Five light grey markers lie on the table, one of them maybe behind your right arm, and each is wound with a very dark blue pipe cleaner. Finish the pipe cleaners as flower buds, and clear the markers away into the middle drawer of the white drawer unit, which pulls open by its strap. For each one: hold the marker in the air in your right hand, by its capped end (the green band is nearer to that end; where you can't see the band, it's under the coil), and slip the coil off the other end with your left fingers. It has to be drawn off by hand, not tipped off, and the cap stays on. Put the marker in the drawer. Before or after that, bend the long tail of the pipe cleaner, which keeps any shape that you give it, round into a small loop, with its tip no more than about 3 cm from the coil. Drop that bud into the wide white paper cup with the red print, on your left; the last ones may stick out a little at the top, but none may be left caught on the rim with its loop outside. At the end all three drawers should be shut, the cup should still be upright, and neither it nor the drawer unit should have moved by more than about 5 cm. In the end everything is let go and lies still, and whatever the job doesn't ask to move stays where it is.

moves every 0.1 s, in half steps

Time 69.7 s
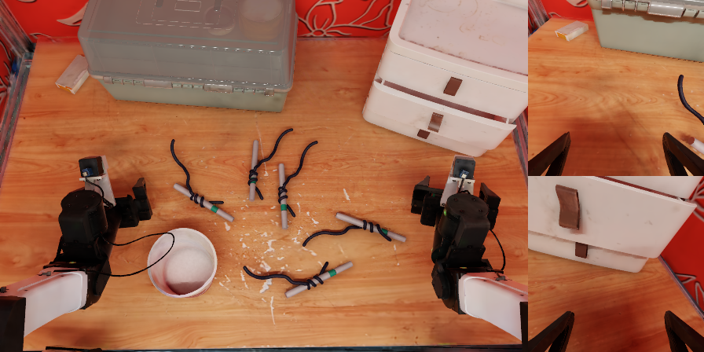C566 R590698336534541585594479473089 L427703338496550587600495508089

R489490516505502504495
R479480529512504508495
R466466553519508512488
R461448570529512515491
R474444561530514513495
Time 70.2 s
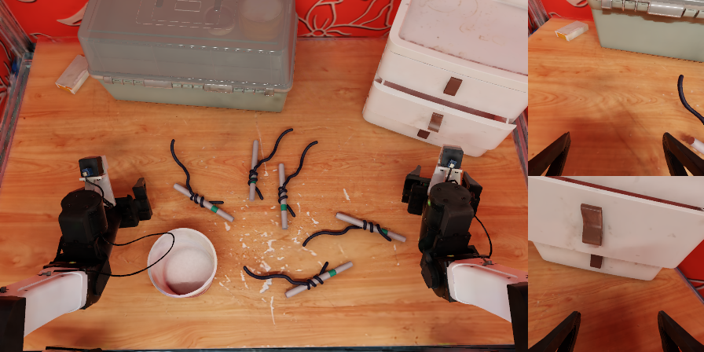C566 R583696343532538587595484472075 L427703338496550587600495508089

R479444557532516513491
R483448551529518515491
R480450555527516514495
R486458540524512511500
R500466535518512509495
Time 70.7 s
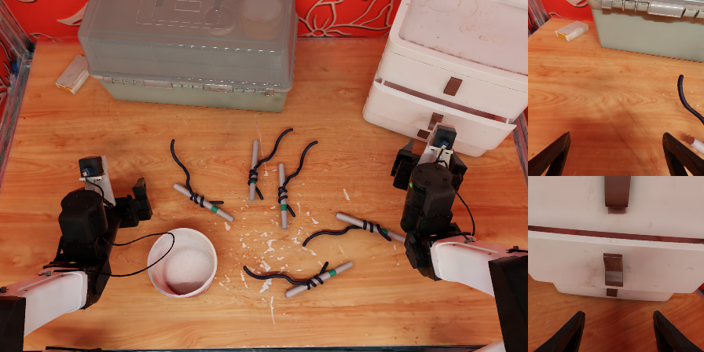C566 R578690352534529589594494466065 L427703338496550587600495508089

R507476533513510506495
R508476538511508505500
R509478534512506503500
R507482527510506503500
R512484524508506502500
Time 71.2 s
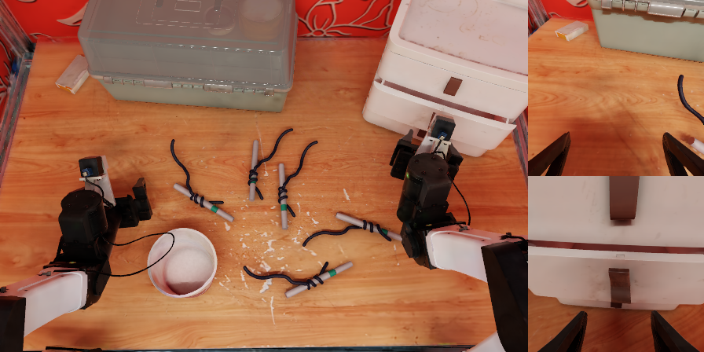C566 R578689356535527590594497465062 L427703338496550587600495508089

R514484525508506502500
R517484526508506502500
R516486525505504504500
R511486520505504504500
R506486516506502502500
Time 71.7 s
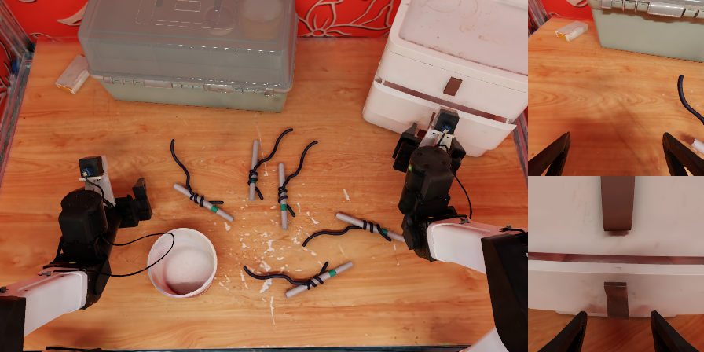C566 R580688359536525590593498463062 L427703338496550587600495508089

R505492512
R504494509
R504492509
R505490510
R504490509
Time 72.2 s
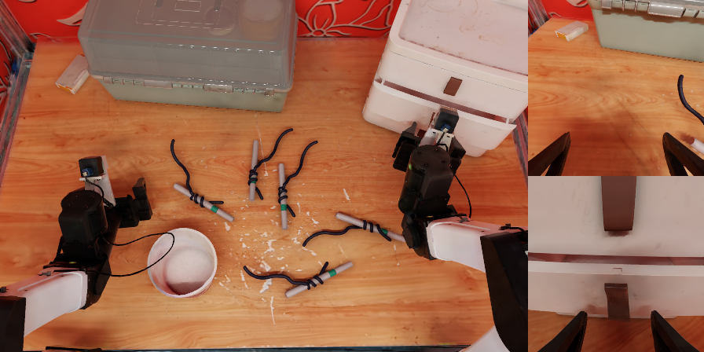C566 R580688360536525590593498463062 L427703338496550587600495508089

R504492507
R501494504
hold
hold
R505500506
R507502512499502502500
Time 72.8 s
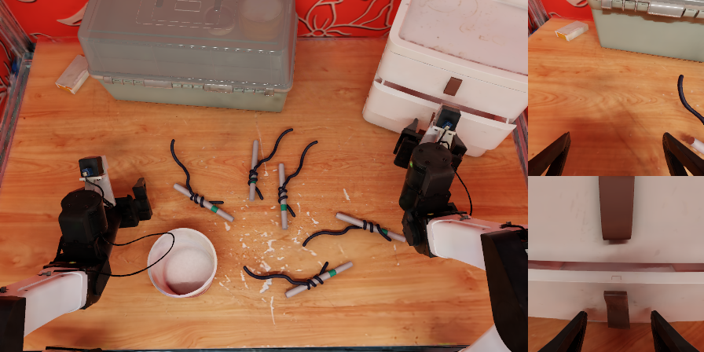C566 R580687361537524590593499462062 L427703338496550587600495508089

R505502510499502502460
R500502506499502502460
R500504500498500499460
R500504500498500499477
R500504500498500499479
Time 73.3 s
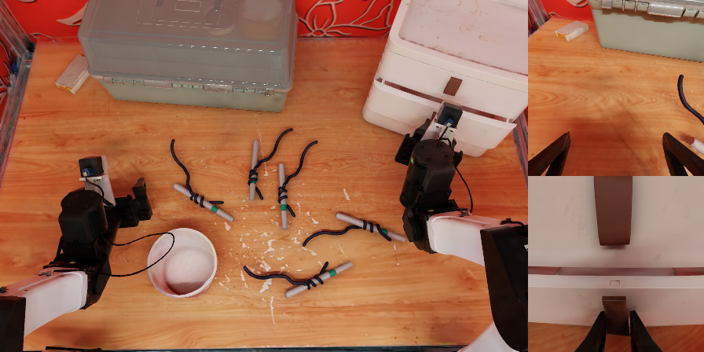C566 R581687362537524590592499462021 L427703338496550587600495508089

R500504500498500499479
R500504500498500501479
R499512496
R498520493
R494522484
R489524474
R486522463
R486522456
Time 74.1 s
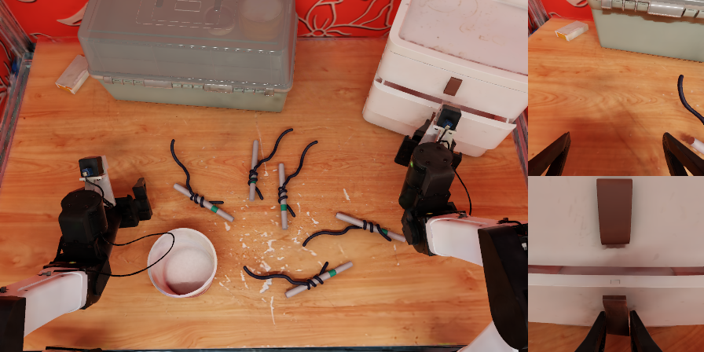C566 R581687361537522590592499462021 L427703338496550587600495508089

R487522459495502503490
R488518461493502504490
R488516463493502504490
R488514461493502504490
R488514463494502505490
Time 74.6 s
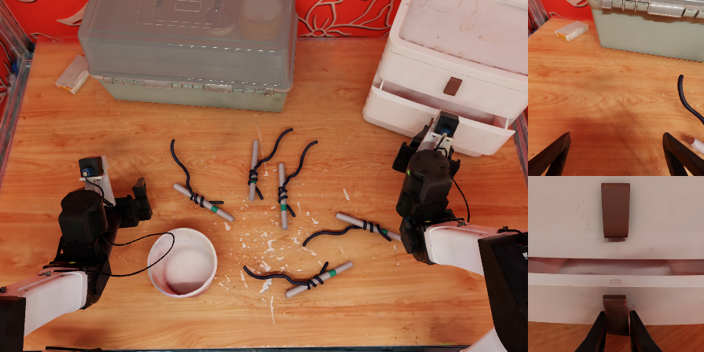C566 R579687358538522590592498462021 L427703338496550587600495508089

R490512464494502505490
R490508464494502505490
R491508466494500505490
R492508471496500505490
R494508477
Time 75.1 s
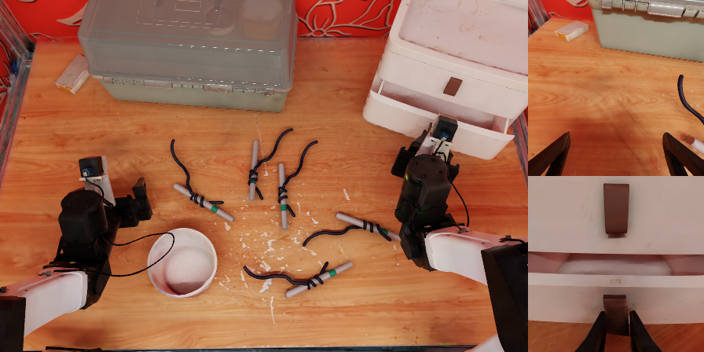C566 R578687356538523590592498462021 L427703338496550587600495508089

R493508479
R495508480
R495508480
R496508484
R499506489
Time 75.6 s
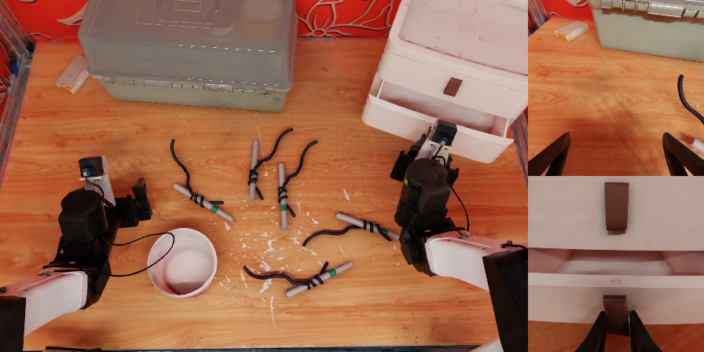C566 R578687354537523590593498462021 L427703338496550587600495508089

R500506494
R501506496
R501504498
R501504498
R501504498
R502504499
R502504499
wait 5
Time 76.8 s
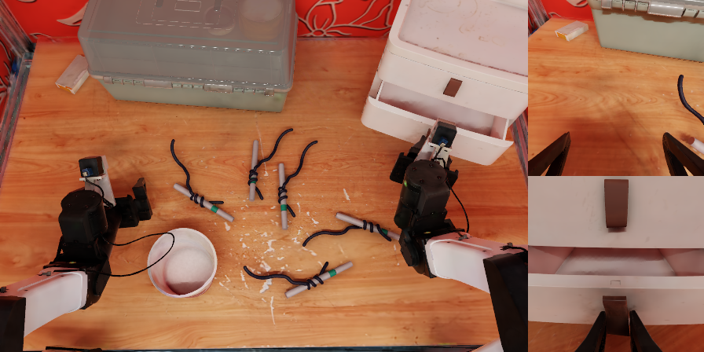C566 R577687353537524590593498462021 L427703338496550587600495508089

R500510494
R495518488
R489516472
R484510460
R482502453
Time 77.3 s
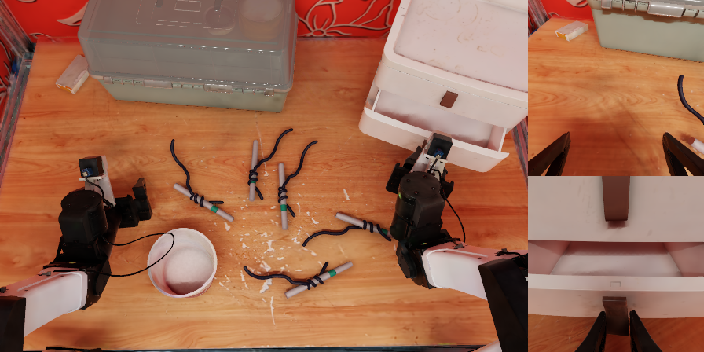C566 R575690348537525589593498462021 L427703338496550587600495508089

R481494451
R480492453
R482490453
R482486453
R482482453
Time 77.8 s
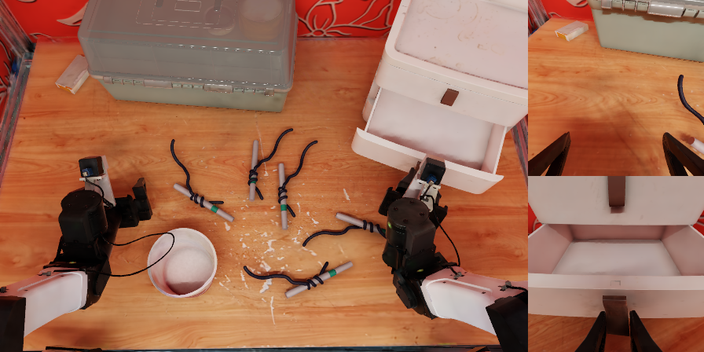C566 R571691337537526589593499463021 L427703338496550587600495508089

R484476462
R488474469
R494472486505504497490
R499472498507504496490
R501472504507504496515
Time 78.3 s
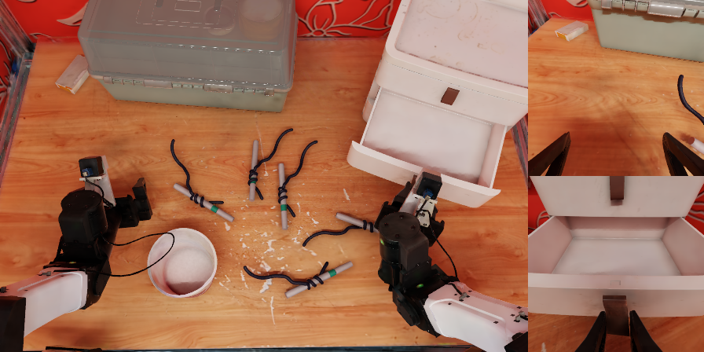C566 R568691331536528589593499462021 L427703338496550587600495508089

R502470509509504496515
R502470509508502494513
R499472510504498487500
R497474510501494484500
R495478509499494481500
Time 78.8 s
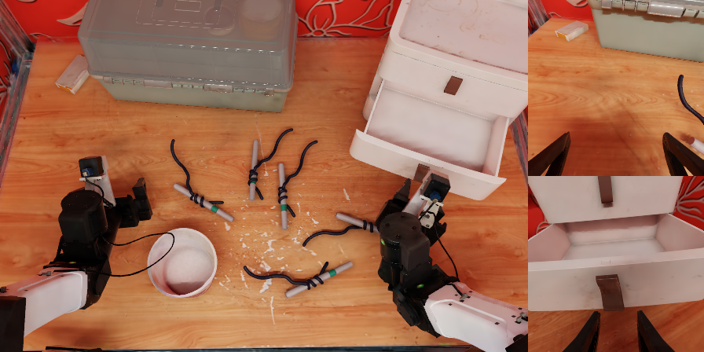C566 R569689331538526589591507459035 L427703338496550587600495508089

R490470497497494482500
R486464483497494482500
R481468472487484480500
R483484464475474472500
R488512469463466462500
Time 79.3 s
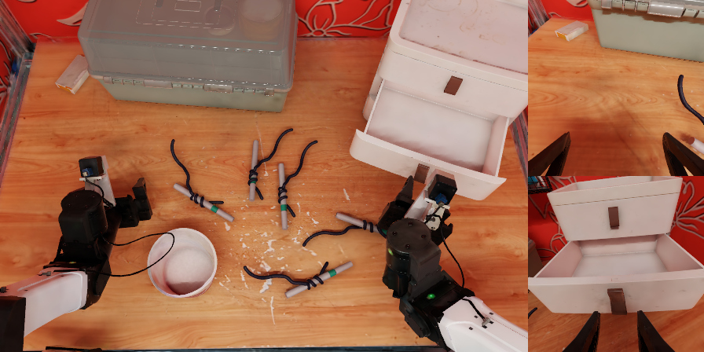C566 R567679327534521592593507464035 L427703338496550587600495508089

R484536475456458458500
R483554480451452454500
R484560483448450456500
R483558480450448456500
R479556479452446459500
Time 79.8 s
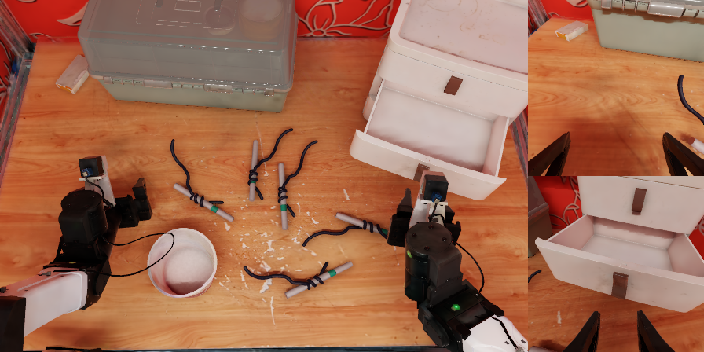C566 R567683324519535592598486485035 L427703338496550587600495508089

R475548480455444462500
R474542482457444462500
R475540480458444465500
R475540478458442465500
R476538474460442466500
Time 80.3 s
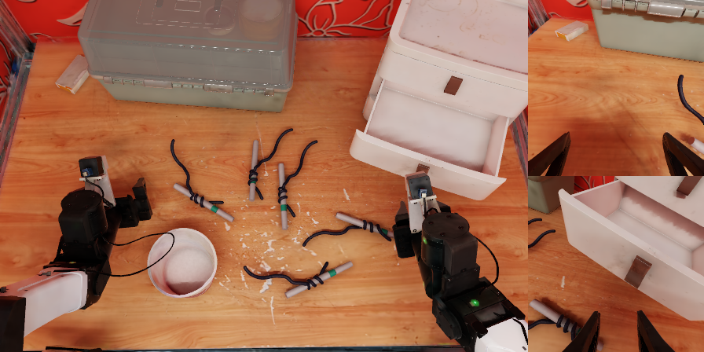C566 R566687322504553585595471514035 L427703338496550587600495508089

R477536472461442468500
R475536472461442468500
R477538471461442470500
R477540471461440470500
R478540467460440472500
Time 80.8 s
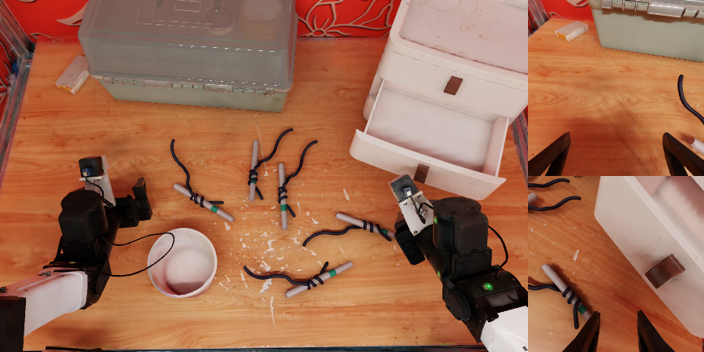C566 R564690319493568573583463542035 L427703338496550587600495508089

R478538467460440472500
R479536465460440472500
R480536463460442474500
R482536461461444476500
R485532465470454483500
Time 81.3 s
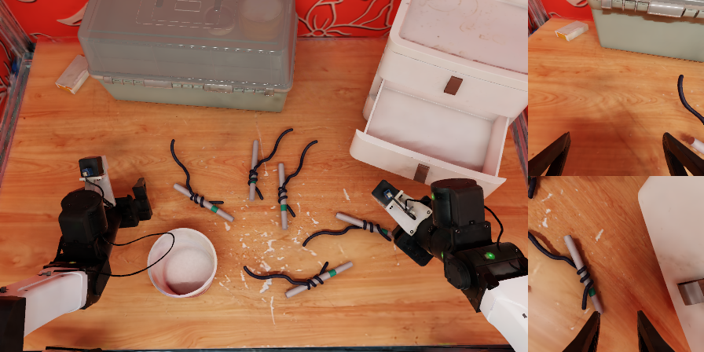C566 R563694317487582556564463568035 L427703338496550587600495508089

R488530463470454483500
R490528464470454483500
R488524469471458485500
R490522470472460488500
R489524466472462488500
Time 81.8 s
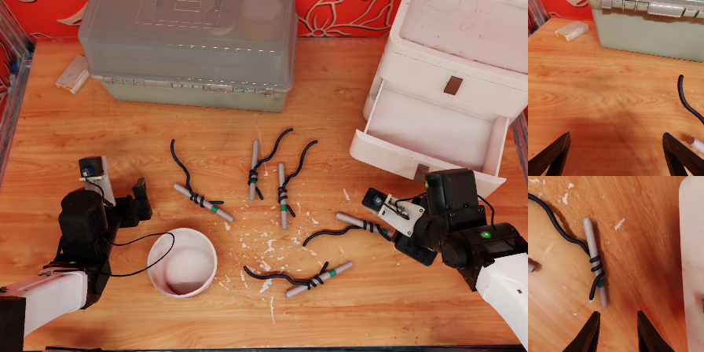C566 R562696315487589544548467581035 L427703338496550587600495508089

R490520470477468493500
R489516472482474497500
R491514474485478500500
R490512476487480501500
R490510478487482501500
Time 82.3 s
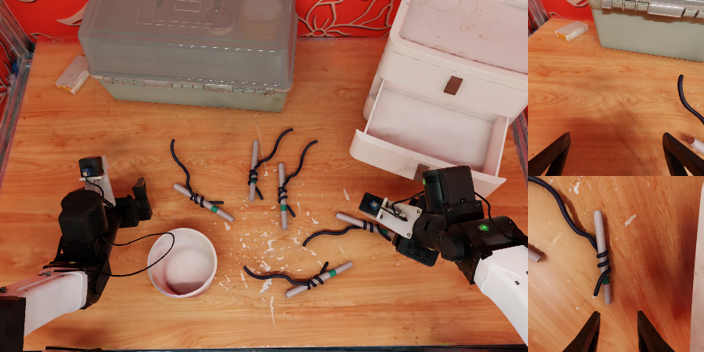C566 R562697313488591539542469585035 L427703338496550587600495508089

R489510480489484503500
R490508483489486501500
R495506488493490502500
R498504493496494501500
hold
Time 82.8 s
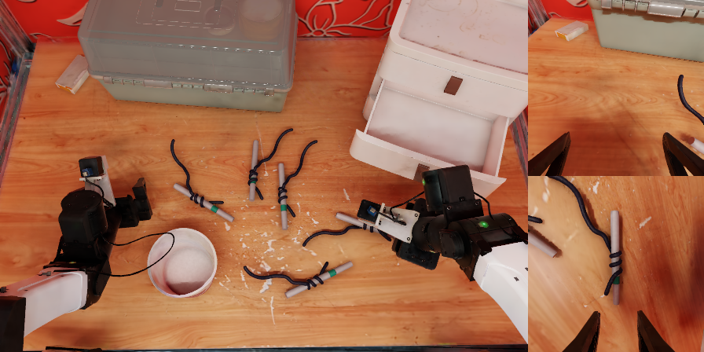C566 R561698311484593534536474590035 L427703338496550587600495508089

hold
hold
hold
R507526506
R514554510503500503500
R515580513
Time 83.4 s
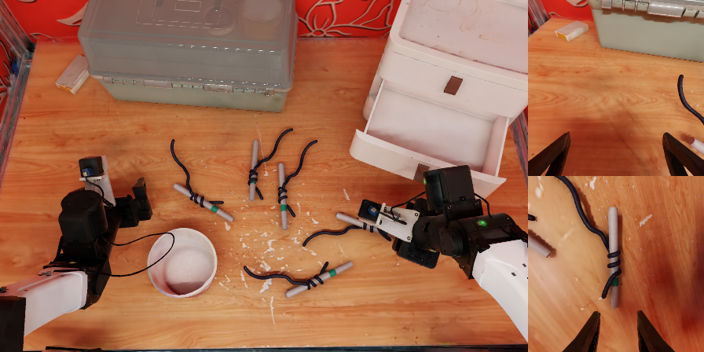C566 R562702312484593533537475589035 L427703338496550587600495508089

R513592512503498505500
R503570518507494506500
R500546523510494507500
R496524520513496506500
R497518512509496505500
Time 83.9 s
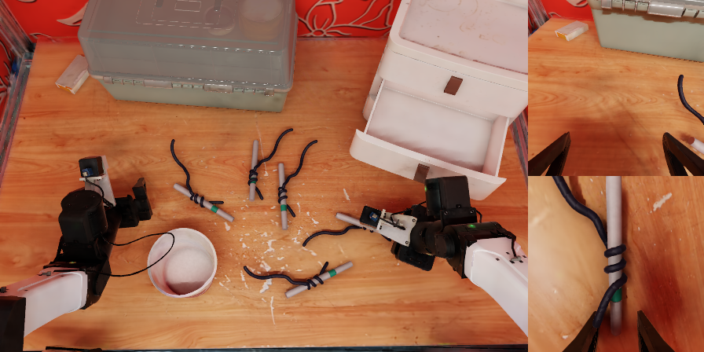C566 R564713314480592534536474590035 L427703338496550587600495508089

R498520499
R500520494
R499522487498500499494
R500522485496500499494
R501522484494500498488
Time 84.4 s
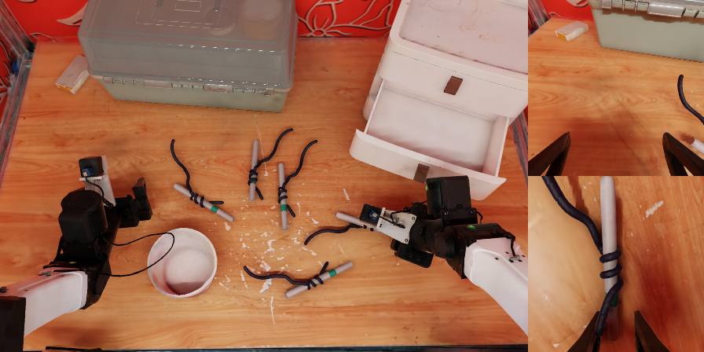C566 R563713316479590537536472589027 L427703338496550587600495508089

R503520484494500498488
R503520484494500498488
R503518484495500496489
R504516485495500496491
R507512483493502496493
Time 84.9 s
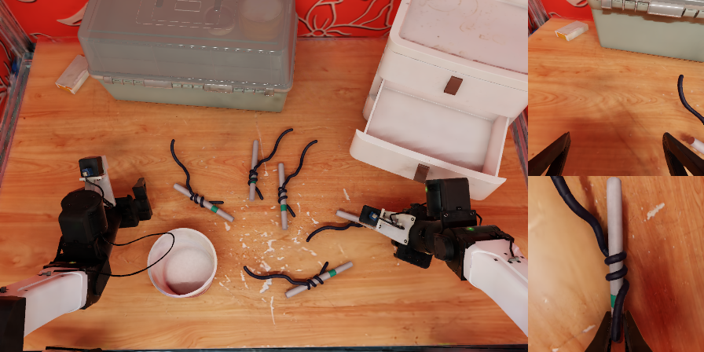C566 R563713316478590538535471589010 L427703338496550587600495508089

R507510483493502496494
R507510483493502496495
R507510483493502496495
R505490483494502498504 L500472492
R505468483495500503500 L501446484
R492444485505488504500 L504402472502504501500
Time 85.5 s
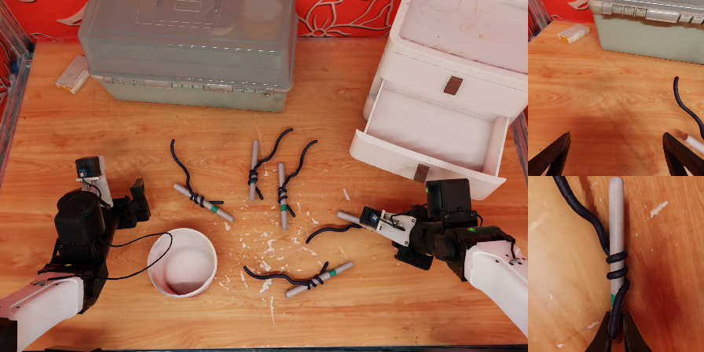C566 R563713314478591536535473590010 L427698336496549587600495507089

R479422494517476505500 L508380465501510502500
R464412508532464505500 L522402461500524508500
R454414514538458507500 L536444456494538515500
R449422512538454505500 L546490455491548518495
R445426511538452505500 L551500461492552521495
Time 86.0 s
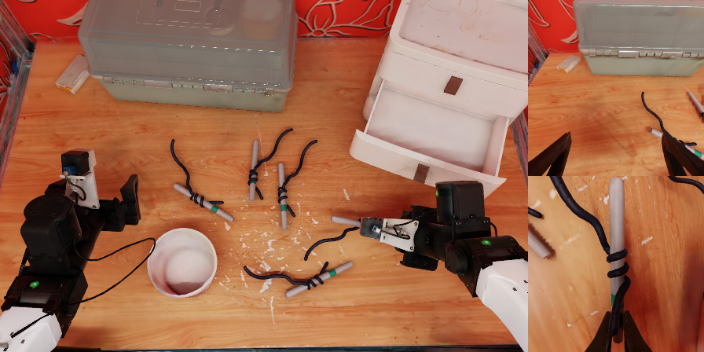C566 R559702314468584544518460590010 L432679330508543590600501490086

R443426511538450505500 L551488469503554520495
R443426511540450505500 L554482472511554520500
R440424512541450508500 L553480474515554519500
R437418515543450508500 L553482474520554518500
R435418515545450511500 L554488472520554518500
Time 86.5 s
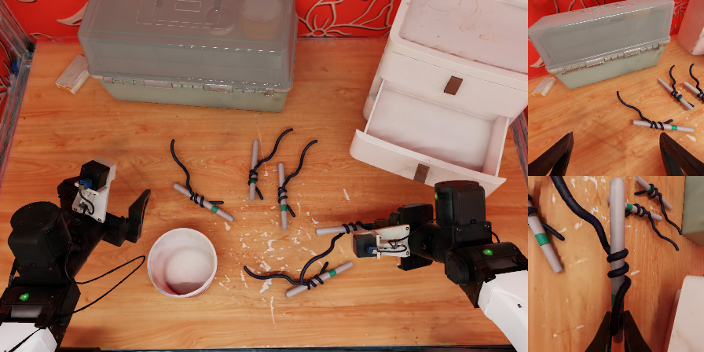C566 R550695314454576546494445583010 L440676326531539587591513461083

R433414516546450513500 L554488472522554519500
R433410516547450518500 L554480472526554518494
R431408515548450520500 L554476472530554517494
R427406514548448522500 L552474471533552516495
R425406514547448524500 L552474471535552516500
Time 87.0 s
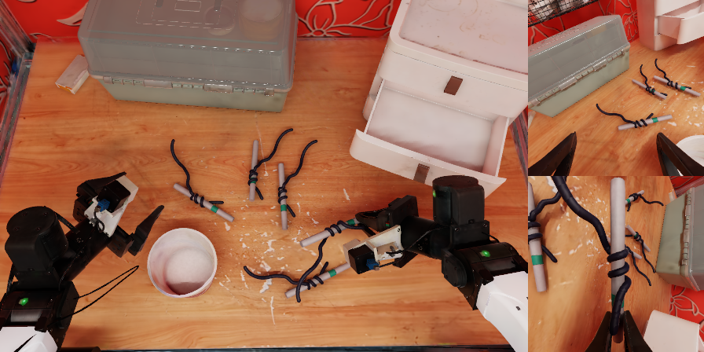C566 R540687314435562544478429567010 L449674321553532578573529438076

R423408513545448525500 L551472473537550515500
R426410512542448527500 L551472473539550516500
R425410507542448529500 L550476471540550514500
R426410505541450531500 L550476471540550514500
R424412503539450532500 L551478469538548513494
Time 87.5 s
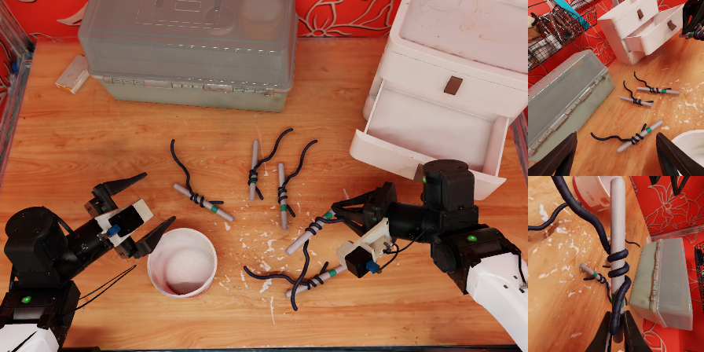C566 R528679316417545532473416547010 L457669318571522567551549429075

R422414502538450534500 L551476469540548512494
R424412503536448535500 L551476467543548510495
R425412499535448537500 L551476467543548510500
R426412497533450539500 L549476466545546509500
R427414493530450540500 L547474466545546509500
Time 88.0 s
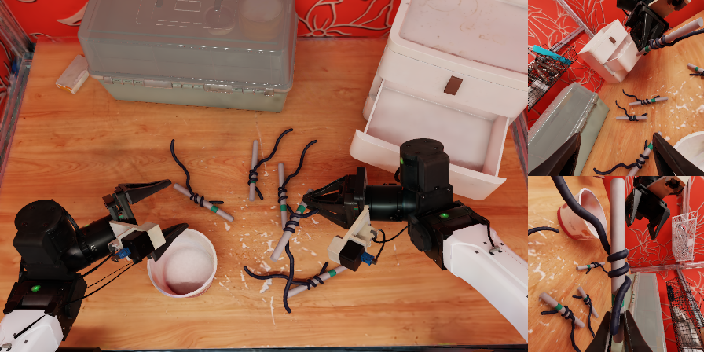C566 R515672317404525511479407529010 L466667314586515550528567432069

R427418493528450541500 L547472468546544507500
R429418494525450543500 L547472468548544506500
R437420494522456538500 L546468470549542504494
R448422491522460533500 L544464471551542502494
R467428491518472524500 L542460470552542500495
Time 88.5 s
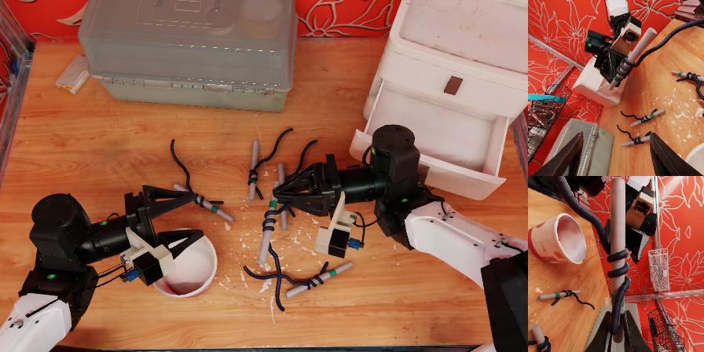C566 R503666317401505487493402518010 L474666309595508529510583445063

R483440493514482517500 L541458472554542501500
R492452493510490509500 L541460472554540499500
R493464496508494507500 L539464474551538498500
R494470500505496504500 L527472479538528497500
R494474500505498504500 L522474481534524497500
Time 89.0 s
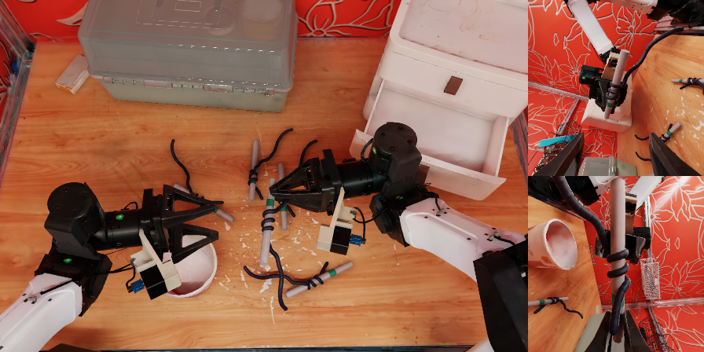C566 R502662316402501482497401514010 L481662305599503509500595468062

R494478500 L521476483530522496500
R496486499 L521478485528522498500
R498492499 L520482489524520497500
R499492502 L513484491517514499500
R500494500 L513486491517514499495
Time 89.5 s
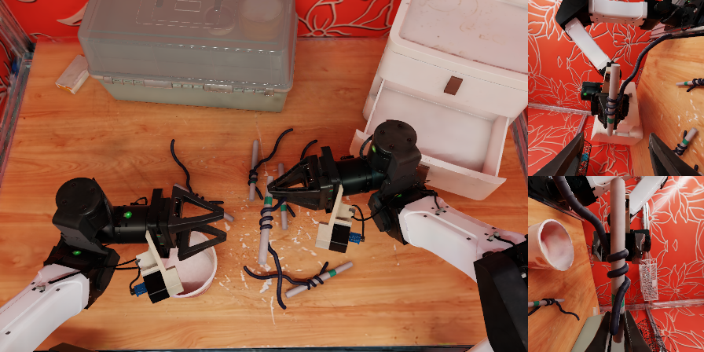C566 R501660316402500482497401513010 L485659302600501499499598482061

R500496500 L513484491517514499495
L515486490517516499500
L512492493511512499500
L507494496506508500500
L502494499
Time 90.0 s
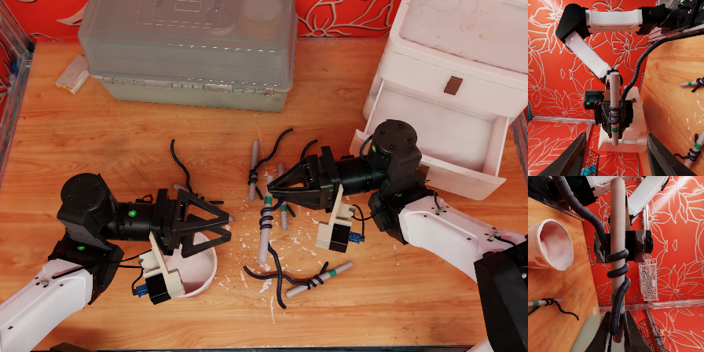C566 R501660316402500482498401513010 L486658301600501494498600490057

L502494501
L502494501
L502494501
L502496501
hold
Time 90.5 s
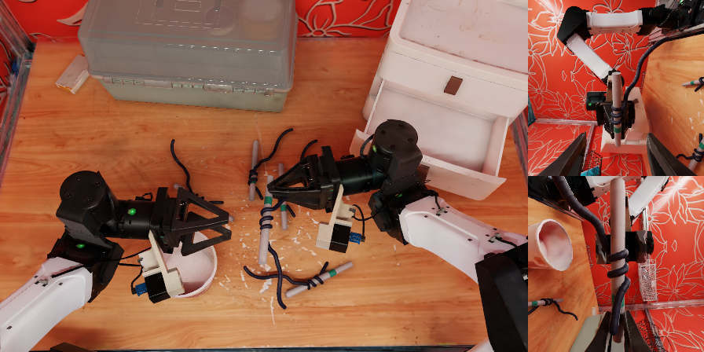C566 R501660316402500481498401512010 L487657301600501492499600492057

hold
hold
hold
hold
hold
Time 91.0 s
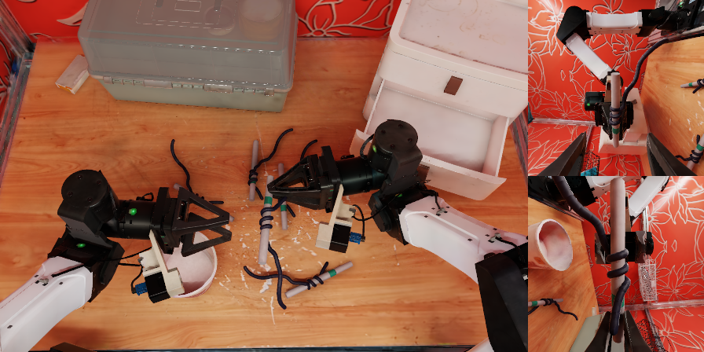C566 R501660316402500481498401512010 L487658301600501492498600490057

R500500500500500506500 L526502510499500496500
R500500500501500511500 L553504518500502492500
R500504500499500510500 L574500519499500487500
R499514502494500505500 L575486522505494483500
R499514502494502500500 L555470518510490480500
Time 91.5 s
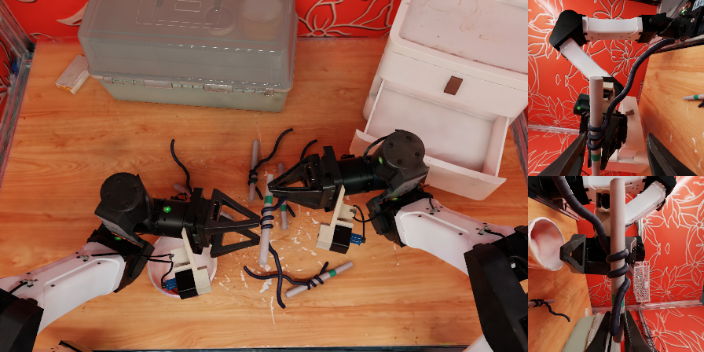C566 R501658316402495481503400508010 L499662301599498485500599486057

R499514502494502500500 L539466517511488478500
R499518504492502498500 L522470517507488483500
R498516506492502498500 L515476513504490487500
R498514506492502498500 L507476512503490490500
R499512504494500498500 L503482511502490492500
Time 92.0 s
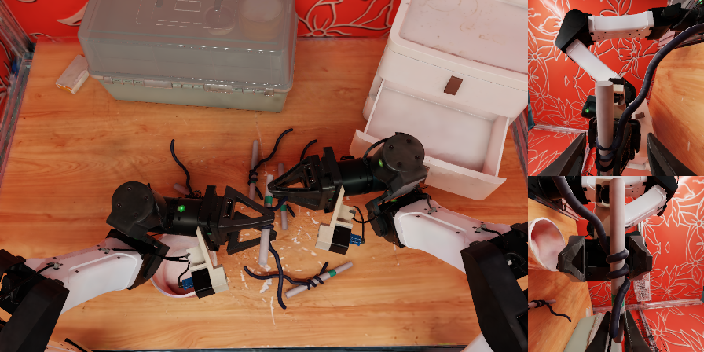C566 R501659316402495482503401511010 L503659302599492486506599489057

R499508502 L501488511501492496494
L501490511501492496494
L500490508501492496488
L500492508499492496488
L500494506499494498488
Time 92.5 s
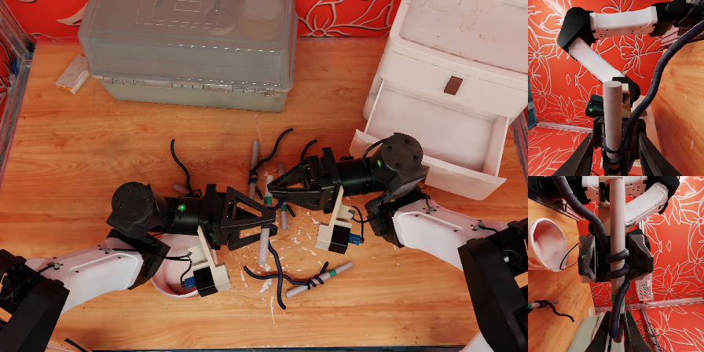C566 R501660316402495482502401512010 L504658303599491489508599490040

L499496504501496498488
L498498501500498500488
L498498499500500500488
L499500498500500500488
L499500498500500500488
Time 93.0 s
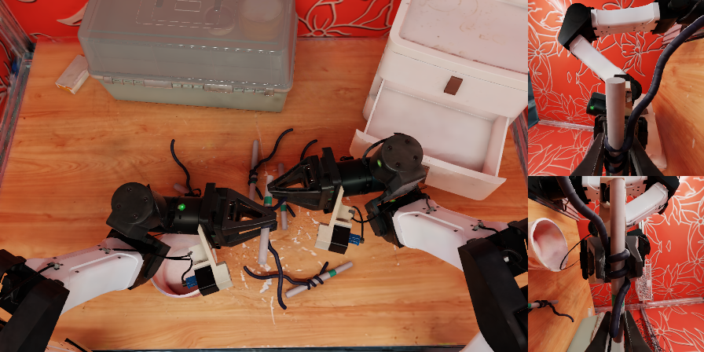C566 R501660316402495482503401512010 L504658303599491490508599490021

L499500498500500500489
L499500498500500500494
L499500498500500500494
R501500502 L498498493500500500494
R501500504 L498500487500500500504
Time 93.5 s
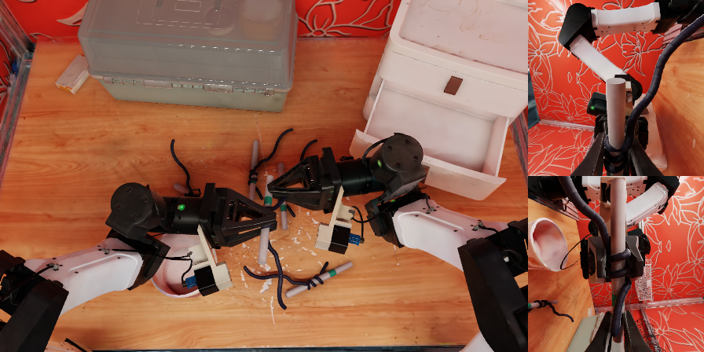C566 R501660316402495482503401511010 L503657303599490490509599490021

R502500509 L498500479
R502502513 L498500472
R503500520 L496498463
R503498524 L496498457
R503498526 L497498453
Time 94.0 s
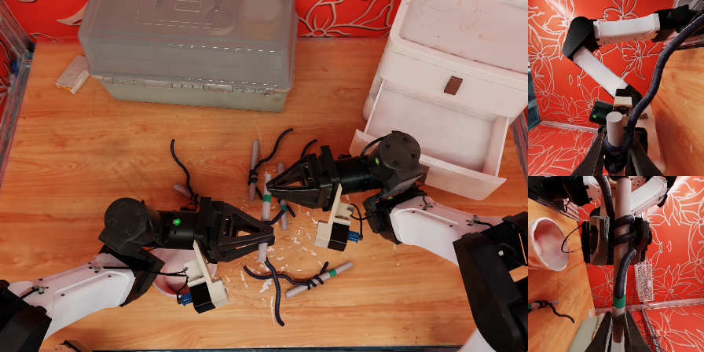C566 R500660317402495480502401512010 L502656296599490490509599489021

R506498529 L497500453
R509498532 L496502455
R509496534 L496502455
R509496534 L496504455
R508496531 L498504458
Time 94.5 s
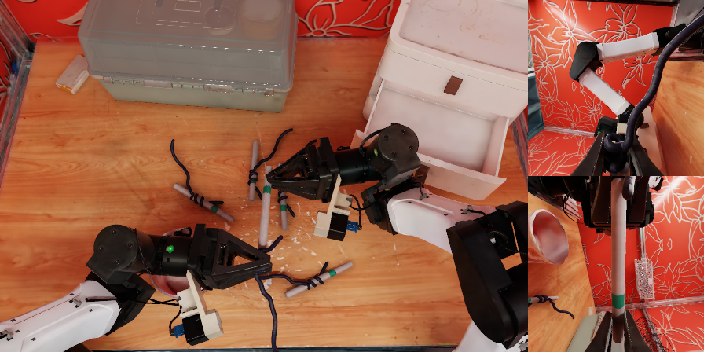C566 R501661322402495481502401513010 L501654286599489489510599491021

R535488529502512501500 L499510475
R561480526502522501500 L502516494496496505500
R586478527497532495500 L503522505496496507500
R593472523494538492500 L503520505496498505500
R572474519496532493500 L503518503
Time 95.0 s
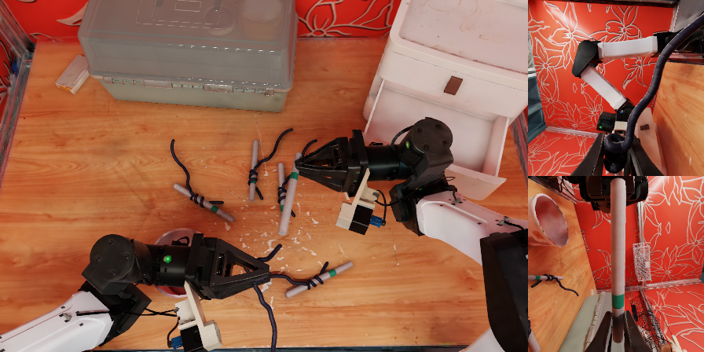C566 R513658326400497496502401514010 L501654283599489490510599491021

R565492521487534488500 L501516502
R566512525477538485500 L501514502
R577518529470544481500 L501508513496500505500
R581516528471546479500 L501502525494500505500
R578518525469544477500 L500496542490500505500
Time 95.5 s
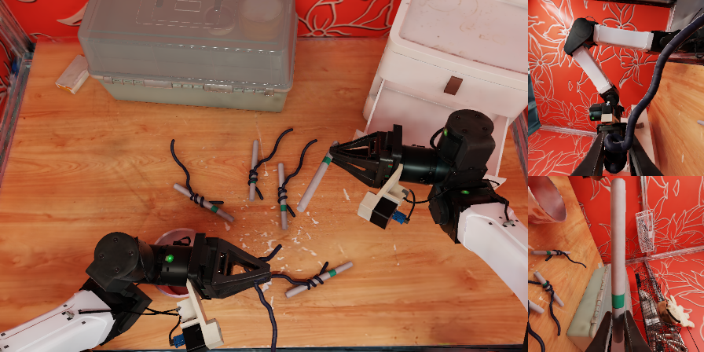C566 R527658331402507521499403526010 L501657285599492491507599488021

R578518525469544477500 L498486556490502505500
R578510525469544477500 L497476562488504505500
R581506523471544477500 L496476557488506507500
R581504521471542477500 L497480553485508508500
R582502520472542475500 L495484553483508508500
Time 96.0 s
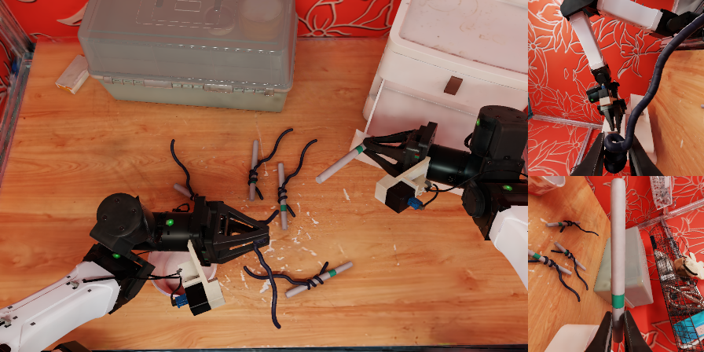C566 R542661337414526544496411546010 L501654298600495494504598483021

R582502518472542475500 L496486555481508509500
R583500516474542476500 L495488555481508509500
R583500514473544478500 L495484555481508509500
R585498514473544478500 L495486555481506509500
R585496514473544478500 L495488555481506509500
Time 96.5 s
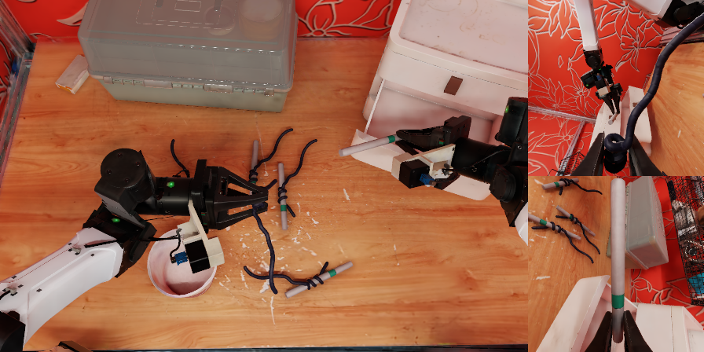C566 R557663342433547558498421561010 L500652311600499495499596473021

R587494515473544478500 L494490557481506509500
R587498515471546479500 L494490557483506508500
R587506515468546480500 L492488556483506508500
R589512515466548480500 L492488556483508508500
R586510512468546480500 L491488552483508508500
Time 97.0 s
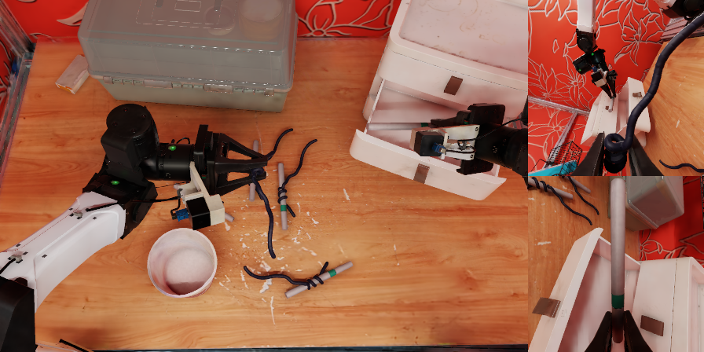C566 R571662346458564564506432573010 L500651323600504495495593464021

R567506507477534487500 L494492536488508507500
R560504503481530488500 L494496521488508505500
R554502501482528491500 L494496515491508504500
R549498504484526489500 L494494515493506502500
R544494505488522492500 L492490514496506501500
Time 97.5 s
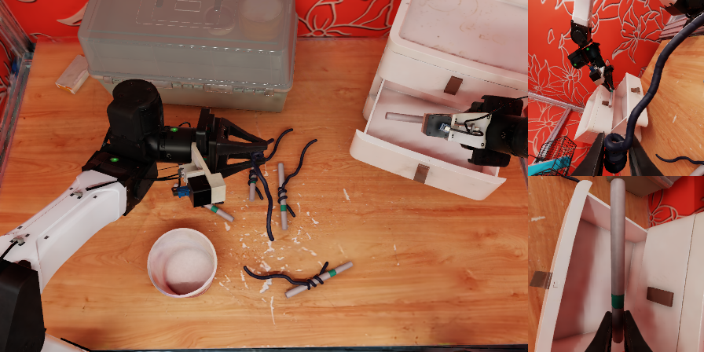C566 R581664348474575561513440579010 L500651328600507494491590458021

R535494502492518493500 L493488510498506499500
R531492501493516496500 L494488507499506498500
R529492500493514496500 L495488503499506498500
R528488504493514496500 L494488500501506498500
R530490505493514496500 L494488500501506496500
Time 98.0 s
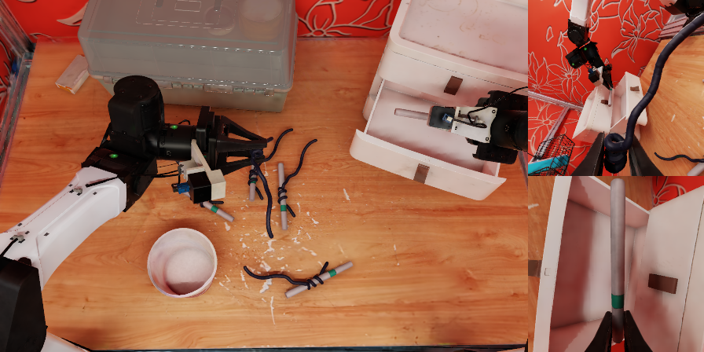C566 R585665349482579559518444581010 L500651329599508494490590457021

R530490503493512496500 L496486501501506496500
R523492498497510497500 L496486501501506496500
R517490499499506498500 L498488501
R511490497 L498492499
R509488498
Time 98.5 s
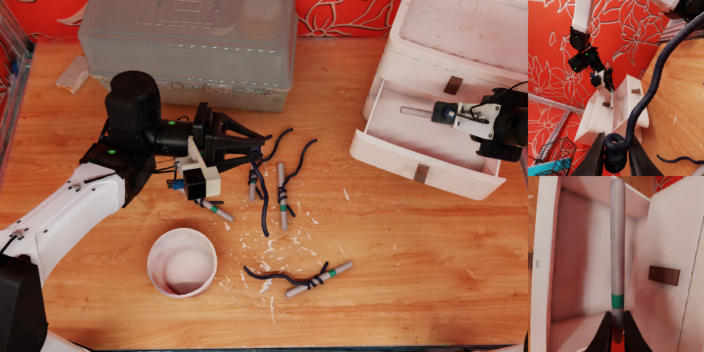C566 R587665349486581557520446582010 L499649329599507491490590458021

R509488498
R509488498
R506488500
R504490501
R500492500
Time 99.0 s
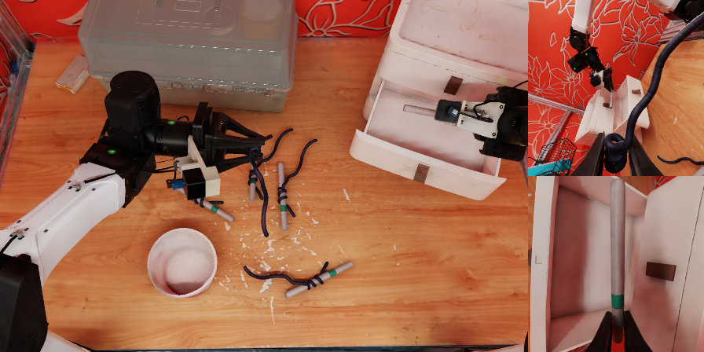C566 R588664349487581557520446581010 L499649329599506491490590458021

hold
hold
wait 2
R501524502492500498500
R501548504483498493500
R502572507474498488500
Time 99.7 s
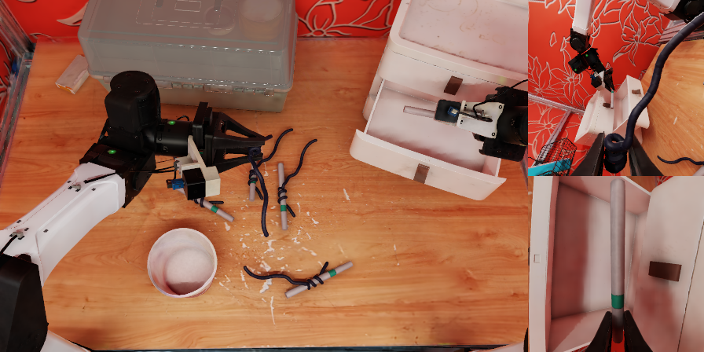C566 R589667349488583554521449583010 L499649329599506491490590458021

R505586506469496485500
R501586502468494482500
R499582502470494481500
R499566502480494484500
R500556500487494488500
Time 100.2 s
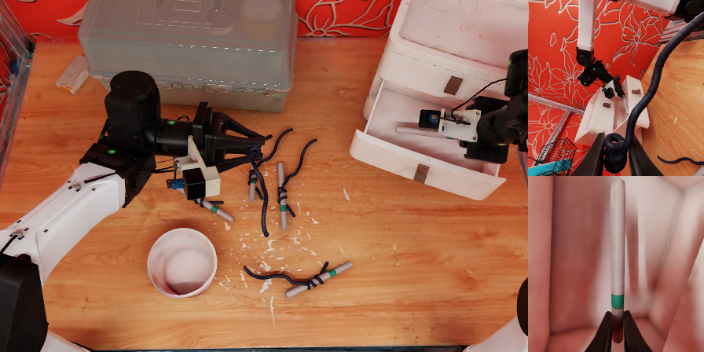C566 R590681351493592539517462591010 L499649329599506491490590458021

R499538498494496492500
R497532497495496494500
R495530494495496496514
R493526494495494496514
R493526494495494496510
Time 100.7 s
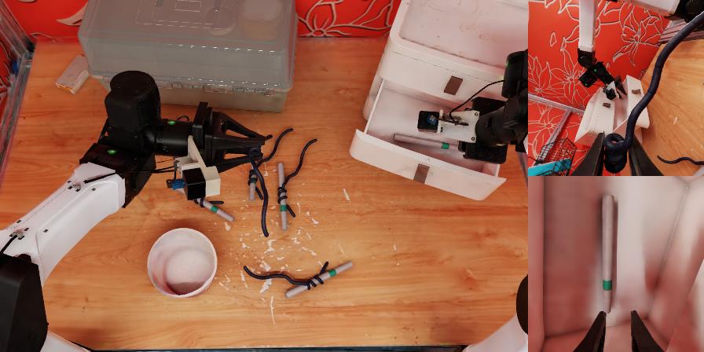C566 R591682352495592540517461591023 L499649329599506491490590458021

R492526491494494498500
R492526491492496498500
R494522492494496498500
R493486494504498501500
R496454493513500506500
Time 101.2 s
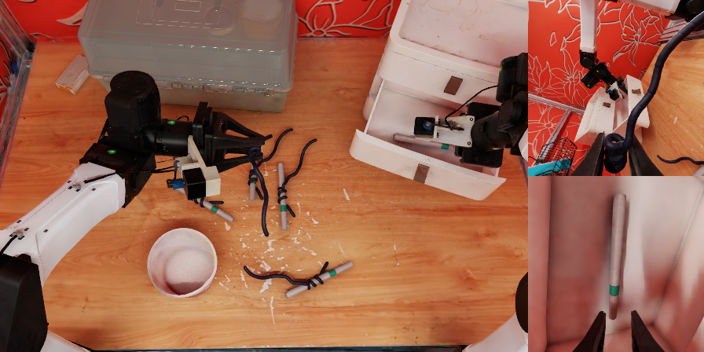C566 R590685351495593537515464592023 L499649329599506491490590458021

R494402492526502512500
R493358490539502517500
R478350481542506527500
R469360477542512535500
R450400471530514546500
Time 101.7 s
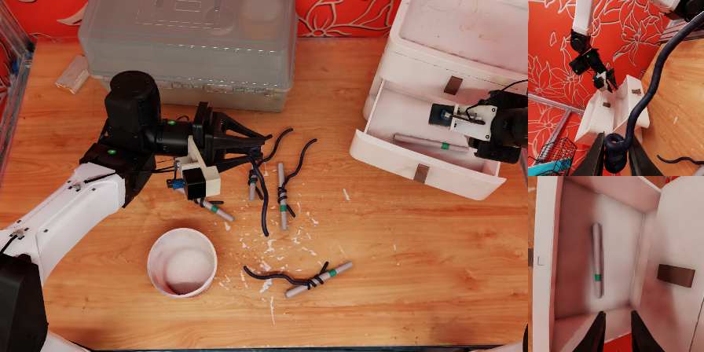C566 R587666348487582555521448583023 L499649329599506491490590458021

R439438466522516554500
R433464464514516558505
R430468467514518560505
R429458471514516560505
R425450472515514563500
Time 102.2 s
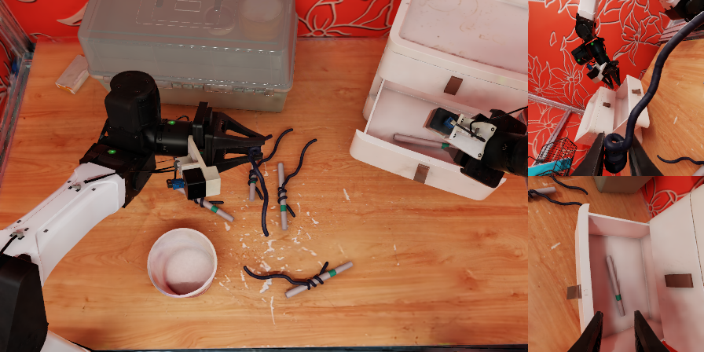C566 R576664340470574561545454577030 L499649329599506491490590458021

R423448471513510562500
R423450469509508563500
R423450469504506564500
R423452469502504565500
R422452467498502564506
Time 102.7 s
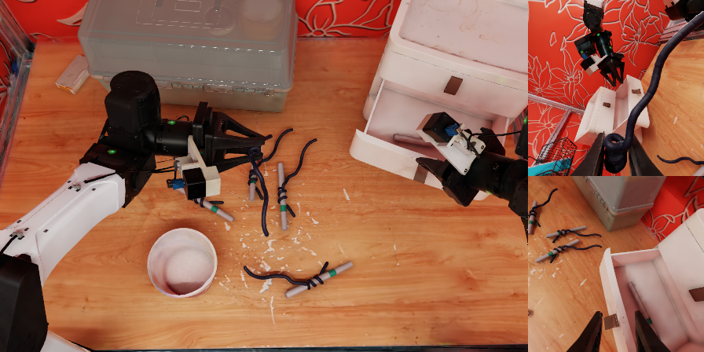C566 R563662333451561563562473574032 L499649329599506491490590458021

R423452465496500563506
R425450464494498563505
R426450462492496562500
R426450462489492559500
R426450462487490559500
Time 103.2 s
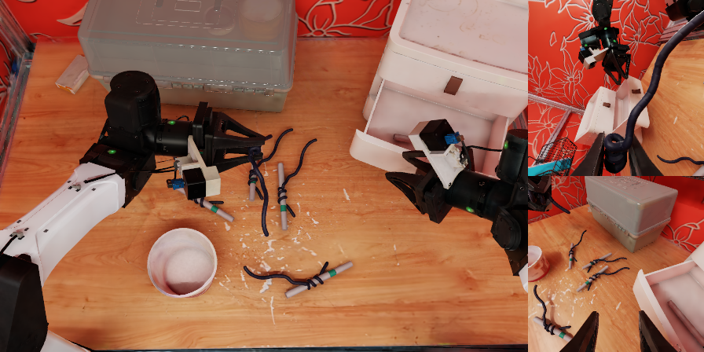C566 R550660325433547557566502575038 L499649329599506491490590458021

R428450460484488556500
R429452459482488555500
R431450457480486555506
R431450457479484552506
R433450458477482550505
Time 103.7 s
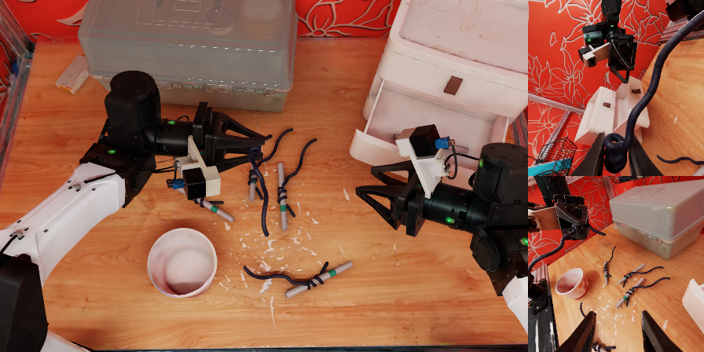C566 R536658318418534546556533576044 L499649329599506491490590458021

R434450456476480547500
R434450454473478544500
R436450454473476542500
R436450454472476540500
R441454458471476535500
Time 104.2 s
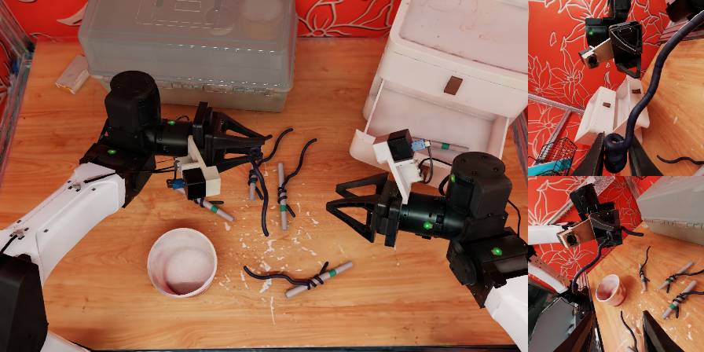C566 R523655310407522528536560572045 L499649329599506491490590458021

R459460469478482527500
R465464475481484524506
R469468477484484520505
R467470476484484518500
R473470478487484515500
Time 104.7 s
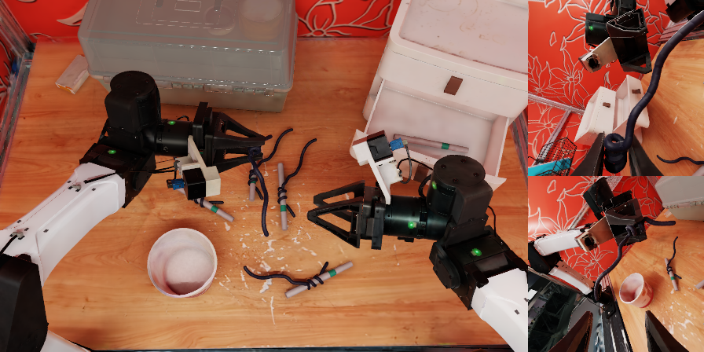C566 R516652305403515516522574564050 L499649329599506491490590458021

R482472482492488512500
R485474485495490511500
R485476485497490512500
R484478483495490511500
R484478483495490511500
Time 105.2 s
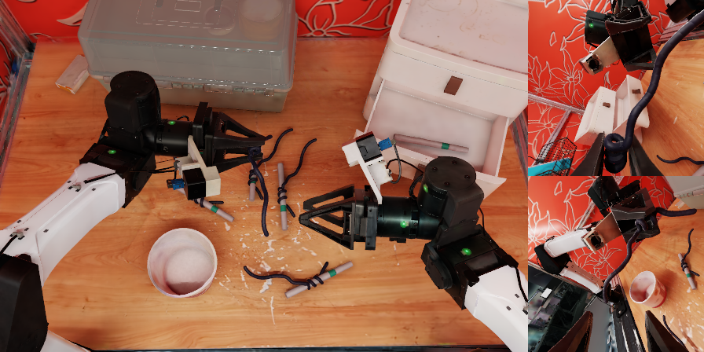C566 R513651303401512511516579559050 L499649329599506491490590458021

R487476486497490510500
R493478490500492508500
R496480493502494507500
R498480493505496506500
R498480493505496506500
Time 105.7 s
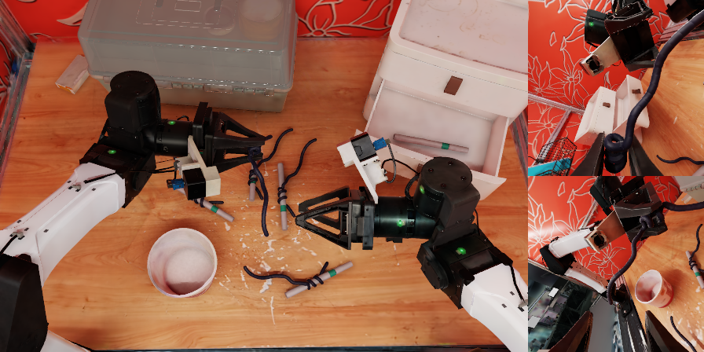C566 R512651302401510508513581557050 L499649329599506491490590458021

R500482494505496504500
R500482494505496504500
R500484494505498504500
R499484496505498504500
R501486498
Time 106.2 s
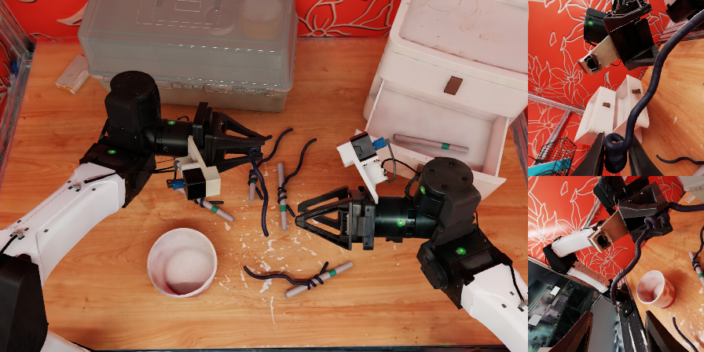C566 R511650302401509507511581558050 L499649329599506491490590457021

R501490498
R501492498
R502492499
R500494500
hold
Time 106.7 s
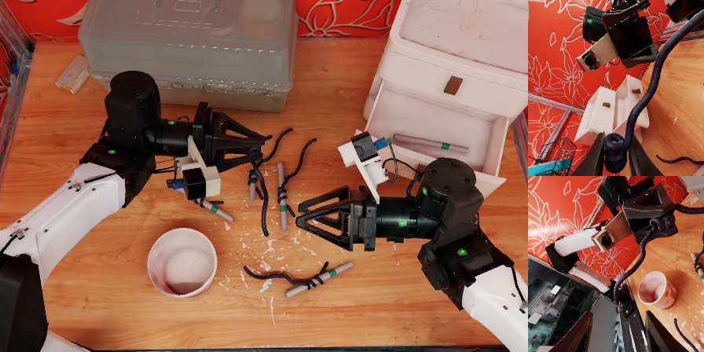C566 R512649301401508506510580559050 L499649329599506491490590457021

hold
hold
R473506492
R445514482
R451516488
R449524504499508498500
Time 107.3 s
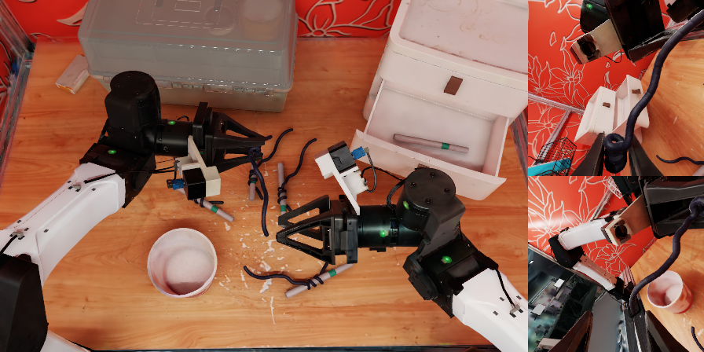C566 R504648296400507501506579561050 L499649329599506491490590457021

R443532517497512497500
R443532517497512497500
R455522518499510498500
R476508524502512501500
R483502522502512501500
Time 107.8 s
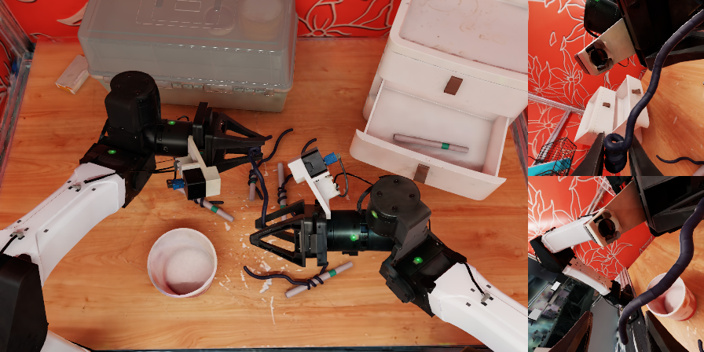C566 R496652297400509503509580559050 L499649329599506491490590457021

R487498517502508501500
R491498516502508501500
R495500517502506501494
R496504515500506500494
R496504513501504498488
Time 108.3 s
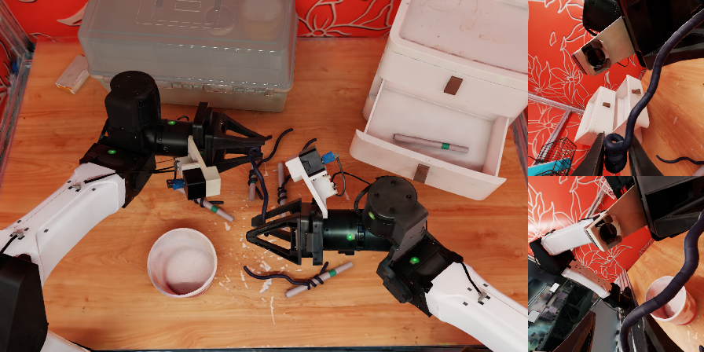C566 R495652297400508504509579560043 L499649329599506491490590457021

R496504513501504498488
R497504510500504500488
R498504506500504500488
R499504504500502500488
R500504500498500499488
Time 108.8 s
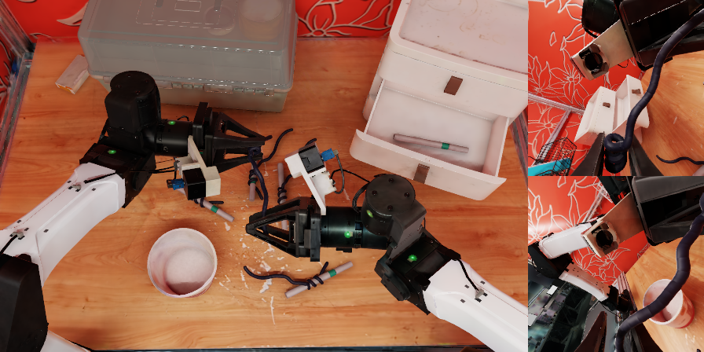C566 R494651299401508506511579560019 L499649329599506491490590457021

R501504498498500499488
R501504498498500499490
R501504498498500499493
R501504498500498500495
R501504496500498500495
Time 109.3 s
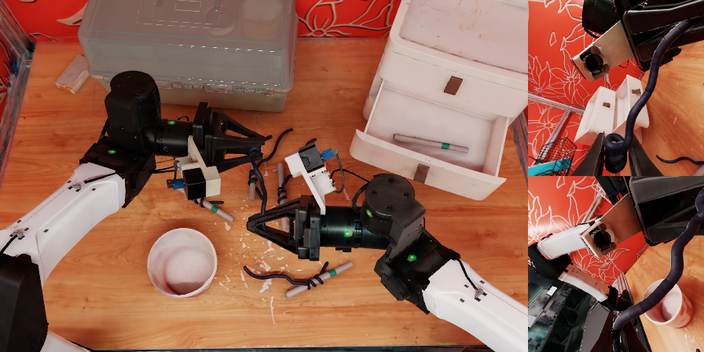C566 R494652299401508507511579560004 L499649329599506491490590457021

R501502496
R501502498
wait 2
R501498496506498502504 L500500500494500500500
R500496494511500505500 L500500500489498501500
R500486494524500511500 L500500500477498502500
R500478494533500516500 L499500502468498503500
R497466495543500519500 L501498502457496504500
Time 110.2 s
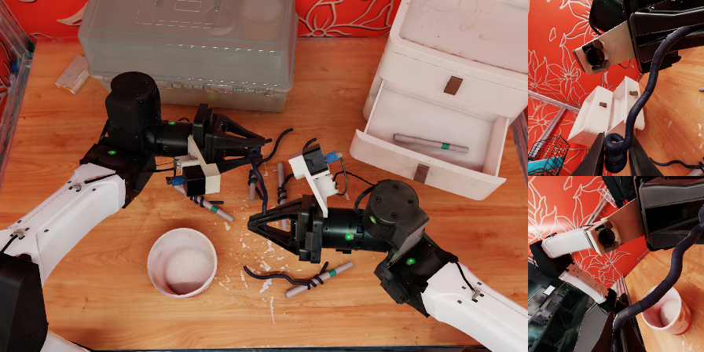C566 R494651299400503509508575566003 L499650329599506491490585449021

R496456499551500519500 L501496504451496504500
R495450503557502521500 L501496504446494505500
R496446507559504519500 L501496504446494505500
R496446513561506518500 L501496504446494505500
R499446518562506516500 L501494504444494505500
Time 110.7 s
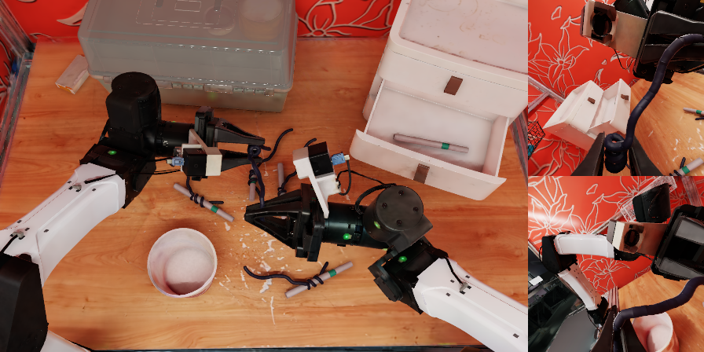C566 R493646301401492510504554584003 L499650328599506490488566426021

R500444523565508515500 L501494504444494505500
R499442525565510515500 L503494505444494505500
R500444527565510513500 L502494507444494505500
R502450528566512511500 L502494507444494505500
R502458528565512506500 L500494506444494505500
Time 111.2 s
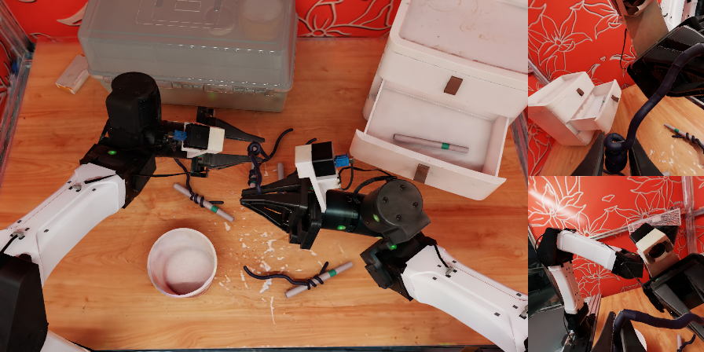C566 R492641306402483510506524597003 L499650328599506490489538408021

R502464528565512504500 L502494507446494505500
R500472527565512500500 L502496507446494505500
R500476527563512497500 L502494507444494505500
R500482527562512495500 L502494507444494505500
R500486527560512493500 L502494507444494505500
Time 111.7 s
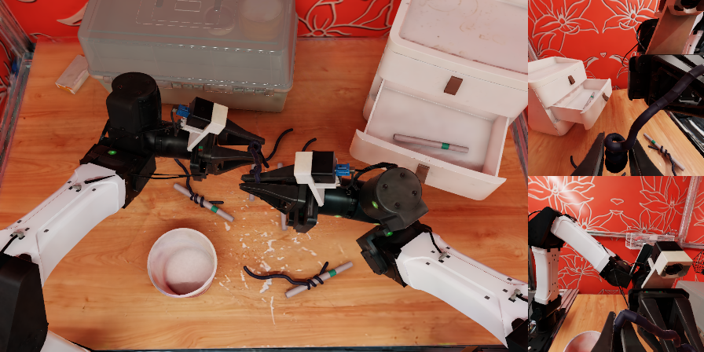C566 R492639310402481510512489599003 L499650328599506490490505401021

R500490529561510491500 L502494507447494503500
R499494531560510488500 L502494507447494503500
R500498537556510485500 L502494507447494503500
R501504540555510483500 L502496507449494504500
R501510546554508480500 L502496507449494504500
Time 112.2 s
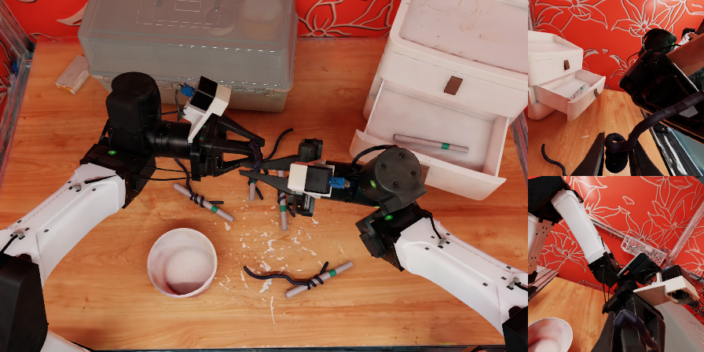C566 R492638315402484508514454588003 L499650328599506491493472404021

R502516551547508480500 L500496506453494505500
R502520542534506483500 L501496504464496502500
R503524540525506484500 L501494502470498502500
R504526537519506485500 L501492502477498500500
R503524538514506487500 L502490501481500501500
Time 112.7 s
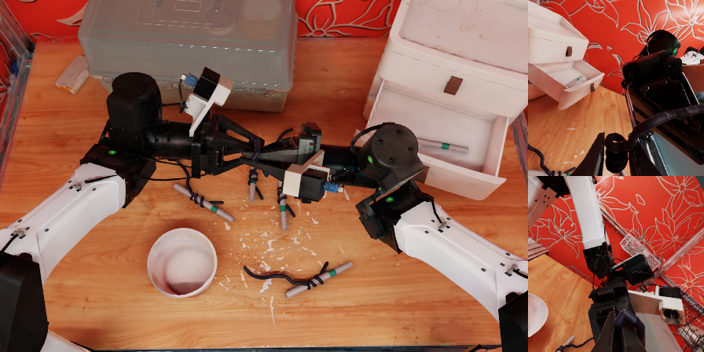C566 R492639320401488505512432573003 L499651329599507492497450413021

R503524538510506488500 L502490499485500500500
R505526539505506489500 L502488499488500499500
R505526539503506488500 L502486499490502497500
R507528542501508488500 L503486497492502498500
R506528537499508489500 L501484496
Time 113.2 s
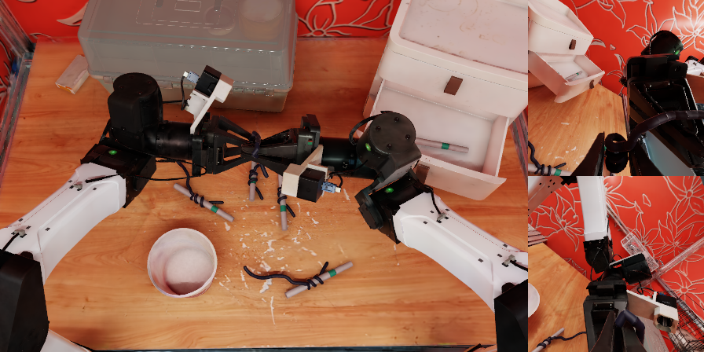C566 R492640323400491504509424565003 L499652330600507493499440420021

R505526533495508490500 L502482494
R506524531490508493500 L502482494506504495500
R506524529488508492500 L502482492507504496500
R506522529487508494500 L502482492507504496500
R506522529487508494500 L502482492509504496500
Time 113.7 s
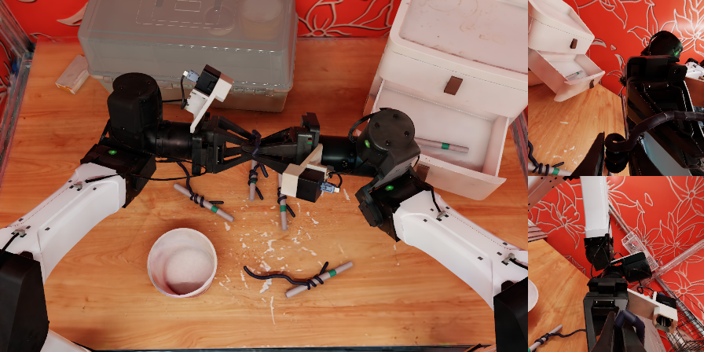C566 R492640324400492504509423563003 L499652330600507494500439421021

R505520526487508494500 L502484492509504496500
R503518520489506495500 L502484492507504496500
R501514513491504495500 L502486494507504496500
R500506506 L500488494505504497500
L500492494
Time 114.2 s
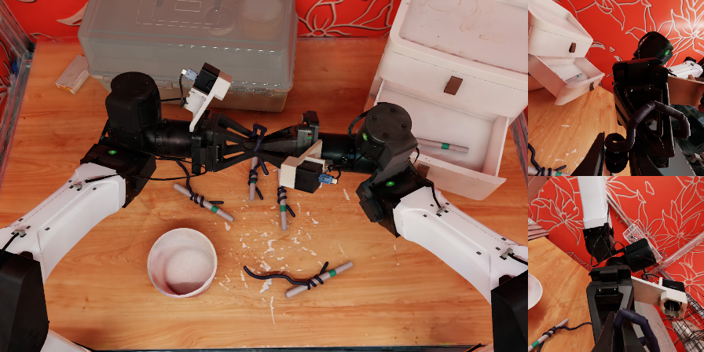C566 R493643326400495506508427568003 L499650330600506494499441419021

R499496502 L500494494
L500494494
L500494494
L500494494
L500494494
L500494494
L500494494
L499494496
L499494496
L499494496
L501494496
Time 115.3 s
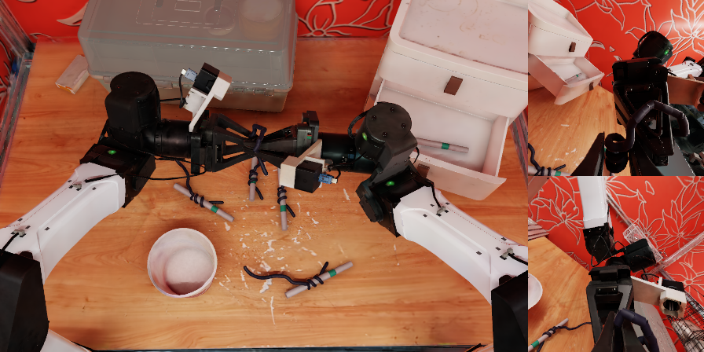C566 R493643326400495506508427568003 L498651330600506494498441419021

L501494496
L501494496
R502498501502502501514 L501494496
R502498501501502502510 L501494496
R502498501500500500506 L501494498
R501504498 L502494501
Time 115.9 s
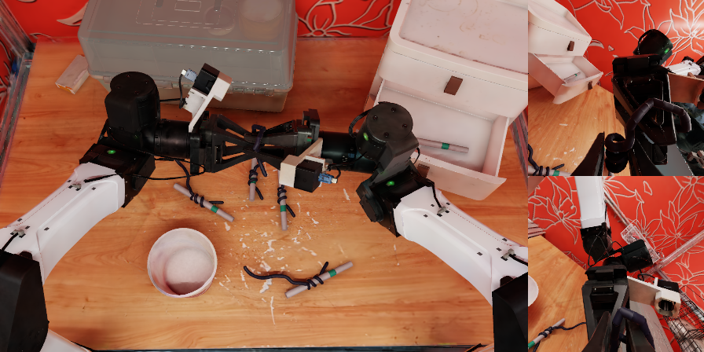C566 R493642327400495508509426566013 L498650330600506493498441420021

R501506498 L502496501
R501506498 L502496501
R501506498 L502496501
R506508495 L502494501
R510510493 L502496501
R524512490498498499507 L502496501
R537516488498498499507
R550520485 L491498504
R555520483 L479500507
R562532474495500494500 L462508502501492504500
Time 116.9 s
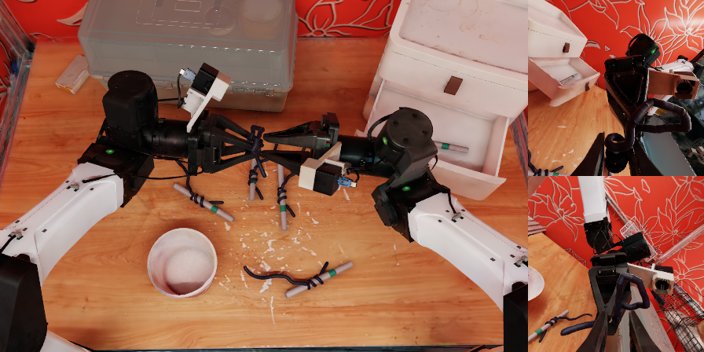C566 R501645328401495512511427567020 L498648327599505489493444417021

R568544466493506490500 L444518498501484511500
R549528452498500491500 L445536511494476515500
R538522442501500488500 L445572511488466526500
R531534442499502483500 L447602503486458535500
R536558442493506475500 L443620496485452546500
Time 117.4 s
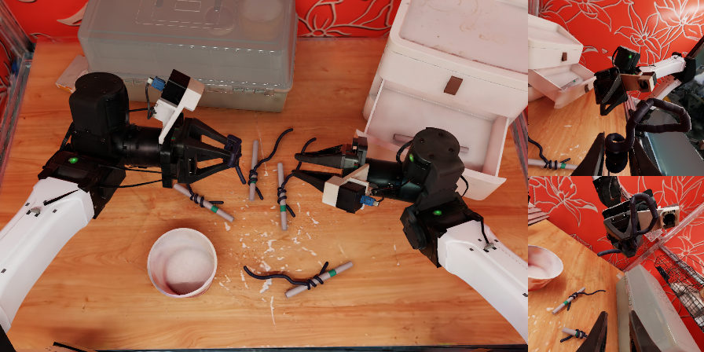C566 R512654323403507522512431572020 L490643321600508495500456410021

R537566444490508470500 L437626494486450554500
R537570444489506468505 L434630498487454561500
R537574444487504465505 L432638497485458566500
R537576444485500465500 L429646492484462570500
R537576444485498465500 L427644487483466572500
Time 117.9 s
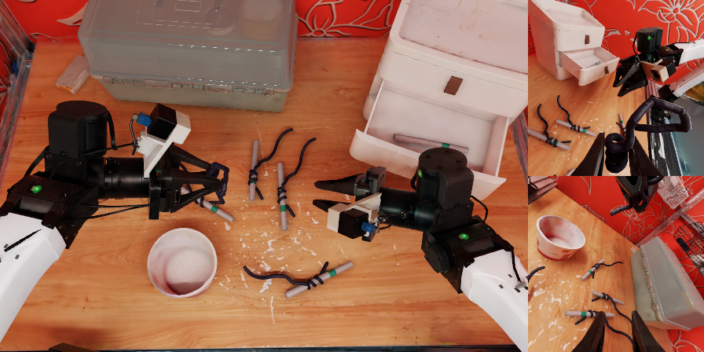C566 R521667317410531531505436577024 L482649315594530514524468408021

R535574444483494466500 L426638483485472575500
R534570441483492466500 L423634480482476576500
R532566441482488468500 L424628476482482578500
R531558444484484468500 L424618476483488579500
R530550448486482471505 L425608470486494577500
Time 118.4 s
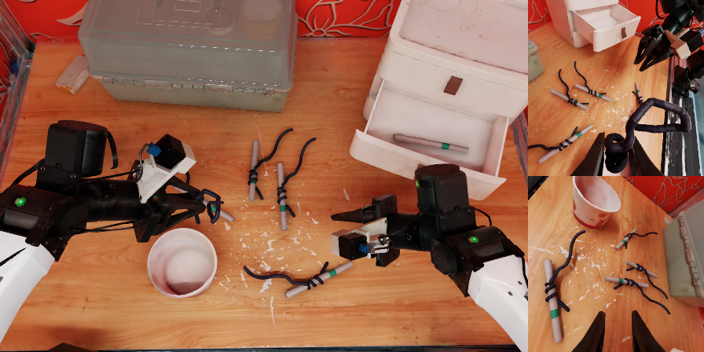C566 R530683308423558526490449585025 L475660311579558521537483409021

R526542453487480473505 L422604467486498577500
R525542455484478477500 L419602464484500577500
R522540459483476479500 L420596466483502572500
R511524468489480488500 L429584473482500561500
R504514472492480493500 L431580474481500559500
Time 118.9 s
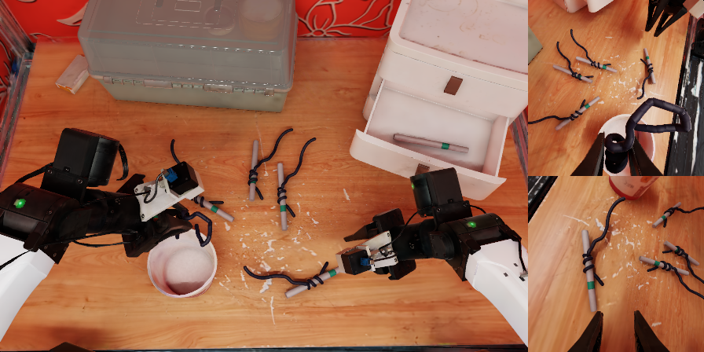C566 R537694302435575512474463589029 L469666306561577519534496406021

R501508475492482498500 L434576475480500555500
R499506481492484500500 L436574475481500553500
R496504484494484500500 L440572478479498550500
R491496489498488506500 L445566482479496544500
R488492490498488508500 L446562484478494541500
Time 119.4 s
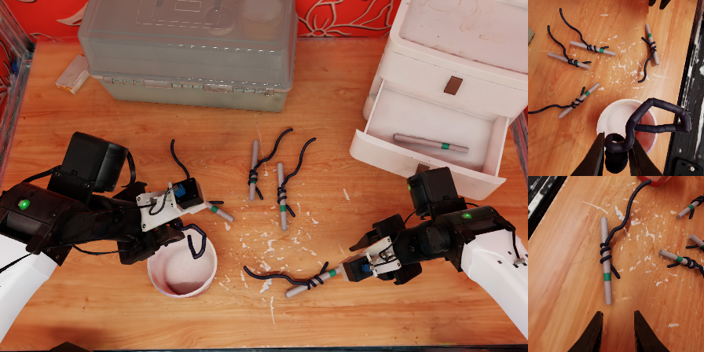C566 R541698299442581504466471590029 L466669303551584517529502404021

R488492490498490508500 L446562484478494539500
R490496491496490507500 L447562482478496539500
R490496491496490507500 L447562481478496539500
R488494492495490509500 L449560481478496539500
R485490496499490512500 L451556484479494536500
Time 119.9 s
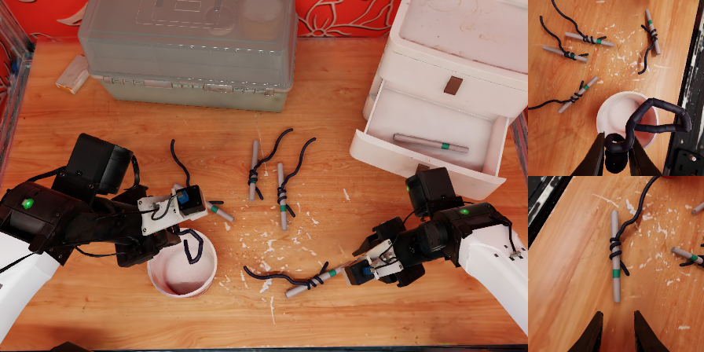C566 R542700298445584499462476589029 L464671302545588516526504403021

R482486497501492513500 L452554486478492533500
R480482498500494515500 L453552489479490529500
R478482498500496515500 L455550489479490529500
R477482500500496515500 L457550490479490529500
R477482500502496515500 L462544489482492526500
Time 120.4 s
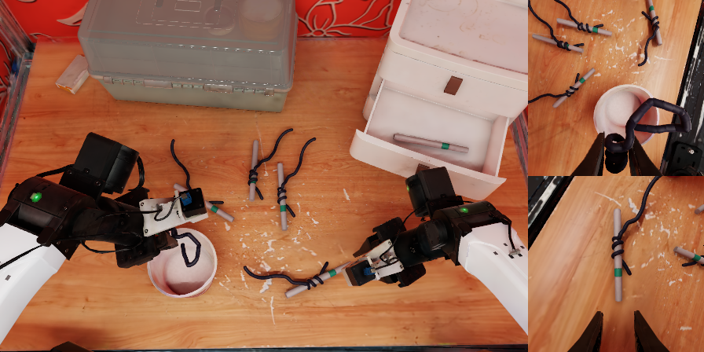C566 R543700297445584499461476589029 L462675302539591511526501403021

R479482500500496515500 L467530491488492519500
R480484498500496515500 L475518493494494513500
R482486497501496513500 L483512495496496507500
R488494497500498508500 L490510497497496503500
R494496498 L497508497
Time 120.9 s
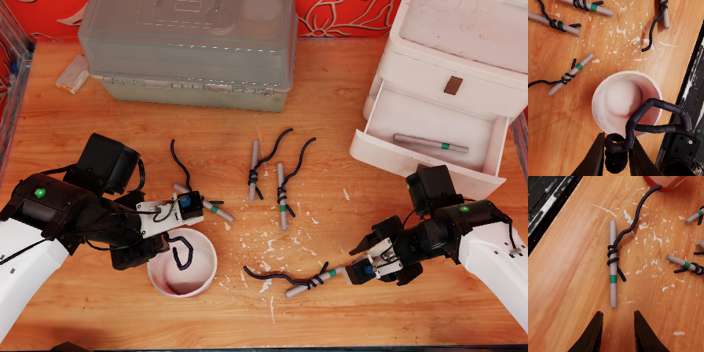C566 R540698298441580498461473588029 L458677301533594509528500404021

L501506498
hold
hold
hold
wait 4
L503498503
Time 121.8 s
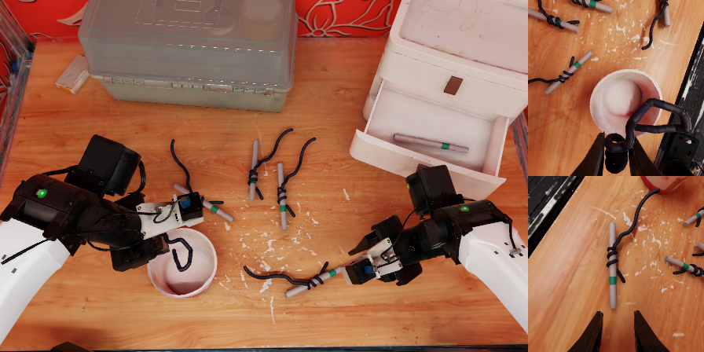C566 R540698298440580498462473588029 L458678300532594509529499404021

hold
hold
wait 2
R492528498 L508522500
R482554497500498500500 L516544501
R480578498 L518564501
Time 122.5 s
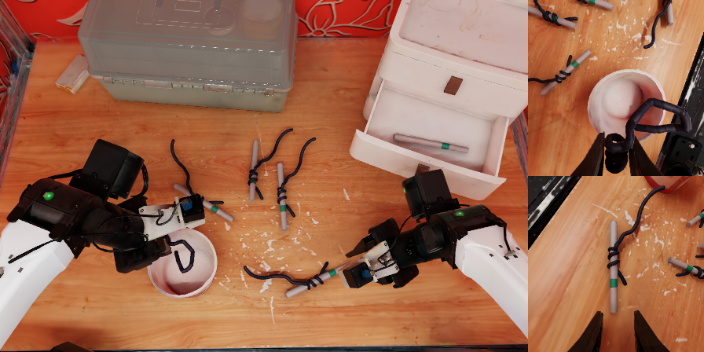C566 R539702297440580498460472588029 L459682300532594508530498405021

R481586507496500501500 L521566506
R487568515 L519564512
R488548519 L517564513506502500500
R489528516 L513552514506502500500
R491522508 L510542515508502500500
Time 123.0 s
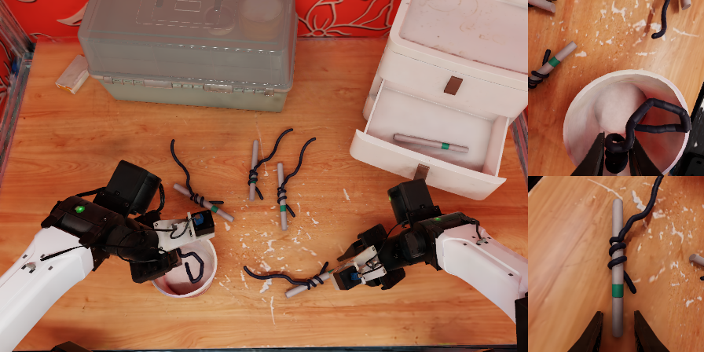C566 R537713299439580498460472587029 L460696299532594506530496405021

R496518501 L508524515508502500500
R497518495 L507516512506502500500
R498518491494500500494 L506508508506502502514
R501518490492500500494 L503506505504502501514
R501518490492500498488 L502504501501502502510
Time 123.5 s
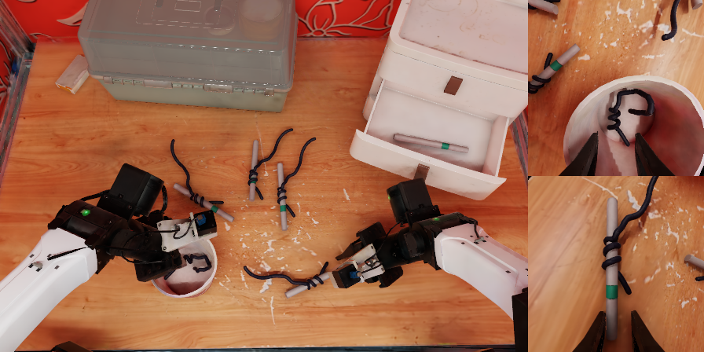C566 R536713300438578499461470587021 L461698301533594509529499404034

R501516490492500498488
R503516490494500498489
R504514493495502496492
R506512493495502494494
R507512492495502494494
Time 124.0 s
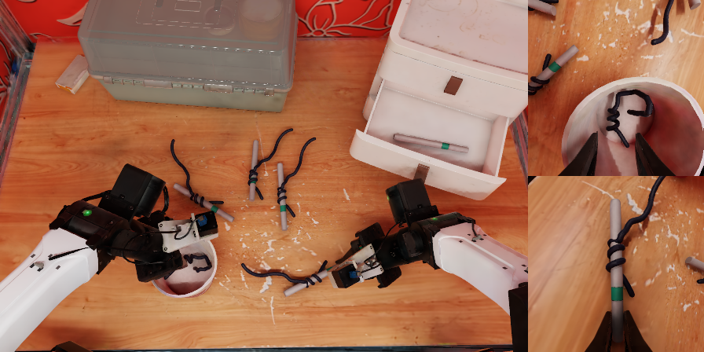C566 R535713300437577498461471587010 L462698301533594509529498404034

R507512492495502494495
R507512492495502494495
R507490492495502496504 L496472501
R507468492492502498500 L494446500
R500448492482514497500 L496410501501494496500
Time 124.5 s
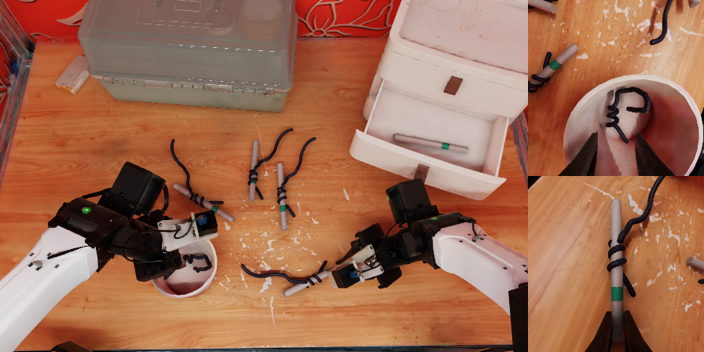C566 R536713299437578496461474588010 L461696301532594508529498404034

R493428494471524498500 L497384503503490490500
R484420504467534499500 L501396498499480481500
R478422504465538500500 L504418493495470474500
R477432500461542499500 L510448488491464468500
R478434496459544498500 L519458493492462464500
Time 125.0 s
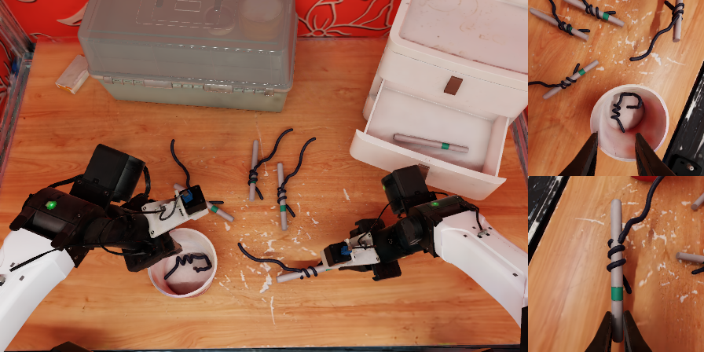C566 R534704298439579491479495598010 L462681303540591515542497409034

R475432501460544501500 L523462500495460459500
R474430503462544502500 L526470505496460457500
R472428504463544504500 L526474510494460455506
R470428502463546506500 L529472517494462455506
R468428501462546510500 L530470519495464453500
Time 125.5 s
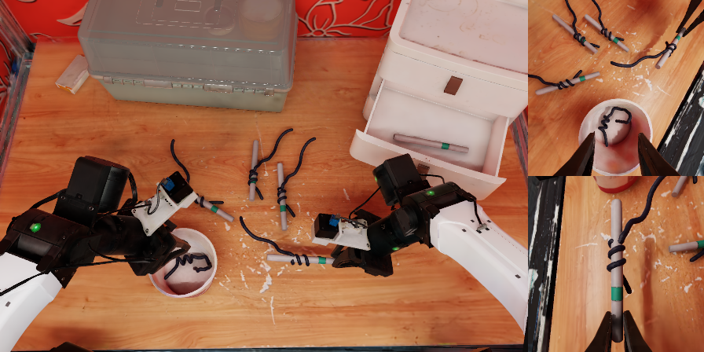C566 R530698298440579487506520598010 L465678303553582523561482423040

R464426502463544514500 L532468520496466451500
R462422503463544519500 L532466520494468448500
R459418505465544521500 L531462522495468446500
R457418504464544523500 L533460522493470446500
R455416504466544525500 L533460522493474446500
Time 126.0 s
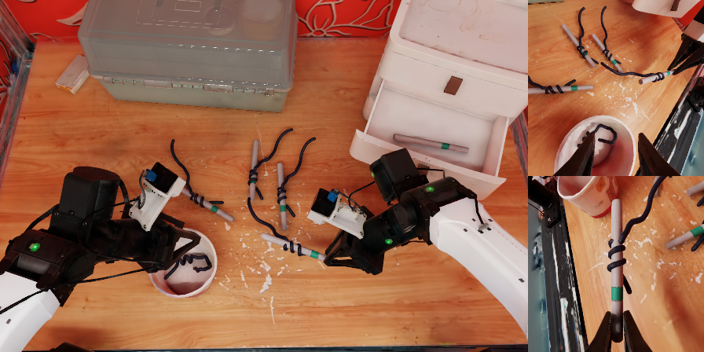C566 R526692297435574485531544584010 L469677305567568530568460439040

R455416506469542528500 L533456522491476445506
R454414509472542531500 L531456523491478445506
R454416509473542534500 L531454523491482443505
R454422508473542536500 L531452522491484443500
R455426506472542538500 L531448522489488443500
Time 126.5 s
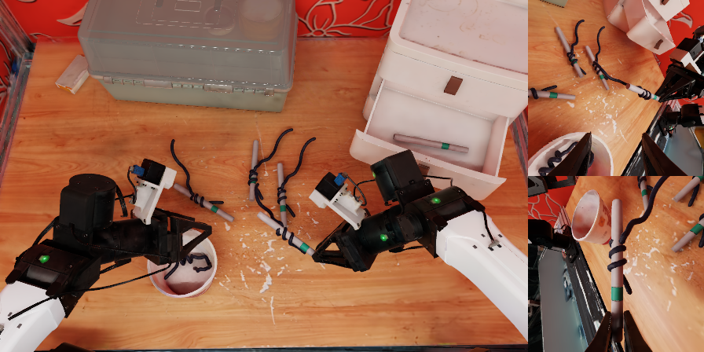C566 R521685297425565490547564560010 L474676307579551534561434457047

R454426508476542541500 L531444522489490443500
R453422511480542542500 L531442523487492444500
R452418515483540545500 L531448522485496444500
R451414519487540546500 L529450521483500445505
R450412521489540547500 L528448519485502446505
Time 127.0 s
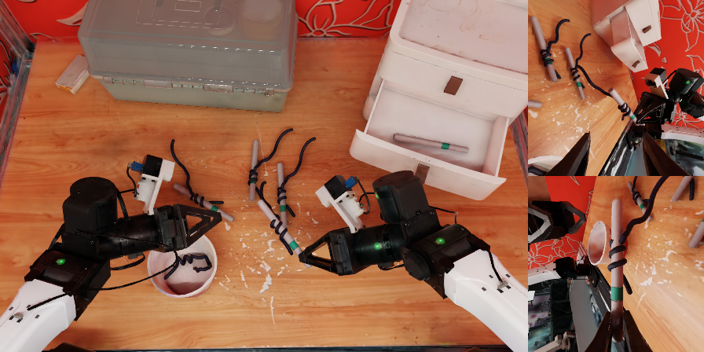C566 R514682295414552501549581532010 L480674310589532533541413474050

R452410522492542548500 L528444519484506447500
R457410527497542547500 L527442516485508450500
R468416530503534540500 L519444512495508461500
R472414533508532538500 L517446507497510468500
R474416532511528534500 L516448503498510470500
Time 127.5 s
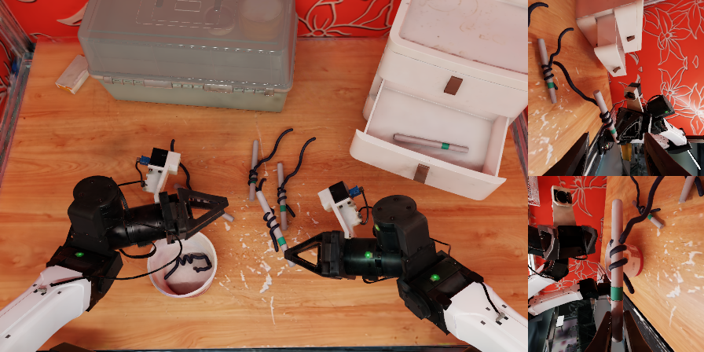C566 R508678295409539515541590512010 L484670314595515528519403487051

R476418524511526534500 L516458503497512474500
R479420523513524533500 L514464502497510476500
R481420522513524533500 L513464499498512479505
R481418522513524533500 L513464498496512478505
R484418520514522531500 L514468496499512481500
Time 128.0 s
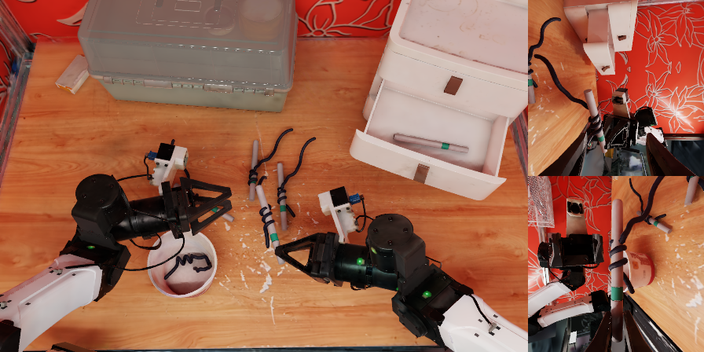C566 R505676296409532525534594502010 L486668316597506524507400497056

R490422520517516526500 L510470495504510487500
R495426517519512522500 L504470493509508490500
R498432514520508518500 L502472494510506493500
R497436510520504516500 L501478496510504495500
R498438508520502516500 L501482496509504496500
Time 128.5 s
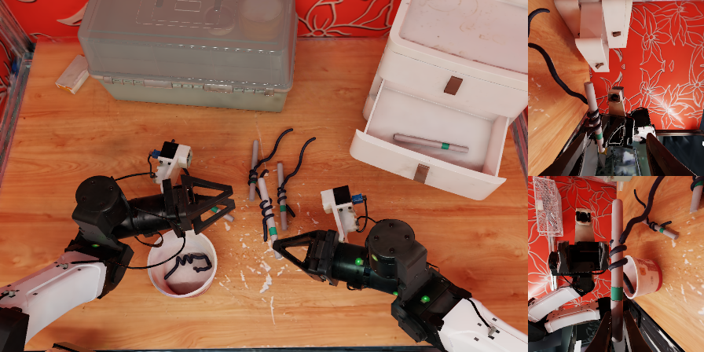C566 R504673298409527531529596502010 L487666315598501521502400497056

R496446505519500514500 L501486498509502498500
R496460505512500510500 L500490500506502500500
R497476503507500506500 L500492500
R497486503 L499494502
R498490501 L499494502
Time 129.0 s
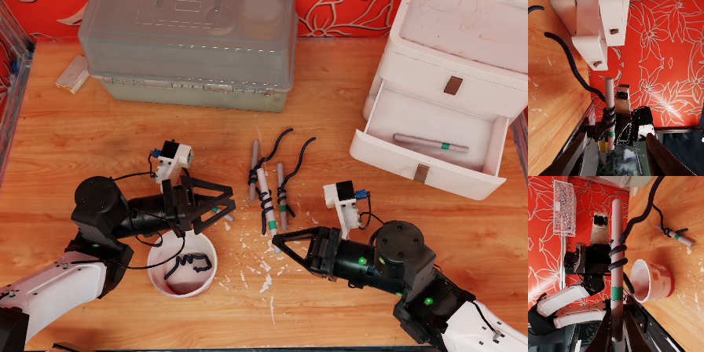C566 R504668298408521533524597508010 L487665314598501520502400496056

R498492501 L499494502
R499494502 L501494502
R499494502 L501494502
hold
hold
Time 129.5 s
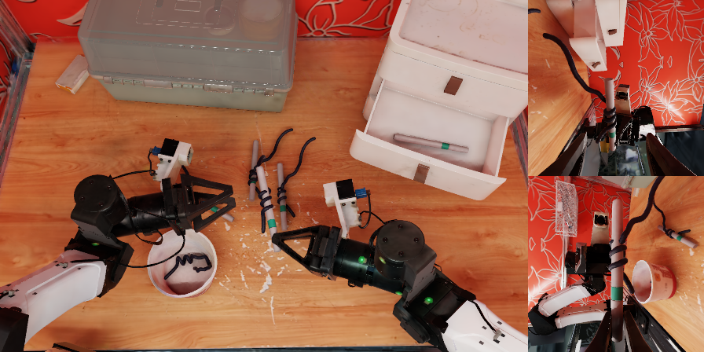C566 R503667299408520533524597508010 L487664315598500520501400493056

hold
hold
hold
L524506495
L550512492
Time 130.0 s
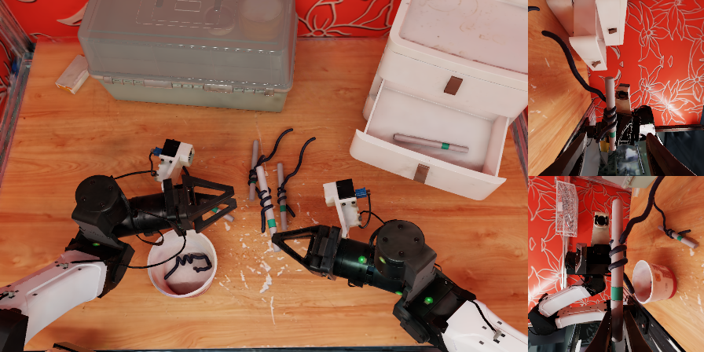C566 R503667299408520533524597508010 L489664314598500518502400493056

L570514495498498499500
L572516510496494499500
L553510526498488499500
L537504530499488498500
L522500525499488498500
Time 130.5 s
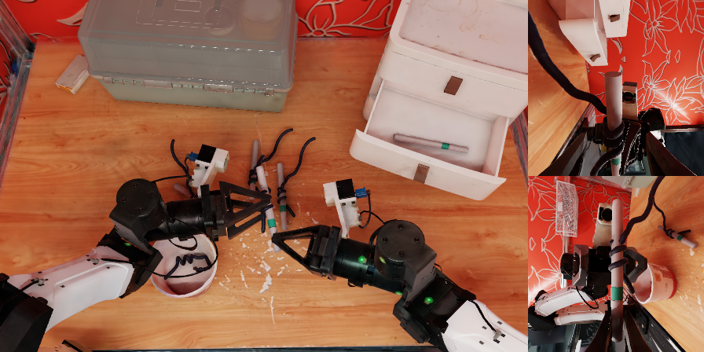C566 R503667299408520533524597508010 L501666312599501517502400494056

L515504521499490498500
L510506515499492498500
L507506512
L505506512496496499494
L504504509498496499494
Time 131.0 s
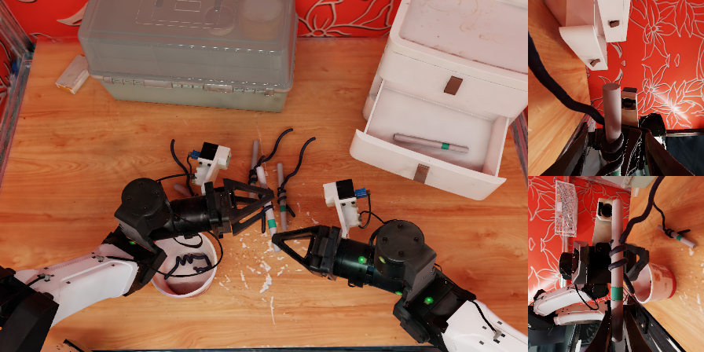C566 R503667299408520533524597508010 L503666314598501519502400494052

L504504509498496499488
L502508507496498499488
L502508507496498499488
L501504504498498499488
L499498502501498498488
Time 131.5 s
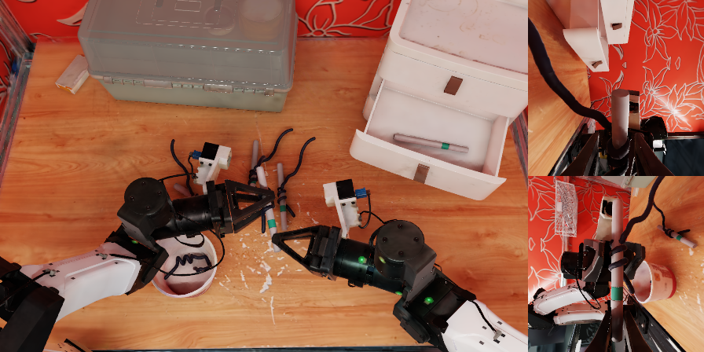C566 R503667299408520533524597508010 L503667315598501520502400496030

L500494500502500499488
L501496498501500498488
L501500498500500500488
L501500498500500500489
L500502500500500500494
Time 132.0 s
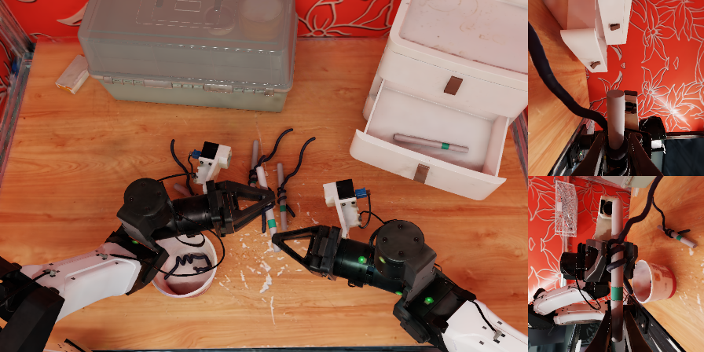C566 R503667299408520533524597508010 L503666315598500521501400495021

L500502500500500500494
R499500496 L499502504500500500494
R500500494 L498502508499500502504
R503502490 L496502513
R503506484 L496500520
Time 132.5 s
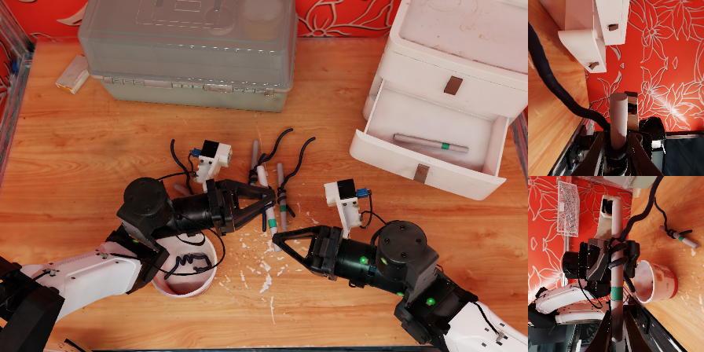C566 R504666298408519534523597509010 L503665316598499521501400494021

R502510478 L494504529
R505516470 L489508536
R506520466 L489512538
R507524462 L489514538495502503500
R506524464 L489516538494502505500
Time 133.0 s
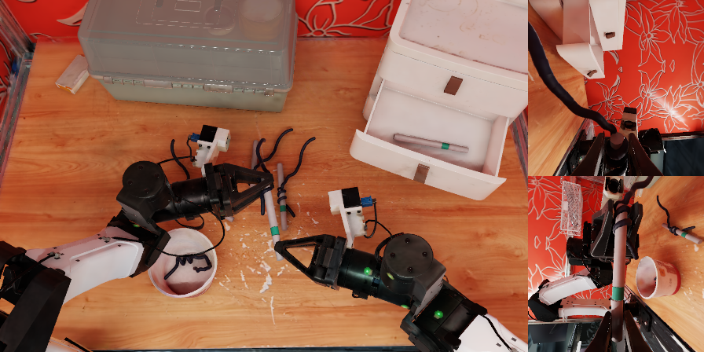C566 R505664294408518535522597510010 L502664322598498521500400492021

R506526464 L487514538494502505500
R506526466 L487512538494502505500
R508526467 L488514536494502505500
R533522472497500495500 L491518524493502504500
R560520480496502493500 L493516510493504504500
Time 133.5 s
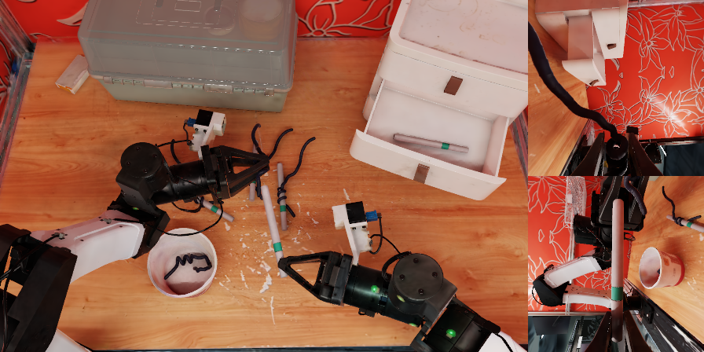C566 R507662288407515534520597512010 L501664330597499522500400493021

R578520496503504484500 L496514501495504503500
R586528506510504474500 L496510501495504503500
R562544503506500471500 L496510501
R548540506512496466500 L495510503
R540532514519496462500 L498510501
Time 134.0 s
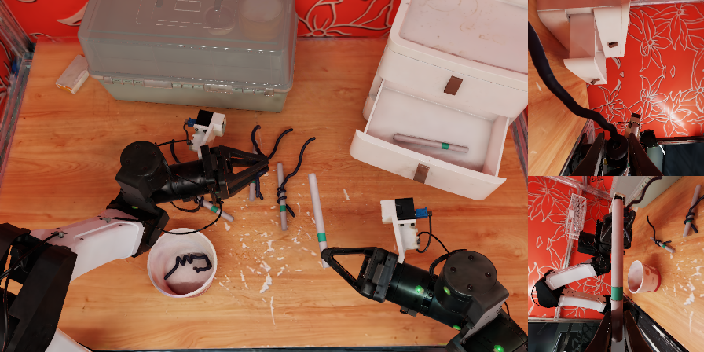C566 R522661292412520543531593518010 L500665330598500521501400494021

R545524524527498458500 L499504496
R547520530532498455500 L499496487498504501500
R547524530532496453500 L498484477
R545526532531494451500 L499474468500506500500
R545524532529492450500 L498464462502506501500
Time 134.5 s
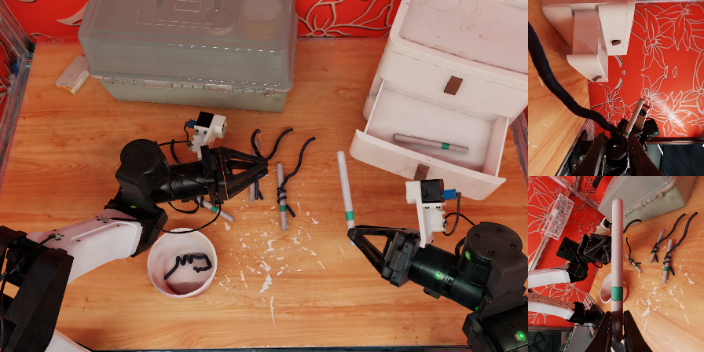C566 R533661300422532553554577533010 L500664328598501519502400497021

R547522532529492450500 L498462456502506501500
R549520533529490450500 L499470452499506502500
R549520531527488450500 L499478452498508501500
R549518533525486449500 L500484448495508503500
R549518533523486448500 L500486450495508503500
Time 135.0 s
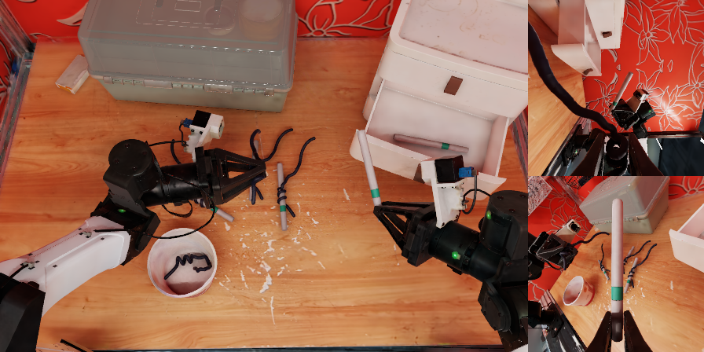C566 R544662310433544560574550545010 L500657323599501517502400496021

R551518533521484448500 L500484448495508503500
R553520534519484447500 L500482450498508501500
R555518539518484445500 L500484450495508503500
R557520539516484444500 L500486450495508503500
R559522540514482446500 L500484450495508503500
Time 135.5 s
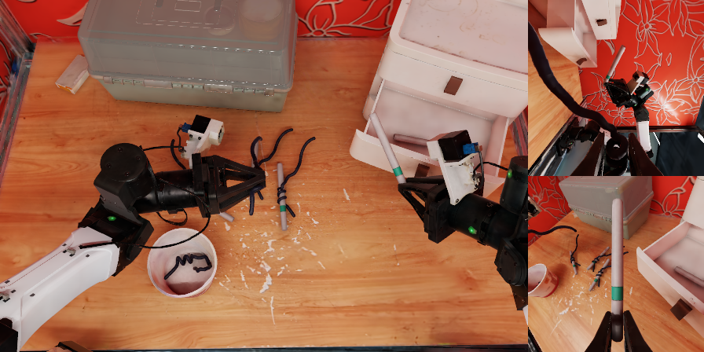C566 R555661320445554564582518555010 L499652316599501513502400497021

R562522539512480445500 L498486449495508503500
R562524539507478446500 L498486449495506503500
R560522538505478445500 L500486450495506503500
R562524539503476447500 L500486450495508503500
R562524537501474446500 L499488454495506503500
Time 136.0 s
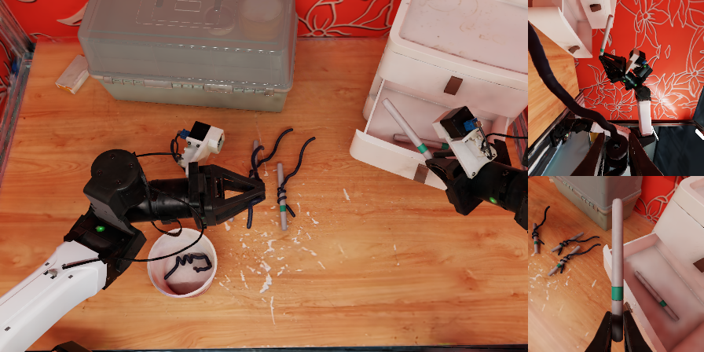C566 R567661330458564564576487563010 L499647309600502509502400498021

R566526538499472448500 L498488456495506503500
R561528534496472451500 L498484456495506503500
R543528519492478464500 L500488465497506503500
R536530512490478470500 L500490471
R531528509489480474500 L501490475
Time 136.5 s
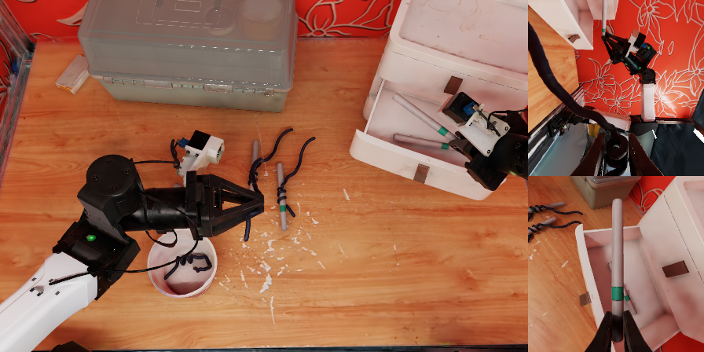C566 R577660339468572562561466572010 L499646305600505506505400502021

R534526512488482476500 L500484477
R529530508487484480500 L500478477505504497500
R521530500487488488500 L501480482505504497500
R515530498488490490500 L501482484505502497500
R515528498488490492500 L502482486505502497500
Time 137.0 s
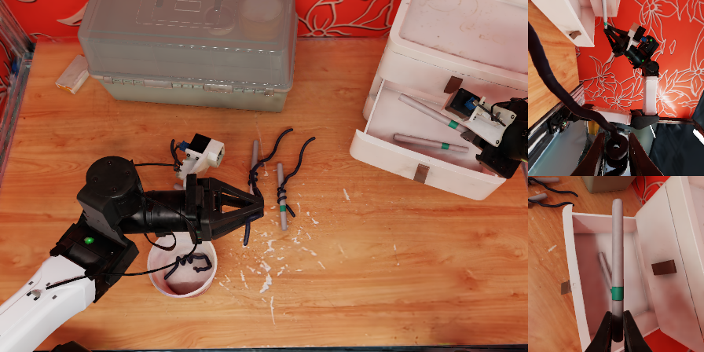C566 R582661342472576559551459576010 L499646303600505506505400503021

R515526500488490492500 L502482486505502497500
R516528503488492492500 L499482487505502497500
R515530500487492494500 L499482487505502497500
R511530497487492496500 L501482490505502497500
R508528494486494498500 L502488494
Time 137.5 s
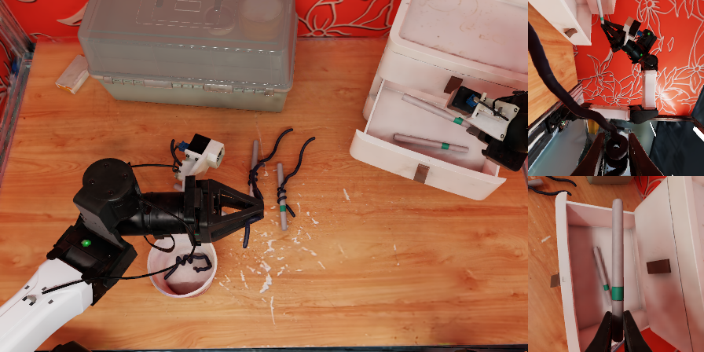C566 R585661344474577558545456578010 L499643302600504505504400501021

R505526491487496501500 L501496496
R501528490487498502500
R501528490489500503500
R500528492489500503500
R500528492489500503500
R500526492489500503500
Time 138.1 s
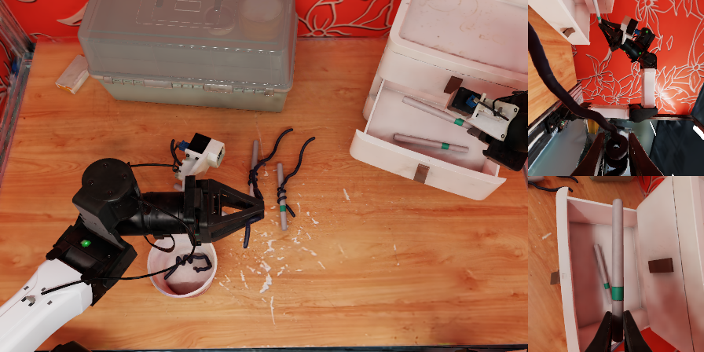C566 R586662344474579556543458580010 L499643302600504505504400501021

R500522492491500504500
R498512493495500503500
R497506495
R497504497
R497504497
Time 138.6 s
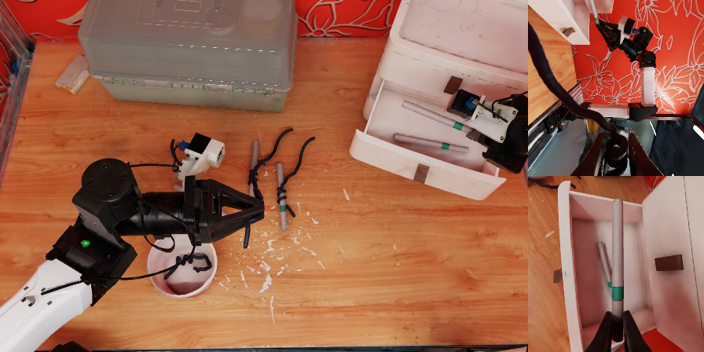C566 R586663344474580554544460581010 L499643302600504505504400501021

R497504497
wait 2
R498494501
R498494501
R498494501
R498494501
R499520504492496498500
R500544506480496496500
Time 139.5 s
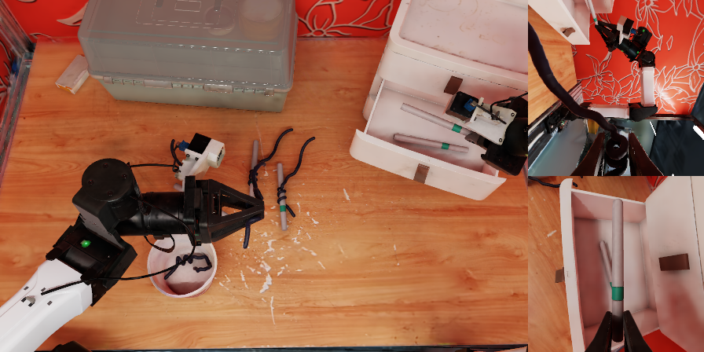C566 R586665343474581552544462581010 L499643302600504505504400501021

R502568507473494494500
R506580508467494491500
R505578506466492488500
R504570507468490487500
R505558506479494488500
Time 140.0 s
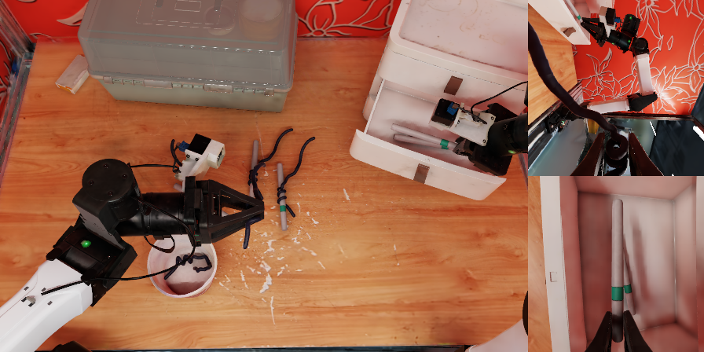C566 R586680345474590534541478589010 L499643301600504504504400501021

R506548502486496490500
R504530499492496491500
R502528499493496494500
R501526498493498494514
R501524498493498494514
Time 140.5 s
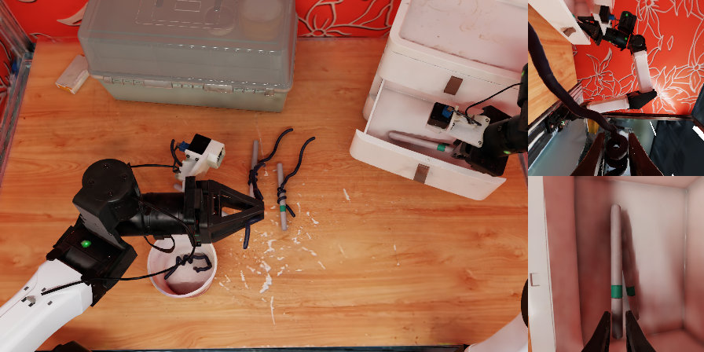C566 R587683345475591532539479590018 L499643301600504504504400501021

R501520496493498494510
R499520496493498496500
R499520496493498496500
R499520496493498496500
R497488495502500499500
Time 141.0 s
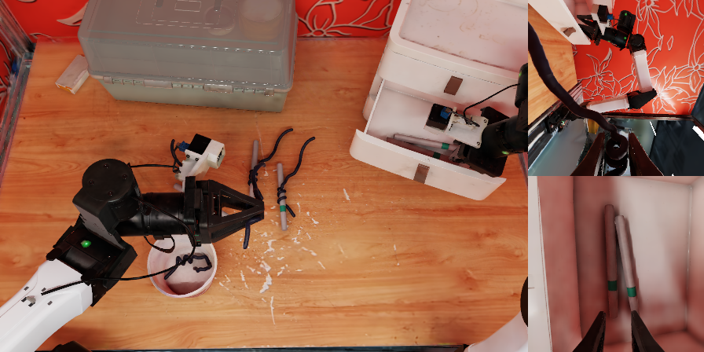C566 R587685345476592531539480590023 L499643301600504504504400501021

R498454493514502502500
R496402491530506505500
R495354488543508508500
R461348483549500518500
R434366477545494530500
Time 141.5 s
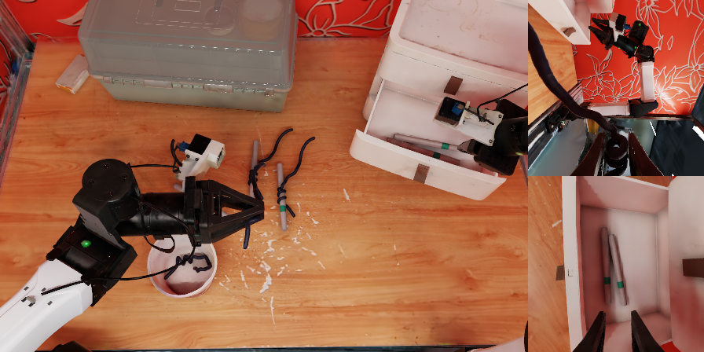C566 R584668343474585547539465585023 L499643301600504504504400501021

R412416474533486537507
R403454476522480538507
R399468481519478535500
R401466484521476535500
R401456482523478536500
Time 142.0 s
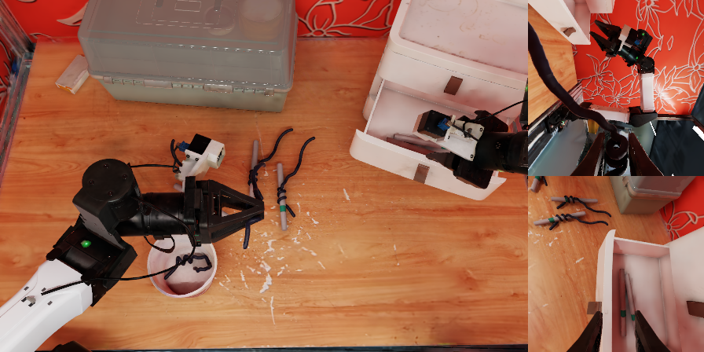C566 R568665337454574550536464586030 L499643301600504504504400501021

R405450483525478534500
R403450482525478534508
R403450482525476536508
R407452483523478536500
R407450482523478536500
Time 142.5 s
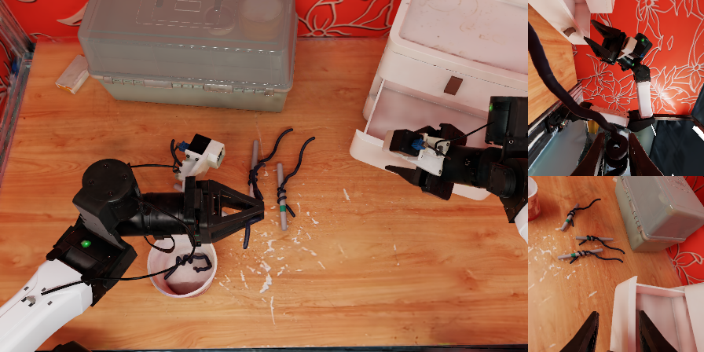C566 R550663333435560547529463588037 L499643301600504504504400501021

R406448481523476536500
R410448480523476536500
R409446482523476536508
R410446480523478536508
R410444480525478536500
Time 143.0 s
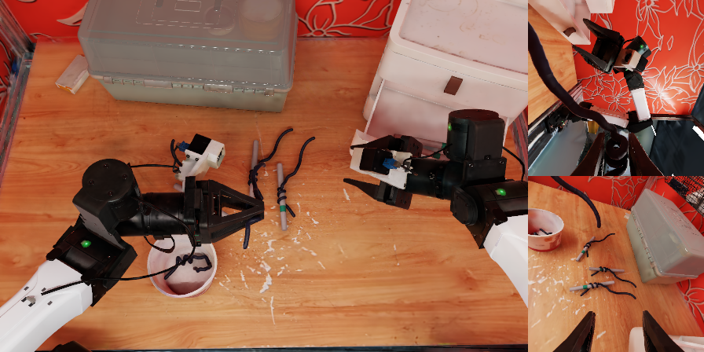C566 R532663328420545539522461589045 L499643301600504504504400501021

R414440479525478536500
R421438483525480534500
R431438486524482532500
R443444490521484529500
R460452495516488523500
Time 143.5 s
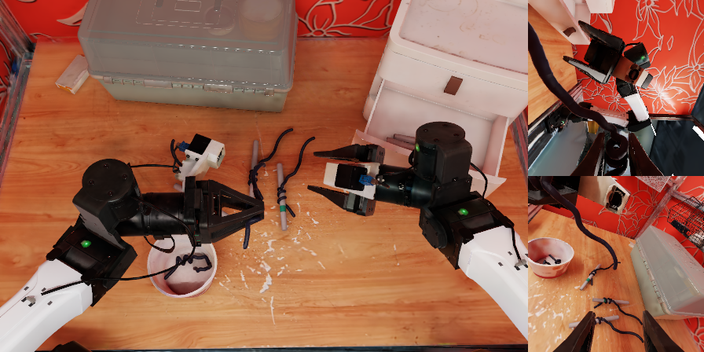C566 R518659324410528533518456588045 L499643301600504504504400501021

R468460495513490520507
R473466494510492515507
R473470492508492515500
R475472493509492513500
R479476494507492512500
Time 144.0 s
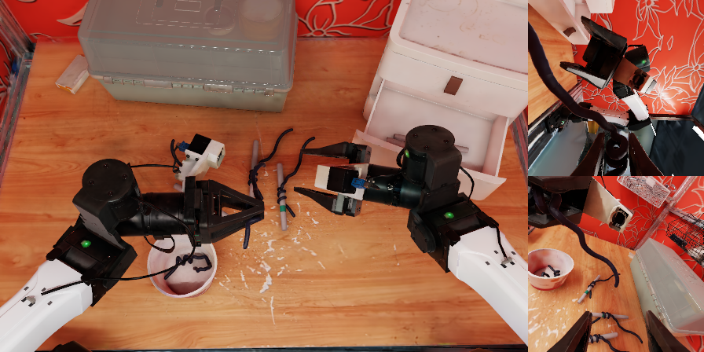C566 R513657323407521530517454587052 L499643301600504504504400501021

R479476494507494512500
R479478494507494512500
R483478493507494510500
R490478497506496508500
R496478499504498507500
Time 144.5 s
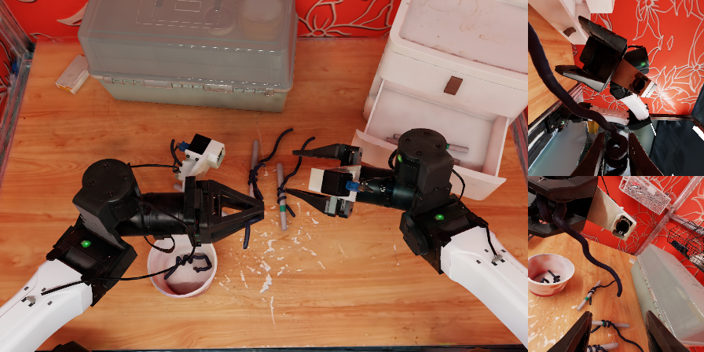C566 R510657322406518528517453587052 L499643301600504504504400501021

R497480497504498507500
R497480497504498507500
R499482498503498505500
R499484498
R499488498
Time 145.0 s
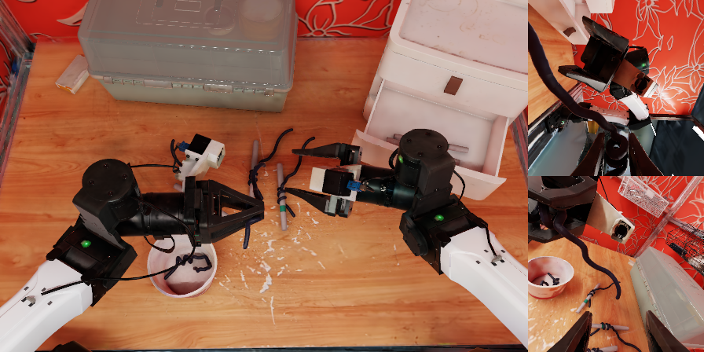C566 R509656322405516527517453587052 L499643301600504504504400501021

R498488499
R500490500
R500492500
R500492500
R500492500
R500492500
R500492500
R500492500
R500492500
R500494500
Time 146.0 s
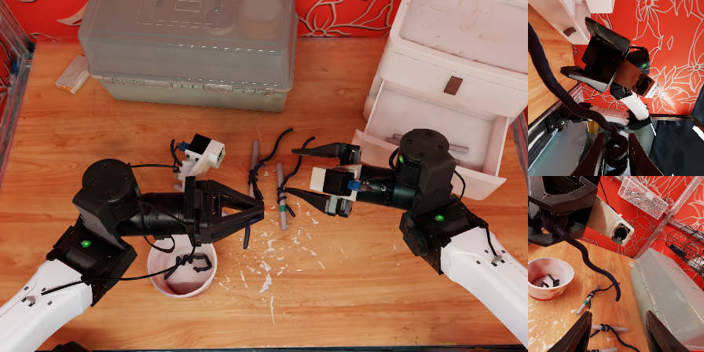C566 R509655322405515527517453587052 L499643301600504504504400501021

R502496501
hold
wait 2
R478514512
R457526521502500499500
R437534530
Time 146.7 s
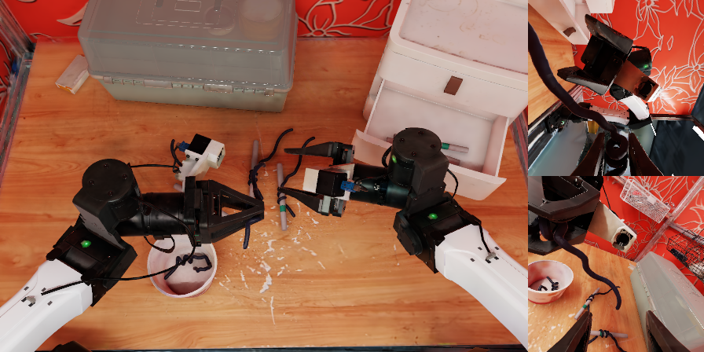C566 R505655322404515525515451586052 L499643301600504504504400501021

R431538538
R448526537502506499500
R461512533506508502500
R478508525504508501500
R484510520502506501500
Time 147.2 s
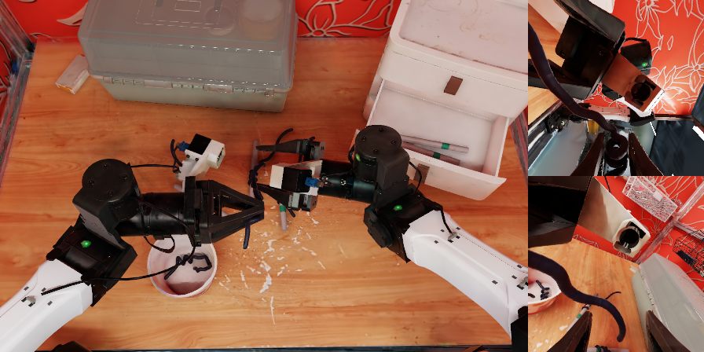C566 R496658325404515525514450585052 L499643301600504504504400501021

R489512518
R493514517
R496516513498504499494
R497516512496504499494
R497518512496504499488
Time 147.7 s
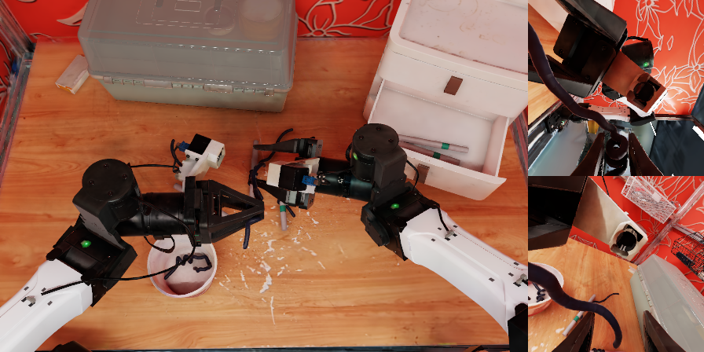C566 R495658326404514525515449585044 L499643301600504504504400501021

R497518512496504499488
R497516510496504499488
R498508506498502499488
R499502502500502500488
R500500500500500500488
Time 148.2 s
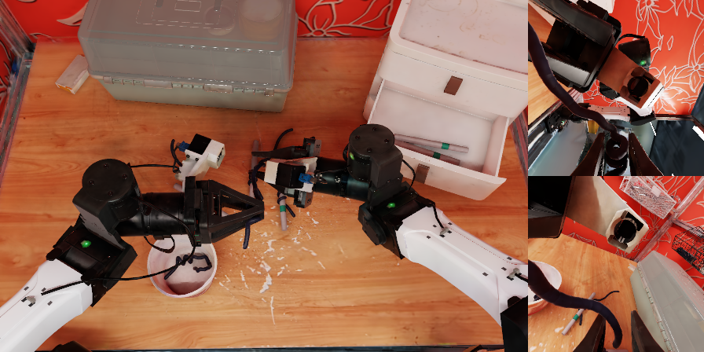C566 R495660328405515527516450585021 L499643301600504504504400501021

R500502500500500500488
R500502500500500500490
R500502500500500500492
R500502500500500500494
R500502500500500500495
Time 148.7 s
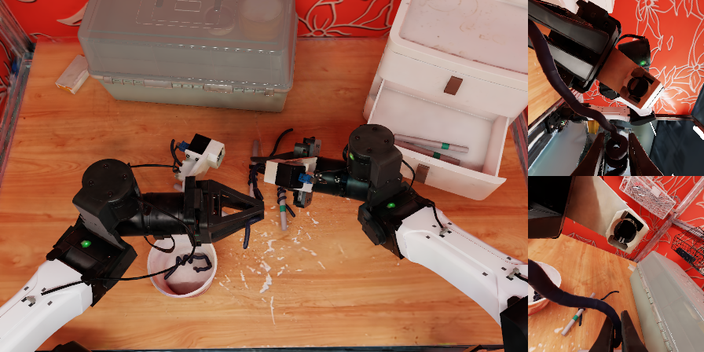C566 R495660328405515527516450585005 L499643302600504505504400501021

R500502500500500500495
hold
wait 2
R501500502494500500504 L500500500506500500500
R501498504487498502500 L500500500513500499500
R502490509476498505500 L500500500525500501500
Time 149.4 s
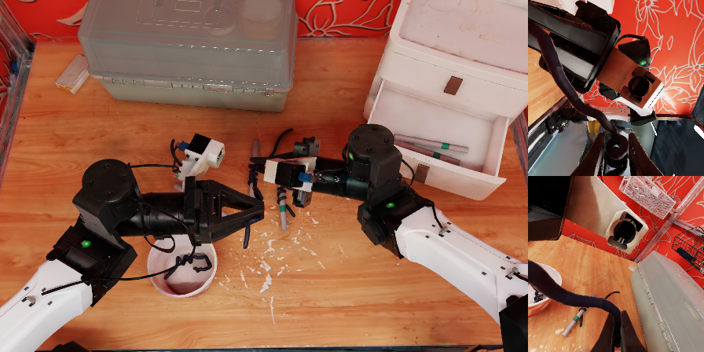C566 R494659328405515526516452586004 L499643302600504505504400499021

R501482513464496508500 L500500500535502502500
R501472513455496510500 L500498500546502501500
R504466514449496512500 L500498500551502502500
R509464511444496513500 L500498500554502501500
R510464507440494512500 L501498498556504502500
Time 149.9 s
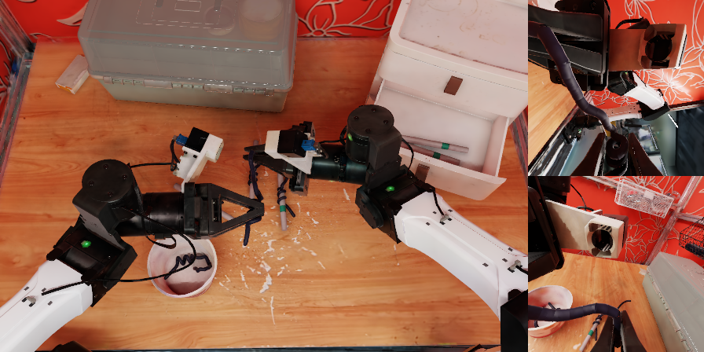C566 R492653328402512518514476596004 L499643302600504505505404474021

R512464501438494511500 L501498498558504502500
R511464499438494511500 L501500498558504502500
R511466497437496509500 L501500498558504502500
R512466495439496509500 L501500498558504502500
R512468493439496509500 L501500498558504502500
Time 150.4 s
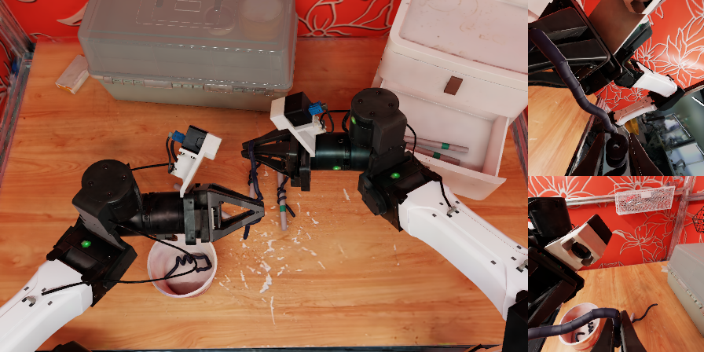C566 R492646326401510508509511599004 L499643302600503506506417445021

R512468493439496509500 L501500498558504502500
R513470491441496510500 L501500498560504503500
R514468489443496511500 L501500498560504503500
R514472487445496509500 L501500498560504503500
R515472485447498510500 L501500498560504503500
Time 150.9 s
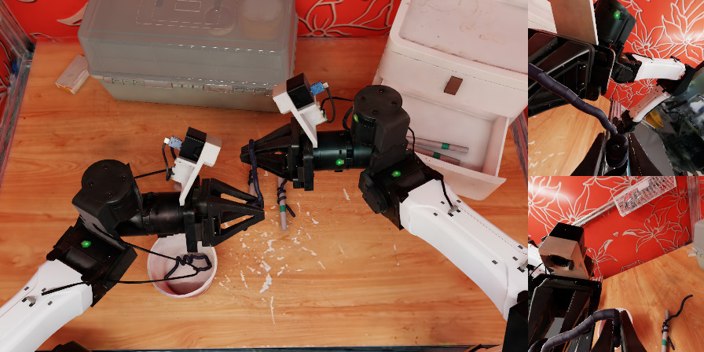C566 R492643322400507499503546589004 L499643302600504506507439421021

R515476484445498509500 L501500498560504503500
R514480481446498507500 L501500496560504503500
R515478477446498507500 L501500496560506503500
R514474473448500508500 L501500496560506503500
R514472467450500508500 L499500496560506503500
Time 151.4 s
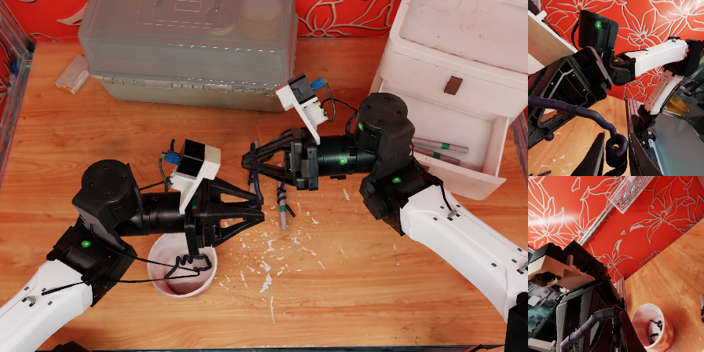C566 R493642319400503495499574567004 L499643302600504506507469405021

R511472462450500506500 L499500496560506503500
R513472456450500506500 L501500496558506502500
R510472453453500505500 L501500496555504504500
R508476459465500505500 L500500500543502502500
R505480460474498503500 L499500502535500502500
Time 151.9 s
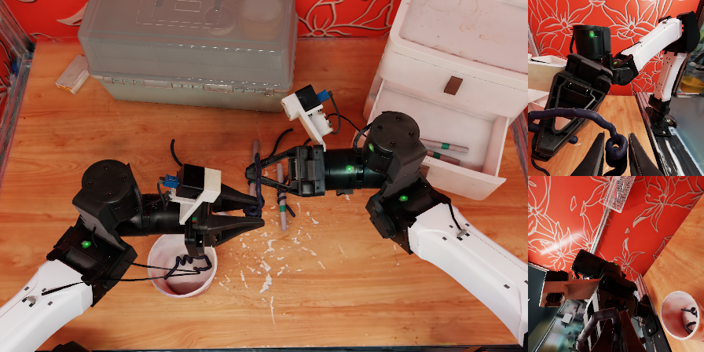C566 R494640313400500496499591541004 L499643301600503503503499400021

R505484462480498503500 L499500504529500502500
R505486462482498503500 L499500504525500501500
R505486462487498502500 L500500506520498502500
R505486462489496503500 L500500506518498501500
R505488462491496504500 L500500508516496501500
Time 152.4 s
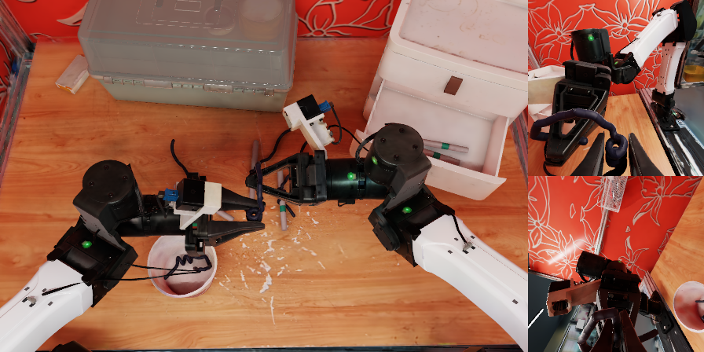C566 R494640310400500498499596528004 L500643300600503501500513401021

R505488460491496504500 L499500510514496502500
R504488464495496503500 L499500510510494501500
R505484470 L499500512508494502500
R505482476505496504500 L499500512504494501500
R506486479508496502500 L499502512502494501500
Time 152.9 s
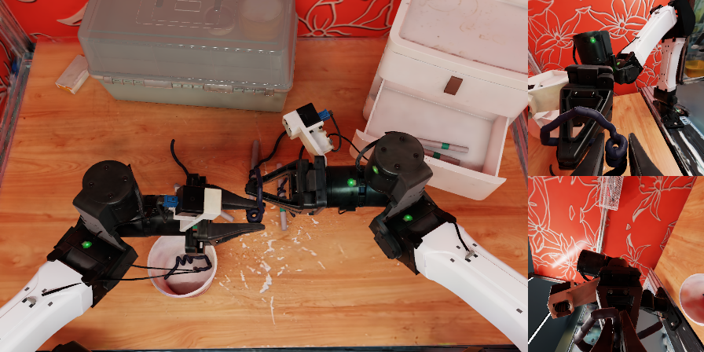C566 R494640308400499498499597523004 L500643300600503500500518402021

R506486481508496502500 L499502512
R506486481508496502500 L499502512
R506488481508496502500 L499502512
R504494487506496502500 L499502512
R501498490 L499502510
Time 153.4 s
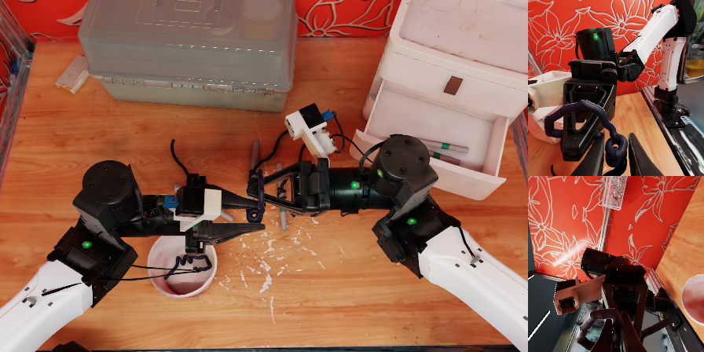C566 R495638306400498498498597525004 L500643300600503501500519402021

R500500492 L499502510
R500500494 L498502508
R499502496 L498502506
R499502496 L498502506
R499502496 L498502506
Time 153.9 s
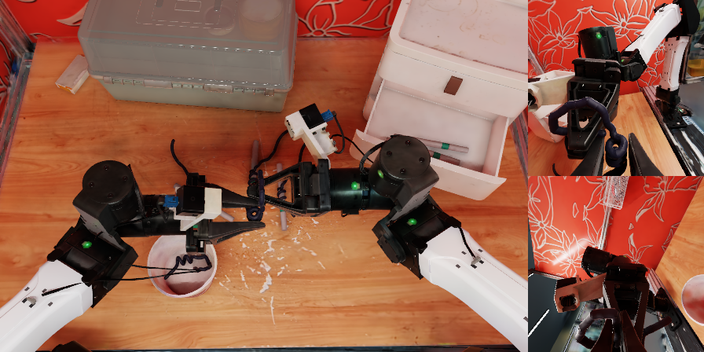C566 R495638306400498497498597526004 L500643300600503502501519402021

R499502496 L498502506
R499502496 L499502504
R499502496 L499502504
R501502496 L498500506
R499502496 L499500504
R499502496 L499500504
R499502496 L501500504
R499502496 L501500504
R501502496498498499514 L499500504
R501502496498498499510 L499500504
R499502498498498499505
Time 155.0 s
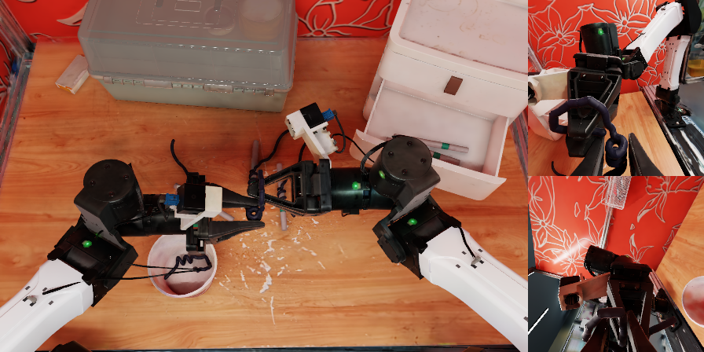C566 R495637306400497497497596527014 L499644301600504502501518402021

R499506498 L500494500
R499504498 L500494500
R499504498 L500494500
R499504498 L500494500
R505506497 L500494500
R511510499 L500494500
R523512500497498497507 L500496500
R533514501497500497507 L500496500
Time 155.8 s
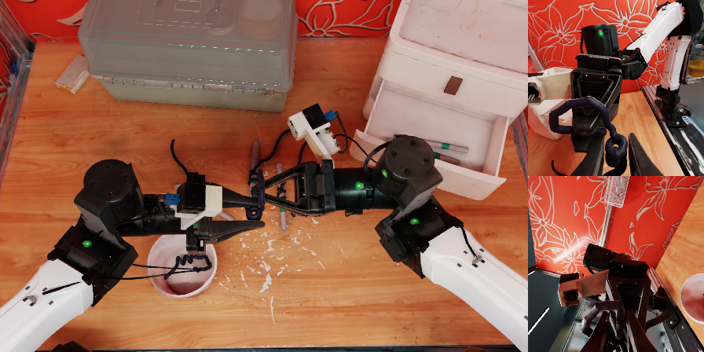C566 R497639306400498496497596527017 L499644301600504503502517402021

R547512503 L490494499
R557510506 L478494498
R557524512493512496500 L457504492500496506500
R553536532488528492500 L446516470497500512500
R538552555484546483500 L448540450491500524500
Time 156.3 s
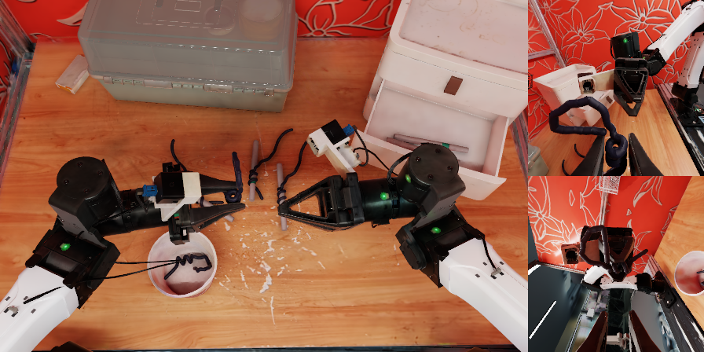C566 R506644301401501490499598520019 L491642306598505518516521404021

R522562567482556476500 L454566445484498535500
R512570574485562466506 L460588445476498545500
R510582580484566460506 L461592449473498549500
R510588580487562451505 L461584449475500551500
R515586579491560445500 L460580445477504552500
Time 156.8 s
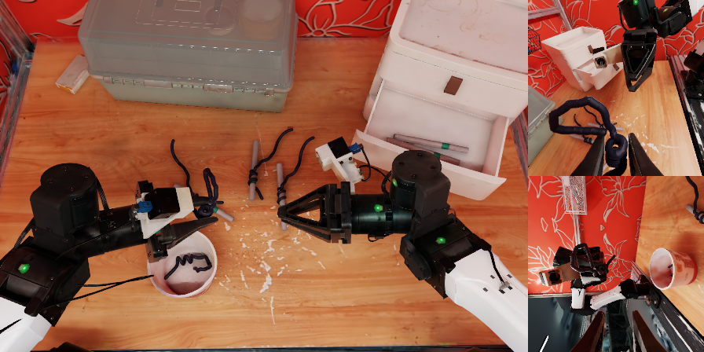C566 R506656304402519506519598504026 L480653305589533531526519405021

R518578580498556441500 L460576443476508553500
R520574581503552438500 L461574441474512553500
R525578580505546433500 L461570441473516550500
R527584579504544428500 L463570441471520550500
R530582575507538427505 L463568439471524550500
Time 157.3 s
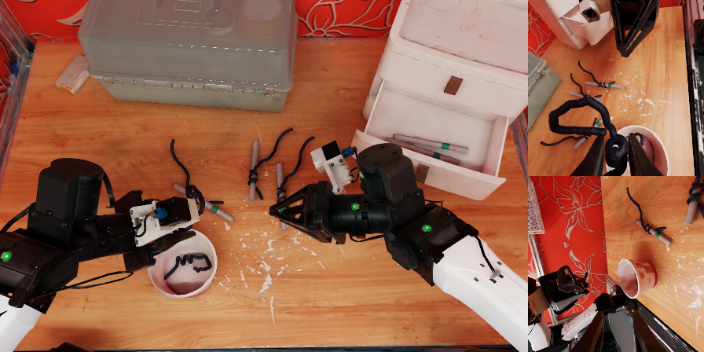C566 R504668309414548517548588495028 L470664303570565531524520405021

R536580571509534426505 L466562438470526547500
R539578567512530424500 L468556439470530545500
R541576566514526423500 L470552437469532543500
R544572565516522423500 L474548438466534540500
R546568563517518421500 L475546436464536538500
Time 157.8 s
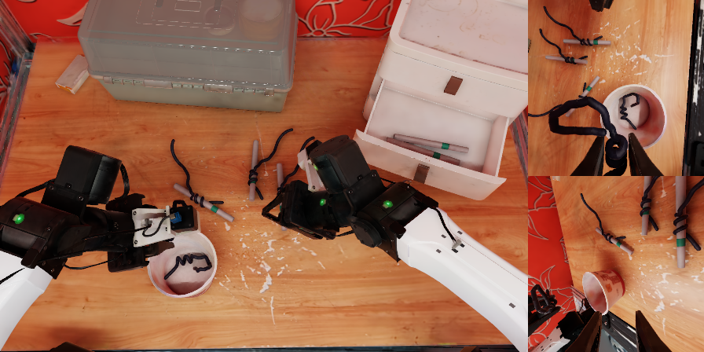C566 R502680313436575518575566491031 L461674301545588518511514402021

R551566563518514422505 L482538439466536530500
R551562561518510422505 L487532438468534524500
R554560557518506422500 L500516442474528511500
R555554555520504425500 L511506447477522500500
R554540551520504437500 L520498452479516492500
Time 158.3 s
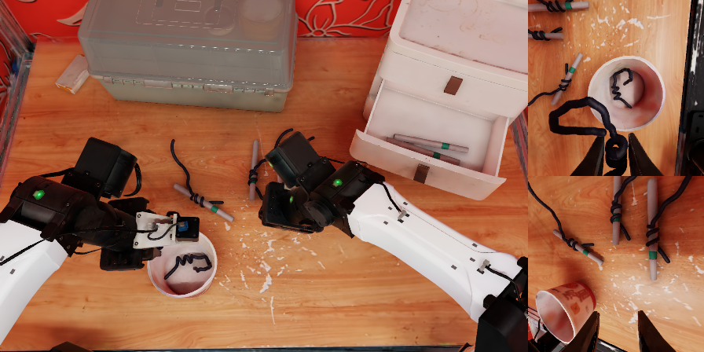C566 R502691316463591517592538496036 L455679300529595508501508400021

R554532549519502441500 L524496453481514488500
R553526549520502445500 L525496455481514488500
R548522551521502448500 L527496456481514486500
R549522547518502451500 L526496460483512487500
R549516546519504457500 L524496467485508485500
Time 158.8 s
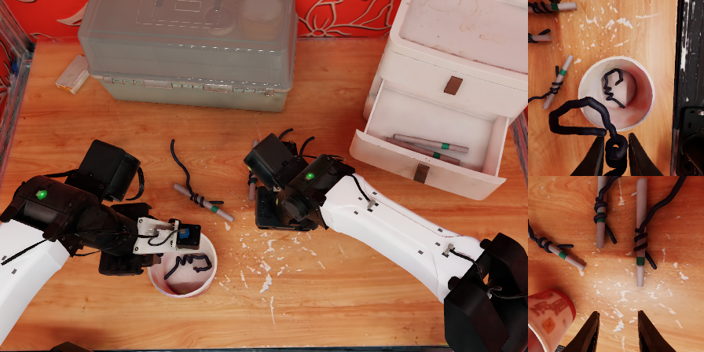C566 R503696317479596516598521501036 L456679296529596502496503400021

R547514547520502458500 L521496477489504486500
R545514544520502458500 L517496486493502490500
R543516546519500456500 L512496493496502493500
R543510546519502462500 L507498496
R545504544518504466500
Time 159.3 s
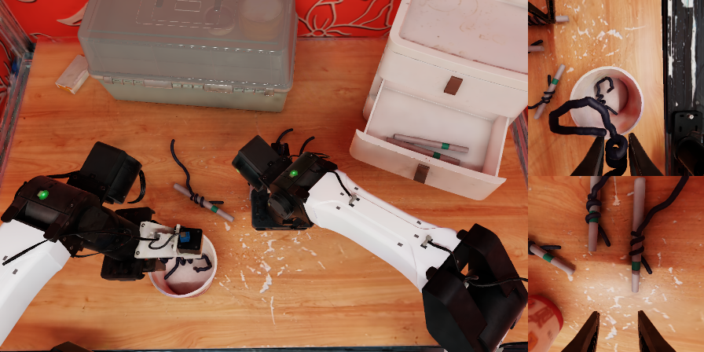C566 R504699318488598516599511504036 L458678294534594498494499400021

R546498542519504470500
R542496543520504475500
R540500543520506475500
R540500543520506475500
R538500540517506476500
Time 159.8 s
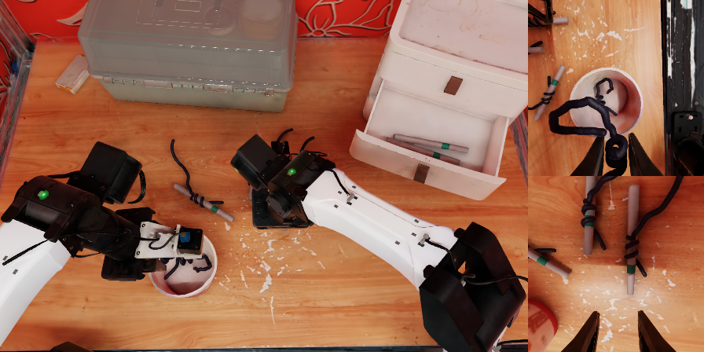C566 R505699319492598518600507505036 L459678294534594497494499400021

R534498535516506480500
R530496527515504484500
R525496522512504487500
R518496518509504490500
R513496512506504495500
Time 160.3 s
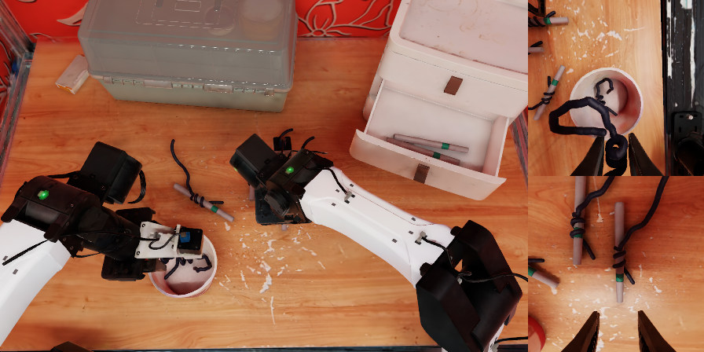C566 R508699322499597524600500504036 L459678294534594497494499400021

R508498509
R503500503
hold
hold
hold
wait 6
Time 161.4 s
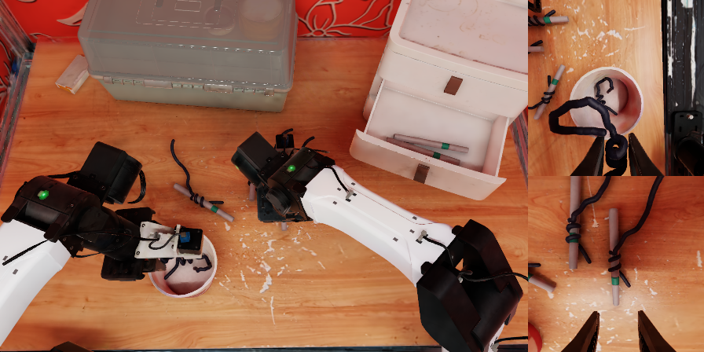C566 R509698323501597525600498503036 L458678294534594498494499400021

R496528493500498500500 L509522498
R495556490502498501500 L518544497
R495578490504498501500 L520564495
R488584497508496502500 L518572497
R481566507509496505500 L513570504
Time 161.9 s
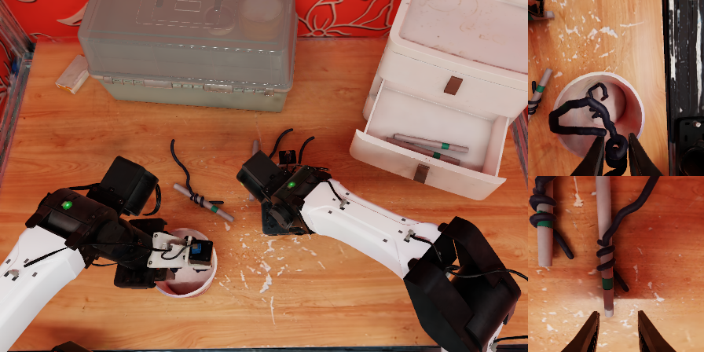C566 R511710320502597524600497504036 L461687292533594496492498400021

R480550513511496505500 L512570508502494499500
R481528515512498503500 L508560509
R486518513510498503500 L506552508
R490514507506498500500 L504536507
R495514503 L503528505
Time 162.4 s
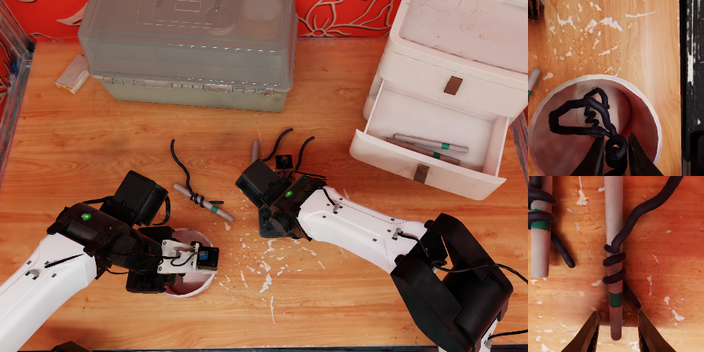C566 R509714322499596527600500505036 L462696293534594498493500400021

R498514501503498497494 L501518502498498499514
R499514502503498497494 L499516498496498501514
R500514500503498497488 L497514495496498501510
R499514498501498498488 L498512493
R501514496499500498488 L496512493
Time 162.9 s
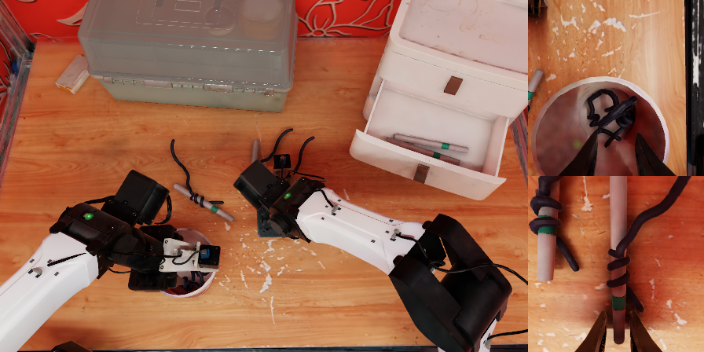C566 R508714323499595530600500505019 L463697293534594499494501400034

R504514495497500497489 L496512493
R506514493497500497490 L496510493
R507514492495500496493 L499506496
R509514492495500496494 L501504498
R509514492495500496495
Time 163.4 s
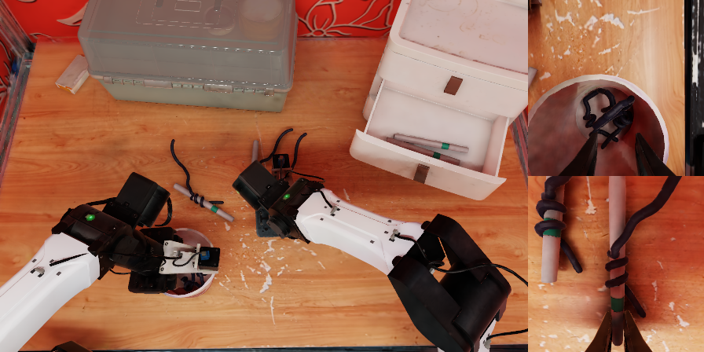C566 R507714323498595531600500505010 L462698293534594497494499400034

R509514492495500496495
R509492492499500498504 L498472499
R509470492502500499500 L496442499
R506446487507498512500 L496402505500494494500
R503418484513496529500 L497374510501488490500
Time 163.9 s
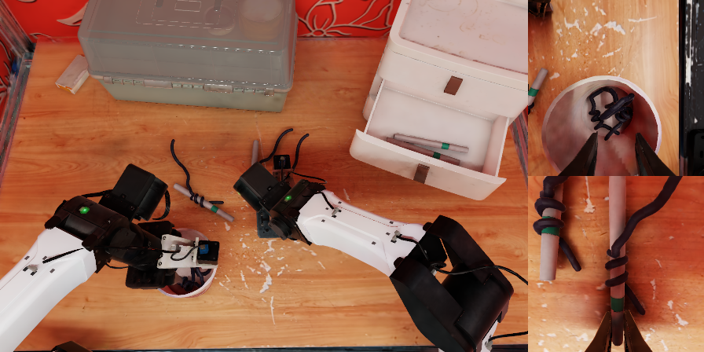C566 R509714321498595531600500505010 L462691294534594498496500400034

R495402480512494543500 L500392506499474481500
R478384491515492556500 L505422497493466475500
R463380504516492567500 L510452493487458471500
R463384506511492570500 L518462501489456468500
R465390500509490569500 L522466509492454464500
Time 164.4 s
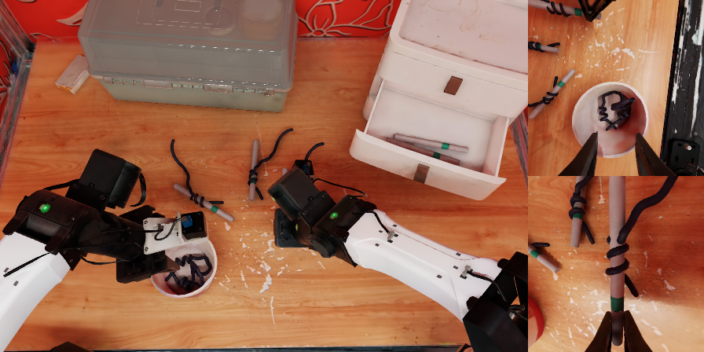C566 R510704315473591530596526507010 L463680296546589505518496402034

R461388497507490571500 L525470514494452463500
R460386493507488571500 L525472520493454460506
R459384492509488571500 L528470525493454458506
R459382490508488573500 L529470529492456456500
R462382489506490573500 L531468528491458454500
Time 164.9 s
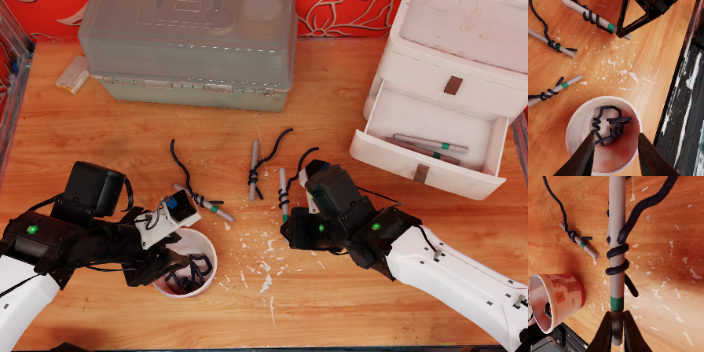C566 R508695311444579526583556508010 L466678297560579514544482412040

R462378487505490574500 L531466530489462453500
R464376488507490575500 L530462532489464451500
R465376484507490575500 L530462532489466451500
R466374482507490575500 L530460532488468449500
R468372482509490576500 L530456532488470449505
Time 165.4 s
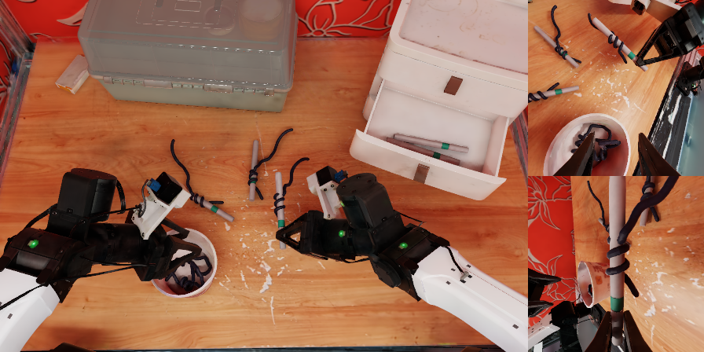C566 R506687306421558520559580503010 L471677301574564520556459428041

R470370481509490576500 L530454534486472448505
R473368480511490576500 L532452534486476448505
R475364478511492576500 L530450534485478446500
R478366481515492571500 L530448534485482446500
R482368484517492565500 L529448536483484445500
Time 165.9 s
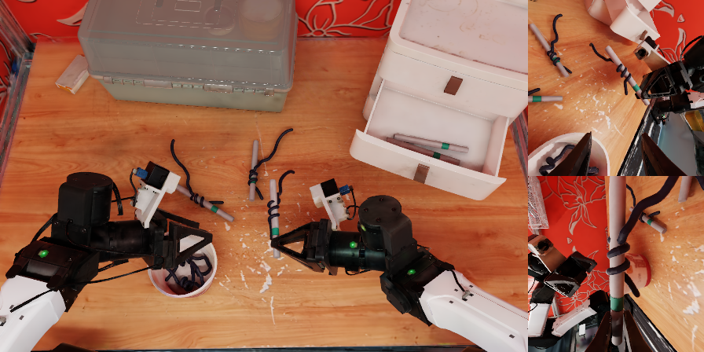C566 R503681301406530517530595496010 L475675305586546525551432447046

R486378492521492550500 L529446536482490447500
R488396497522494538500 L529448536480492448500
R492416500521494527500 L529446536478496448505
R496432499519496520500 L528446533477498450505
R497440497516496515500 L528444533477504452505
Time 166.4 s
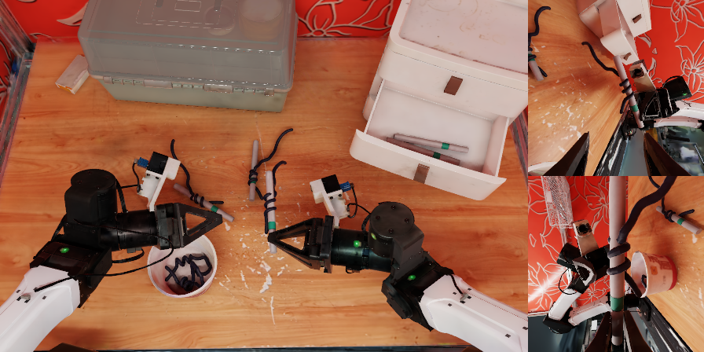C566 R502673301403517518517599499010 L481673310594526522532410470051

R499442498517496513500 L527440531480506455500
R499448498515496513500 L521444523490506464500
R499454498514496510500 L518446516494508469500
R498468499508498507500 L517450513495510474500
R497480503505500504500 L515456513494510477500
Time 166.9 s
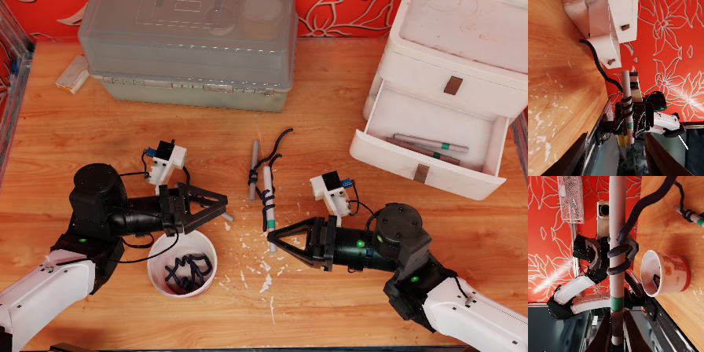C566 R501668299402511516512599505010 L484670314598511518514402486053

R498488506 L514458510495510480500
R499494504 L516456511497510480500
L517456513499512481500
L515456513499512483500
L511454512506508487500
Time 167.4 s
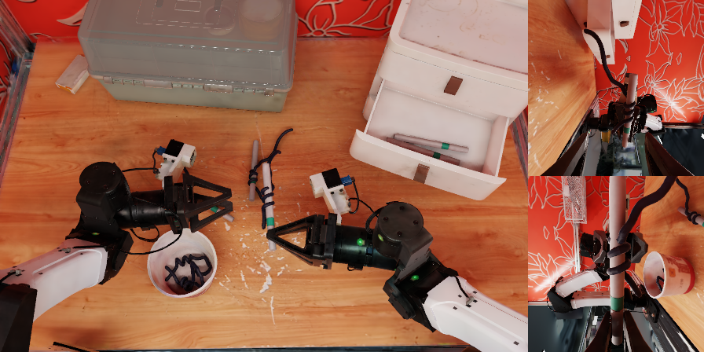C566 R501666300402510516511599506010 L486670316599504512504400500053

L508454509513504491500
L505460506517502492500
L505466506516502494500
R499504502 L505468506518502495500
R499504502 L505472506516502496500
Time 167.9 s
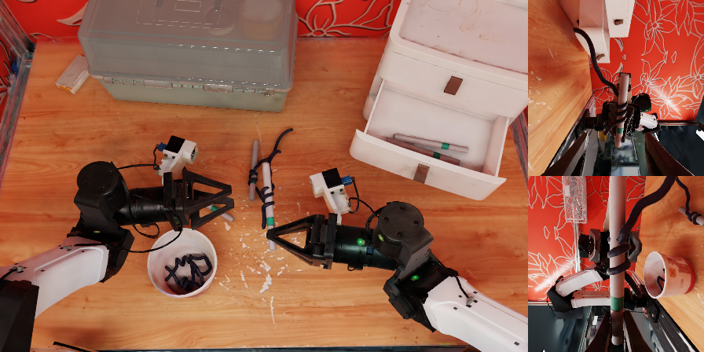C566 R501666300402510516511599506010 L486667316599501510502400498053

R499504502 L502476507513502498500
R499504502 L501484504509500498500
L501492502
hold
hold
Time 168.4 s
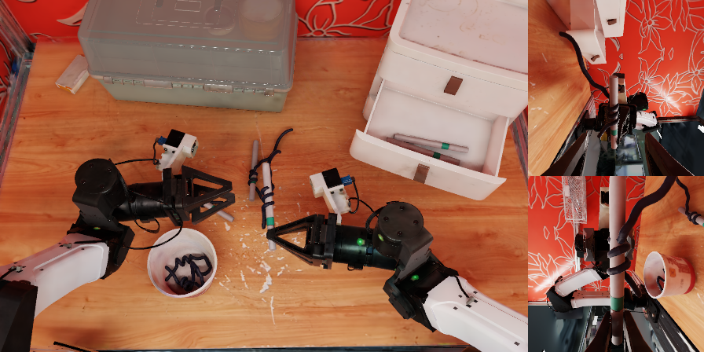C566 R501666300402510516511599506010 L487664317600500510501400494053

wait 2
L526504497
L552508492502500501500
L572508496500500500500
L574510509
L557506521500494500500
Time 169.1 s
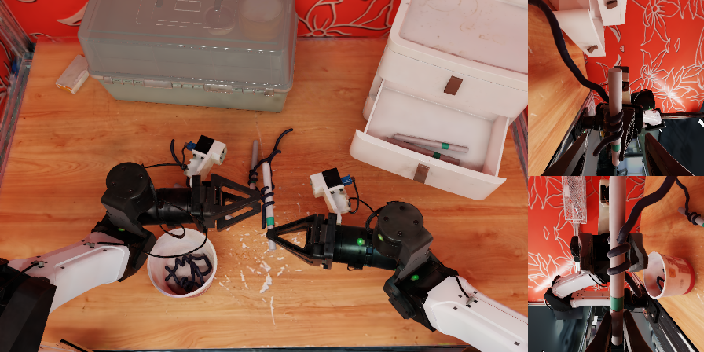C566 R501666300402510516511599506010 L499665313600500504501400493053

L539504522500492500500
L523502521500492500500
L513502518498492499500
L511504514498494499500
L507504510498494499500
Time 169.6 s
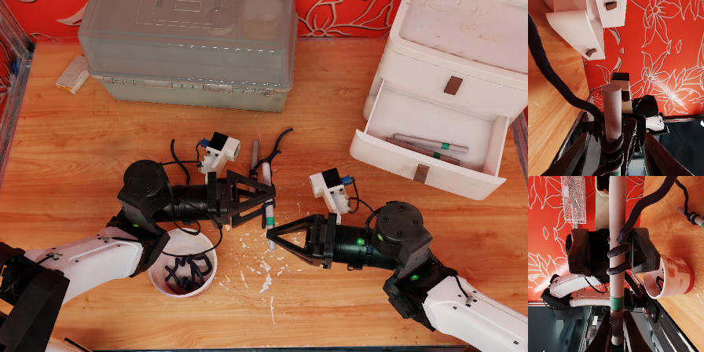C566 R501666300402510516511599506010 L503665314600500505501400492053

L504504509498494501494
L501504511498496501494
L499504510498496501488
L500504508498496501488
L500508508496496501488
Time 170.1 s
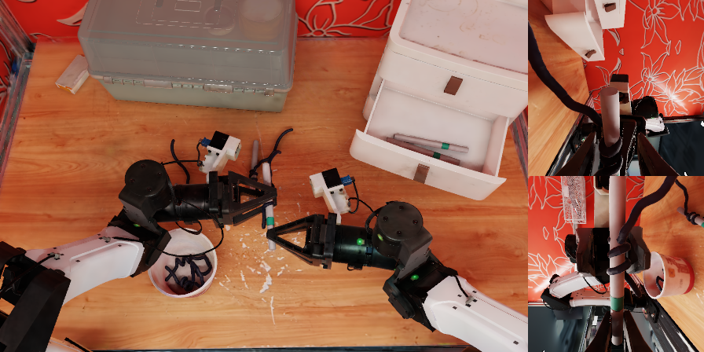C566 R501667300402510516511599506010 L504665315600500506500400492036

L500508506496496501488
L498506506496498501488
L499506504498498501488
L499504502498500501488
L500502500498500499489
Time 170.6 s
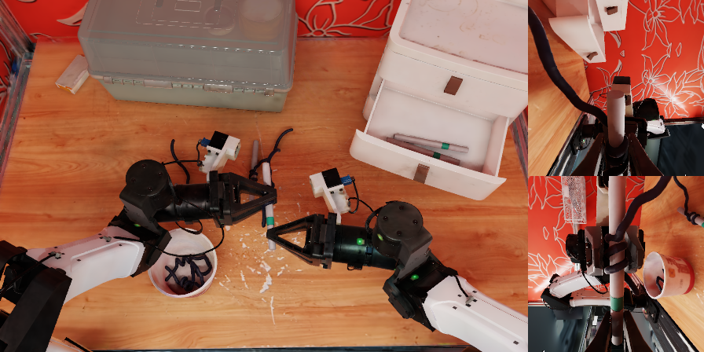C566 R501666300402510516511599506010 L504665316600500507501400493021

L500502500498500499489
L500500500498500499494
L501498498500500500494
R501500496 L499498502500500500494
R502500494 L498498506502500501504
R503502488 L498496514
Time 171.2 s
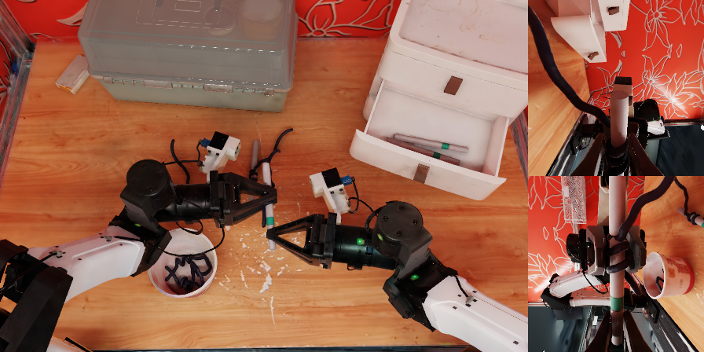C566 R501666300402510517511599506010 L504666316600501507501400494021

R503502484 L499496518
R503502476 L498498529
R504504466 L494500534
R505508460 L494502536
R506512458 L494502536
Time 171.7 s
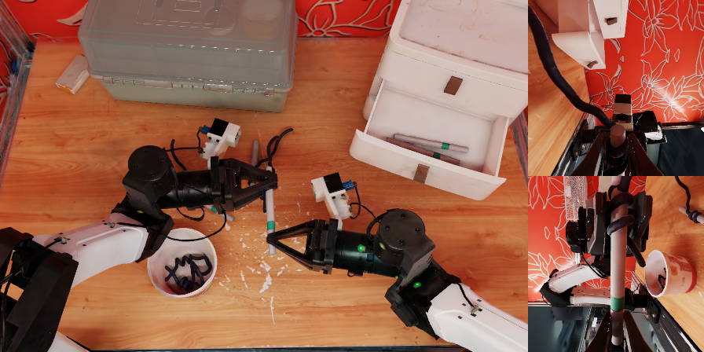C566 R501666297402510518511599507010 L504665322600500509501400493021

R505512460 L494502534
R505512460 L492502533
R507510460 L493504531
R507512460 L493504531
R535506466 L494504519
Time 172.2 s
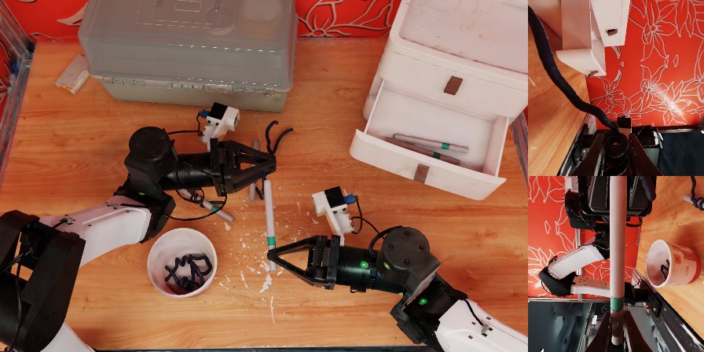C566 R502665291402509517510599508010 L504664330600500510501400493021

R560502474 L496504507
R582500488505506491500 L496504499
R587506500513510483500 L497504497
R566522496512504479500 L497504497
R553534503514506473500 L496502499
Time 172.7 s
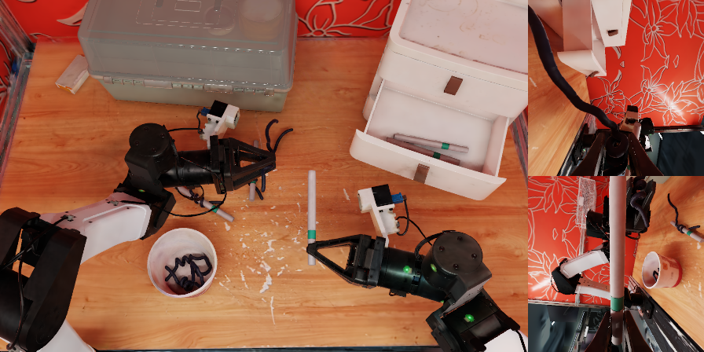C566 R517661293404510528515598515010 L503665331600500509501400494021

R547530511522508469500 L496502499
R550516521531512465500 L497498495
R551508525536512462500 L497494489
R552510528537512459500 L497488480498502499500
R555516533536512456500 L496480472
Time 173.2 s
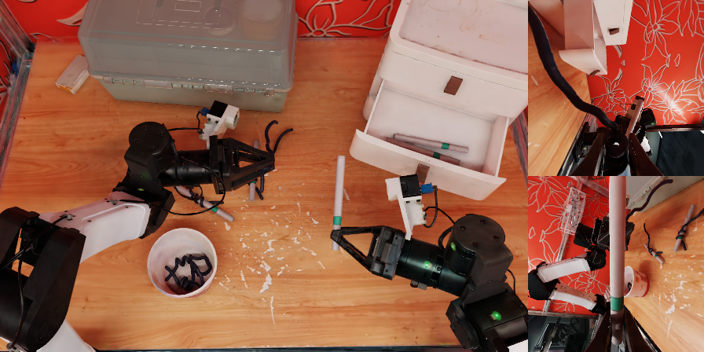C566 R526662300412523541536589529010 L503665330600501508502400494021

R555518533534512454500 L494472465
R555516533533510451500 L492468456498502499500
R555516533531508451500 L494470455
R557516533528506448500 L494476455
R558516531526504447500 L496480457493500502500
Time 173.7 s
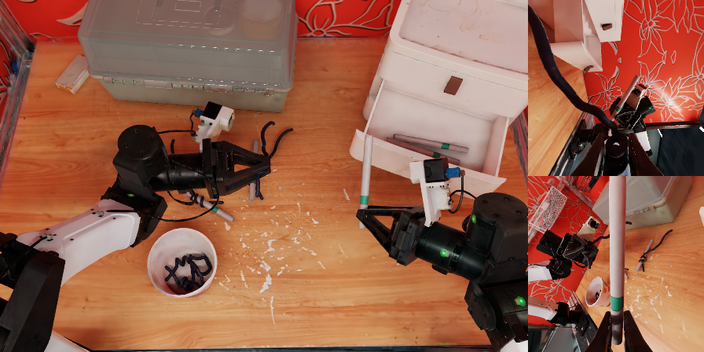C566 R537662309424536554561568540010 L501659326600501507501400493021

R558516531524502445500 L496482457493500502500
R558516531522500444500 L498482458493500502500
R558516531521498442500 L496484457493500502500
R558514529519496441500 L498486458493500502500
R558512529517496440500 L497484460493500502500
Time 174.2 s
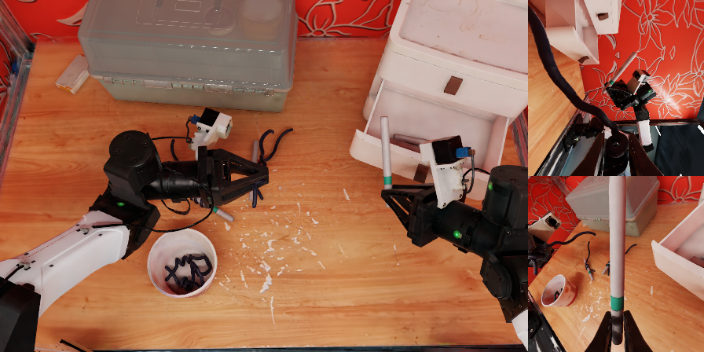C566 R548663317440551562580538547010 L501655319600501506502400495021

R558512529515494442500 L497484460493500502500
R560514530511492441500 L495486461493498502500
R562514530507490442500 L495488461493498502500
R561512528505488441500 L495488461493498502500
R559512525503484440500 L496488463493498502500
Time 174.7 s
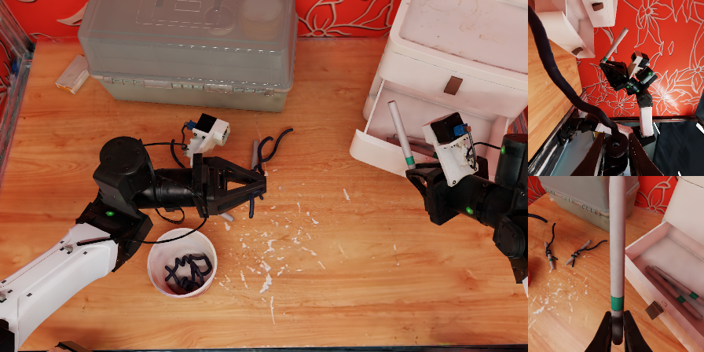C566 R559663326458564564586505552010 L500650314600502504502400496021

R560512524498482441500 L496490463493498502500
R562512524496482443500 L496490463491498502500
R562514524493480444500 L494492463491496502500
R560514522489478443500 L494490463491496502500
R558514521487476444500 L494490463491496502500
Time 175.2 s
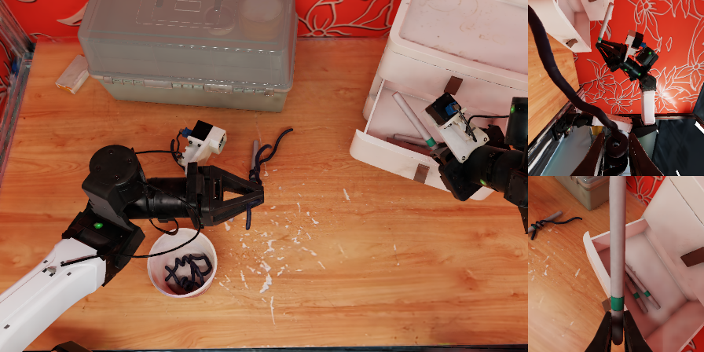C566 R570663335476576561576476560010 L499646308600502504502400496021

R559514519485474446500 L495490465491498504500
R556514514481476451500 L495494467491498504500
R543516502483480464500 L497500474491498504500
R536516498482482470500 L498500479493496502500
R531516494483482474500 L499502483493496502500
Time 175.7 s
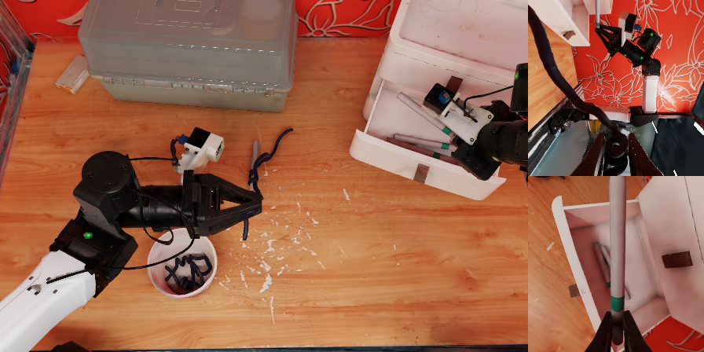C566 R579663341490584554560462571010 L498644304600503503503400499021

R529512500482484476500 L498500485496496501500
R526512497483486479500 L498500485
R519514491485490485500 L498500487
R518512489487490488500 L498500487
R517512490486492490500 L499502489
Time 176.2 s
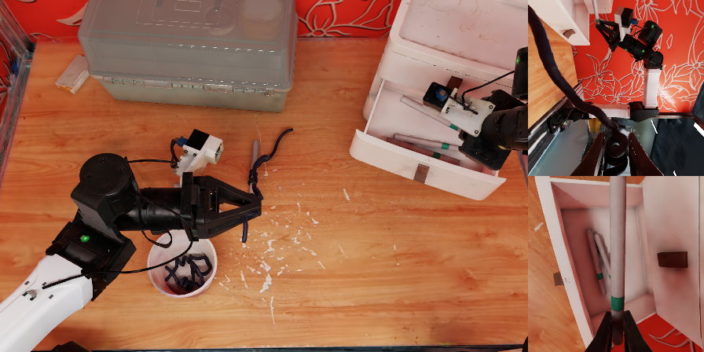C566 R583663343496587550549458576010 L498643303600504503504400499021

R518510495487492488500 L498504491
R518512495485492487500 L498504491
R513514491486492492500 L498504491
R508514488489494495500 L498504491
R505514483490496499500 L499502496
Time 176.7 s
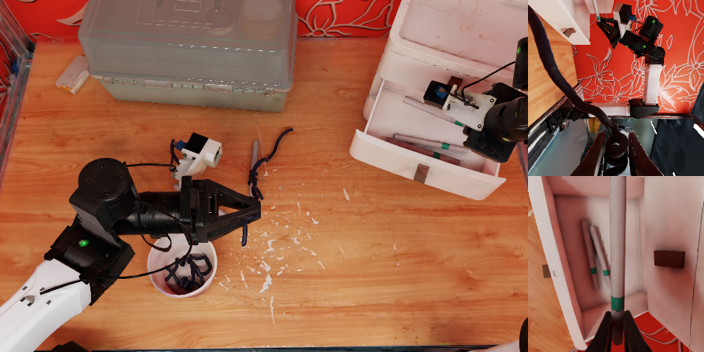C566 R586663345500588547543458579010 L498643302600504504504400500021

R503512482492498500500
R503512484491500502500
R501512484491500502500
R500510485493500502500
R499508489
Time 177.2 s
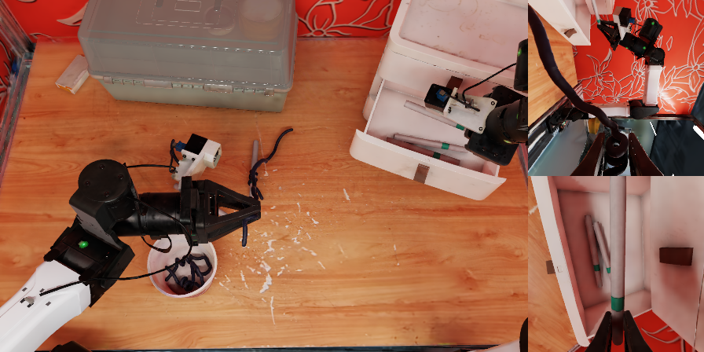C566 R586663344500589545543460581010 L498644302600504505504400501021

R500506494
R497504497
R497504497
R496504499
R496502499
R496502499
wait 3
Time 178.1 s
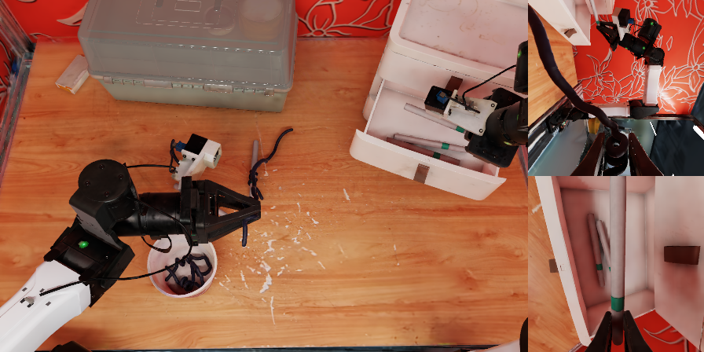C566 R586664343499590544544461581010 L498644302600504505504400501021

hold
R501524502490498497500
R503548505481496494500
R503572505471494494500
R507582506465494490500
R508576507466494488500
R506564508470492487500
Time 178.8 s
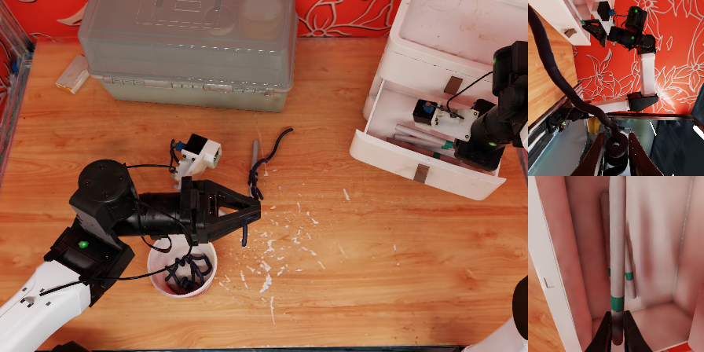C566 R587679344500597525541477588010 L498644302600504505504400501021

R504548507482494489500
R505538506490496491500
R505522504496498493500
R503520503498498493500
R503516503498498493514
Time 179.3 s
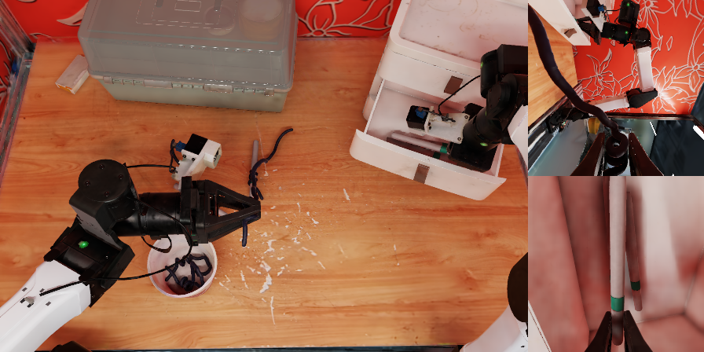C566 R587685344501598520539481590012 L498644302600504505504400501021

R502512501497498495514
R502508501497498495510
R502508501497498495500
R502508501497498495500
R500508500497498495500
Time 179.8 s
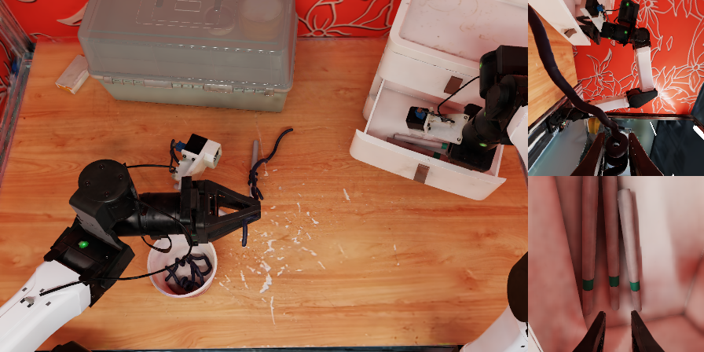C566 R587685345502598521538480590023 L498644302600504505504400501021

R499480498504500499500
R497448495514504502500
R498400493529506506500
R495354490543508508500
R471346485550502521500
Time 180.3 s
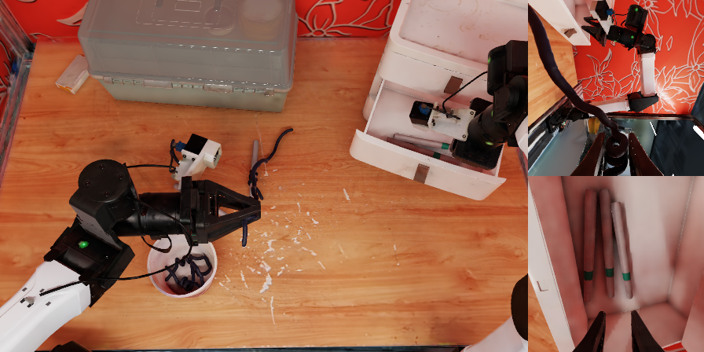C566 R586675344502595531538470588023 L498644302600504505504400501021

R445364480547496530500
R421412477536486540505
R407454477527480543505
R421476485519482537500
R415472490520478537500
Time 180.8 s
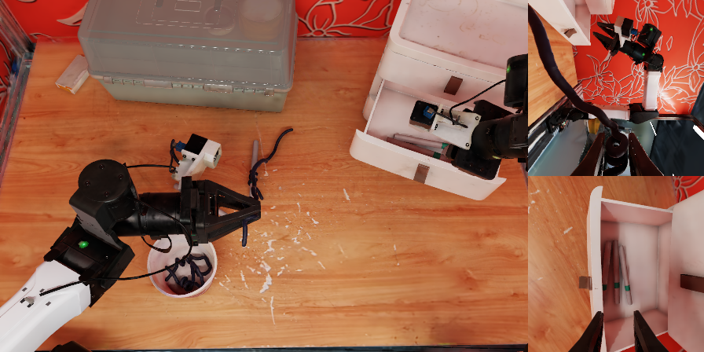C566 R575665339482588545537464586028 L498644302600504505504400501021

R411462491524476538500
R424460490523480534500
R416454488525478536507
R410454488526476539507
R422458488523478536500
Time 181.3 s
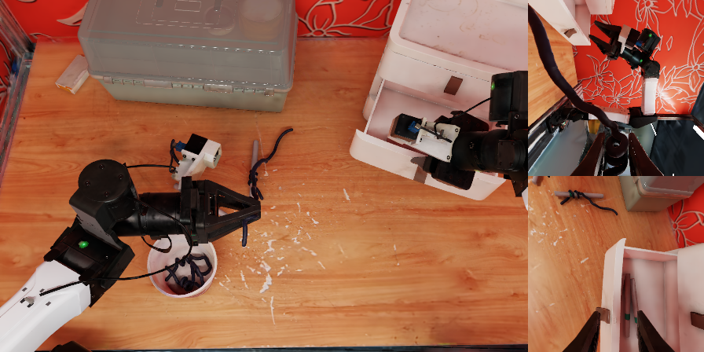C566 R561664335461579547531463587035 L498644302600504505504400501021

R417456486524476538500
R412452487526476541500
R422456488523480536500
R417450486524476538506
R414446488526476541506
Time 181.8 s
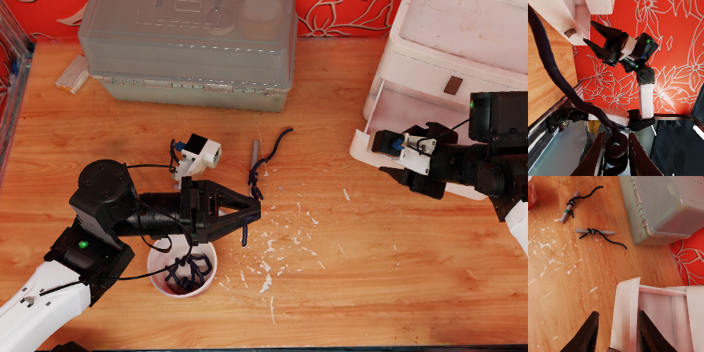C566 R547663332442567547526461588039 L498644302600504505504400501021

R425450487523478536500
R421448485524476538500
R415444484525474543500
R428448483522478538500
R422442482524476538507
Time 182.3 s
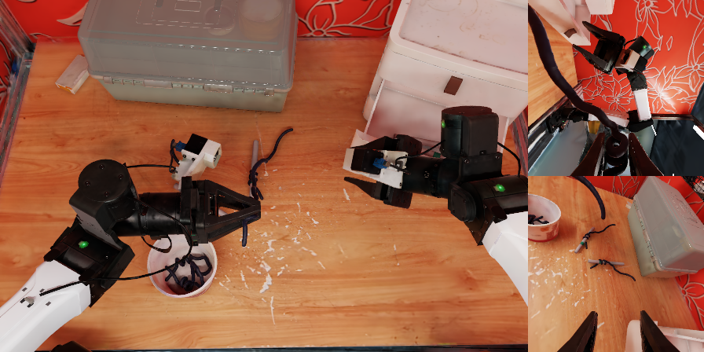C566 R533663329425552541521459589042 L498644302600504505504400501021

R420436483528474541507
R430440484525478536500
R434440483523478536500
R441440487523480536500
R444444486522480533500
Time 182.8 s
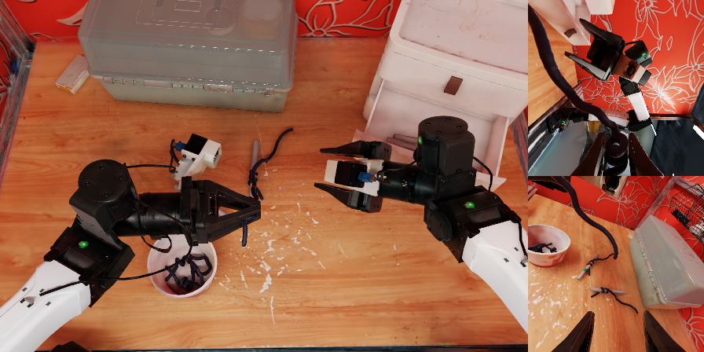C566 R520661325413535535517454587047 L498644302600504505504400501021

R452450486518482530500
R465456492514486523500
R473460492511488520505
R475464493510490517505
R476470491510490517500
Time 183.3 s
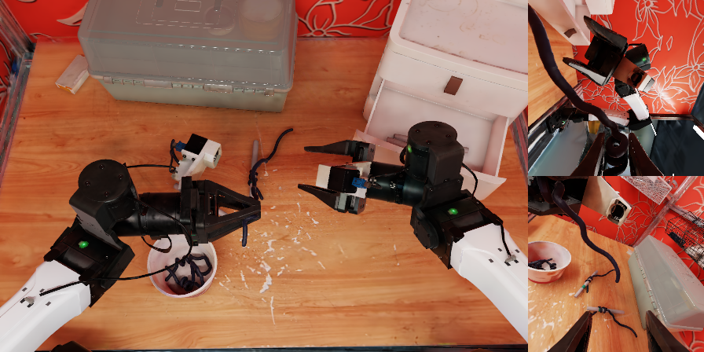C566 R514658324408524531516451585051 L498644302600504505504400501021

R476474489508490515500
R478474491508490515500
R479472492508490515500
R484474491507492512500
R490476493505494510500
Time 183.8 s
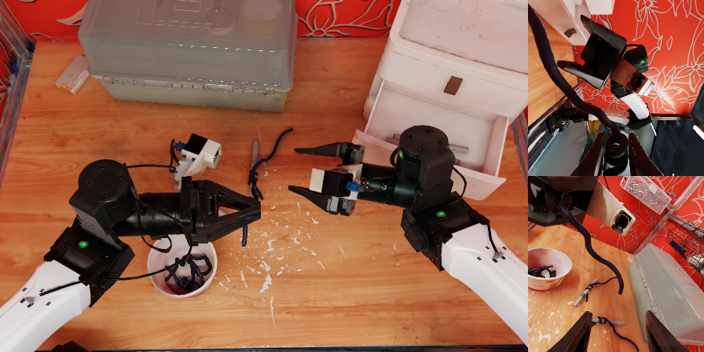C566 R511657324406519528515449585051 L498644302600504505504400501021

R493476494504494509500
R495478494504496507500
R497480495502496507500
R498482493502496507500
R498484493503496505500
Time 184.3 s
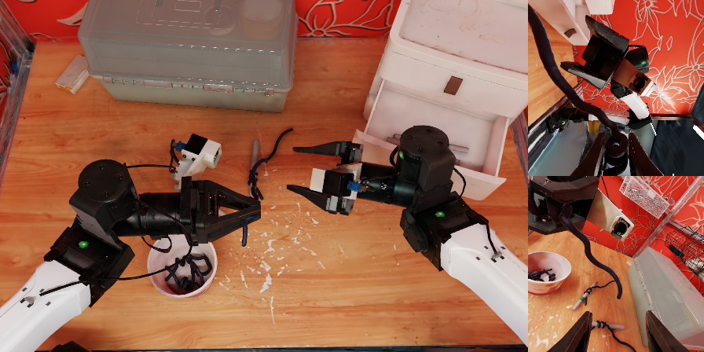C566 R510656323405516527515449585051 L498644302600504505504400501021

R499488496
R501492498
R501494498
R500496500
R502496501
R502496501
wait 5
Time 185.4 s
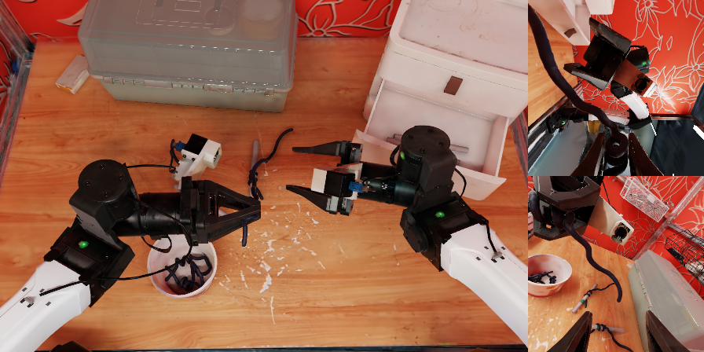C566 R510655323405515526515449584051 L498644302600504505504400501021

hold
hold
R480510513
R458522523502500499500
R437526532
R426524539504504499500
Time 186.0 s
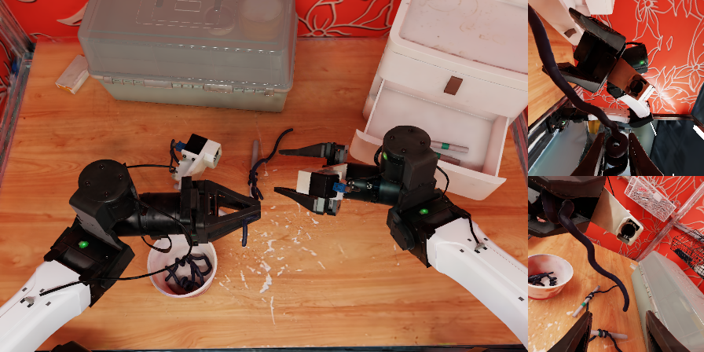C566 R503659324404517523512449585051 L498644302600504505504400501021

R441508537508506500500
R455496535510506501500
R473492530510508503500
R478496525506506502500
R484502520504506501500
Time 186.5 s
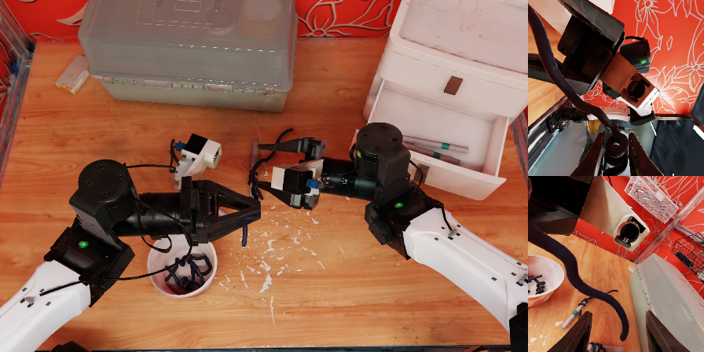C566 R497659326404516525513446583051 L498644302600504505504400501021

R486502519
R489502516502504501494
R490500514502504501494
R490500514502502501488
R492500514502502501488
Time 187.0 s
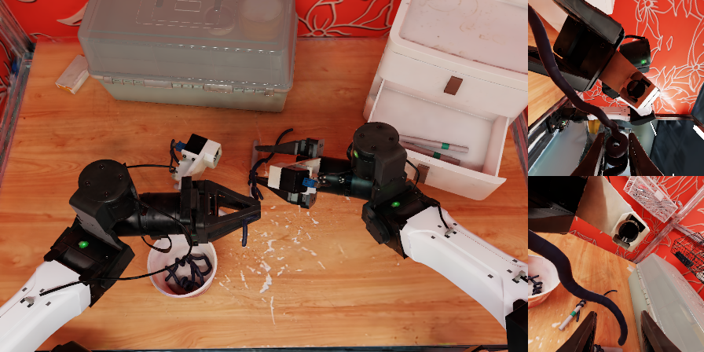C566 R496659327405515526513445582039 L498644302600504505504400501021

R493500510500502500488
R496502505500502500488
R497500503500502500488
R499500502500500500488
R499500502500500500488
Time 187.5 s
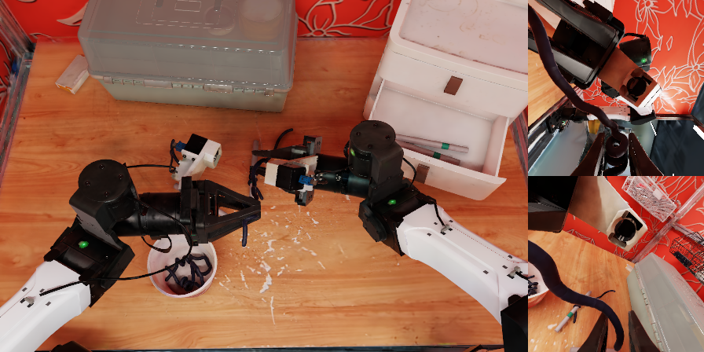C566 R495659329405515527514445582016 L498644302600504505504400501021

R500500500500500500490
R502502501500500500492
R502500501500500500494
R501500498500500500495
R500500500500500500495
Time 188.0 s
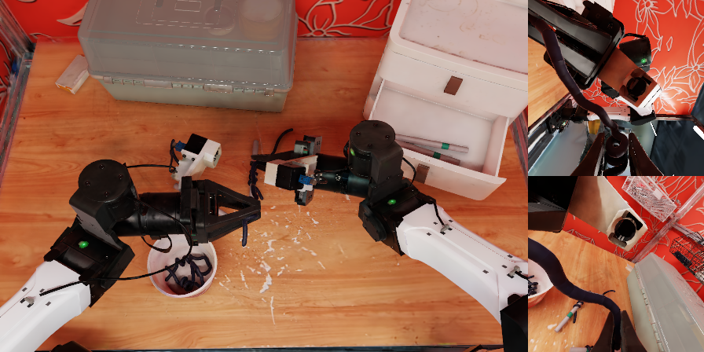C566 R495659329405515527514445582004 L498644302600504505504400501021

hold
hold
hold
R501498502493500502504 L500500500506500500500
R501496504488500505500 L500500500510500501500
R500488508477498508500 L500500500521502500500
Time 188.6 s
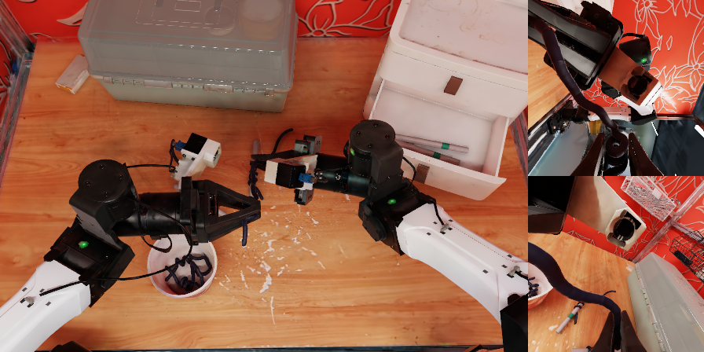C566 R495659329405515526515447584003 L498644302600504505504400498021

R499482510468498511500 L500500500531502501500
R499474510458496515500 L500500500539502501500
R503472511451496517500 L500502500545502503500
R504468507446494515500 L500502500547502503500
R505466506444494515500 L500502500549502502500
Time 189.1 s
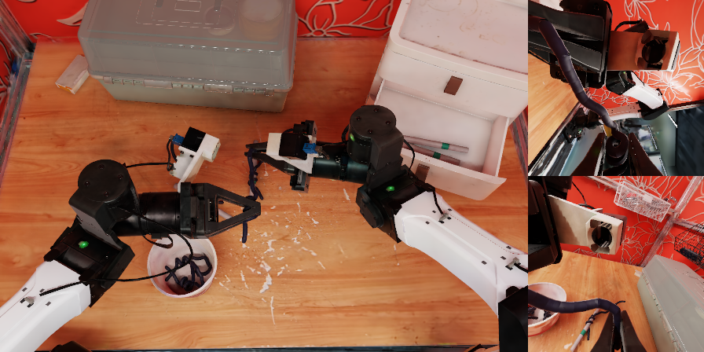C566 R493652330403511520515469594003 L498643302600504506505404474021

R506466502442494514500 L501502498549504502500
R506470500440496514500 L501502498551504502500
R507474498440496512500 L501502498551504502500
R507474496440494512500 L501502498551504502500
R510474495440494512500 L501502498551504502500
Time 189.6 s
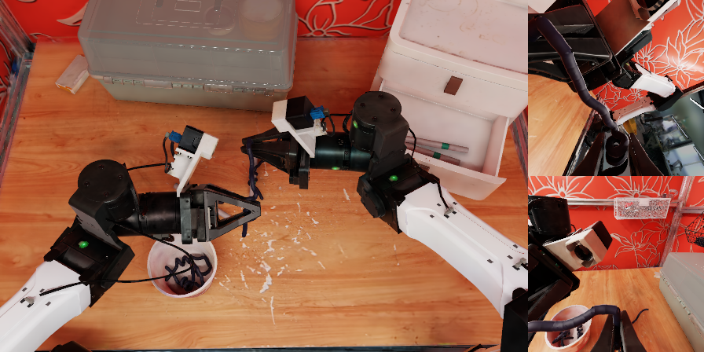C566 R492645327401507511511502599003 L498644302600503506506416447021

R510474493440494512500 L501502498551504502500
R509478492441494510500 L501502498553504503500
R509474492445494511500 L501502498553504503500
R509474490447494510500 L501502498553504503500
R507474490449494510500 L501502498551504502500
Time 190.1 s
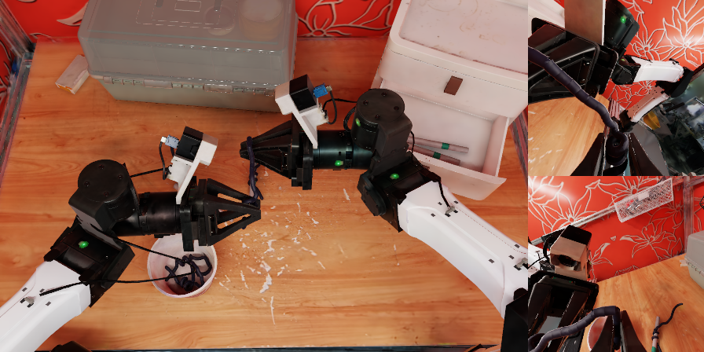C566 R492643324400504503504537593003 L498644302600503506507436423021

R508478488448496508500 L501502498551504502500
R508480486448496508500 L501502498553504503500
R507484483448496508500 L501500496553506503500
R506486479448496506500 L501500496553506503500
R507490475448498506500 L500500494553506503500
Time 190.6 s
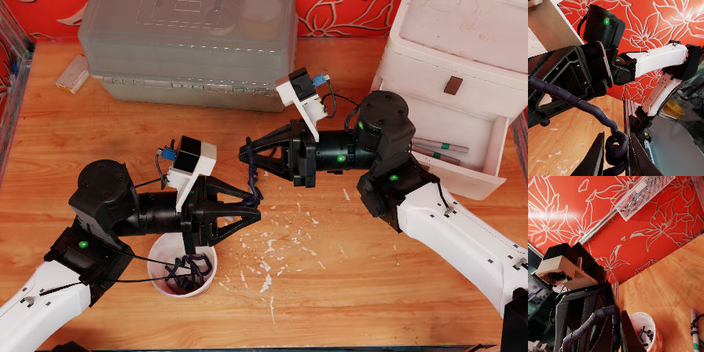C566 R491640321400501497498565576003 L498644303600504507508463408021

R508488471447498503500 L500500494551506502500
R509484467449498504500 L500500494551506502500
R507480460449498502500 L500500494551506502500
R507482454449498502500 L500500494553506503500
R506486450452498501500 L502500494549506504500
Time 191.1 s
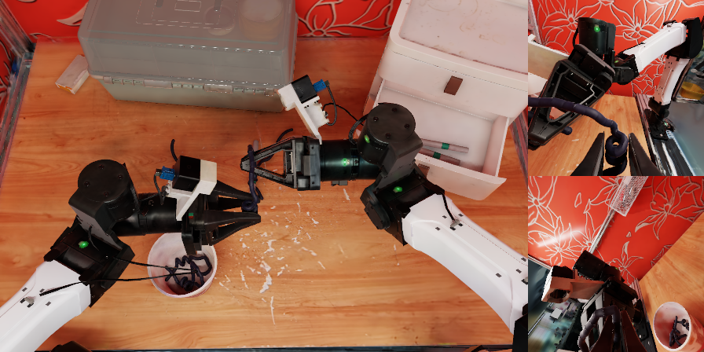C566 R492638316400499496497586551003 L498644302600504505506493400021

R506490458465498500500 L501500496539504503500
R505494460471498500500 L501500498530504503500
R505498462477498500500 L499500502522502502500
R505500462479498500500 L499500502518502501500
R504500464484498499500 L499500504516500501500
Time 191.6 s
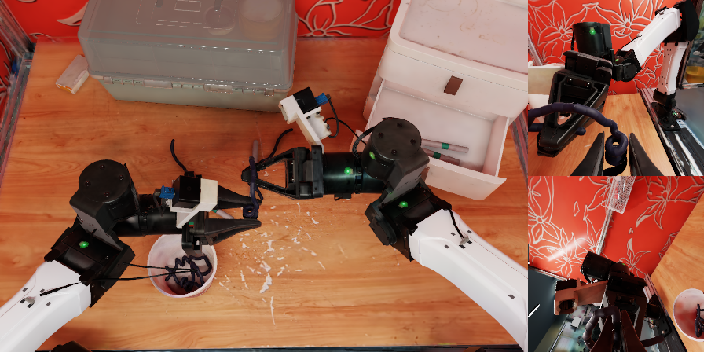C566 R493637311400498497497594534003 L498644301600504503502511401021

R504500466485496500500 L499500504515498500500
R502500463488496499500 L500500506514498502500
R503502461488496499500 L500500506512498501500
R504502466492496500500 L498500508508498500500
R504504472496496499500 L498500508
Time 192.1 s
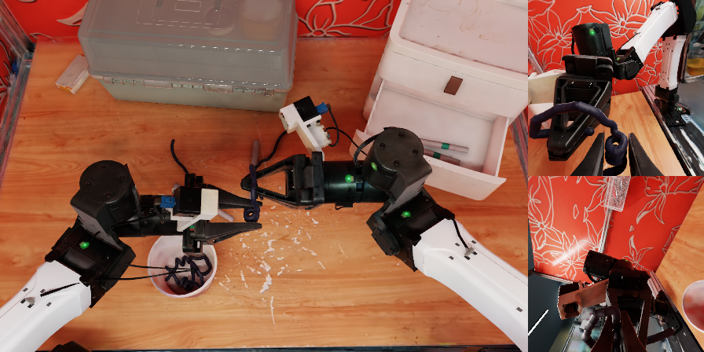C566 R493637308400498498497596526003 L498644300600504501501520402021

R504504478 L497500510
R504502480 L497500510
R504502480 L497500510
R504502480 L497500510
R503502482 L497500510
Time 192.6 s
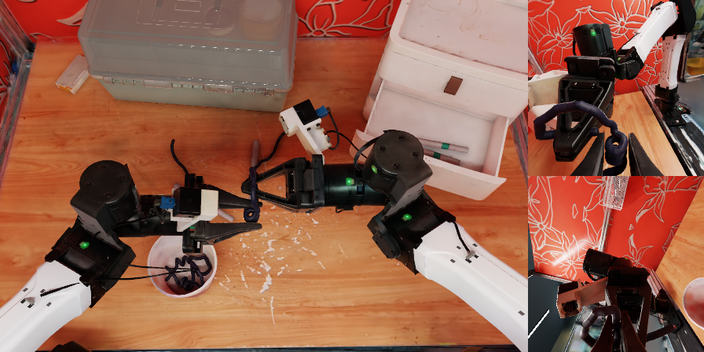C566 R493637307400498497498597525003 L498644300600504501500520402021

R504500487 L497500510
R502498492 L497500510
L500500508
L500500506
L500500506
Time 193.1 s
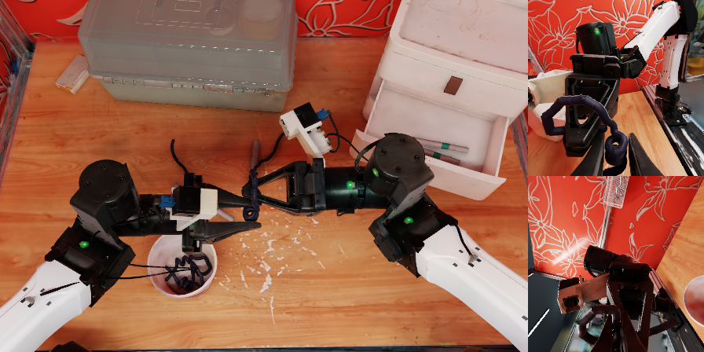C566 R493637306400498497498597526003 L498644301600504502501520402021

L500498506
L501496502
L501496502
hold
L501496502
L501496502
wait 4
R500500500498498499514
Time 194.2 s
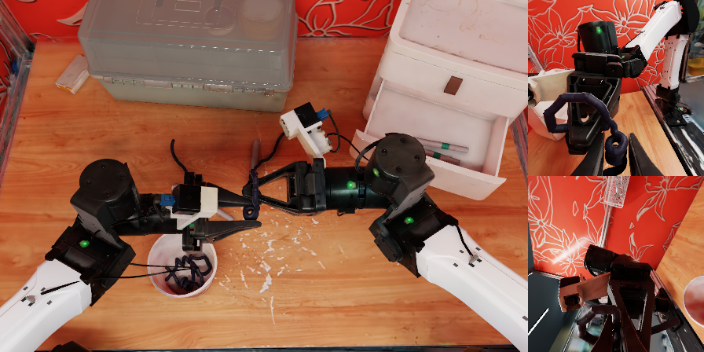C566 R493637306400498497497596527005 L498644301600504502501519402021

R500502500498498499510
R499502498498498499505
R496504499 L501494498
R497504497 L499496498
R497504497 L499496498
R497504497 L501496498
R502508499 L501496498
R508510500 L499496498
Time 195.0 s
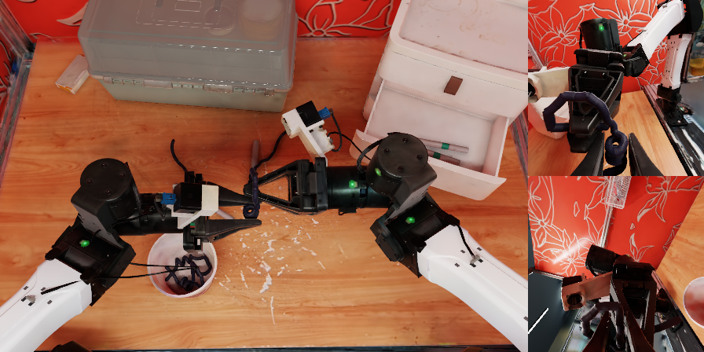C566 R494637306400498497497596527013 L498644302600504503502518402021

R520512502498498499507 L499496498
R533516501498498499507 L501496498
R549518504 L488496497
R558520507 L478496496
R554532516498510487500 L457504490501498504500
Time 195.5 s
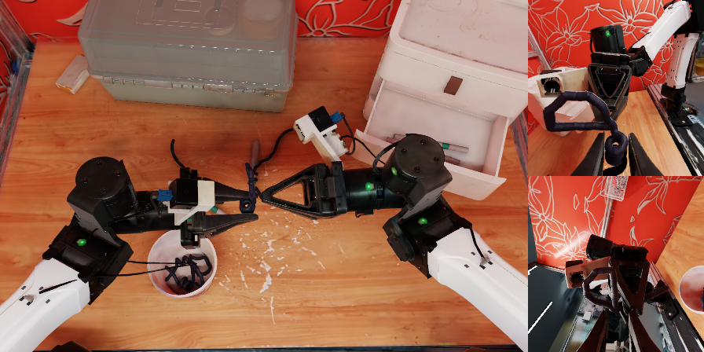C566 R500639304400499491497597526019 L496644304600504508507520402021

R547540530502518478500 L442516477499496512500
R524550540506526466500 L439542466493492525500
R506558550508530457500 L445572461484490535500
R496568557511536449500 L451592461477490543500
R493582560512538443500 L450602465473488549500
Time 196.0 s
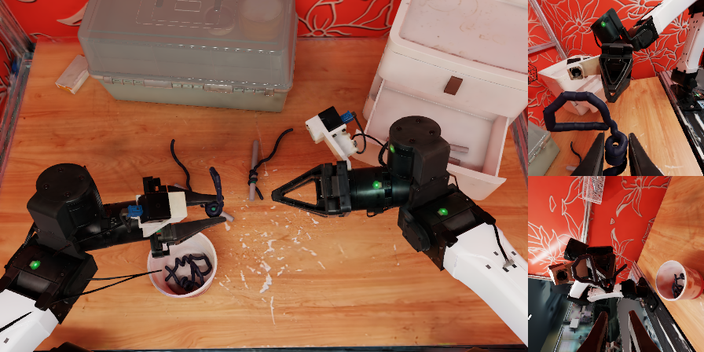C566 R503645307401517499516595527019 L485646303596516522517525405021

R493598560510538438500 L448604464472490552500
R496604565508540436500 L447602460472494554500
R501600569510542436500 L446600455469498556500
R503592570515540435500 L445598453469502556500
R504588572516540436500 L446598451465508555500
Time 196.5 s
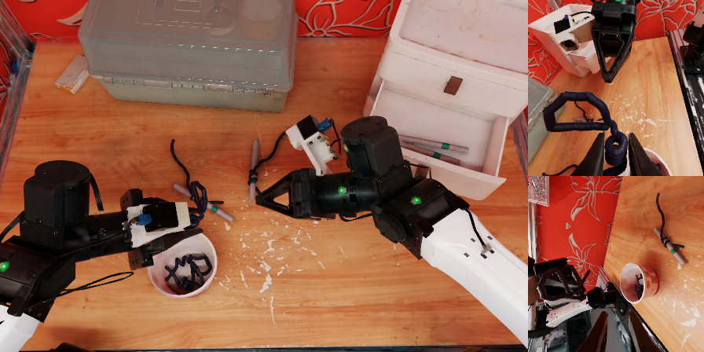C566 R498661312413548511549584524019 L475657302583547529519525405021

R506584573516540436500 L444598448464512554500
R510584572516540436505 L445592445462518552500
R514582573516540436505 L449584439463522548500
R516578573516540436500 L449576437462526545500
R518576574519540435500 L452572436459528540500
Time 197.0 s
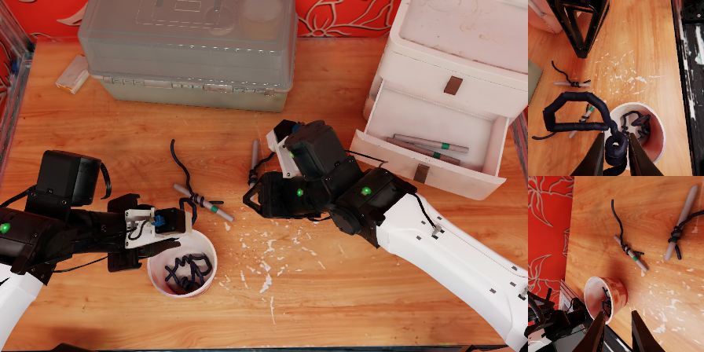C566 R494675318436573524577561520024 L464670301563575518507517402021

R519574572518540437500 L458562438461528534500
R522572569518540437500 L464552438463526527500
R524570569516540436500 L479534442469520514500
R527564566518540439500 L490518447474514505500
R531546557516534451500 L499510452478510498500
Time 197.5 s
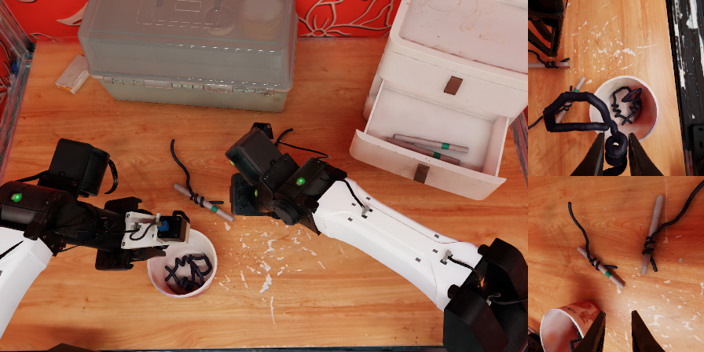C566 R490688324465588533594533511024 L458676299551586506496509400021

R537542550515530454500 L505506454478506496500
R536534548516528459500 L506506456479506494500
R530530548516526461500 L506506456479504494500
R528530541515524463500 L507506460481504493500
R531524536513522468500 L509504467483502493500
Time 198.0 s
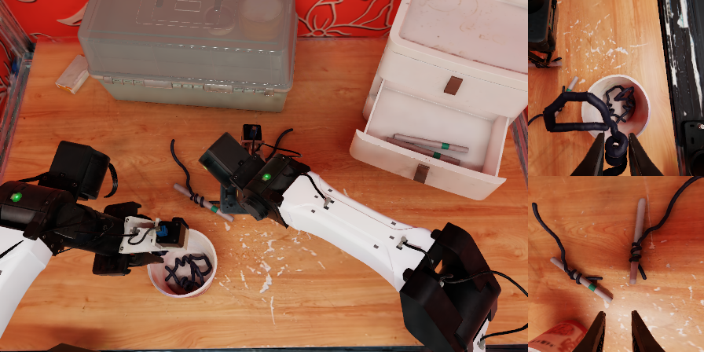C566 R489694328483591537599516504024 L458677296551586501494505400021

R534518535515520471500 L507504475487502494500
R533518537515520471500 L505506483491500495500
R527518537515518471500 L503506490494500498500
R525520536515518471500 L501506496
R528518531514516473500
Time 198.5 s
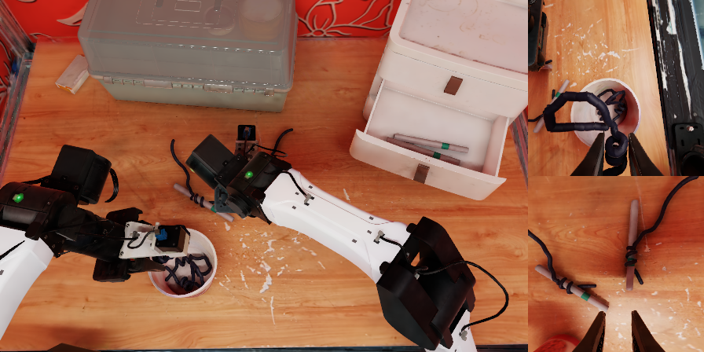C566 R489697330493592539600508500024 L459677293553585496493500400021

R531512530513514477500
R531506528514514481500
R531502530513512483500
R529502529513512483500
R527502529515510484500
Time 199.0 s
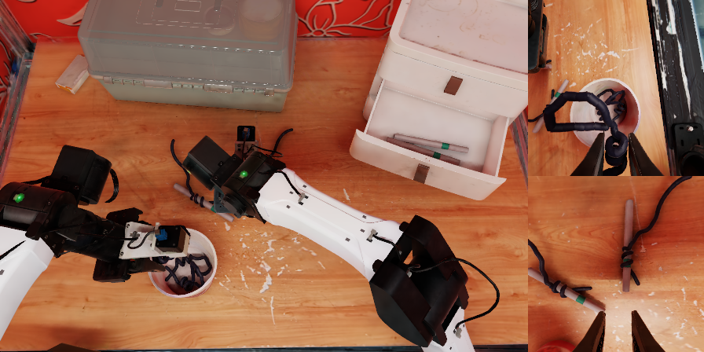C566 R490698330497592539600504498024 L459677293553585496493500400021

R526504526513510485500
R523502521512508489500
R518500516509506492500
R511496512506504495500
R507498506
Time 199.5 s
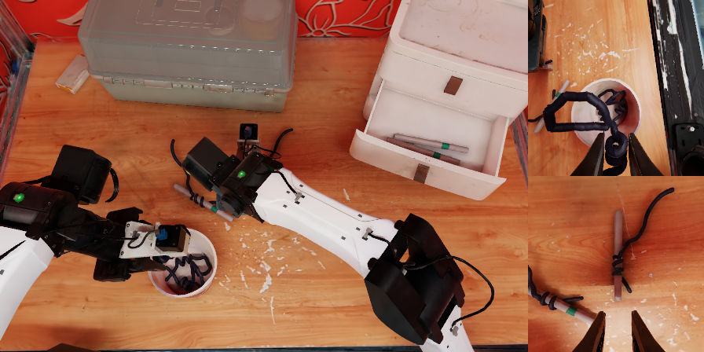C566 R492698332503590544600499495024 L459677293553585497493500400021

R503498503
hold
hold
hold
R497526510 L507522498
R495552517502500501500 L515544498
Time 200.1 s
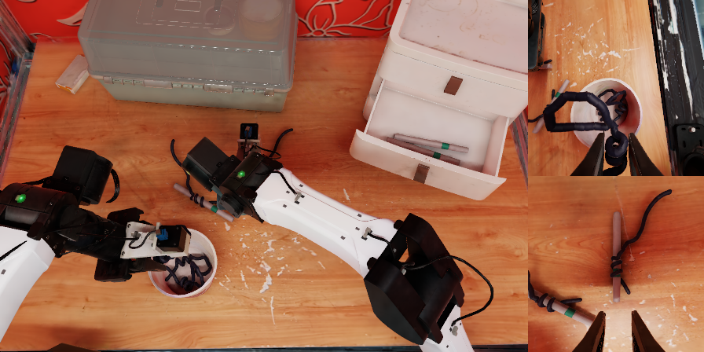C566 R492699333504590544600498495024 L459679293553585496493499400021

R496576520 L519560499
R499590516 L519558506
R500574508 L515556515507498498500
R498554508504500501500 L510558517509498498500
R496530507505498504500 L507550519509498498500
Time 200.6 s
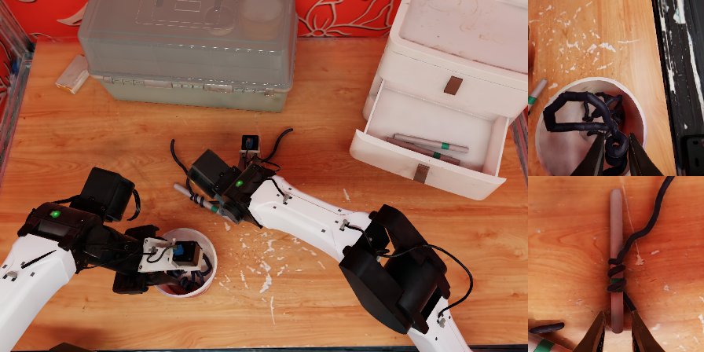C566 R492712335505590544600497493024 L462693291553585493493496400021

R496520505 L505540518509498498500
R499518502 L505522518509500498500
R502516501 L504512516508500500500
R502514499501498498494 L502504513506500500514
R505514497501498498494 L502502509504500501514
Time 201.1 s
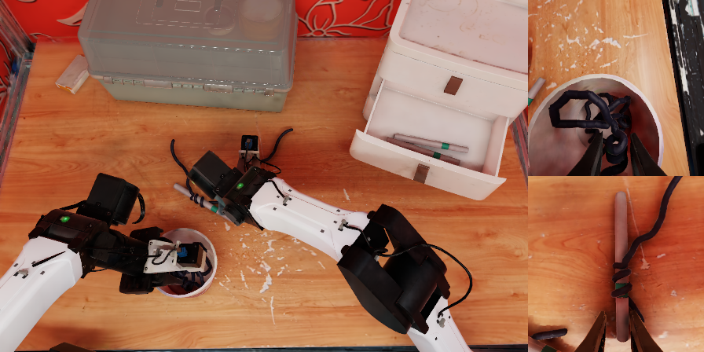C566 R492713336503589546600500493020 L462697292553584496494499400029

R506514495499498498488 L501500504502500501510
R506514495499498498490
R503512497499498498492
R503508497499498498494
R503508497499498498495
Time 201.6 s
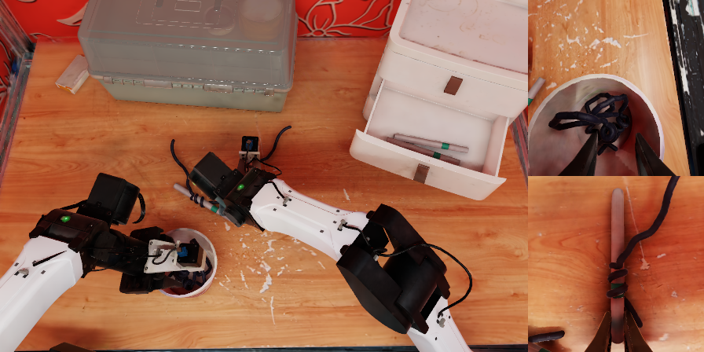C566 R492714336503588546600499494010 L462697292553585495494499400034

R503508497499500498495
R503488497507500498504 L495472503
R504470495516500496500 L491446502
R505442489522496509500 L491406508502494499500
R506416485527494522500 L489378509502488494500
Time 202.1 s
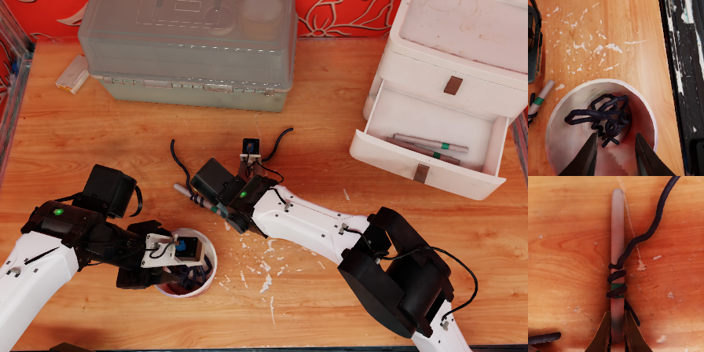C566 R494714335504586551600499494010 L462690294553584497494500400034

R503398482525490536500 L494394507497474489500
R486380492527488551500 L502422501489464482500
R470372497523486563500 L514450496482458476500
R464374494517484570500 L520458504483454472500
R467382492511482570500 L523460513486450471505
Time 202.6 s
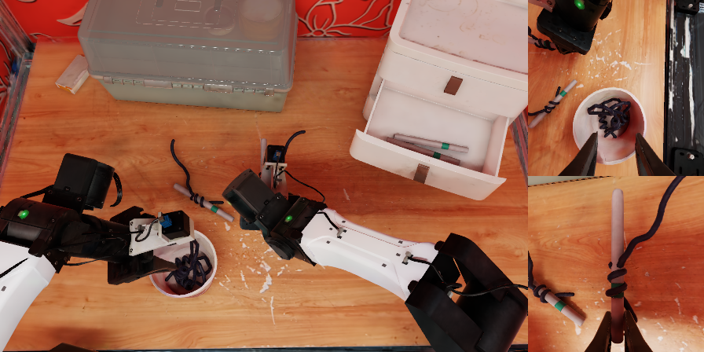C566 R498702329483580557598521500010 L463678295559580506516495401035

R470386489509482569500 L524466517486450469505
R469388485507480569500 L527470520485452465500
R469386478505480570500 L528470525486454463500
R469386477505480570500 L530468527486456461500
R472384475504480572500 L531464530487458459500
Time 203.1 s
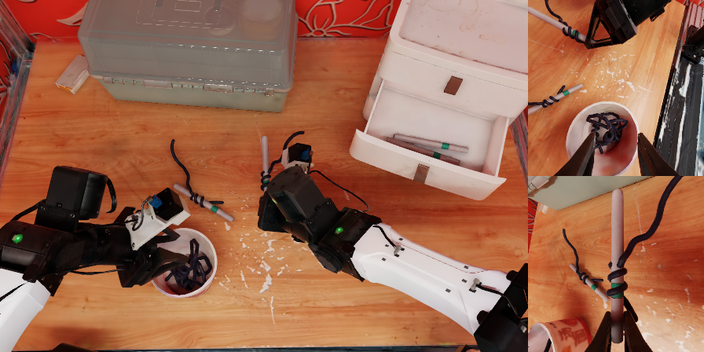C566 R499692324454571553586550507010 L466675298568571517543480412039

R473384471502480571500 L533462530486460456500
R476384468502480571500 L533460530484464454500
R477382466502478571500 L533456530484466454506
R479380465502478573500 L533456530485468452506
R481380463502478573500 L531454530483472451505
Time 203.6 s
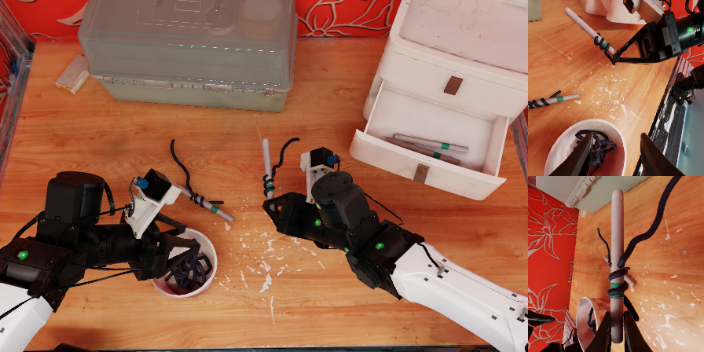C566 R501683318431555547565576507010 L470673301578558526556457429045

R483380460502478573500 L531452530483474451500
R486378456502478571500 L533448530483478451500
R489376453502478571500 L533448530483480449500
R493374452502478571500 L533446528482484449500
R496376451502478571500 L531446528482486449500
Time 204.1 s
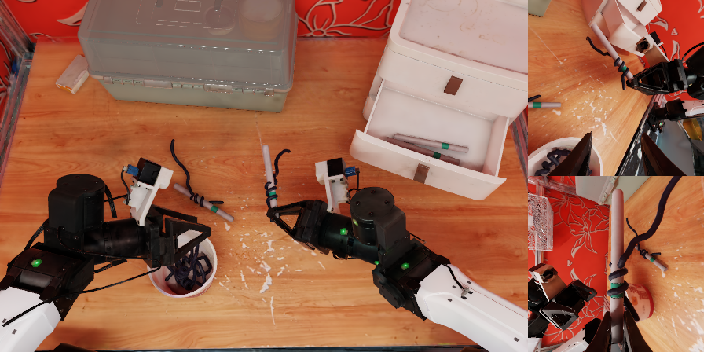C566 R502675311414532539536593503010 L475671306586542530551431449046

R496382455502480565500 L531444528479490450505
R496386457506482560500 L531446528479492450505
R494396469510484545500 L532446526477496452500
R494408477513488533500 L531444523477500452500
R496418484516490525500 L531442523477502452500
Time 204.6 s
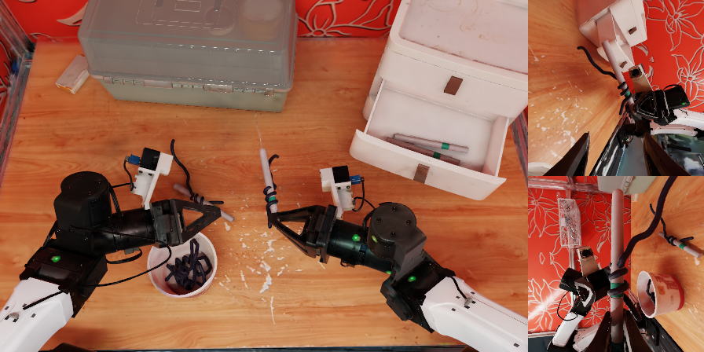C566 R502668307407515534515599499010 L480667310592525529533410471050

R498430487515492519500 L529444523478504454500
R498436487514492517500 L521448514489504466500
R498442487515492515500 L518448511492506471505
R499448489513494512500 L514450508495508474505
R500464494510496509500 L516458509493508475500
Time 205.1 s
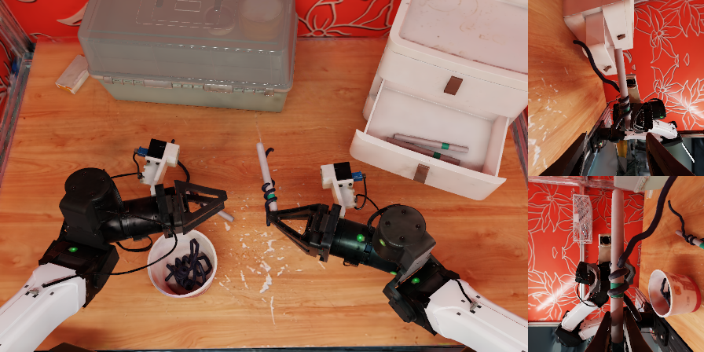C566 R502662306406507532509600504010 L484663314596512526516402486055

R499480498505498506500 L515462506494508477500
R498492501 L513460506496508478500
R499496504 L513462506496508478500
R499500504 L509466505497508482500
L506468500504506487500
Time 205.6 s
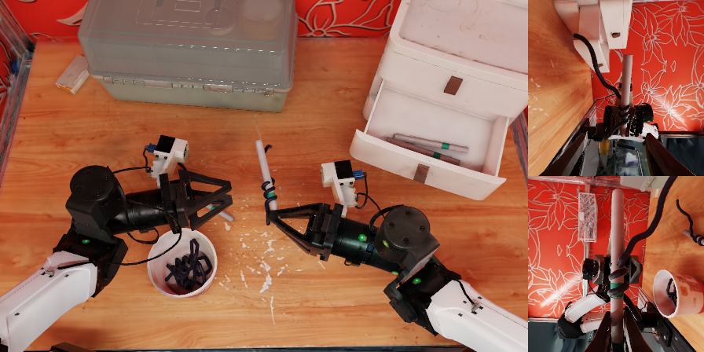C566 R502660305405504531506600506010 L486662315597505522505400498055

L503468497509504490500
L502472499512502493500
L501478498512502495500
L501482498511502497500
R499504502 L500486500509502498500
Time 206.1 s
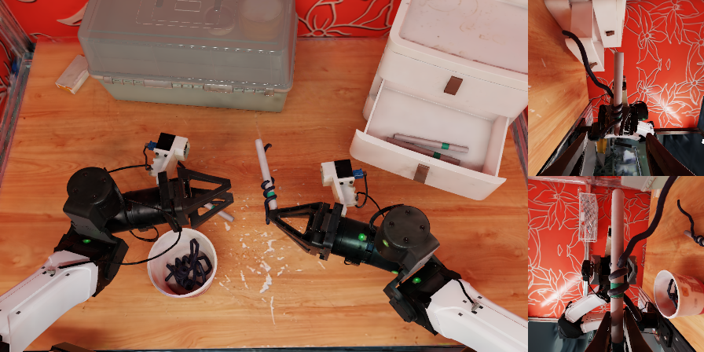C566 R502660305405504531506600506010 L487659315598501521502400496055

R499504502 L500490500507500498500
L499492502
L499494502
hold
hold
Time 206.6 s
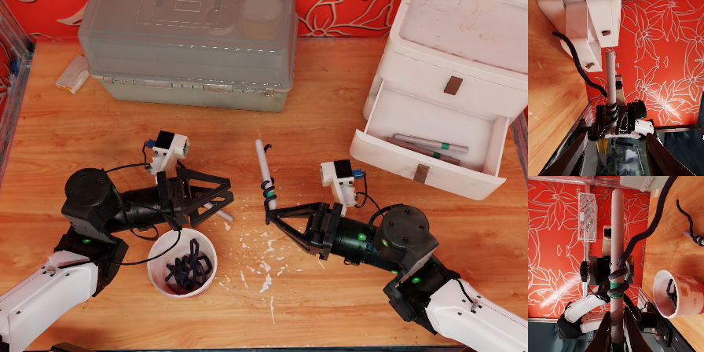C566 R502660305405504531506600506010 L487658315598500520501400493055

hold
L529506502
L556512500
L578512504
L579502517504494501500
L558488529507488498500
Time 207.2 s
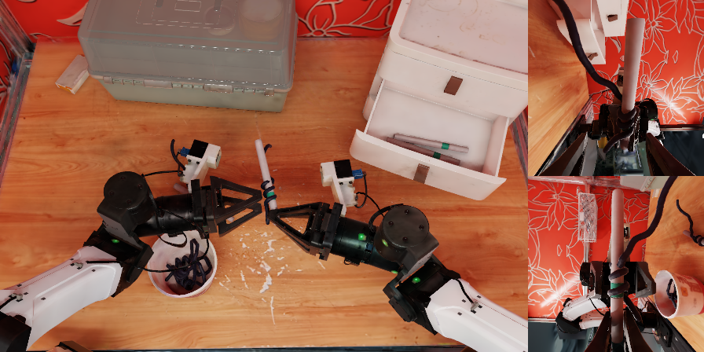C566 R502660305405504531506600506010 L499662312599502515503400496055

L541482533509488498500
L523484528509488498500
L516486523507490498500
L510488517507492498500
L508490515506494500500
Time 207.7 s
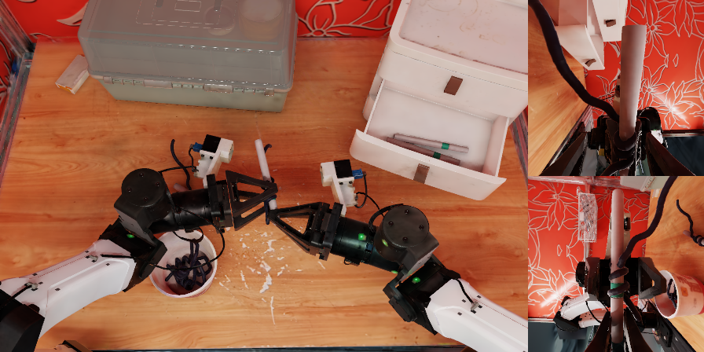C566 R502660305405504531506600506010 L504662315598502518503400495055

L504488514506494500494
L505488512506496500494
L504490509504496499488
L504492509504496499488
L502494507504496499488
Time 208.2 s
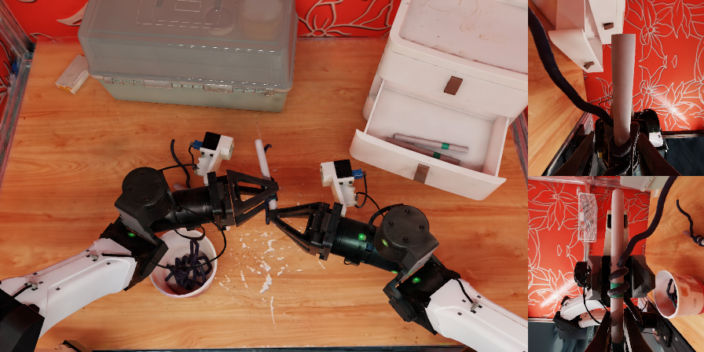C566 R502660305405504531506600506010 L504660316598501520502400493038

L500496506502498501488
L501498504502500501488
L499498502500500500488
L500504500500500500488
L498504499498500499488
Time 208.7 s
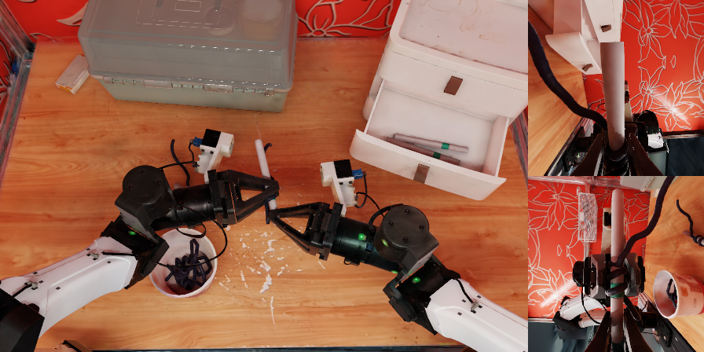C566 R502660305405504531506600506010 L505660316598500520502400491021

L498504499498500499489
L499502498498500499494
L499502498500500500494
R501500496 L498502501500500500494
R502500494 L496502505500500500504
R503502488 L497500512
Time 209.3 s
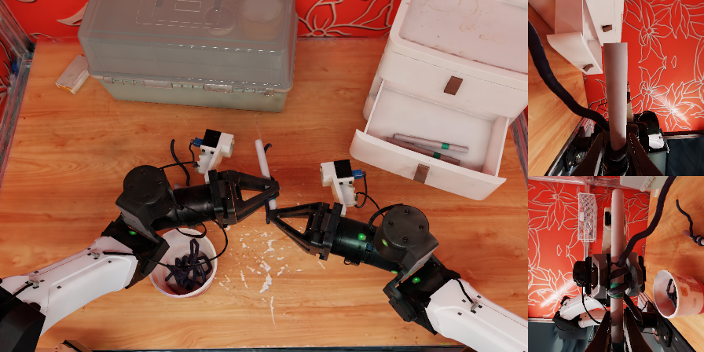C566 R502660305405505531507600506010 L505660316598501520502400492021

R504502485 L497500518
R507500475 L493494531
R508500465 L490492541
R508502459 L487492544
R510506459 L488494540
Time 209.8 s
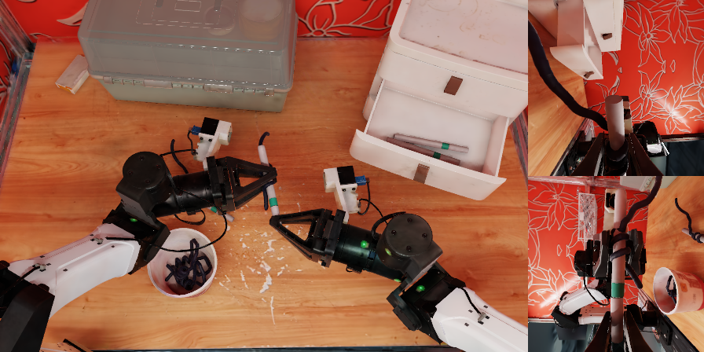C566 R502660302406505532507600506010 L504660323598500521502400491021

R509508461 L489496538
R509508461 L491496539
R509510461 L491496539
R509512461 L491498539
R509514461 L489500538
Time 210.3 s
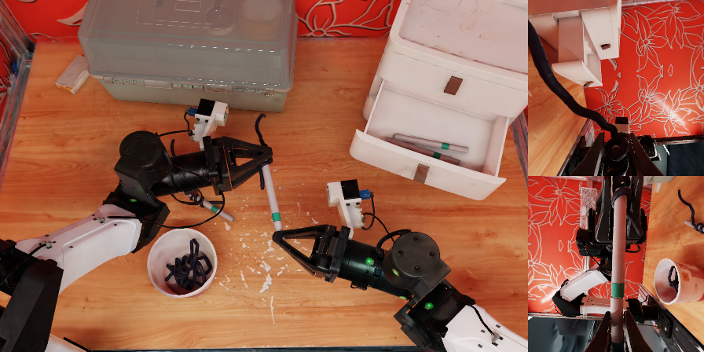C566 R503659296405503532506600507010 L502658331598499522501401490021

R511516462 L489502536495504503500
R536508469 L493504525495504503500
R561504476 L497504512495504503500
R581506492505506489500
R588516505512508479500
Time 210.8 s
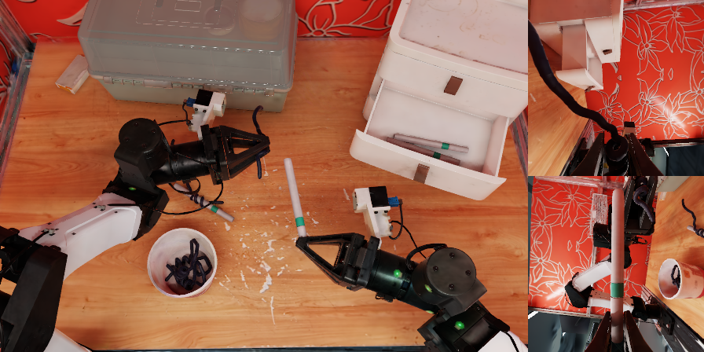C566 R514654294407500537505599513010 L501658335598500522502400491021

R562534501509504476500
R546542505513504468500
R538534511520504466500
R543522523530508463500 L497498495
R547512530536510461500 L497496489
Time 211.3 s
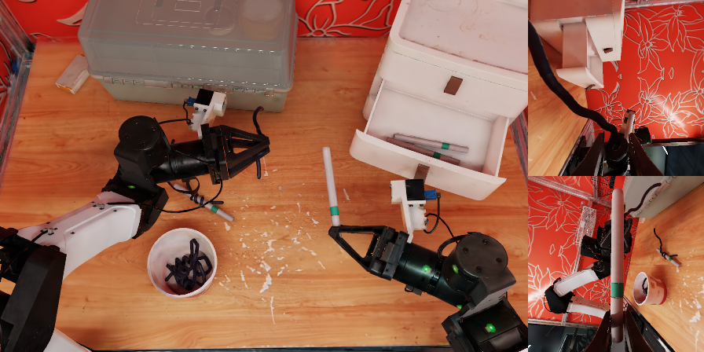C566 R525658300412511546524595522010 L501659335598501520503400493021

R546512528539508459500 L498490479498504499500
R546514528538508457500 L497484468
R547516530536506454500 L497478460498506499500
R547516532534504454500 L495476453
R549516533533504451500 L498478449498506499500
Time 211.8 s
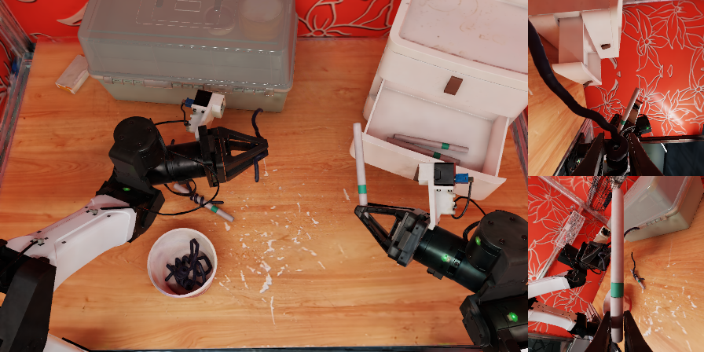C566 R535658308421521558549578539010 L500656332598501519502400492021

R547518530531502451500 L498486449496506501500
R545516530531500451500 L500490450494506500500
R547512530532500449500 L500490450493506502500
R549514533530500448500 L500490450493506502500
R553514534528500448500 L500488450494508500500
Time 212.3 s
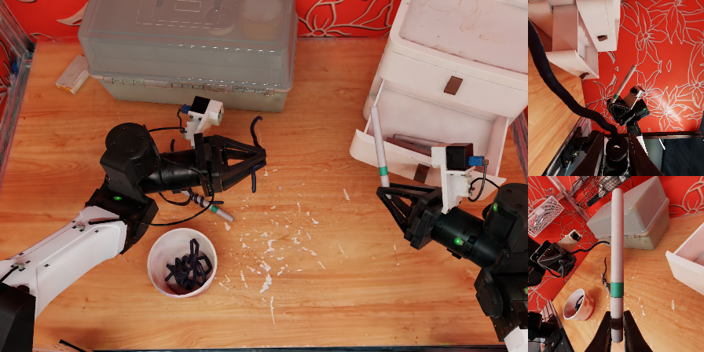C566 R545659317431532565570552549010 L500652326599502516503400494021

R554516536526500445500 L499490448494508500500
R554514536524498445500 L499492448493508502500
R554514536522496444500 L499492448491506502500
R556514537519496443500 L500490448494506500500
R556516535517494442500 L500494450494506500500
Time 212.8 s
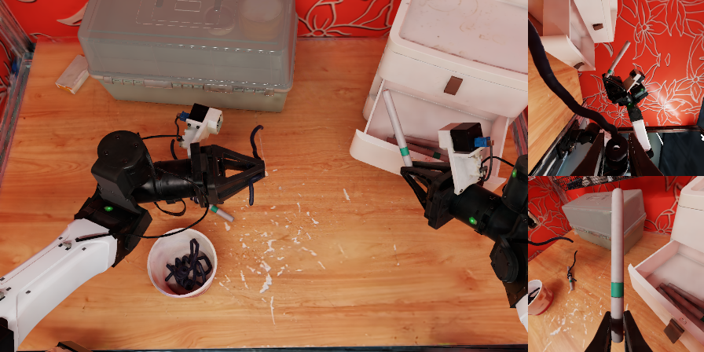C566 R556660326443542571582519554010 L499649319599502513503400494021

R556516535515494442500 L499496452491506502500
R558518536513492441500 L497494451491506502500
R558518536511492441500 L498494449491506502500
R561518534508490442500 L498494449491506502500
R561518534507488442500 L498496449491506502500
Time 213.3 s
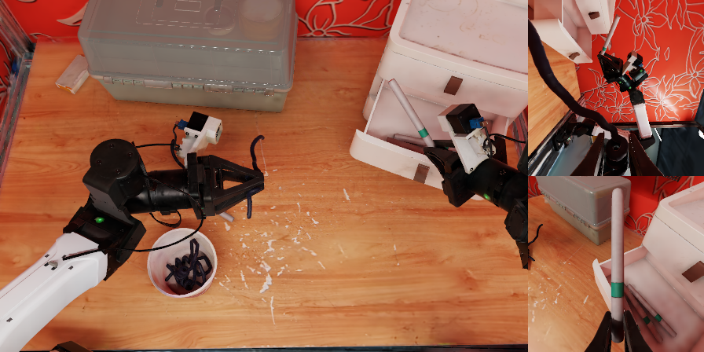C566 R567661336457553573580485558010 L499646313599502510503400495021

R561518534504486443500 L497498451491506502500
R559518534500484442500 L497498451491506502500
R559518532498482443500 L499498452489508501500
R558518529495482446500 L499500454489506503500
R544520515495486461500 L498504462491506502500
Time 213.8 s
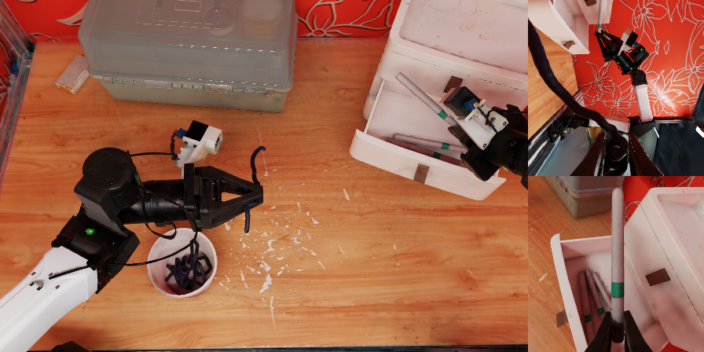C566 R579661346470562572565457563010 L499643307600503507503400497021

R535522508491486466500 L499506468491504502500
R530520505490486470500 L498508472491504502500
R530516511491488472500 L500510473493504502500
R527516506492490477500 L499506475494504500500
R520518497492492483500 L498506477
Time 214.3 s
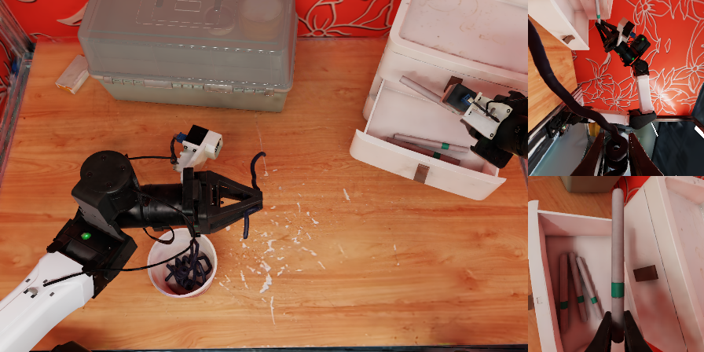C566 R584662350477568570551447568010 L499642305600503506504400499021

R518518497491494487500 L498508479
R515516498491494489500 L500508479
R516514501491494489500 L499508481
R516514501491494489500 L499506481
R517516499491494489500 L499506483
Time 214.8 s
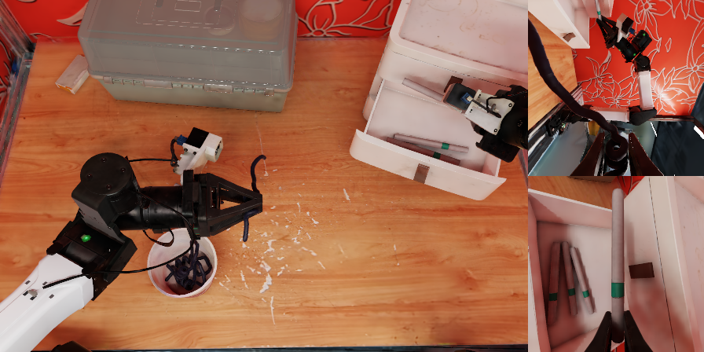C566 R587662352480571568543444571010 L499643303600504505504400500021

R512516495492496493500 L500504485
R507516492492498498500 L500502492
R503514488494500500500
R501512488493500502500
R501512490493502502500
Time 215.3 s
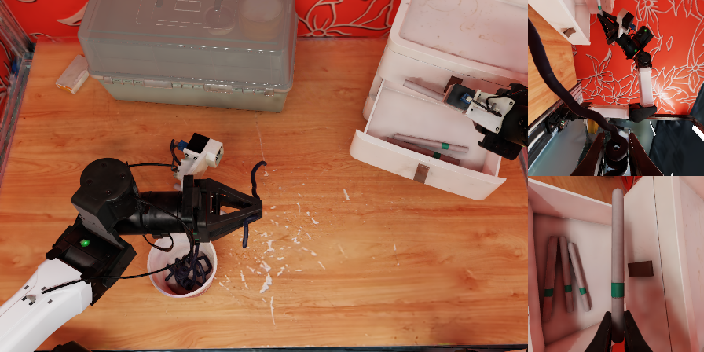C566 R588663352481572567540443572010 L499643302600504504504400501021

R501514490493502502500
R501512490493502502500
R502510492
R502508494
R499506498
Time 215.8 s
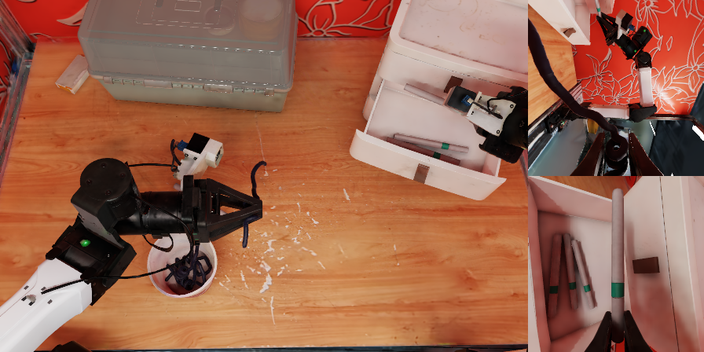C566 R589664351481573565541445573010 L499643302600504504504400501021

hold
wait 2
R499526502490498499500
R501552504480498496500
R502570507473498494500
R503572505471496492500
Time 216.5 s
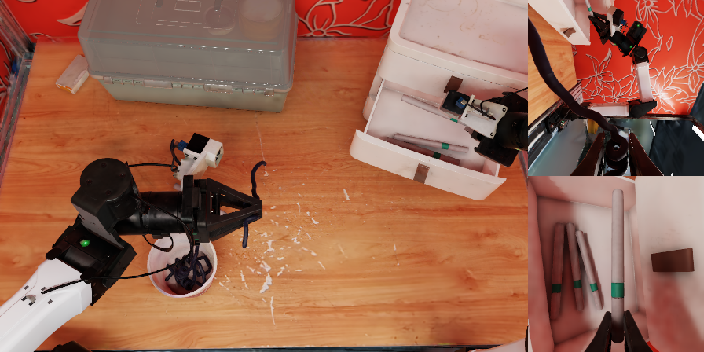C566 R590673352482580557542454578010 L499643302600504504504400501021

R499566504473494492500
R496564505474492490500
R497552503481492493500
R495542503491494495500
R494522500497494495500
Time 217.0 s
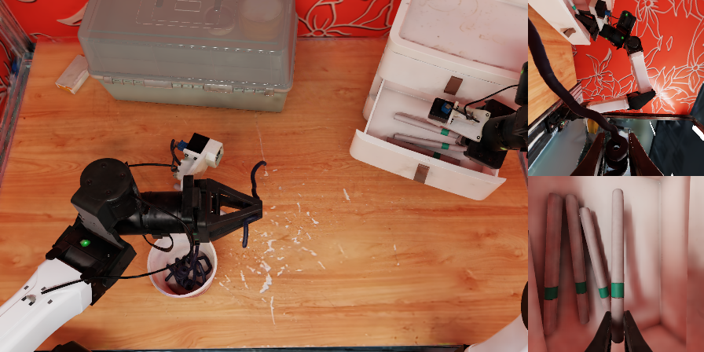C566 R591685353484588544540465585010 L499643302600504504504400501021

R494514500501494496500
R492512500501494498514
R490512497501494498514
R490508497501494498510
R490508497
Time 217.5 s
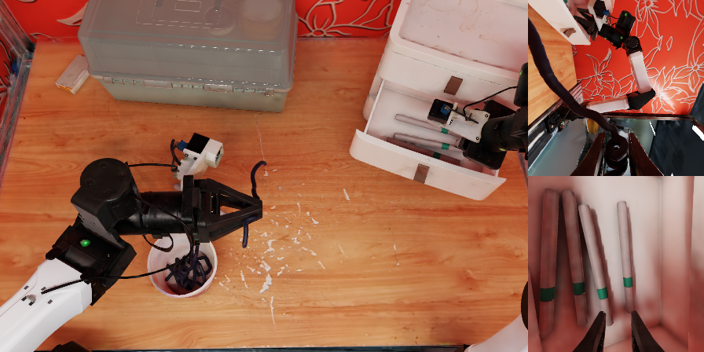C566 R591685353484588545540464584023 L499643302600504504504400501021

R490506497
R490506497
R491478495506496500500
R493450494514498502500
R494402492527502506500
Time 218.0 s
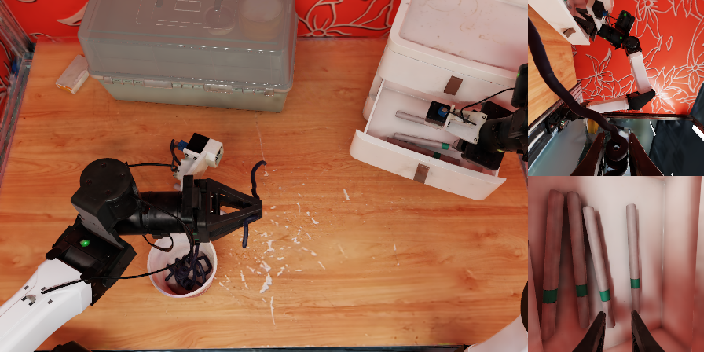C566 R590685352484587546538463585024 L499643302600504504503400501021

R493362490540502507500
R468354482546496515500
R447366476543492525500
R427414471528484531505
R413452471518478532505
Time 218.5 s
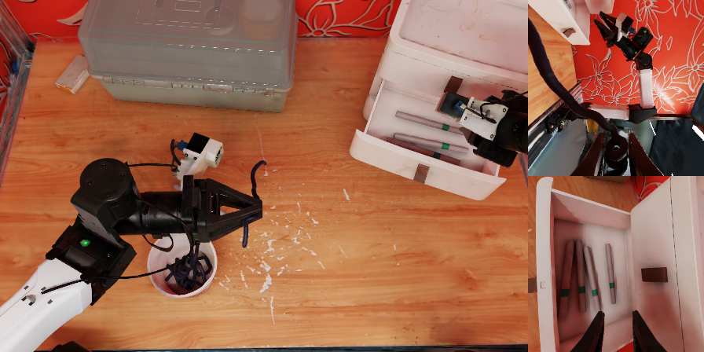C566 R583663348475573564538447576027 L499643302600504504503400501021

R412474474511478532500
R404478472509474532500
R404468472513474533500
R410462472516476532500
R408460471516476532508
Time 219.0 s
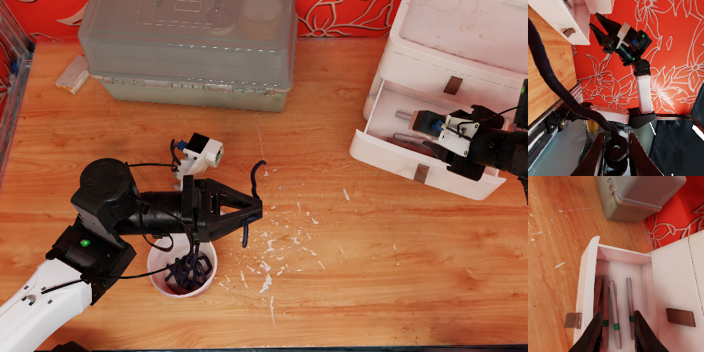C566 R567664343455566560534451580030 L499643302600504504503400501021

R406460471516474532508
R412462472514476531500
R410462472514476531500
R408460471513476533500
R413460471514476531500
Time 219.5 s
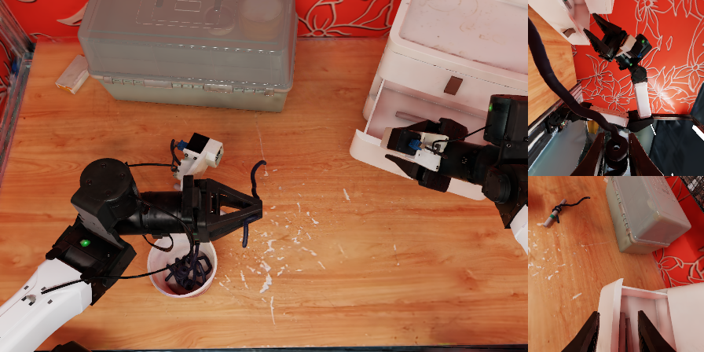C566 R550662337437555554529452583036 L499643302600504504503400501021

R413458471513474533507
R413458471513474533507
R415458471513476533500
R413456469513476533500
R413454469513474533500
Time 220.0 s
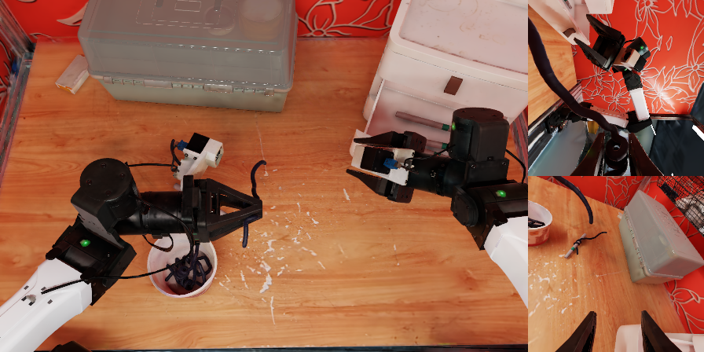C566 R533662331421542545523453585042 L499643302600504504503400501021

R419452470514476531500
R421452471514476531507
R429456473514478531507
R436458477513480529500
R447460482510484524500
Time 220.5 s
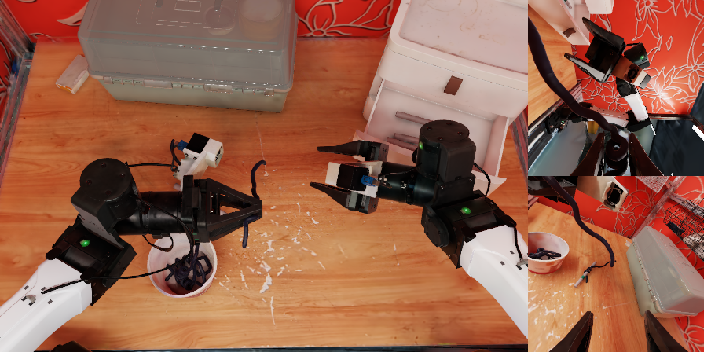C566 R519659325411528535518451585049 L499643302600504504503400501021

R464466489509488519500
R469474491506490516500
R475482493504492514500
R474484490502492513500
R478484491503492511500
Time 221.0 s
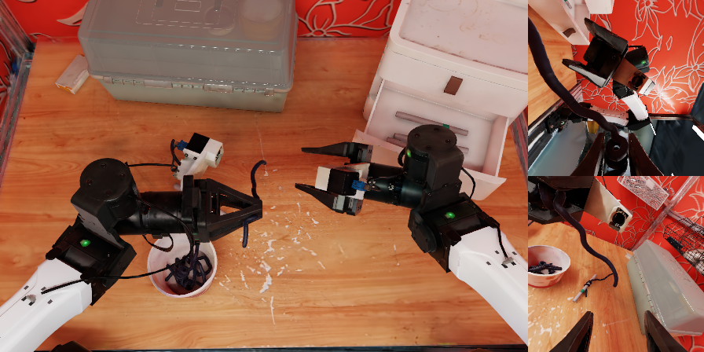C566 R513657324407521531517450585049 L499643302600504504503400501021

R479484492501492511500
R479484492501492511500
R479486492501492511500
R484488491502492509500
R491488495500494506500
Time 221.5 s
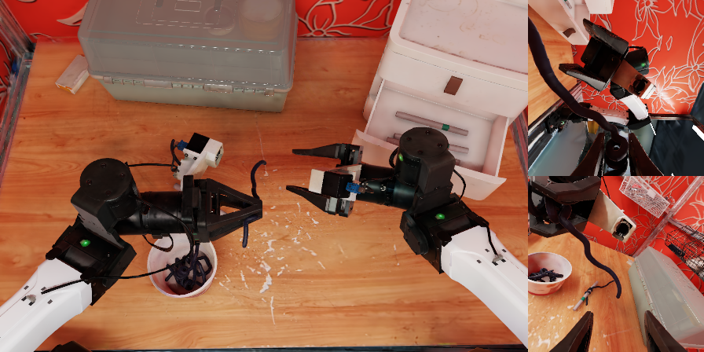C566 R510656323406517528516449585049 L499643302600504504503400501021

R495488496501496504500
R497490497
R497490497
R497490497
R497492497
R499494498
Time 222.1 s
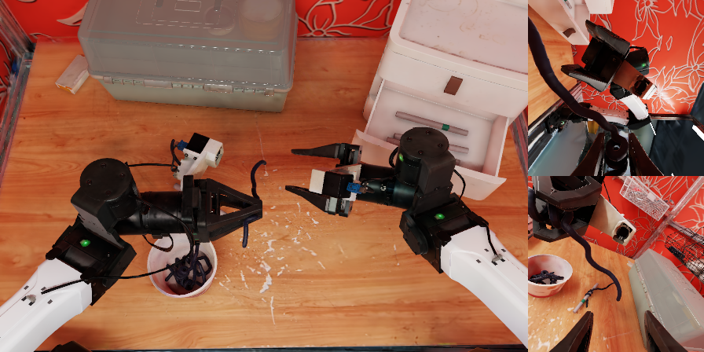C566 R509655322405516527516449585049 L499643302600504504503400501021

R498496499
hold
hold
hold
R480510513
R458522523
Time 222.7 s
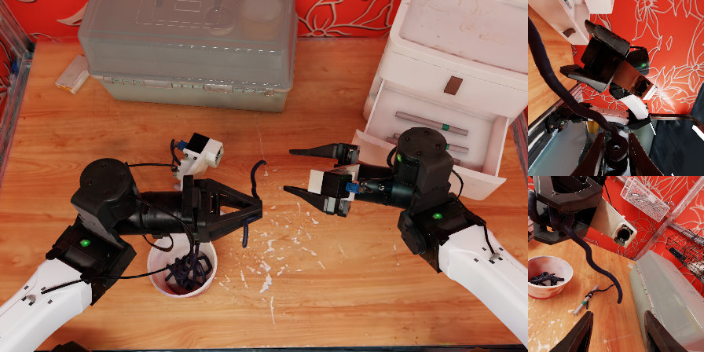C566 R507656322404516525514450586049 L499643302600504504503400501021

R439524532502502499500
R434512539508506500500
R450488537514508502500
R463480533513508504500
R480478527512510503500
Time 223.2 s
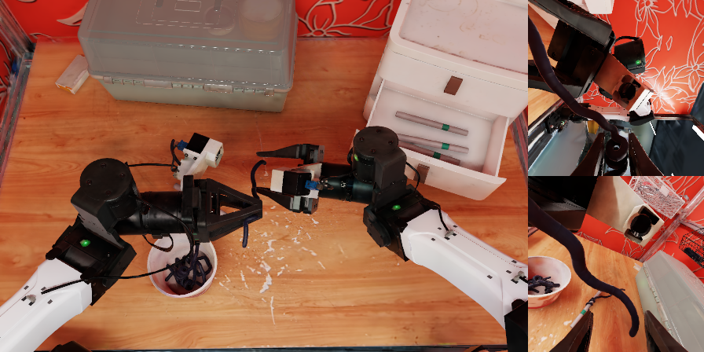C566 R496662325404517523511450586049 L499643302600504504503400501021

R487480523510508503500
R492484521508508502500
R496484520506508502500
R497486516504506501494
R498486514504506501494
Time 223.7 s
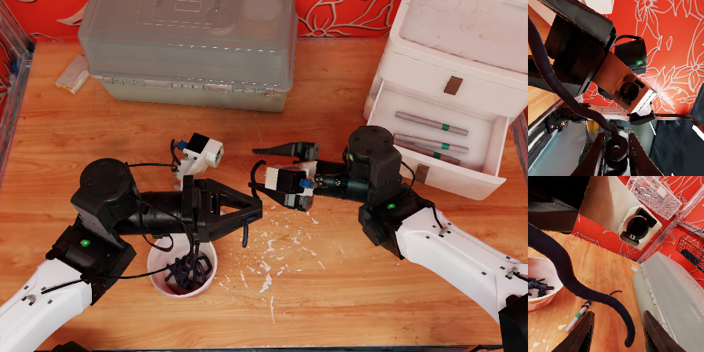C566 R495661326404516524513449585045 L499643302600504504503400501021

R500486515504506501488
R500488515504506501488
R499490512504504501488
R500494508502502501488
R501498504502502501488
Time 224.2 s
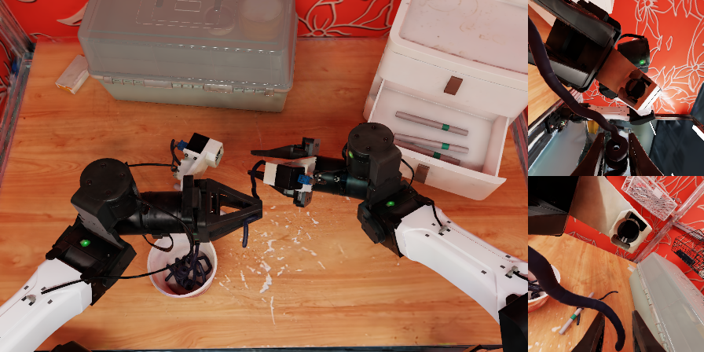C566 R494660328405515526515448584023 L499643302600504504503400501021

R501500502500500500488
R502500501500500500489
R500500500500500500491
R500500500500500500493
R500500500500500500495
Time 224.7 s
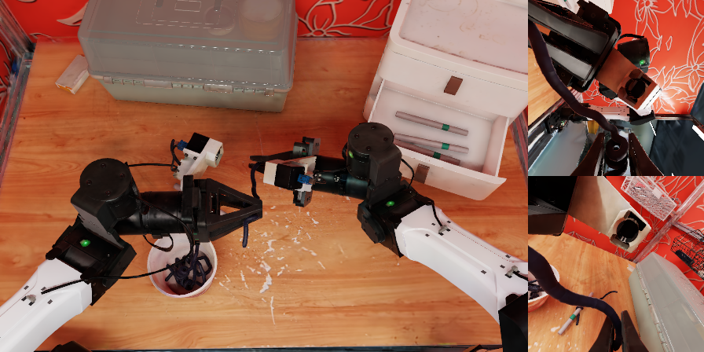C566 R494660328405515527515447584005 L499643302600503505503400501021

R500500500500500500495
hold
hold
hold
hold
R501498502494500500504 L500502500506500502500
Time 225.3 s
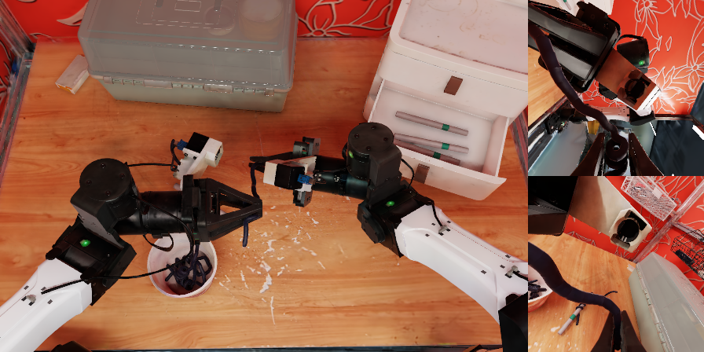C566 R494660328405515527515448584003 L499643302600503505503400500021

R501496504489500503500 L500502500510500501500
R500490508477498506500 L500502500520500502500
R499486510468496509500 L500502500529500502500
R500478508457496512500 L500502500537502502500
R504474509451496513500 L501502498543502504500
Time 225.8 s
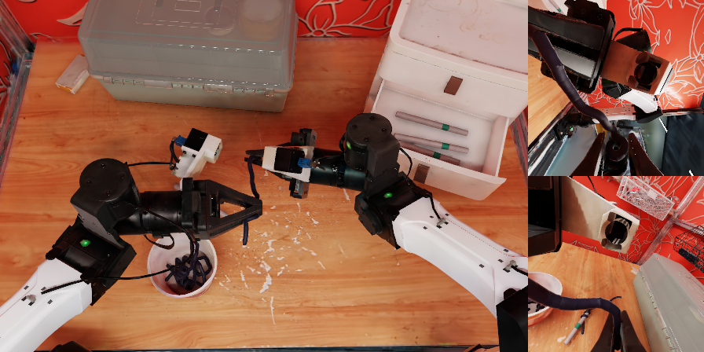C566 R493656329404513523516460590003 L499643302600503505504401485021

R507470506446496514500 L499502498547502503500
R507468504444494513500 L499500498549502504500
R508470500440494512500 L499500498549504504500
R509472498440494512500 L499500496549504504500
R507474496440494512500 L499500496549504504500
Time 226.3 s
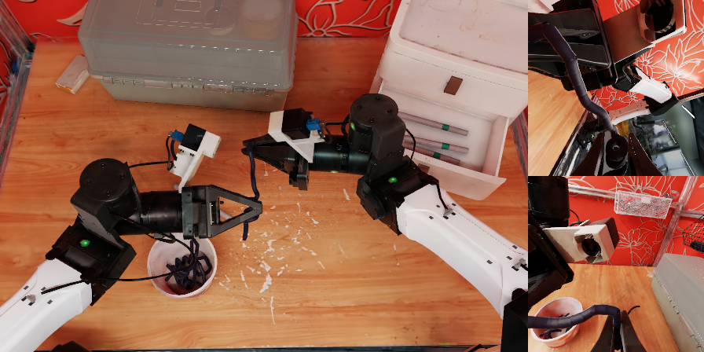C566 R492648328401510513512490599003 L499643302600503506506410457021

R508474494440496512500 L499500496549504504500
R508476494441496510500 L499500498551504504500
R510474495441496510500 L499498496551504502500
R510474493443496511500 L499498496551504502500
R511476491443496509500 L499498496551504502500
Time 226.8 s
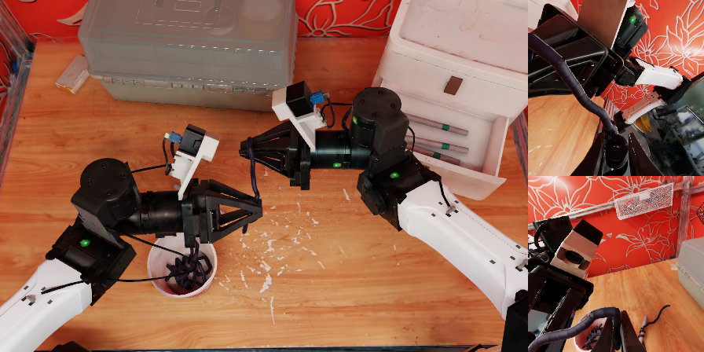C566 R491644325400507505507525597003 L498644303600504506507427432021

R511478491445496509500 L499498496551504502500
R512476489447496510500 L499498496553504503500
R510476486449496510500 L499498496553504503500
R511480484450496508500 L499498496553506503500
R511484482450496508500 L500498494553506503500
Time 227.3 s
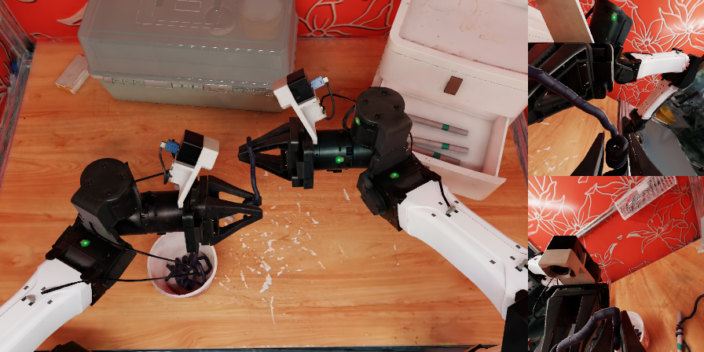C566 R491641321400503498500555583003 L498644303600504507508451413021

R512488481448498506500 L500496494551506502500
R511488476448500506500 L500496494551506502500
R510484472451500504500 L500496494551506502500
R510480465451500504500 L500496492553508503500
R509478461451500504500 L500496492553508503500
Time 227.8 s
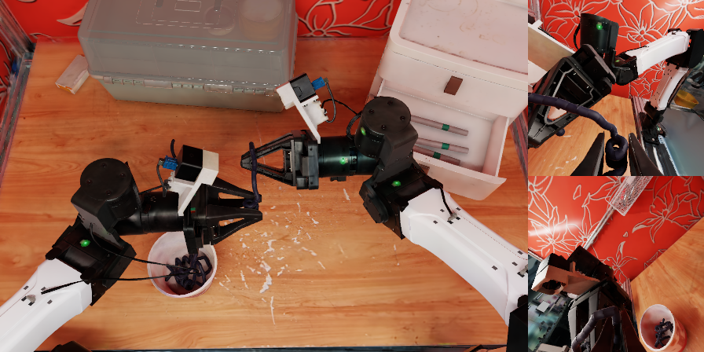C566 R492640318400501495498580561003 L498644303600504506507480402021

R507482454451500504500 L500496492553506503500
R508486452453500503500 L500496494549506502500
R506488458466498503500 L501496498537504502500
R505490460472498502500 L500498500529502502500
R505494462479498502500 L499498502523500500500
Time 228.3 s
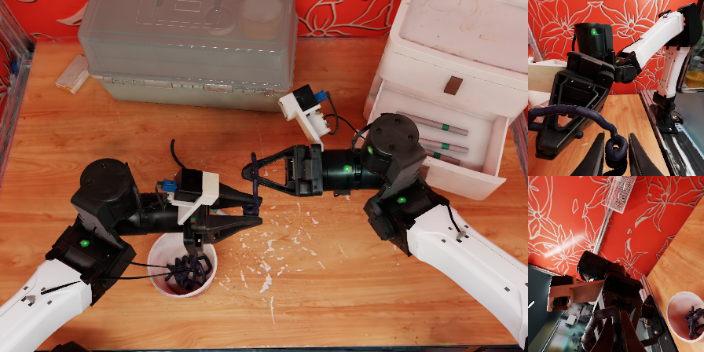C566 R493639312400499497498592538003 L499644302600504504503506400021

R505494462483498501500 L499498502520500502500
R504494464485496500500 L499498504516500501500
R504496464487496501500 L498498506516498501500
R503498461487496501500 L498498506514498502500
R505502460487496501500 L500498506512498501500
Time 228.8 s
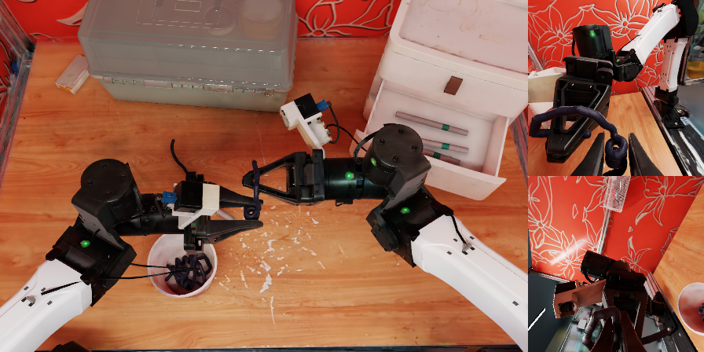C566 R493638309400498498498596528003 L499644301600504502501517401021

R504502466494496500500 L500498506508498500500
R505500470 L500498508
R503498476 L499498510
R505498476 L497498510
R505498476 L499498510
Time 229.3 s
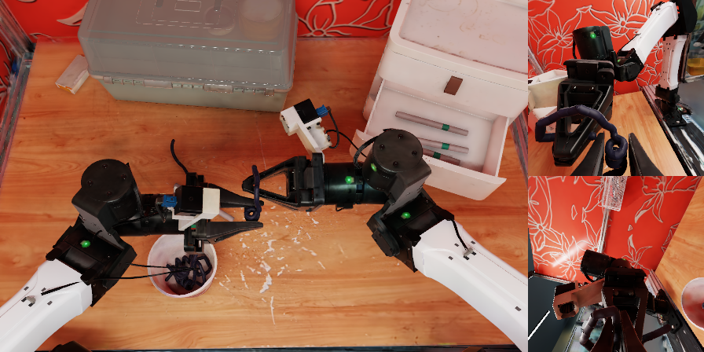C566 R493638308400499498498597525003 L499644301600504501501520402021

R505498476 L497498510
R504496480 L499498510
R502494486 L500498508
R502498492 L499498510
R500500494 L499498510
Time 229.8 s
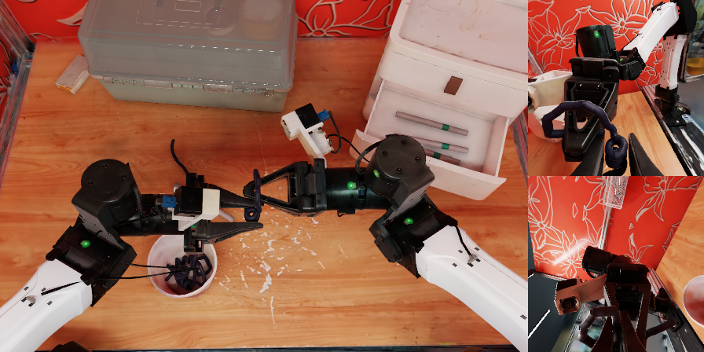C566 R493638306400498497498597525003 L499644300600504501500520402021

R500500494 L499498510
R499500496 L499498510
R499500496 L499498510
R499500496 L500498508
R499500496 L500498508
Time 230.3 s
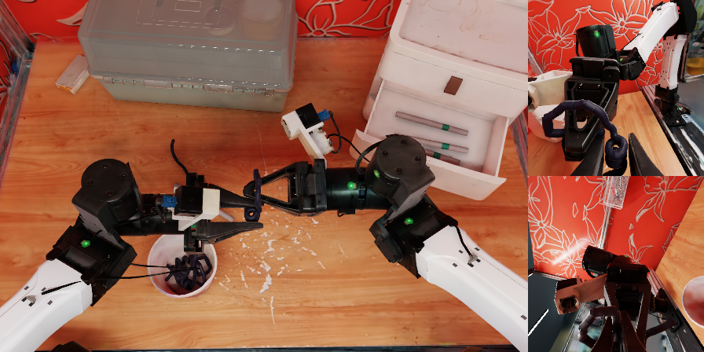C566 R494638306400498498497596526003 L499644300600504501500520402021

R499500496 L500498508
R499500496 L498498508
R499500496 L498498508
R500500494 L498498506
R500500494 L498498506
R500500494 L498498506
R499502496 L498498506
R499500496 L498498506
R499500496 L498498506
R499502496 L498498506
R499502496 L498498506
R499502496 L498498506
R499502496498498499514 L498498506
R499502496498498499510 L498498506
R499502496498498499505 L499498504
R499508496 L499494504
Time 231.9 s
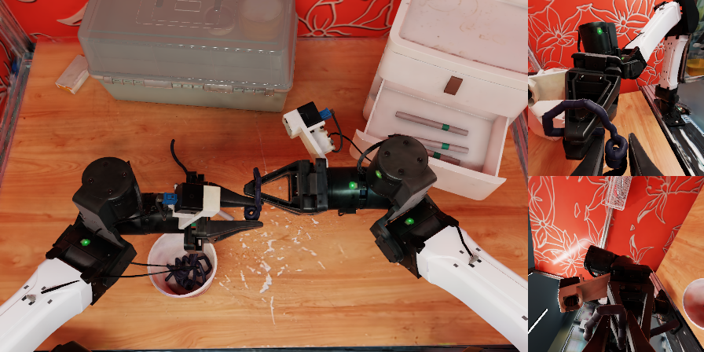C566 R494637306400497498497596528013 L499644301600504501500518402021

R499506496 L499496504
R499506496 L499496504
R499506496 L499496504
R503510497497496497500 L499496502
R509512496 L499496502
R523514498497496497507 L499496502
R534518497495496496507
R546520499494496498500 L490496497
R552522499494496498500 L480496490
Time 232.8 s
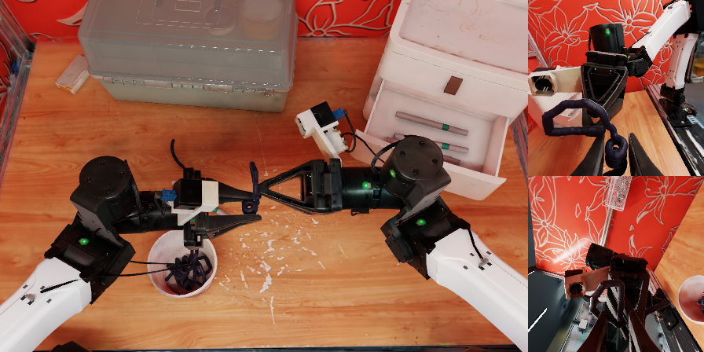C566 R499638305400498496497596528019 L497644305600504508507519402021

R543542508500504494500 L459506482498500506500
R533556528509518490500 L450518456497504512500
R509570555519534485505 L454536435489508522500
R489584566523542478505 L462560429482508532500
R485572566521542479500 L480570432477512531500
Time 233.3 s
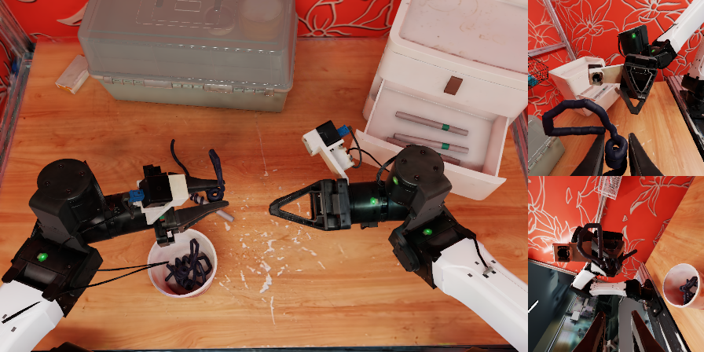C566 R501647303400503495501593536024 L486644308596512527524523406021

R479582571522542473500 L482576434473512534500
R477596579523544465500 L476578433472510538500
R474606582527542458505 L470574431473510544500
R474606582530540453505 L467572426474512547500
R478594583535536450500 L470574425472516548500
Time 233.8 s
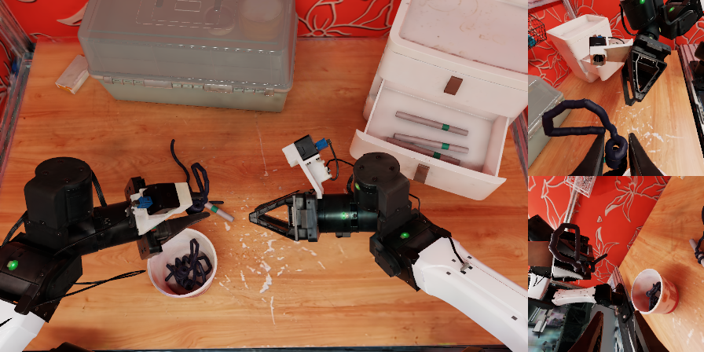C566 R494662306402521506521585548028 L477653307584540536529522407021

R482584582538532448500 L468578422469518549500
R485582581538528447500 L470576423467522549500
R490586578537524444500 L472574423465526548500
R491588574536520442505 L475570422464530546500
R494586571534518441505 L477566421464532544500
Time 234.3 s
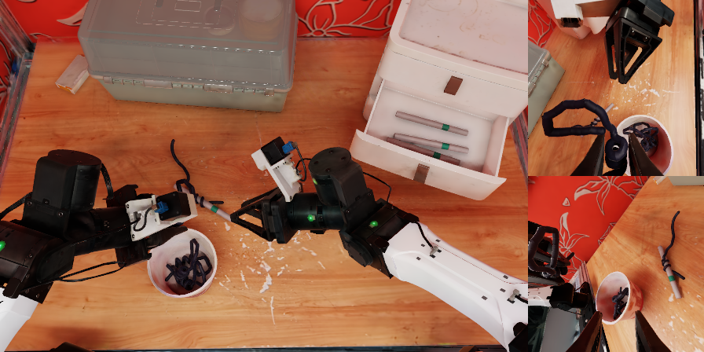C566 R488674311411543514541565564032 L467663305563571532523522405021

R497584568534514441500 L480560419464534539500
R501584567534512441500 L480556419462536539500
R504582566534508441500 L484552420460540536500
R504582564534504439500 L485550421459540534500
R507580560532502439505 L491542422459540526500
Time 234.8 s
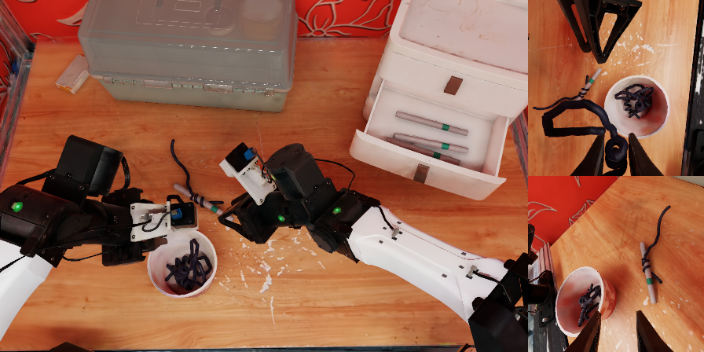C566 R482685316424562518551540576034 L458672302538591517509515401021

R511574557531500442505 L498534422461536518500
R518564551524504453500 L509520428467530507500
R521558550521504456500 L520510431472524496500
R521552550520506460500 L528504433474520488500
R517548551519506462500 L533502437475518485500
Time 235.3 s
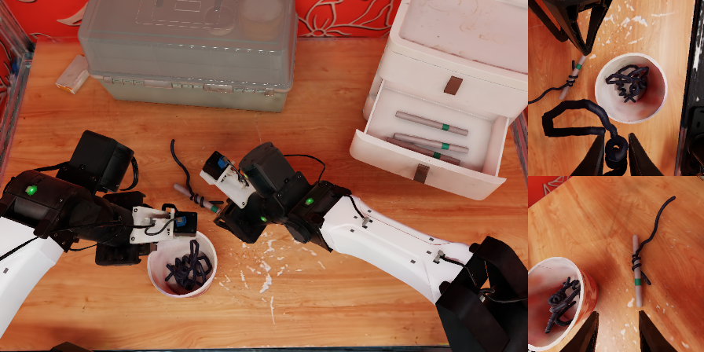C566 R480692318436574520550520584038 L454676301527596510501510401021

R518546547519506464500 L534502439476518483500
R521540543515508469500 L536502440476518483500
R521540543513508470500 L535500444476514483500
R521540543513508470500 L530500453478510481500
R518542545515506469500 L527498466482506482500
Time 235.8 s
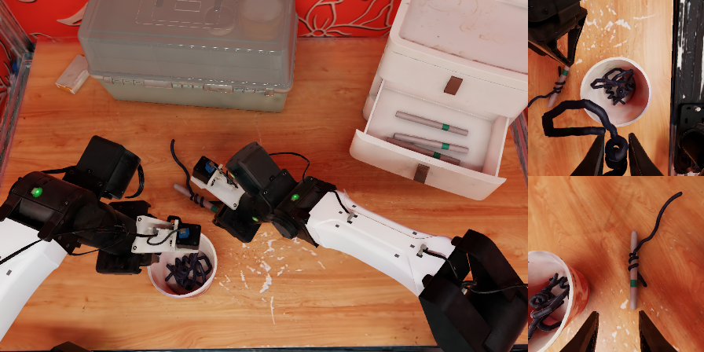C566 R479695319442579521547511588038 L456676296528596502495504400021

R519540541514508473500 L523498478488502484500
R522534540511510476500 L519500485491502487500
R524528538510512480500 L514500489495500490500
R524524540509514484500 L508502494495500494500
R522522540509514484500 L504500499
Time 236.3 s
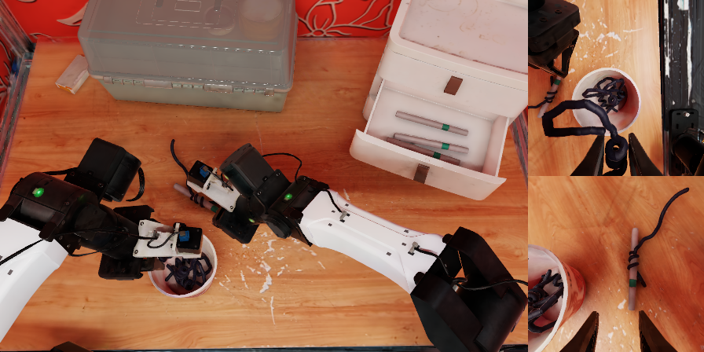C566 R479697320445581522545507589038 L459676293534594497493500400021

R522522540508514486500
R521520535506514485500
R519516526505512489500
R515506521504508493500
R511500514503506497500
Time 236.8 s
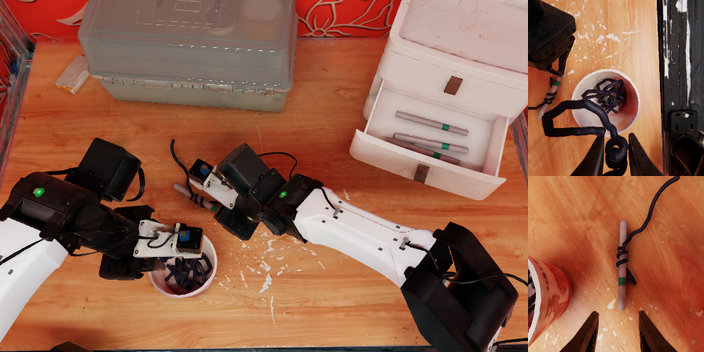C566 R481699323451583526549501587038 L459676293534594497493499400021

R507498510
R503500505
hold
hold
hold
R489524501 L506522502
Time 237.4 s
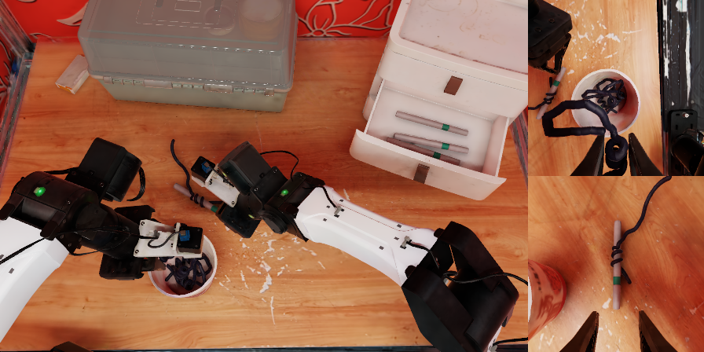C566 R482700324453584527550500586038 L459676293534594497493499400021

R480550505 L515544500
R478570504501502502500 L517564499
R479580502 L517568505
R488562499503502505500 L515564513509496498500
R488546497503502505500 L511564518509496498500
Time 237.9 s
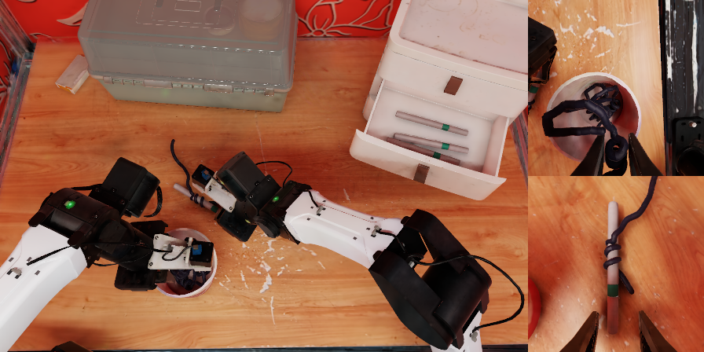C566 R480712326454584528551500586038 L461688291533594493492495400021

R492528493503502505500 L509554519509496498500
R492520493 L507544519509496498500
R495518490 L505530518509498498500
R496518486 L504522514509498498500
R498518485498500499494 L503512511506498500514
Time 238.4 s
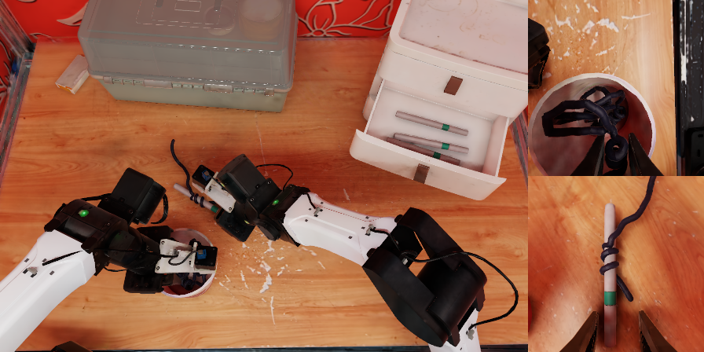C566 R479713327452582530552500585036 L462695292534594495493497400023

R501518484498498499494 L502508509506498502514
R501518484498498499488 L500506506504498501510
R501520482498498499488 L498506506
R498514485498498499488 L499506504
R501512488496500499488 L497504503
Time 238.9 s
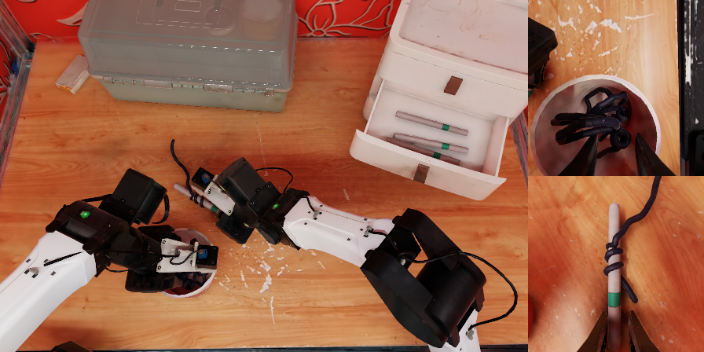C566 R478714326450581530552500586016 L462696292534594497494499400034

R505512489497500497490 L498504501
R508512494497500497492
R510512495497500495494
R510512495495500494495
R510512495495500494495
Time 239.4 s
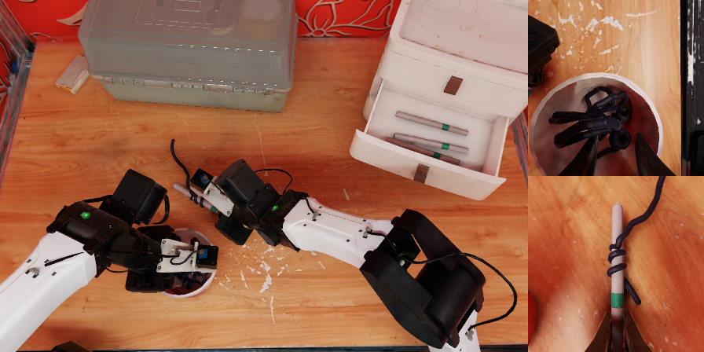C566 R478714326450581530552500586010 L462696293534594497494499400034

R510490495495500496504 L498470499
R510470495 L496444501
R514442489488506507500 L496404505501496496500
R518414482480512517500 L498376506502490492500
R517398478475516530500 L499392502498478485500
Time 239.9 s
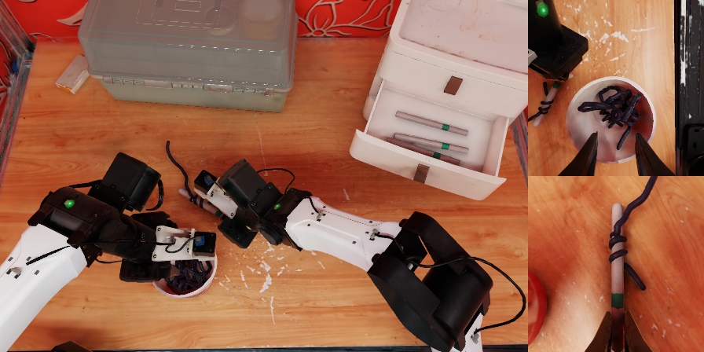C566 R481712322452584524554507584010 L462683296535593501497503400034

R513384485473520542500 L503420497493466479500
R505378491473522549500 L509452492487458473500
R499376489473522550500 L517460499488456469500
R498378487471522550500 L523464507492454464500
R499380483471522550500 L526468512494454463500
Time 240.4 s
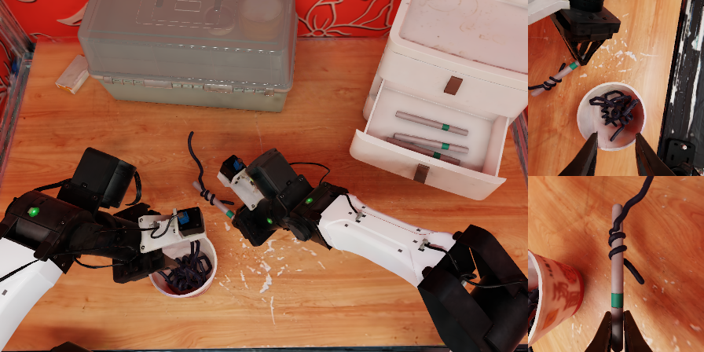C566 R487701317441579516564534569010 L463676296546589508522497402034

R501380484472522552500 L529474515492454462505
R503380482474522555500 L530472519493454460505
R503378484478520556500 L531470523491456458500
R499374489481520559500 L530468525490458455500
R499372489485520560500 L532466526491460454500
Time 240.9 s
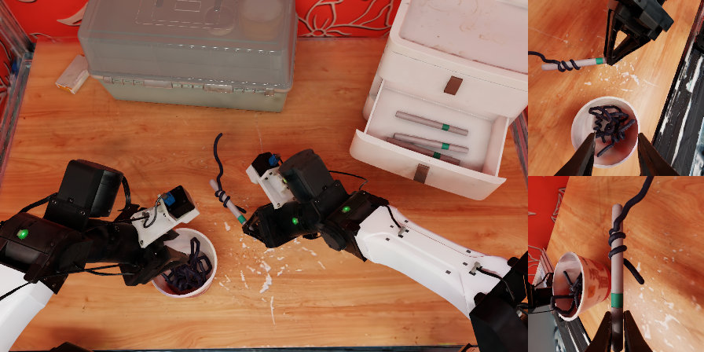C566 R492691311428569510565561546010 L466674298558580517547485413039

R499372489487520561500 L532466526491462452500
R501372488488522563500 L534464527489464451505
R503372490490522564500 L533460528490466449500
R507372490492522564500 L533458530488468449500
R509370492496522565500 L531456530488470449500
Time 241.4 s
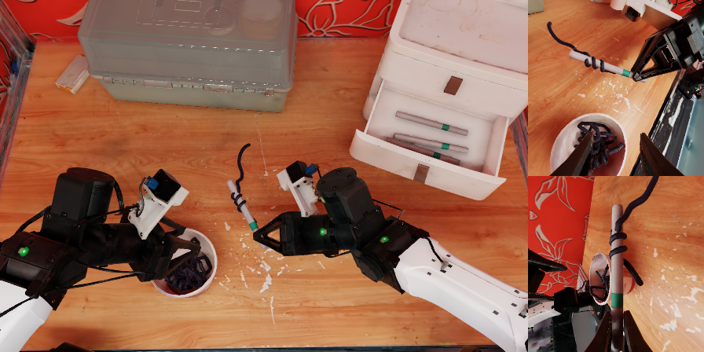C566 R497683304415552513553582522010 L470673301571566525560463429043

R511368491498522566500 L531454530486474446500
R512366489499522566500 L531452530486476446500
R516366488503522568500 L531452530486478446500
R518366487505524568500 L531448528486480446500
R517372490509522563500 L531444530485484446506
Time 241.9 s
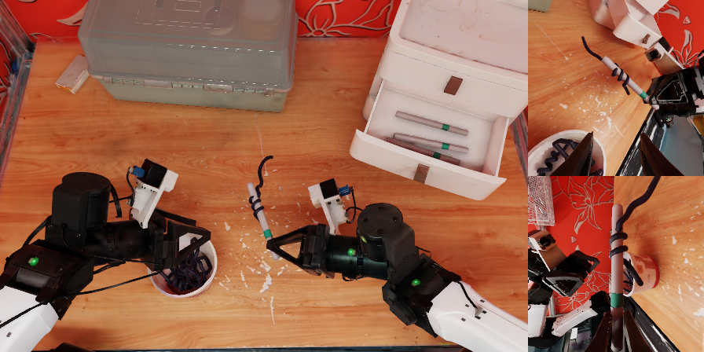C566 R502675298407530523531595503010 L475671304582550530557437448045

R516376496511520557500 L531442530485486446506
R506386502516514544500 L528442531483488445500
R501400504519508535500 L529446529480492446500
R496412505521504527500 L529446529480496446500
R498422506523502521500 L529444529480498448500
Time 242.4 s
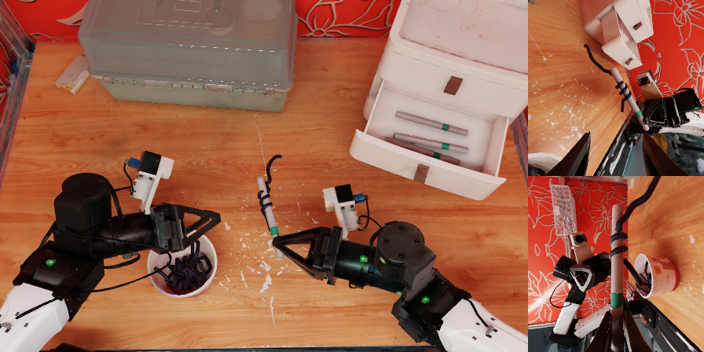C566 R504669298406518530518598497010 L480668308590531531540414467049

R499428504522502519500 L527442529480502448505
R499430504522502517500 L526440524481504451505
R498434501520500516500 L520444516490506462500
R498448501517500513500 L517444513493508467500
R497464503512500508500 L516448511496510472500
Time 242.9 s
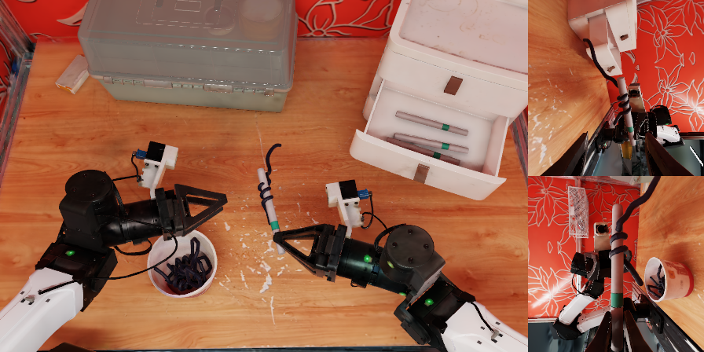C566 R504663298406510532512599504010 L484664313595515528519403484053

R497476503507500504500 L516456509493510473500
R497484503 L513462506497510476500
R498490501 L513460506496510478500
L513462506496510478500
L512466503497510482500
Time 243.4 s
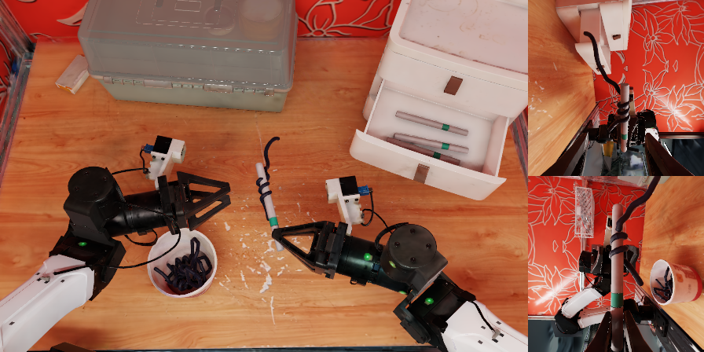C566 R503660298405508532510599506010 L486662315597506524507400495053

L508468500504508487500
L505468497509506490500
L503472497510506493500
L503478497510504495500
L503482497509504496500
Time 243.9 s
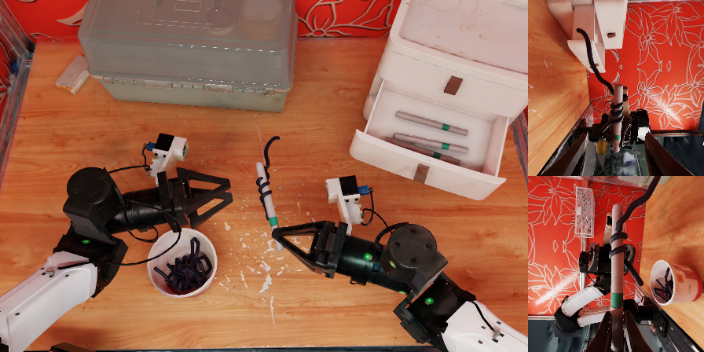C566 R503660298405507532510599507010 L486659315598502522503400496053

L502484499509502498500
L502488501507502498500
L502492501
L501494502
L501496502
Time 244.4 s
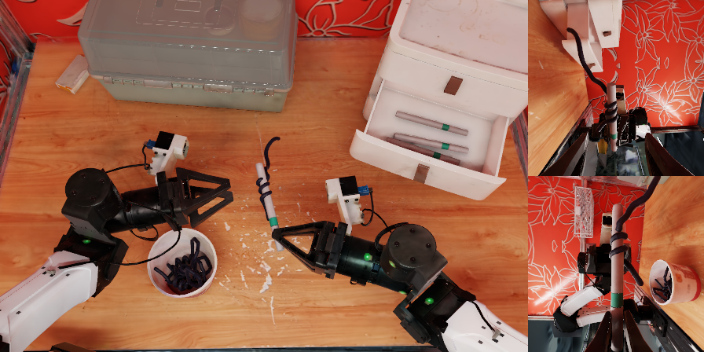C566 R503661298406508532511599507010 L487658315598500521502400493053

L499496502
hold
hold
hold
hold
hold
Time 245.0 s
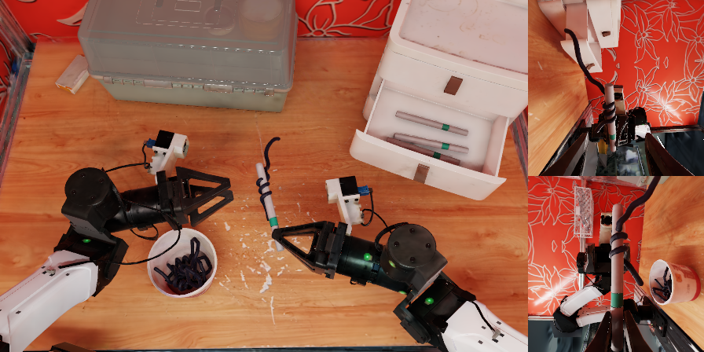C566 R503661298406508532511599506010 L487658315598500521501400492053

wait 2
R500498500497500516500 L524508505
R500498500493498531500 L548512508498498501500
R501500498490498541500 L567514513496496501500
R504504495488496542500 L569510522498490499500
R507484492494496534500 L552502530499486498500
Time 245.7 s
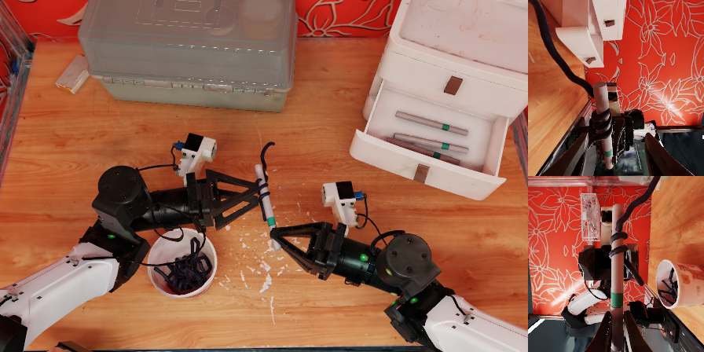C566 R502663300405497532497600501010 L498660314599502516502400496053

R507470490500498527500 L535498529501484498500
R508474488503498518500 L519494526501486498500
R507494492499498510500 L513494520502488499500
R506510493 L508498517502490499500
R506518495494500500500 L505500512501492498500
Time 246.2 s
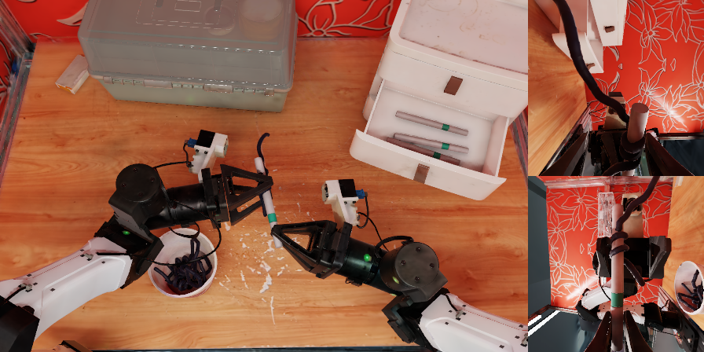C566 R503658299406486531487599504010 L502660317598501520502400496053

R505518497494500498500 L501500511501494498494
R502512499 L501500511501494498494
R502506501 L502500509502496499488
R500504500 L500500508502496499488
R500502500 L500498506502496499488
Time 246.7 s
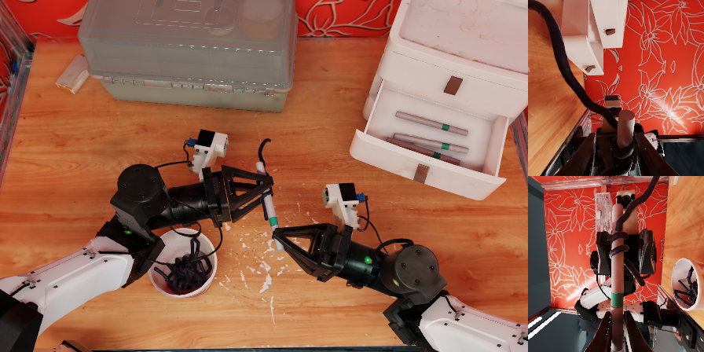C566 R503660298406487531487599502010 L502660318598501522502400496037

L501496504502498499488
L499498502500498500488
L500500500500500500488
L500502500499500502488
L500502500499500502489
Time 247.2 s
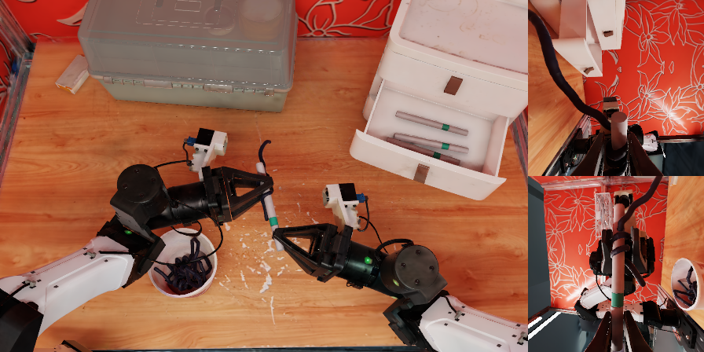C566 R503660298406487531487599502010 L502660318597500523501400495021

L500502500499500502489
L500504500498500501494
L501504498498500501494
R501500498 L499504502499500502494
R502500494 L498502506499500502504
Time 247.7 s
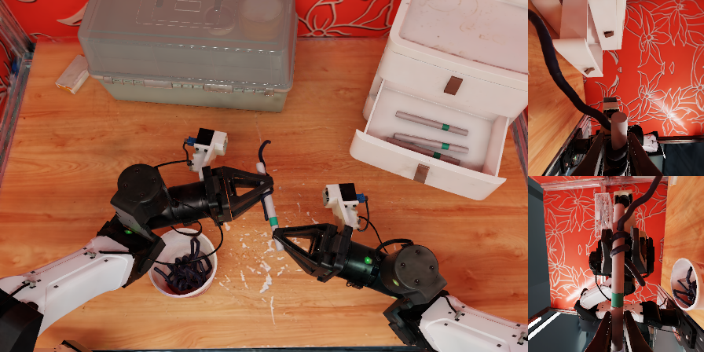C566 R503660298406487531487599501010 L502660318597501523502400496021

R503500490 L496500513
R503500484 L494500519
R505498476 L492502529
R506500473 L488504536
R506500471 L487504538
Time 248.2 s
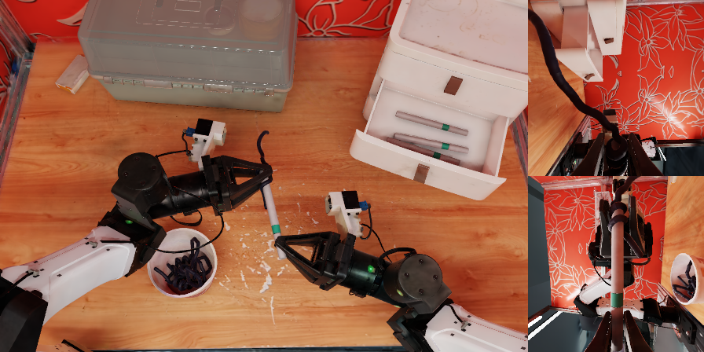C566 R504660295406487531487599501010 L502659324597501525502400496021

R506502471 L488502536
R506502473 L488504534
R506502473 L488504534
R531496480 L490506520
R554490485 L494506507
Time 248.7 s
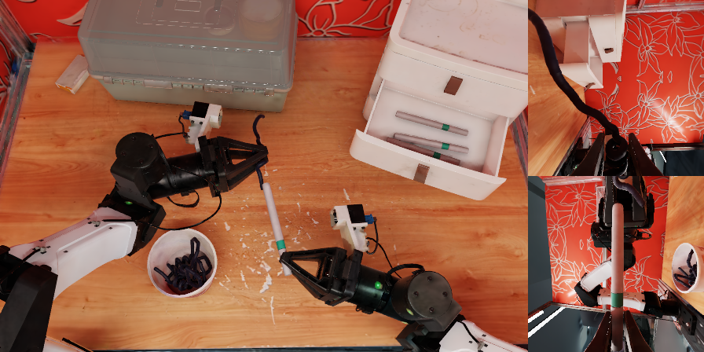C566 R507659289406486531486599503010 L500659331597501525502400496021

R576488497507508490500 L495506496
R581492509514510479500 L497506497
R550514506507504475500 L497506497
R530532511508506467500 L496506499
R520530516511506464500 L496504499
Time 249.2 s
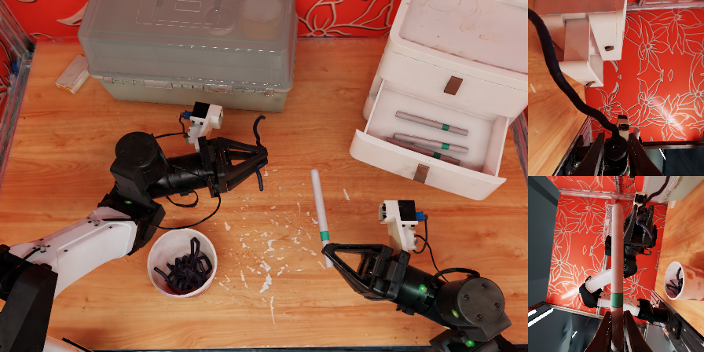C566 R521656292409489540494599514010 L500659330597501524502400496021

R530510527521514462500 L497500495
R537492531531516463500 L499496489
R535490531534514460500 L499492483498504499500
R535496531533514458500 L498488477
R537496530533512458500 L496482470500506500500
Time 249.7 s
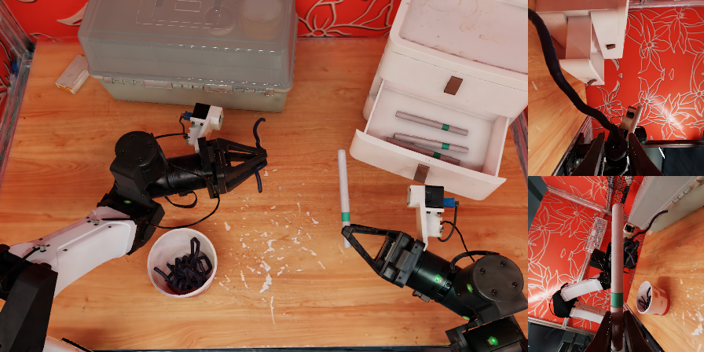C566 R529655299415501552519593530010 L500659330598502522502400497021

R537494530532512455500 L495478465
R539492530532510455500 L497478462500506500500
R539490530530508453500 L497486460498506499500
R542494533529504450500 L498492458496506501500
R542496533527502450500 L498496458493506502500
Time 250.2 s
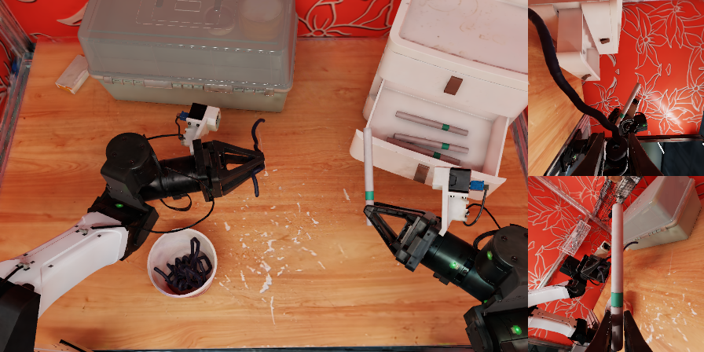C566 R538654308423514562548577542010 L499655326598501520502400495021

R542496533527498450500 L497492460493506502500
R541496531525496449500 L500492458496506501500
R541496531525496449500 L500494456496506501500
R542494529526496447500 L500496456495508503500
R544498529526494447500 L500494458493508502500
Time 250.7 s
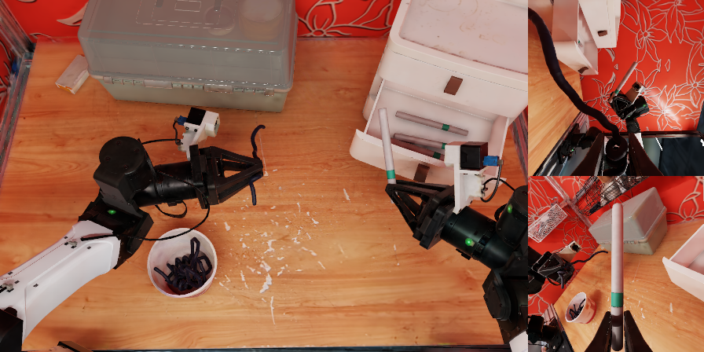C566 R548655316431528567570552549010 L498652321599502517502400496021

R547496532526494447500 L500494458495506503500
R550498537524496447500 L500494458496506501500
R550500537522496446500 L500494456496506501500
R550498537522496446500 L500496458495508503500
R553498538520496445500 L500498458493508502500
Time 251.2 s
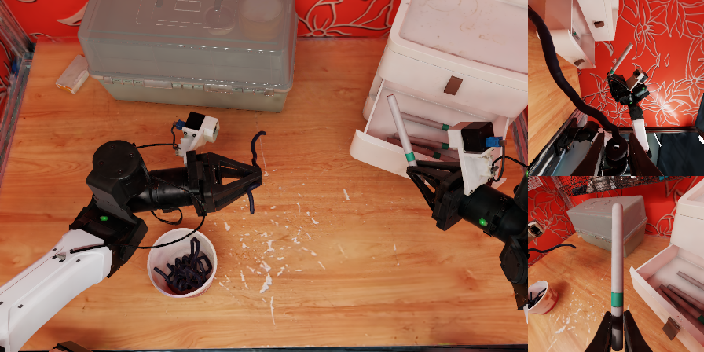C566 R557656324442540571581520555010 L498649316599502514502400497021

R553500538520496445500 L500498458495508503500
R555502539518496445500 L500496458496506501500
R555504539516494446500 L500496458496506501500
R557502541514492446500 L500496458495506503500
R557502541512490445500 L499498460493506502500
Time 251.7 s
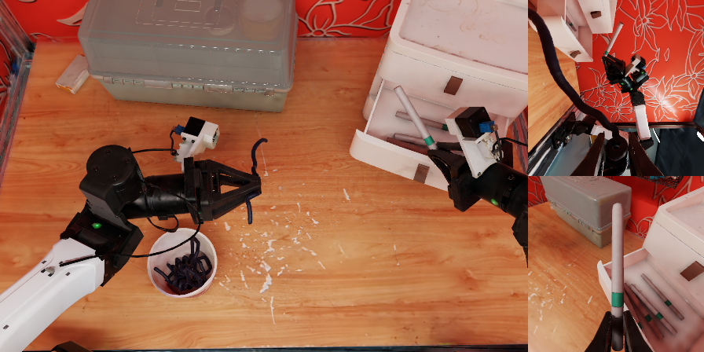C566 R567658333455550574580487558010 L498646312599502511503400497021

R555504541507488446500 L500498458493506502500
R553504538505484445500 L499496460495506503500
R554506536503482447500 L497498460495508503500
R556506535500480448500 L497498460495508503500
R553508532497480451500 L499498460495506503500
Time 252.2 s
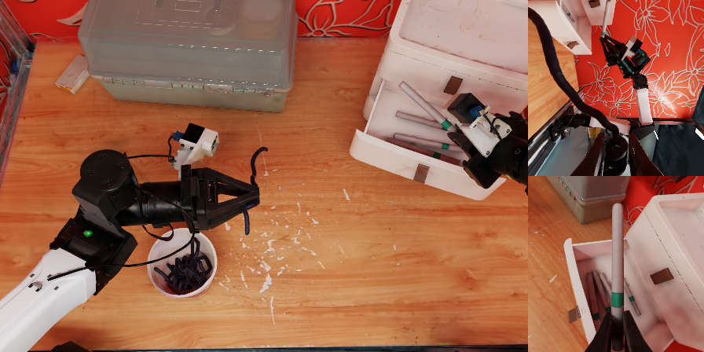C566 R578660342466561572565460564010 L498644307600503508504400499021

R538506519496484463500 L499498466496506501500
R532506513494486469500 L500500473
R528506510495486474500 L500502477
R529504515495488476500 L500504479
R525504514495490480500 L500502477
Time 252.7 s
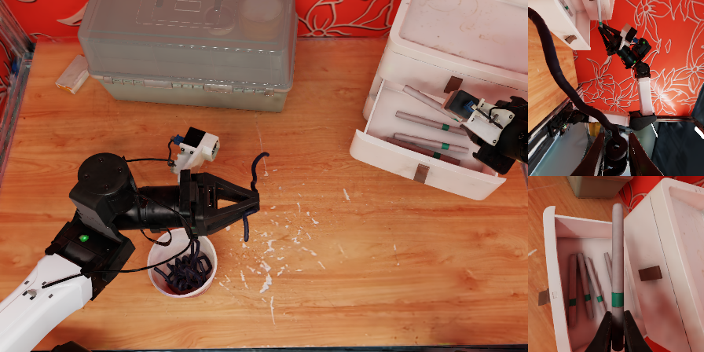C566 R583661347473568568549448570010 L498643304600504506504400499021

R519502507496492486500 L500502479
R517500505495494490500 L499504481
R517500505495494490500 L500506485
R519500507495494490500 L500506485
R518502509495494490500 L499506487
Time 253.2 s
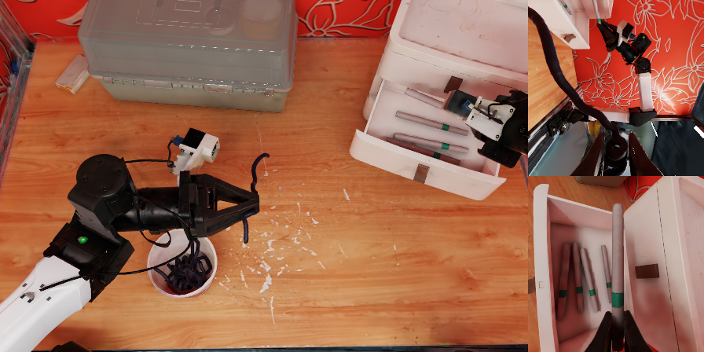C566 R586661349477571566541445573010 L498643304600503506504400499021

R515502504493496494500 L499506487
R510500501495498496500 L499506489
R507500498 L500506494
R505498497 L501504498
R504496499
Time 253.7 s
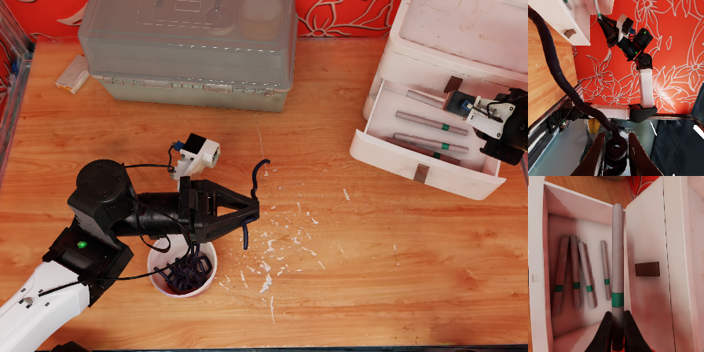C566 R587662349479573565537444574010 L498643302600504505504400500021

R504496499
R502498499
hold
hold
hold
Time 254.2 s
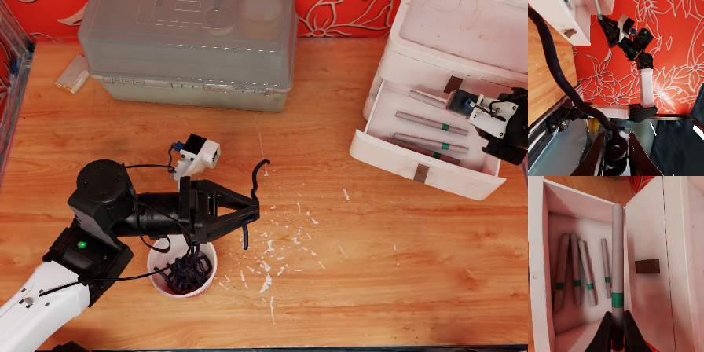C566 R588662349479574564538446575010 L498643302600504505504400501021

R498496501
R498496501
R498496501
hold
hold
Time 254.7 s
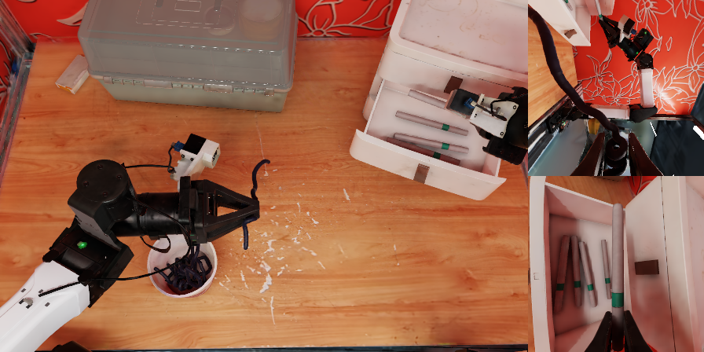C566 R588662349478573564538446575010 L498643302600504505504400501021

hold
hold
R501528504492498500500
R502556507482498497500
R504582509472498496500
R504592507467496492500
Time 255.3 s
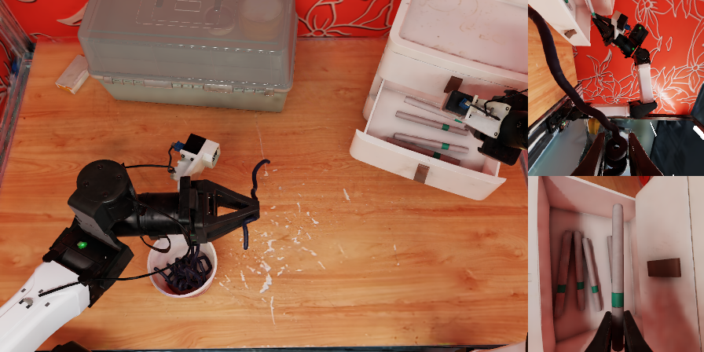C566 R588670351476578557539453580010 L498643302600504505504400501021

R507590504468496489500
R505586504468494487500
R502570501479494488500
R502556499486496490500
R502534494494498492500
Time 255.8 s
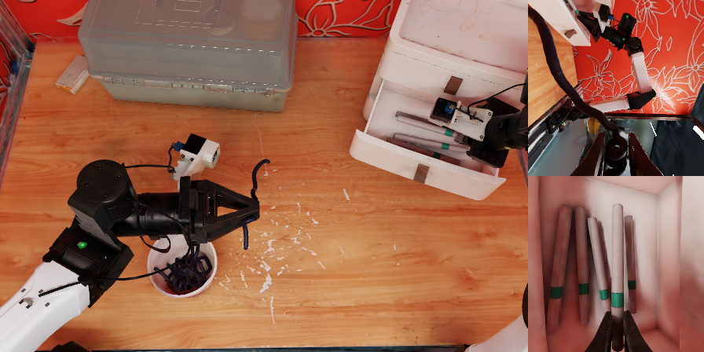C566 R590683353478586545537464586010 L498643302600504505504400501021

R499526496496498493500
R498526493496496493514
R496524491495496494514
R496524491495496494510
R497524489493498494500
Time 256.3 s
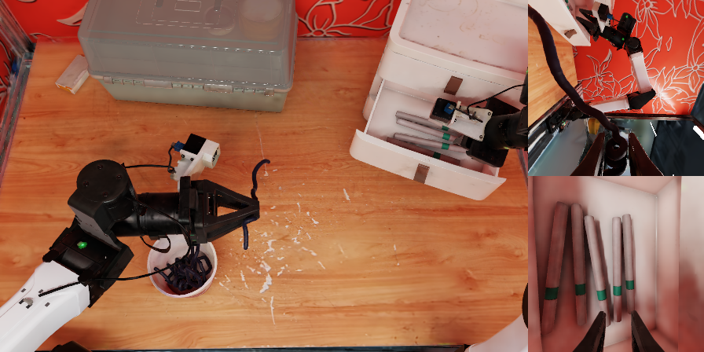C566 R590683353478586546537463586023 L498643302600504505504400501021

R497524489493498494500
R495524488493498494500
R495492488501498496500
R495458488511500499500
R495408488524502503500
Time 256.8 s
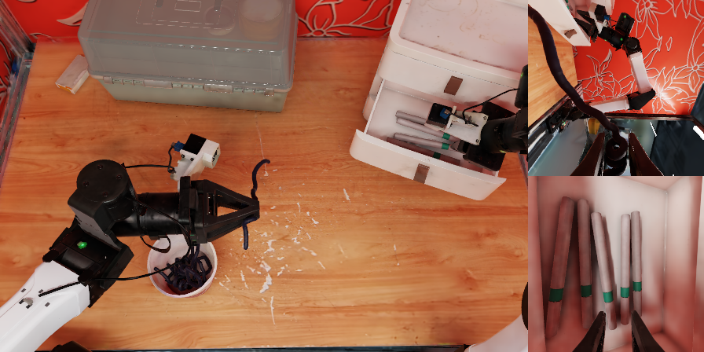C566 R589684352479587545535464586023 L498643302600504505504400501021

R494366484536502504500
R477346479543498510500
R462350472543496519500
R441396468530488525505
R422442467518482530505
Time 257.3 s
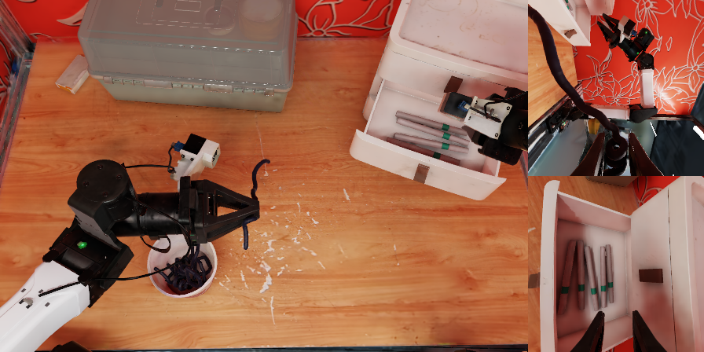C566 R584661348474573563535446577027 L498643302600504505504400501021

R417474470512478531500
R409482469510476530500
R403472470514474531500
R408460471516476530500
R408458471518474530507
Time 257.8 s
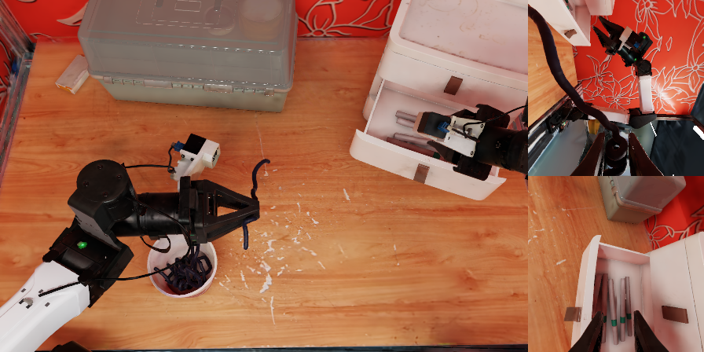C566 R568662342454566560531449580030 L498643302600504505504400501021

R408460471518474532507
R413464471516476530500
R409462469516474532500
R409460469516474532500
R413460471516476530500
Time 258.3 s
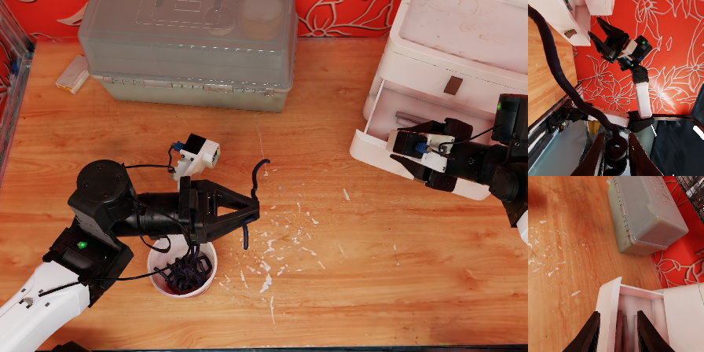C566 R551661336436555554526449582035 L498643302600504505504400501021

R413460471516476530508
R411458470516474532508
R417458472516476532500
R415458471516476532500
R415456469516474532500
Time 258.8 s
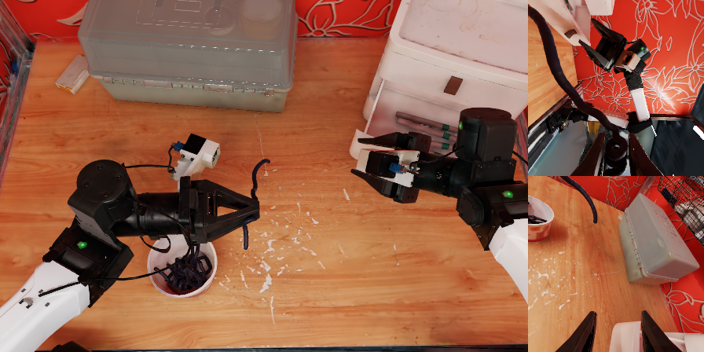C566 R535661330421542545520449583042 L498643302600504505504400501021

R419454470516476530500
R423452471516476530507
R429454473514478529507
R436456475515480527500
R447460481512484524500
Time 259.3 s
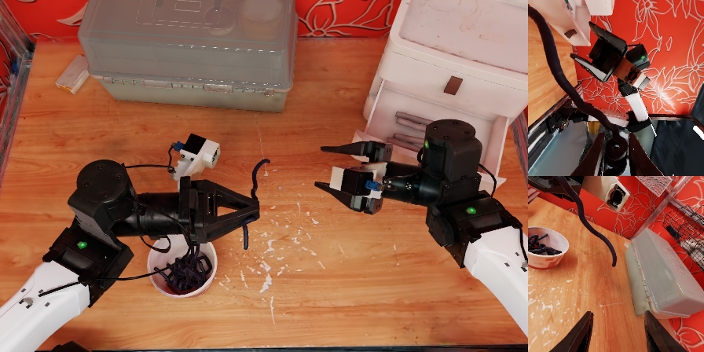C566 R520658325410528535515446583049 L498643302600504505504400501021

R464466488509488519500
R469472491508490517500
R474478490506490514500
R474482488505490512500
R476482489503492511500
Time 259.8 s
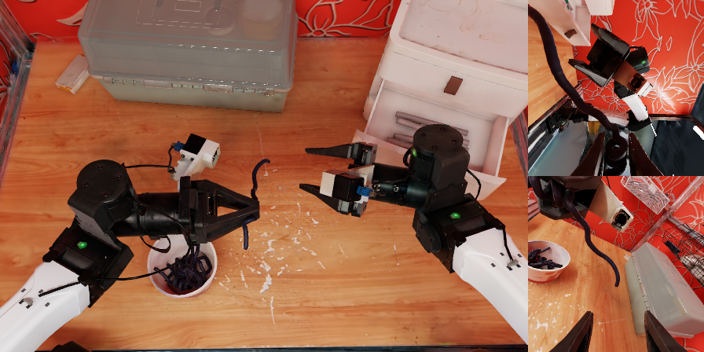C566 R514656323407520530515444582049 L498643302600504505504400501021

R480484490503492511500
R480486490502492509500
R480488490502492509500
R484486491502494509500
R492486493502496507500
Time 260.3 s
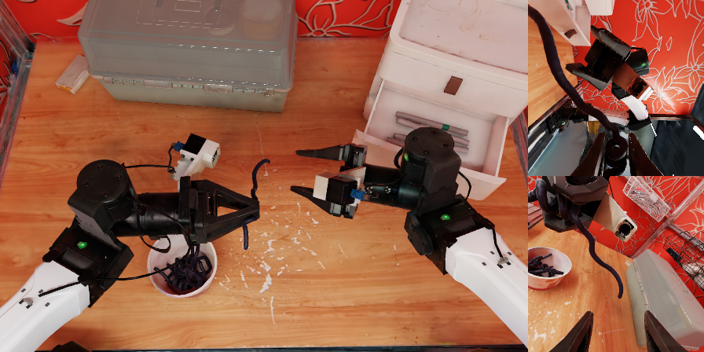C566 R511655322405517527514444581049 L498643302600504505504400501021

R497488497500498506500
R497490497
R497490495
R497492495
R497494495
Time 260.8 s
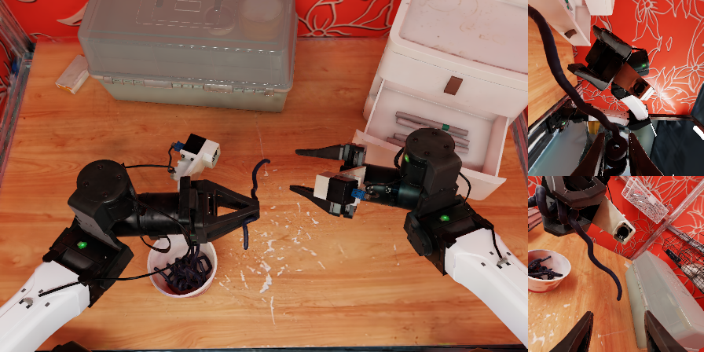C566 R511654322405515527514444582049 L498643302600504505504400501021

R499494498
hold
hold
hold
hold
R478510512502500499500
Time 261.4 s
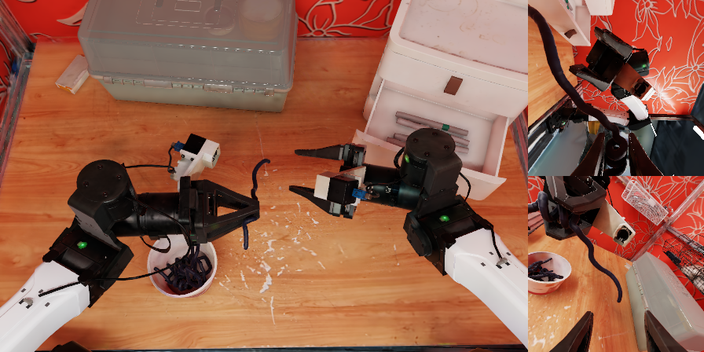C566 R510654322405514526514444582049 L498643302600504505504400501021

R457520525504500499500
R436522534
R433512543509504498500
R446486543515508500500
R462474539518508503500
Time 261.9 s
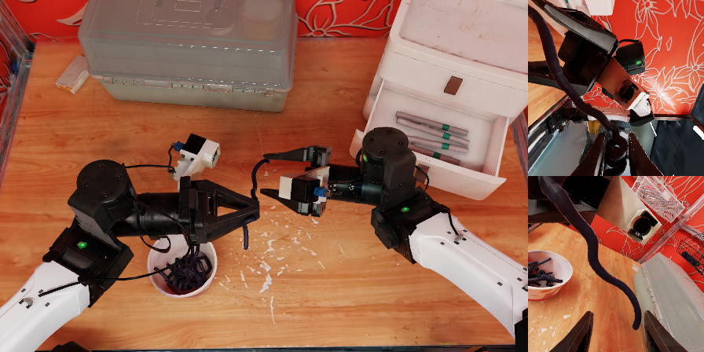C566 R499661324404517522509445583049 L498643302600504505504400501021

R478476531514510502500
R484482527510508501500
R489484522508508500500
R492482521508506502500
R496484520508506502494
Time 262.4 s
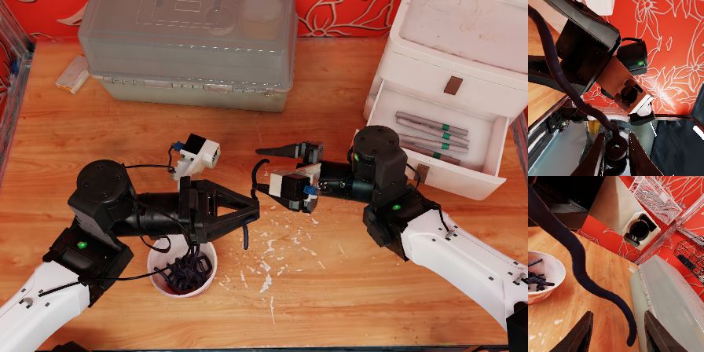C566 R496660326404516524510443581048 L498643302600504505504400501021

R496484520506506502494
R497484518506506502488
R497484518506506502488
R498488514504504501488
R500494508502502501488
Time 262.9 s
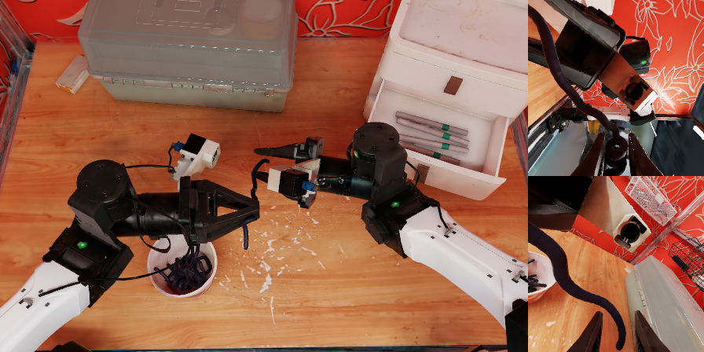C566 R496659328405515526513441580027 L498643302600504505504400501021

R499498504500502500488
R499500502500500500488
R500500500500500500489
R500500500500500500491
R501500498500500500493
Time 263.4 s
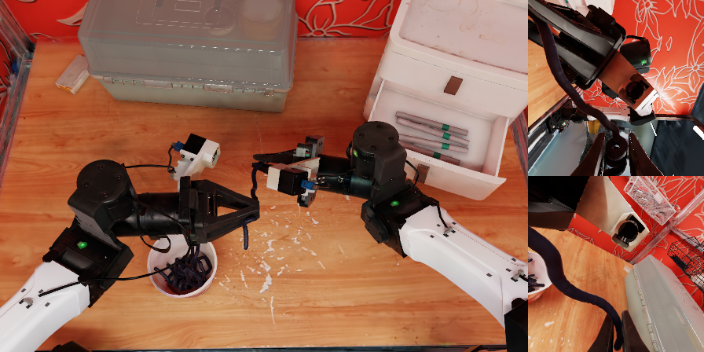C566 R496659328405515527513441579006 L498643302600504505504400500021

R501500498500500500495
R501500498500500500495
hold
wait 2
R499498502495500503504 L500500500506502502500
R499494504488500505500 L500500500510502501500
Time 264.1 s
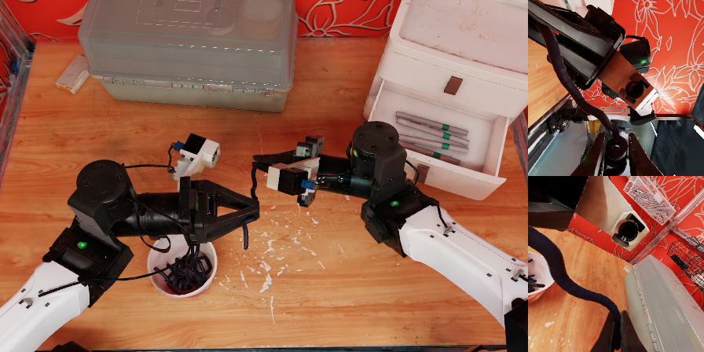C566 R496659328405515527513442580004 L498643302600504505504400499021

R500488508476498510500 L499500502522502502500
R499482512469498514500 L499500502529502502500
R499474512460496517500 L499500502539502503500
R499466510455496520500 L500500500543502502500
R502460509450496521500 L500500500547502503500
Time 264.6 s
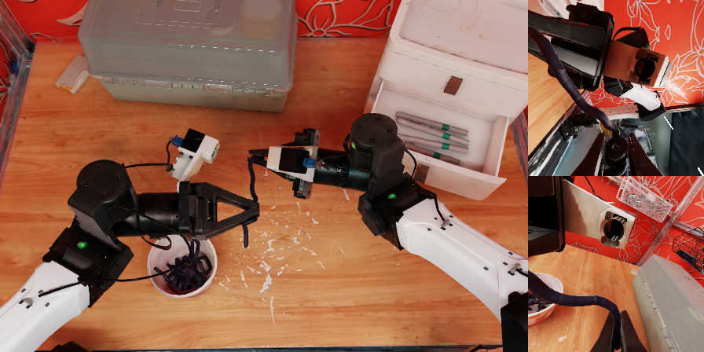C566 R494655329403512522516460590004 L498644302600504505505402479021

R502456507448494520500 L500500500549502504500
R503456503446494520500 L499500502551502502500
R504458499444492519500 L499500502551502502500
R506464495443492517500 L499500502551502502500
R506466495443492517500 L499500502553502503500
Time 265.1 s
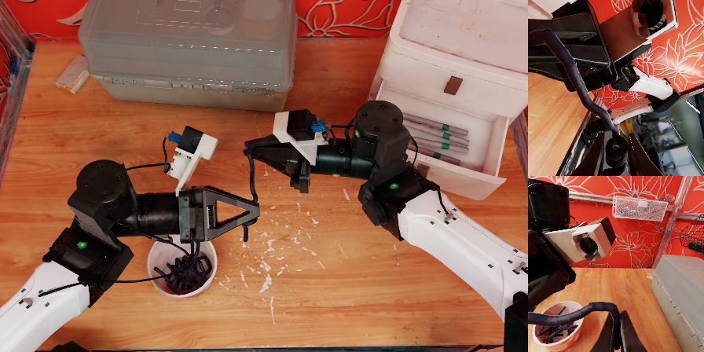C566 R493647327401506515514493599004 L498644302600504505506413451021

R506468493446492515500 L499500502553502503500
R506468493446492515500 L500500500553504503500
R507470492446490514500 L500500500553504503500
R505472489446490514500 L500500500553504503500
R505474489449490512500 L500500500553504503500
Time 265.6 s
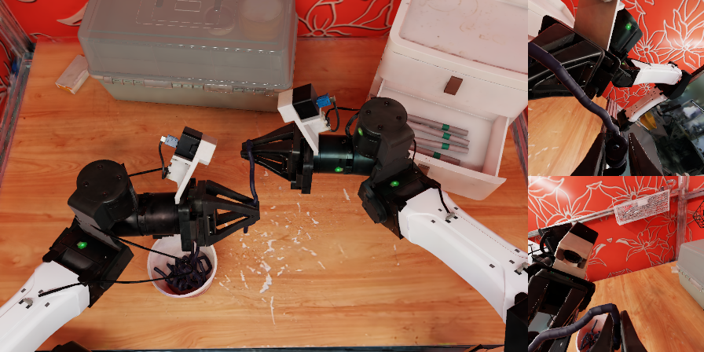C566 R492643324400502507507527596004 L498644302600504505506433426021

R505478489449490510500 L500500500553504503500
R504484487447490510500 L500500500553504503500
R504486485448492508500 L500500500553504503500
R504490485446492505500 L501500498551504502500
R503496482446492505500 L501500498551504502500
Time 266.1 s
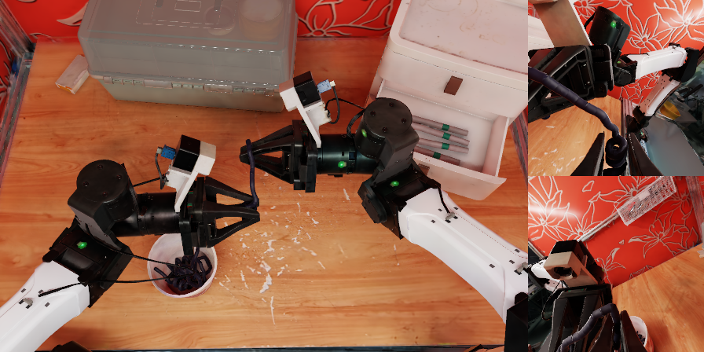C566 R492640320400499499499556583004 L498644302600504506507459409021

R504498480445494503500 L501500496553506503500
R505498476445494503500 L501500496553506503500
R505496470446494501500 L501500498553506503500
R507492462448494501500 L501500498553506503500
R507488454448496500500 L501500498553506503500
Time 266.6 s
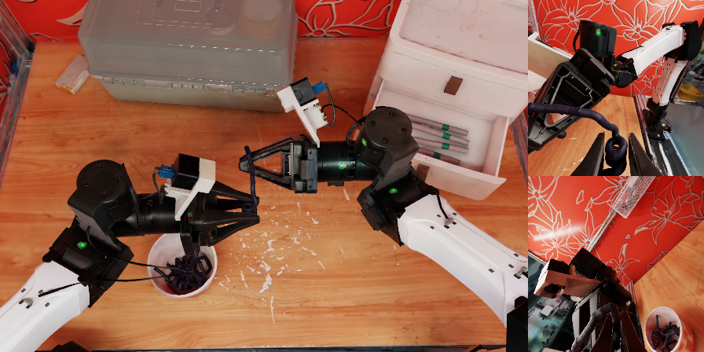C566 R492640316400498497496581558004 L498644302600504505506489401021

R508488450452496499500 L501498498549506504500
R506490458465496500500 L500500500537504502500
R505496462470496497500 L501500502530502503500
R504504466474496497500 L501500504524500503500
R504506464478496498500 L501500504520500502500
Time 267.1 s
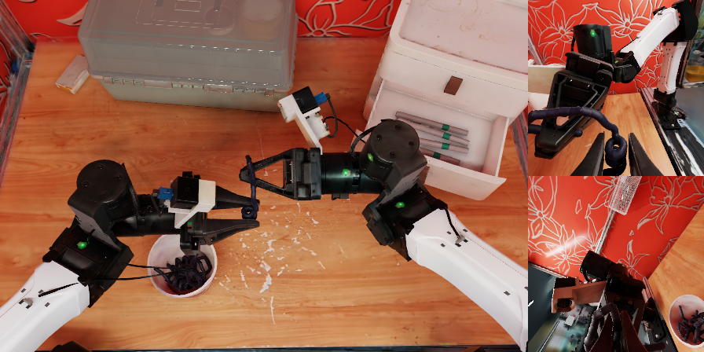C566 R492638311400497498496591540004 L498644301600504503502512401021

R504506466482496497500 L500498506516498501500
R504508466482496497500 L500498506514498502500
R506506466484496497500 L500498508512498501500
R506508466484496497500 L500498508512498501500
R506506473490496497500 L500498508508498500500
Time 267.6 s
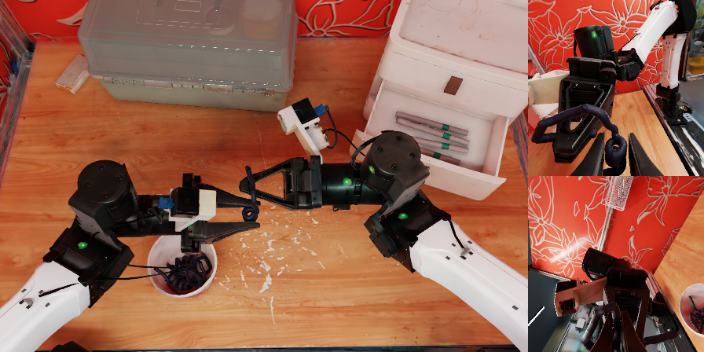C566 R492638307400497497497595530004 L498644301600504502501522402021

R504506478494496498500 L500498508
R504506485 L500498508
R504504485 L500498508
R504504485 L500498508
R504504485 L500498508
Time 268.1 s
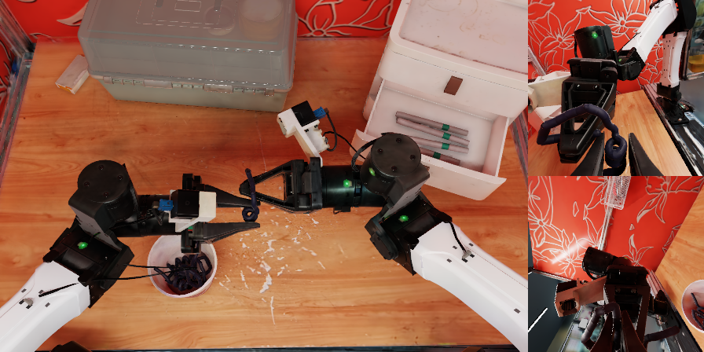C566 R492638307400498497497596528004 L498644301600504502501523403021

R504504487 L500498508
R503502490 L500498508
R502500492 L500498508
R502500494 L500498508
R502500494 L500498508
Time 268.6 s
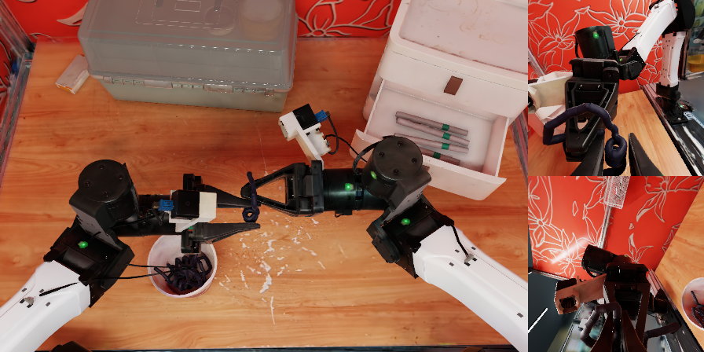C566 R493638306400498497497596528004 L498644300600504501500523403021

R502500494 L498498508
R501502496 L497498510
R499500496 L498498508
R499500496 L498498508
R499500496 L498498508
R499502496 L498498508
R499502496 L498498508
R499500496 L498498508
R499502496500498500514 L498498508
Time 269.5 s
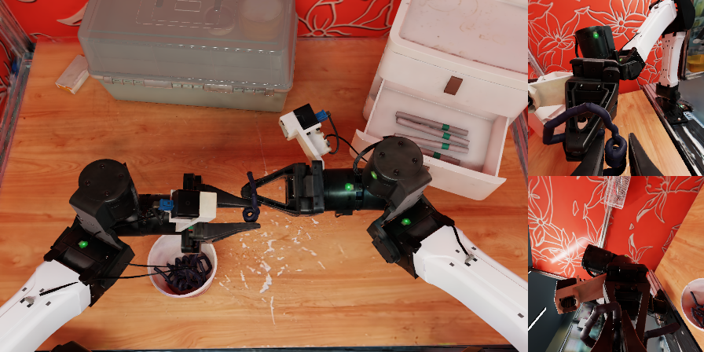C566 R493638306400498497497596529006 L498644300600504501500523403021

R499502496500498500510 L498498508
R499502496500498500505 L498496506
R499504496 L501494502
R499504496 L501494502
R499504496 L501496502
R499504496 L501496502
R505508497 L501496502
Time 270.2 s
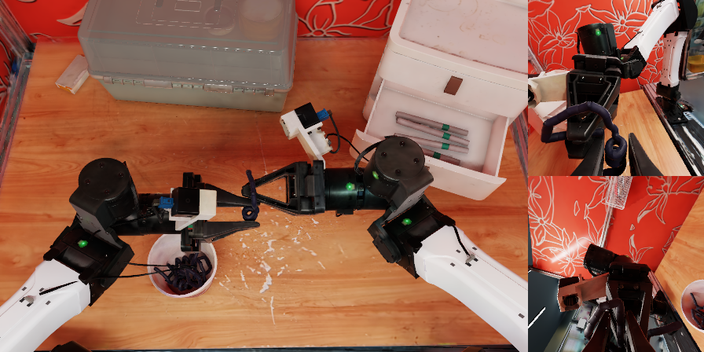C566 R493638306400497497497595530013 L498644301600504502501522402021

R511510499 L501496502
R523512498497498497507 L499496502
R533514501497496497507 L499496502
R546514501 L488496499
R553514503 L476496495
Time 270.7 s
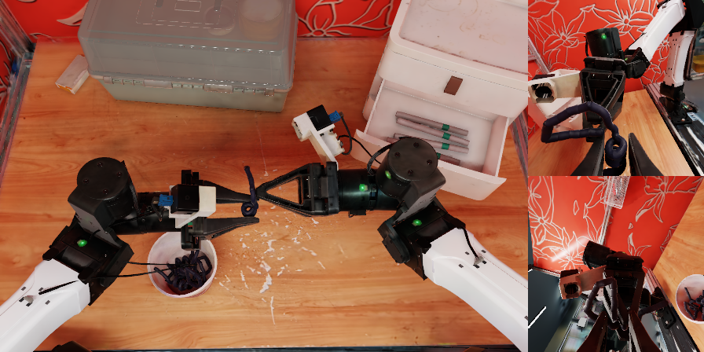C566 R498640305400498495497596529019 L497644304600504507506523403021

R565518506502506492500 L458506488494498505500
R575516522508522488500 L448518464488500511500
R573520544514540481505 L453540440477502521500
R563532549518550474505 L459564434466500530500
R553548555516556467505 L466584436456498535500
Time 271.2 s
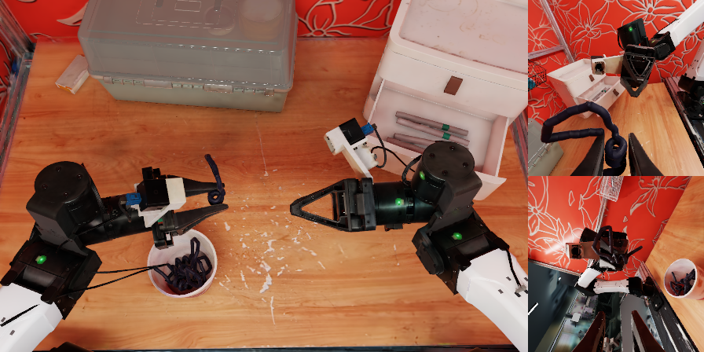C566 R510642301400505497504594534025 L485643306596511525522522405021

R554558564515562463500 L468592439453496540500
R561564570516566459500 L466594438452498542500
R564566573517566457500 L465592436454498545500
R569564572519566457506 L465590434456500545500
R571562571519568456506 L466588430456502545500
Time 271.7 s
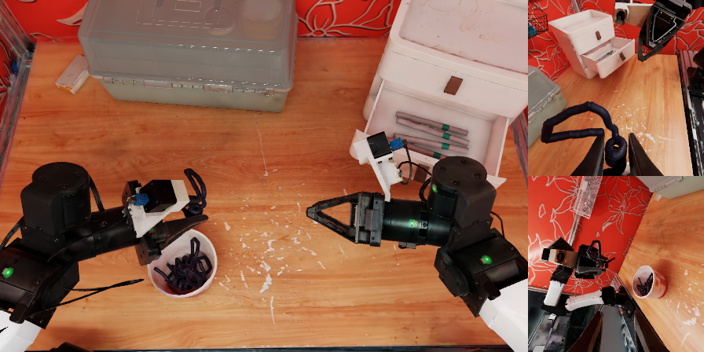C566 R517651304405523522530588538030 L477653305583541537535513407021

R576560570521568456505 L467584426456506545500
R577554570522568454500 L470580425456510545500
R580552569522568454500 L472580425455512547500
R582550568522568454500 L474580424455514547500
R584548564522566454506 L473576421456516545500
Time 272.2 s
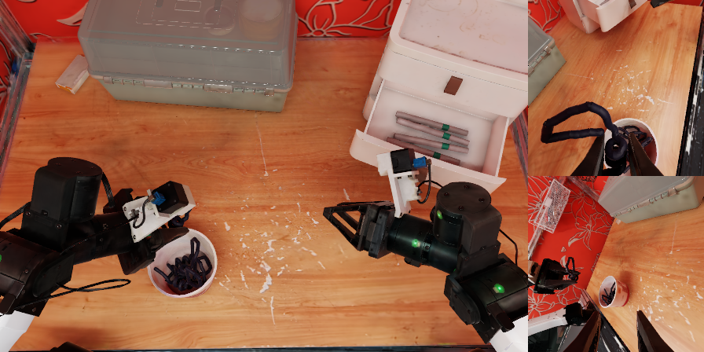C566 R525660307421538549557574535035 L468662303562570536540511409021

R585544564524566455506 L470572423458516546500
R588540563524566455506 L472568423458520546500
R590536562524568455500 L472564423456522545500
R595530561525568455500 L478556425458522538500
R597526559527570456500 L480550425460520530500
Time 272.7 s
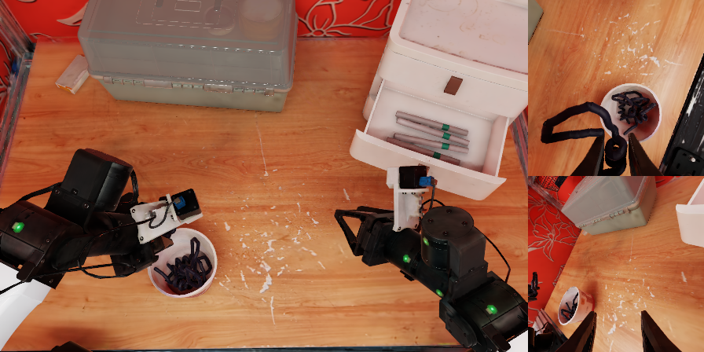C566 R533671311445548568579556525042 L460671301535590524536511407021

R602522559529570456506 L492536427466518517500
R602512559531570457506 L503524432471518506500
R602504557535570458505 L513518435474516497500
R603500555534570460500 L518516439475516493500
R601502552534570460500 L522516440474516490500
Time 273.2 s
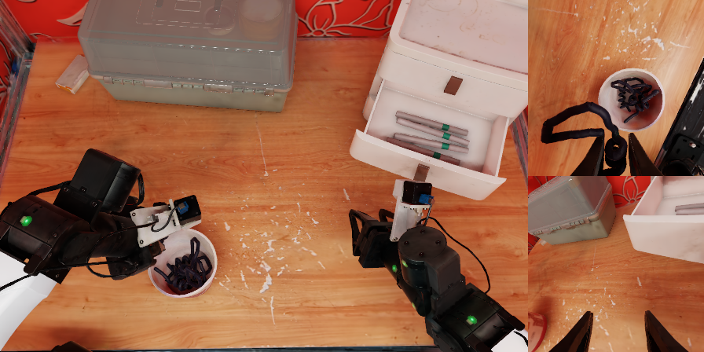C566 R543680314474550583594533509049 L457673299527594522535511407021

R604498551534570460500 L522514440474516490500
R601494546536570461506 L521514443474514488500
R602488544538570461506 L520510454479512488500
R601486540538570461506 L519508464482508489500
R600482535540570464500 L516506473488506490500
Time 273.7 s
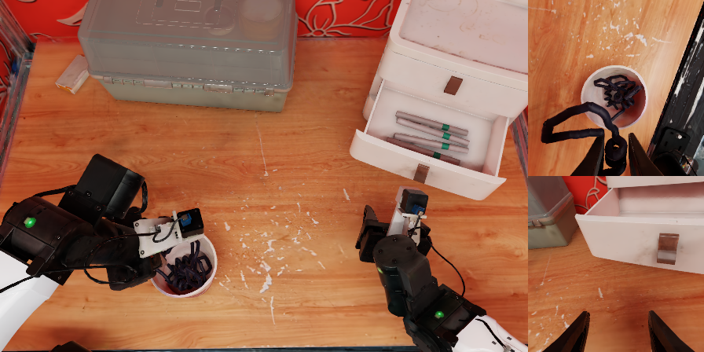C566 R554690319507543590599509488057 L459674293529595512530503405021

R591474531539564467500 L513504483492504491500
R585468524537560473500 L509502492495502494500
R572456531534548483500 L504498499
R565452533530540490500
R559452534524534495500
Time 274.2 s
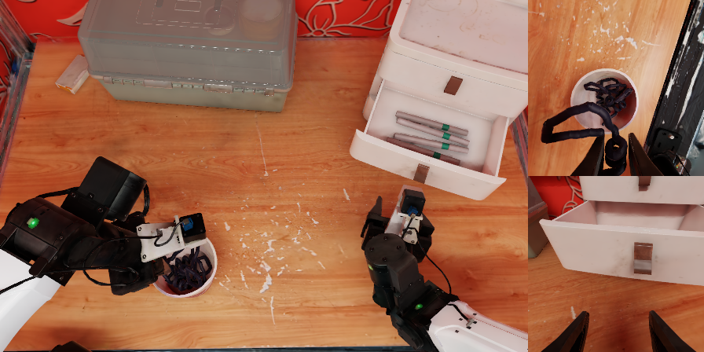C566 R560691324525531592597499474058 L460674291532594508528499404021

R555460524520532495500 L499498504
R548466522516528496500
R543470523513526498500
R545472525511524497500
R542472527511524497500
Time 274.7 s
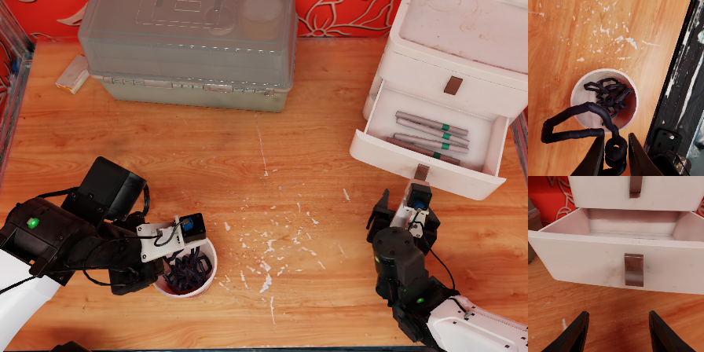C566 R563691326528529592596498471058 L460674291532594508528499404021

R539470530511524497500
R538468528513522498500
R535466523513522499500
R535466516513522499500
R533468514513524498500
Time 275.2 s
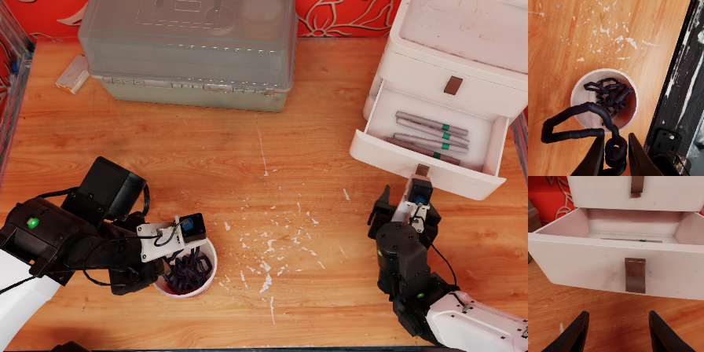C566 R563691328527529592596498472058 L460674291532594508528499404021

R535468514513524498500
R535466514513524498500
R535472510511524497500
R530480503507520498500
R523490498503516497500
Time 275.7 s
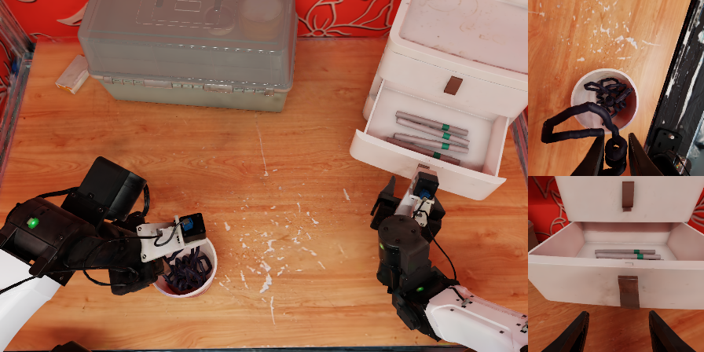C566 R566687331533525591594500466058 L460674292532594508528499404021

R518496495501512496500
R511500497501508498500
R507502498
R502504499
hold
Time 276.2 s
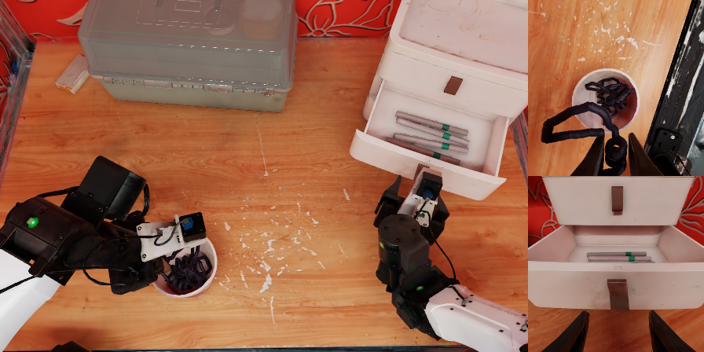C566 R568686330537524590592499462058 L460674292532594509528499404021

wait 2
R504502509500498500494 L509522505
R509500519500498500494 L516544509
R509498528500498500488 L520566510
R503492532501494502488 L519578507
R495490526501492502492 L514576508
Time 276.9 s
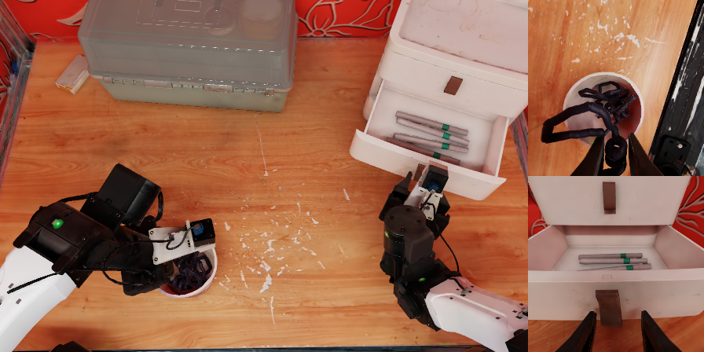C566 R571687333540525588591499459042 L462683292531595507526498404021

R491492516502492501500 L512574510503496497500
R487496509502492501500 L508564509503496497500
R488498505500492500500 L506554508
R488496505502494501500 L506536508
R490496505502494501500 L505526504
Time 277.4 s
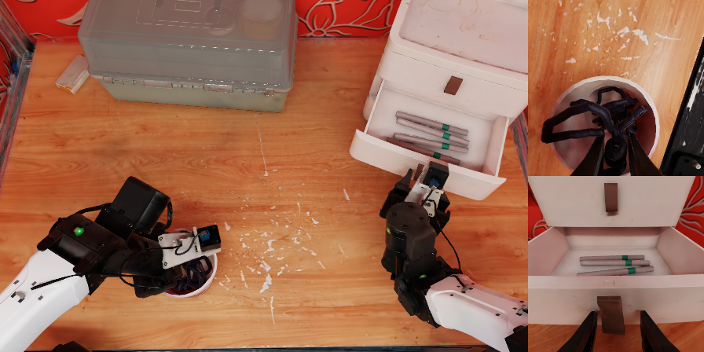C566 R571687335539524589592499460041 L463692294532594509527500404021

R493496504 L502520501500496500514
R493496502 L499518496498496499514
R496498501 L498518493498496501510
L496518491
L496516491
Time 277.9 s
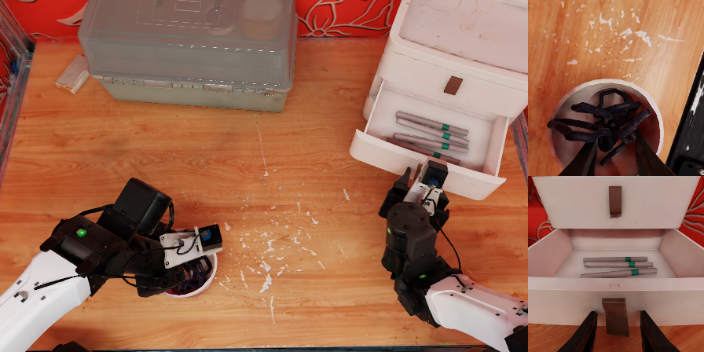C566 R570686335537524590592499462041 L464693294533594510528501404034

L498512493
L497486495
L495464494
L493434494
L494408498
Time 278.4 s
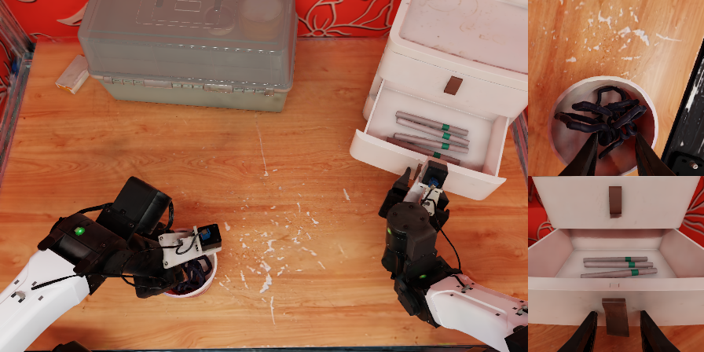C566 R570686335537524590592499462041 L464690294532594509529500404034

L494414498
L490424491
L486438483
L487440486
L490444491
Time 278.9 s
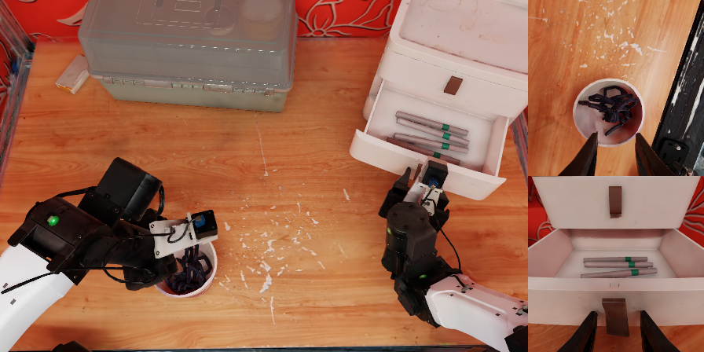C566 R570686335537524590592499462041 L464676294533594510529501404034

L490460491
L490468493
L492472493
L492470498
L496468499
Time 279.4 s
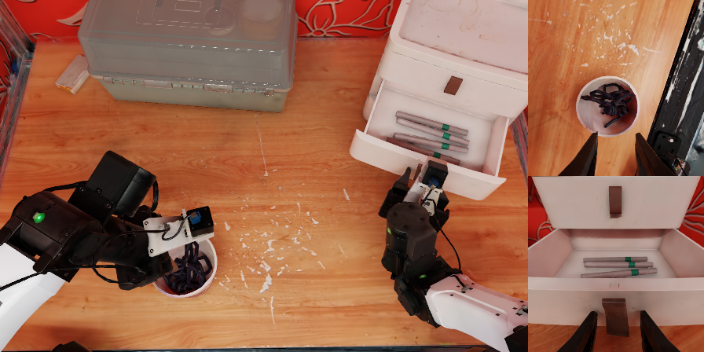C566 R570686335537524590592499462041 L463672293532594510529500404034

L494470498
L496470499
L494476498
L496482499
L496486499
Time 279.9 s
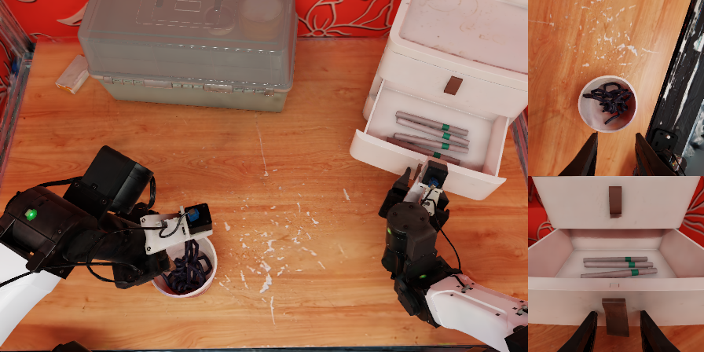C566 R570686335537524590592499462041 L463669293532594509529500404034

L496486501
L498486501
L497486503
L499490502
L500494500
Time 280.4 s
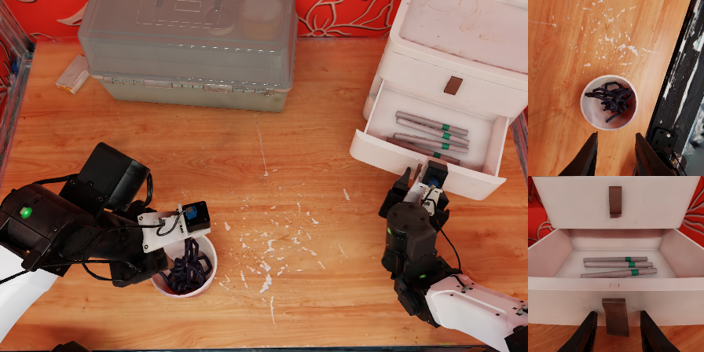C566 R570686335537524590592499462041 L462667293532594510529500404034

hold
R500500500500500500460
R500500500500500500460
R500500500500500500479
R500500500500500500479
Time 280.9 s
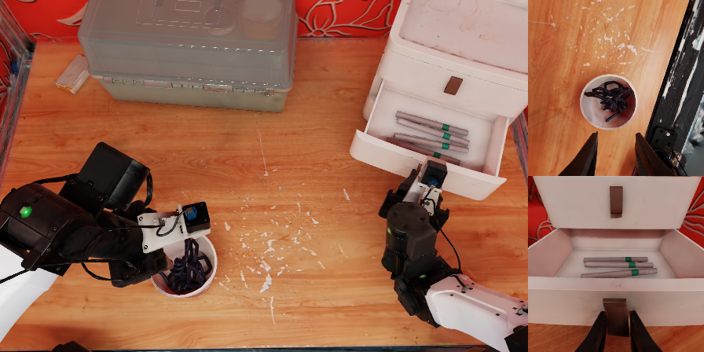C566 R570686335537524590592498462021 L462667293532594509528500404034

R500500500499500502479
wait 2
R500516500
R502534501
R505538510
R508544517
R514540523
R518536530495498503490
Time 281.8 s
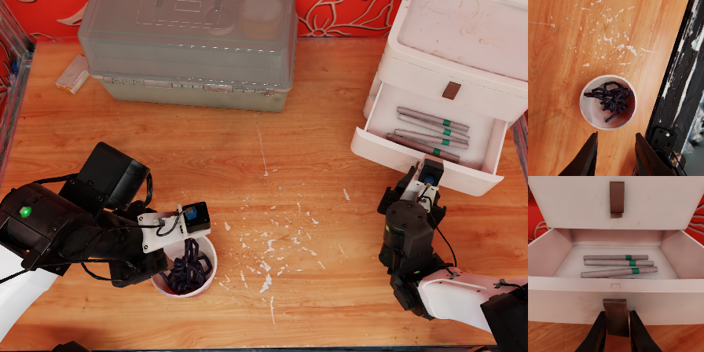C566 R571689338538521590592498461021 L462667293532594509528500404034

R519530537495498503490
R520528539494498505490
R518532539494498505490
R519536537493498504490
R519540537490498505490
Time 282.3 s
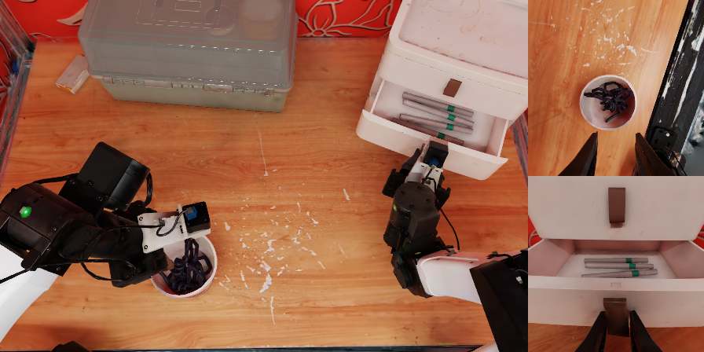C566 R574687347539518590592498460021 L462667293532594509528500404034

R521546535488496507490
R520552533486496506490
R520560533485496508490
R520560533485496508490
R518562532483496508490
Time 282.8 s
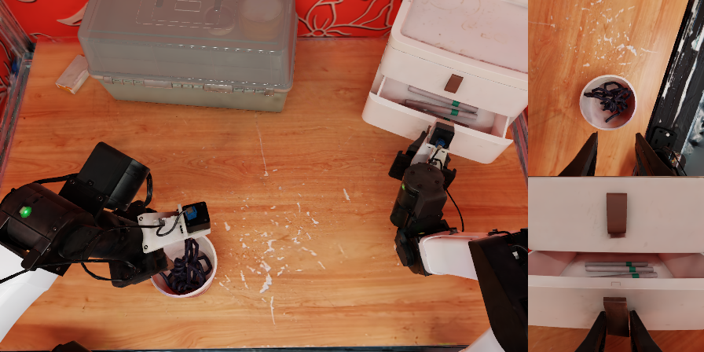C566 R578686356539516591592499461021 L462667293532594509528500404034

R518562532483498508490
R518564532483498508490
R518564532483496508490
R518564532481496509490
R518566532481496509490
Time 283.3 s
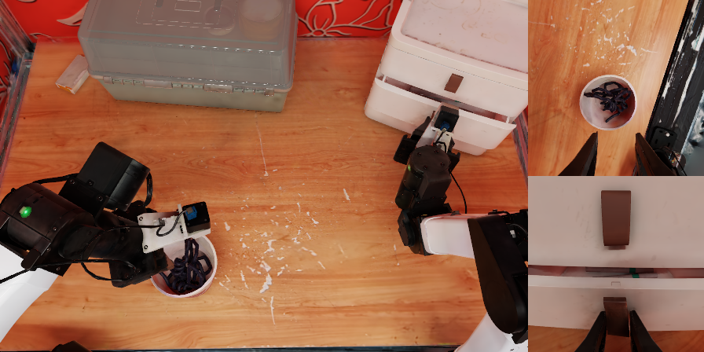C566 R581686364539515591592499460021 L462667293532594509528500404034

R518566532481496509490
R518566532481496509490
R518566532481496509490
R511554520483496510490
R506542508483496510490
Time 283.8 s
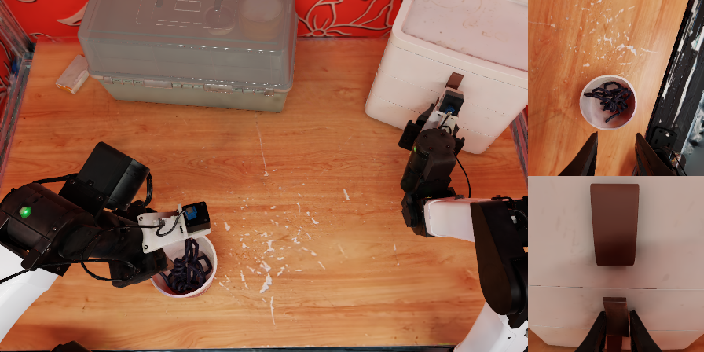C566 R584686370540516590592499460021 L462667293532594509528500404034

R501526496483496508490
R498510491483496508490
R500512492485496508519
R500512494490496507519
R501514496493496504517
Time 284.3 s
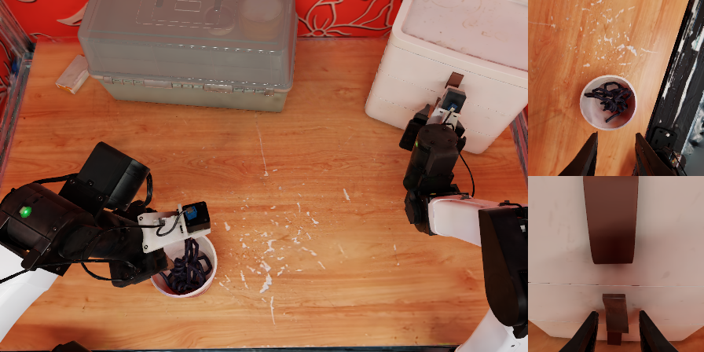C566 R584687369538523589592499461039 L462667293532594509528500404034

R501508498
hold
hold
R489494474
R477490450
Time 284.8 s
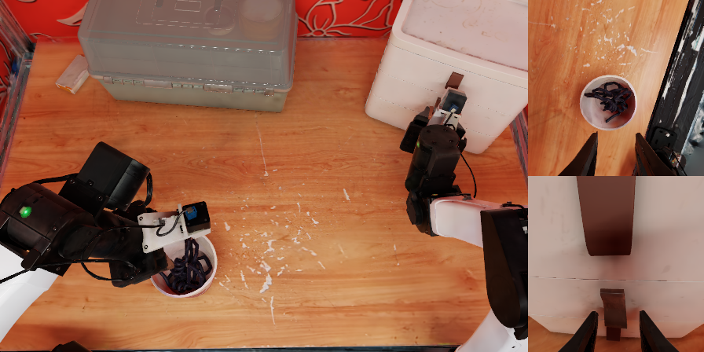C566 R584688368537525589592499462039 L462667293532594509528500404034

R467488426500500500508
R463488425502500501508
R468492432
R479498442
R489502457499506498500
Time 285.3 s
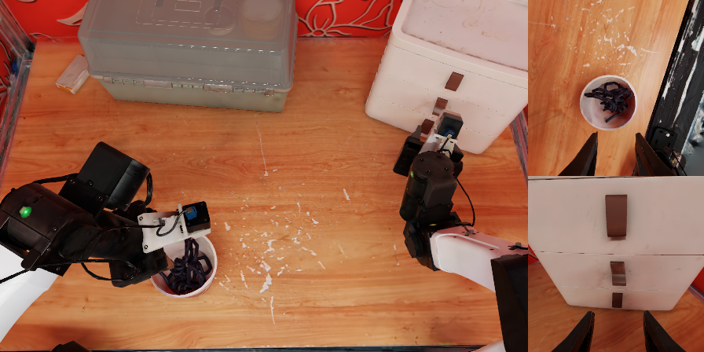C566 R578684355535524591593501464047 L462667293532594509528500404034

R492504464497506497500
R493506467497506497500
R493508467497504497500
R494508469
R495508474
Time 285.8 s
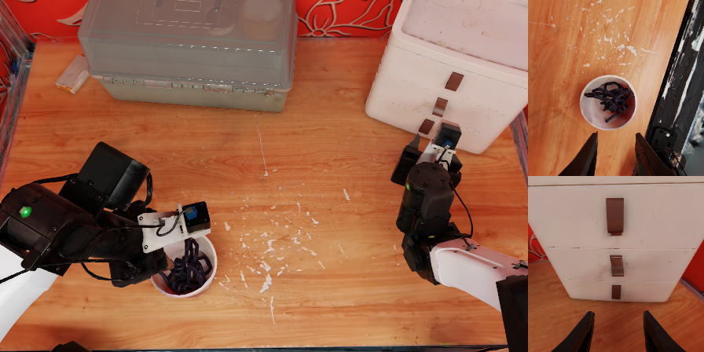C566 R576684350536524590593501463047 L462667293532594509528500404034

R493506475
R493506475
R493506475
R497508482
R498510487
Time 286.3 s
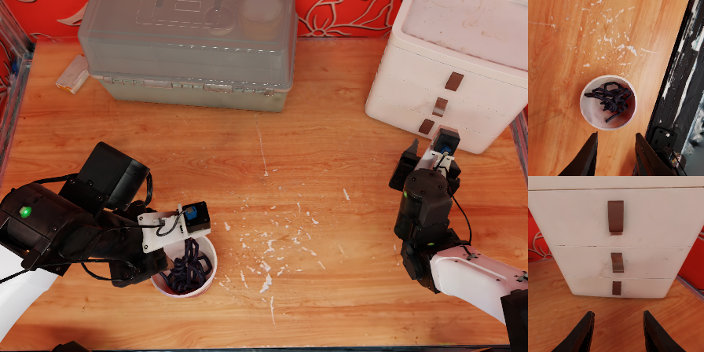C566 R575683348536523590593501463047 L462667293532594509528500404034

R501512490
R499512489
R498510491
R498510491
R500508494
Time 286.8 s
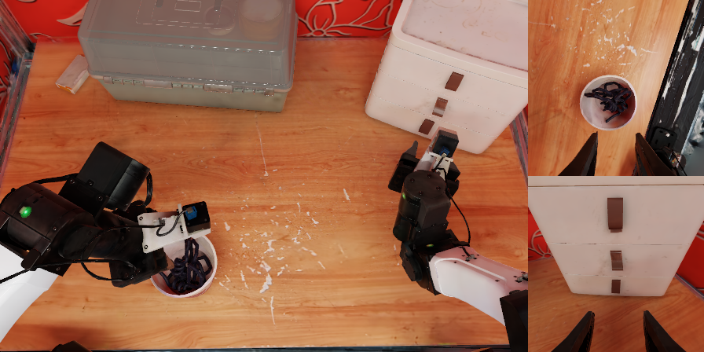C566 R575683347537524590593500462047 L462667293532594509528500404034

R501506496
R501504498
hold
hold
hold
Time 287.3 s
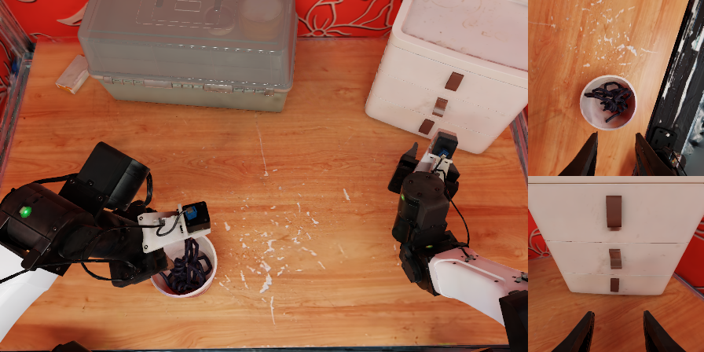C566 R575684346537524590592499462047 L462667293532594509528500404034

hold
hold
hold
hold
hold
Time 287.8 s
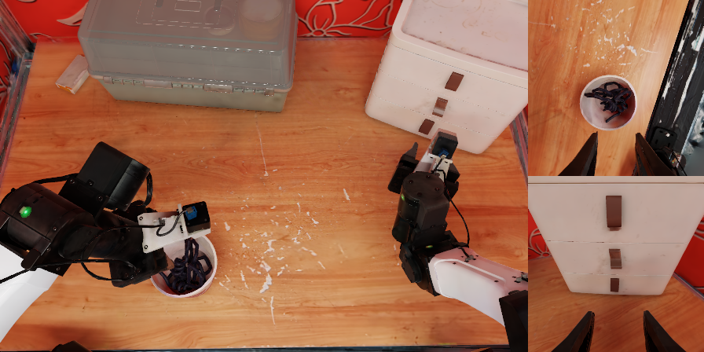C566 R575684346537524590592499462047 L462667293532594509528500404034

hold
hold
hold
hold
hold
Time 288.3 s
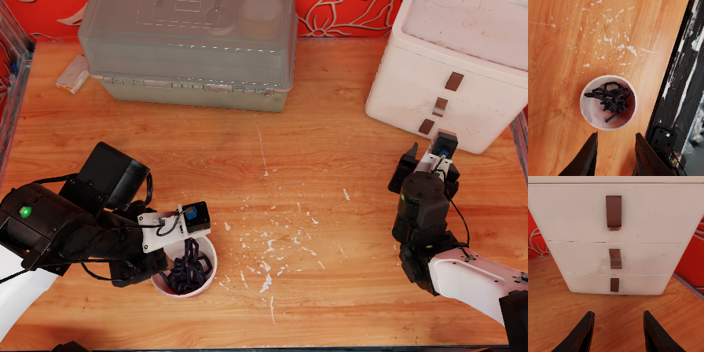C566 R575684346537524590592499462047 L462667293532594509528500404034

done
